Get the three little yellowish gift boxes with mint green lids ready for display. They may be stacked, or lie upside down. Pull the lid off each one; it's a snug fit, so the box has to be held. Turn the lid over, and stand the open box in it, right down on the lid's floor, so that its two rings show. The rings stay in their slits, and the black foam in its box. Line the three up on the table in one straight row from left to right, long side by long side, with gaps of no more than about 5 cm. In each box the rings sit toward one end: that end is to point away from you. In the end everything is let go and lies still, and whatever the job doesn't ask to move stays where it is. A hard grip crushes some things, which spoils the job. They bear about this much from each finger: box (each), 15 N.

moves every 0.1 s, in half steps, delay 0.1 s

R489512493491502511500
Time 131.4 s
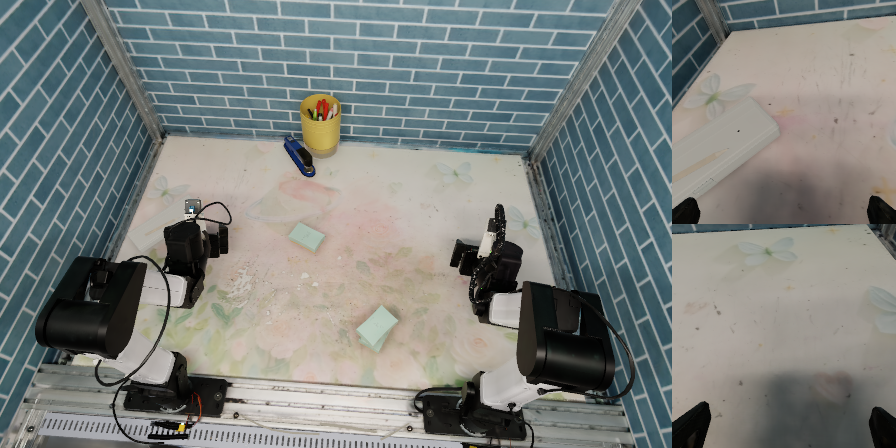C556 R591709374513548587599503483093 L420704384481541589598517513094

R477524486482502521500
R450524476469504538500
R426510471462506551500
R394486452452512562500
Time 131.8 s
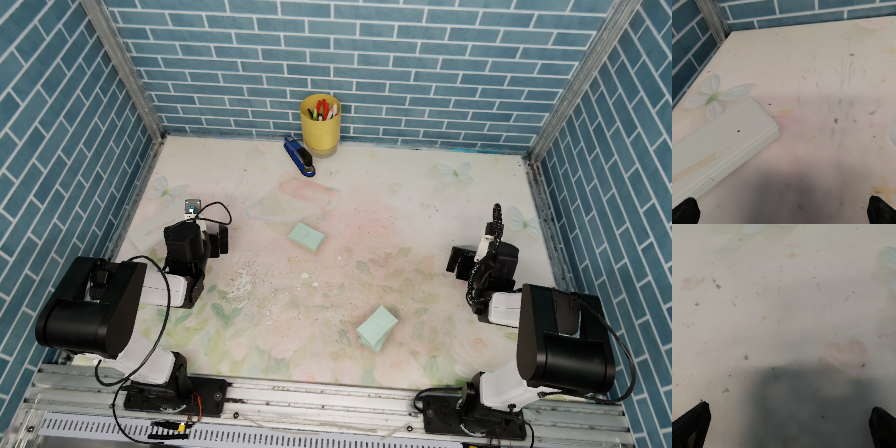C556 R587713371509559580598511481093 L420704384481541589598517513094

R372480425441518568500
R360484390426524564500
R362490364418528558500
R372492343413534544500
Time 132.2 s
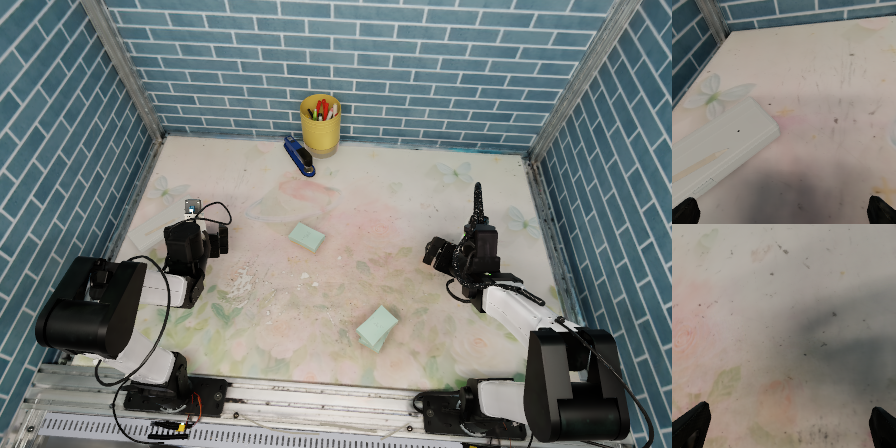C556 R563705362489577563589536472093 L420704384481541589598517513094

R387490332410540531500
R402484333413544514500
R416476338418548502500
R431482353425548487500
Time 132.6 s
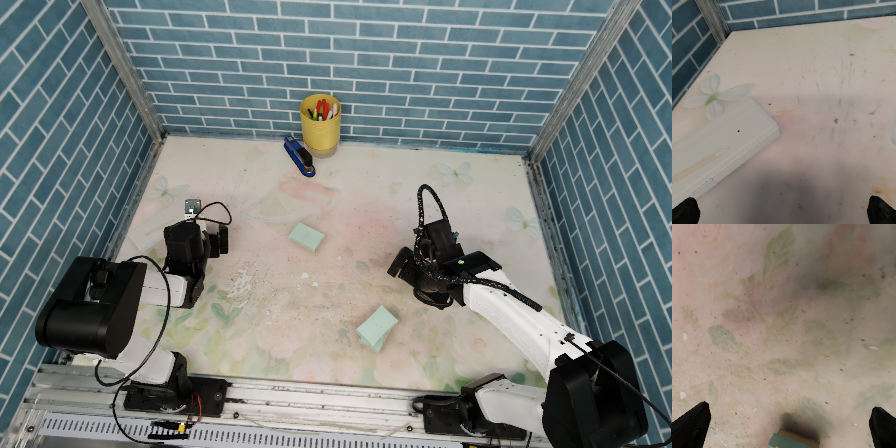C556 R542701343481592535581535452093 L420704384481541589598517513094

R442488366430548477500
R462496396446540470500
R476498422460534469500
R492500450474524474500
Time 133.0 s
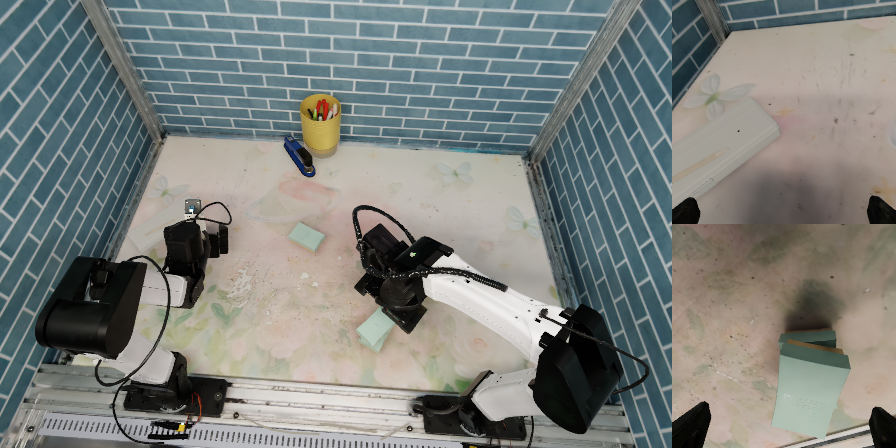C556 R528699326490599508574513434093 L420704384481541589598517513094

R500498468482514477500
R511496481491508483500
R513494487495506486500
R517494489497504490500
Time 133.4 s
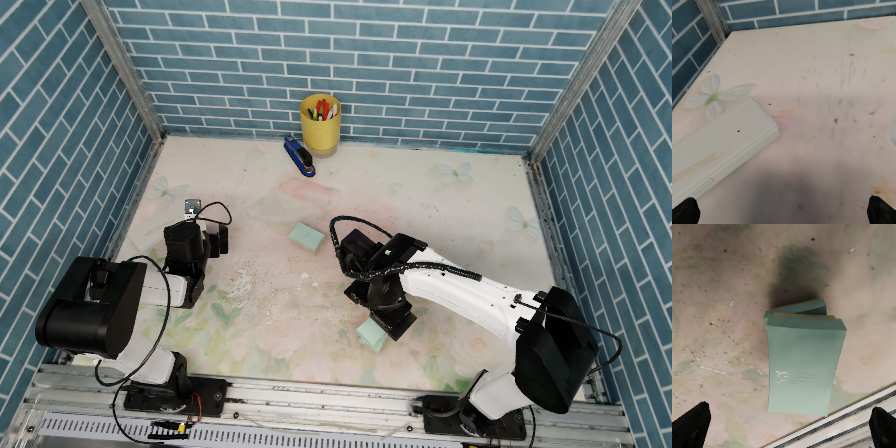C556 R525700323497600500570502429093 L420704384481541589598517513094

R515494489497502490500
R515494491497500490500
R515494491497500490500
R514494493497500492500
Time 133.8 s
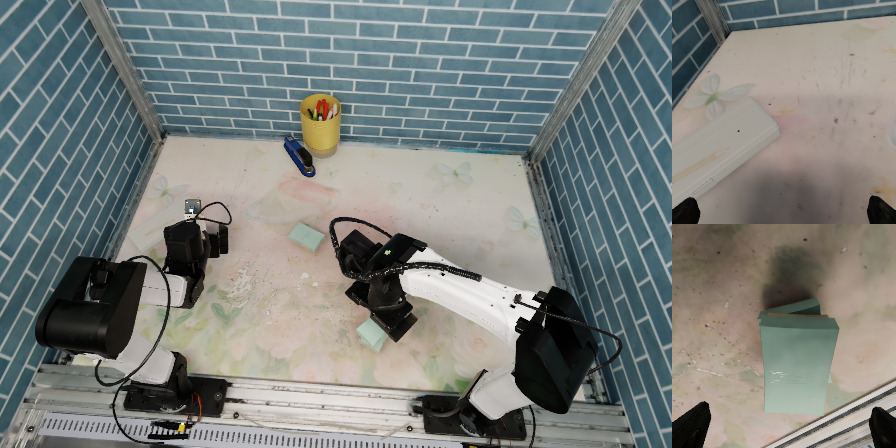C556 R526700322499600499569500428093 L420704384481541589598517513094

R508496495
R506498498
hold
hold
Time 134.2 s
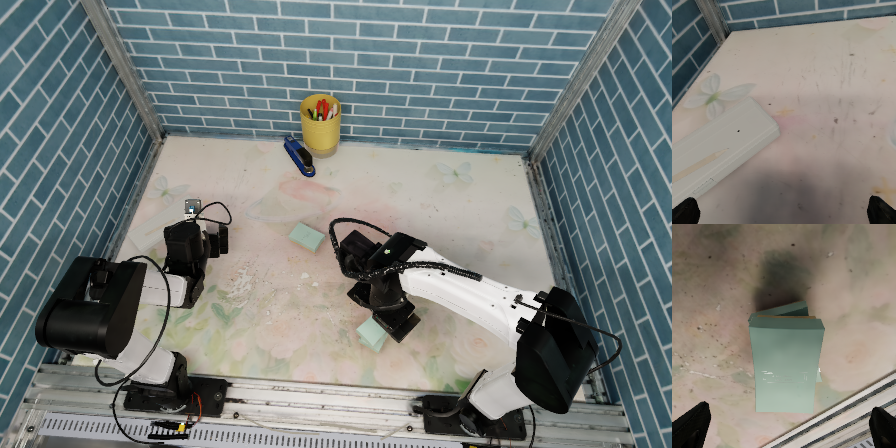C556 R527699321502600499569498428093 L420704384481541589598517513094

hold
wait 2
R494504502502500502495
R490508505502500504495
R486520507504500504494
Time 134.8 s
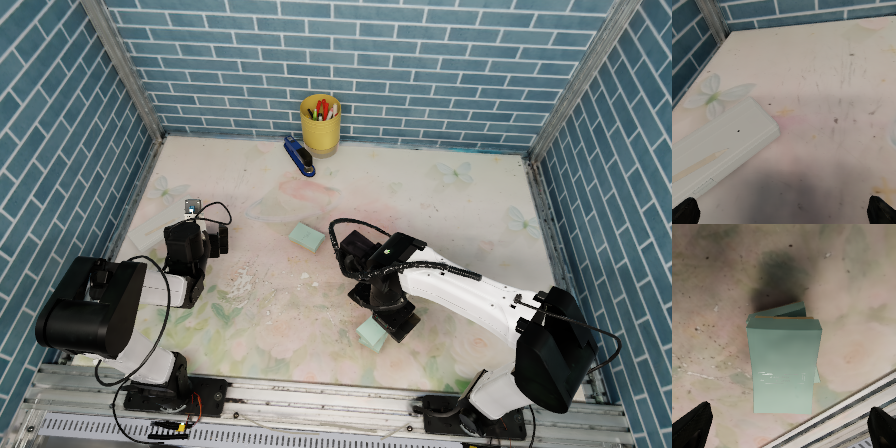C556 R527699321502600499569498428090 L420704384481541589598517513094

R482530507504502504494
R488544503502500504494
R494556498500500502494
R500552498500500500494
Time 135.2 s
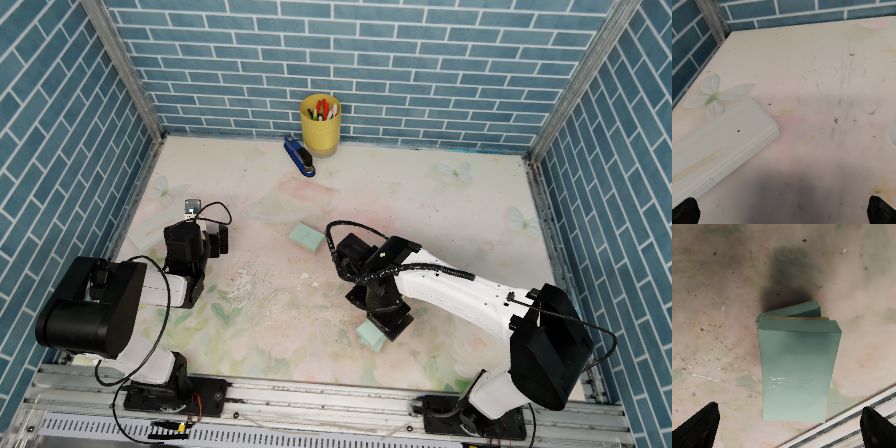C556 R525703322501600500569499428082 L420704384481541589598517513094

R500544498500500500494
R500530498500500500494
R502520496500500500494
R504514496500502500494
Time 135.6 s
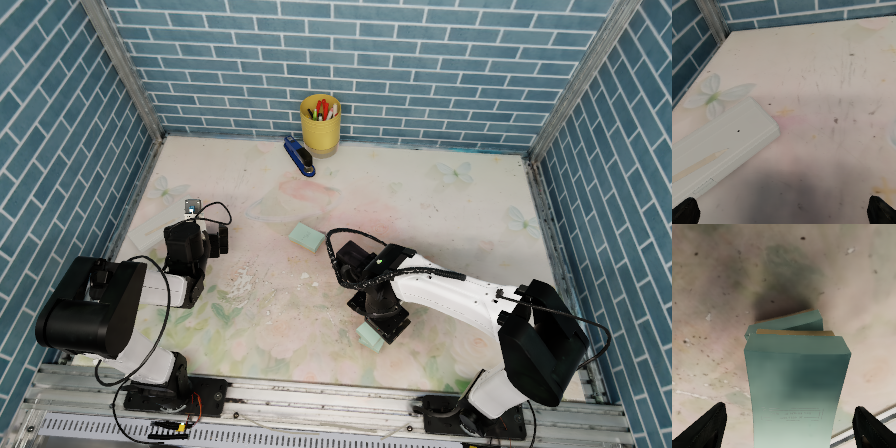C556 R525708322501600499569499428073 L420704384481541589598517513094

R504514496498502500494
R506512494498500500494
R504512494498500500494
R506512494498500500494
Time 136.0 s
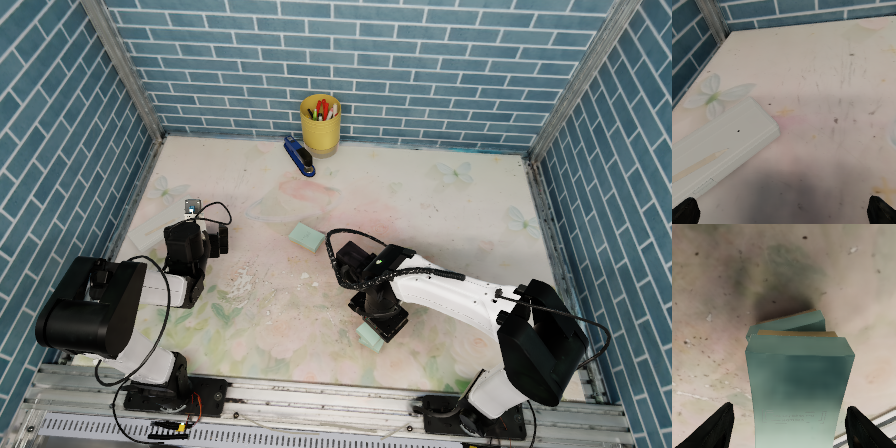C556 R525708322501600500569499428064 L420704384481541589598517513094

R504508496498500500494
R500504498500500500494
R498500500500500502494
R498500500500500500494
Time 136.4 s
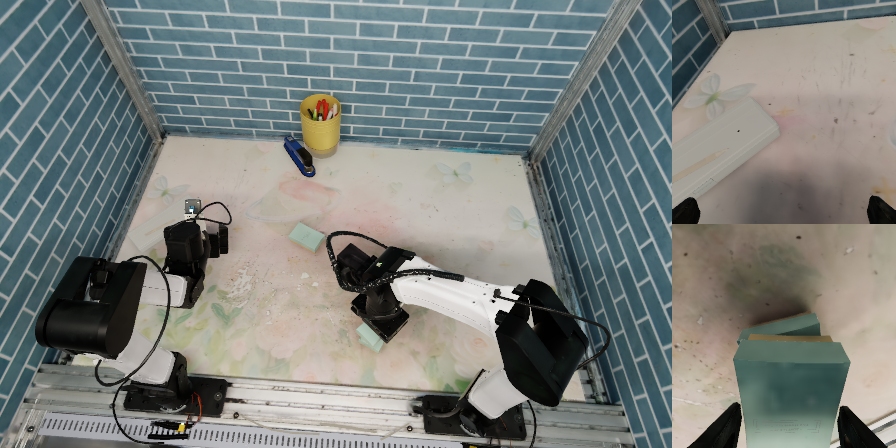C556 R526709321502600499569498428056 L420704384481541589598517513094

R500500498500500500494
R500500498500500500494 L504498500502502500500
L506496500
L522488496506510504500
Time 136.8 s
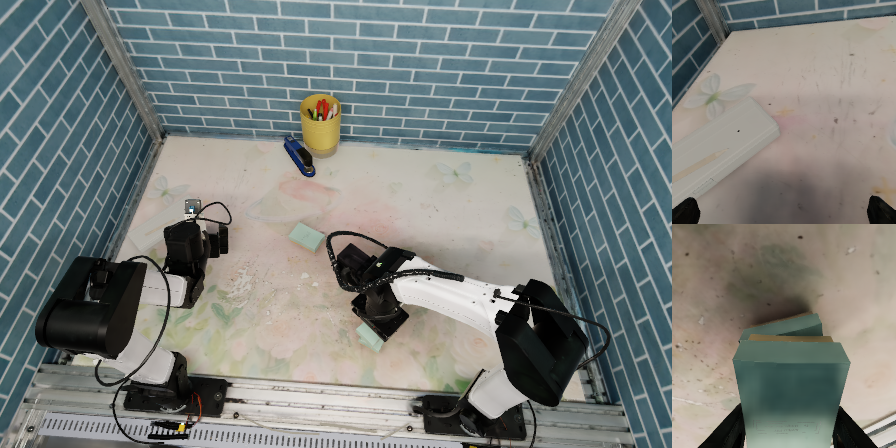C556 R526710321502600499569498428049 L420704384481541589598517513094

L538480493510516505500
L534478494510516503500
L522474500512510503500
L508472505512506501500
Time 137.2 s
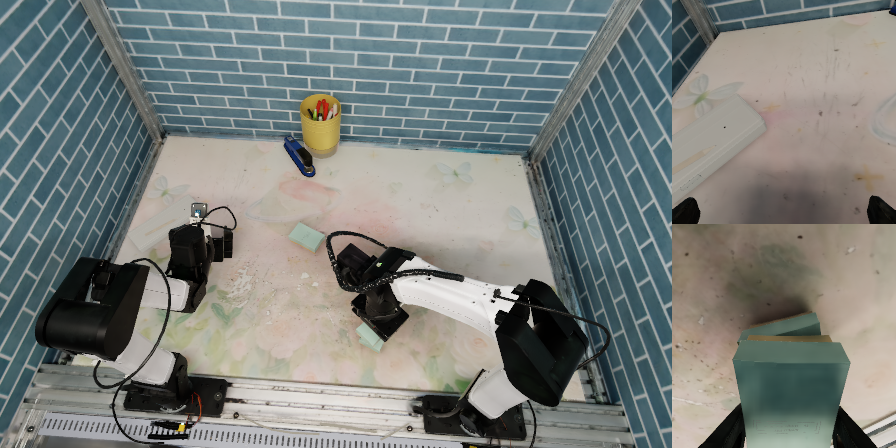C556 R526710321502600499569498427049 L423705382485540590598518508094

L504478504510504501500
L504482502508504501500
L504484502506502502500
L502484502
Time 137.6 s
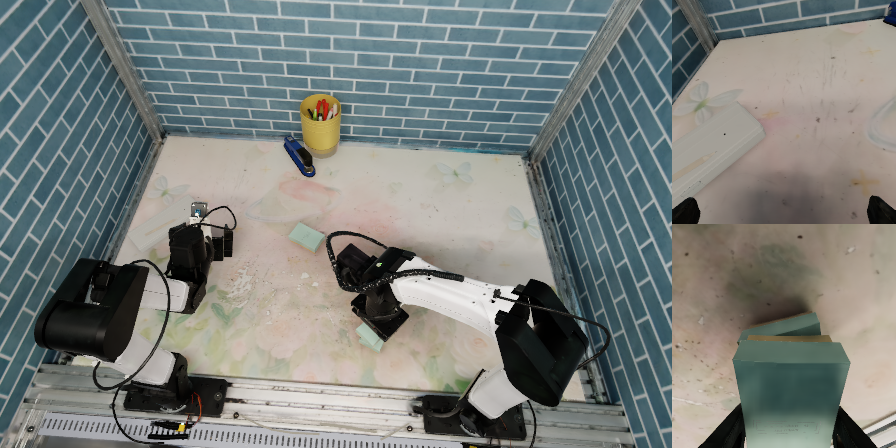C556 R526710321502600499569498427049 L423704383486538591598518508094

L502488502
L502494502
hold
hold
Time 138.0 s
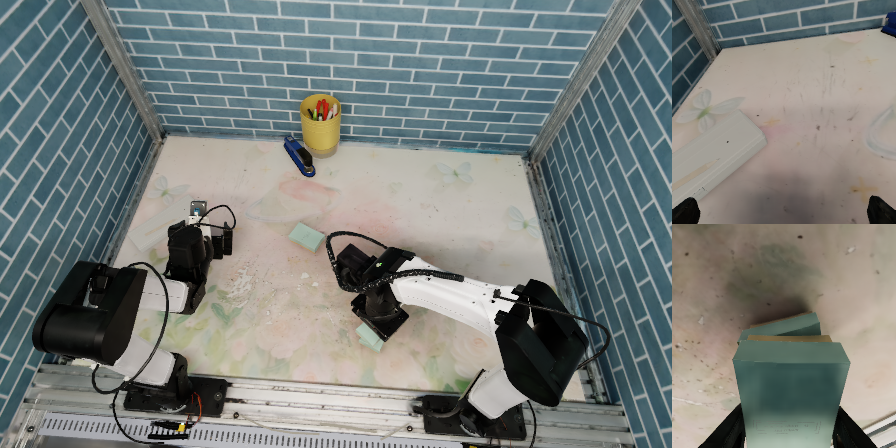C556 R526710321502600499569498428049 L424702383486536592598518508094

R502500498 L533494488506512502500
L566484473512524503500
R508488493496500498500 L597480455516534505500
R511474489494500494500 L608474448520538505500
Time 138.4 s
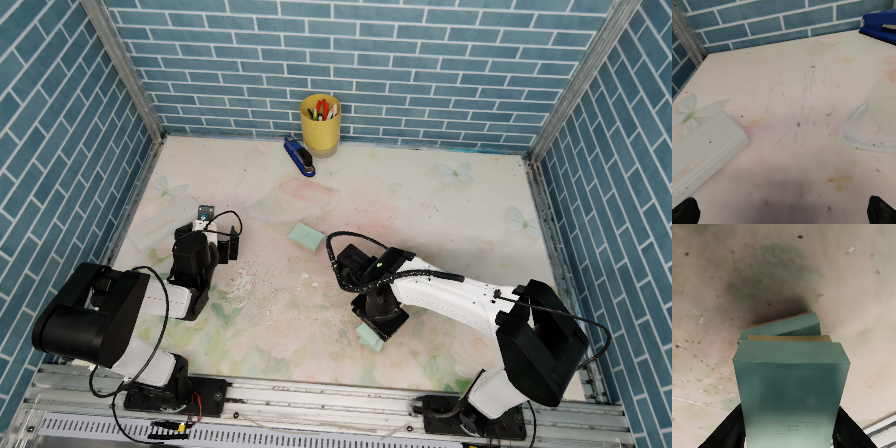C556 R526710321502600500569499428049 L431702380494534594598520499094

R503454492492498499500 L614472444522540502500
R490436499492494505500 L614474442522538500500
R470434522489488519500 L616472441522538500500
R461444539484482527500 L616470441522536498500
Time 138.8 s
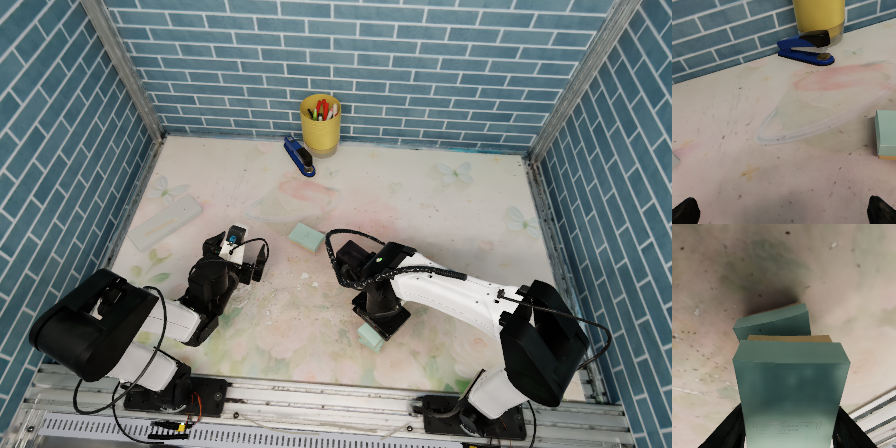C556 R524704320500600496570497429049 L455699368523525594593522472094

R466440579479480536500 L620474441520536499500
R468436613475478544500 L624476443518536499500
R465426649484480553500 L630474446518536499500
R460424665492482561500 L637466456520536497500
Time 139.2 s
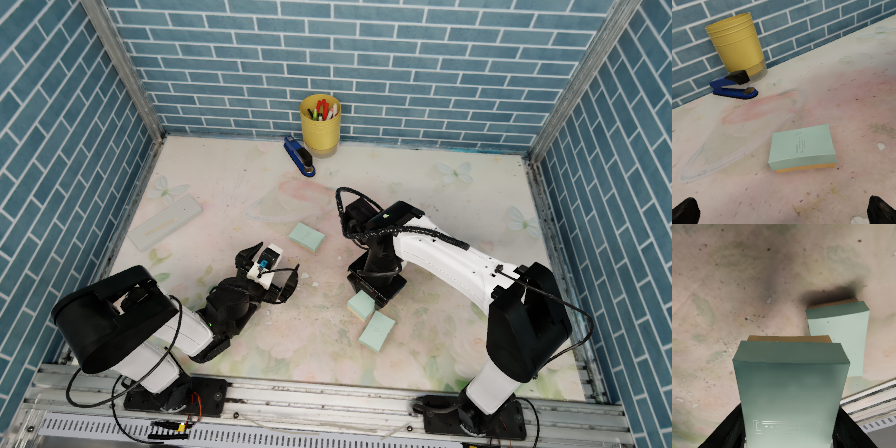C556 R520696335484598488572503431049 L475697357544518588584525453094

R456446638498482554500 L628458471520530493500
R452470608501484548500 L615458480516526493500
R462492557498486532500 L579468490512516493500
R468500530498488522500 L554480496508510495500
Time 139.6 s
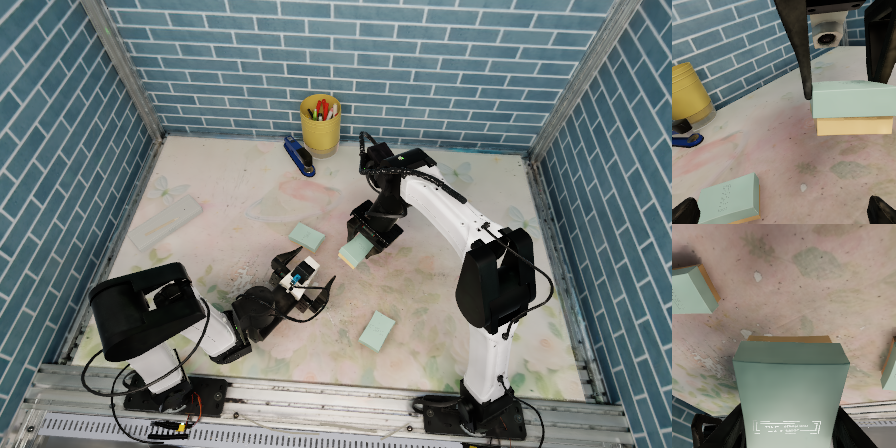C556 R515689359462592487572520433049 L495691351560509579575527440094

R483496517499494514500 L526498502
R489492515501496510500 L514504503
R493490515503498508500 L510502503
R495490516503498508500 L510502503
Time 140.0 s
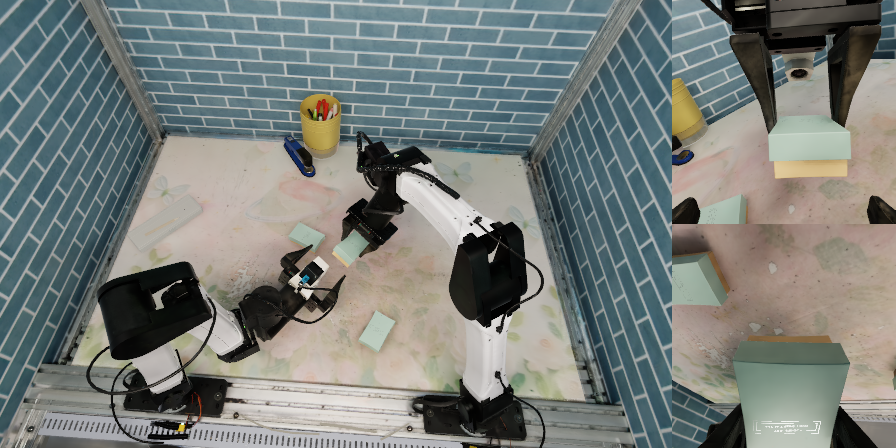C556 R512690359458589483573522435049 L499689351563506578574528439094

R495492516503498508500 L508502503
R495492516502498506500 L508502505
R495494512502498506500 L506504504
R501498508 L504504502
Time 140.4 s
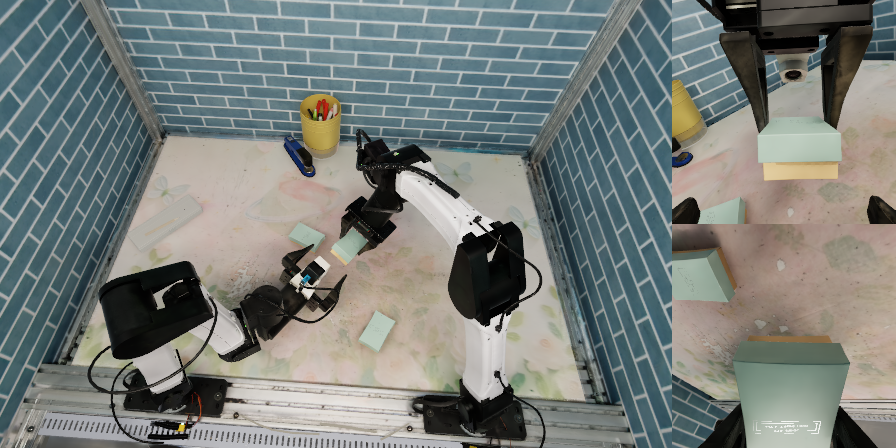C556 R511689361456588484573525436049 L500689351563506578574528439094

R502500504
hold
hold
hold
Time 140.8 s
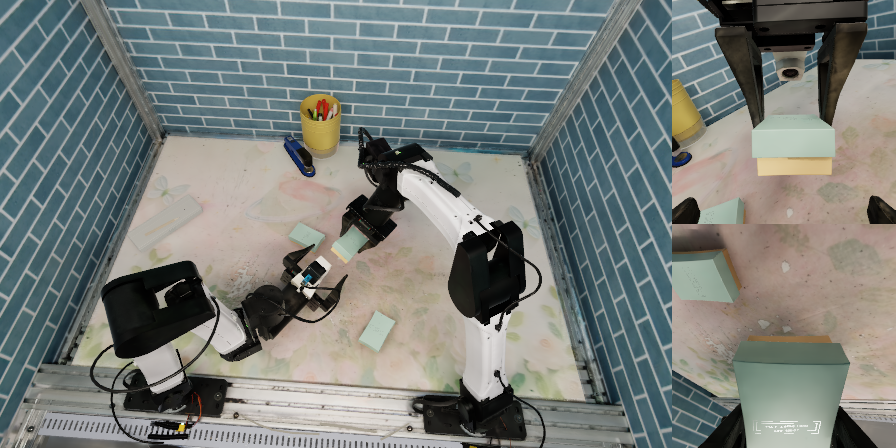C556 R512689361455588484573525436049 L500689351563506578574528438094

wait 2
L504500502500500498495
L506500504500500498495
L515504509500500496494
L521508513502500496494
L526512522502500498494
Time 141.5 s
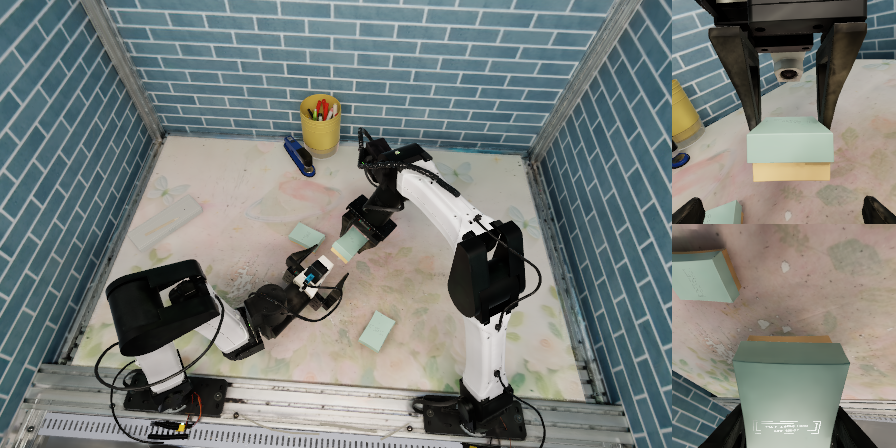C556 R512689361455588484573525436049 L502690352563506578574528438087

L528510526500500498494
L524500528500500496494
L518496529502500496494
L508502525500498500494
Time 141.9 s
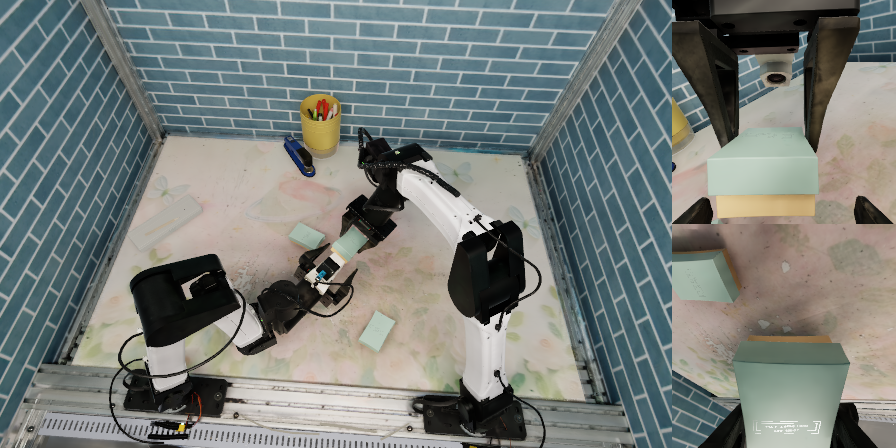C556 R512689361455588484573525436049 L508691355564505577573528437079

L503506520498498500494
L499504512498498500494
L497508510498498502494
L493512509498498504494
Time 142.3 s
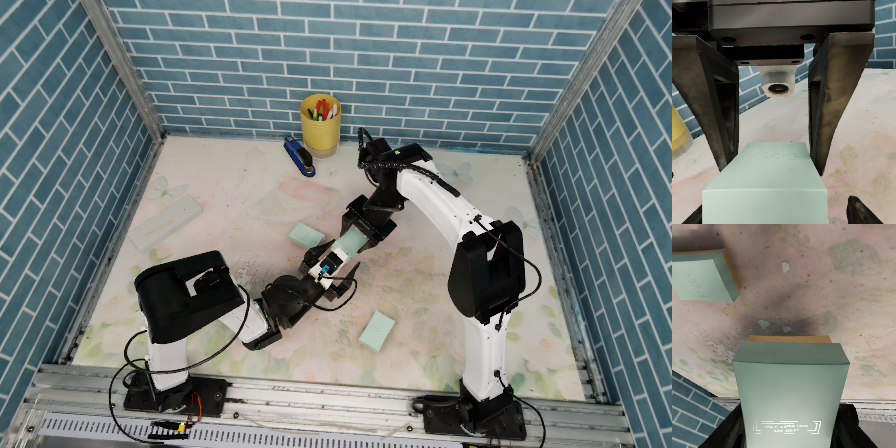C556 R512689361455588484573525436049 L509690357564503577573527438070

L493512509498498504494
L493512509498498502494
L492512507498498502494
L494508506498498502494
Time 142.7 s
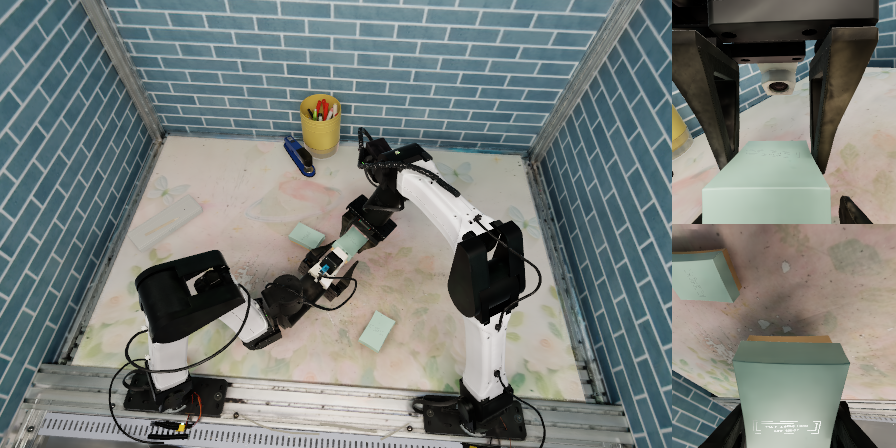C556 R512689361455588484573525436049 L509691358564504577573527438061

L496502502498498500494
L498500500500498500494
L498500500500500500494
L498498500500500500494
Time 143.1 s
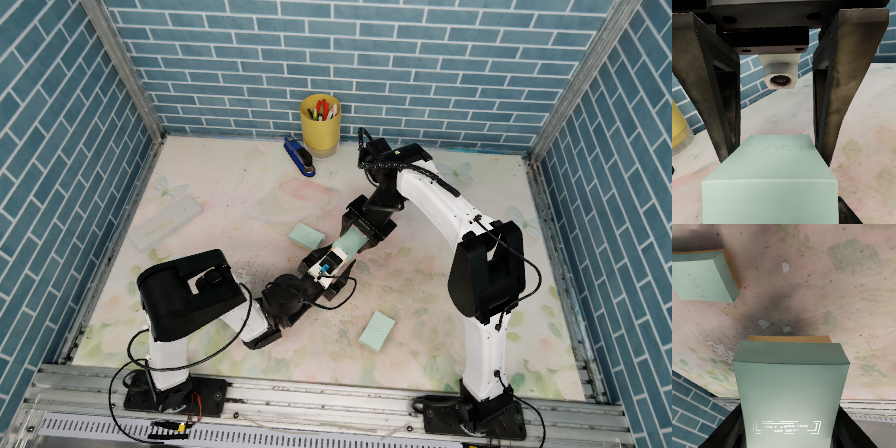C556 R512689361455588484573525436049 L509692358563505577573527438054

L498498500500500500494
L500500498500500500494
L500500498500500500495
hold
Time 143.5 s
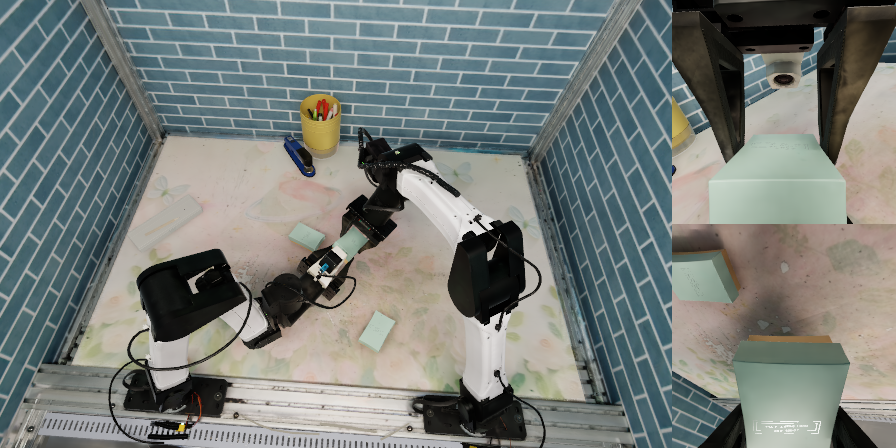C556 R512689361456588484573525436049 L508692358563505578574527438046

hold
hold
R500500500500500500540
R502498498500500500540
R510486495498500498523 L498498500498500498500
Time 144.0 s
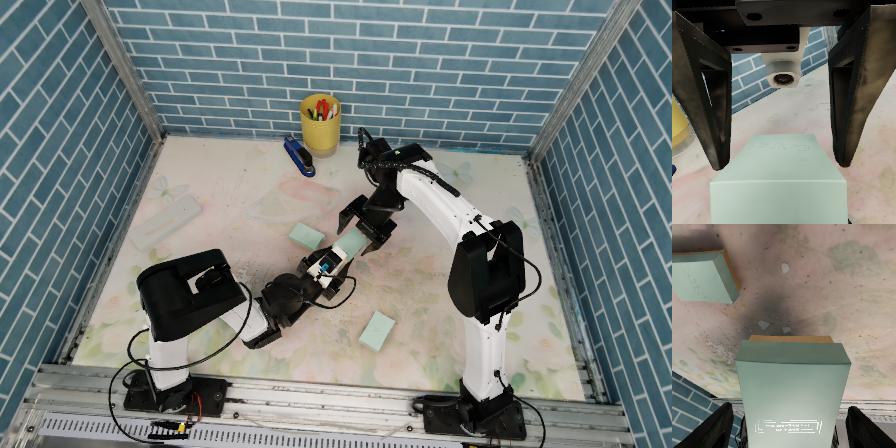C556 R512689361456588484573525436088 L508692358563505578574528438046

R516474495 L498498500496498496500
R515462507506498504500 L491494509484490479500
R511460515515498507500 L483488519473484460500
R498458522527494514500 L466476535457470429500
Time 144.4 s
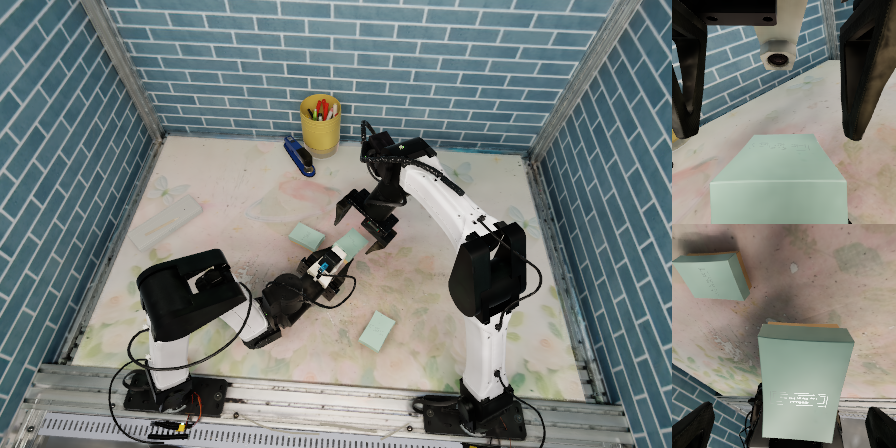C556 R512685363454588487572528436089 L508693359562506578575523438045

R482450525542492521500 L455470543445460404500
R464434529556490530500 L443460548439454380500
R454426529565488535500 L436452551438448364500
R441424538571486537500 L431448545443448352500
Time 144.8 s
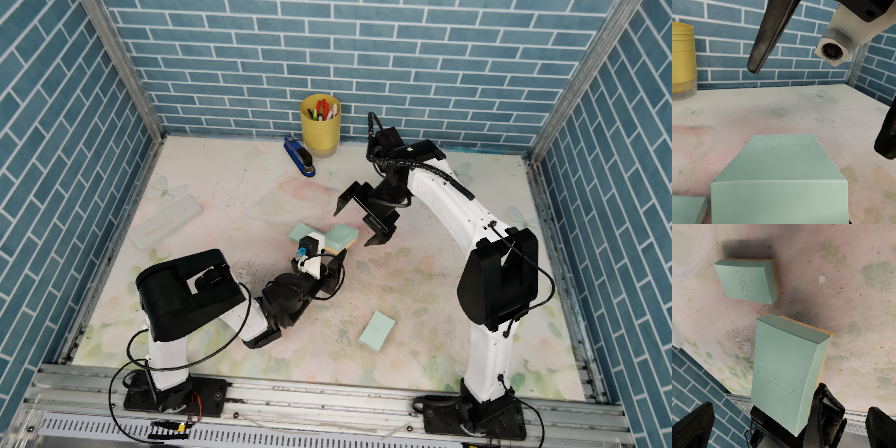C556 R511681367447585499570543443089 L503692362551505586584475452045

R429428541573484539500 L429448539447446347500
R425434542575484539500 L430454531454448343500
R425434542575484539500 L432452525462450340500
R431432539577484538500 L437450519472452342500
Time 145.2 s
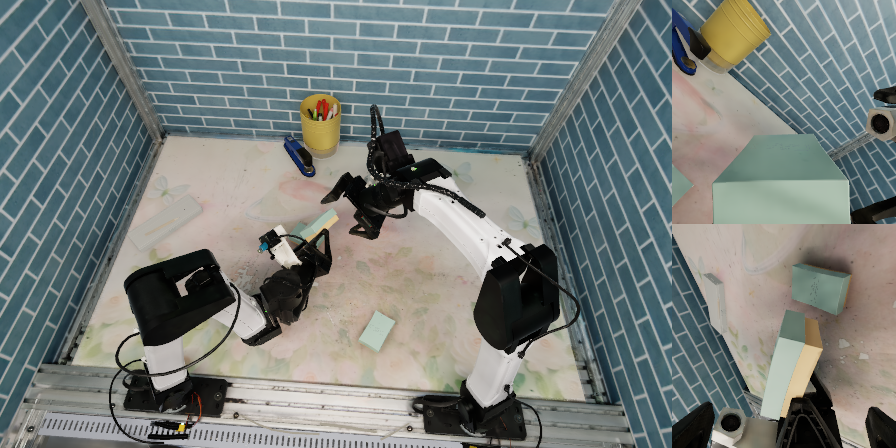C556 R501676371433571521563570465089 L492685368526500597544411489045

R433430539579482540500 L441450512479454343500
R450442526569484535500 L456444507490460362500
R461452517560486530500 L470444504495468380500
R477460508546490521500 L482456505500478416500
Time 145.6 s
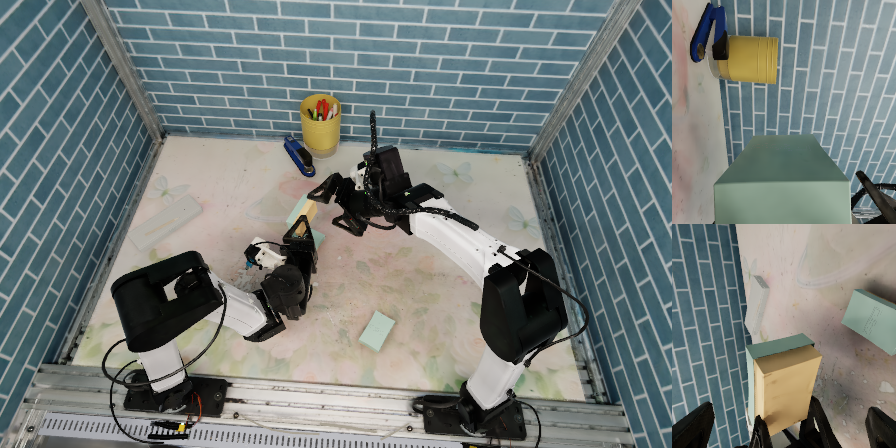C556 R495675375423556531554583486089 L486678369507497600485401498045

R484464499535492515500 L490466503502484444500
R490462497527494512500 L494478500502490468500
R492462495523494508500 L498486500501494482500
R493462492519494507500 L500488500499498490500
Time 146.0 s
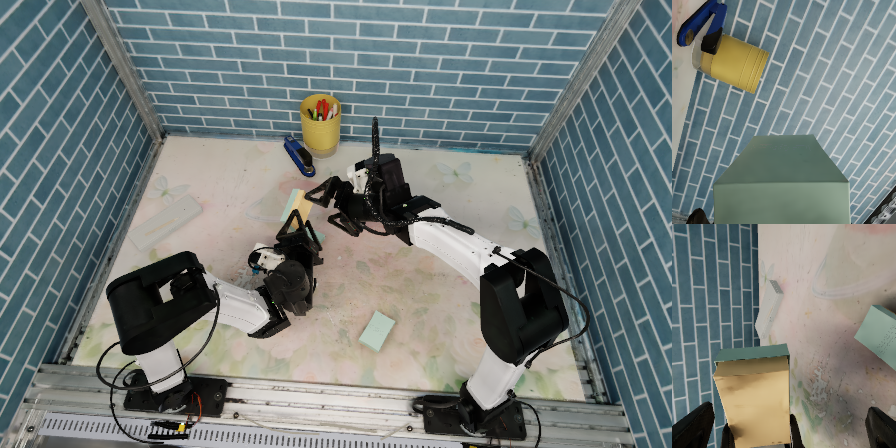C556 R493675376420548535550586495089 L484675370498496600458409495045

R493464492518496505500 L502488500500498494500
R495466490516496505500 L502486500
R495466492516496505500 L502486500
R495472492514496505500 L502488500
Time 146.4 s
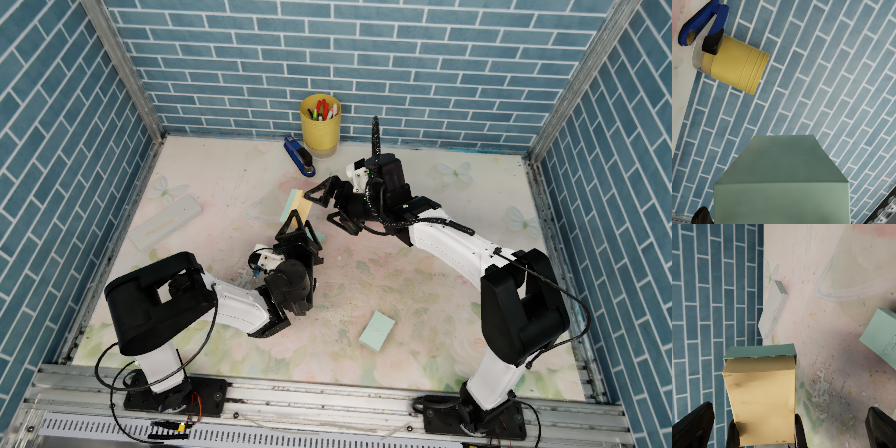C556 R493674376419547535549587498089 L484674370497496600457410496045

R498484496508498503500 L502492500
hold
R500506498
R500506500
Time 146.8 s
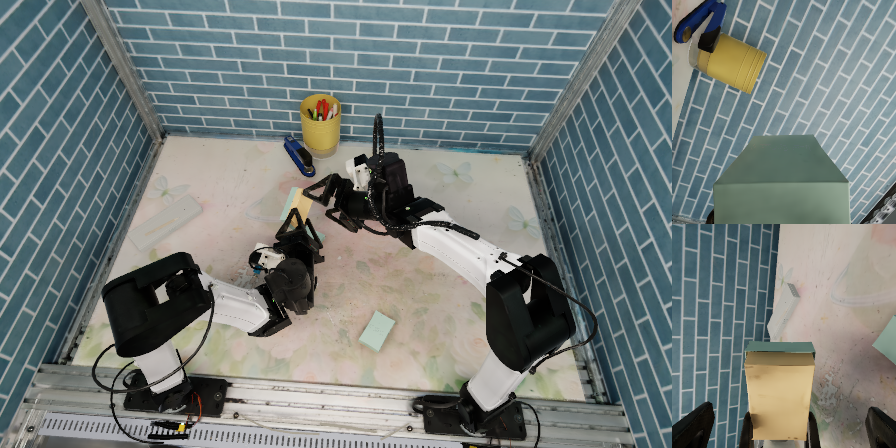C556 R492670376418543537548588504089 L485673370497496600456411495045

R500504500
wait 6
R494502502498500500495
R486500507498498502495
R471500516498498504494
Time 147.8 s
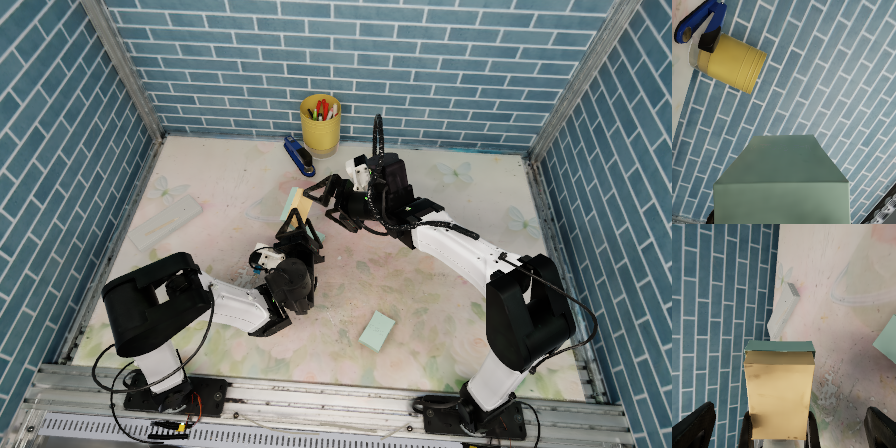C556 R492670375417543536547588504086 L485673370497496600456411495045

R458502525498498506494
R450510532498500506494
R448514532498500504494
R460512527500502502494
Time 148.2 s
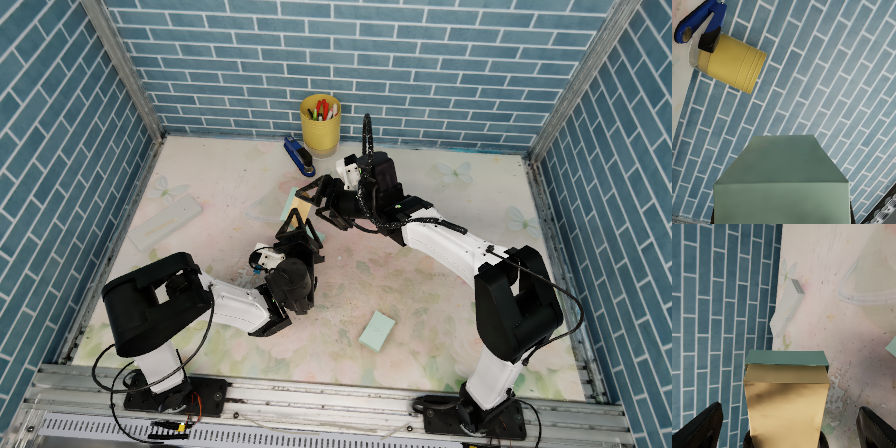C556 R485673377416542533546589504077 L485673370497496600456411495045

R472506524500502502494
R485500521502504502494
R491496521502506502494
R493496519502506502494
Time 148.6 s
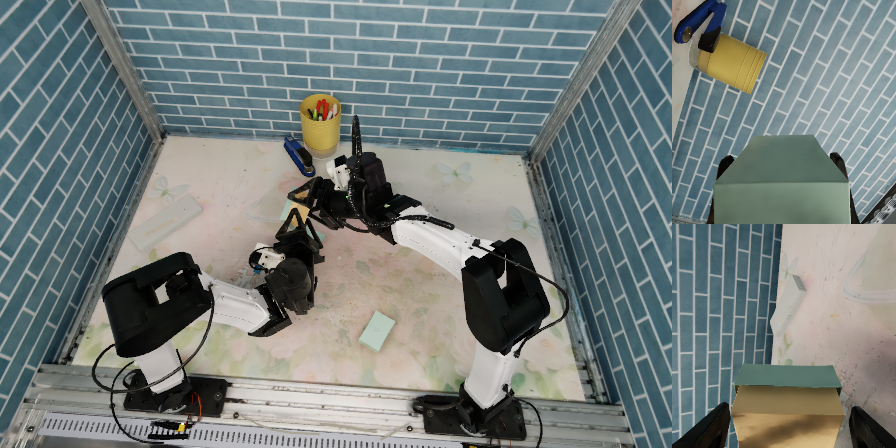C556 R482674377415542532546589504069 L485673370497496600456411495045

R495498518502506502494
R495500518500504500494
R497500518500504500494
R497502514500504500494
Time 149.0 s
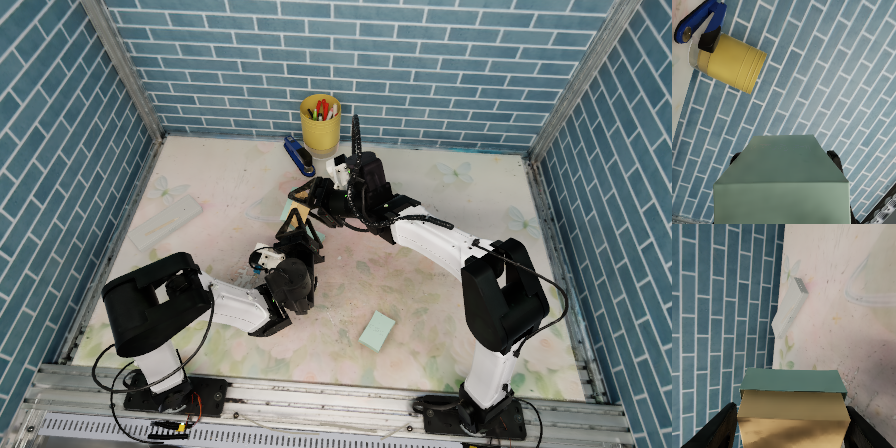C556 R482673378415542533545589504060 L485673370497496600456411495045

R501504508500504500494
R500502506500502500494
R500502502500500500494
R500502500500500500494
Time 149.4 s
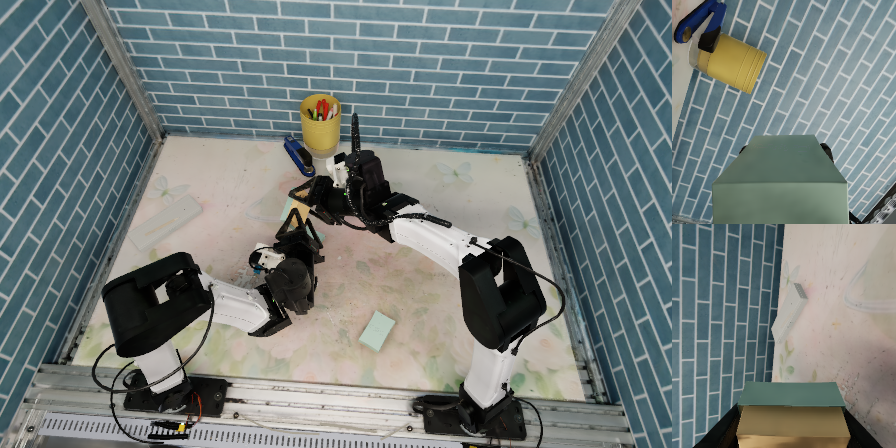C556 R482674380416542534546589503051 L485673370497496600456411495045

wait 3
R496500502
R492500505
R481506509
R471510514
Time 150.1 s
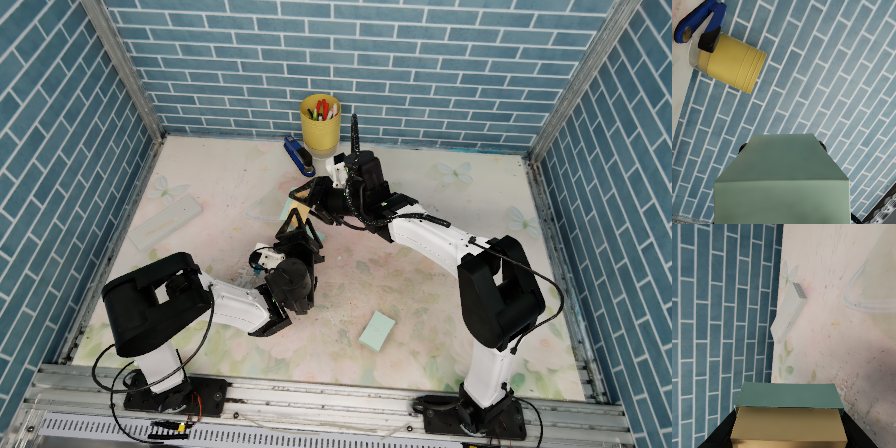C556 R481674380416542534546589503049 L485673370497496600456411495045

R467512514
R469512512
R483508515498500500500
R494504523498498498500
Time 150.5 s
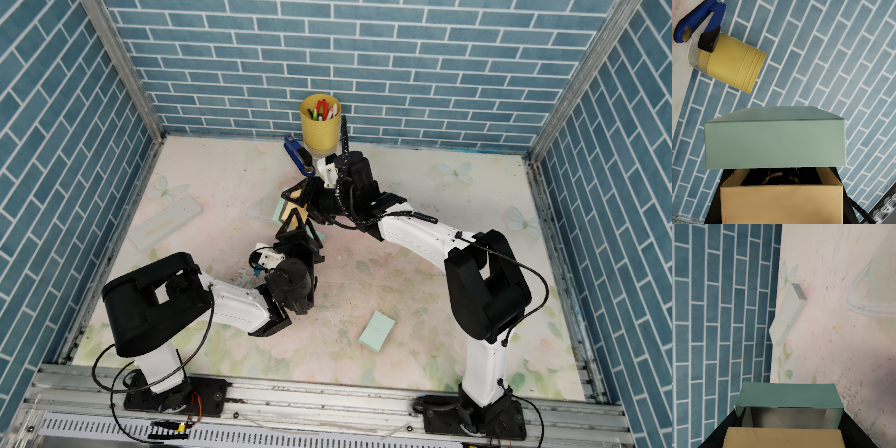C556 R476677382416542534546589503049 L485673370497496600455411495045

R508494552
R519492573496498496500
R528512576491502491500 L498498494501502514500
R531530568487506483500 L493498486500506528500
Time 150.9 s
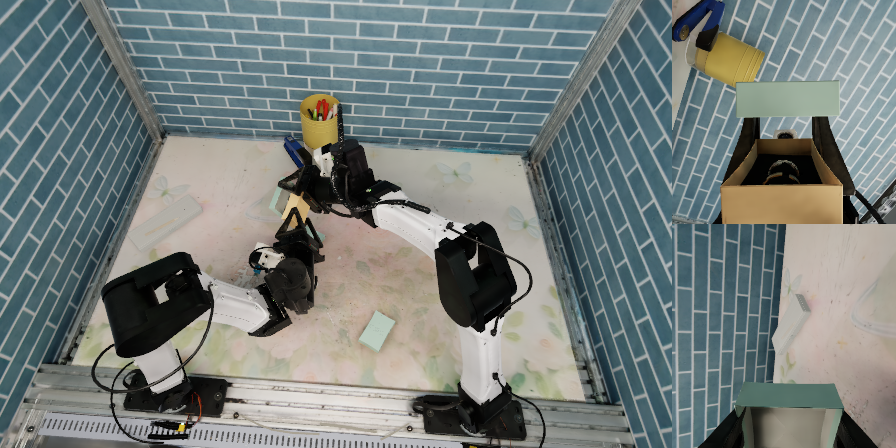C556 R475675391416541534545589503049 L485672370497496600455411495045

R534574530477506466500 L480490471504514560500
R538610505468508452500 L467488458506522588500
R561642455459506433500 L464494469515530619500
R582656416456506419500 L471500486522536641500
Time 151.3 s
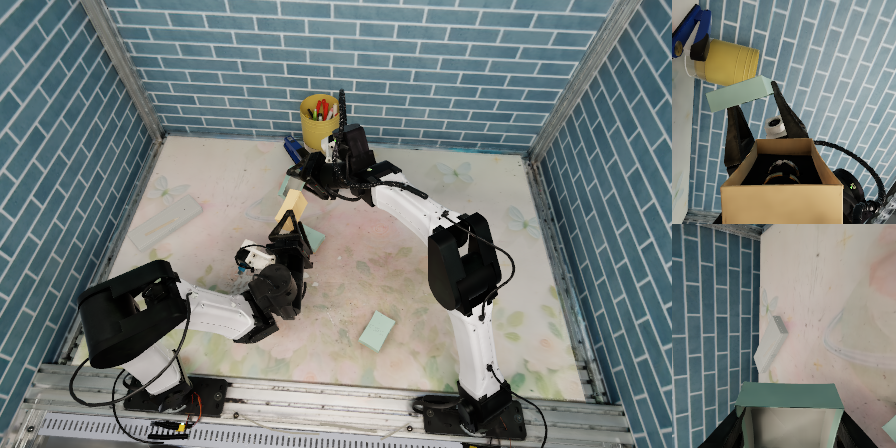C556 R481683399426557535559581493049 L480668364508493599485401494045

R598652362453500407500 L486518523529538656500
R607644324451492401500 L499532546536538662500
R611624293452486397500 L514548561540538664500
R615590287456482397500 L521560565542540661500
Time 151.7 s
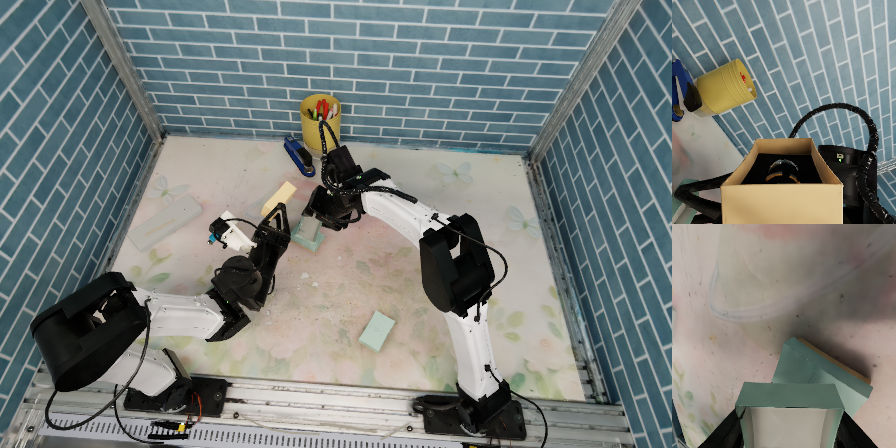C556 R490705383453586520584551481049 L474667370523490597543412480045

R591548325468478412500 L516576557541538649500
R570526361474478424500 L506570550542538633500
R548518412484482445500 L498564526535534602500
R530518448491486461500 L491554511528526576500
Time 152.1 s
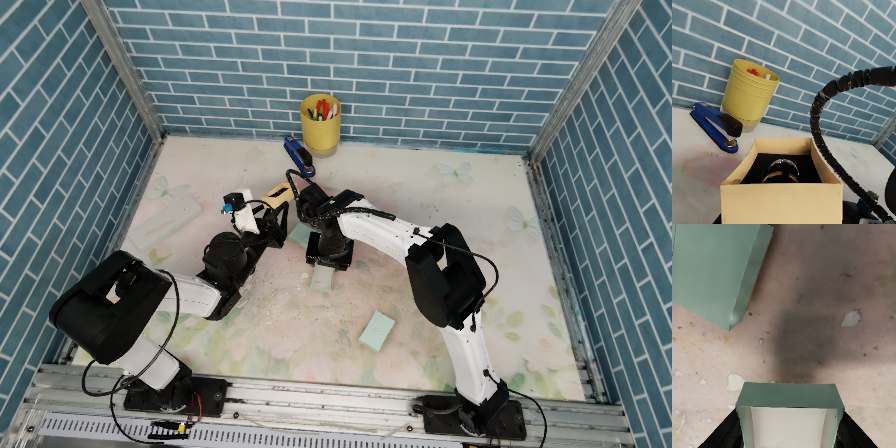C556 R497714357490599503599510488049 L471680382543502590587470460045

R526534472492492473500 L496532500519518545500
R528546478493496480500 L496522496512510525500
R532542478491498483500 L494516496505504512500
R534536473489498483500 L492516497500502506500
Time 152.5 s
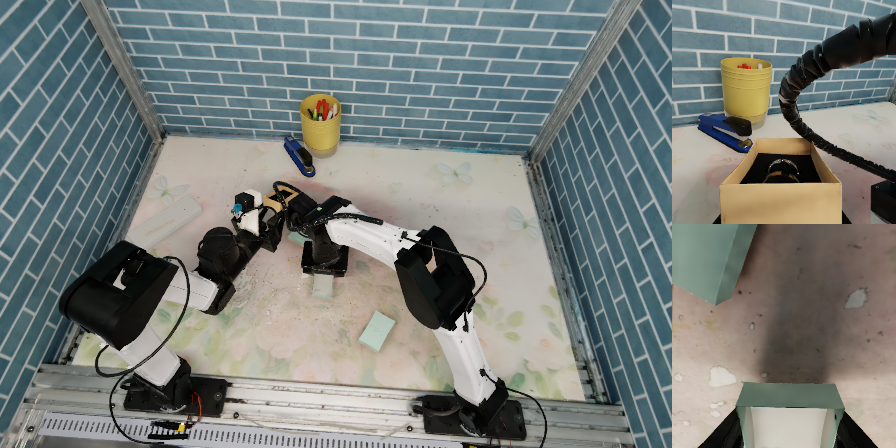C556 R497717356495600503599505491049 L471682382549503587587489452045

R532528476489498485500 L490516499
R532524474489498485500 L490518499
R532518474489498485500 L488516499
R532518474489498485500 L488516499
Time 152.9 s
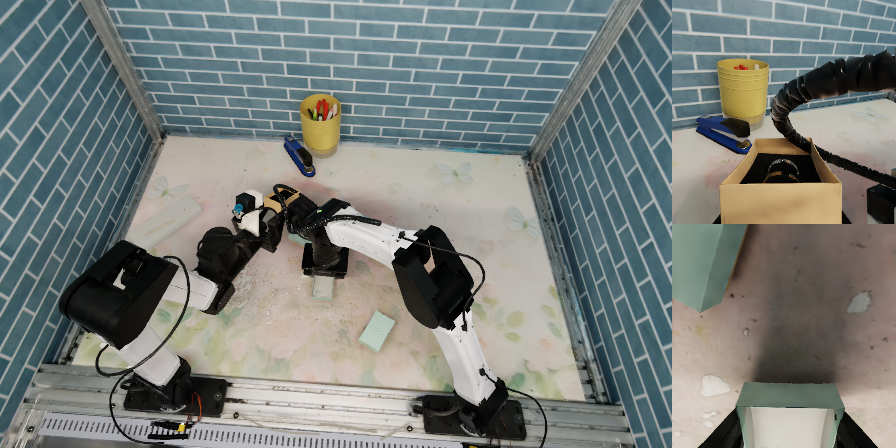C556 R497719356496600503599505491049 L471682382550503587586490450045

R532518474489498485500 L490516499
R532516476491498485500 L496512498
R528516476491498487500 L498506500
R523510480493498490500
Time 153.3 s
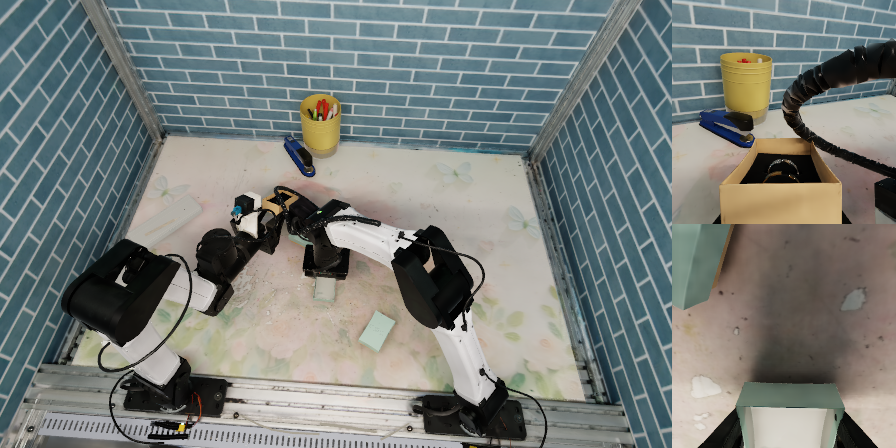C556 R499720354499600501600501491049 L470684382549504587587490451045

R513504487496500494500
R506500496
hold
hold
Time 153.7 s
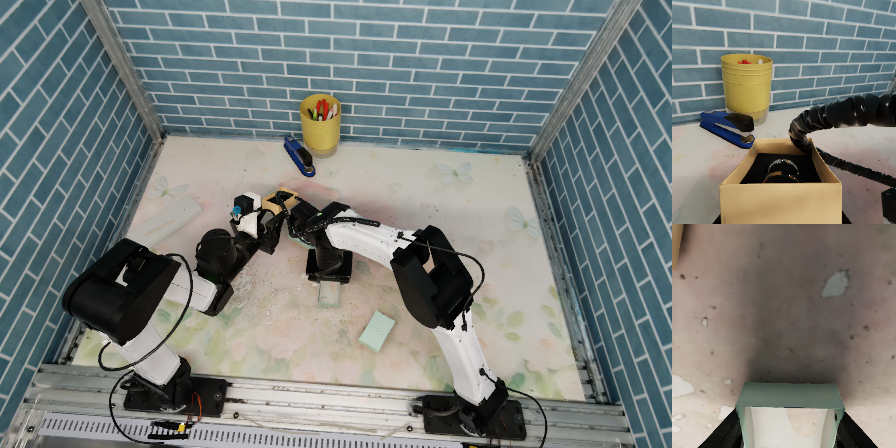C556 R501721353501600499600499492049 L470684382549504587587490451045

hold
R502498498498500498535
R502498498498500498535
R502492498498500500519
R500486500500500500500
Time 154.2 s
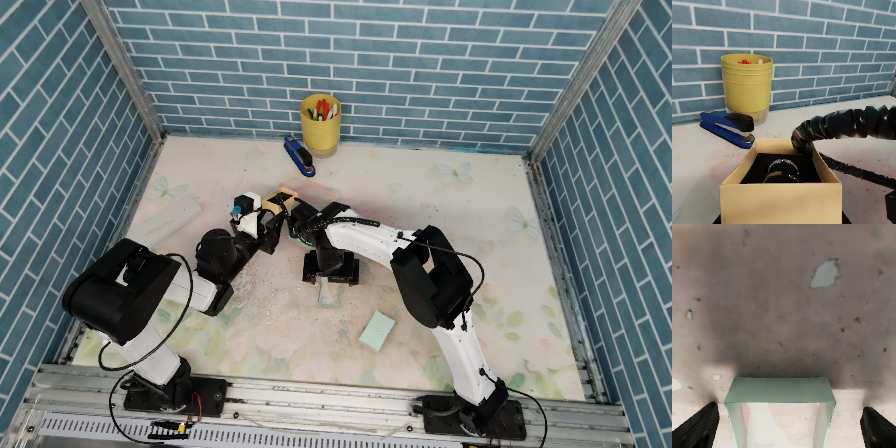C556 R502721352503600497600496492083 L470684382549504587587490451045

R498464500498494502500 L508500497500504500500
R496442500496488504500 L514500493500508498500
R498414506493464519500 L537504481500526496500
R507398508488442531500 L558506470497544492500
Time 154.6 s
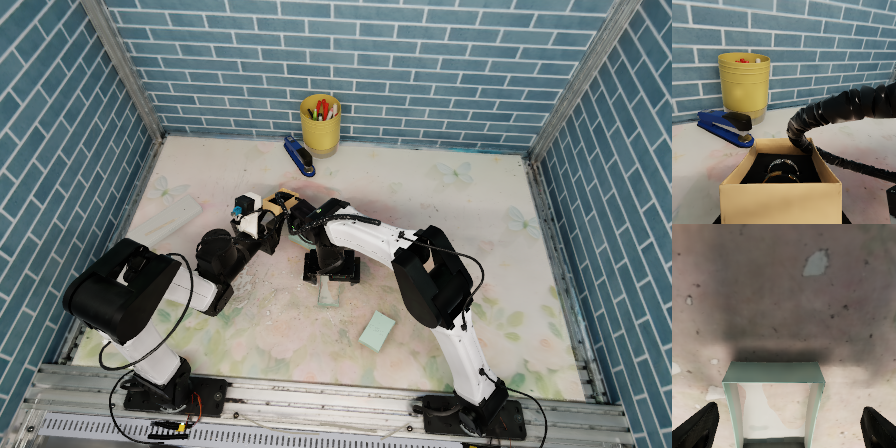C556 R502717351505600495600495496083 L470685382551504586586490449045

R520370501488412549500 L572508441493568488500
R530338500491392567500 L578504414491586483500
R529324490506376584500 L572496384489596481500
R524326476519368595500 L566498361485602483500
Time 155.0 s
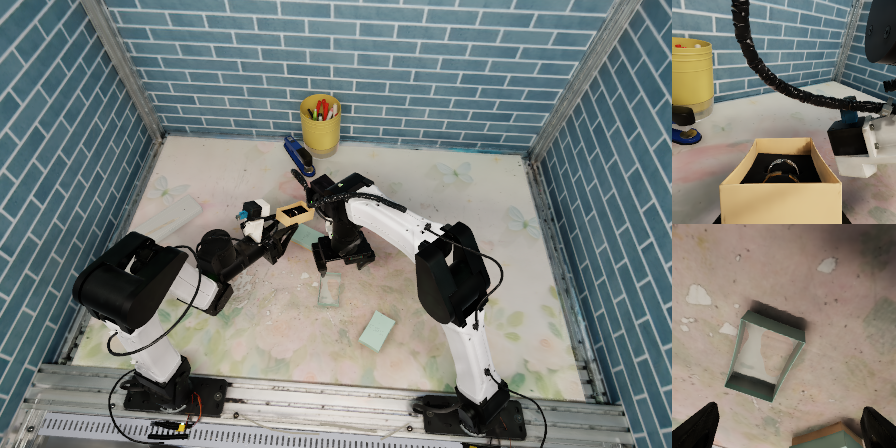C556 R509700353486598485591519538083 L480688373578504563563483424045

R516358467535366598500 L572500354481602485500
R511390463545368599500 L580504360479602489500
R504438470547388589500 L598508391479588493500
R499464484546408581500 L614504417484578495500
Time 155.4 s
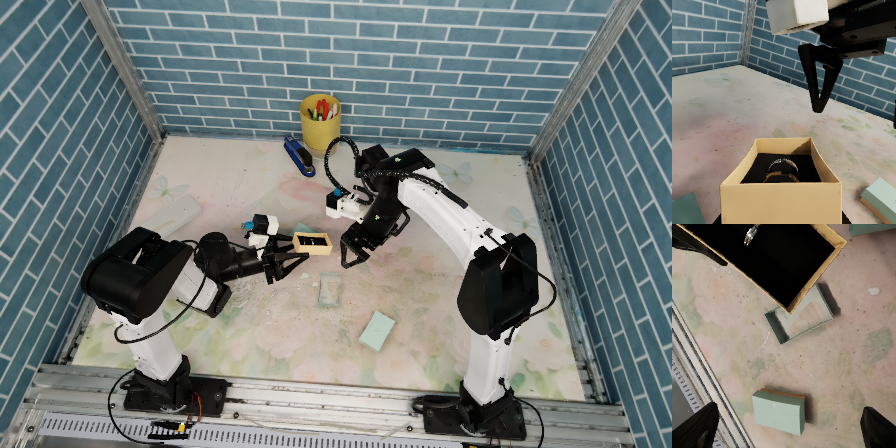C556 R514685350460589481549539578083 L489690357596504526526474407045

R493480492537438562500 L601498449490556495500
R490480499527460546500 L576502468492538497500
R486472503523478534500 L539502481492520501500
R484466503518488527500 L521498490494510500500
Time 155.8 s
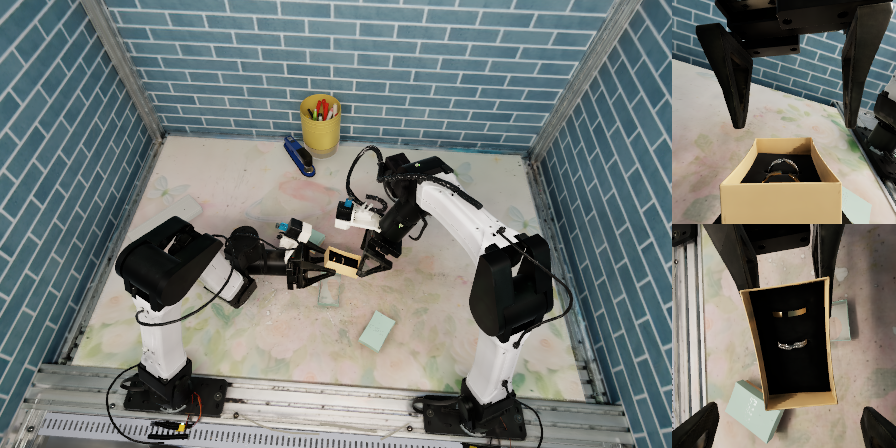C556 R517686348447581475514538591083 L504690349600501497498470405045

R486466503514494523500 L510496495496504500500
R488466503511498519500 L510496495496504500500
R488466503509500519500 L510496495496504500500
R488466501507500518500 L510496495496504500500
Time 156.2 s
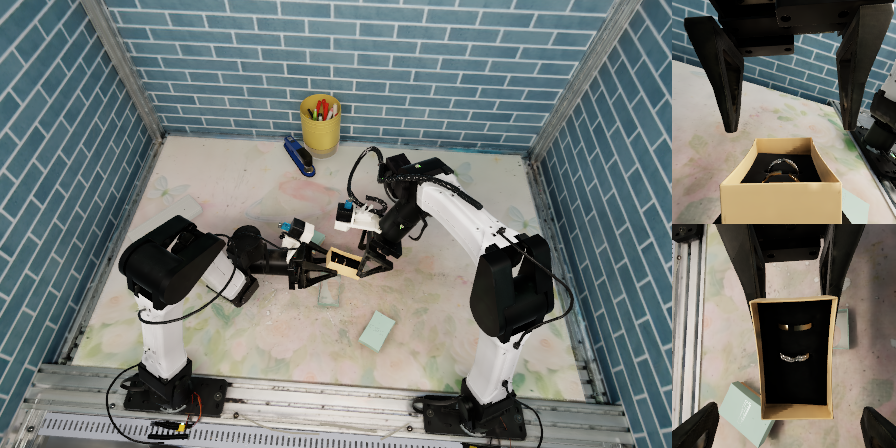C556 R516686348445580475509535593083 L505691348600501496496470405045

R490470503507500516500 L508496497
R492480501503500510500 L506498500
R496492502
R498500500
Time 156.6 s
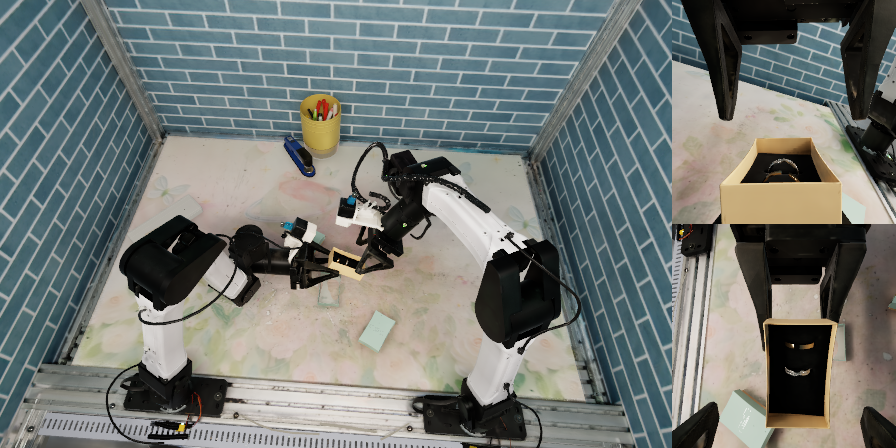C556 R515682348440577478507533594083 L506690348600501494495468405045

hold
hold
hold
hold
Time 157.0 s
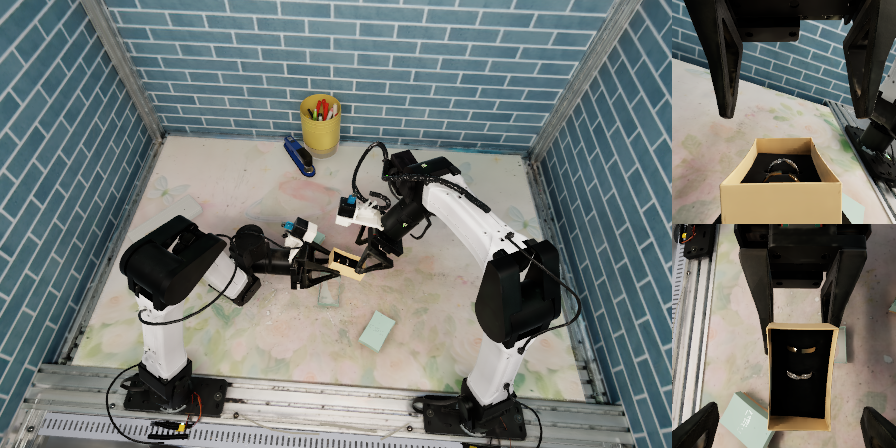C556 R515682348439576478506533594083 L506690348600502494495468405045

R498506504500500500495
R494508504498498500495
R487514509498498502494
R479522514498498502494
R477530512498498502494
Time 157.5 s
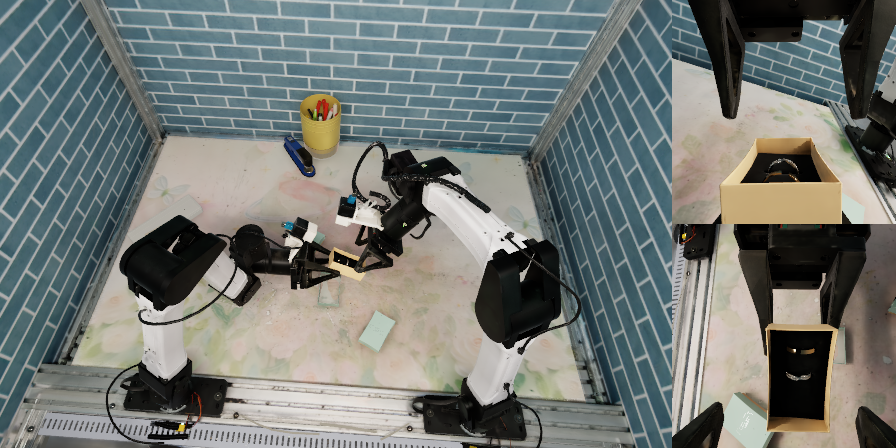C556 R514682349439576478506533594075 L506690348600502494495468405045

R474534506496500500494
R478530496496498498494
R481528489492498499494
R489524491492500497494
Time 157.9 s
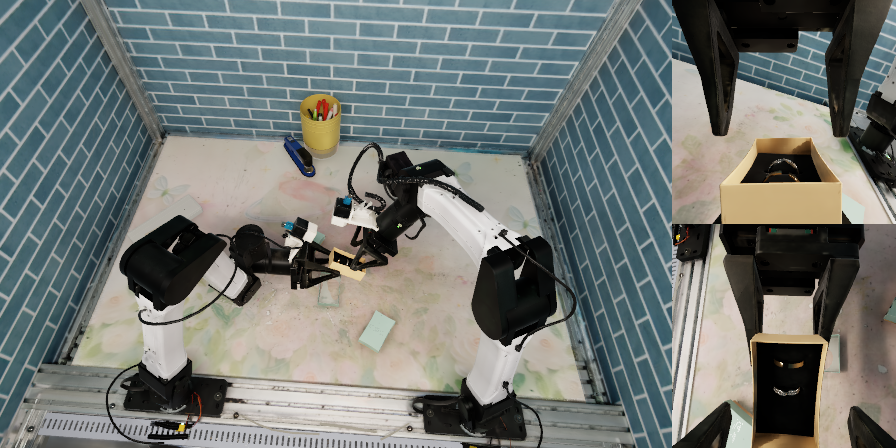C556 R512685350438576478505531595066 L506690348600502494495468405045

R492520495492500497494
R494520494492500497494
R494518494494500496494
R494518494494500496494
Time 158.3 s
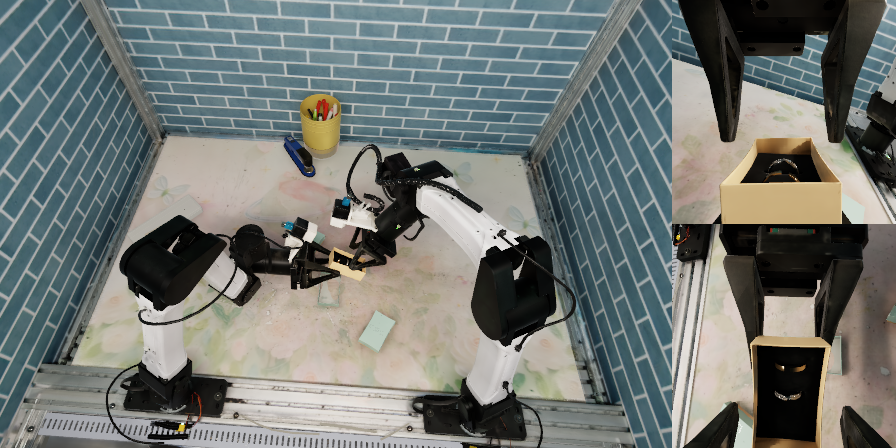C556 R512685350438575478505532595059 L506690348600502494495468405045

R494516494494500498494
R498512496496500498494
R500508498498500498494
R500502500500500500494
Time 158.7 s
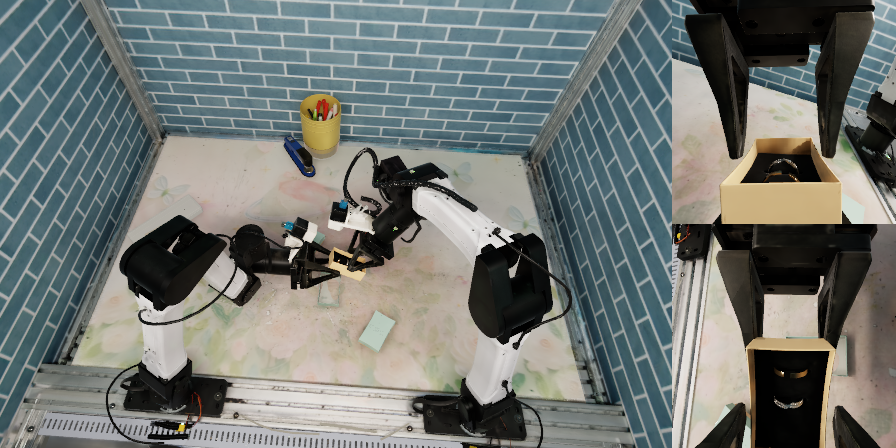C556 R511687349439576476505534594050 L506690348600502494495468405045

R500500500500500500494
R500500500500500500495
hold
hold
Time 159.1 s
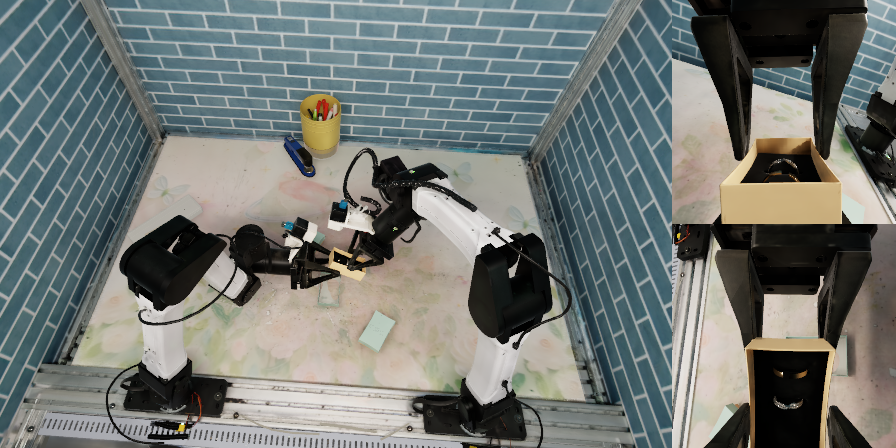C556 R511687349439575476505534594045 L506690348600502494495468405045

L498498498500500500540
L498498498500502500540
L480498497500502500528
L462502497500504500506
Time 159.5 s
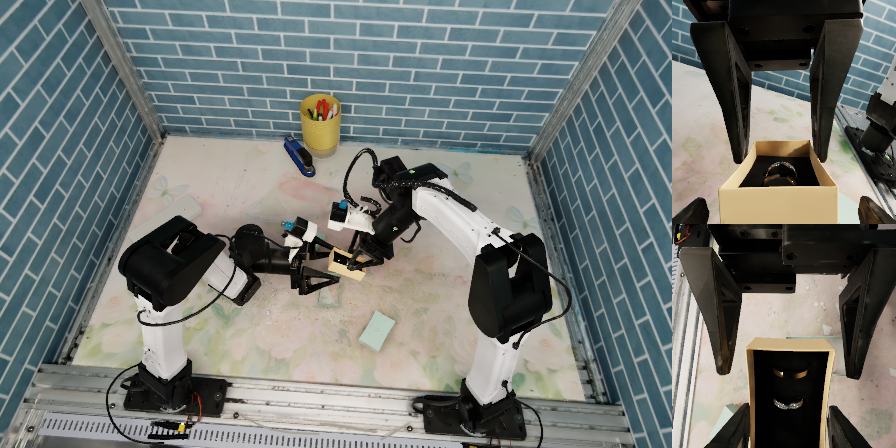C556 R511687349439575476505534594045 L506690348600501493494468405087

R504508506493514488500 L442496506500490500500
R509514509486528479500 L425494518500474502500
R511528517475558462500 L422482532506446504500
R514538523470582446500 L423474544511426507500
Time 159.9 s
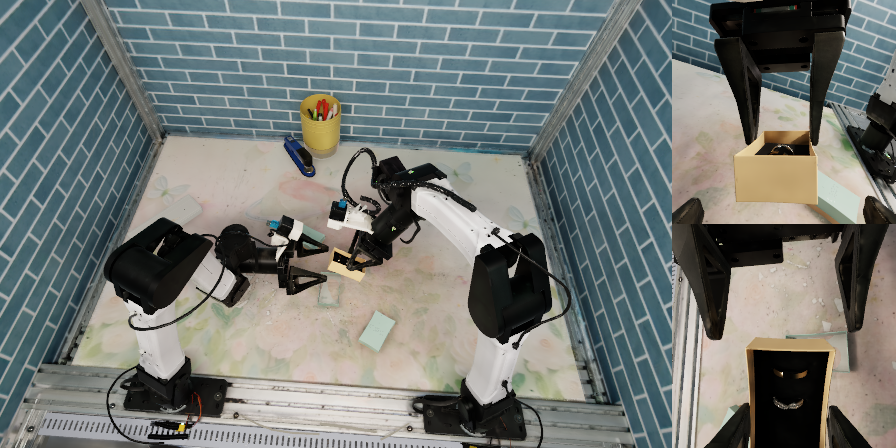C556 R511688349441577477514538591045 L498687349600501500500469405089

R507550518467610436500 L411476569517402513500
R499554510469630432500 L397486596519384519500
R486554501478646439500 L386504619518376525500
R474540504492656448500 L381520627514374531500
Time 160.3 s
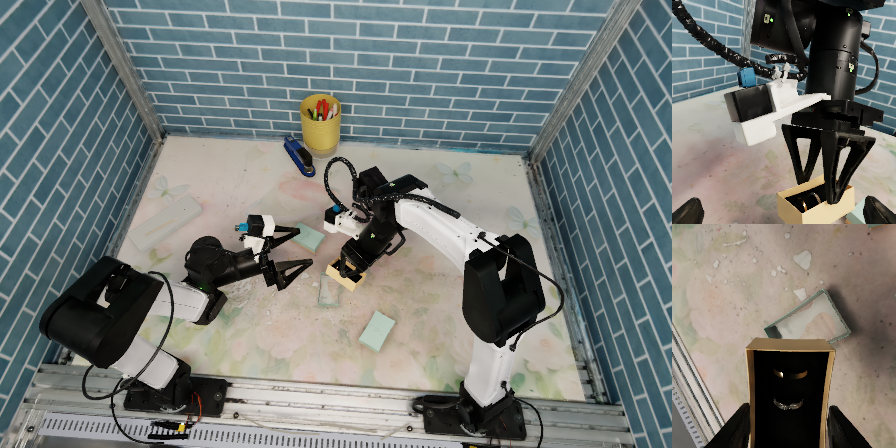C556 R509700346463591483571539559045 L484675357588497548547485413089

R463526513507648463500 L398536612506390534500
R452512524518638475500 L416544590500408532500
R454504533523606488500 L442542562496436526500
R461502537524580496500 L463532545497458520500
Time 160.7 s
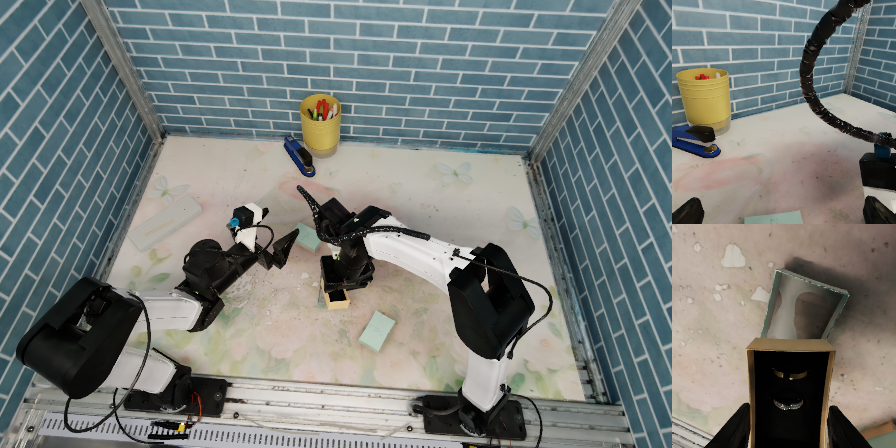C556 R502706341477597498596523513045 L474677369561502579579494440089

R481512540520550501500 L478528530497476514500
R495524536516530499500 L487528517495486510500
R504528528512516497500 L491524511495492508500
R508522523510508495500 L494520506497494508500
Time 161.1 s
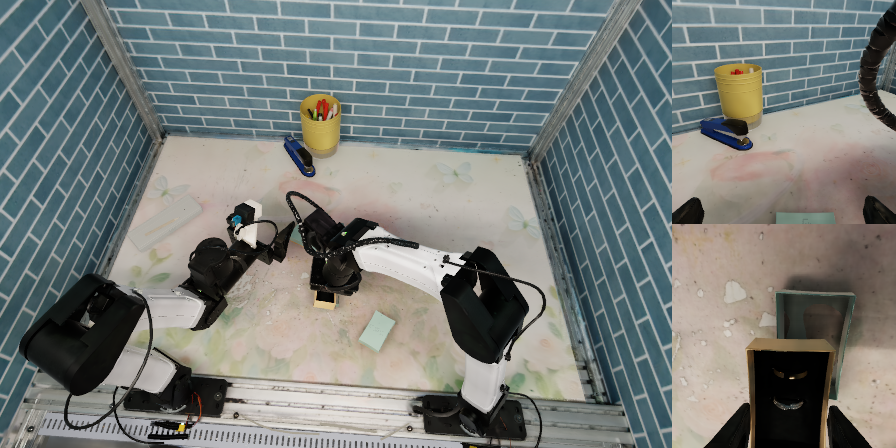C556 R499710342479598508597521491045 L471678373550504586587498450089

R506510524512506497500 L496518506496496506500
R504500524512504497500 L496516506496496506500
R506502524512504497500 L498516504496498506500
R506502524512504497500 L500512504
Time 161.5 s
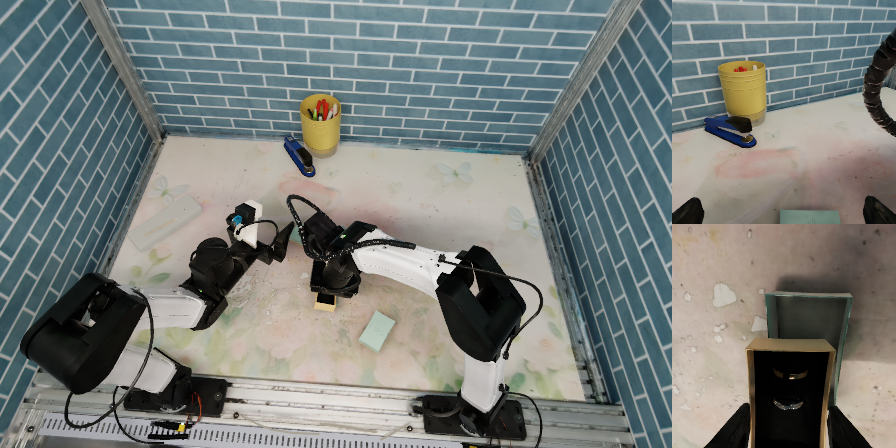C556 R499711342479598507597521490045 L470679374549506587587499451089

R506502524512504497500 L500508502
R506502524512504497500
R506500524512504497500
R505500518508504497500
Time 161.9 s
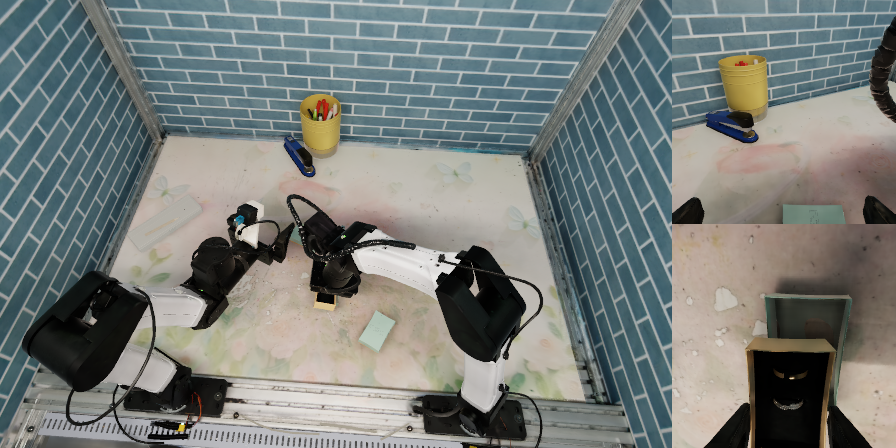C556 R499711343480597510597521490045 L470680374548507587587500451089

R505498512
R502498504
hold
hold
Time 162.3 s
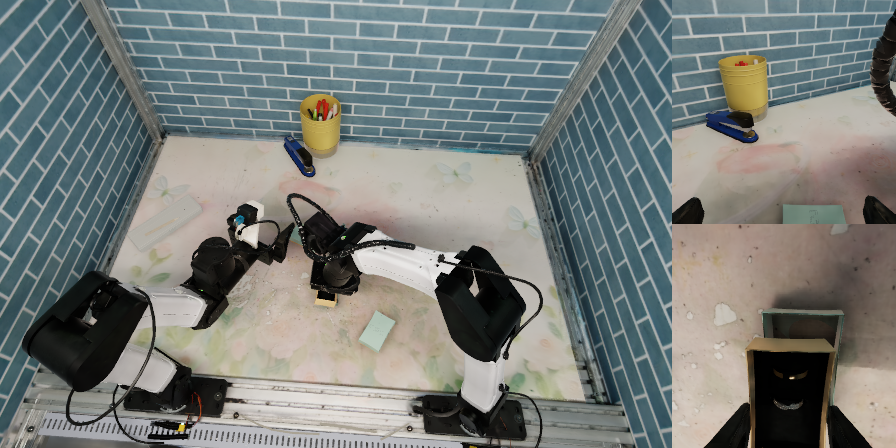C556 R499712345481597513597521490045 L470680374548507587587500451089

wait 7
R505498508
R509500519496500498500
R512500523
R512498521
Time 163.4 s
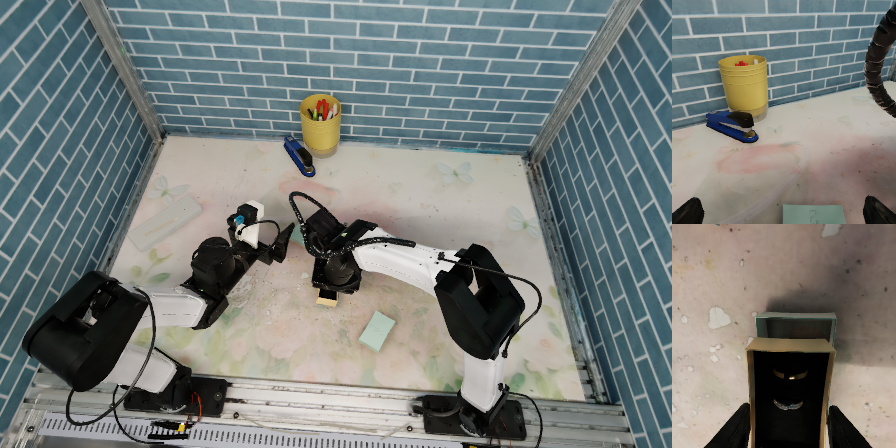C556 R501712347482598511597520487045 L470680374548507587587500451089

R511498513
R507496512
R503498512502494502500
R501498512504496502500
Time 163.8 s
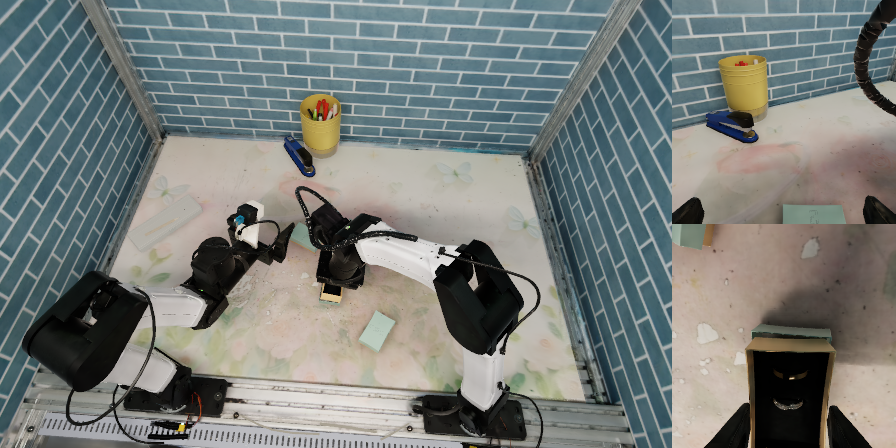C556 R503712349483598510597519487045 L470680374548507587587500451089

R501500512504496502500
R499500510504496502500
R499502510504496504500
R497502510504496504500
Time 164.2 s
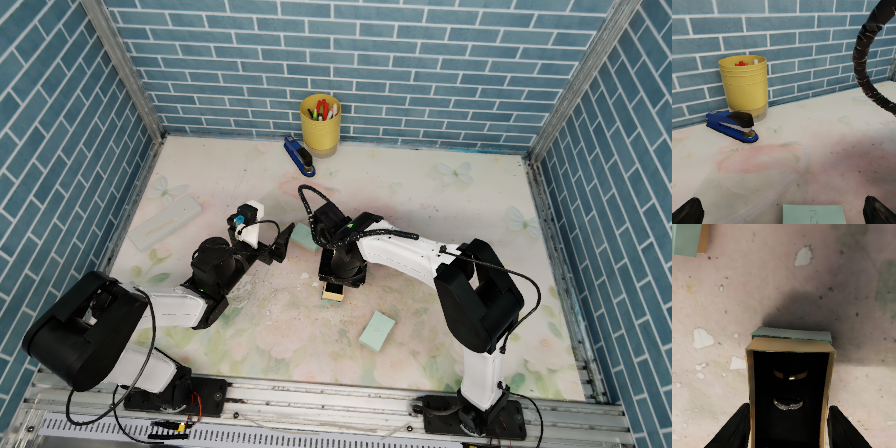C556 R504712350483598510597518487045 L470680374548507587587500451089

R495506508508494493500
R490510505511494481500
R490512503516494471500
R488512501521494464500
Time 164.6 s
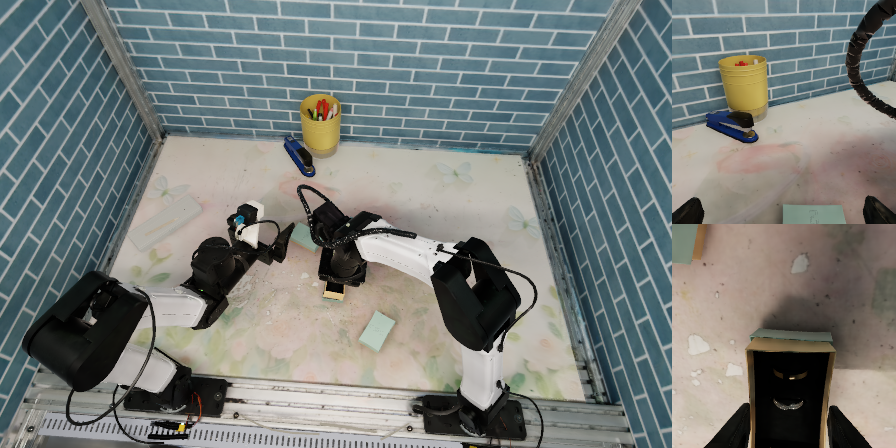C556 R503714351488599512598513489045 L470680374548507587587500451089

R496512498520494466500
R502512498518496473500
R506510500513498483500
R508508499509500489500
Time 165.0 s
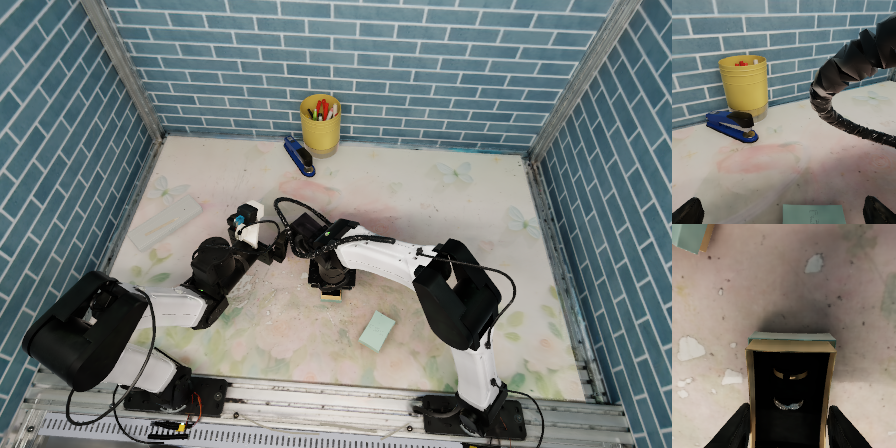C556 R502715350500598519600501493045 L470680374548507587587500451089

R508504501506500494500
R508500499504500494500
R506500500504498494500
R504500500504498494500
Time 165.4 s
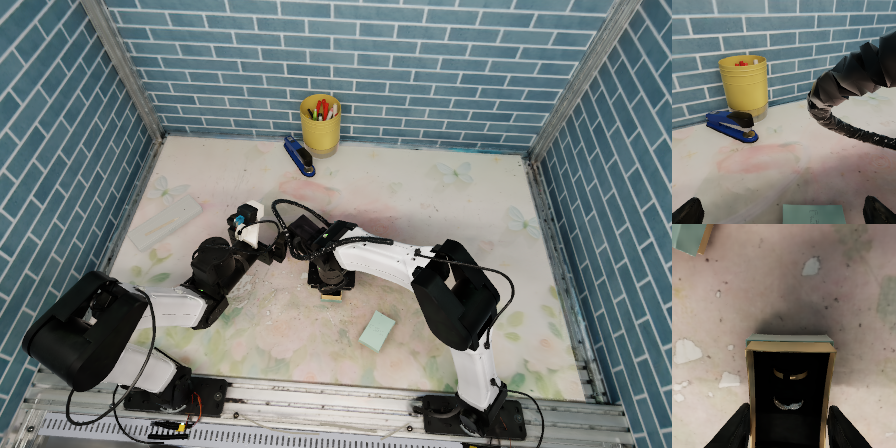C556 R502715350502598520600500492045 L470680374548507587587500451089

R502500502504498496500
R502500502506498496500
R502500502506498496500
R502500502504500496540 L500504500498500498500
R502500500504500496540 L500506500496500498500
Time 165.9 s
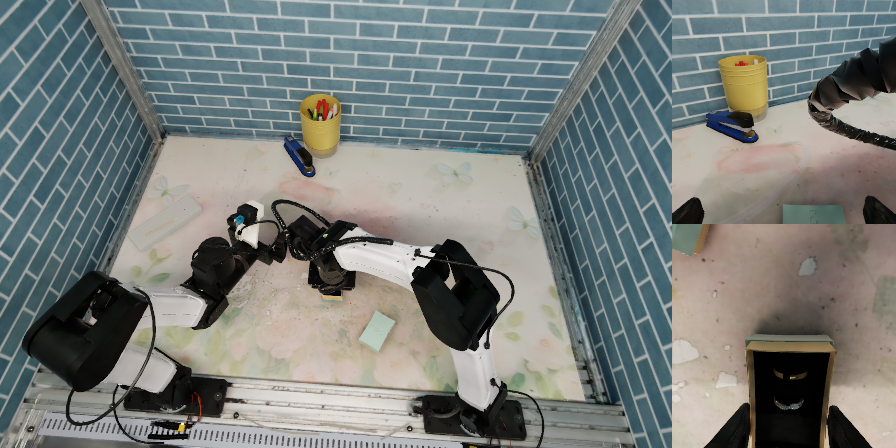C556 R503715350503598521600499492062 L470680374548507587587500451089

R504498496502498496528 L505524510482498495500
R506492494500498496506 L511540517465498493500
R502474496500498500500 L520562533441494488500
R500456500 L525578540421490484500
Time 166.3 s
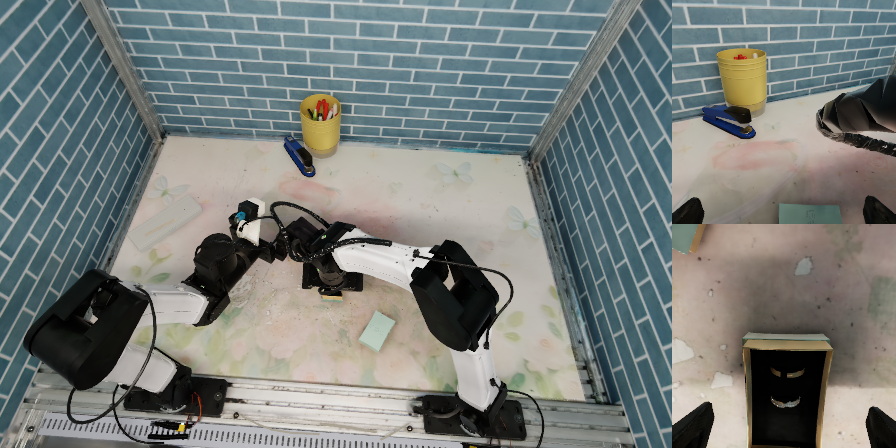C556 R503716350505598521600497493089 L471682376548512587588495452089

R484446521511494515500 L529588544404482481500
R473442540522488526500 L527594540392476480500
R476444560535482538500 L522594524386468480500
R479444576545476545500 L513592511384462482500
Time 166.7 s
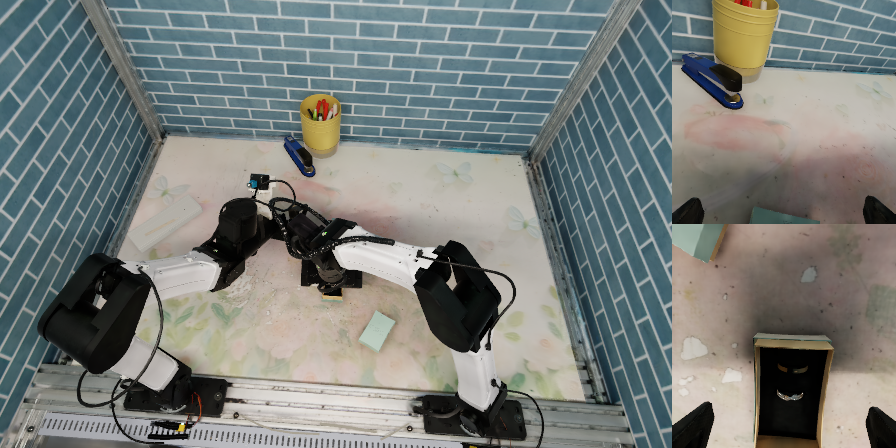C556 R502712351501597524600500496089 L478686387545537581588468466089

R494440585556474548500 L505590490385456486500
R499432590566470549500 L500588476385452490500
R506418586576470547500 L493582460389444496500
R510402585584468546500 L490576449392440502500
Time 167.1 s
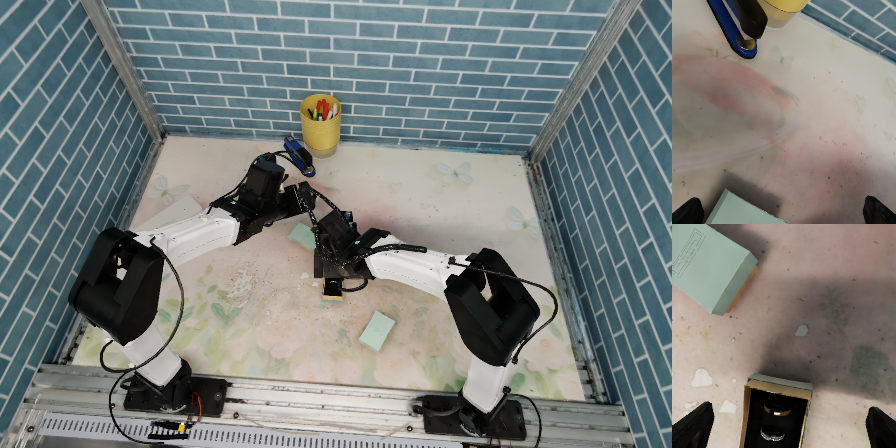C556 R507710360484589543599515507089 L482691393536567565587450503090

R518386579591470541500 L485572435394434508500
R525374572597472535500 L479568427397430514500
R534360558604474528500 L472566418401426519500
R544348547610478522500 L468562412406424525500
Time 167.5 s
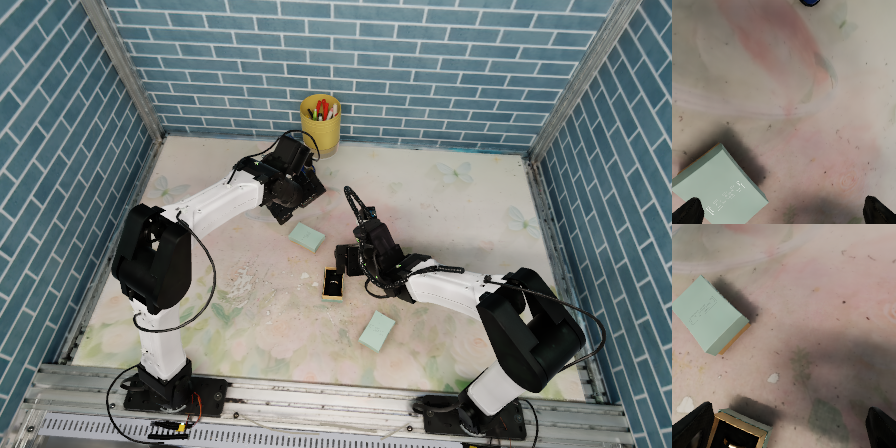C556 R516705367468568566595522523089 L485695393524588540577458547090

R554342530611482516500 L470560412416430528500
R561338516611486510500 L474556418426434531500
R558354504597490505500 L479548425440450528500
R554370494584492502500 L481540437452462526500
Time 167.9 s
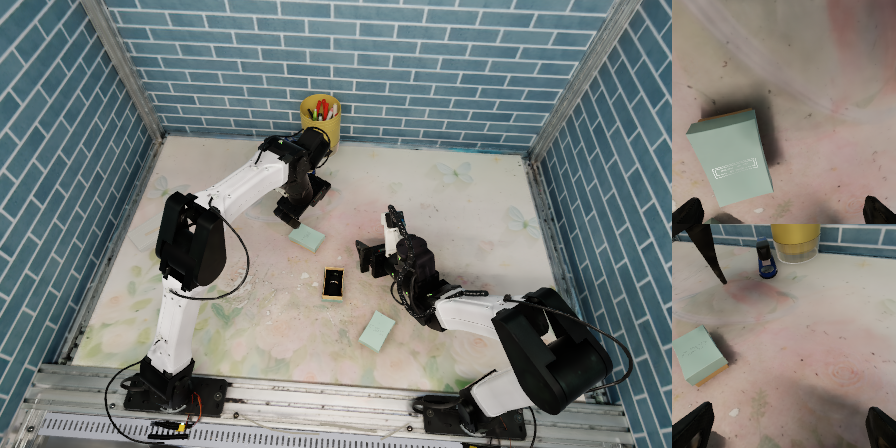C556 R528696370463537585593512535089 L487702389510598515559482579090

R535396489564494503500 L478528445465476521500
R523422488546494503500 L479520455475486516500
R507434489534494504500 L479514459481492513500
R499442492527494506500 L481512465483496511500
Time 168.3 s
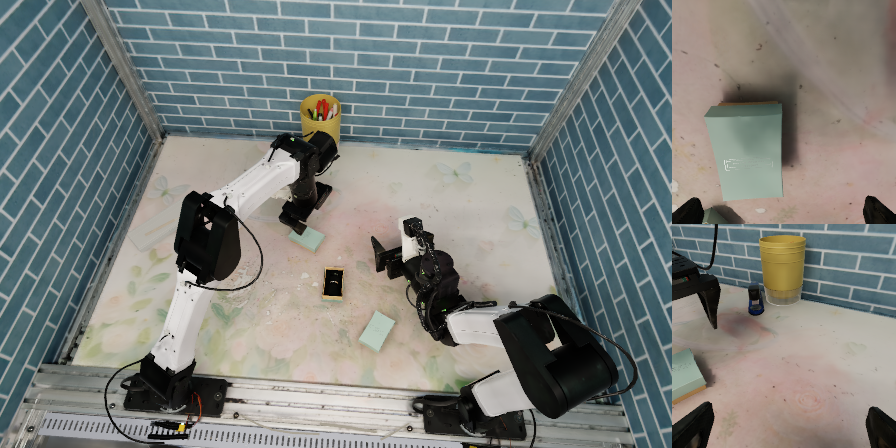C556 R535689370464518591593502536089 L487705387504600506550493586090

R500448494523494506500 L482512467485498511500
R500452494521494507500 L482512467485498511500
R500456494518494505500 L482512467485498511500
R500458494516494505500 L484512467485498511500
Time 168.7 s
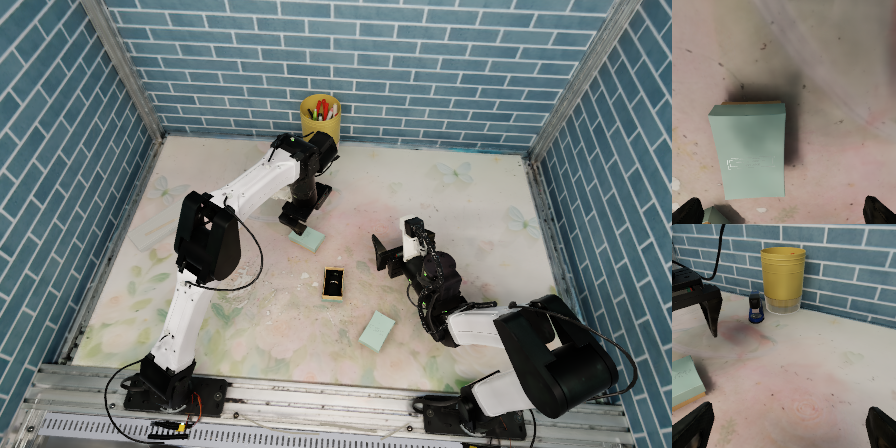C556 R535687370464515592593501537089 L487705386504600506549493587090

R498462494514494505500 L484512471485500511500
R498472496512496503500 L486510477489500509500
R498486498506498502500 L489506485492500505500
L493500492
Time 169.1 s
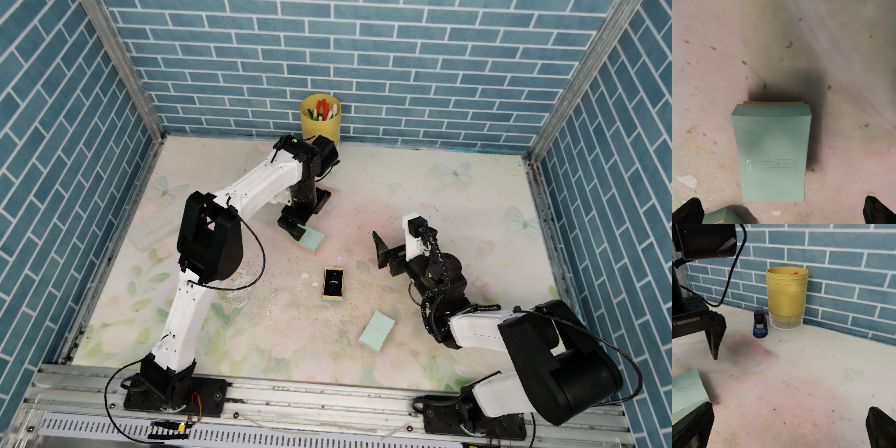C556 R535682369461508592592500539089 L485706383500600499549501587090

L496498496
hold
hold
hold
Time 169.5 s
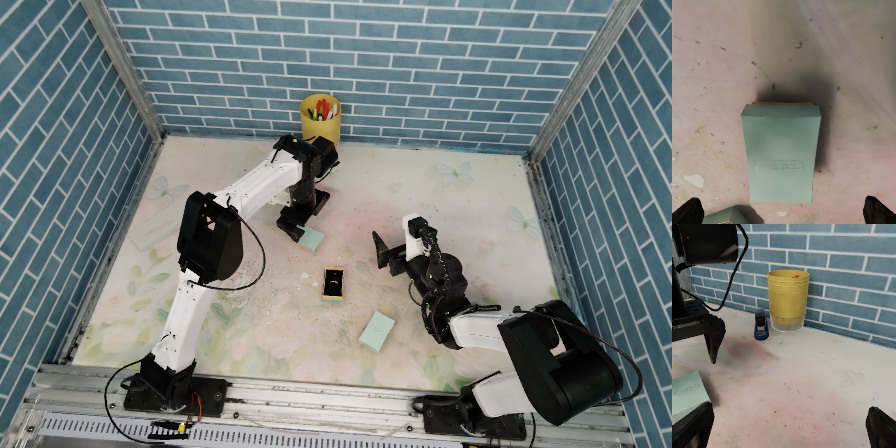C556 R535682369461508592592500539089 L485706382499600498549502587090

hold
L502504502502502500495
L506508504504502498495
L510518503506504498494
L515526507508506495494
L515530507508506495494
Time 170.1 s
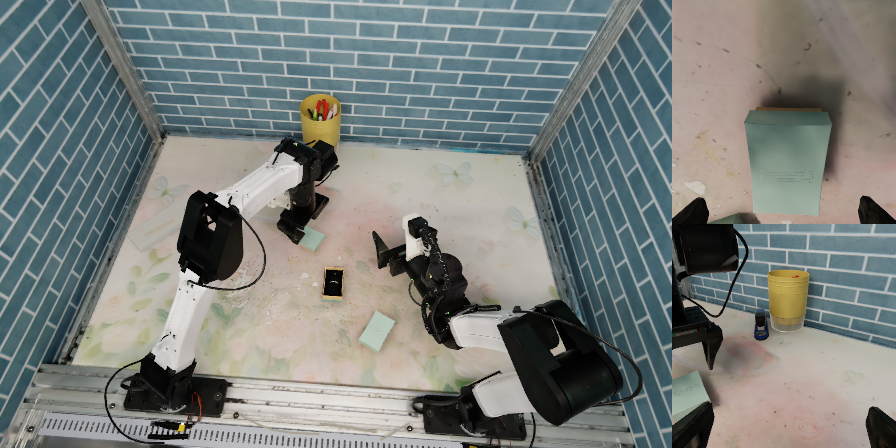C556 R535682369461508592592500539089 L484711381498600497549504587082

L515530509508506495494
L513524509508504495494
L511520507506504496494
L509510507506504496494
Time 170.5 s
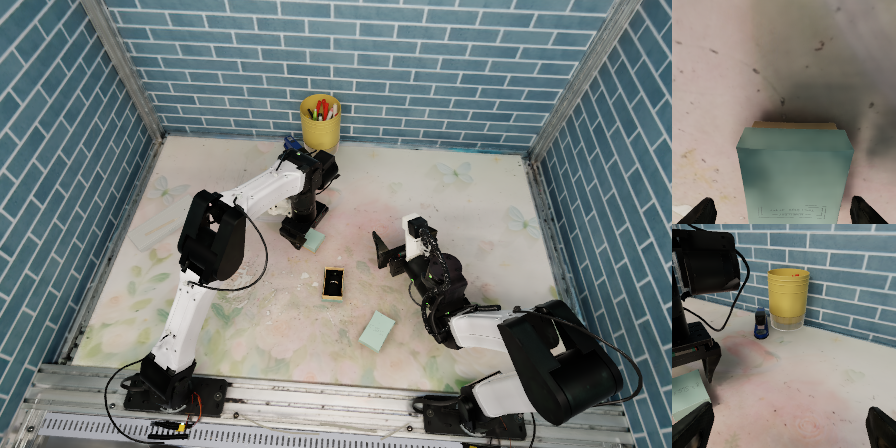C556 R535682369461508592592500539089 L484716380498600496550504587074

L509502507506504498494
L511496507506504498494
L509494507506504498494
L509494507506504498494
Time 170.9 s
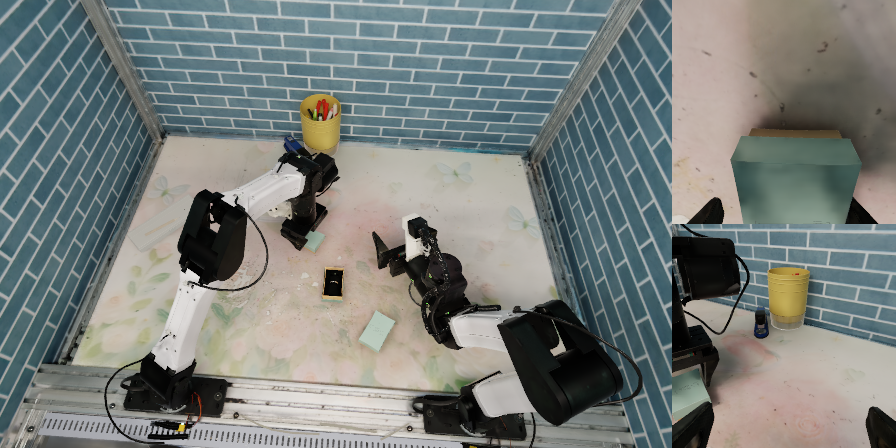C556 R535682369461509592592500539089 L484717380498600497550504587065

L509494507506504498494
L506494506504504498494
L504494504504504498494
L500494502502502500494
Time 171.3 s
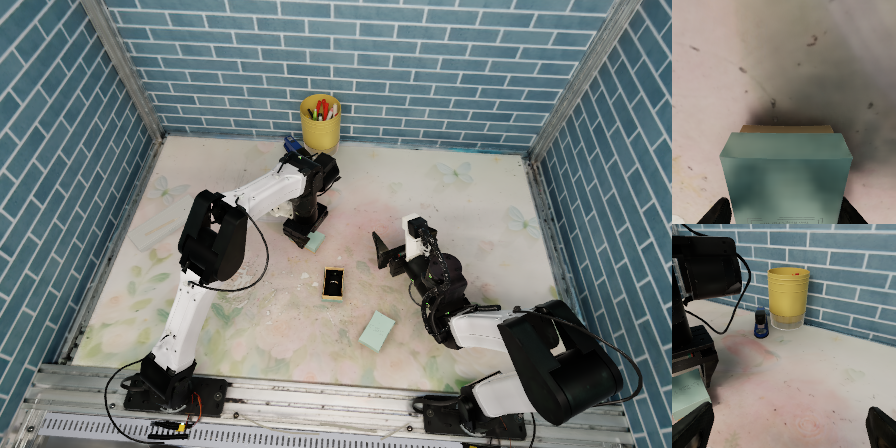C556 R535682369461509592592500539089 L485717381499600498551502586058

L500494502502500500494
L500492502502500500494
R498498498 L500492502502500500495
R493490490506500496500 L500494500
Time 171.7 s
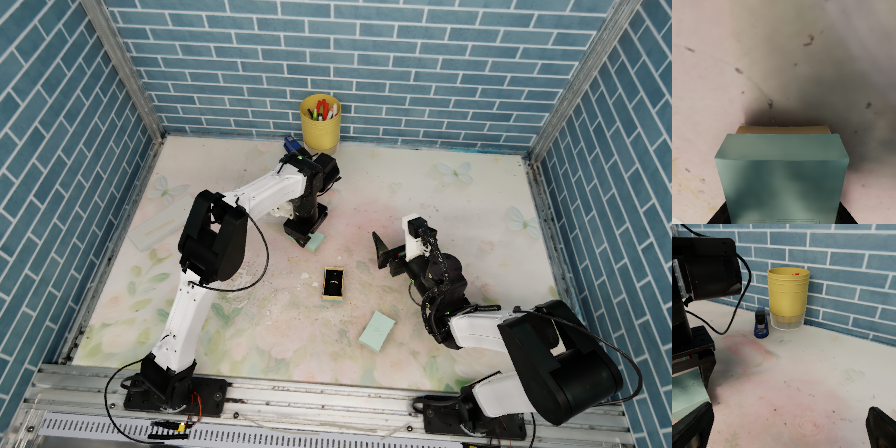C556 R535682369461509592592500539089 L485717381499600498551502586050

R487480483510500493500 L500494500
R473474466515498489500 L498492498
R462478449519496485500 L496490496498500500500
R449506436517494481500 L495472490496500500500
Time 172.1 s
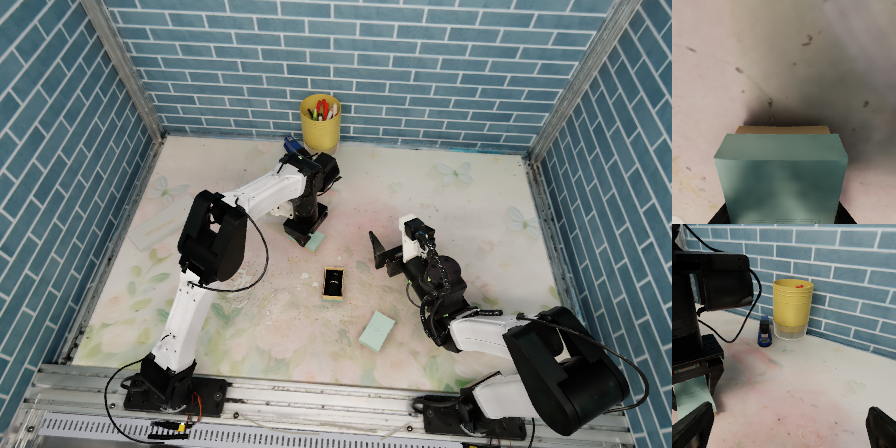C556 R531678366459504591591496541089 L485717381499600499552502586050

R443522430517494481500 L495454486492502501500
R427538437513494479500 L509434479491516487500
R418550444510494477500 L524422474490528471500
R415550462508494477500 L532416444482548449500
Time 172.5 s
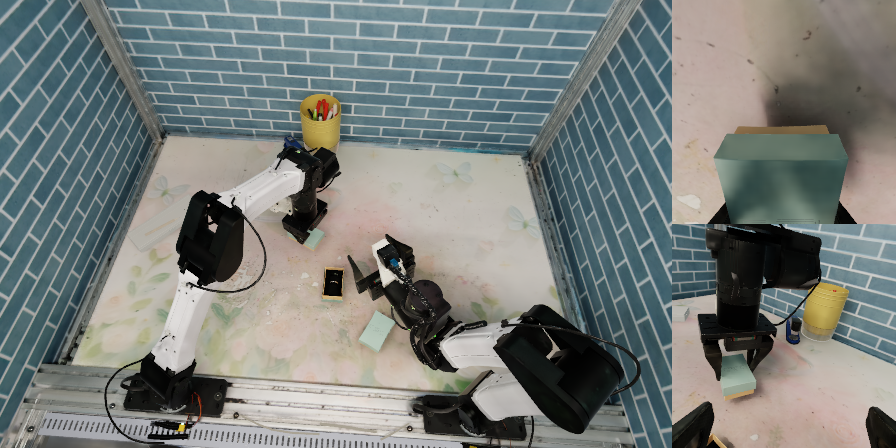C556 R518683355451504587585484550089 L486711380501600498555502584050

R418542476509494481500 L536410419479564433500
R436516497509498489500 L531410409481566429500
R450502502510498497500 L530408416485560429500
R476494504508500499500 L530428440490542445500
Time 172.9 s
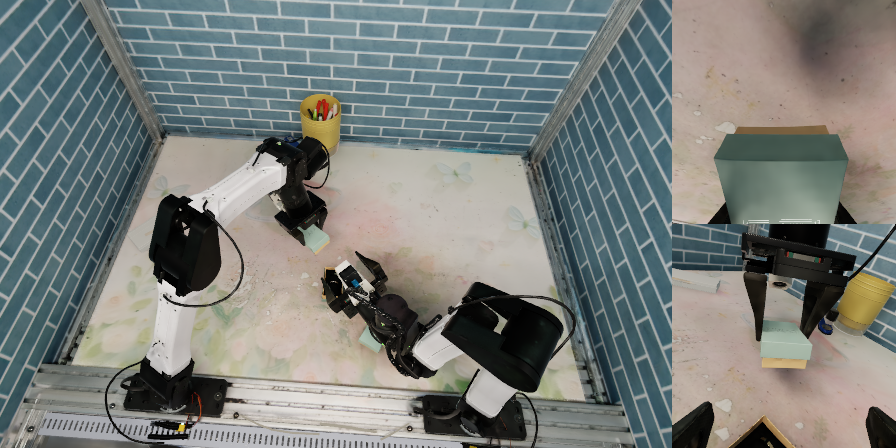C556 R504691350445509583579473555089 L490695368529595487576486563050

R490498501 L525448458493528460500
R496498500 L518476477494516476500
R496498500 L511492485493508486500
R496498498 L507500491493504490500
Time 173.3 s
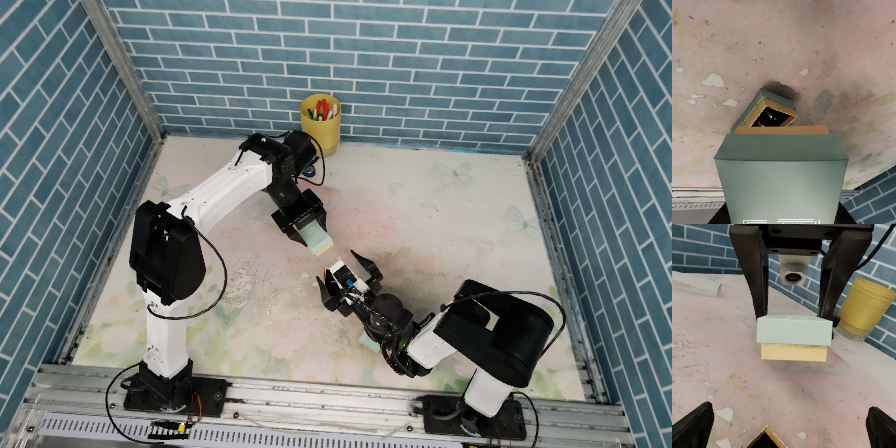C556 R503691350445509583579472555089 L492688363539590483581475554050

R496500498 L506500494493500492500
L504500494493500492500
L504498496493500492500
L504496500496500494500
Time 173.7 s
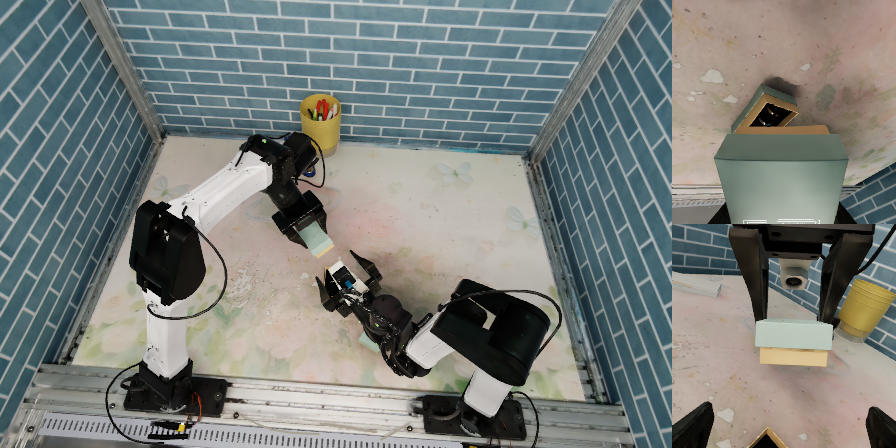C556 R502692350445508583579472554089 L493689362540590481581475553050

hold
hold
hold
hold
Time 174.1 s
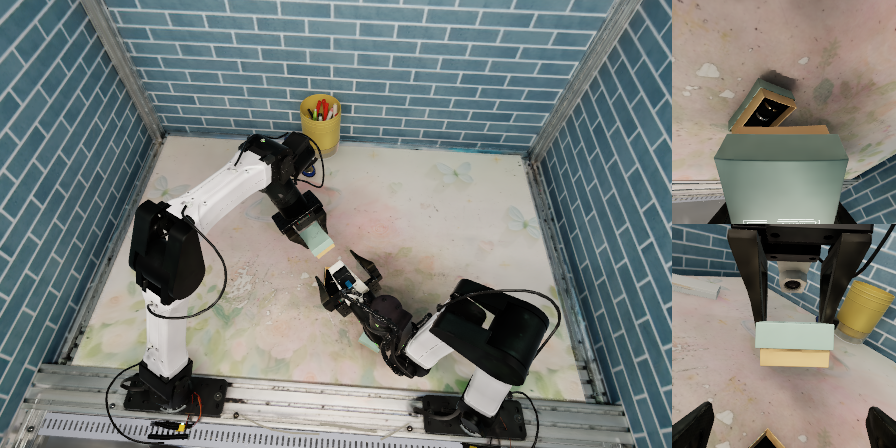C556 R502691350446507584579472554089 L493688362542588479580474554050

hold
hold
hold
L500502502
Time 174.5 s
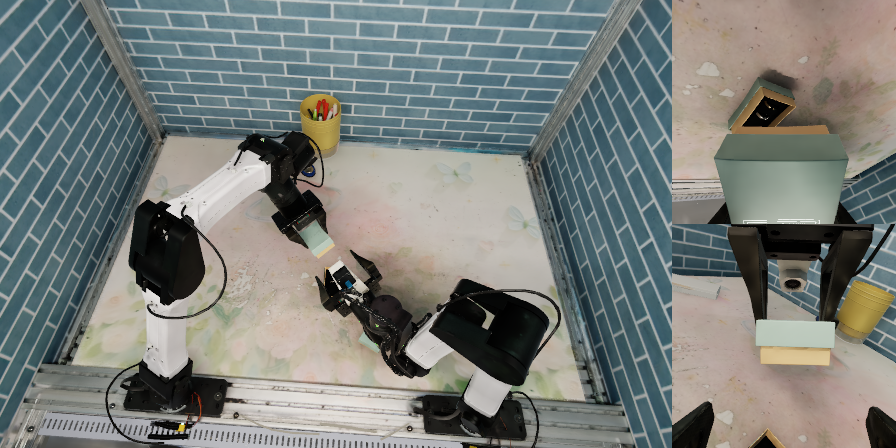C556 R502691350446507584579472554089 L493688362542588480580474554050

L500506502
L500506502
L500506500
R498500502498500500495 L500506500
R496500504498500500495 L500506500
R491498513500500498494 L500506500
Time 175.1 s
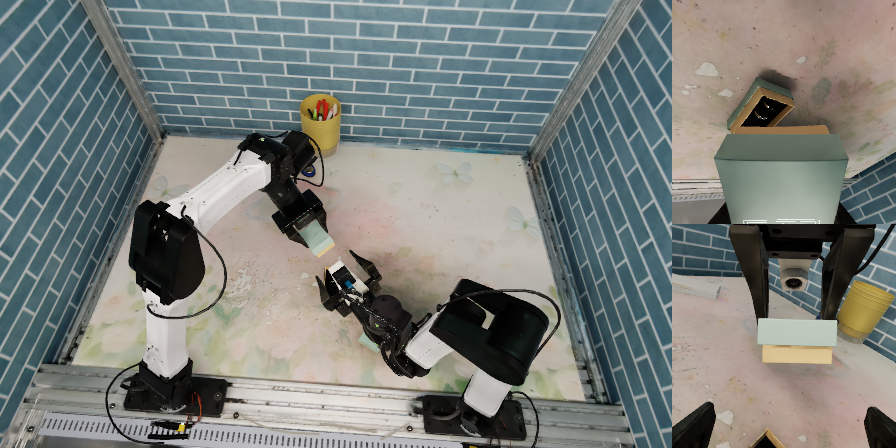C556 R502691350446507584579472554085 L493687362543588480580474554050

R489498519500500498494 L500506500
R486500529500500498494 L500506500
R485504535500500496494 L500504500
R483508537498500496494 L500506500
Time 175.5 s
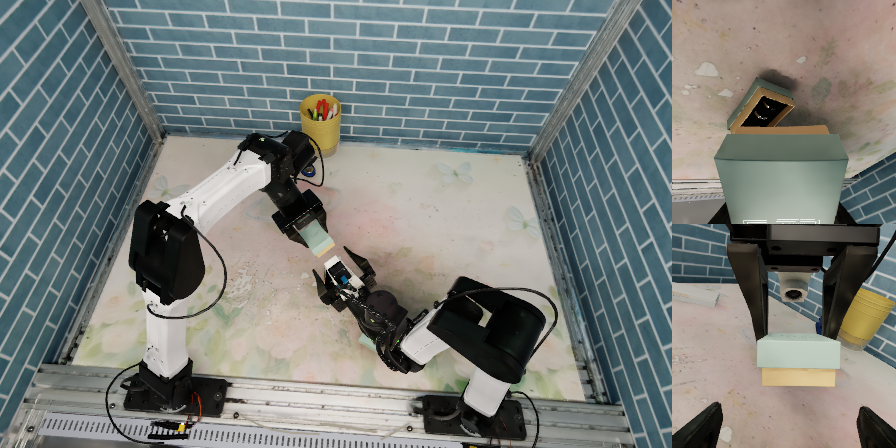C556 R500689353446505584580473553078 L493687362543588480580474554050

R483508537498498496494 L500504500
R484510533498498496494
R486512529498498496494
R491512521498498496494
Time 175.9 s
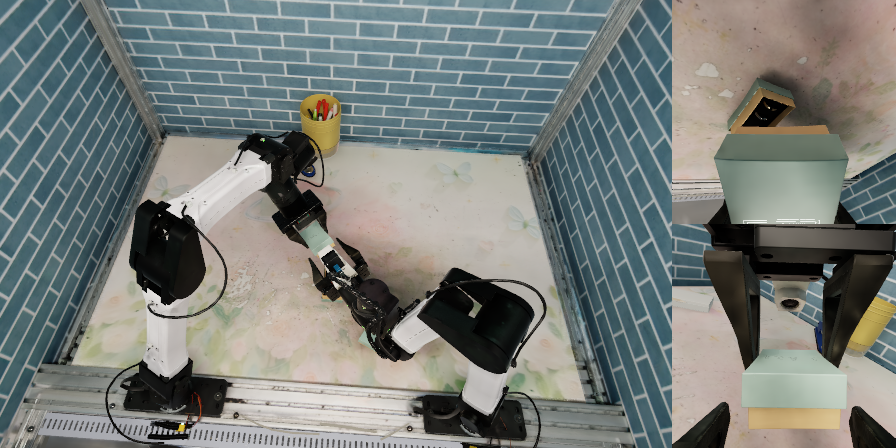C556 R496689358446504584580472553069 L493688362542588479580474554050

R495510516498498496494
R501508510498500496494
R501508508498500496494
R502508506496500496494
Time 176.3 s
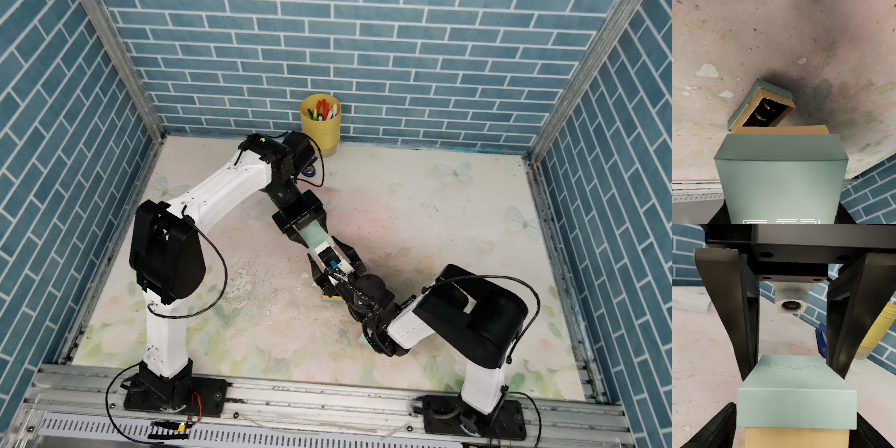C556 R495689360446504584580472553061 L493688362542588480580474554050

R502508506496500496494
R502508506498500496494
R504504506498500498494
R502502504498500500494
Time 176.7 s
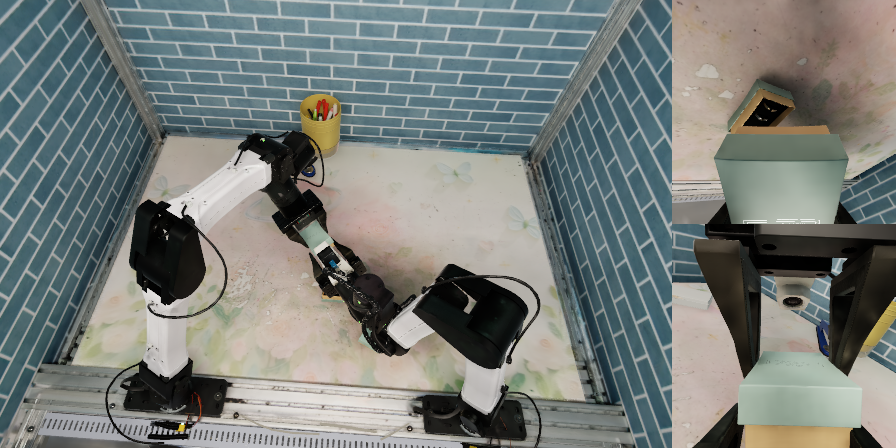C556 R495690361446506584580472553051 L493688363542588480580474554050

R502502502498500500494
R500500500500500500494
hold
hold
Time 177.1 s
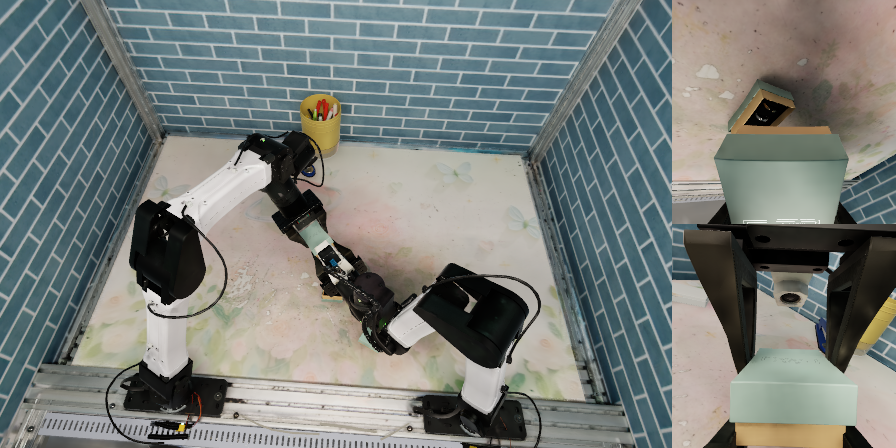C556 R496690361446507584580471553045 L493688363542588480580474554050

hold
L500500498498500500540
L498500496498500500540
R502496500500500504500 L490486497496500500524
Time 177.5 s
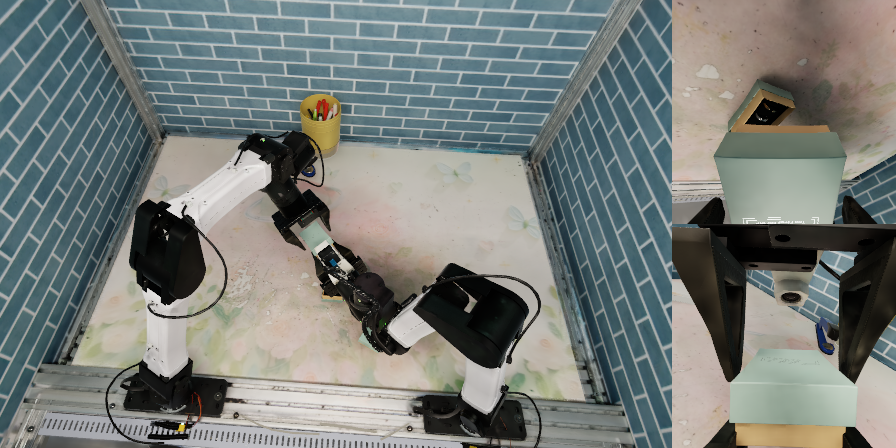C556 R496691361446507584580471553045 L493688363542588480580474554077

R504494502498502506500 L482474497
R512492505488510527500 L485460509506502496500
R523492506479518546500 L490448525517504487500
R539490511465528577500 L504442528532506478500
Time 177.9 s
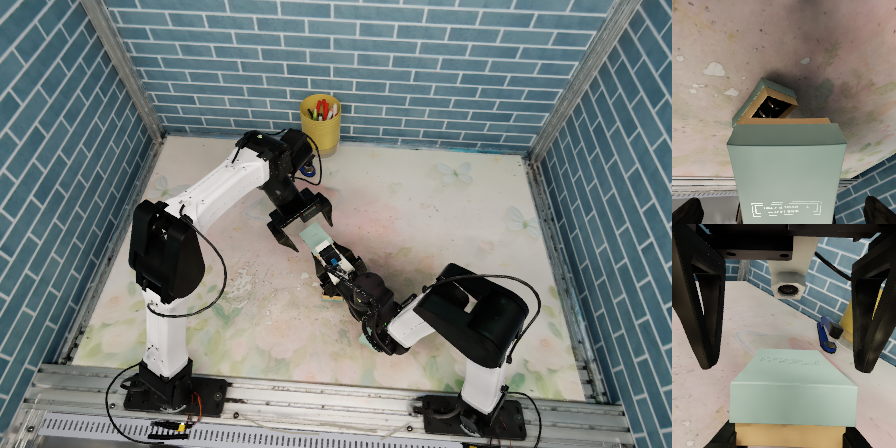C556 R496691361447507584581477553045 L491686363542588480580474554090

R553488516457540603500 L514432529544508469500
R562490520453546626500 L532418526557510458500
R568494519452548640500 L546408527567512451500
R567496517457548650500 L564410531570514449500
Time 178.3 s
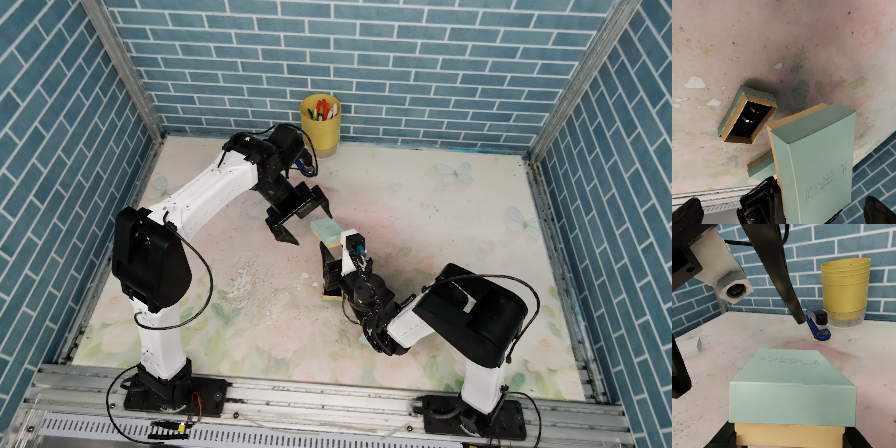C556 R502689364461503592589525537045 L492682365551586492578458547090

R567492517463548655500 L579412536574514446500
R565484515473548658500 L591414539576518446500
R563476515482548662500 L595412541576518444500
R559464508492546661500 L590412546574518444500
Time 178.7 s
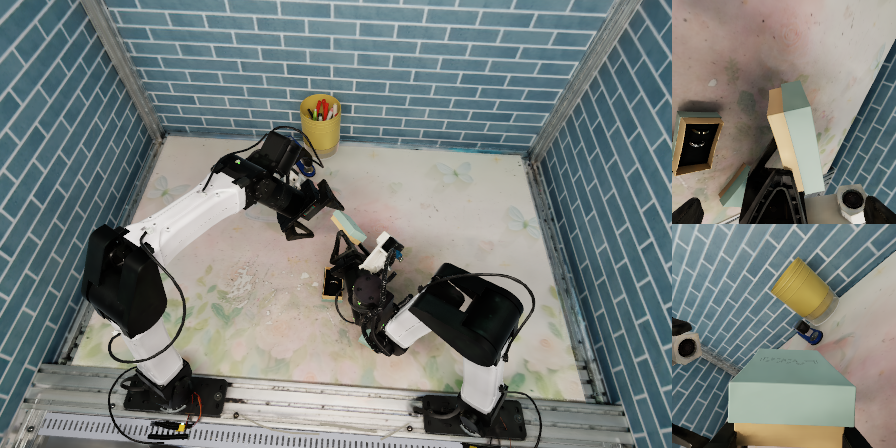C556 R512686368486500599546589506045 L502677368569572513568431524090

R558458500500544658500 L581414544574516444500
R554450492506536638500 L563426536565514453500
R547440487511532620500 L548432529557514460500
R535446485510522585500 L534436522544510471500
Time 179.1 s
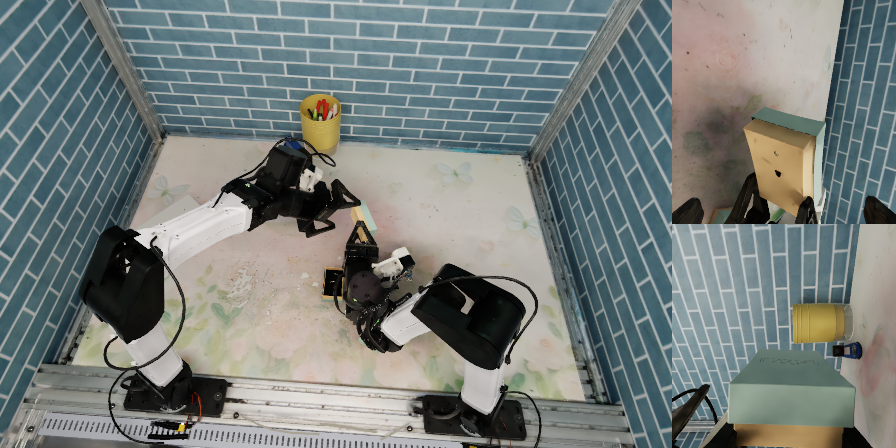C556 R518681369504497600486599504045 L510677372579557522557418506090

R521460486508514558500 L523444514532508478500
R511482489504508530500 L517452507525506484500
R507494491501506514500 L512460501519506489500
R504494494498504506500 L510462499517506491500
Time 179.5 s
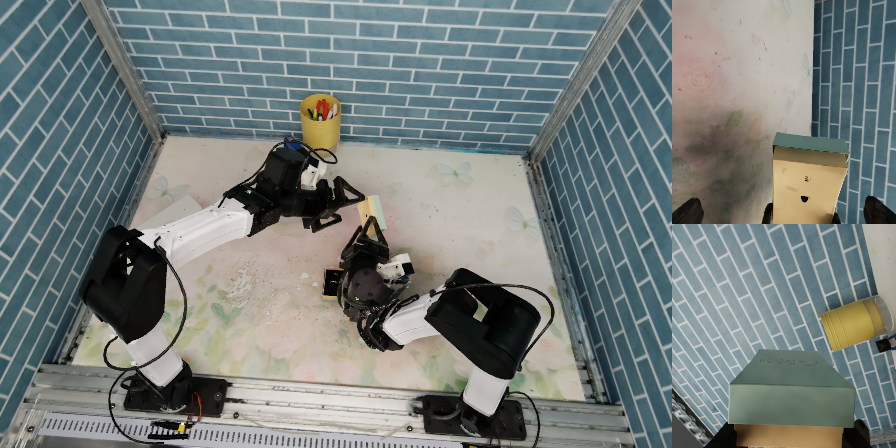C556 R521675367513495599457590511045 L512675374583549526551414497090

R502494494 L510462499515506491500
R500494494 L510462499515506491500
R500492494 L508462499515506491500
R500494496 L508466499513504491500
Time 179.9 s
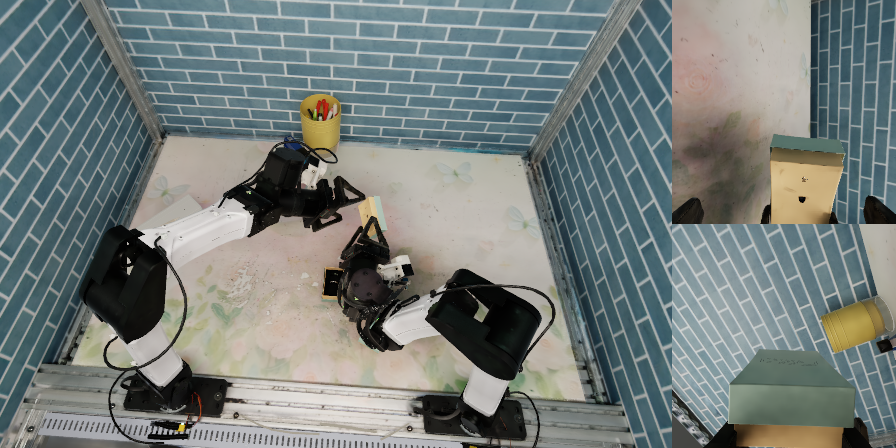C556 R521675367514495599456589511045 L513674375584548526550414495090

R502496498 L504470498510502493500
L502478498508502495500
L500484498
L500494500
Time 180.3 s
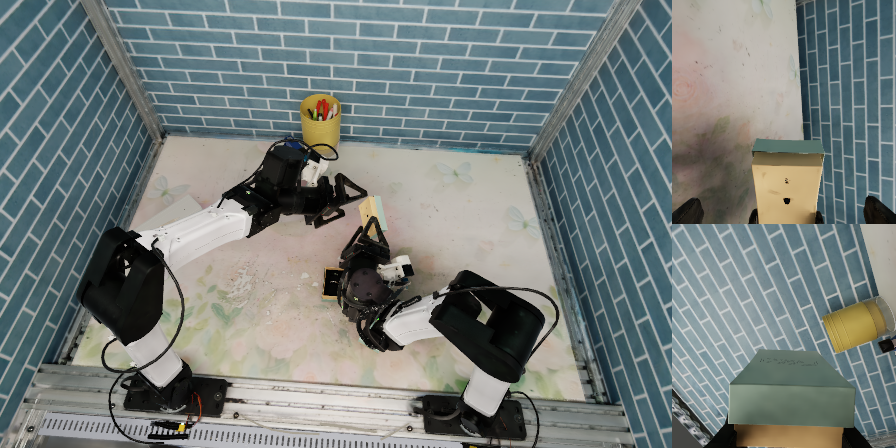C556 R521674367515495599456589511045 L514670374586543527547412489090

hold
L498504500
L498504500
L498504500
L498504500
L498504500
L498504500
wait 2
L504508496498504502495
L509512491496508504495
L526518494496512504494
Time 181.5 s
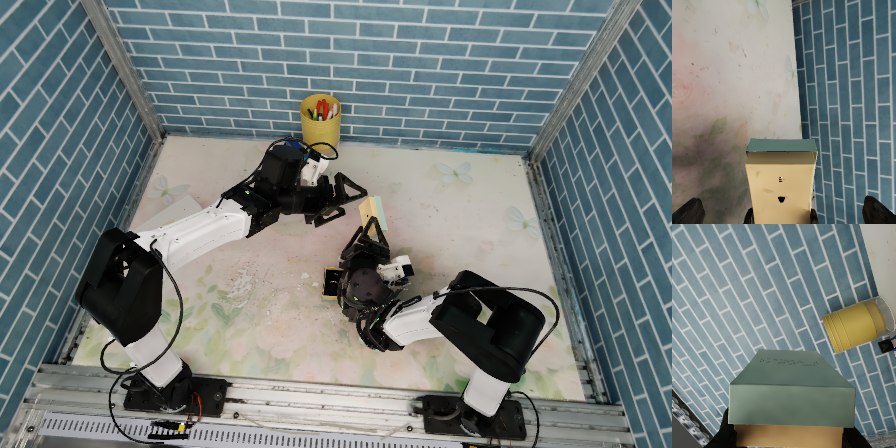C556 R521674367515495599456589511045 L514670374586543526547413489087

L544522501498514504494
L557526510498512502494
L561530514498508502494
L547528511498504502494
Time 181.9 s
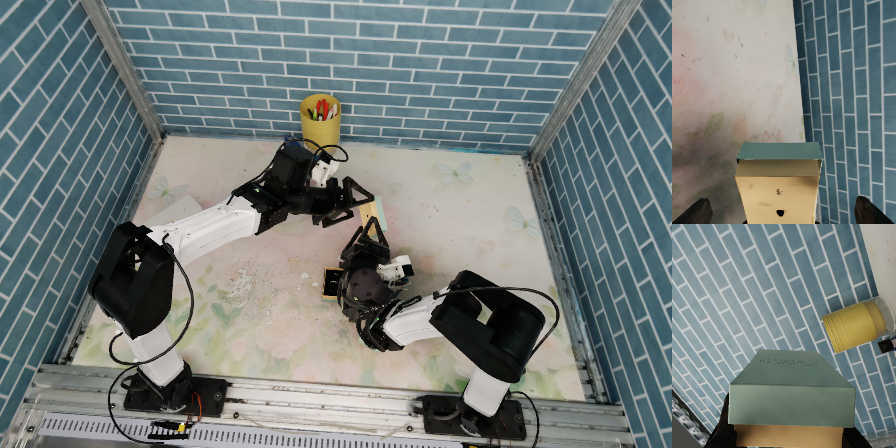C556 R521674367515495599456589511045 L519672374587545521548413487079

L537518509500502500494
L523506512502500500494
L515498517504498498494
L513496519504496498494
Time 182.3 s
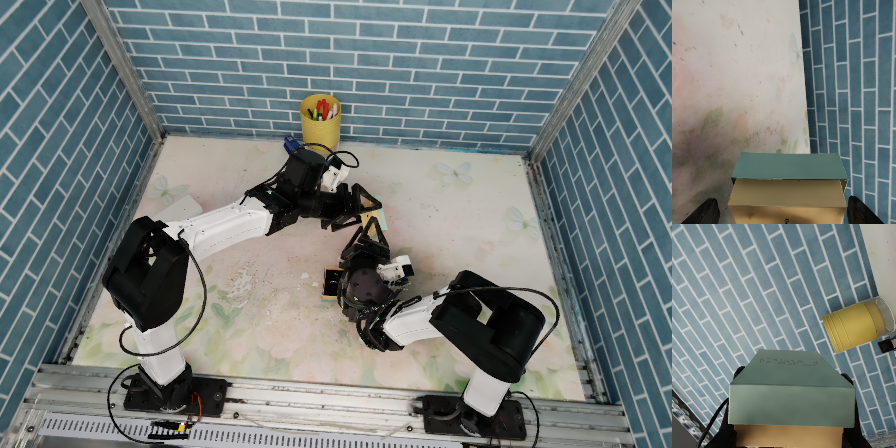C556 R521674367515495599456589511045 L523676373587546517549414487071

L511500517502496498494
L511502517502496500494
L511502515502496500494
L511502513500498500494
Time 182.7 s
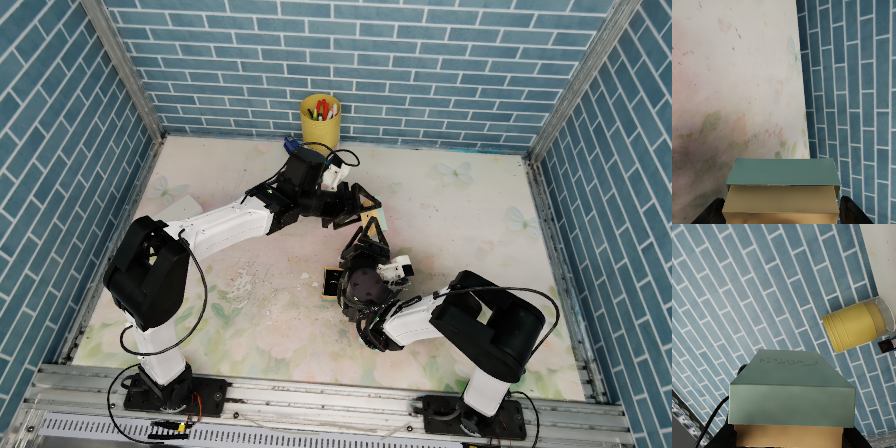C556 R521674367515495599456589511045 L523675373587546518548414486062

L507502508500498500494
L504500504500498500494
L500500502500500500494
L500500500500500500494
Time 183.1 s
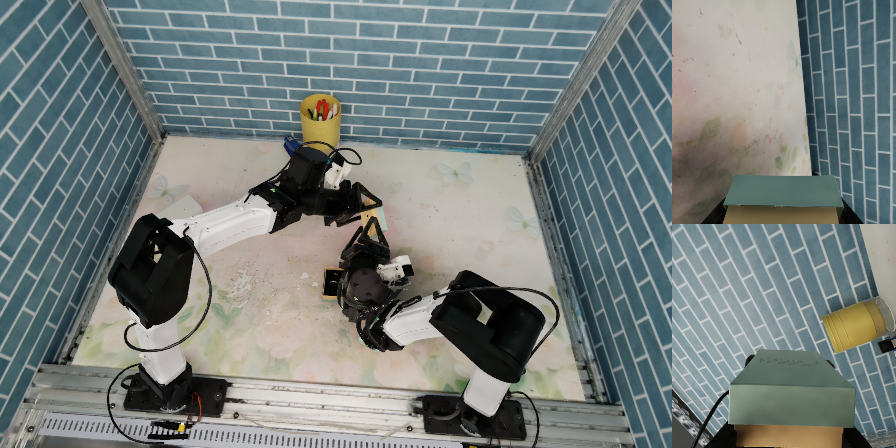C556 R521674367515495599456589511045 L524676375587546520549414487053

L500500500498500500494
hold
hold
hold
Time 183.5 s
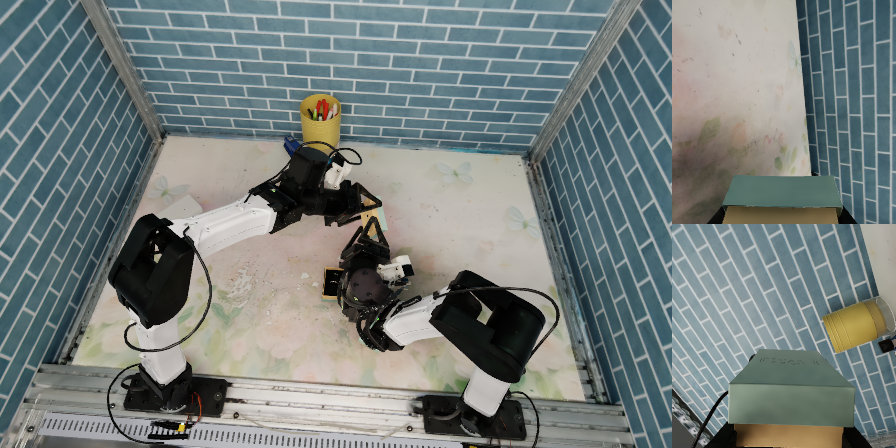C556 R521674367515495599456589511045 L524676375587546520549414487050

L502500502
L506502504500500498500
L518508505
L527512508
L533516508
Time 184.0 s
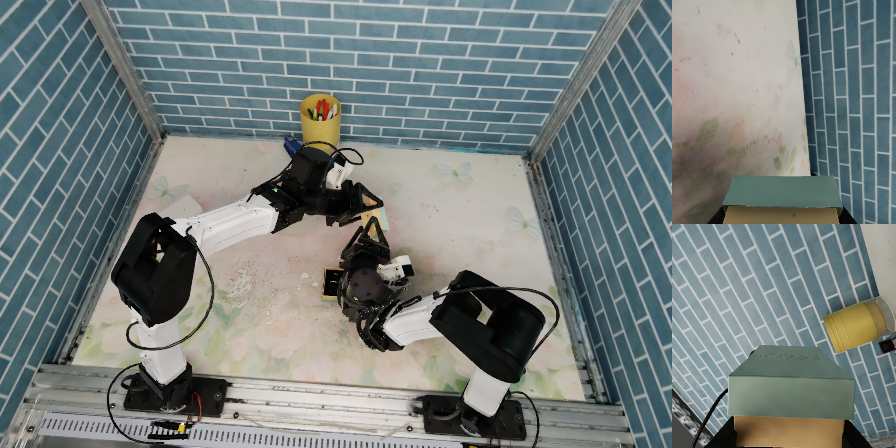C556 R521674367515495599456589511045 L527677375587545519548413487050

L531516506
L521512509500500502500
L511506515500502502500
L503498544
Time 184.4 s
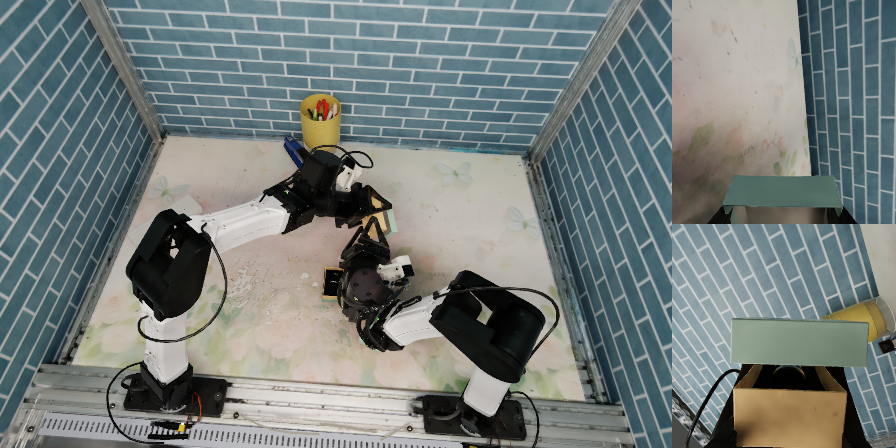C556 R521674367515495599456589511045 L531679377587545518548413487050

L495498565496502504500
R498500496499498492500 L487504573497500508500
R497500492499496484500 L475508576497494512500
R498494470497488458500 L458534551494492525500
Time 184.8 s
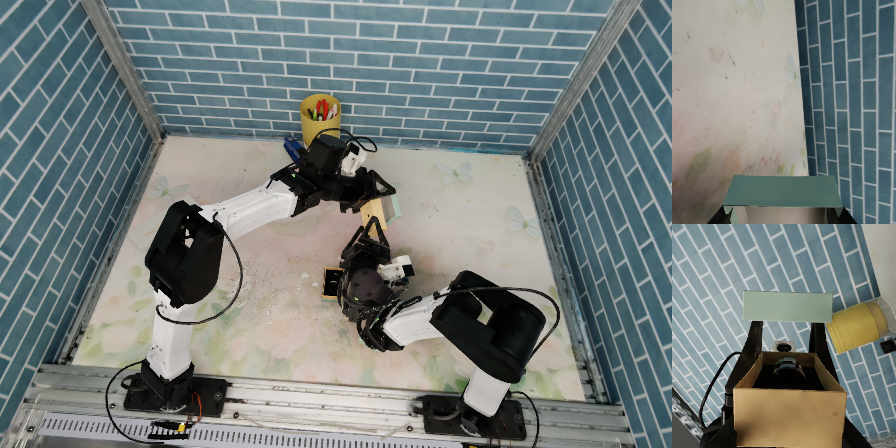C556 R522674366515495599458590511045 L532677389586546520549414488050

R497486452497480436500 L446562530491490537500
R494484442503466406500 L410590499486488555500
R486488445507458381500 L380606479483486569500
R476506468516452364500 L349610443480490580500
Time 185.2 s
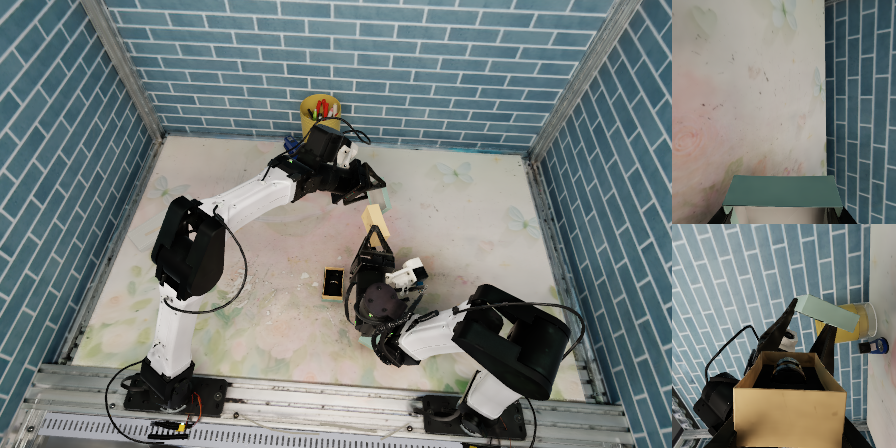C556 R523673359503494600485599506045 L526683392578559522562422493050

R461516487522448356500 L329602410480492584500
R451530514531446351500 L316590375478500588500
R446536528537446353500 L315574359480504590500
R447542538544446356500 L331566358482510588500
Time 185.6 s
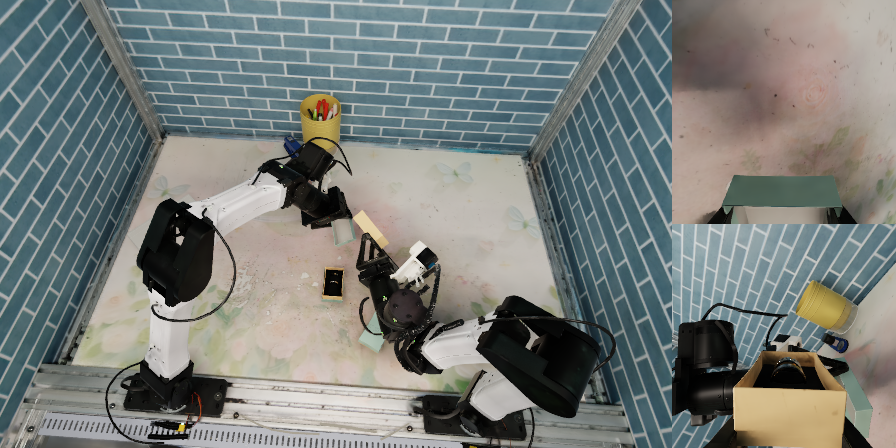C556 R521674358476494597547587518045 L504699380548586516587451504050

R445554540546444360500 L341570355480514588500
R457550537545450380500 L381564376481518576500
R466538531545454400500 L409554400483518565500
R477524520535464429500 L439540436489514545500
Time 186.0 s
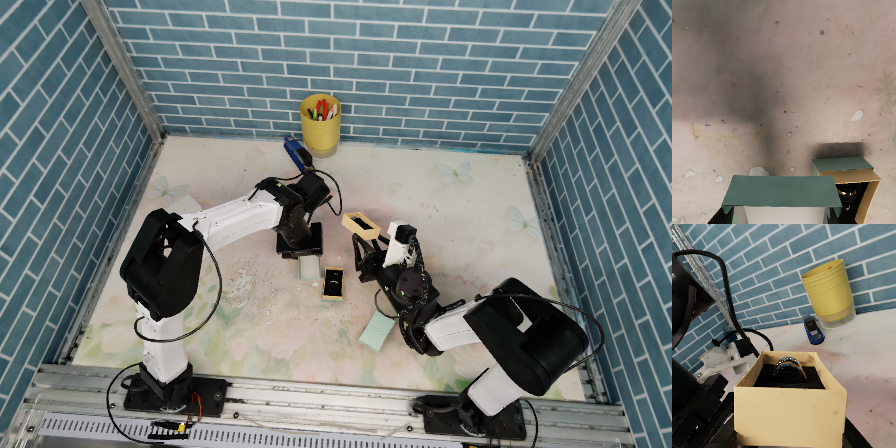C556 R518683365453502588582538543045 L487709362515599507599485501050

R487514513527474452500 L457540457492510533500
R491504509516484475500 L461552467492506525500
R493502509509492487500 L464558471489504521500
R495502510504496496500 L464552473489504517500
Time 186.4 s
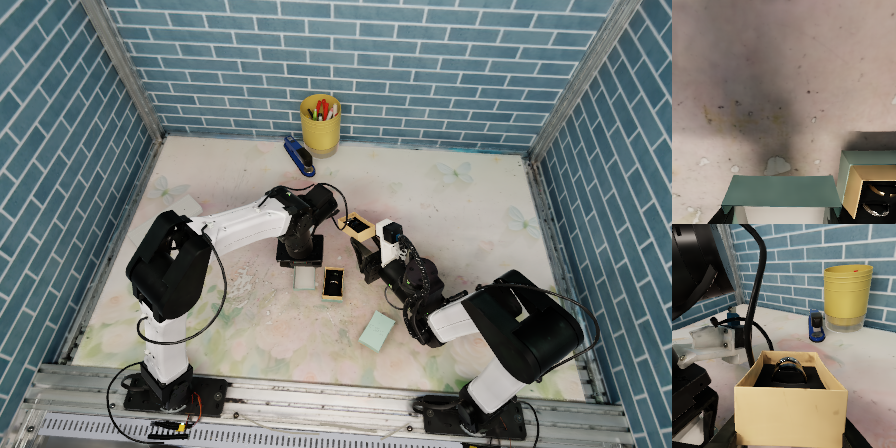C556 R517685366443505582582512556045 L485713358505600506600496496050

R497502512 L468540474491504515500
R499502512 L470526476493504513500
R499502514 L470520478493502513500
R501500514 L470518476493502513500
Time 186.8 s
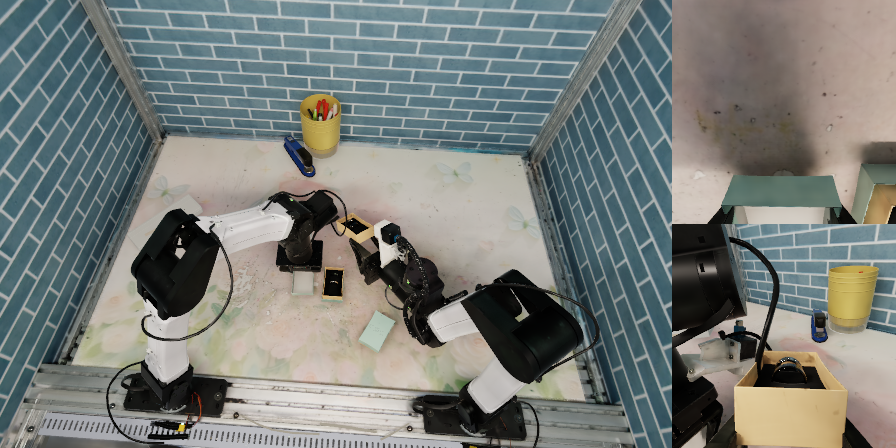C556 R516686366442505581581510558045 L484717358503600505600497496050

R501500510 L470516476491502513500
R500496506 L470516476491502513500
R498496502 L470516476491502513500
R500494502 L470514476491502513500
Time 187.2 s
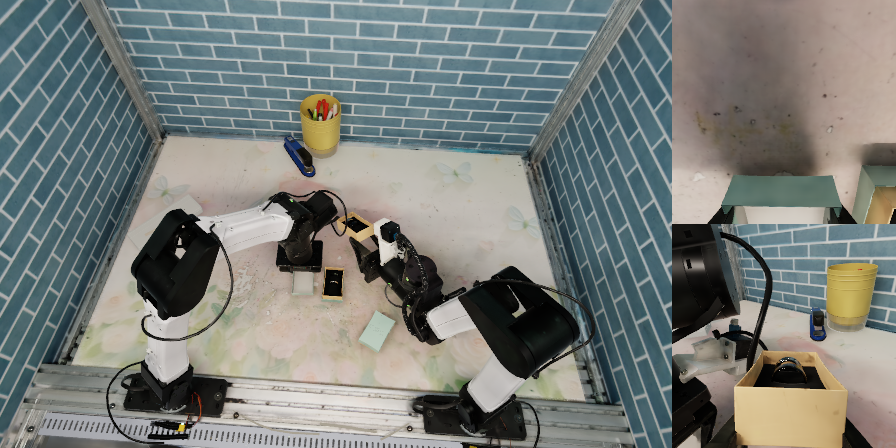C556 R516686367442506581581510557045 L483717357502600505600498496050

R500494500 L477510482493502511500
R500494500 L487504489496502506500
R500496500 L494502496
hold
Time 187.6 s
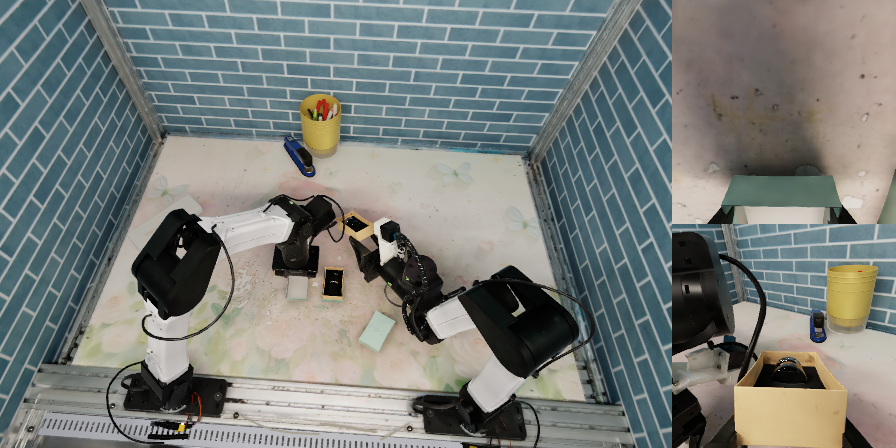C556 R516686367442505581581510557045 L480719355498600502600502495050

hold
hold
hold
hold
L502498500500500500535
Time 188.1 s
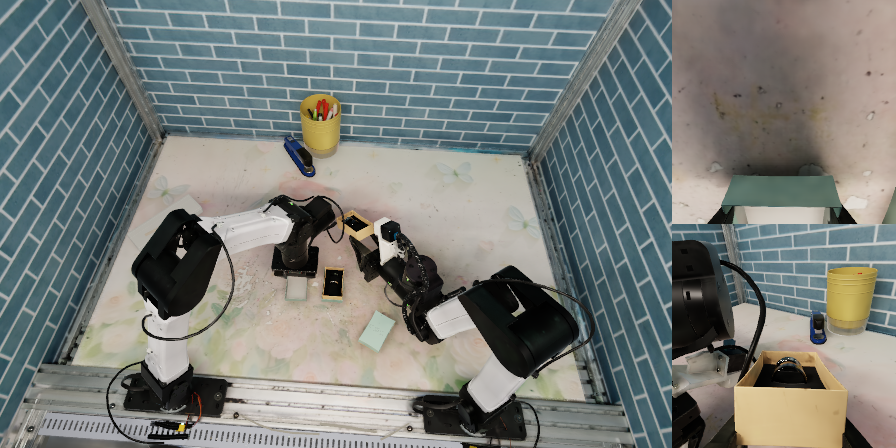C556 R516686367442505581581510558045 L480719355497600502600503495050

L502498500500500500535
L500494496500500500520
L496490494498500502500
R502502502500502498500 L495470492496498502500
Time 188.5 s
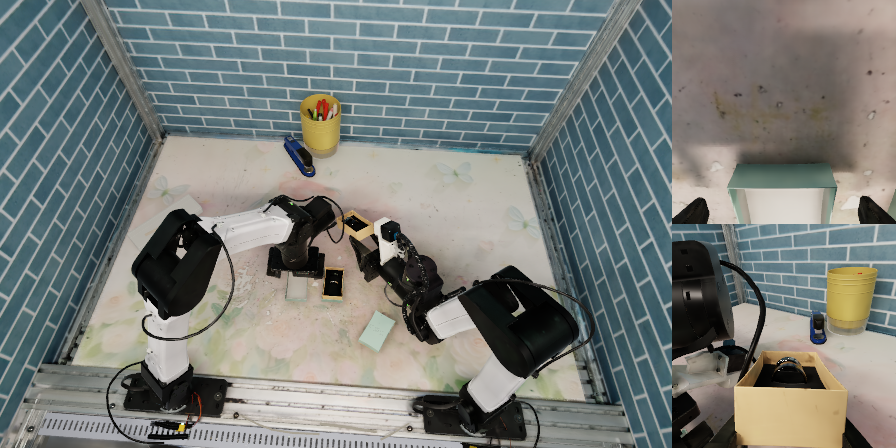C556 R516686367442505581581510558045 L480719355497600501600503495084

R504500504502506498500 L497452490496496500500
R510504503505514492500 L520424497495490492500
R518508505509524485500 L540404503497484484500
R535524491512538473500 L557376510494474472500
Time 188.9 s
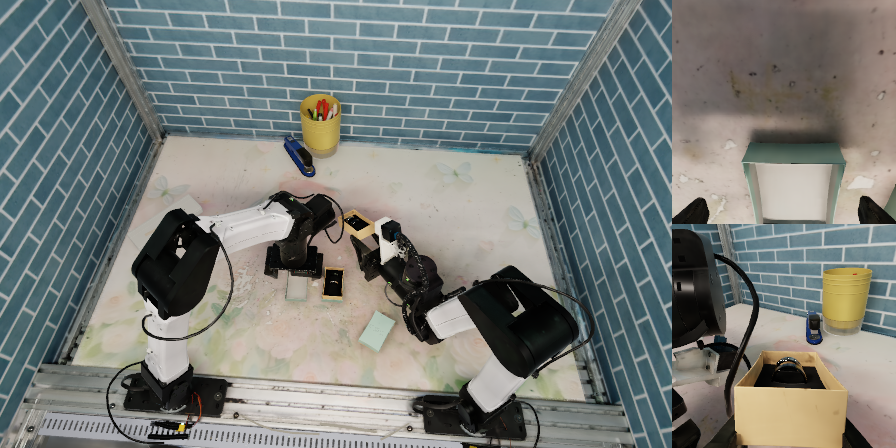C556 R517686368445504583583508555045 L480715354495600498600505496084

R550540476513548463500 L559360508488468467500
R549558452508554451500 L557350512485460461500
R540562441506558445500 L555350514483456457500
R490534441508546449500 L555382506481460461500
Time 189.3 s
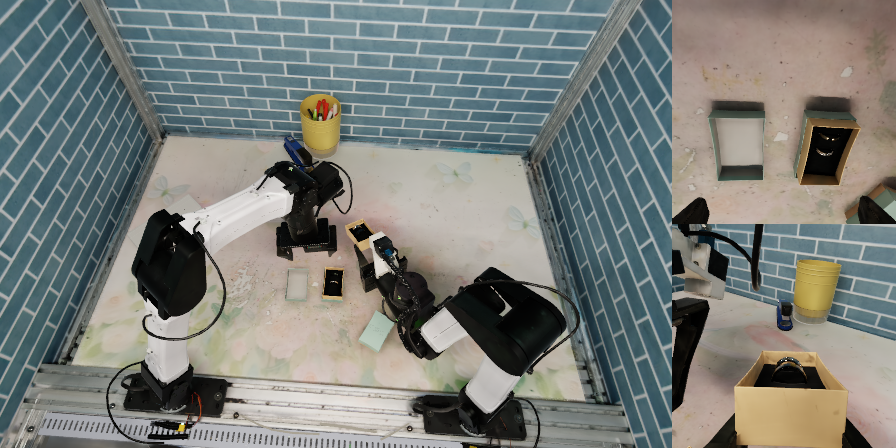C556 R519692363460508591591491540045 L490695358512599498599488508084

R454510449511536457500 L560412498482464467500
R444488468512522473500 L555454486482478477500
R447480482509514485500 L549478484485486485500
R481496491503510488500 L535488485489492491500
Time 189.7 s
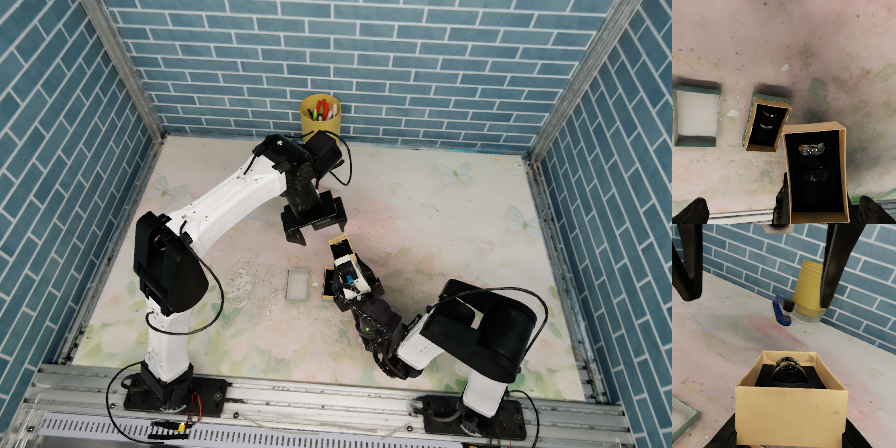C556 R508691354470506595591474531045 L497682360527596497594475523084

R502508496499510488500 L525488490493496492500
R508518497497506486500 L516486497497496492500
R506518498497504488500 L512486501497496492500
R504516496497502490500 L512486501499496492500
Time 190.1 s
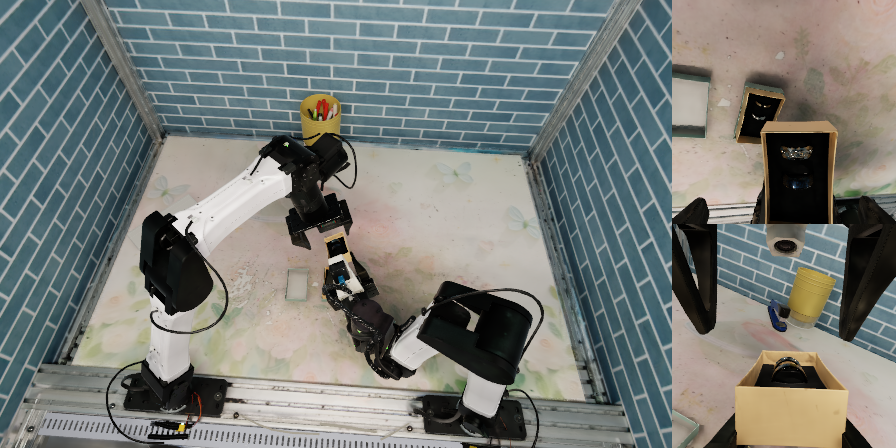C556 R506690354473505596592472527045 L499682358527596494594475525084

R504514496497502490500 L512486501499496492500
R502512496497502492500 L512488503499498492500
R502510498498500494500 L510488503502498494500
R502506498 L506492504
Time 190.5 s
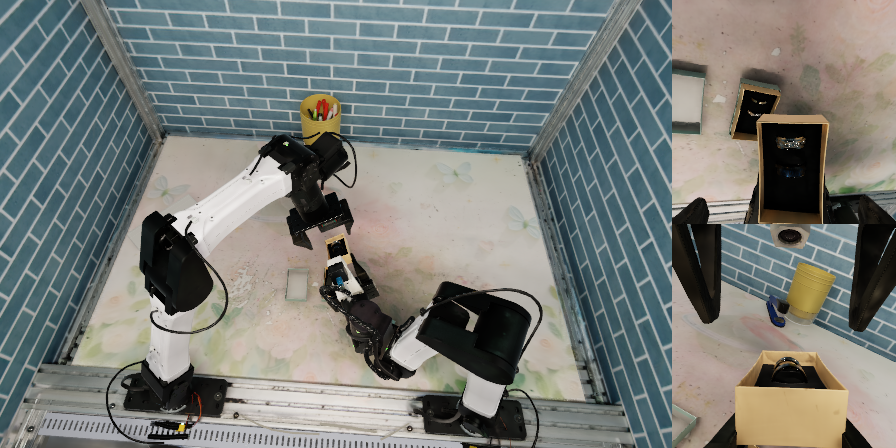C556 R507691353474507596591470527045 L500681358529595493593473527084

L502498502
hold
hold
hold
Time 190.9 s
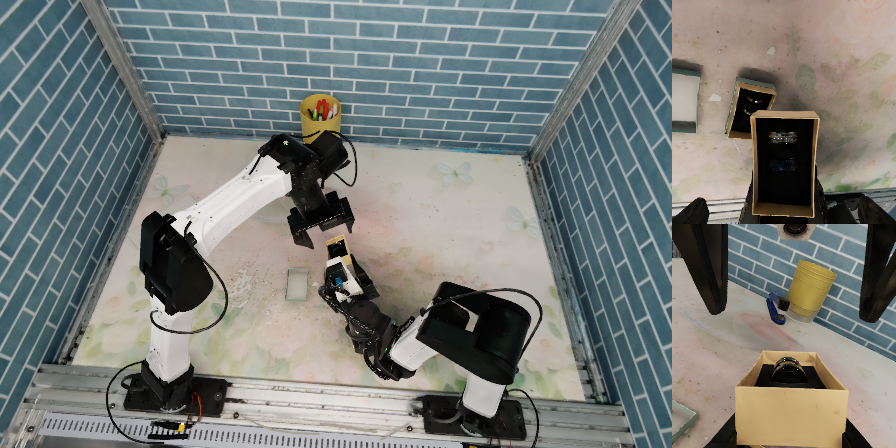C556 R507692353474507596591469527045 L501680358530595494592472527084

hold
hold
L502502500500502498495
L506502500502502498495
L510508499504504496494
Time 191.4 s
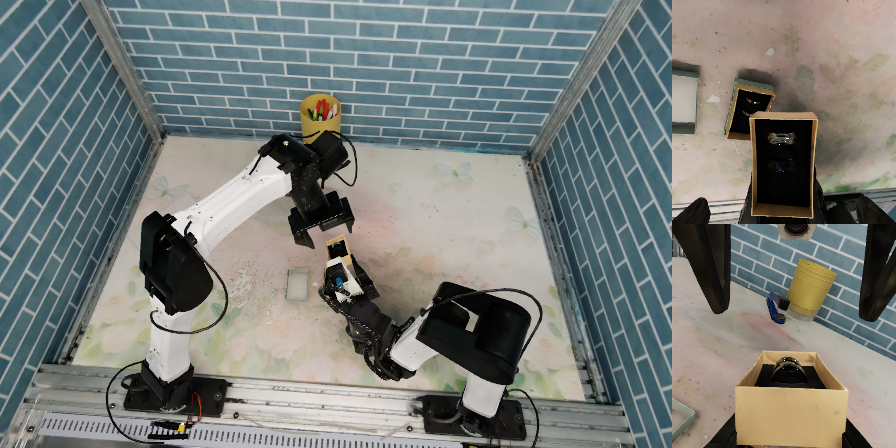C556 R507692353474508596591468527045 L501681358531595494592472527081

L514514497504504494494
L516520493504504494494
L518518493504504494494
L516512493506504494494
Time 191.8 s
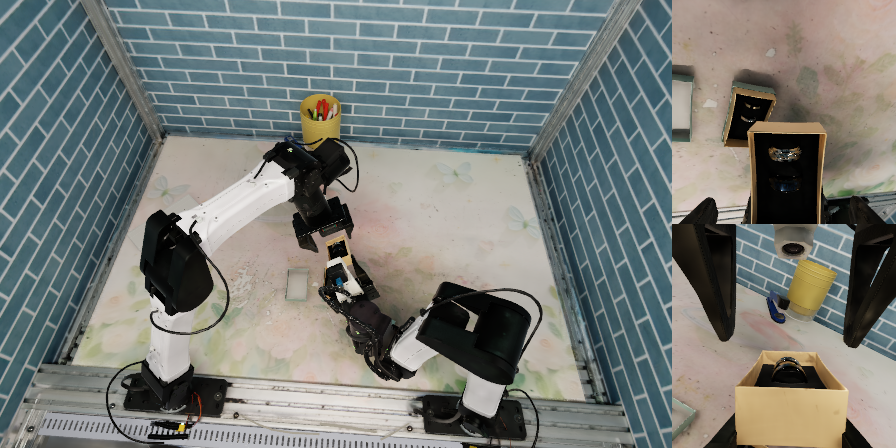C556 R507692353474508596591468527045 L502686358530595493592472526073

L514508495506502494494
L508502495504502496494
L506494496504500496494
L506490498504500496494
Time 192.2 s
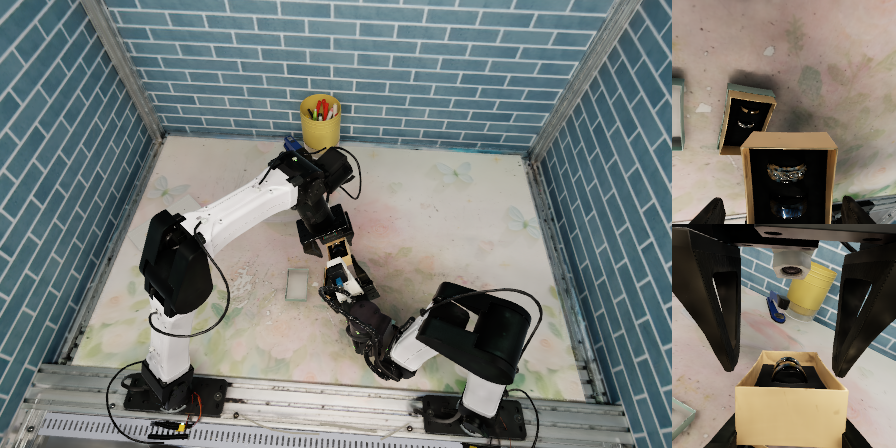C556 R507692353474508596591468527045 L503689357531595493593472525064

L504490496502500498494
L504488496502500498494
L502486496502500498494
L502486498502502498494
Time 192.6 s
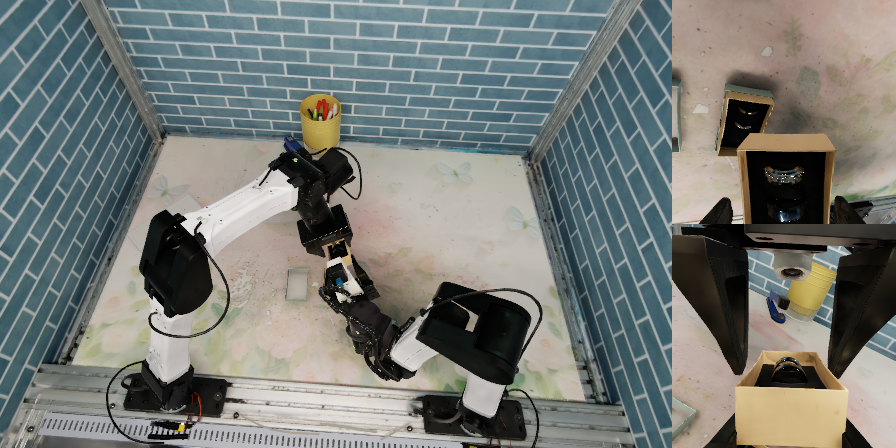C556 R507692353474508596591468527045 L504690357531595493592471526056

L502486498502502498494
L502486498502502498494
L502486500504502498494
L502488500504500498494
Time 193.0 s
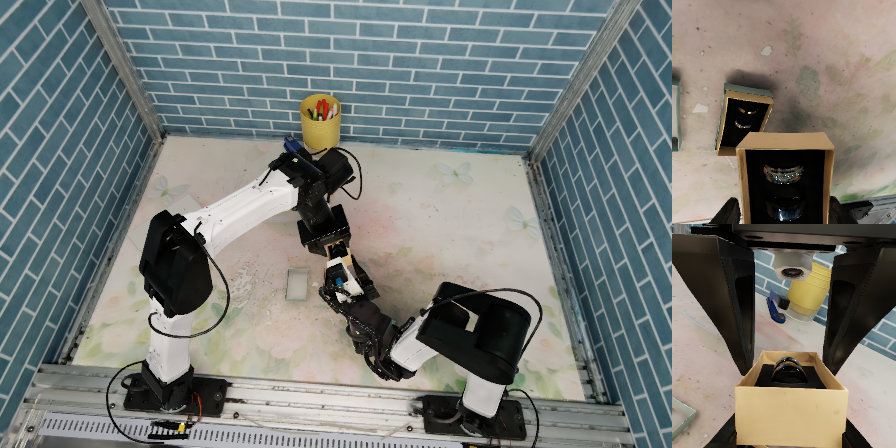C556 R507692353474508596591468527045 L504689357531595493592471525048

L502490502
L502494502
hold
hold
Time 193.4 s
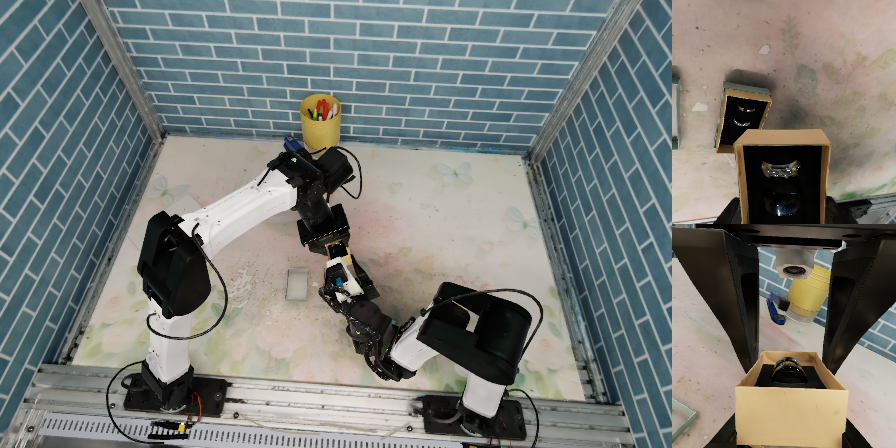C556 R507691353474507596591468527045 L504688357532595494592471525045

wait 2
R502502500500502500540
R502502500500502500540
R509502485498504500527
R518502469498506500506 L498504500
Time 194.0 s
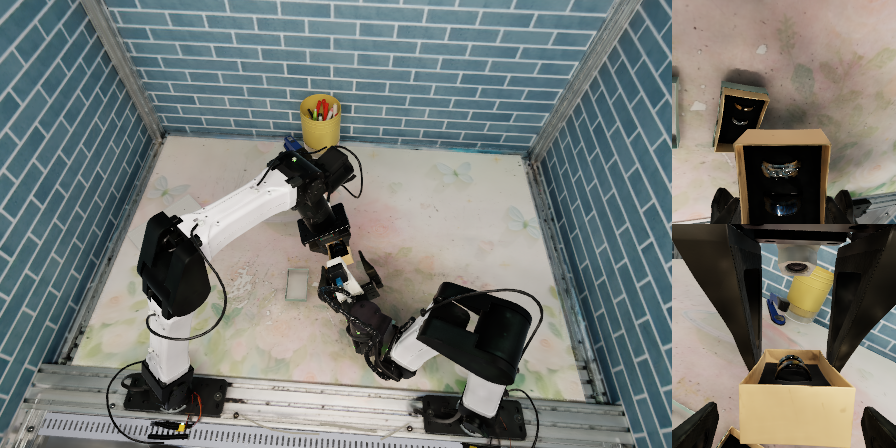C556 R507691353474507596591468527085 L504687356532595494592470525045

R516510451492502499500 L496506502498502500500
R516520441488500497500 L494506502500502500500
R514540447474496498500 L479502516508506501500
R515562453462494495500 L466500525516510503500
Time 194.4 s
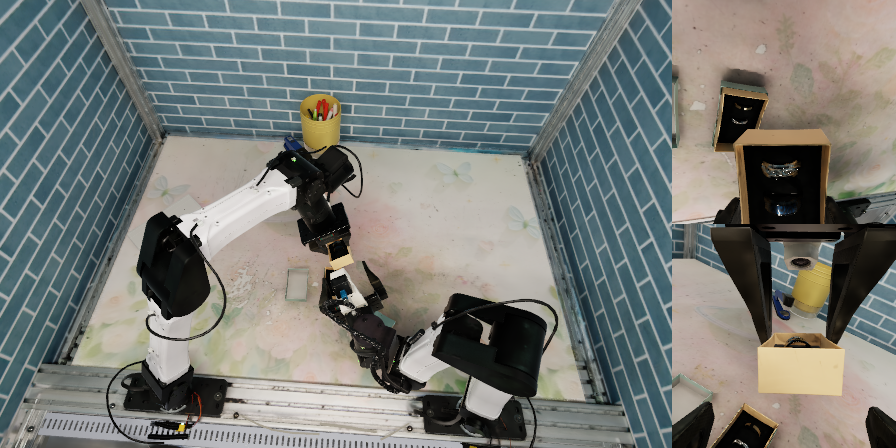C556 R508692345472510595591471530089 L504687356532594495592470524045

R521576458444496498500 L438516529531516506500
R525588452432496499500 L412538532539518509500
R528590448418502500500 L402576503539518517500
R530586446410506503500 L407598485538520519500
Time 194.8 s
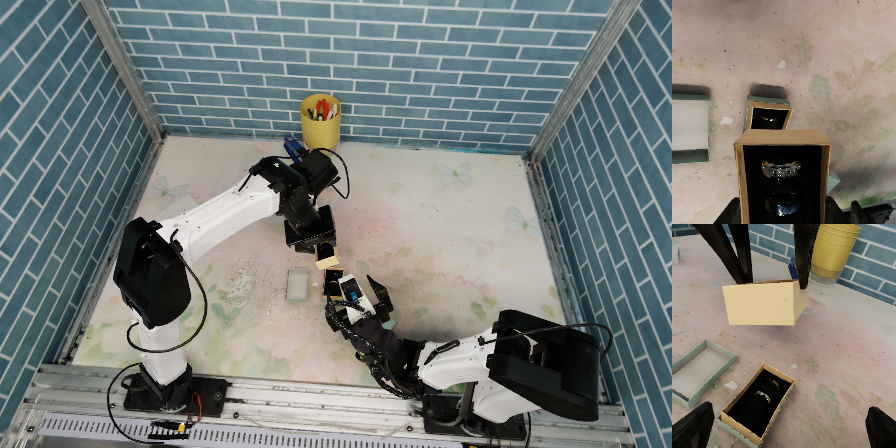C556 R511697339468529590591484537089 L495689357531595503594469515045

R536570443404518503500 L434596469529518518500
R548564440398528501500 L458582471525516514500
R558552438396540498500 L489558489521514507500
R563542431394548498500 L500548496516512503500
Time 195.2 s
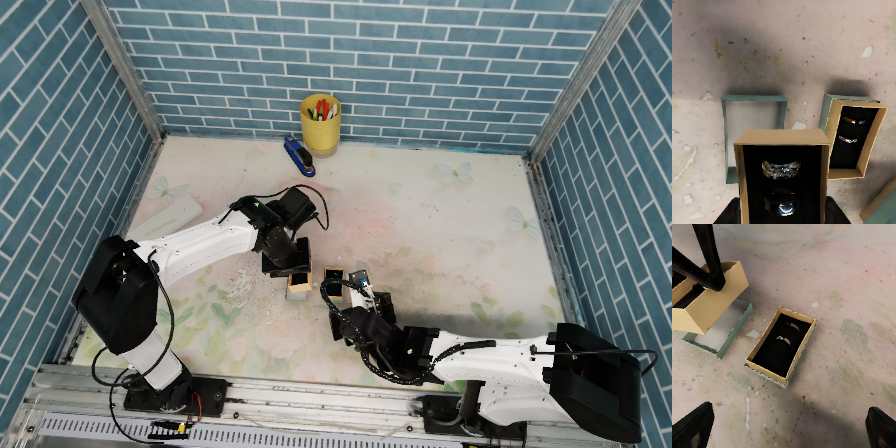C556 R513702332471565570595511530089 L483704348522597510597478504045

R565532427393558496500 L501544508510506503500
R567526427393566492500 L494544506506504504500
R567528429395574488500 L492536505504502506500
R567528431399578483500 L490534501503502508500
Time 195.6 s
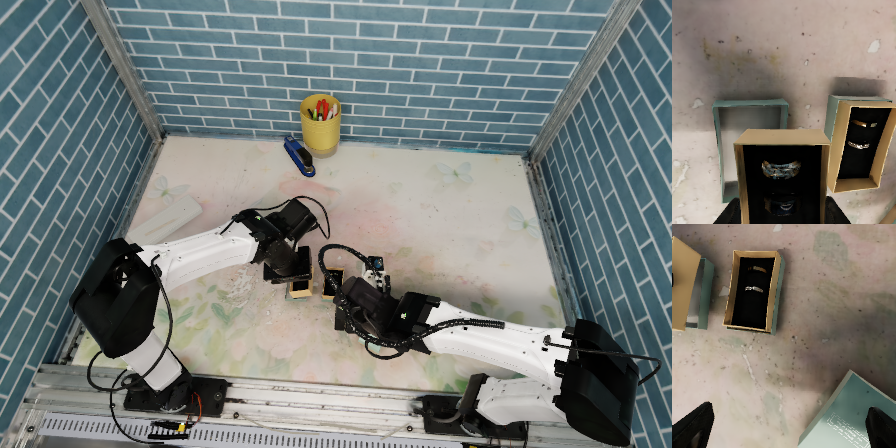C556 R517702328482588544598522498089 L483707349523596513597476502045

R566528441412572480500 L490530499501502508500
R559524452426564481500 L490528499501502508500
R548520464449546482500 L488528497499502508500
R534512475465530485500 L488528497499502508500
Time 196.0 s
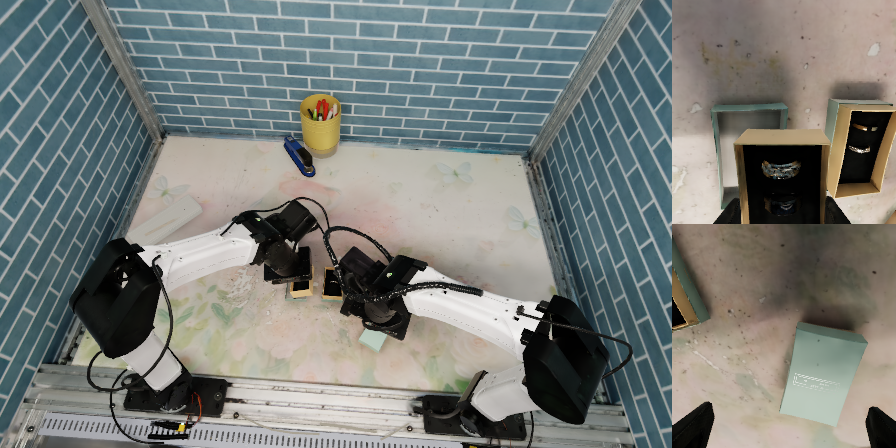C556 R524706323496600509588508454089 L483708349523596514597476502045

R525506480477516488500 L488528497499502508500
R519502485483508489500 L490526497499502508500
R517500487487504491500 L494520498498502506500
R515500489489502491500 L498510500
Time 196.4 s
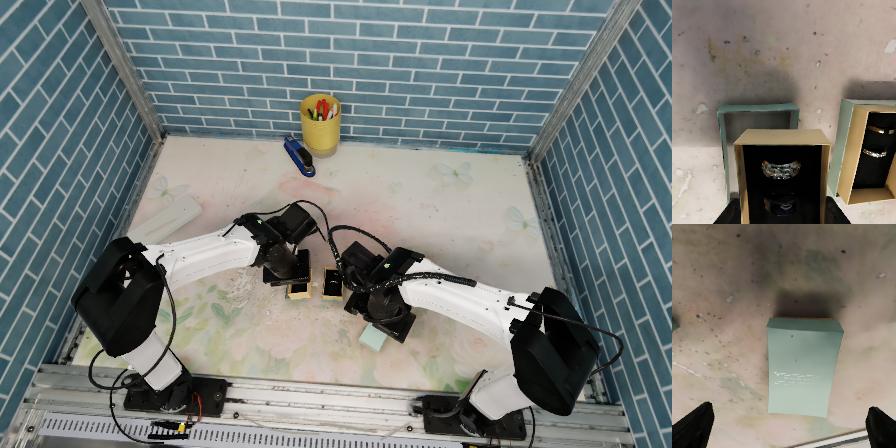C556 R525707322497600503585504448089 L482710349521597514598479501045

R515500489491502491500 L500504500
R515500491491500491500
R513500491493500490500
R512500493495500492500
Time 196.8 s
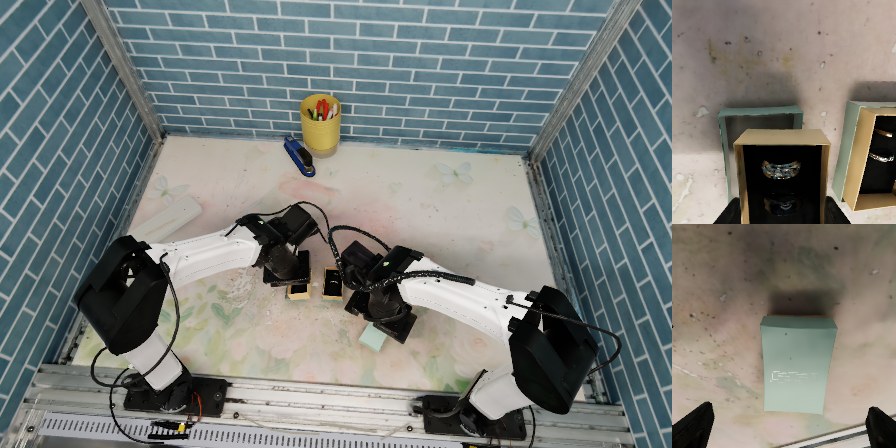C556 R526707321499600501585501447089 L482711349520597514598480501045

R508500495
R506500498
hold
hold
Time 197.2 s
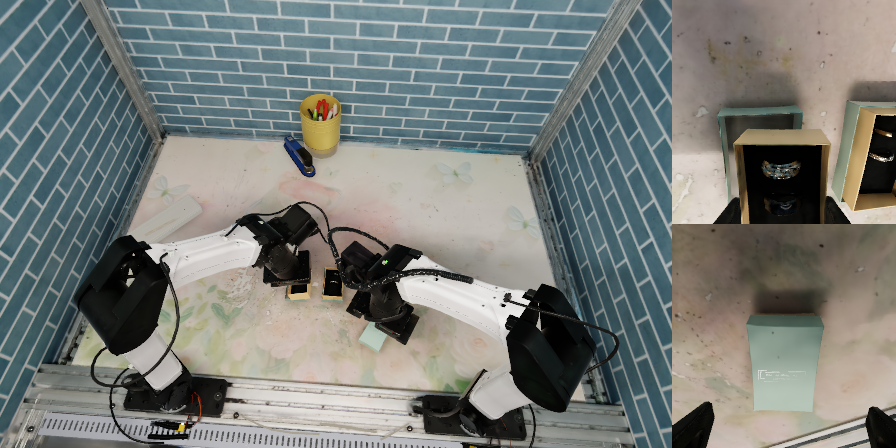C556 R527707320501600499585498447089 L482711349520597514598480501045

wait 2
L490502505
L483504511502498502500
L481504515
L481500519
L482498523
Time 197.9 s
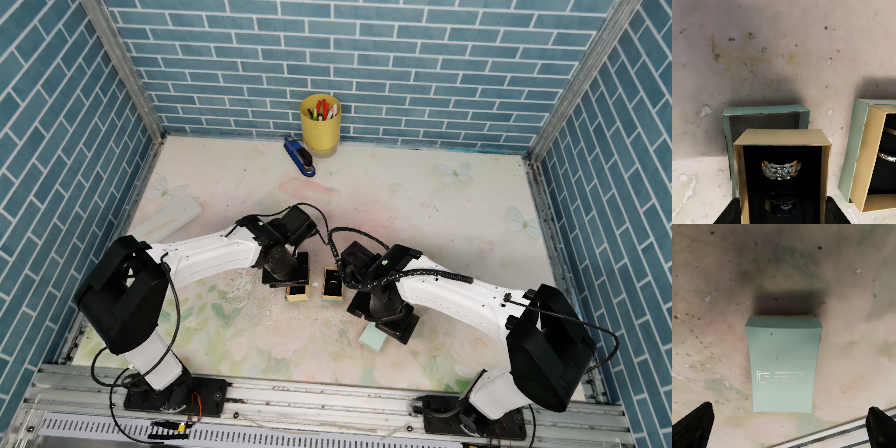C556 R528707321502600499585498447089 L481712349519597514598481500045

L484498523
L487500521
L489500519
L491500519
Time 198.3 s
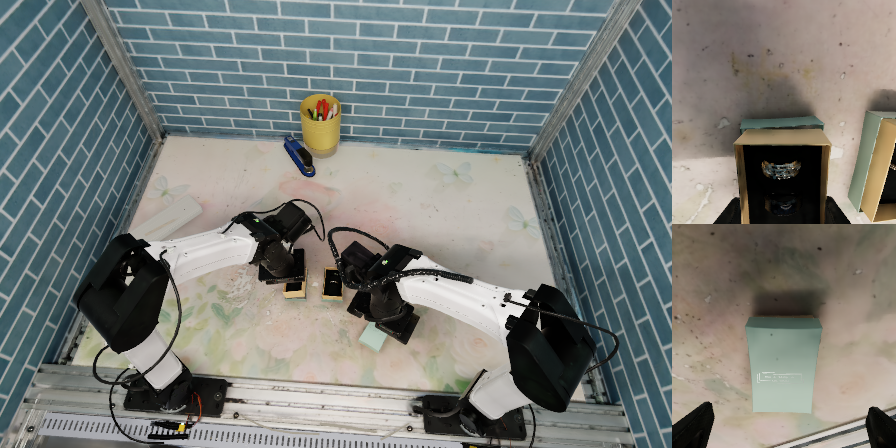C556 R528707321502600499585498447089 L479712351519597514598481500045

L493502517
L495502516
L497502514
L499504510507500508500
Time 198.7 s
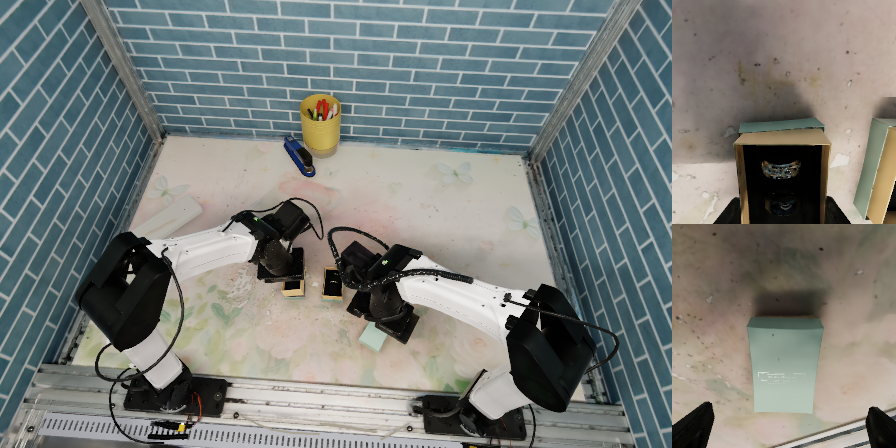C556 R528707321502600499585498447089 L478713352518597514598481500045

L501506508511500517500
L500510506518500527500
L502510506520500533500
L504506506520498529500
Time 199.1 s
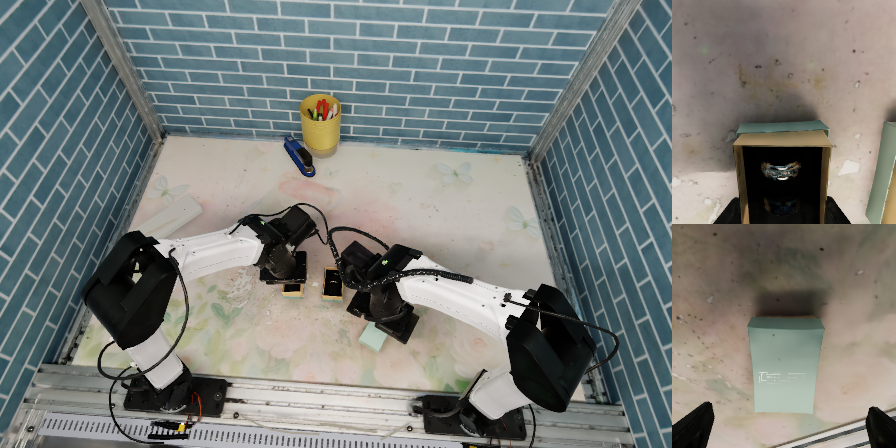C556 R528707321502600499585498447089 L478715351508598520600492496045

L506504506518496523500
L506504502511496513500
L506504498507498508500
L506500498
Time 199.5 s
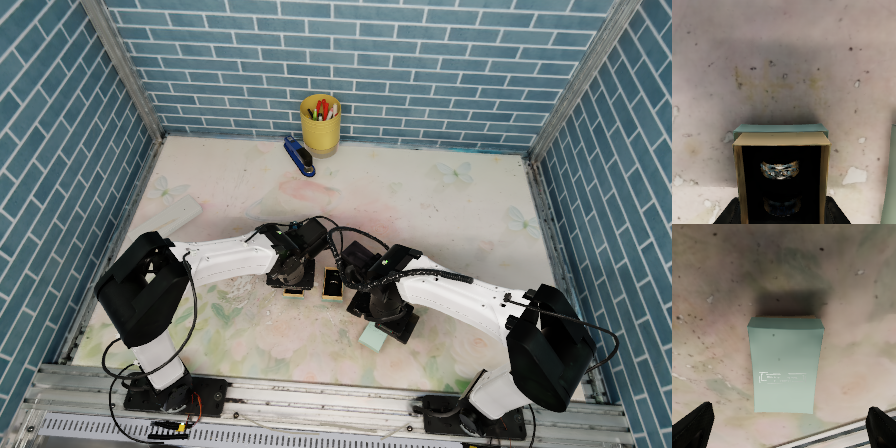C556 R528707321502600499585498447089 L479716351500596527600502494045

L504498498
L504498500
L504498500
L504498500
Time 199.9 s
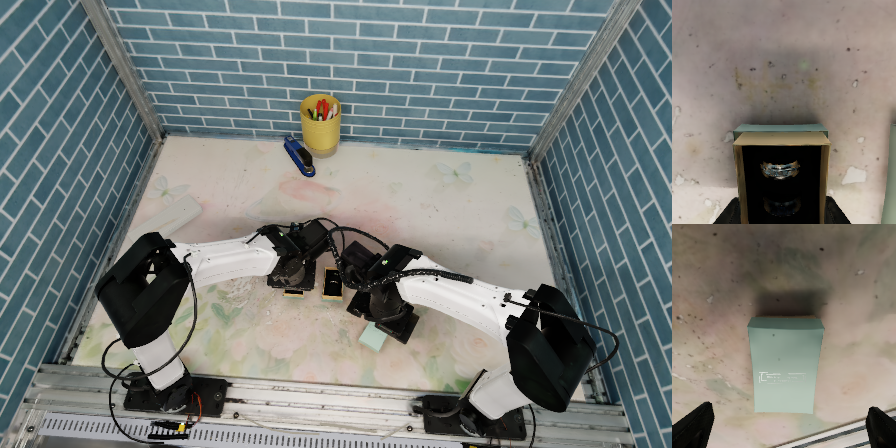C556 R528707321502600499585498447089 L479716351499596528600503494045

L506498500
L506498500
L506498502
hold
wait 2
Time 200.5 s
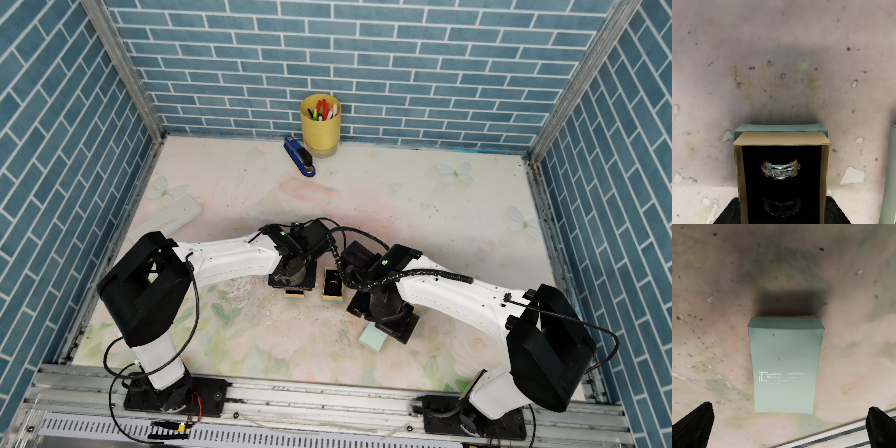C556 R528707321502600499585498447089 L480716351498596527600504495045

hold
R496504500500500502495 L502498500500500498540
R492508503500502502495 L502498500500500498540
R488522505502502504494 L498494498498500500528
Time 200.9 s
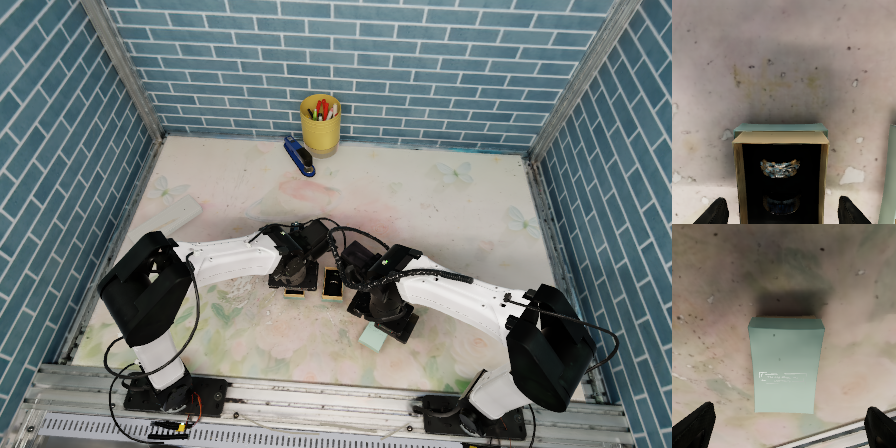C556 R527707321501600500585499447085 L480716351498596527600503495084

R486534505502502504494 L492488495498500502507
R492548501500502502494 L492468497
R494556496498502500494 L494450496
R498548496498500498494 L498448502
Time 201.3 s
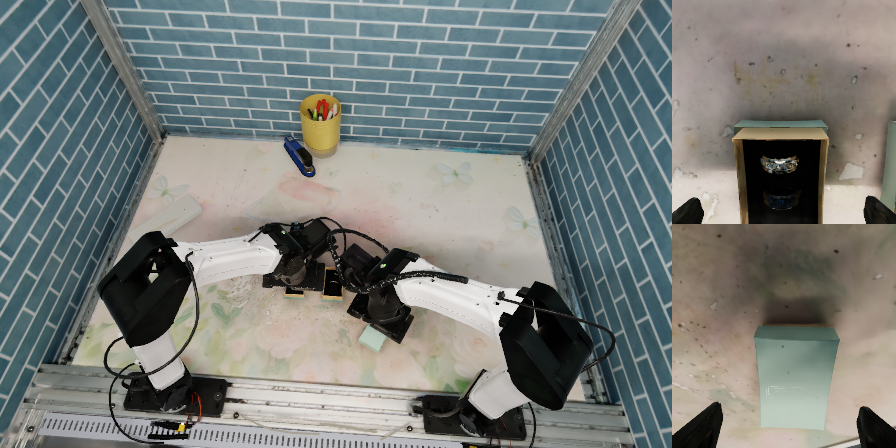C556 R526711322500600501585500447078 L480715351498597526600504495090

R498540494498500498494 L502452506504500496500
R498526494498500500494 L498466500
R500518494498500498494 L494476498
R499512492498500498494 L494480498
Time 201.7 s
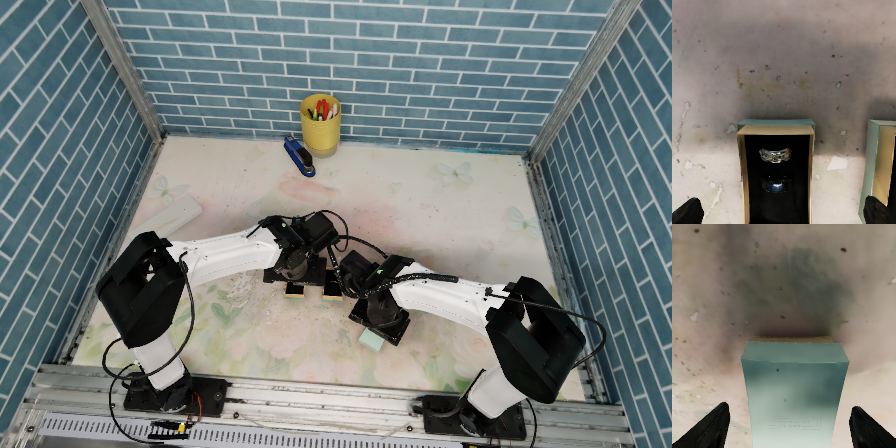C556 R527716322501600500584500446069 L481711351498597526600503495090

R499510492496500498494 L496480500
R501508492496500498494 L496480502
R501508492496500498494 L496480502
R501508492496500498494 L496482502
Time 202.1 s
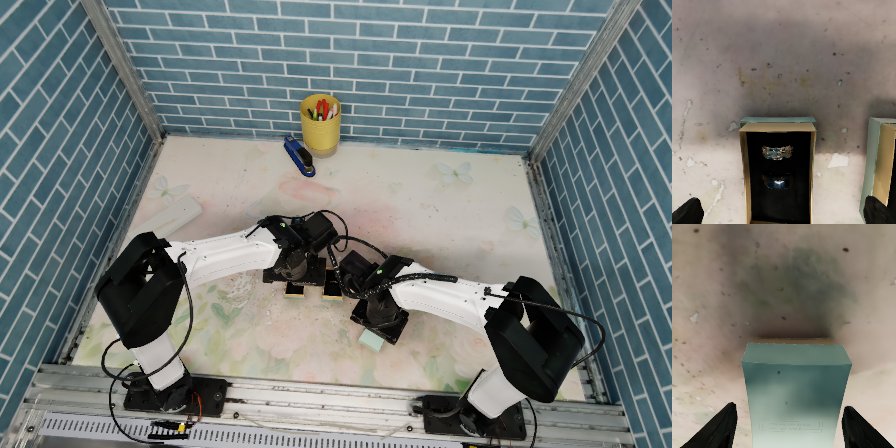C556 R527716322501600500584499446060 L481709351499596526600503495090

R501508492498500498494 L498490500
R499506492498500500494
R500504494498500500494
R498500498498500500494 L500502502502502500500
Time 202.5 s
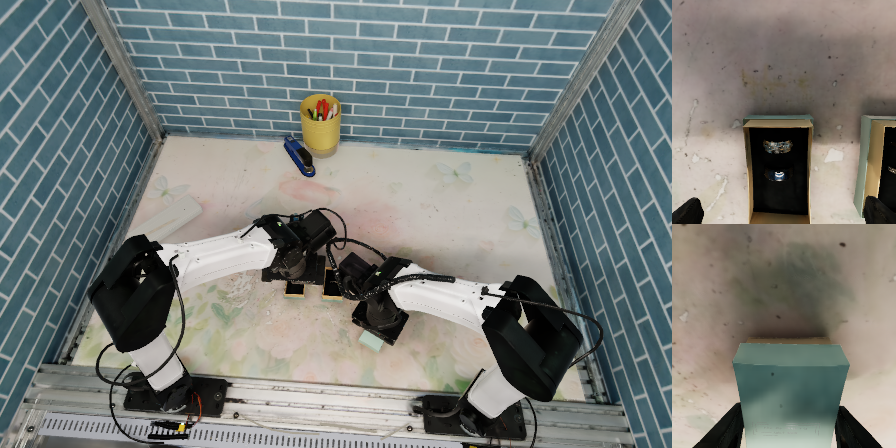C556 R527717321502600499584498446051 L480708351499596527600502495090

L502500504
L507492514512512495500
L510486521519520491500
R502498498 L516474529537534483500
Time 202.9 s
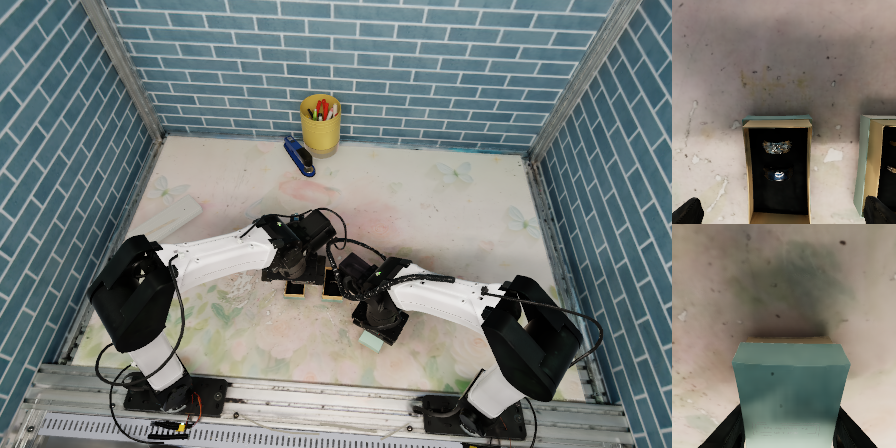C556 R527717321502600499584498446049 L481707351501596528600501493090

R506494494498500498500 L522464532549542478500
R507472491496500496500 L528462530562548475500
R509452487494500496500 L540460529572552473500
R496436498490498505500 L548464523580550472500
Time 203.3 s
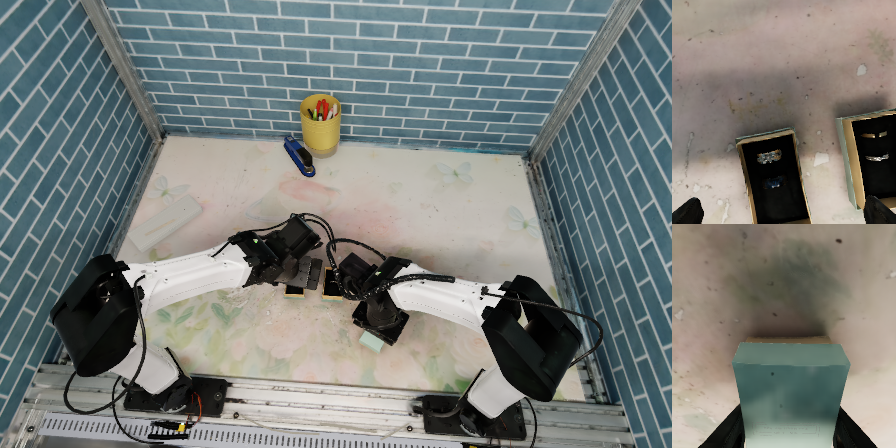C556 R527716320503600498584497446049 L481704352517588545596494474090

R483428511489498513500 L559460516584548472500
R477418540482498525500 L567446513588544472500
R480416562476500532500 L569430511592540467500
R481408602475502540500 L569412509594534465500
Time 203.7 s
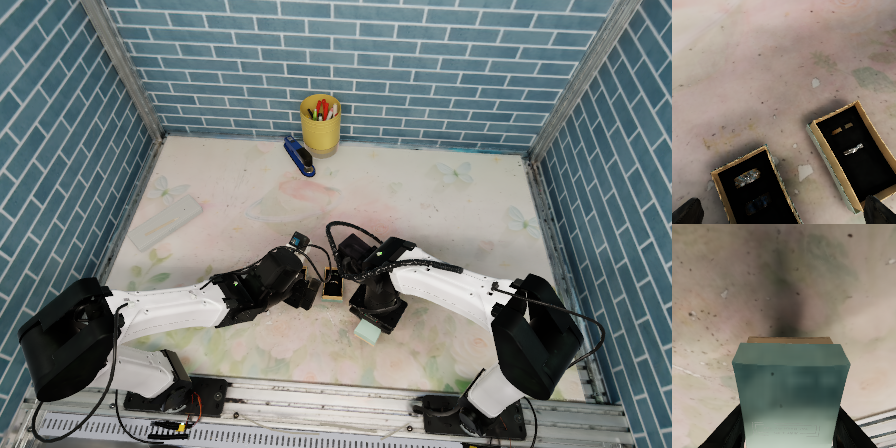C556 R523706324495600492583500445049 L485705350538567563586499449090

R479402626475504548500 L565398505596530465500
R466410641484506551500 L563390505592524467500
R454422640492506553500 L556390504588520470500
R447452596493502543500 L547402509574514475500
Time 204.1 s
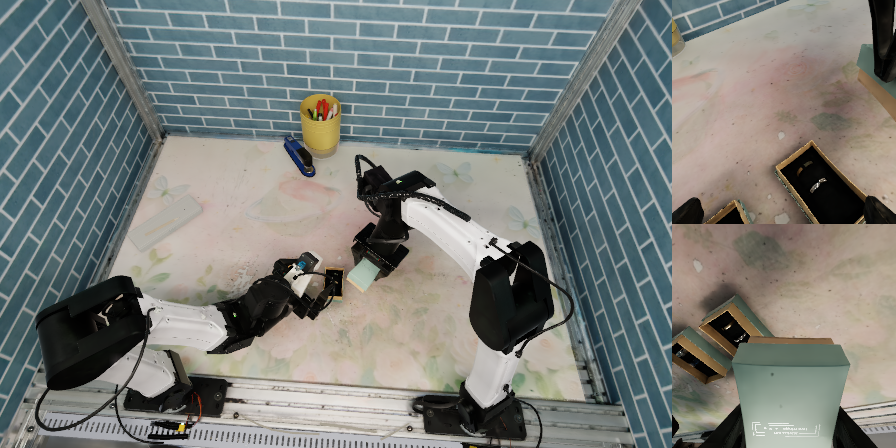C556 R520693350472595487576514437049 L494700349556537574575514436090

R444474562494498534500 L539414509565510477500
R464486525495496520500 L525436510545504483500
R481486511499496512500 L515458507531502488500
R492484505501496508500 L508464503521502488500
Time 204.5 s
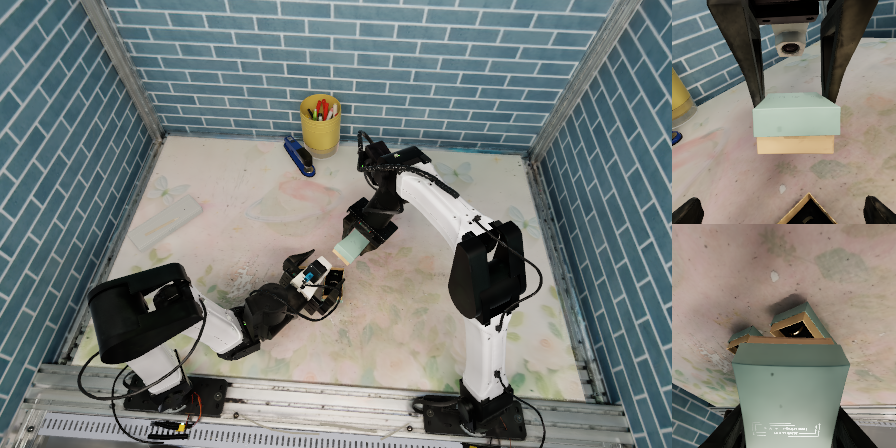C556 R513691361458590484572522435049 L500694351562515577572526436090

R494482504503496508500 L506472502513500491500
R496486504502498506500 L504478500509500491500
R496488504502498506500 L504482500508500493500
R498488504502498506500 L504482500508500493500
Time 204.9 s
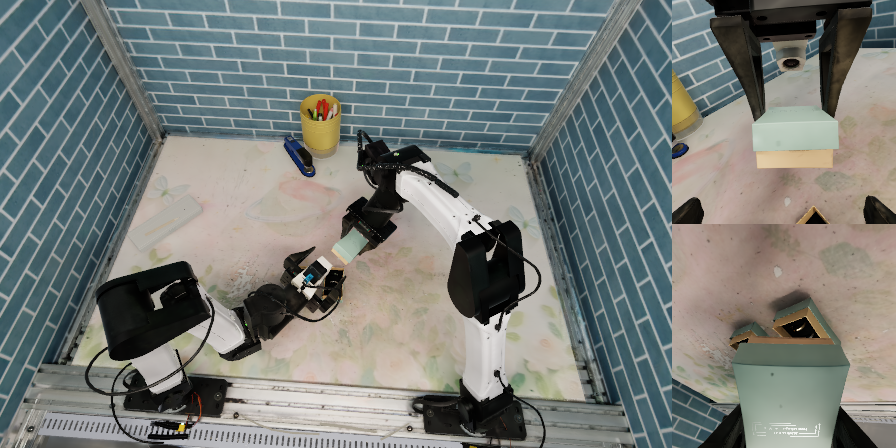C556 R512691361457589484572523435049 L500692351562511577573528438090

R498488506502498504500 L504484500506502494500
R498492504 L504488500506502494500
R498496502 L502492500
L502496500
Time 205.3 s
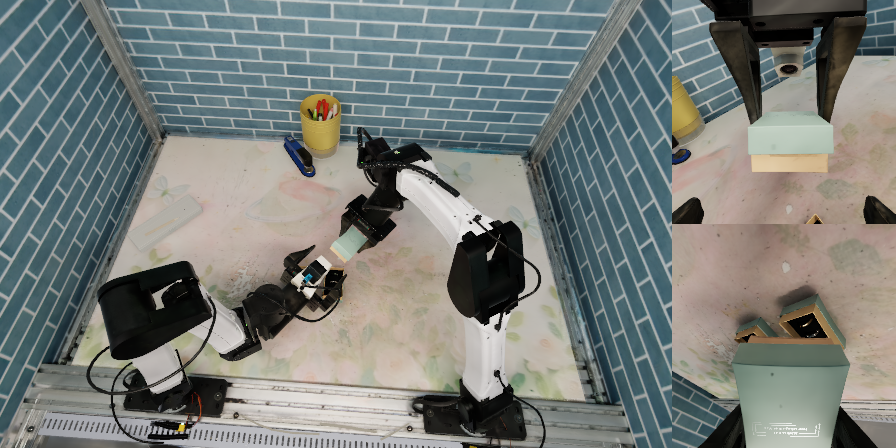C556 R511689361456588484573525436049 L500690351563508578573528438090

hold
hold
hold
L500504498
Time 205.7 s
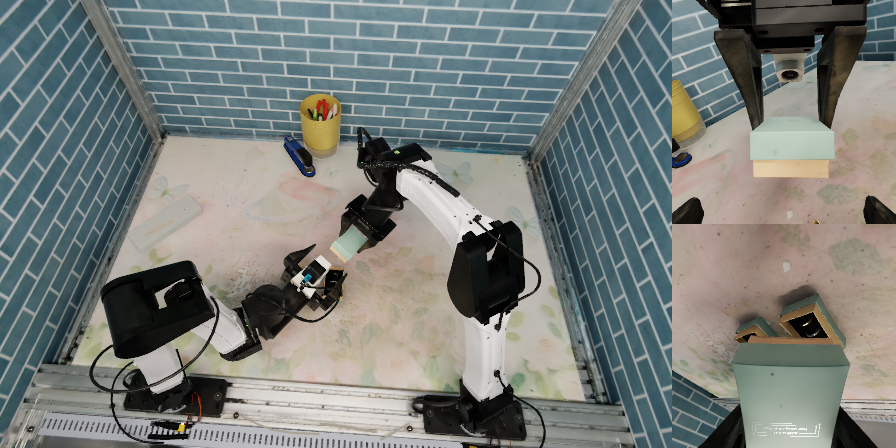C556 R511689361456588484573525436049 L500689351563506578574528438090

L500504498
L500504498
L500504500
L500504498
L500504500
L502504502500500500495
L506504504500500500495
L515506509500502500494
L523502514502502498494
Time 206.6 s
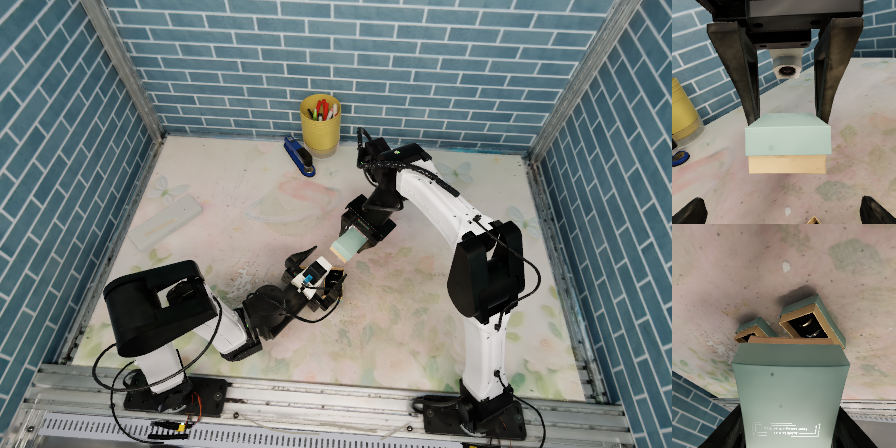C556 R511689361456588484573525436049 L501691351563507577573528438085

L530500524502502498494
L532502530502500498494
L527498534502500498494
L522498532502498498494
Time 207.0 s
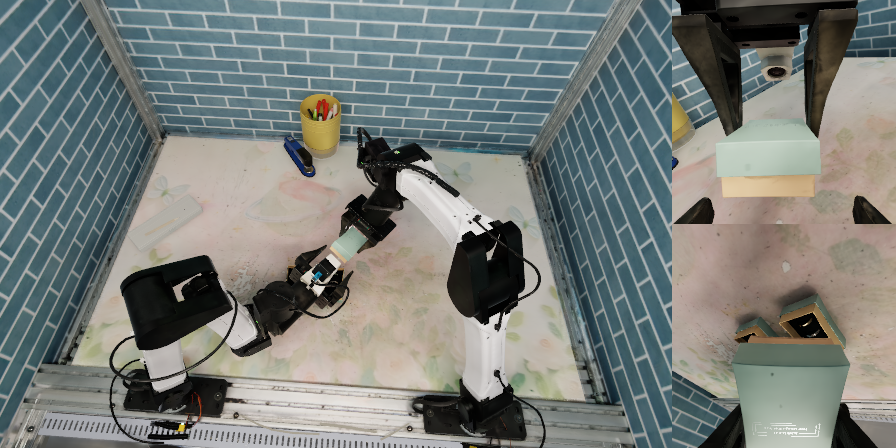C556 R511689361456588484573525436049 L506692354564507576572528437077

L514496525502498498494
L509498519502498500494
L503498514500498500494
L501498510500498500494
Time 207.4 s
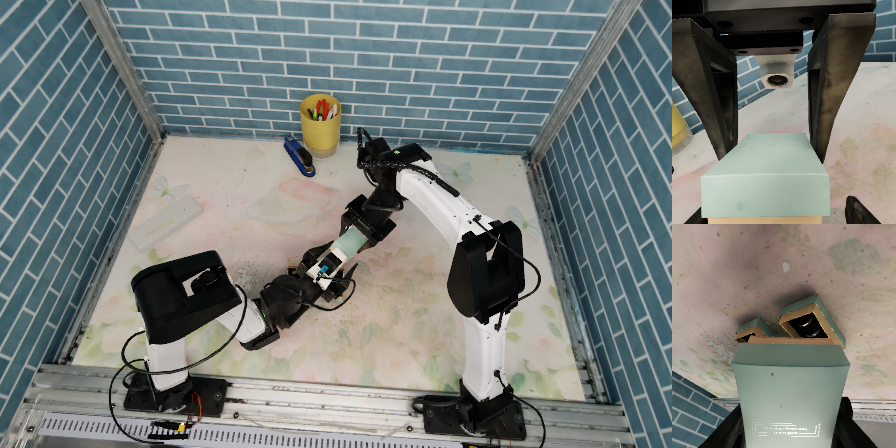C556 R511689361456588484573525436049 L508691357564505576573528437069

L499500508500498500494
L499500508500498502494
L499500508500498502494
L499500508500498502494
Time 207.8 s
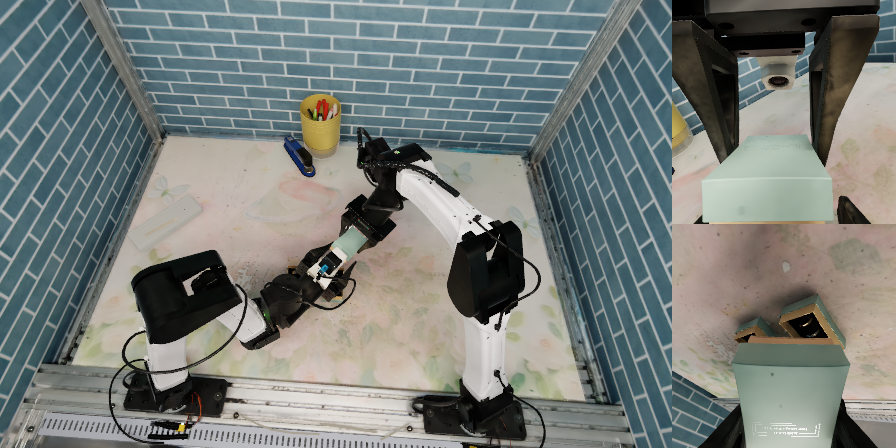C556 R511689361456588484573525436049 L508691357564505577573528437060

L498500506500498500494
L500500504500500500494
L500500502500500500494
L500500502500500500494
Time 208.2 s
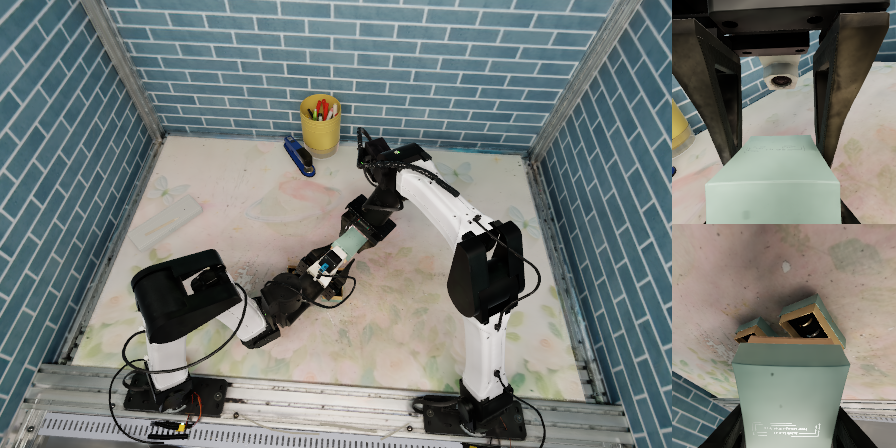C556 R511689361456588484573525436049 L508691358564505577573528438052

L500502500500500500494
L500502498500500500495
hold
hold
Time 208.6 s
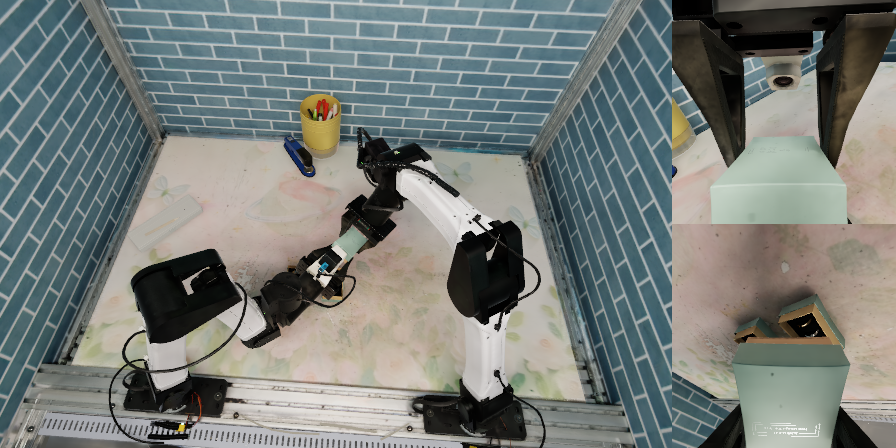C556 R511689361456588484573525436049 L508691358563505577573528438046

hold
R502498498500500502540
R502498496500500500540
R510484497498498500523 L500498500498500498500
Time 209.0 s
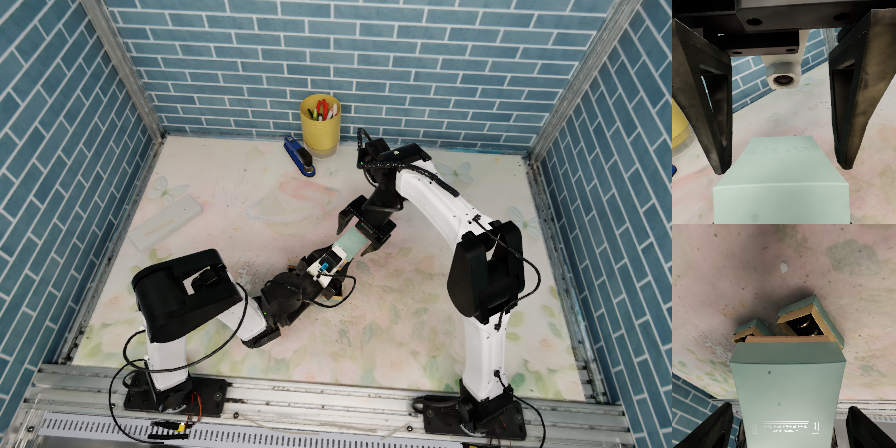C556 R512690361456588483573524436077 L508692358563506577573528438046

R516468499 L498496502498498494500
R513454513510498505500 L491492511484490477500
R504446528521498513500 L483486519473484460500
R487440535536494519500 L468478532455470429500
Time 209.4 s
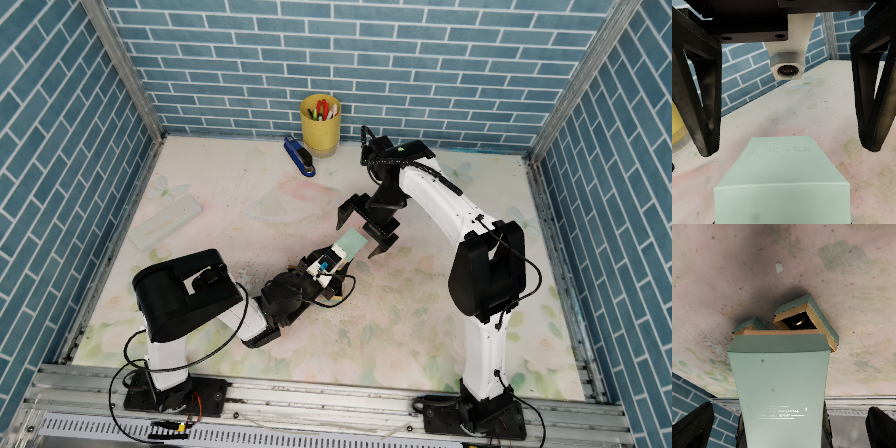C556 R513688361456588483573524435089 L508692359563506578575524438045

R473428540550492528500 L455470543443460404500
R457414541565490535500 L441464548437452380500
R447406542573488539500 L431458549436448364500
R435404549577486540500 L427454543441446354500
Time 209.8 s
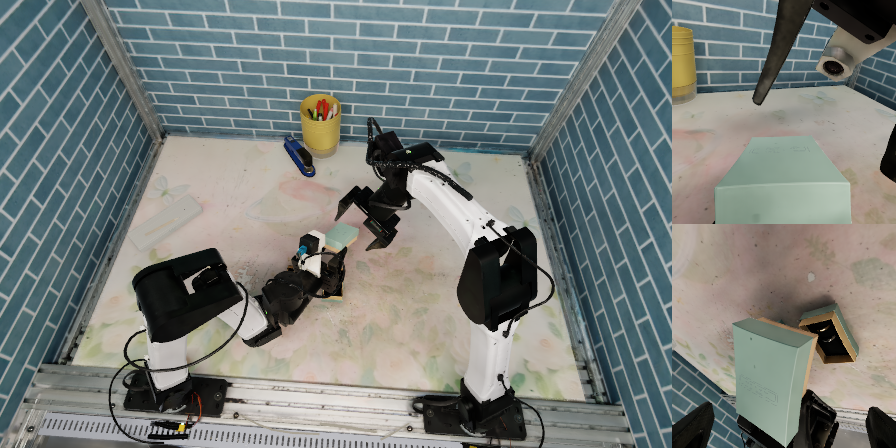C556 R512684365449586497571540441089 L503691363551505586584476452045

R422406554581484542500 L425448538449446345500
R418412554581482544500 L424446528456448341500
R418410552583482544500 L425448519464450338500
R423408550583482544500 L433446513474452337500
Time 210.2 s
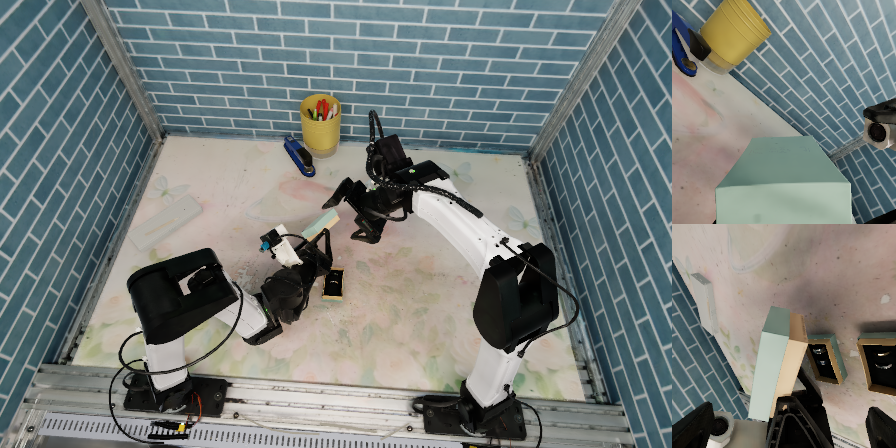C556 R502679370434573518564567463089 L492686368526501597546412488045

R427404547585482544500 L439444510480454339500
R442414536577484540500 L454442505490462358500
R454422527569484535500 L464442503495468378500
R469432516554488526500 L476452500500478414500
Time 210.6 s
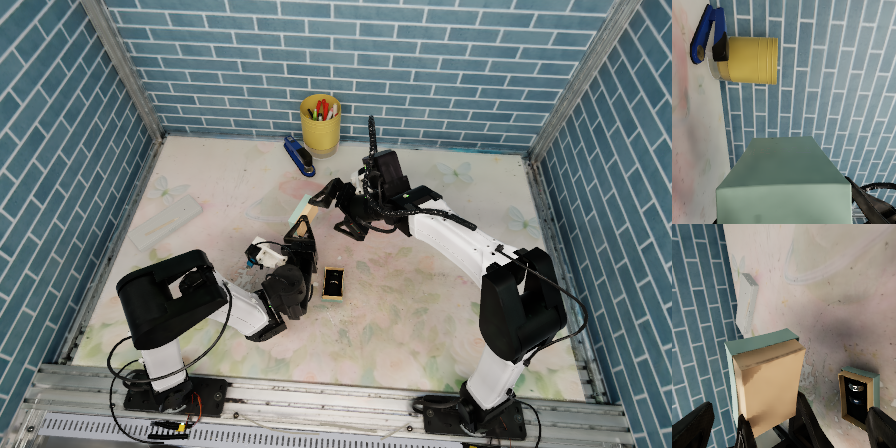C556 R495679374424557530555582485089 L486678370505496600480402497045

R478436508544490521500 L486464499502486442500
R482432503535492517500 L490478497502492468500
R484432503529494514500 L494484498501494482500
R484430503527494512500 L498486496499496488500
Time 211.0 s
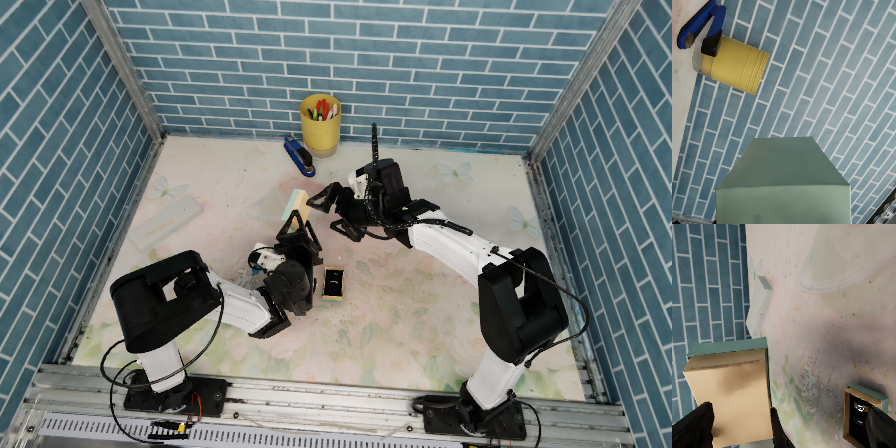C556 R494679375421552533552585492089 L484675370498496600460408495045

R486434501525494510500 L500484498499498492500
R488434501523494510500 L500486496500500494500
R488436501523494510500 L500484496502500494500
R488442501521496511500 L500486498
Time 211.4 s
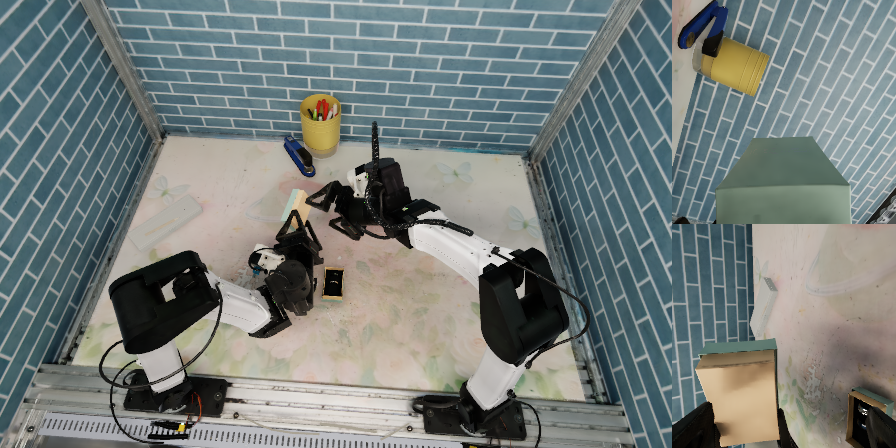C556 R493676375420549534551586497089 L484674370497496600457410495045

R492458503515498507500 L500494498
R494480502508498503500
R498496502
hold
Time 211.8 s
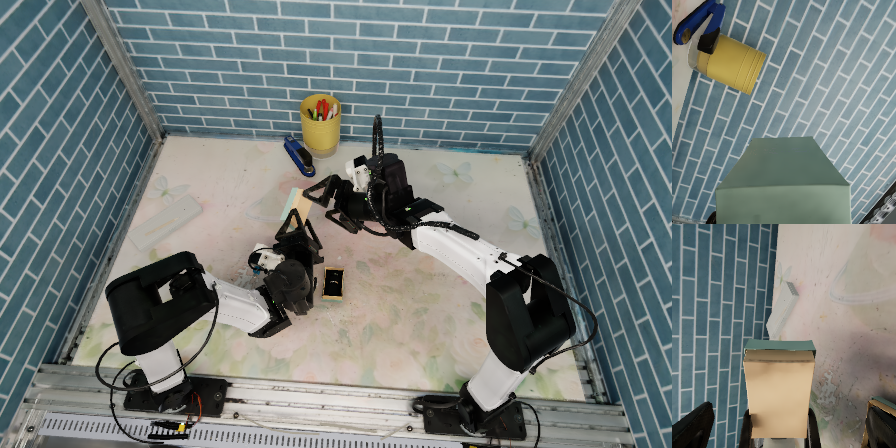C556 R492671375417543536548588504089 L484673370497495600456410494045

hold
hold
hold
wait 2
R500504502
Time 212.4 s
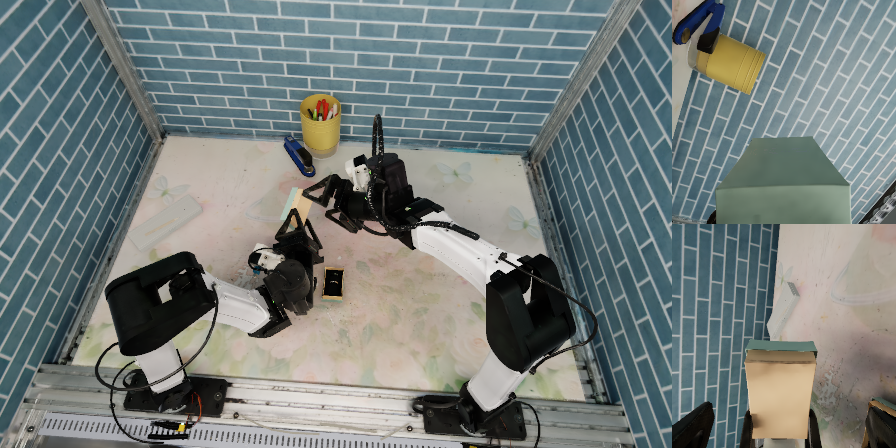C556 R492670375417543536548588504089 L484673370497495600456410494045

R500506502
R502506502
R502508500
R502508500
R494506502496500500495
R488506505496498502495
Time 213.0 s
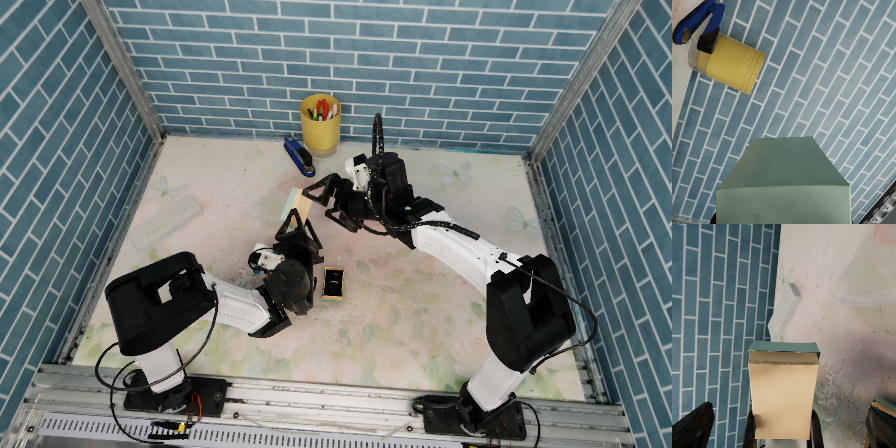C556 R492670375417543536547588504089 L484673370497495600456410494045

R473506514496498502494
R459512521496498502494
R449518522496498502494
R449526520496500502494
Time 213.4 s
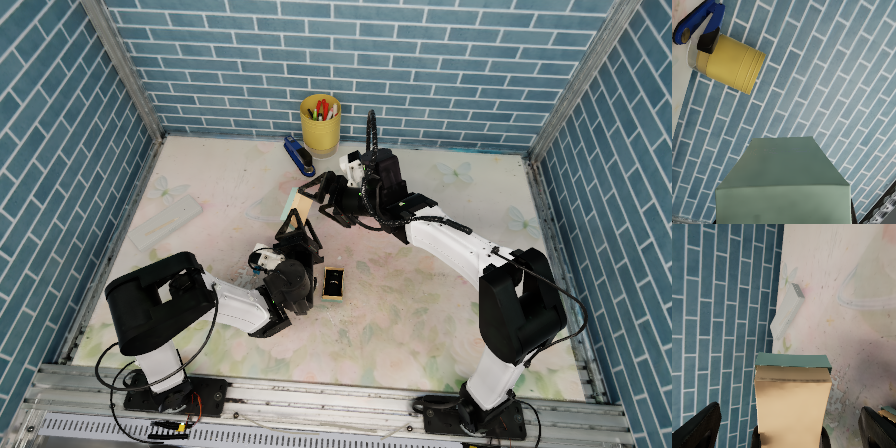C556 R488670378416542535547588505080 L484673370497495600456410494045

R463522517498502502494
R475516514500502500494
R487506513500504502494
R493500513502504502494
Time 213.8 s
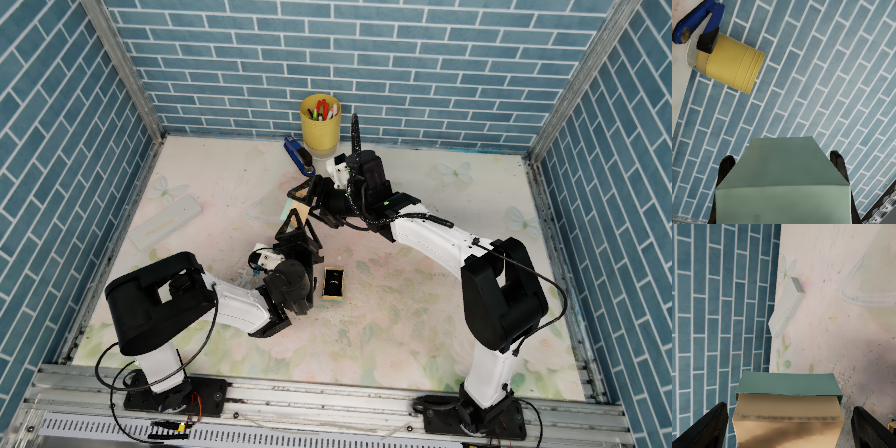C556 R482674379416543532547588504071 L484673370497495600456411494045

R497502508500504502494
R497504508500504500494
R497504508500504500494
R497504508500504500494
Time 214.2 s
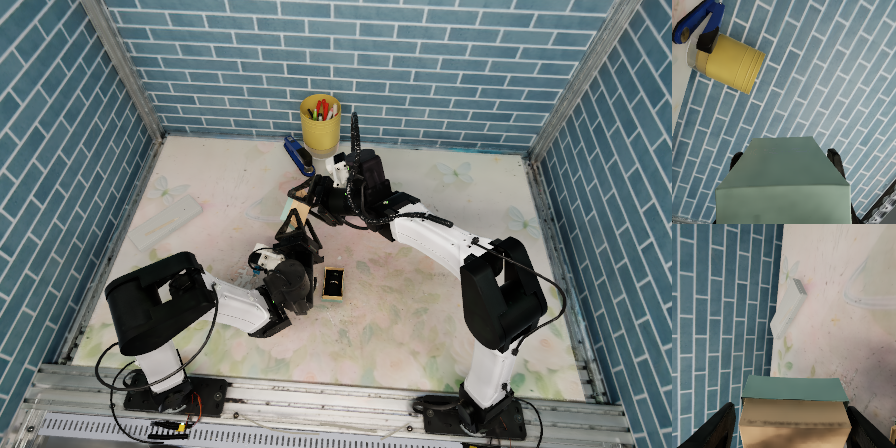C556 R482673379416543533546588504062 L484673370497495600456411494045

R496506506500504500494
R498504504500502500494
R498502502500502500494
R500500500500500500494
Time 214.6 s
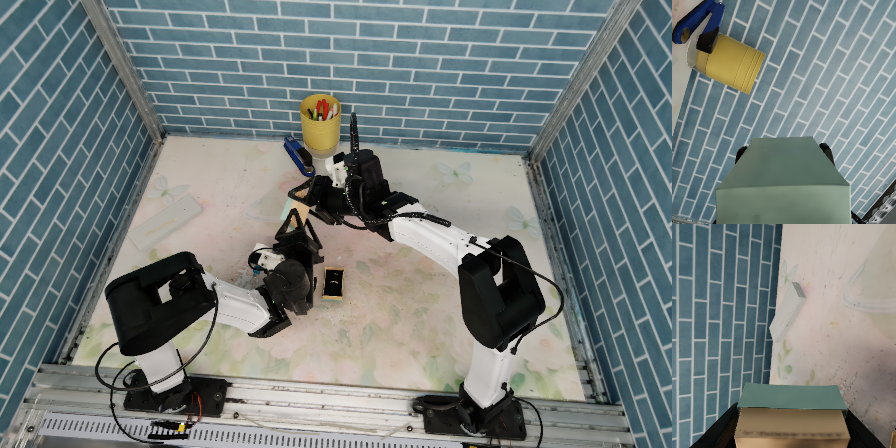C556 R482674380416543534547588504054 L484673370497495600456411494045

R500500500500500500494
hold
hold
hold
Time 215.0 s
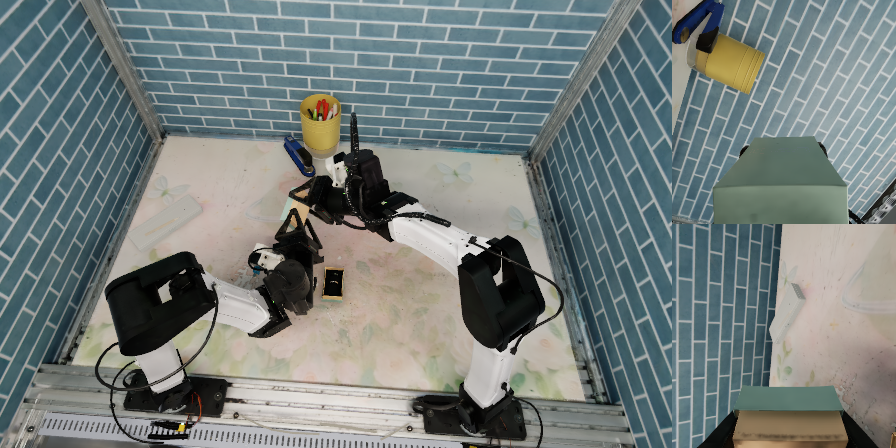C556 R482674380416543535547588504050 L484673370497495600456411494045

R496502500
R492502503
R482508507
R473510512
R469512512
R471512510
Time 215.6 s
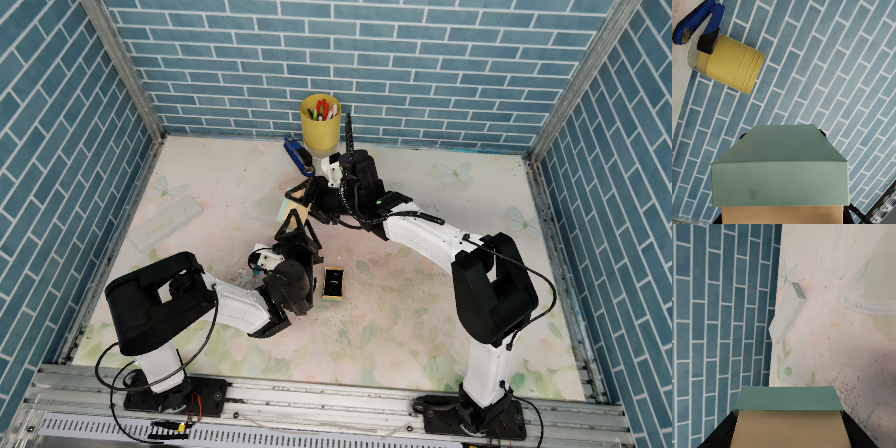C556 R479675381416543534547588504050 L484673370497495600456410494045

R483508515500500500500
R493504521498500498500
R508496550
R517492571
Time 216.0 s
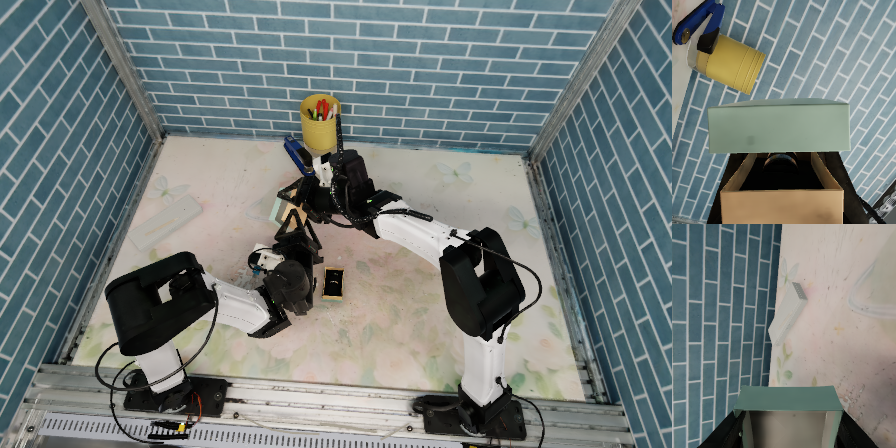C556 R475677383416543533547588504050 L484673370497495600456410494045

R530504578495502492500 L502498500498502506500
R542514575495506488500 L504498496499502512500
R557550546488508473500 L503492480501510536500
R570582523483510461500 L503488462504518560500
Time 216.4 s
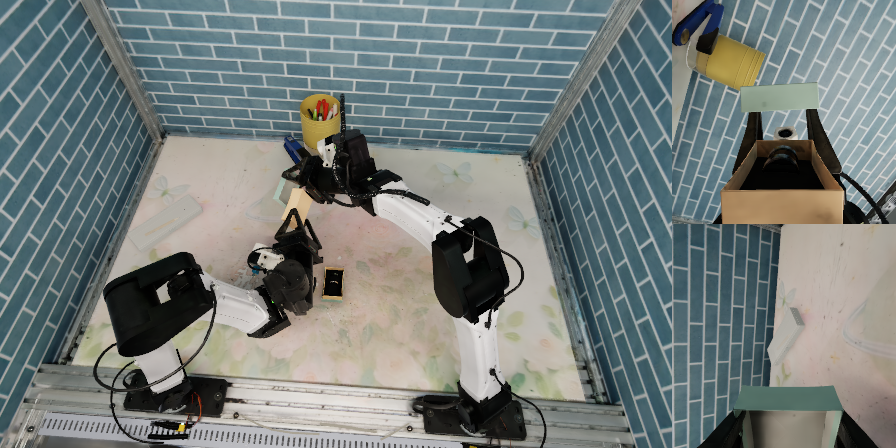C556 R477676396418544536548588502050 L484673369498495600459409495046

R597608485474512444500 L504492452511532593500
R621622455469512432500 L509494453518542615500
R640618412466508422500 L518508473530548630500
R655608376466506416500 L529518490538552640500
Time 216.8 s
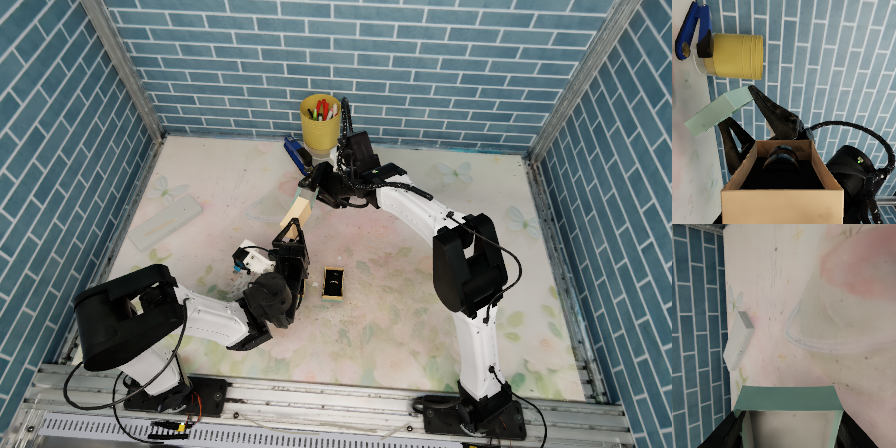C556 R488689396432565534567574492050 L484672362516495599499400495045

R659584340466498414500 L537536515549552643500
R656560328468494414500 L542540527555554642500
R640554327470488416500 L542544531562556636500
R626560326466482416500 L542550529566556632500
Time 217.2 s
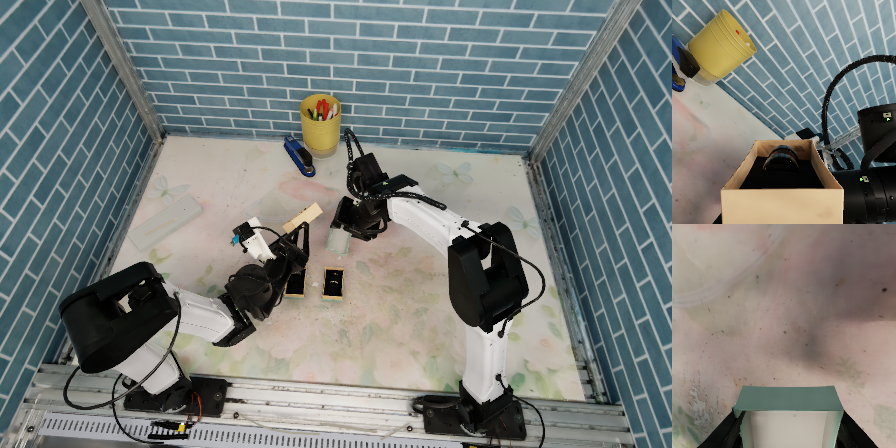C556 R511703373467592520591537482050 L486679366544499590564430468045

R602562356469480426500 L534538520562552612500
R584556386471482436500 L527516512561546590500
R561542425481486453500 L518496505549534561500
R542540449486490467500 L510494503537524539500
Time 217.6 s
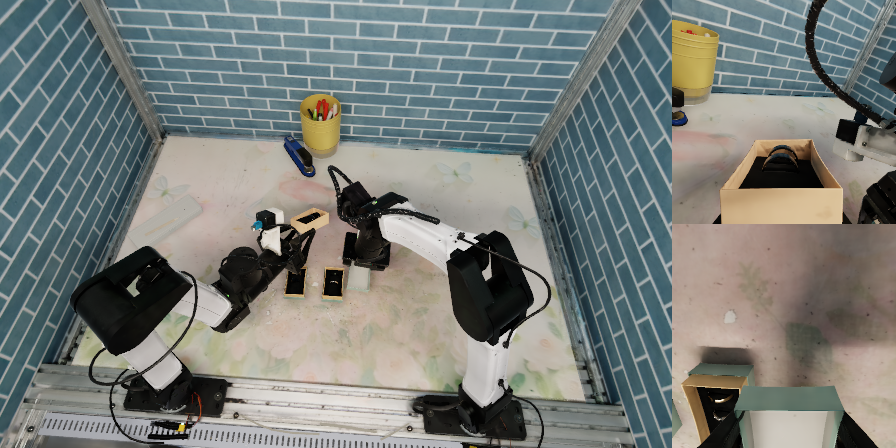C556 R518711358491599509599510488050 L487685370561505579578474443045

R537550461486494475500 L506496504522512522500
R536558467487496481500 L501494508513506509500
R534550467487498483500 L501494510506502504500
R532538470489498485500 L497494510
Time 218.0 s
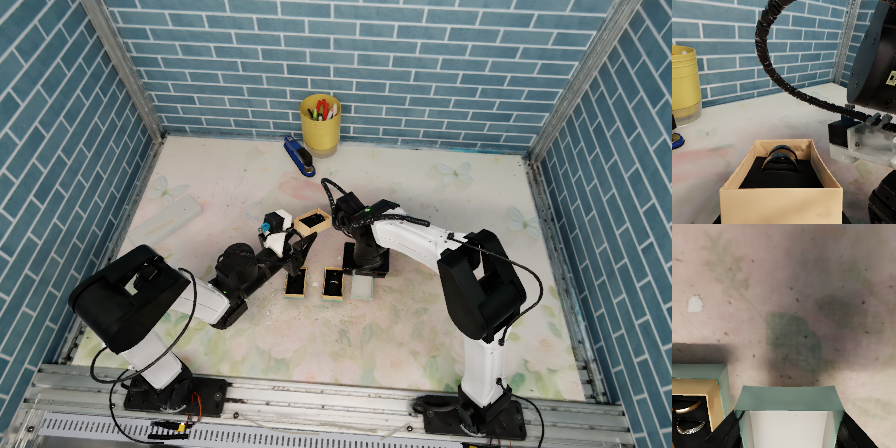C556 R520716355498600506600503490050 L488685369567505574575490434045

R530524472489498487500 L497494512
R528518472491498489500 L497492512
R528516472489498489500 L497492512
R528516470489498487500 L501494508
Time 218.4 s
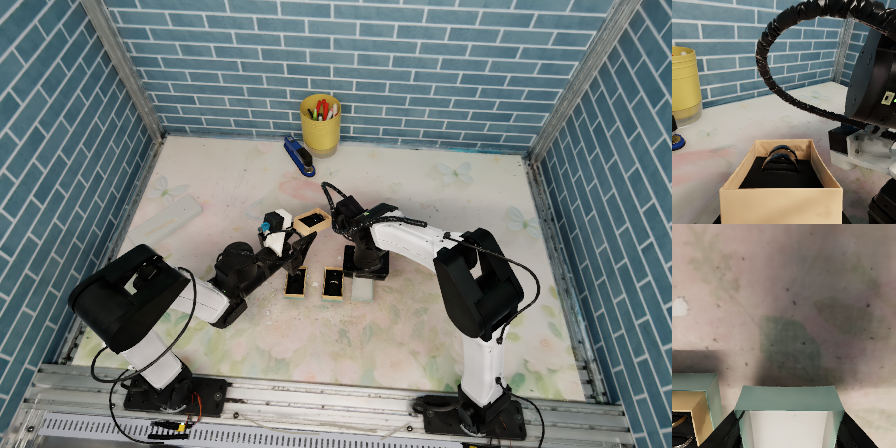C556 R520718355498600506600502490050 L488685369567505574574491434045

R528512472489498487500 L500496504
R528512472489498487500 L500496502
R524512474489498489500 L500494502
R520510478491498491500 L500494502
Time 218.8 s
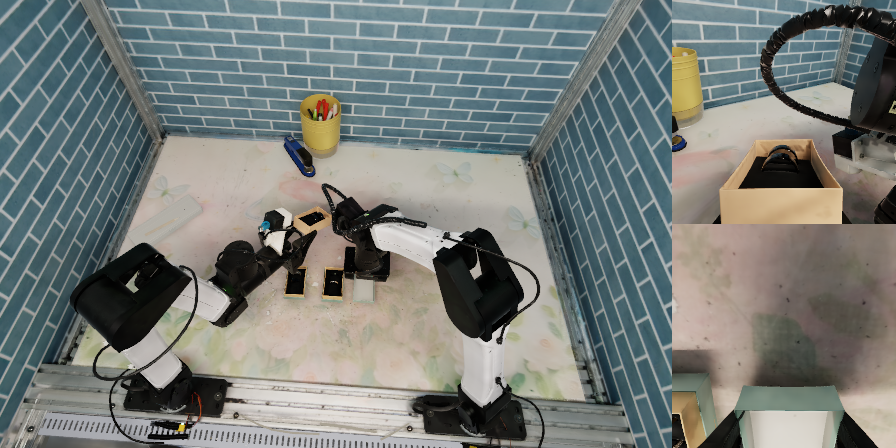C556 R522719354500600505600500491050 L488685370566505575575491434045

R513506485494500494500 L500496500
R508502493
hold
hold
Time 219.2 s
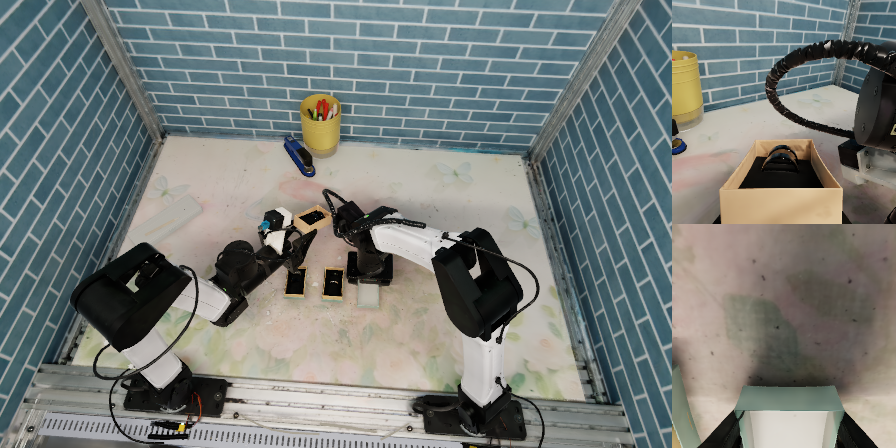C556 R524720351504600501600496492050 L488684370566504575575491434045

hold
hold
R498498502502500502535
R500498502502500502535
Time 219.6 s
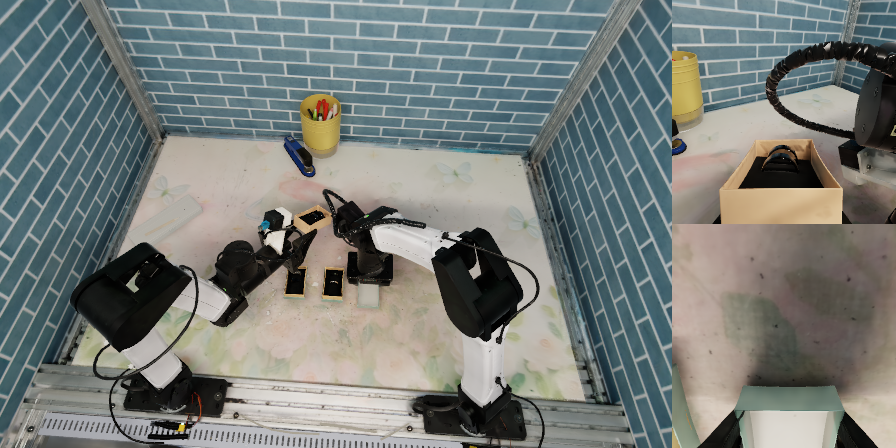C556 R524720351504600501600496492057 L488684370566504575575491434045

R502494498500500500519
R504490496498500498500
R504468494496502500500 L498500500500498500500
R501446492 L498498500
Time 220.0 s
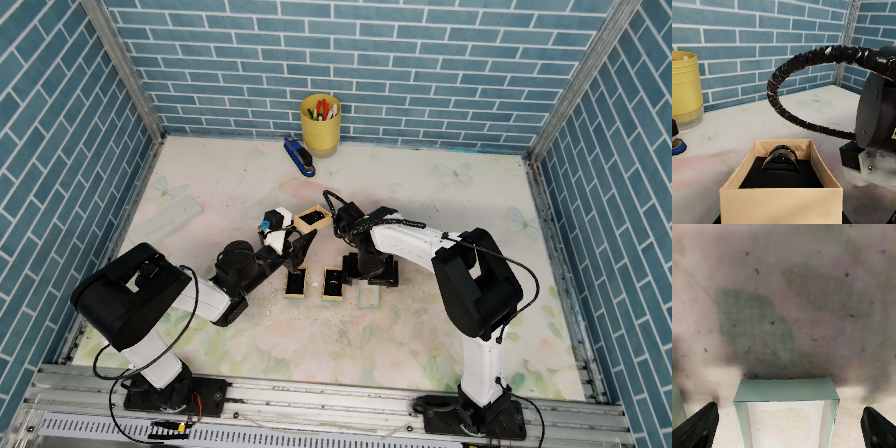C556 R524720350505600500600495492084 L488684370566504575575491434045

R484416503497510508500 L492506507506490504500
R467392512497516518500 L489514511509482509500
R449364520496526530500 L473534512514468521500
R441348514491534539500 L460550507514458531500
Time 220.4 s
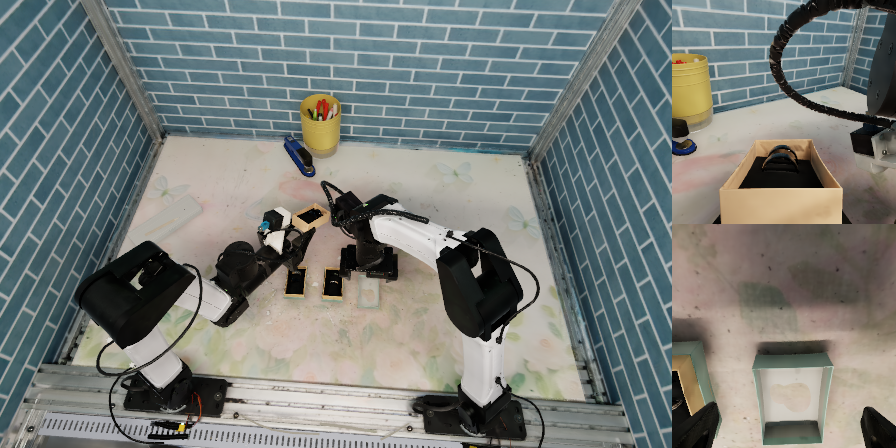C556 R520709353501600498599499488084 L487686372561504579579495439045

R435348511487540543500 L455550483515450541500
R430356507485542547500 L453542463516444549500
R432394501485534539500 L498514440519454545500
R434432497482528533500 L533498429519462541500
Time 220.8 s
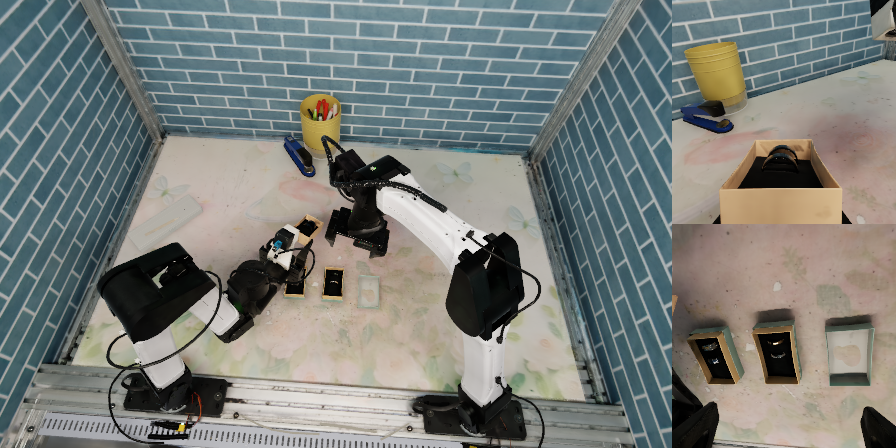C556 R510685358478598501593521471084 L486693365544509589588516455045

R447468494484518521500 L555486436516478527500
R462484495489510515500 L560484449511488515500
R471486494493506511500 L530498478505490512500
R478484496497502508500 L504514496501490512500
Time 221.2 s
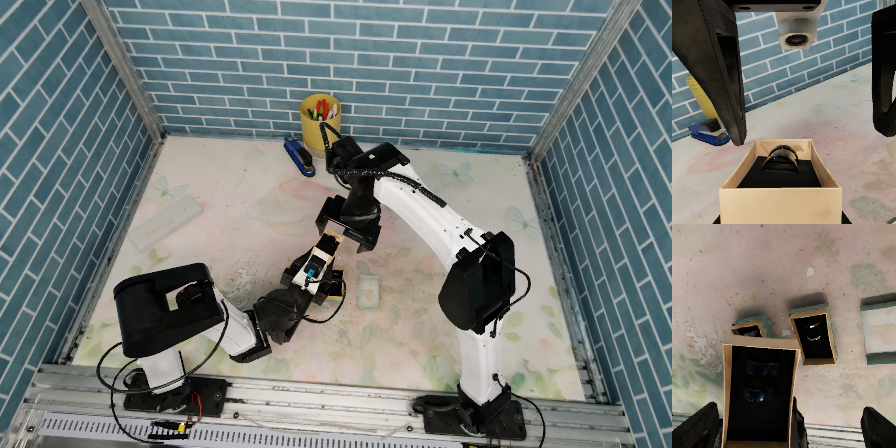C556 R505683358473596497590524463084 L498687354541503591588525459045

R482482497499502508500 L492520503499492512500
R484486499501500508500 L494520502499494510500
R484488497501500508500 L496516500499496510500
R484488499501500508500 L496514500499498508500
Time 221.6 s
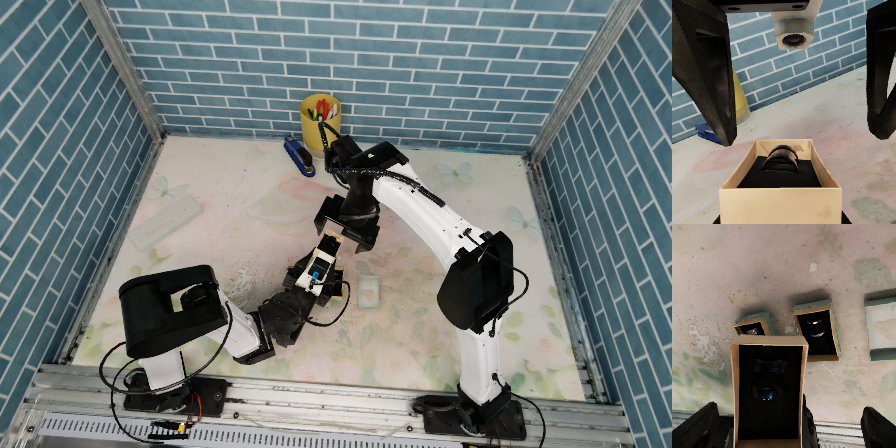C556 R505683358472596497589525462084 L497688354539503592588527462045

R488488499500500506500 L498510500498498506500
R492490501 L500510500
R494492500 L500508500
L500504500
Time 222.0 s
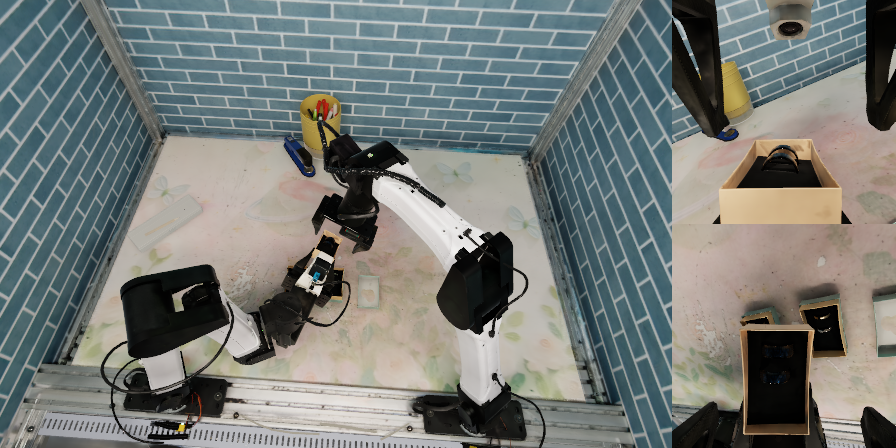C556 R503682358470595496589527462084 L497689355537505593588529463045

hold
hold
hold
hold
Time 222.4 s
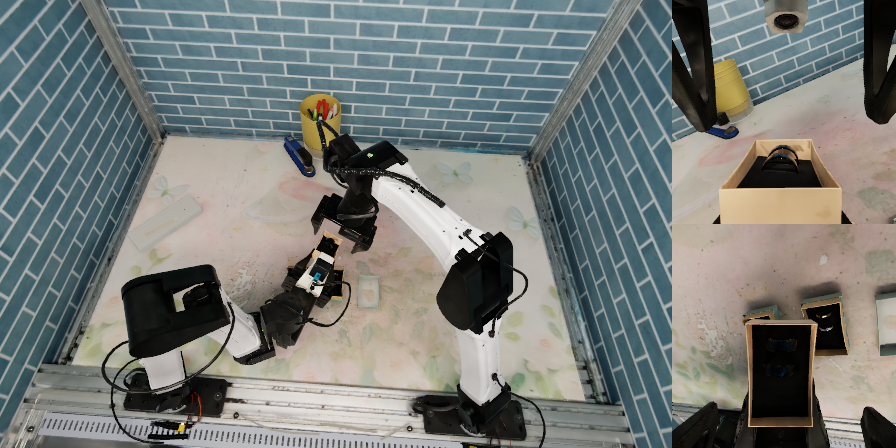C556 R503681358469595496588527462084 L497690355537506593588530463045

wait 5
R496502504502500502495
R491504509504500504495
R485512513504502506494
R481520515505502508494
R483530509502500504494
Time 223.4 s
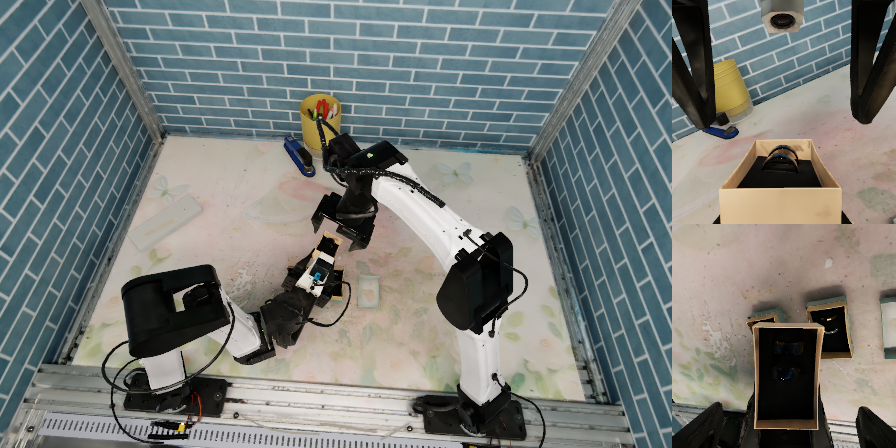C556 R502681359468595498588529462077 L497690355537506593588530463045

R486536501498500502494
R490532497498500500494
R494530496496500500494
R496522498498500500494
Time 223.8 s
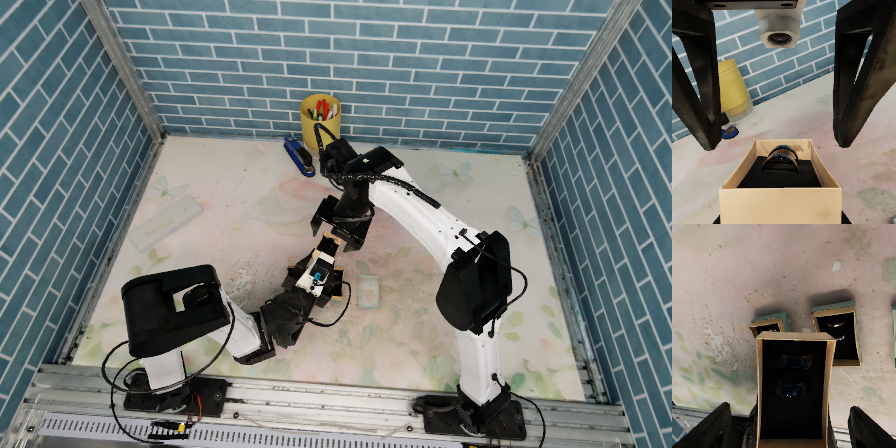C556 R500685359467594498588530462068 L497690355537506593588530463045

R498516500498500500494
R498516498498500500494
R498516498498500500494
R500516498498500500494
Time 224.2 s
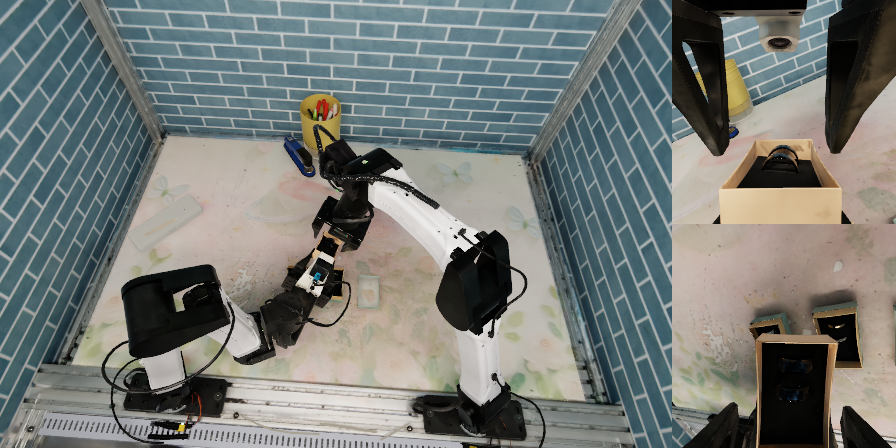C556 R500685359467594498588530462059 L497690355537506593588530463045

R500510498498500500494
R498506498500500500494
R498502500500500500494
R500502500500500500494
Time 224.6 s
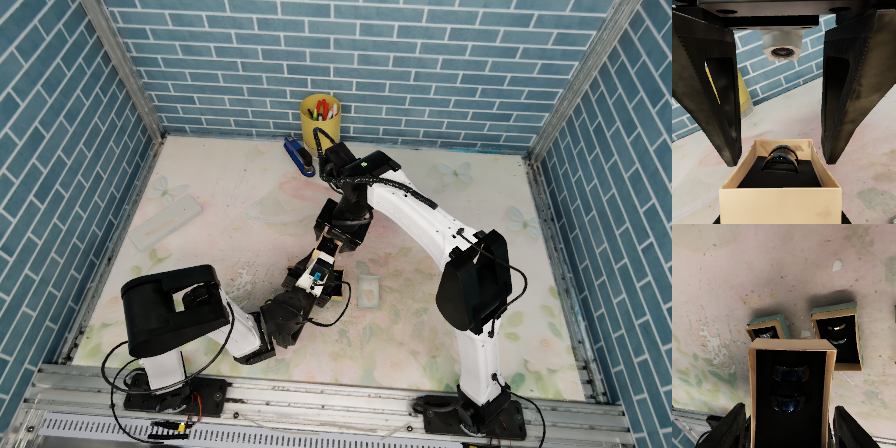C556 R500687359467594498588530462050 L497690355537505593588530463045

R500500500500500500494
R502500500500500500495
hold
hold
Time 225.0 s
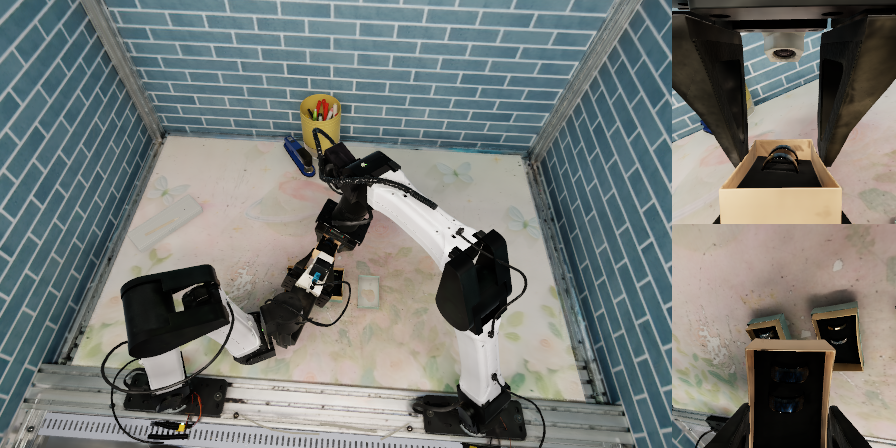C556 R500687359467594498588530462045 L497690355537505593588530464045

L500500500500500500540
L500500500500500500540
L489500485500498500528
L480498471500496500506
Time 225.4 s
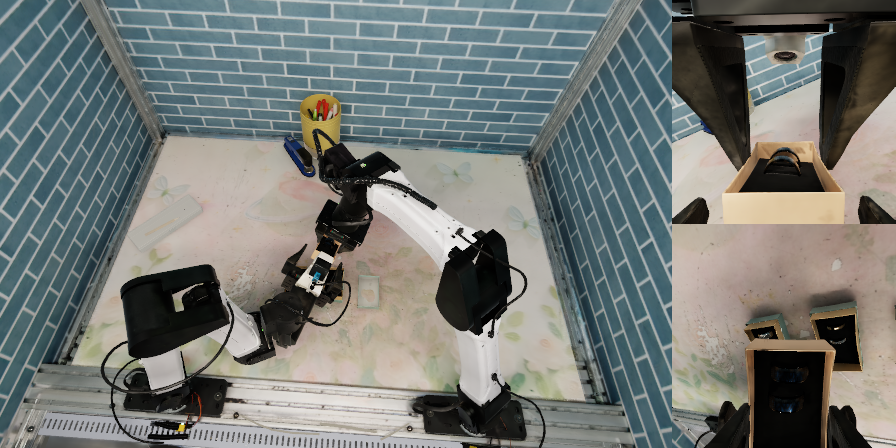C556 R500688359467594497588529462045 L497690355537505593588530464085

R509498509504496500500 L467500458498498500500
R515502517508494499500 L453506457496498502500
R546510525518488495500 L429508485492496501500
R572518531525484492500 L415510510490496501500
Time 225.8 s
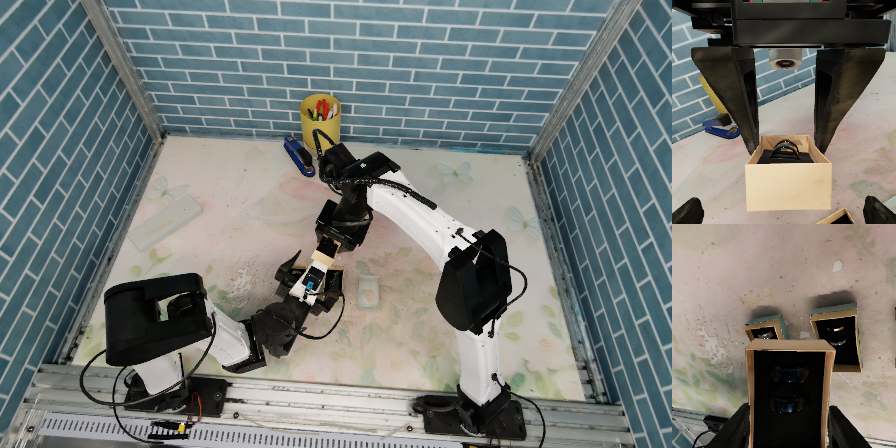C556 R500689359467594497588530464045 L493687349538504592588528462090

R592518503533482488500 L391512544486492499500
R593506479543478487500 L375520567482490497500
R570510447545474487500 L370524582480490495500
R544520437545470489500 L376530585475492494500
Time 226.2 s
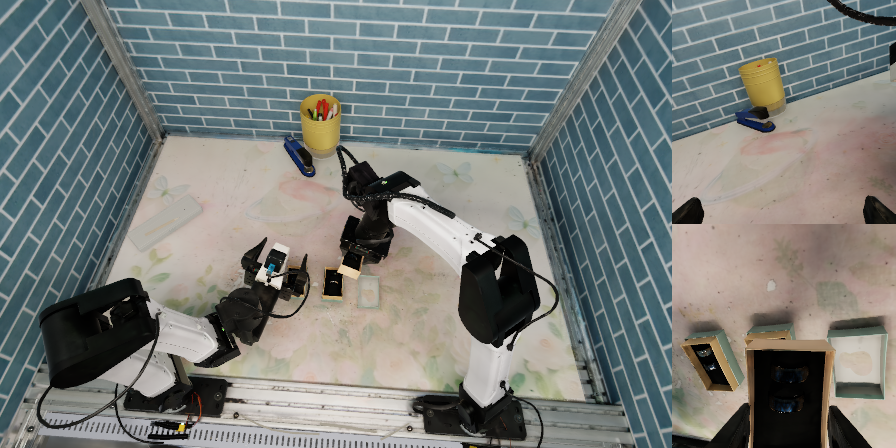C556 R517697352476597503593524474045 L470681360526503596594520474090

R521536456537474489500 L384530589473494492500
R510546477531478492500 L390528590471496490500
R503538508526486496500 L397516594475494484500
R501532516520492499500 L399504598476494480500
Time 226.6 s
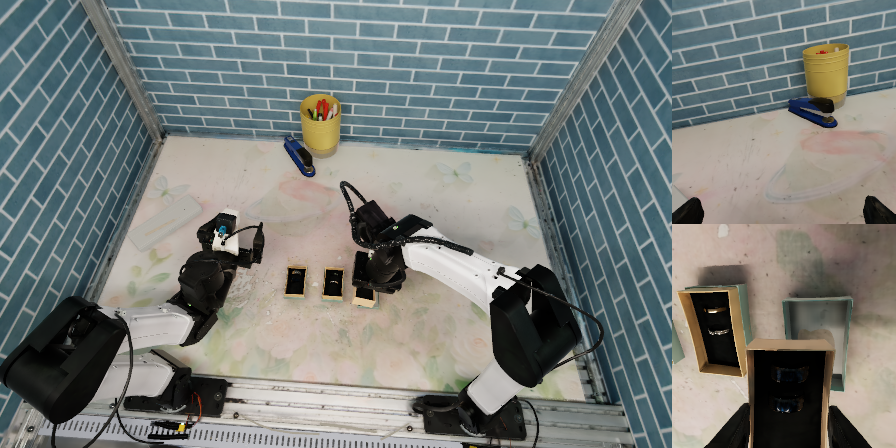C556 R521708342481598509597520488045 L445680377512508599598512487090

R498516522518494501500 L414506582480494479500
R497516518514496501500 L427516568481494481500
R499510514510496499500 L455526541483498487500
R501504510508498497500 L468526526485498491500
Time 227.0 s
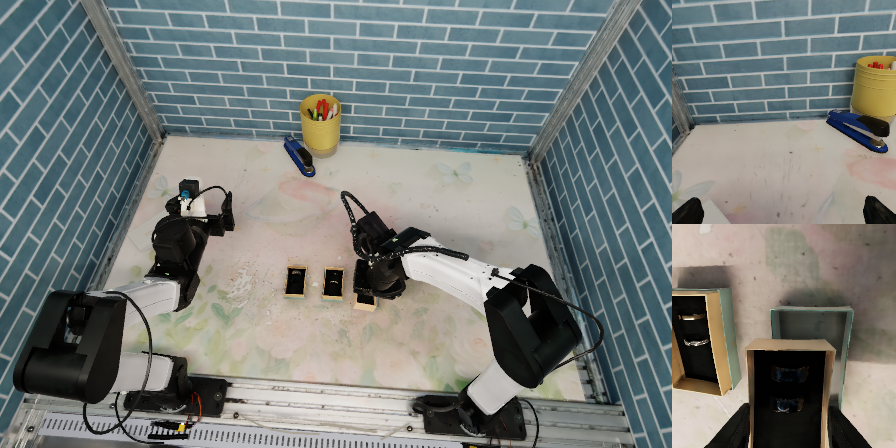C556 R521711342480597512597521490045 L430676389505511599600503495090

R501500510506498498500 L487526513488500495500
R503500508506498498500 L495524508490502495500
R502500506 L498524506490502497500
R502500506 L496524504492500497500
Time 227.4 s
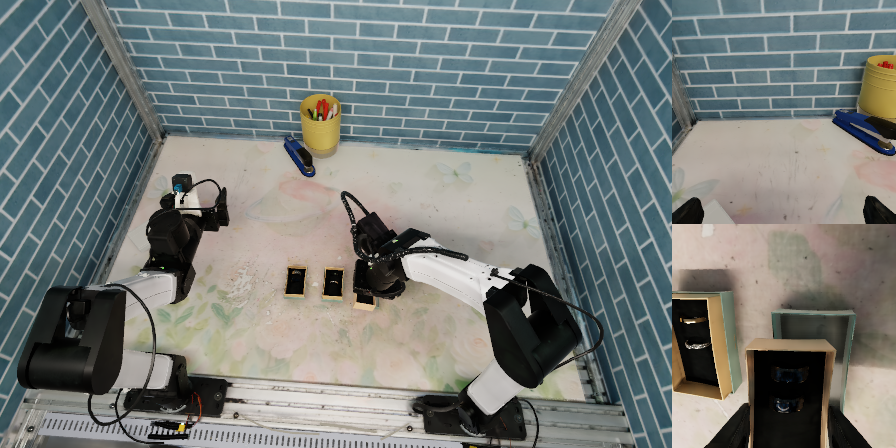C556 R521711343480597513597522490045 L429677390505512599600502494090

R502500506 L496522504492500497500
R502500506 L496522504492500497500
R502500504 L496518504494500498500
L498510502
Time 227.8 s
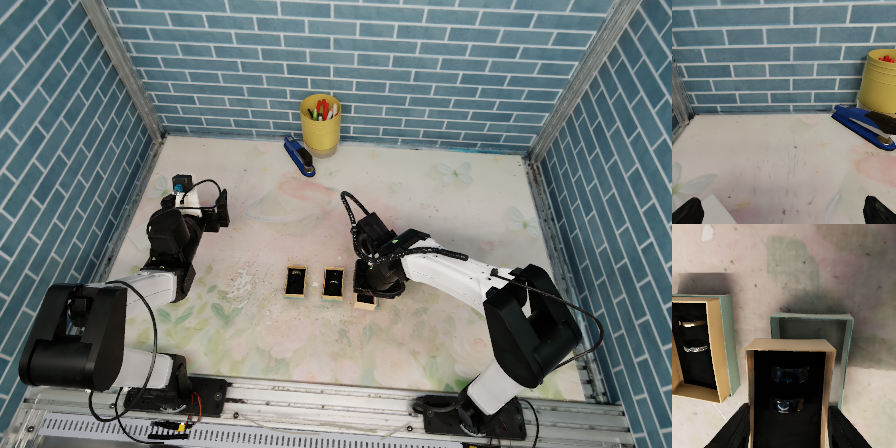C556 R521711344480597514597521491045 L428679390505515599600501494090

hold
hold
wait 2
R509498507
R517500515498502500500
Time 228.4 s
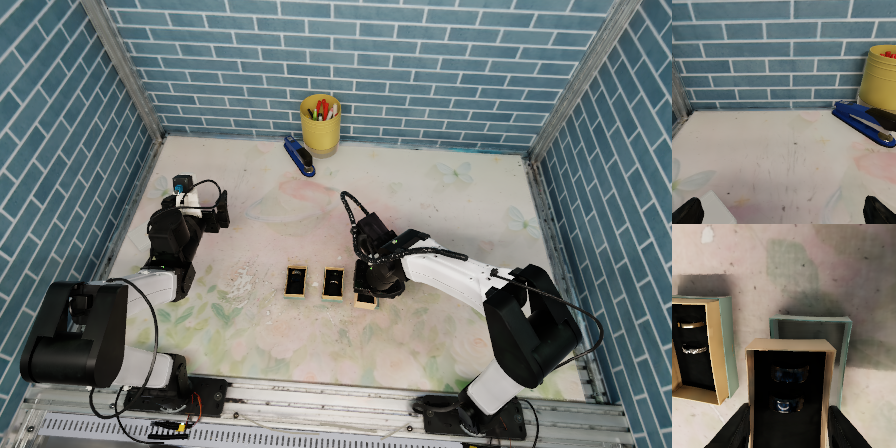C556 R521711344481597515598521492045 L428680391506516599600500494090

R519500519
R520500521
R515500517
R511500515
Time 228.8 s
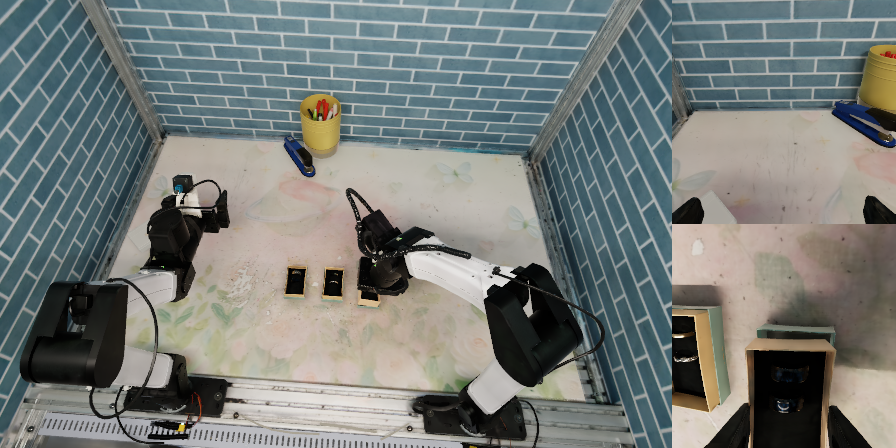C556 R524712346482597515598520491045 L428680391506516599600500494090

R509498515
R507498516
R505500516
R501500514
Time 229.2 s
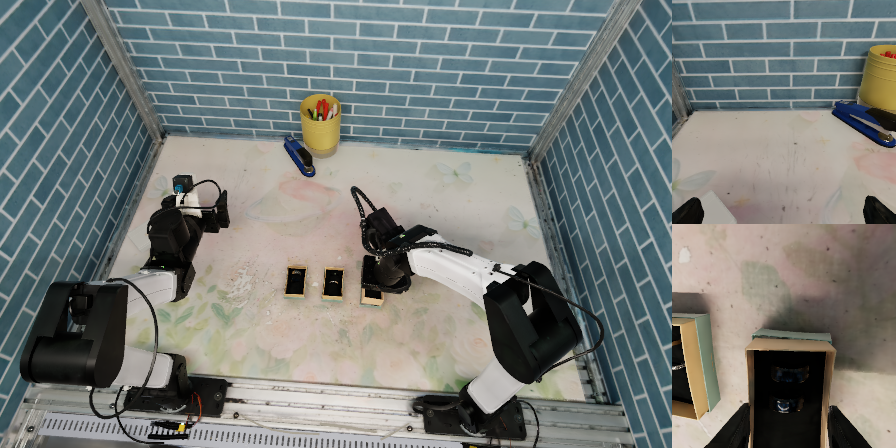C556 R526713347482597515598519491045 L428680391506516599600500494090

R499498514
R499498514
R495500514504500494500
R493502513509500483500
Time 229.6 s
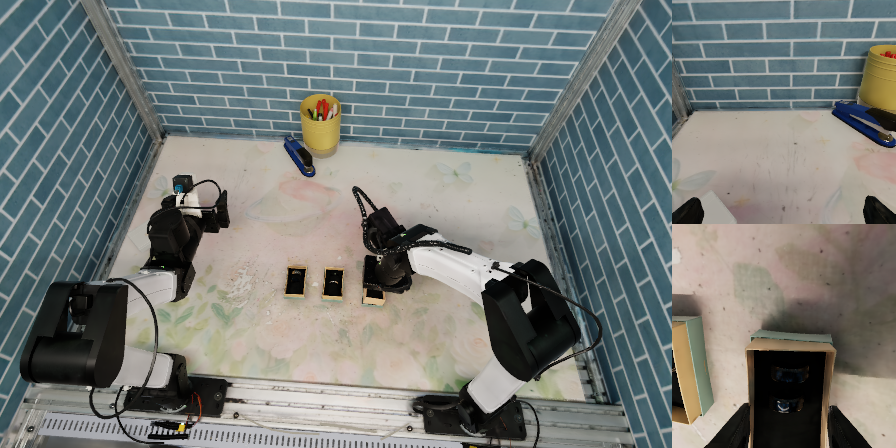C556 R527713347483598514598518492045 L428680391506516599600500494090

R491506511514500473500
R491506509518500469500
R493508509516504471500
R495508512514508475500
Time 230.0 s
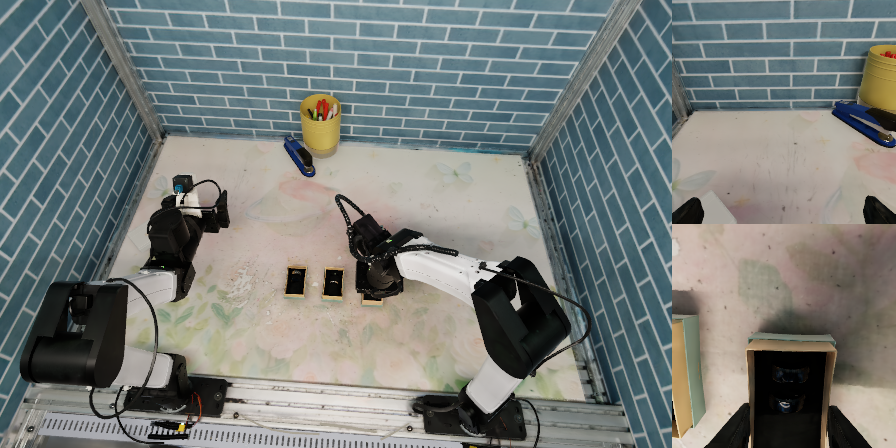C556 R525715347496598521600505497045 L428680391506516599600500494090

R493506513509510485500
R493504513505510492500
R495500510504510498500
R497498510502508498500
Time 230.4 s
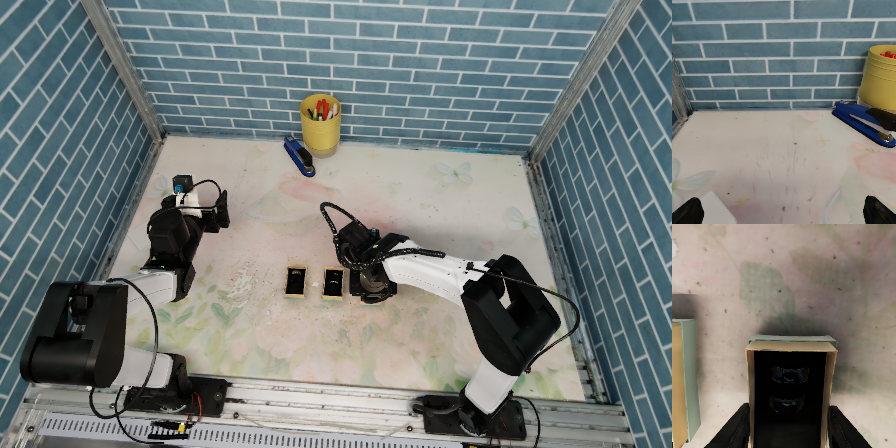C556 R524716347502597524600498497045 L428680391506516599600500494090

R497498510502508500500
R497498510502506500500
R497498510502506500500
R497498510502506500500
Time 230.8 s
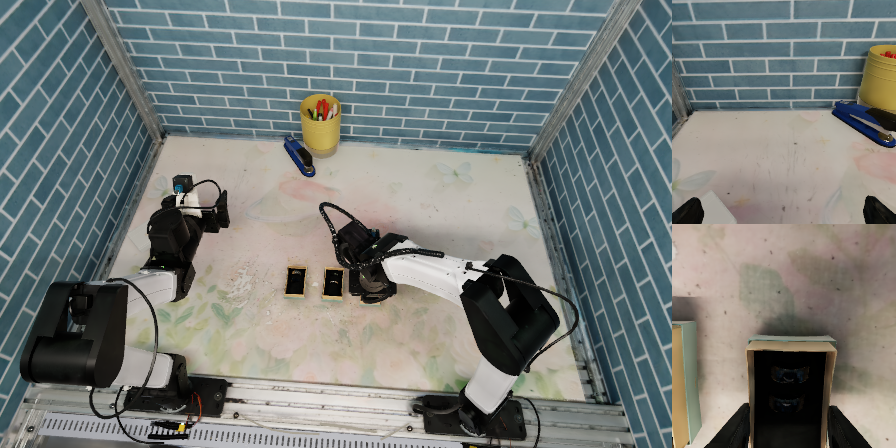C556 R524716347503597524600498495045 L428680391506516599600500494090

R497498510
R499498508
R498498506
hold
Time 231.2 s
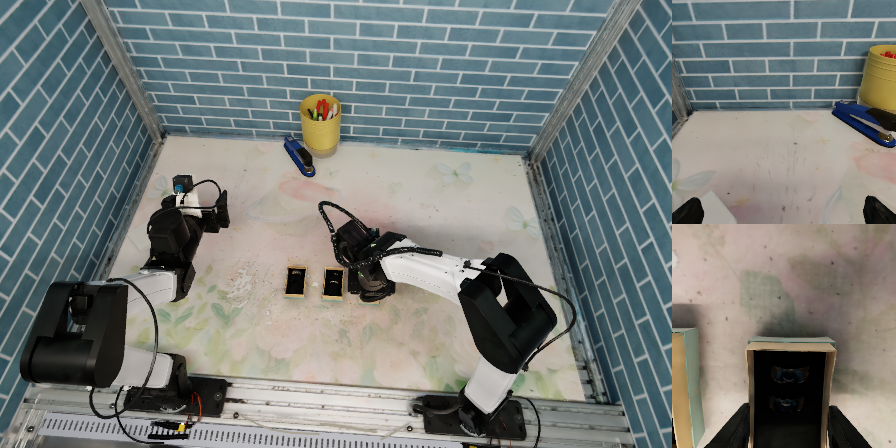C556 R524716348503597525600498493045 L428680391506516599600500494090

hold
hold
hold
hold
R500500500500500500540
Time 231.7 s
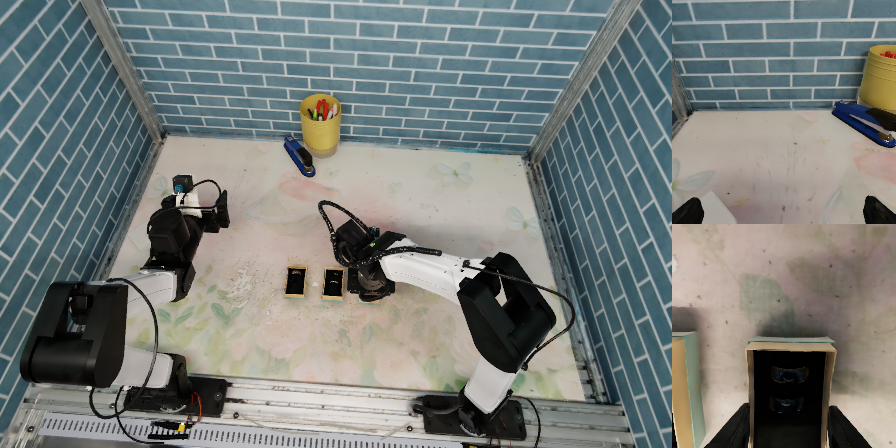C556 R524716348504597525600498493045 L428680391506516599600500494090

R500500500500500500540
R504496496498500498528
R507492491496500496506
R511472489494498496500
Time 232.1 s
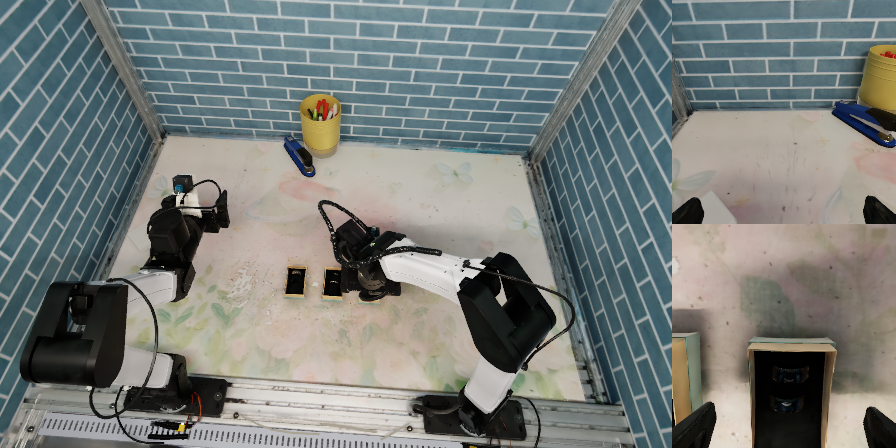C556 R524715349504597525600498493088 L428680391506516599600500494090

R517456485494496494500
R539438485494494496500
R561426486496492498500
R591420485498492500500
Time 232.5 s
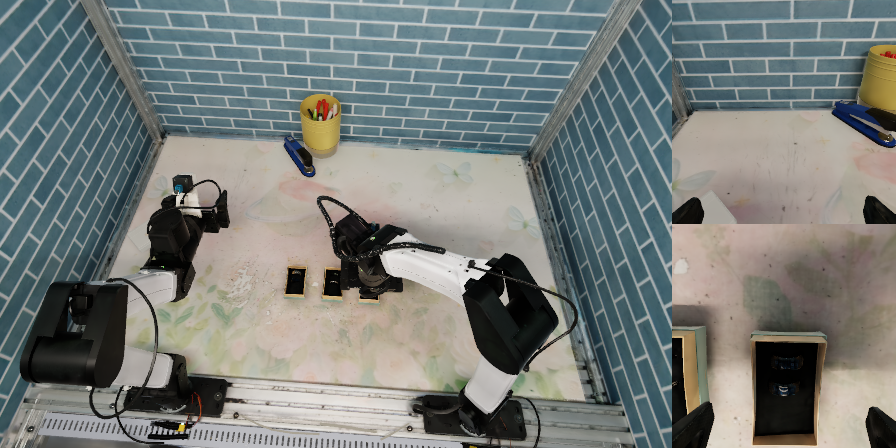C556 R526709348505597524600496494089 L428680391506516599600500494090

R611422484496492502500
R609442478496494502500
R600464473494494500500
R570486469492494501500
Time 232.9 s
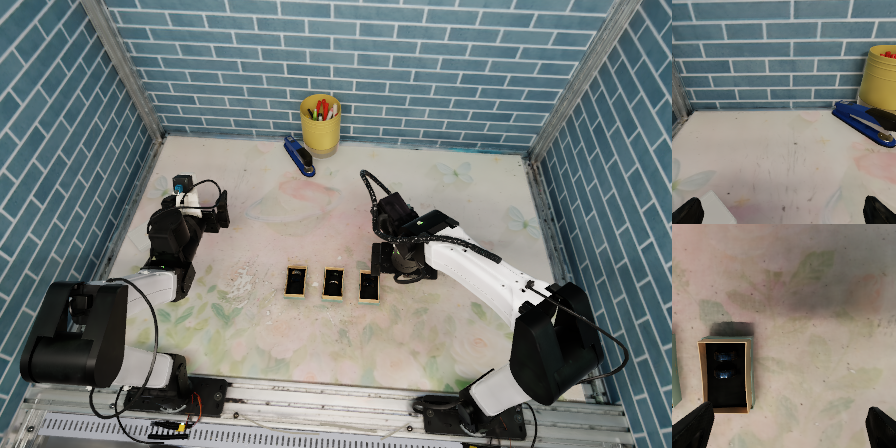C556 R544696350504596528600498490089 L428680391506516599600500494090

R546496473492494501500
R522502476494494502500
R511504479494494502500
R507504479494494502500
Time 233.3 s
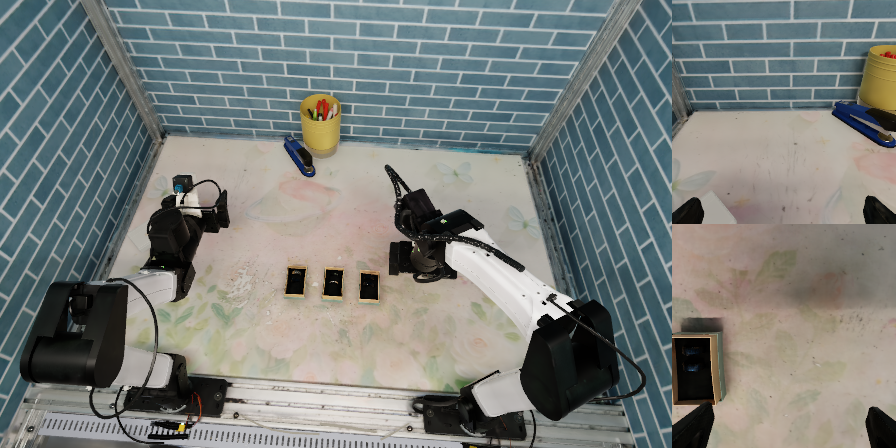C556 R549695349505596527600497491089 L428680391506516599600500494090

R505504482494496504500
R505504482496498504500
R503504484496498504500
R503502486
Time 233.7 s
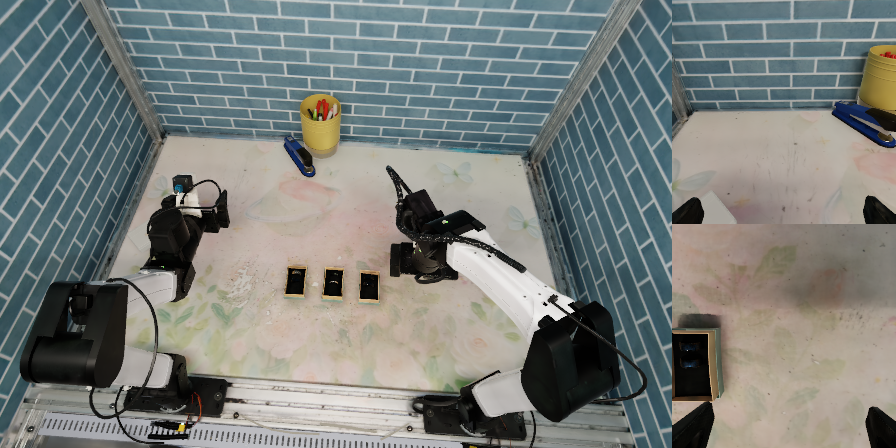C556 R549695348504597526600498492089 L428680391506516599600500494090

R501502492
R502502494
R500502496
hold
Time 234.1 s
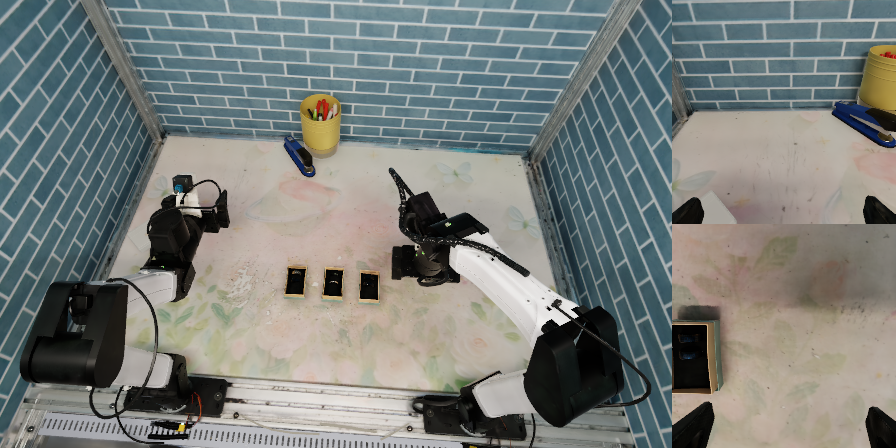C556 R549695346503597524600499493089 L428680391506516599600500494090

hold
hold
hold
hold
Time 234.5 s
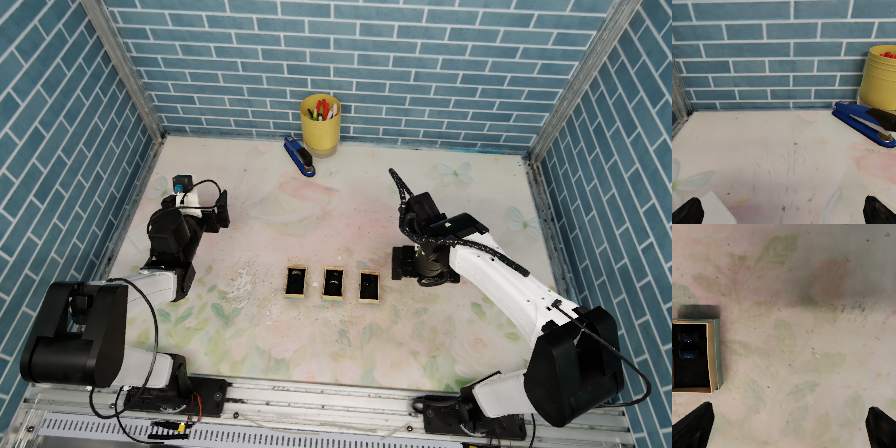C556 R549695346503597524600499493089 L428680391506516599600500494090

hold
hold
hold
hold
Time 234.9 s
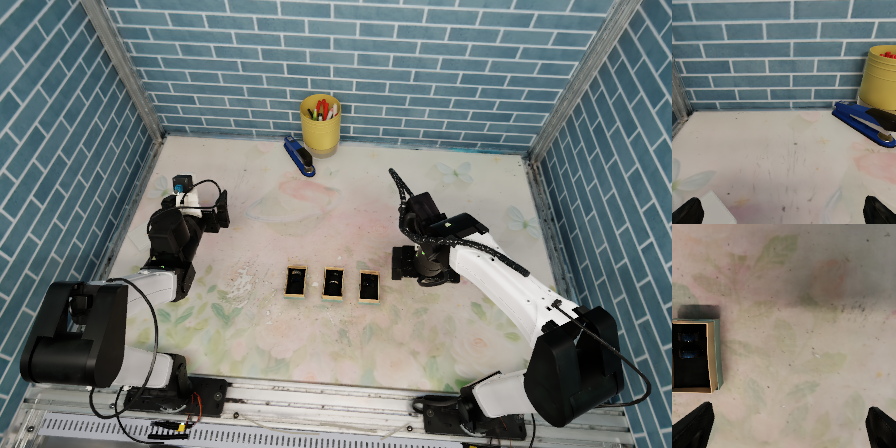C556 R549695346503597524600499493089 L428680391506516599600500494090

hold
hold
hold
hold
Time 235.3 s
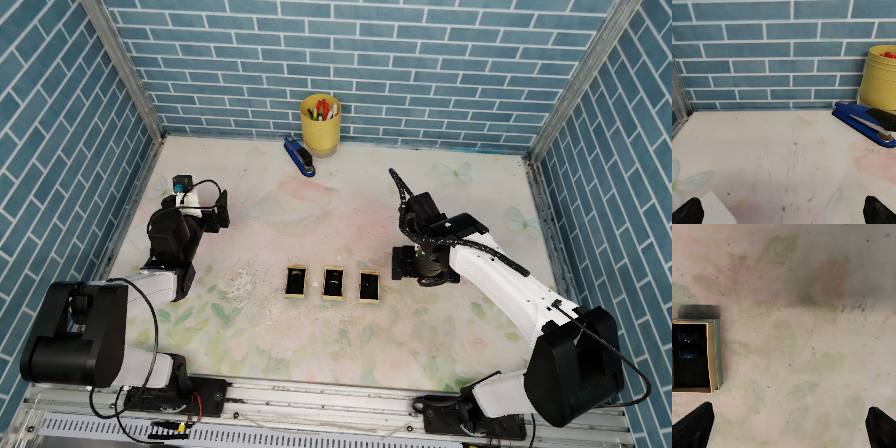C556 R549695346503597524600499493089 L428680391506516599600500494090

done
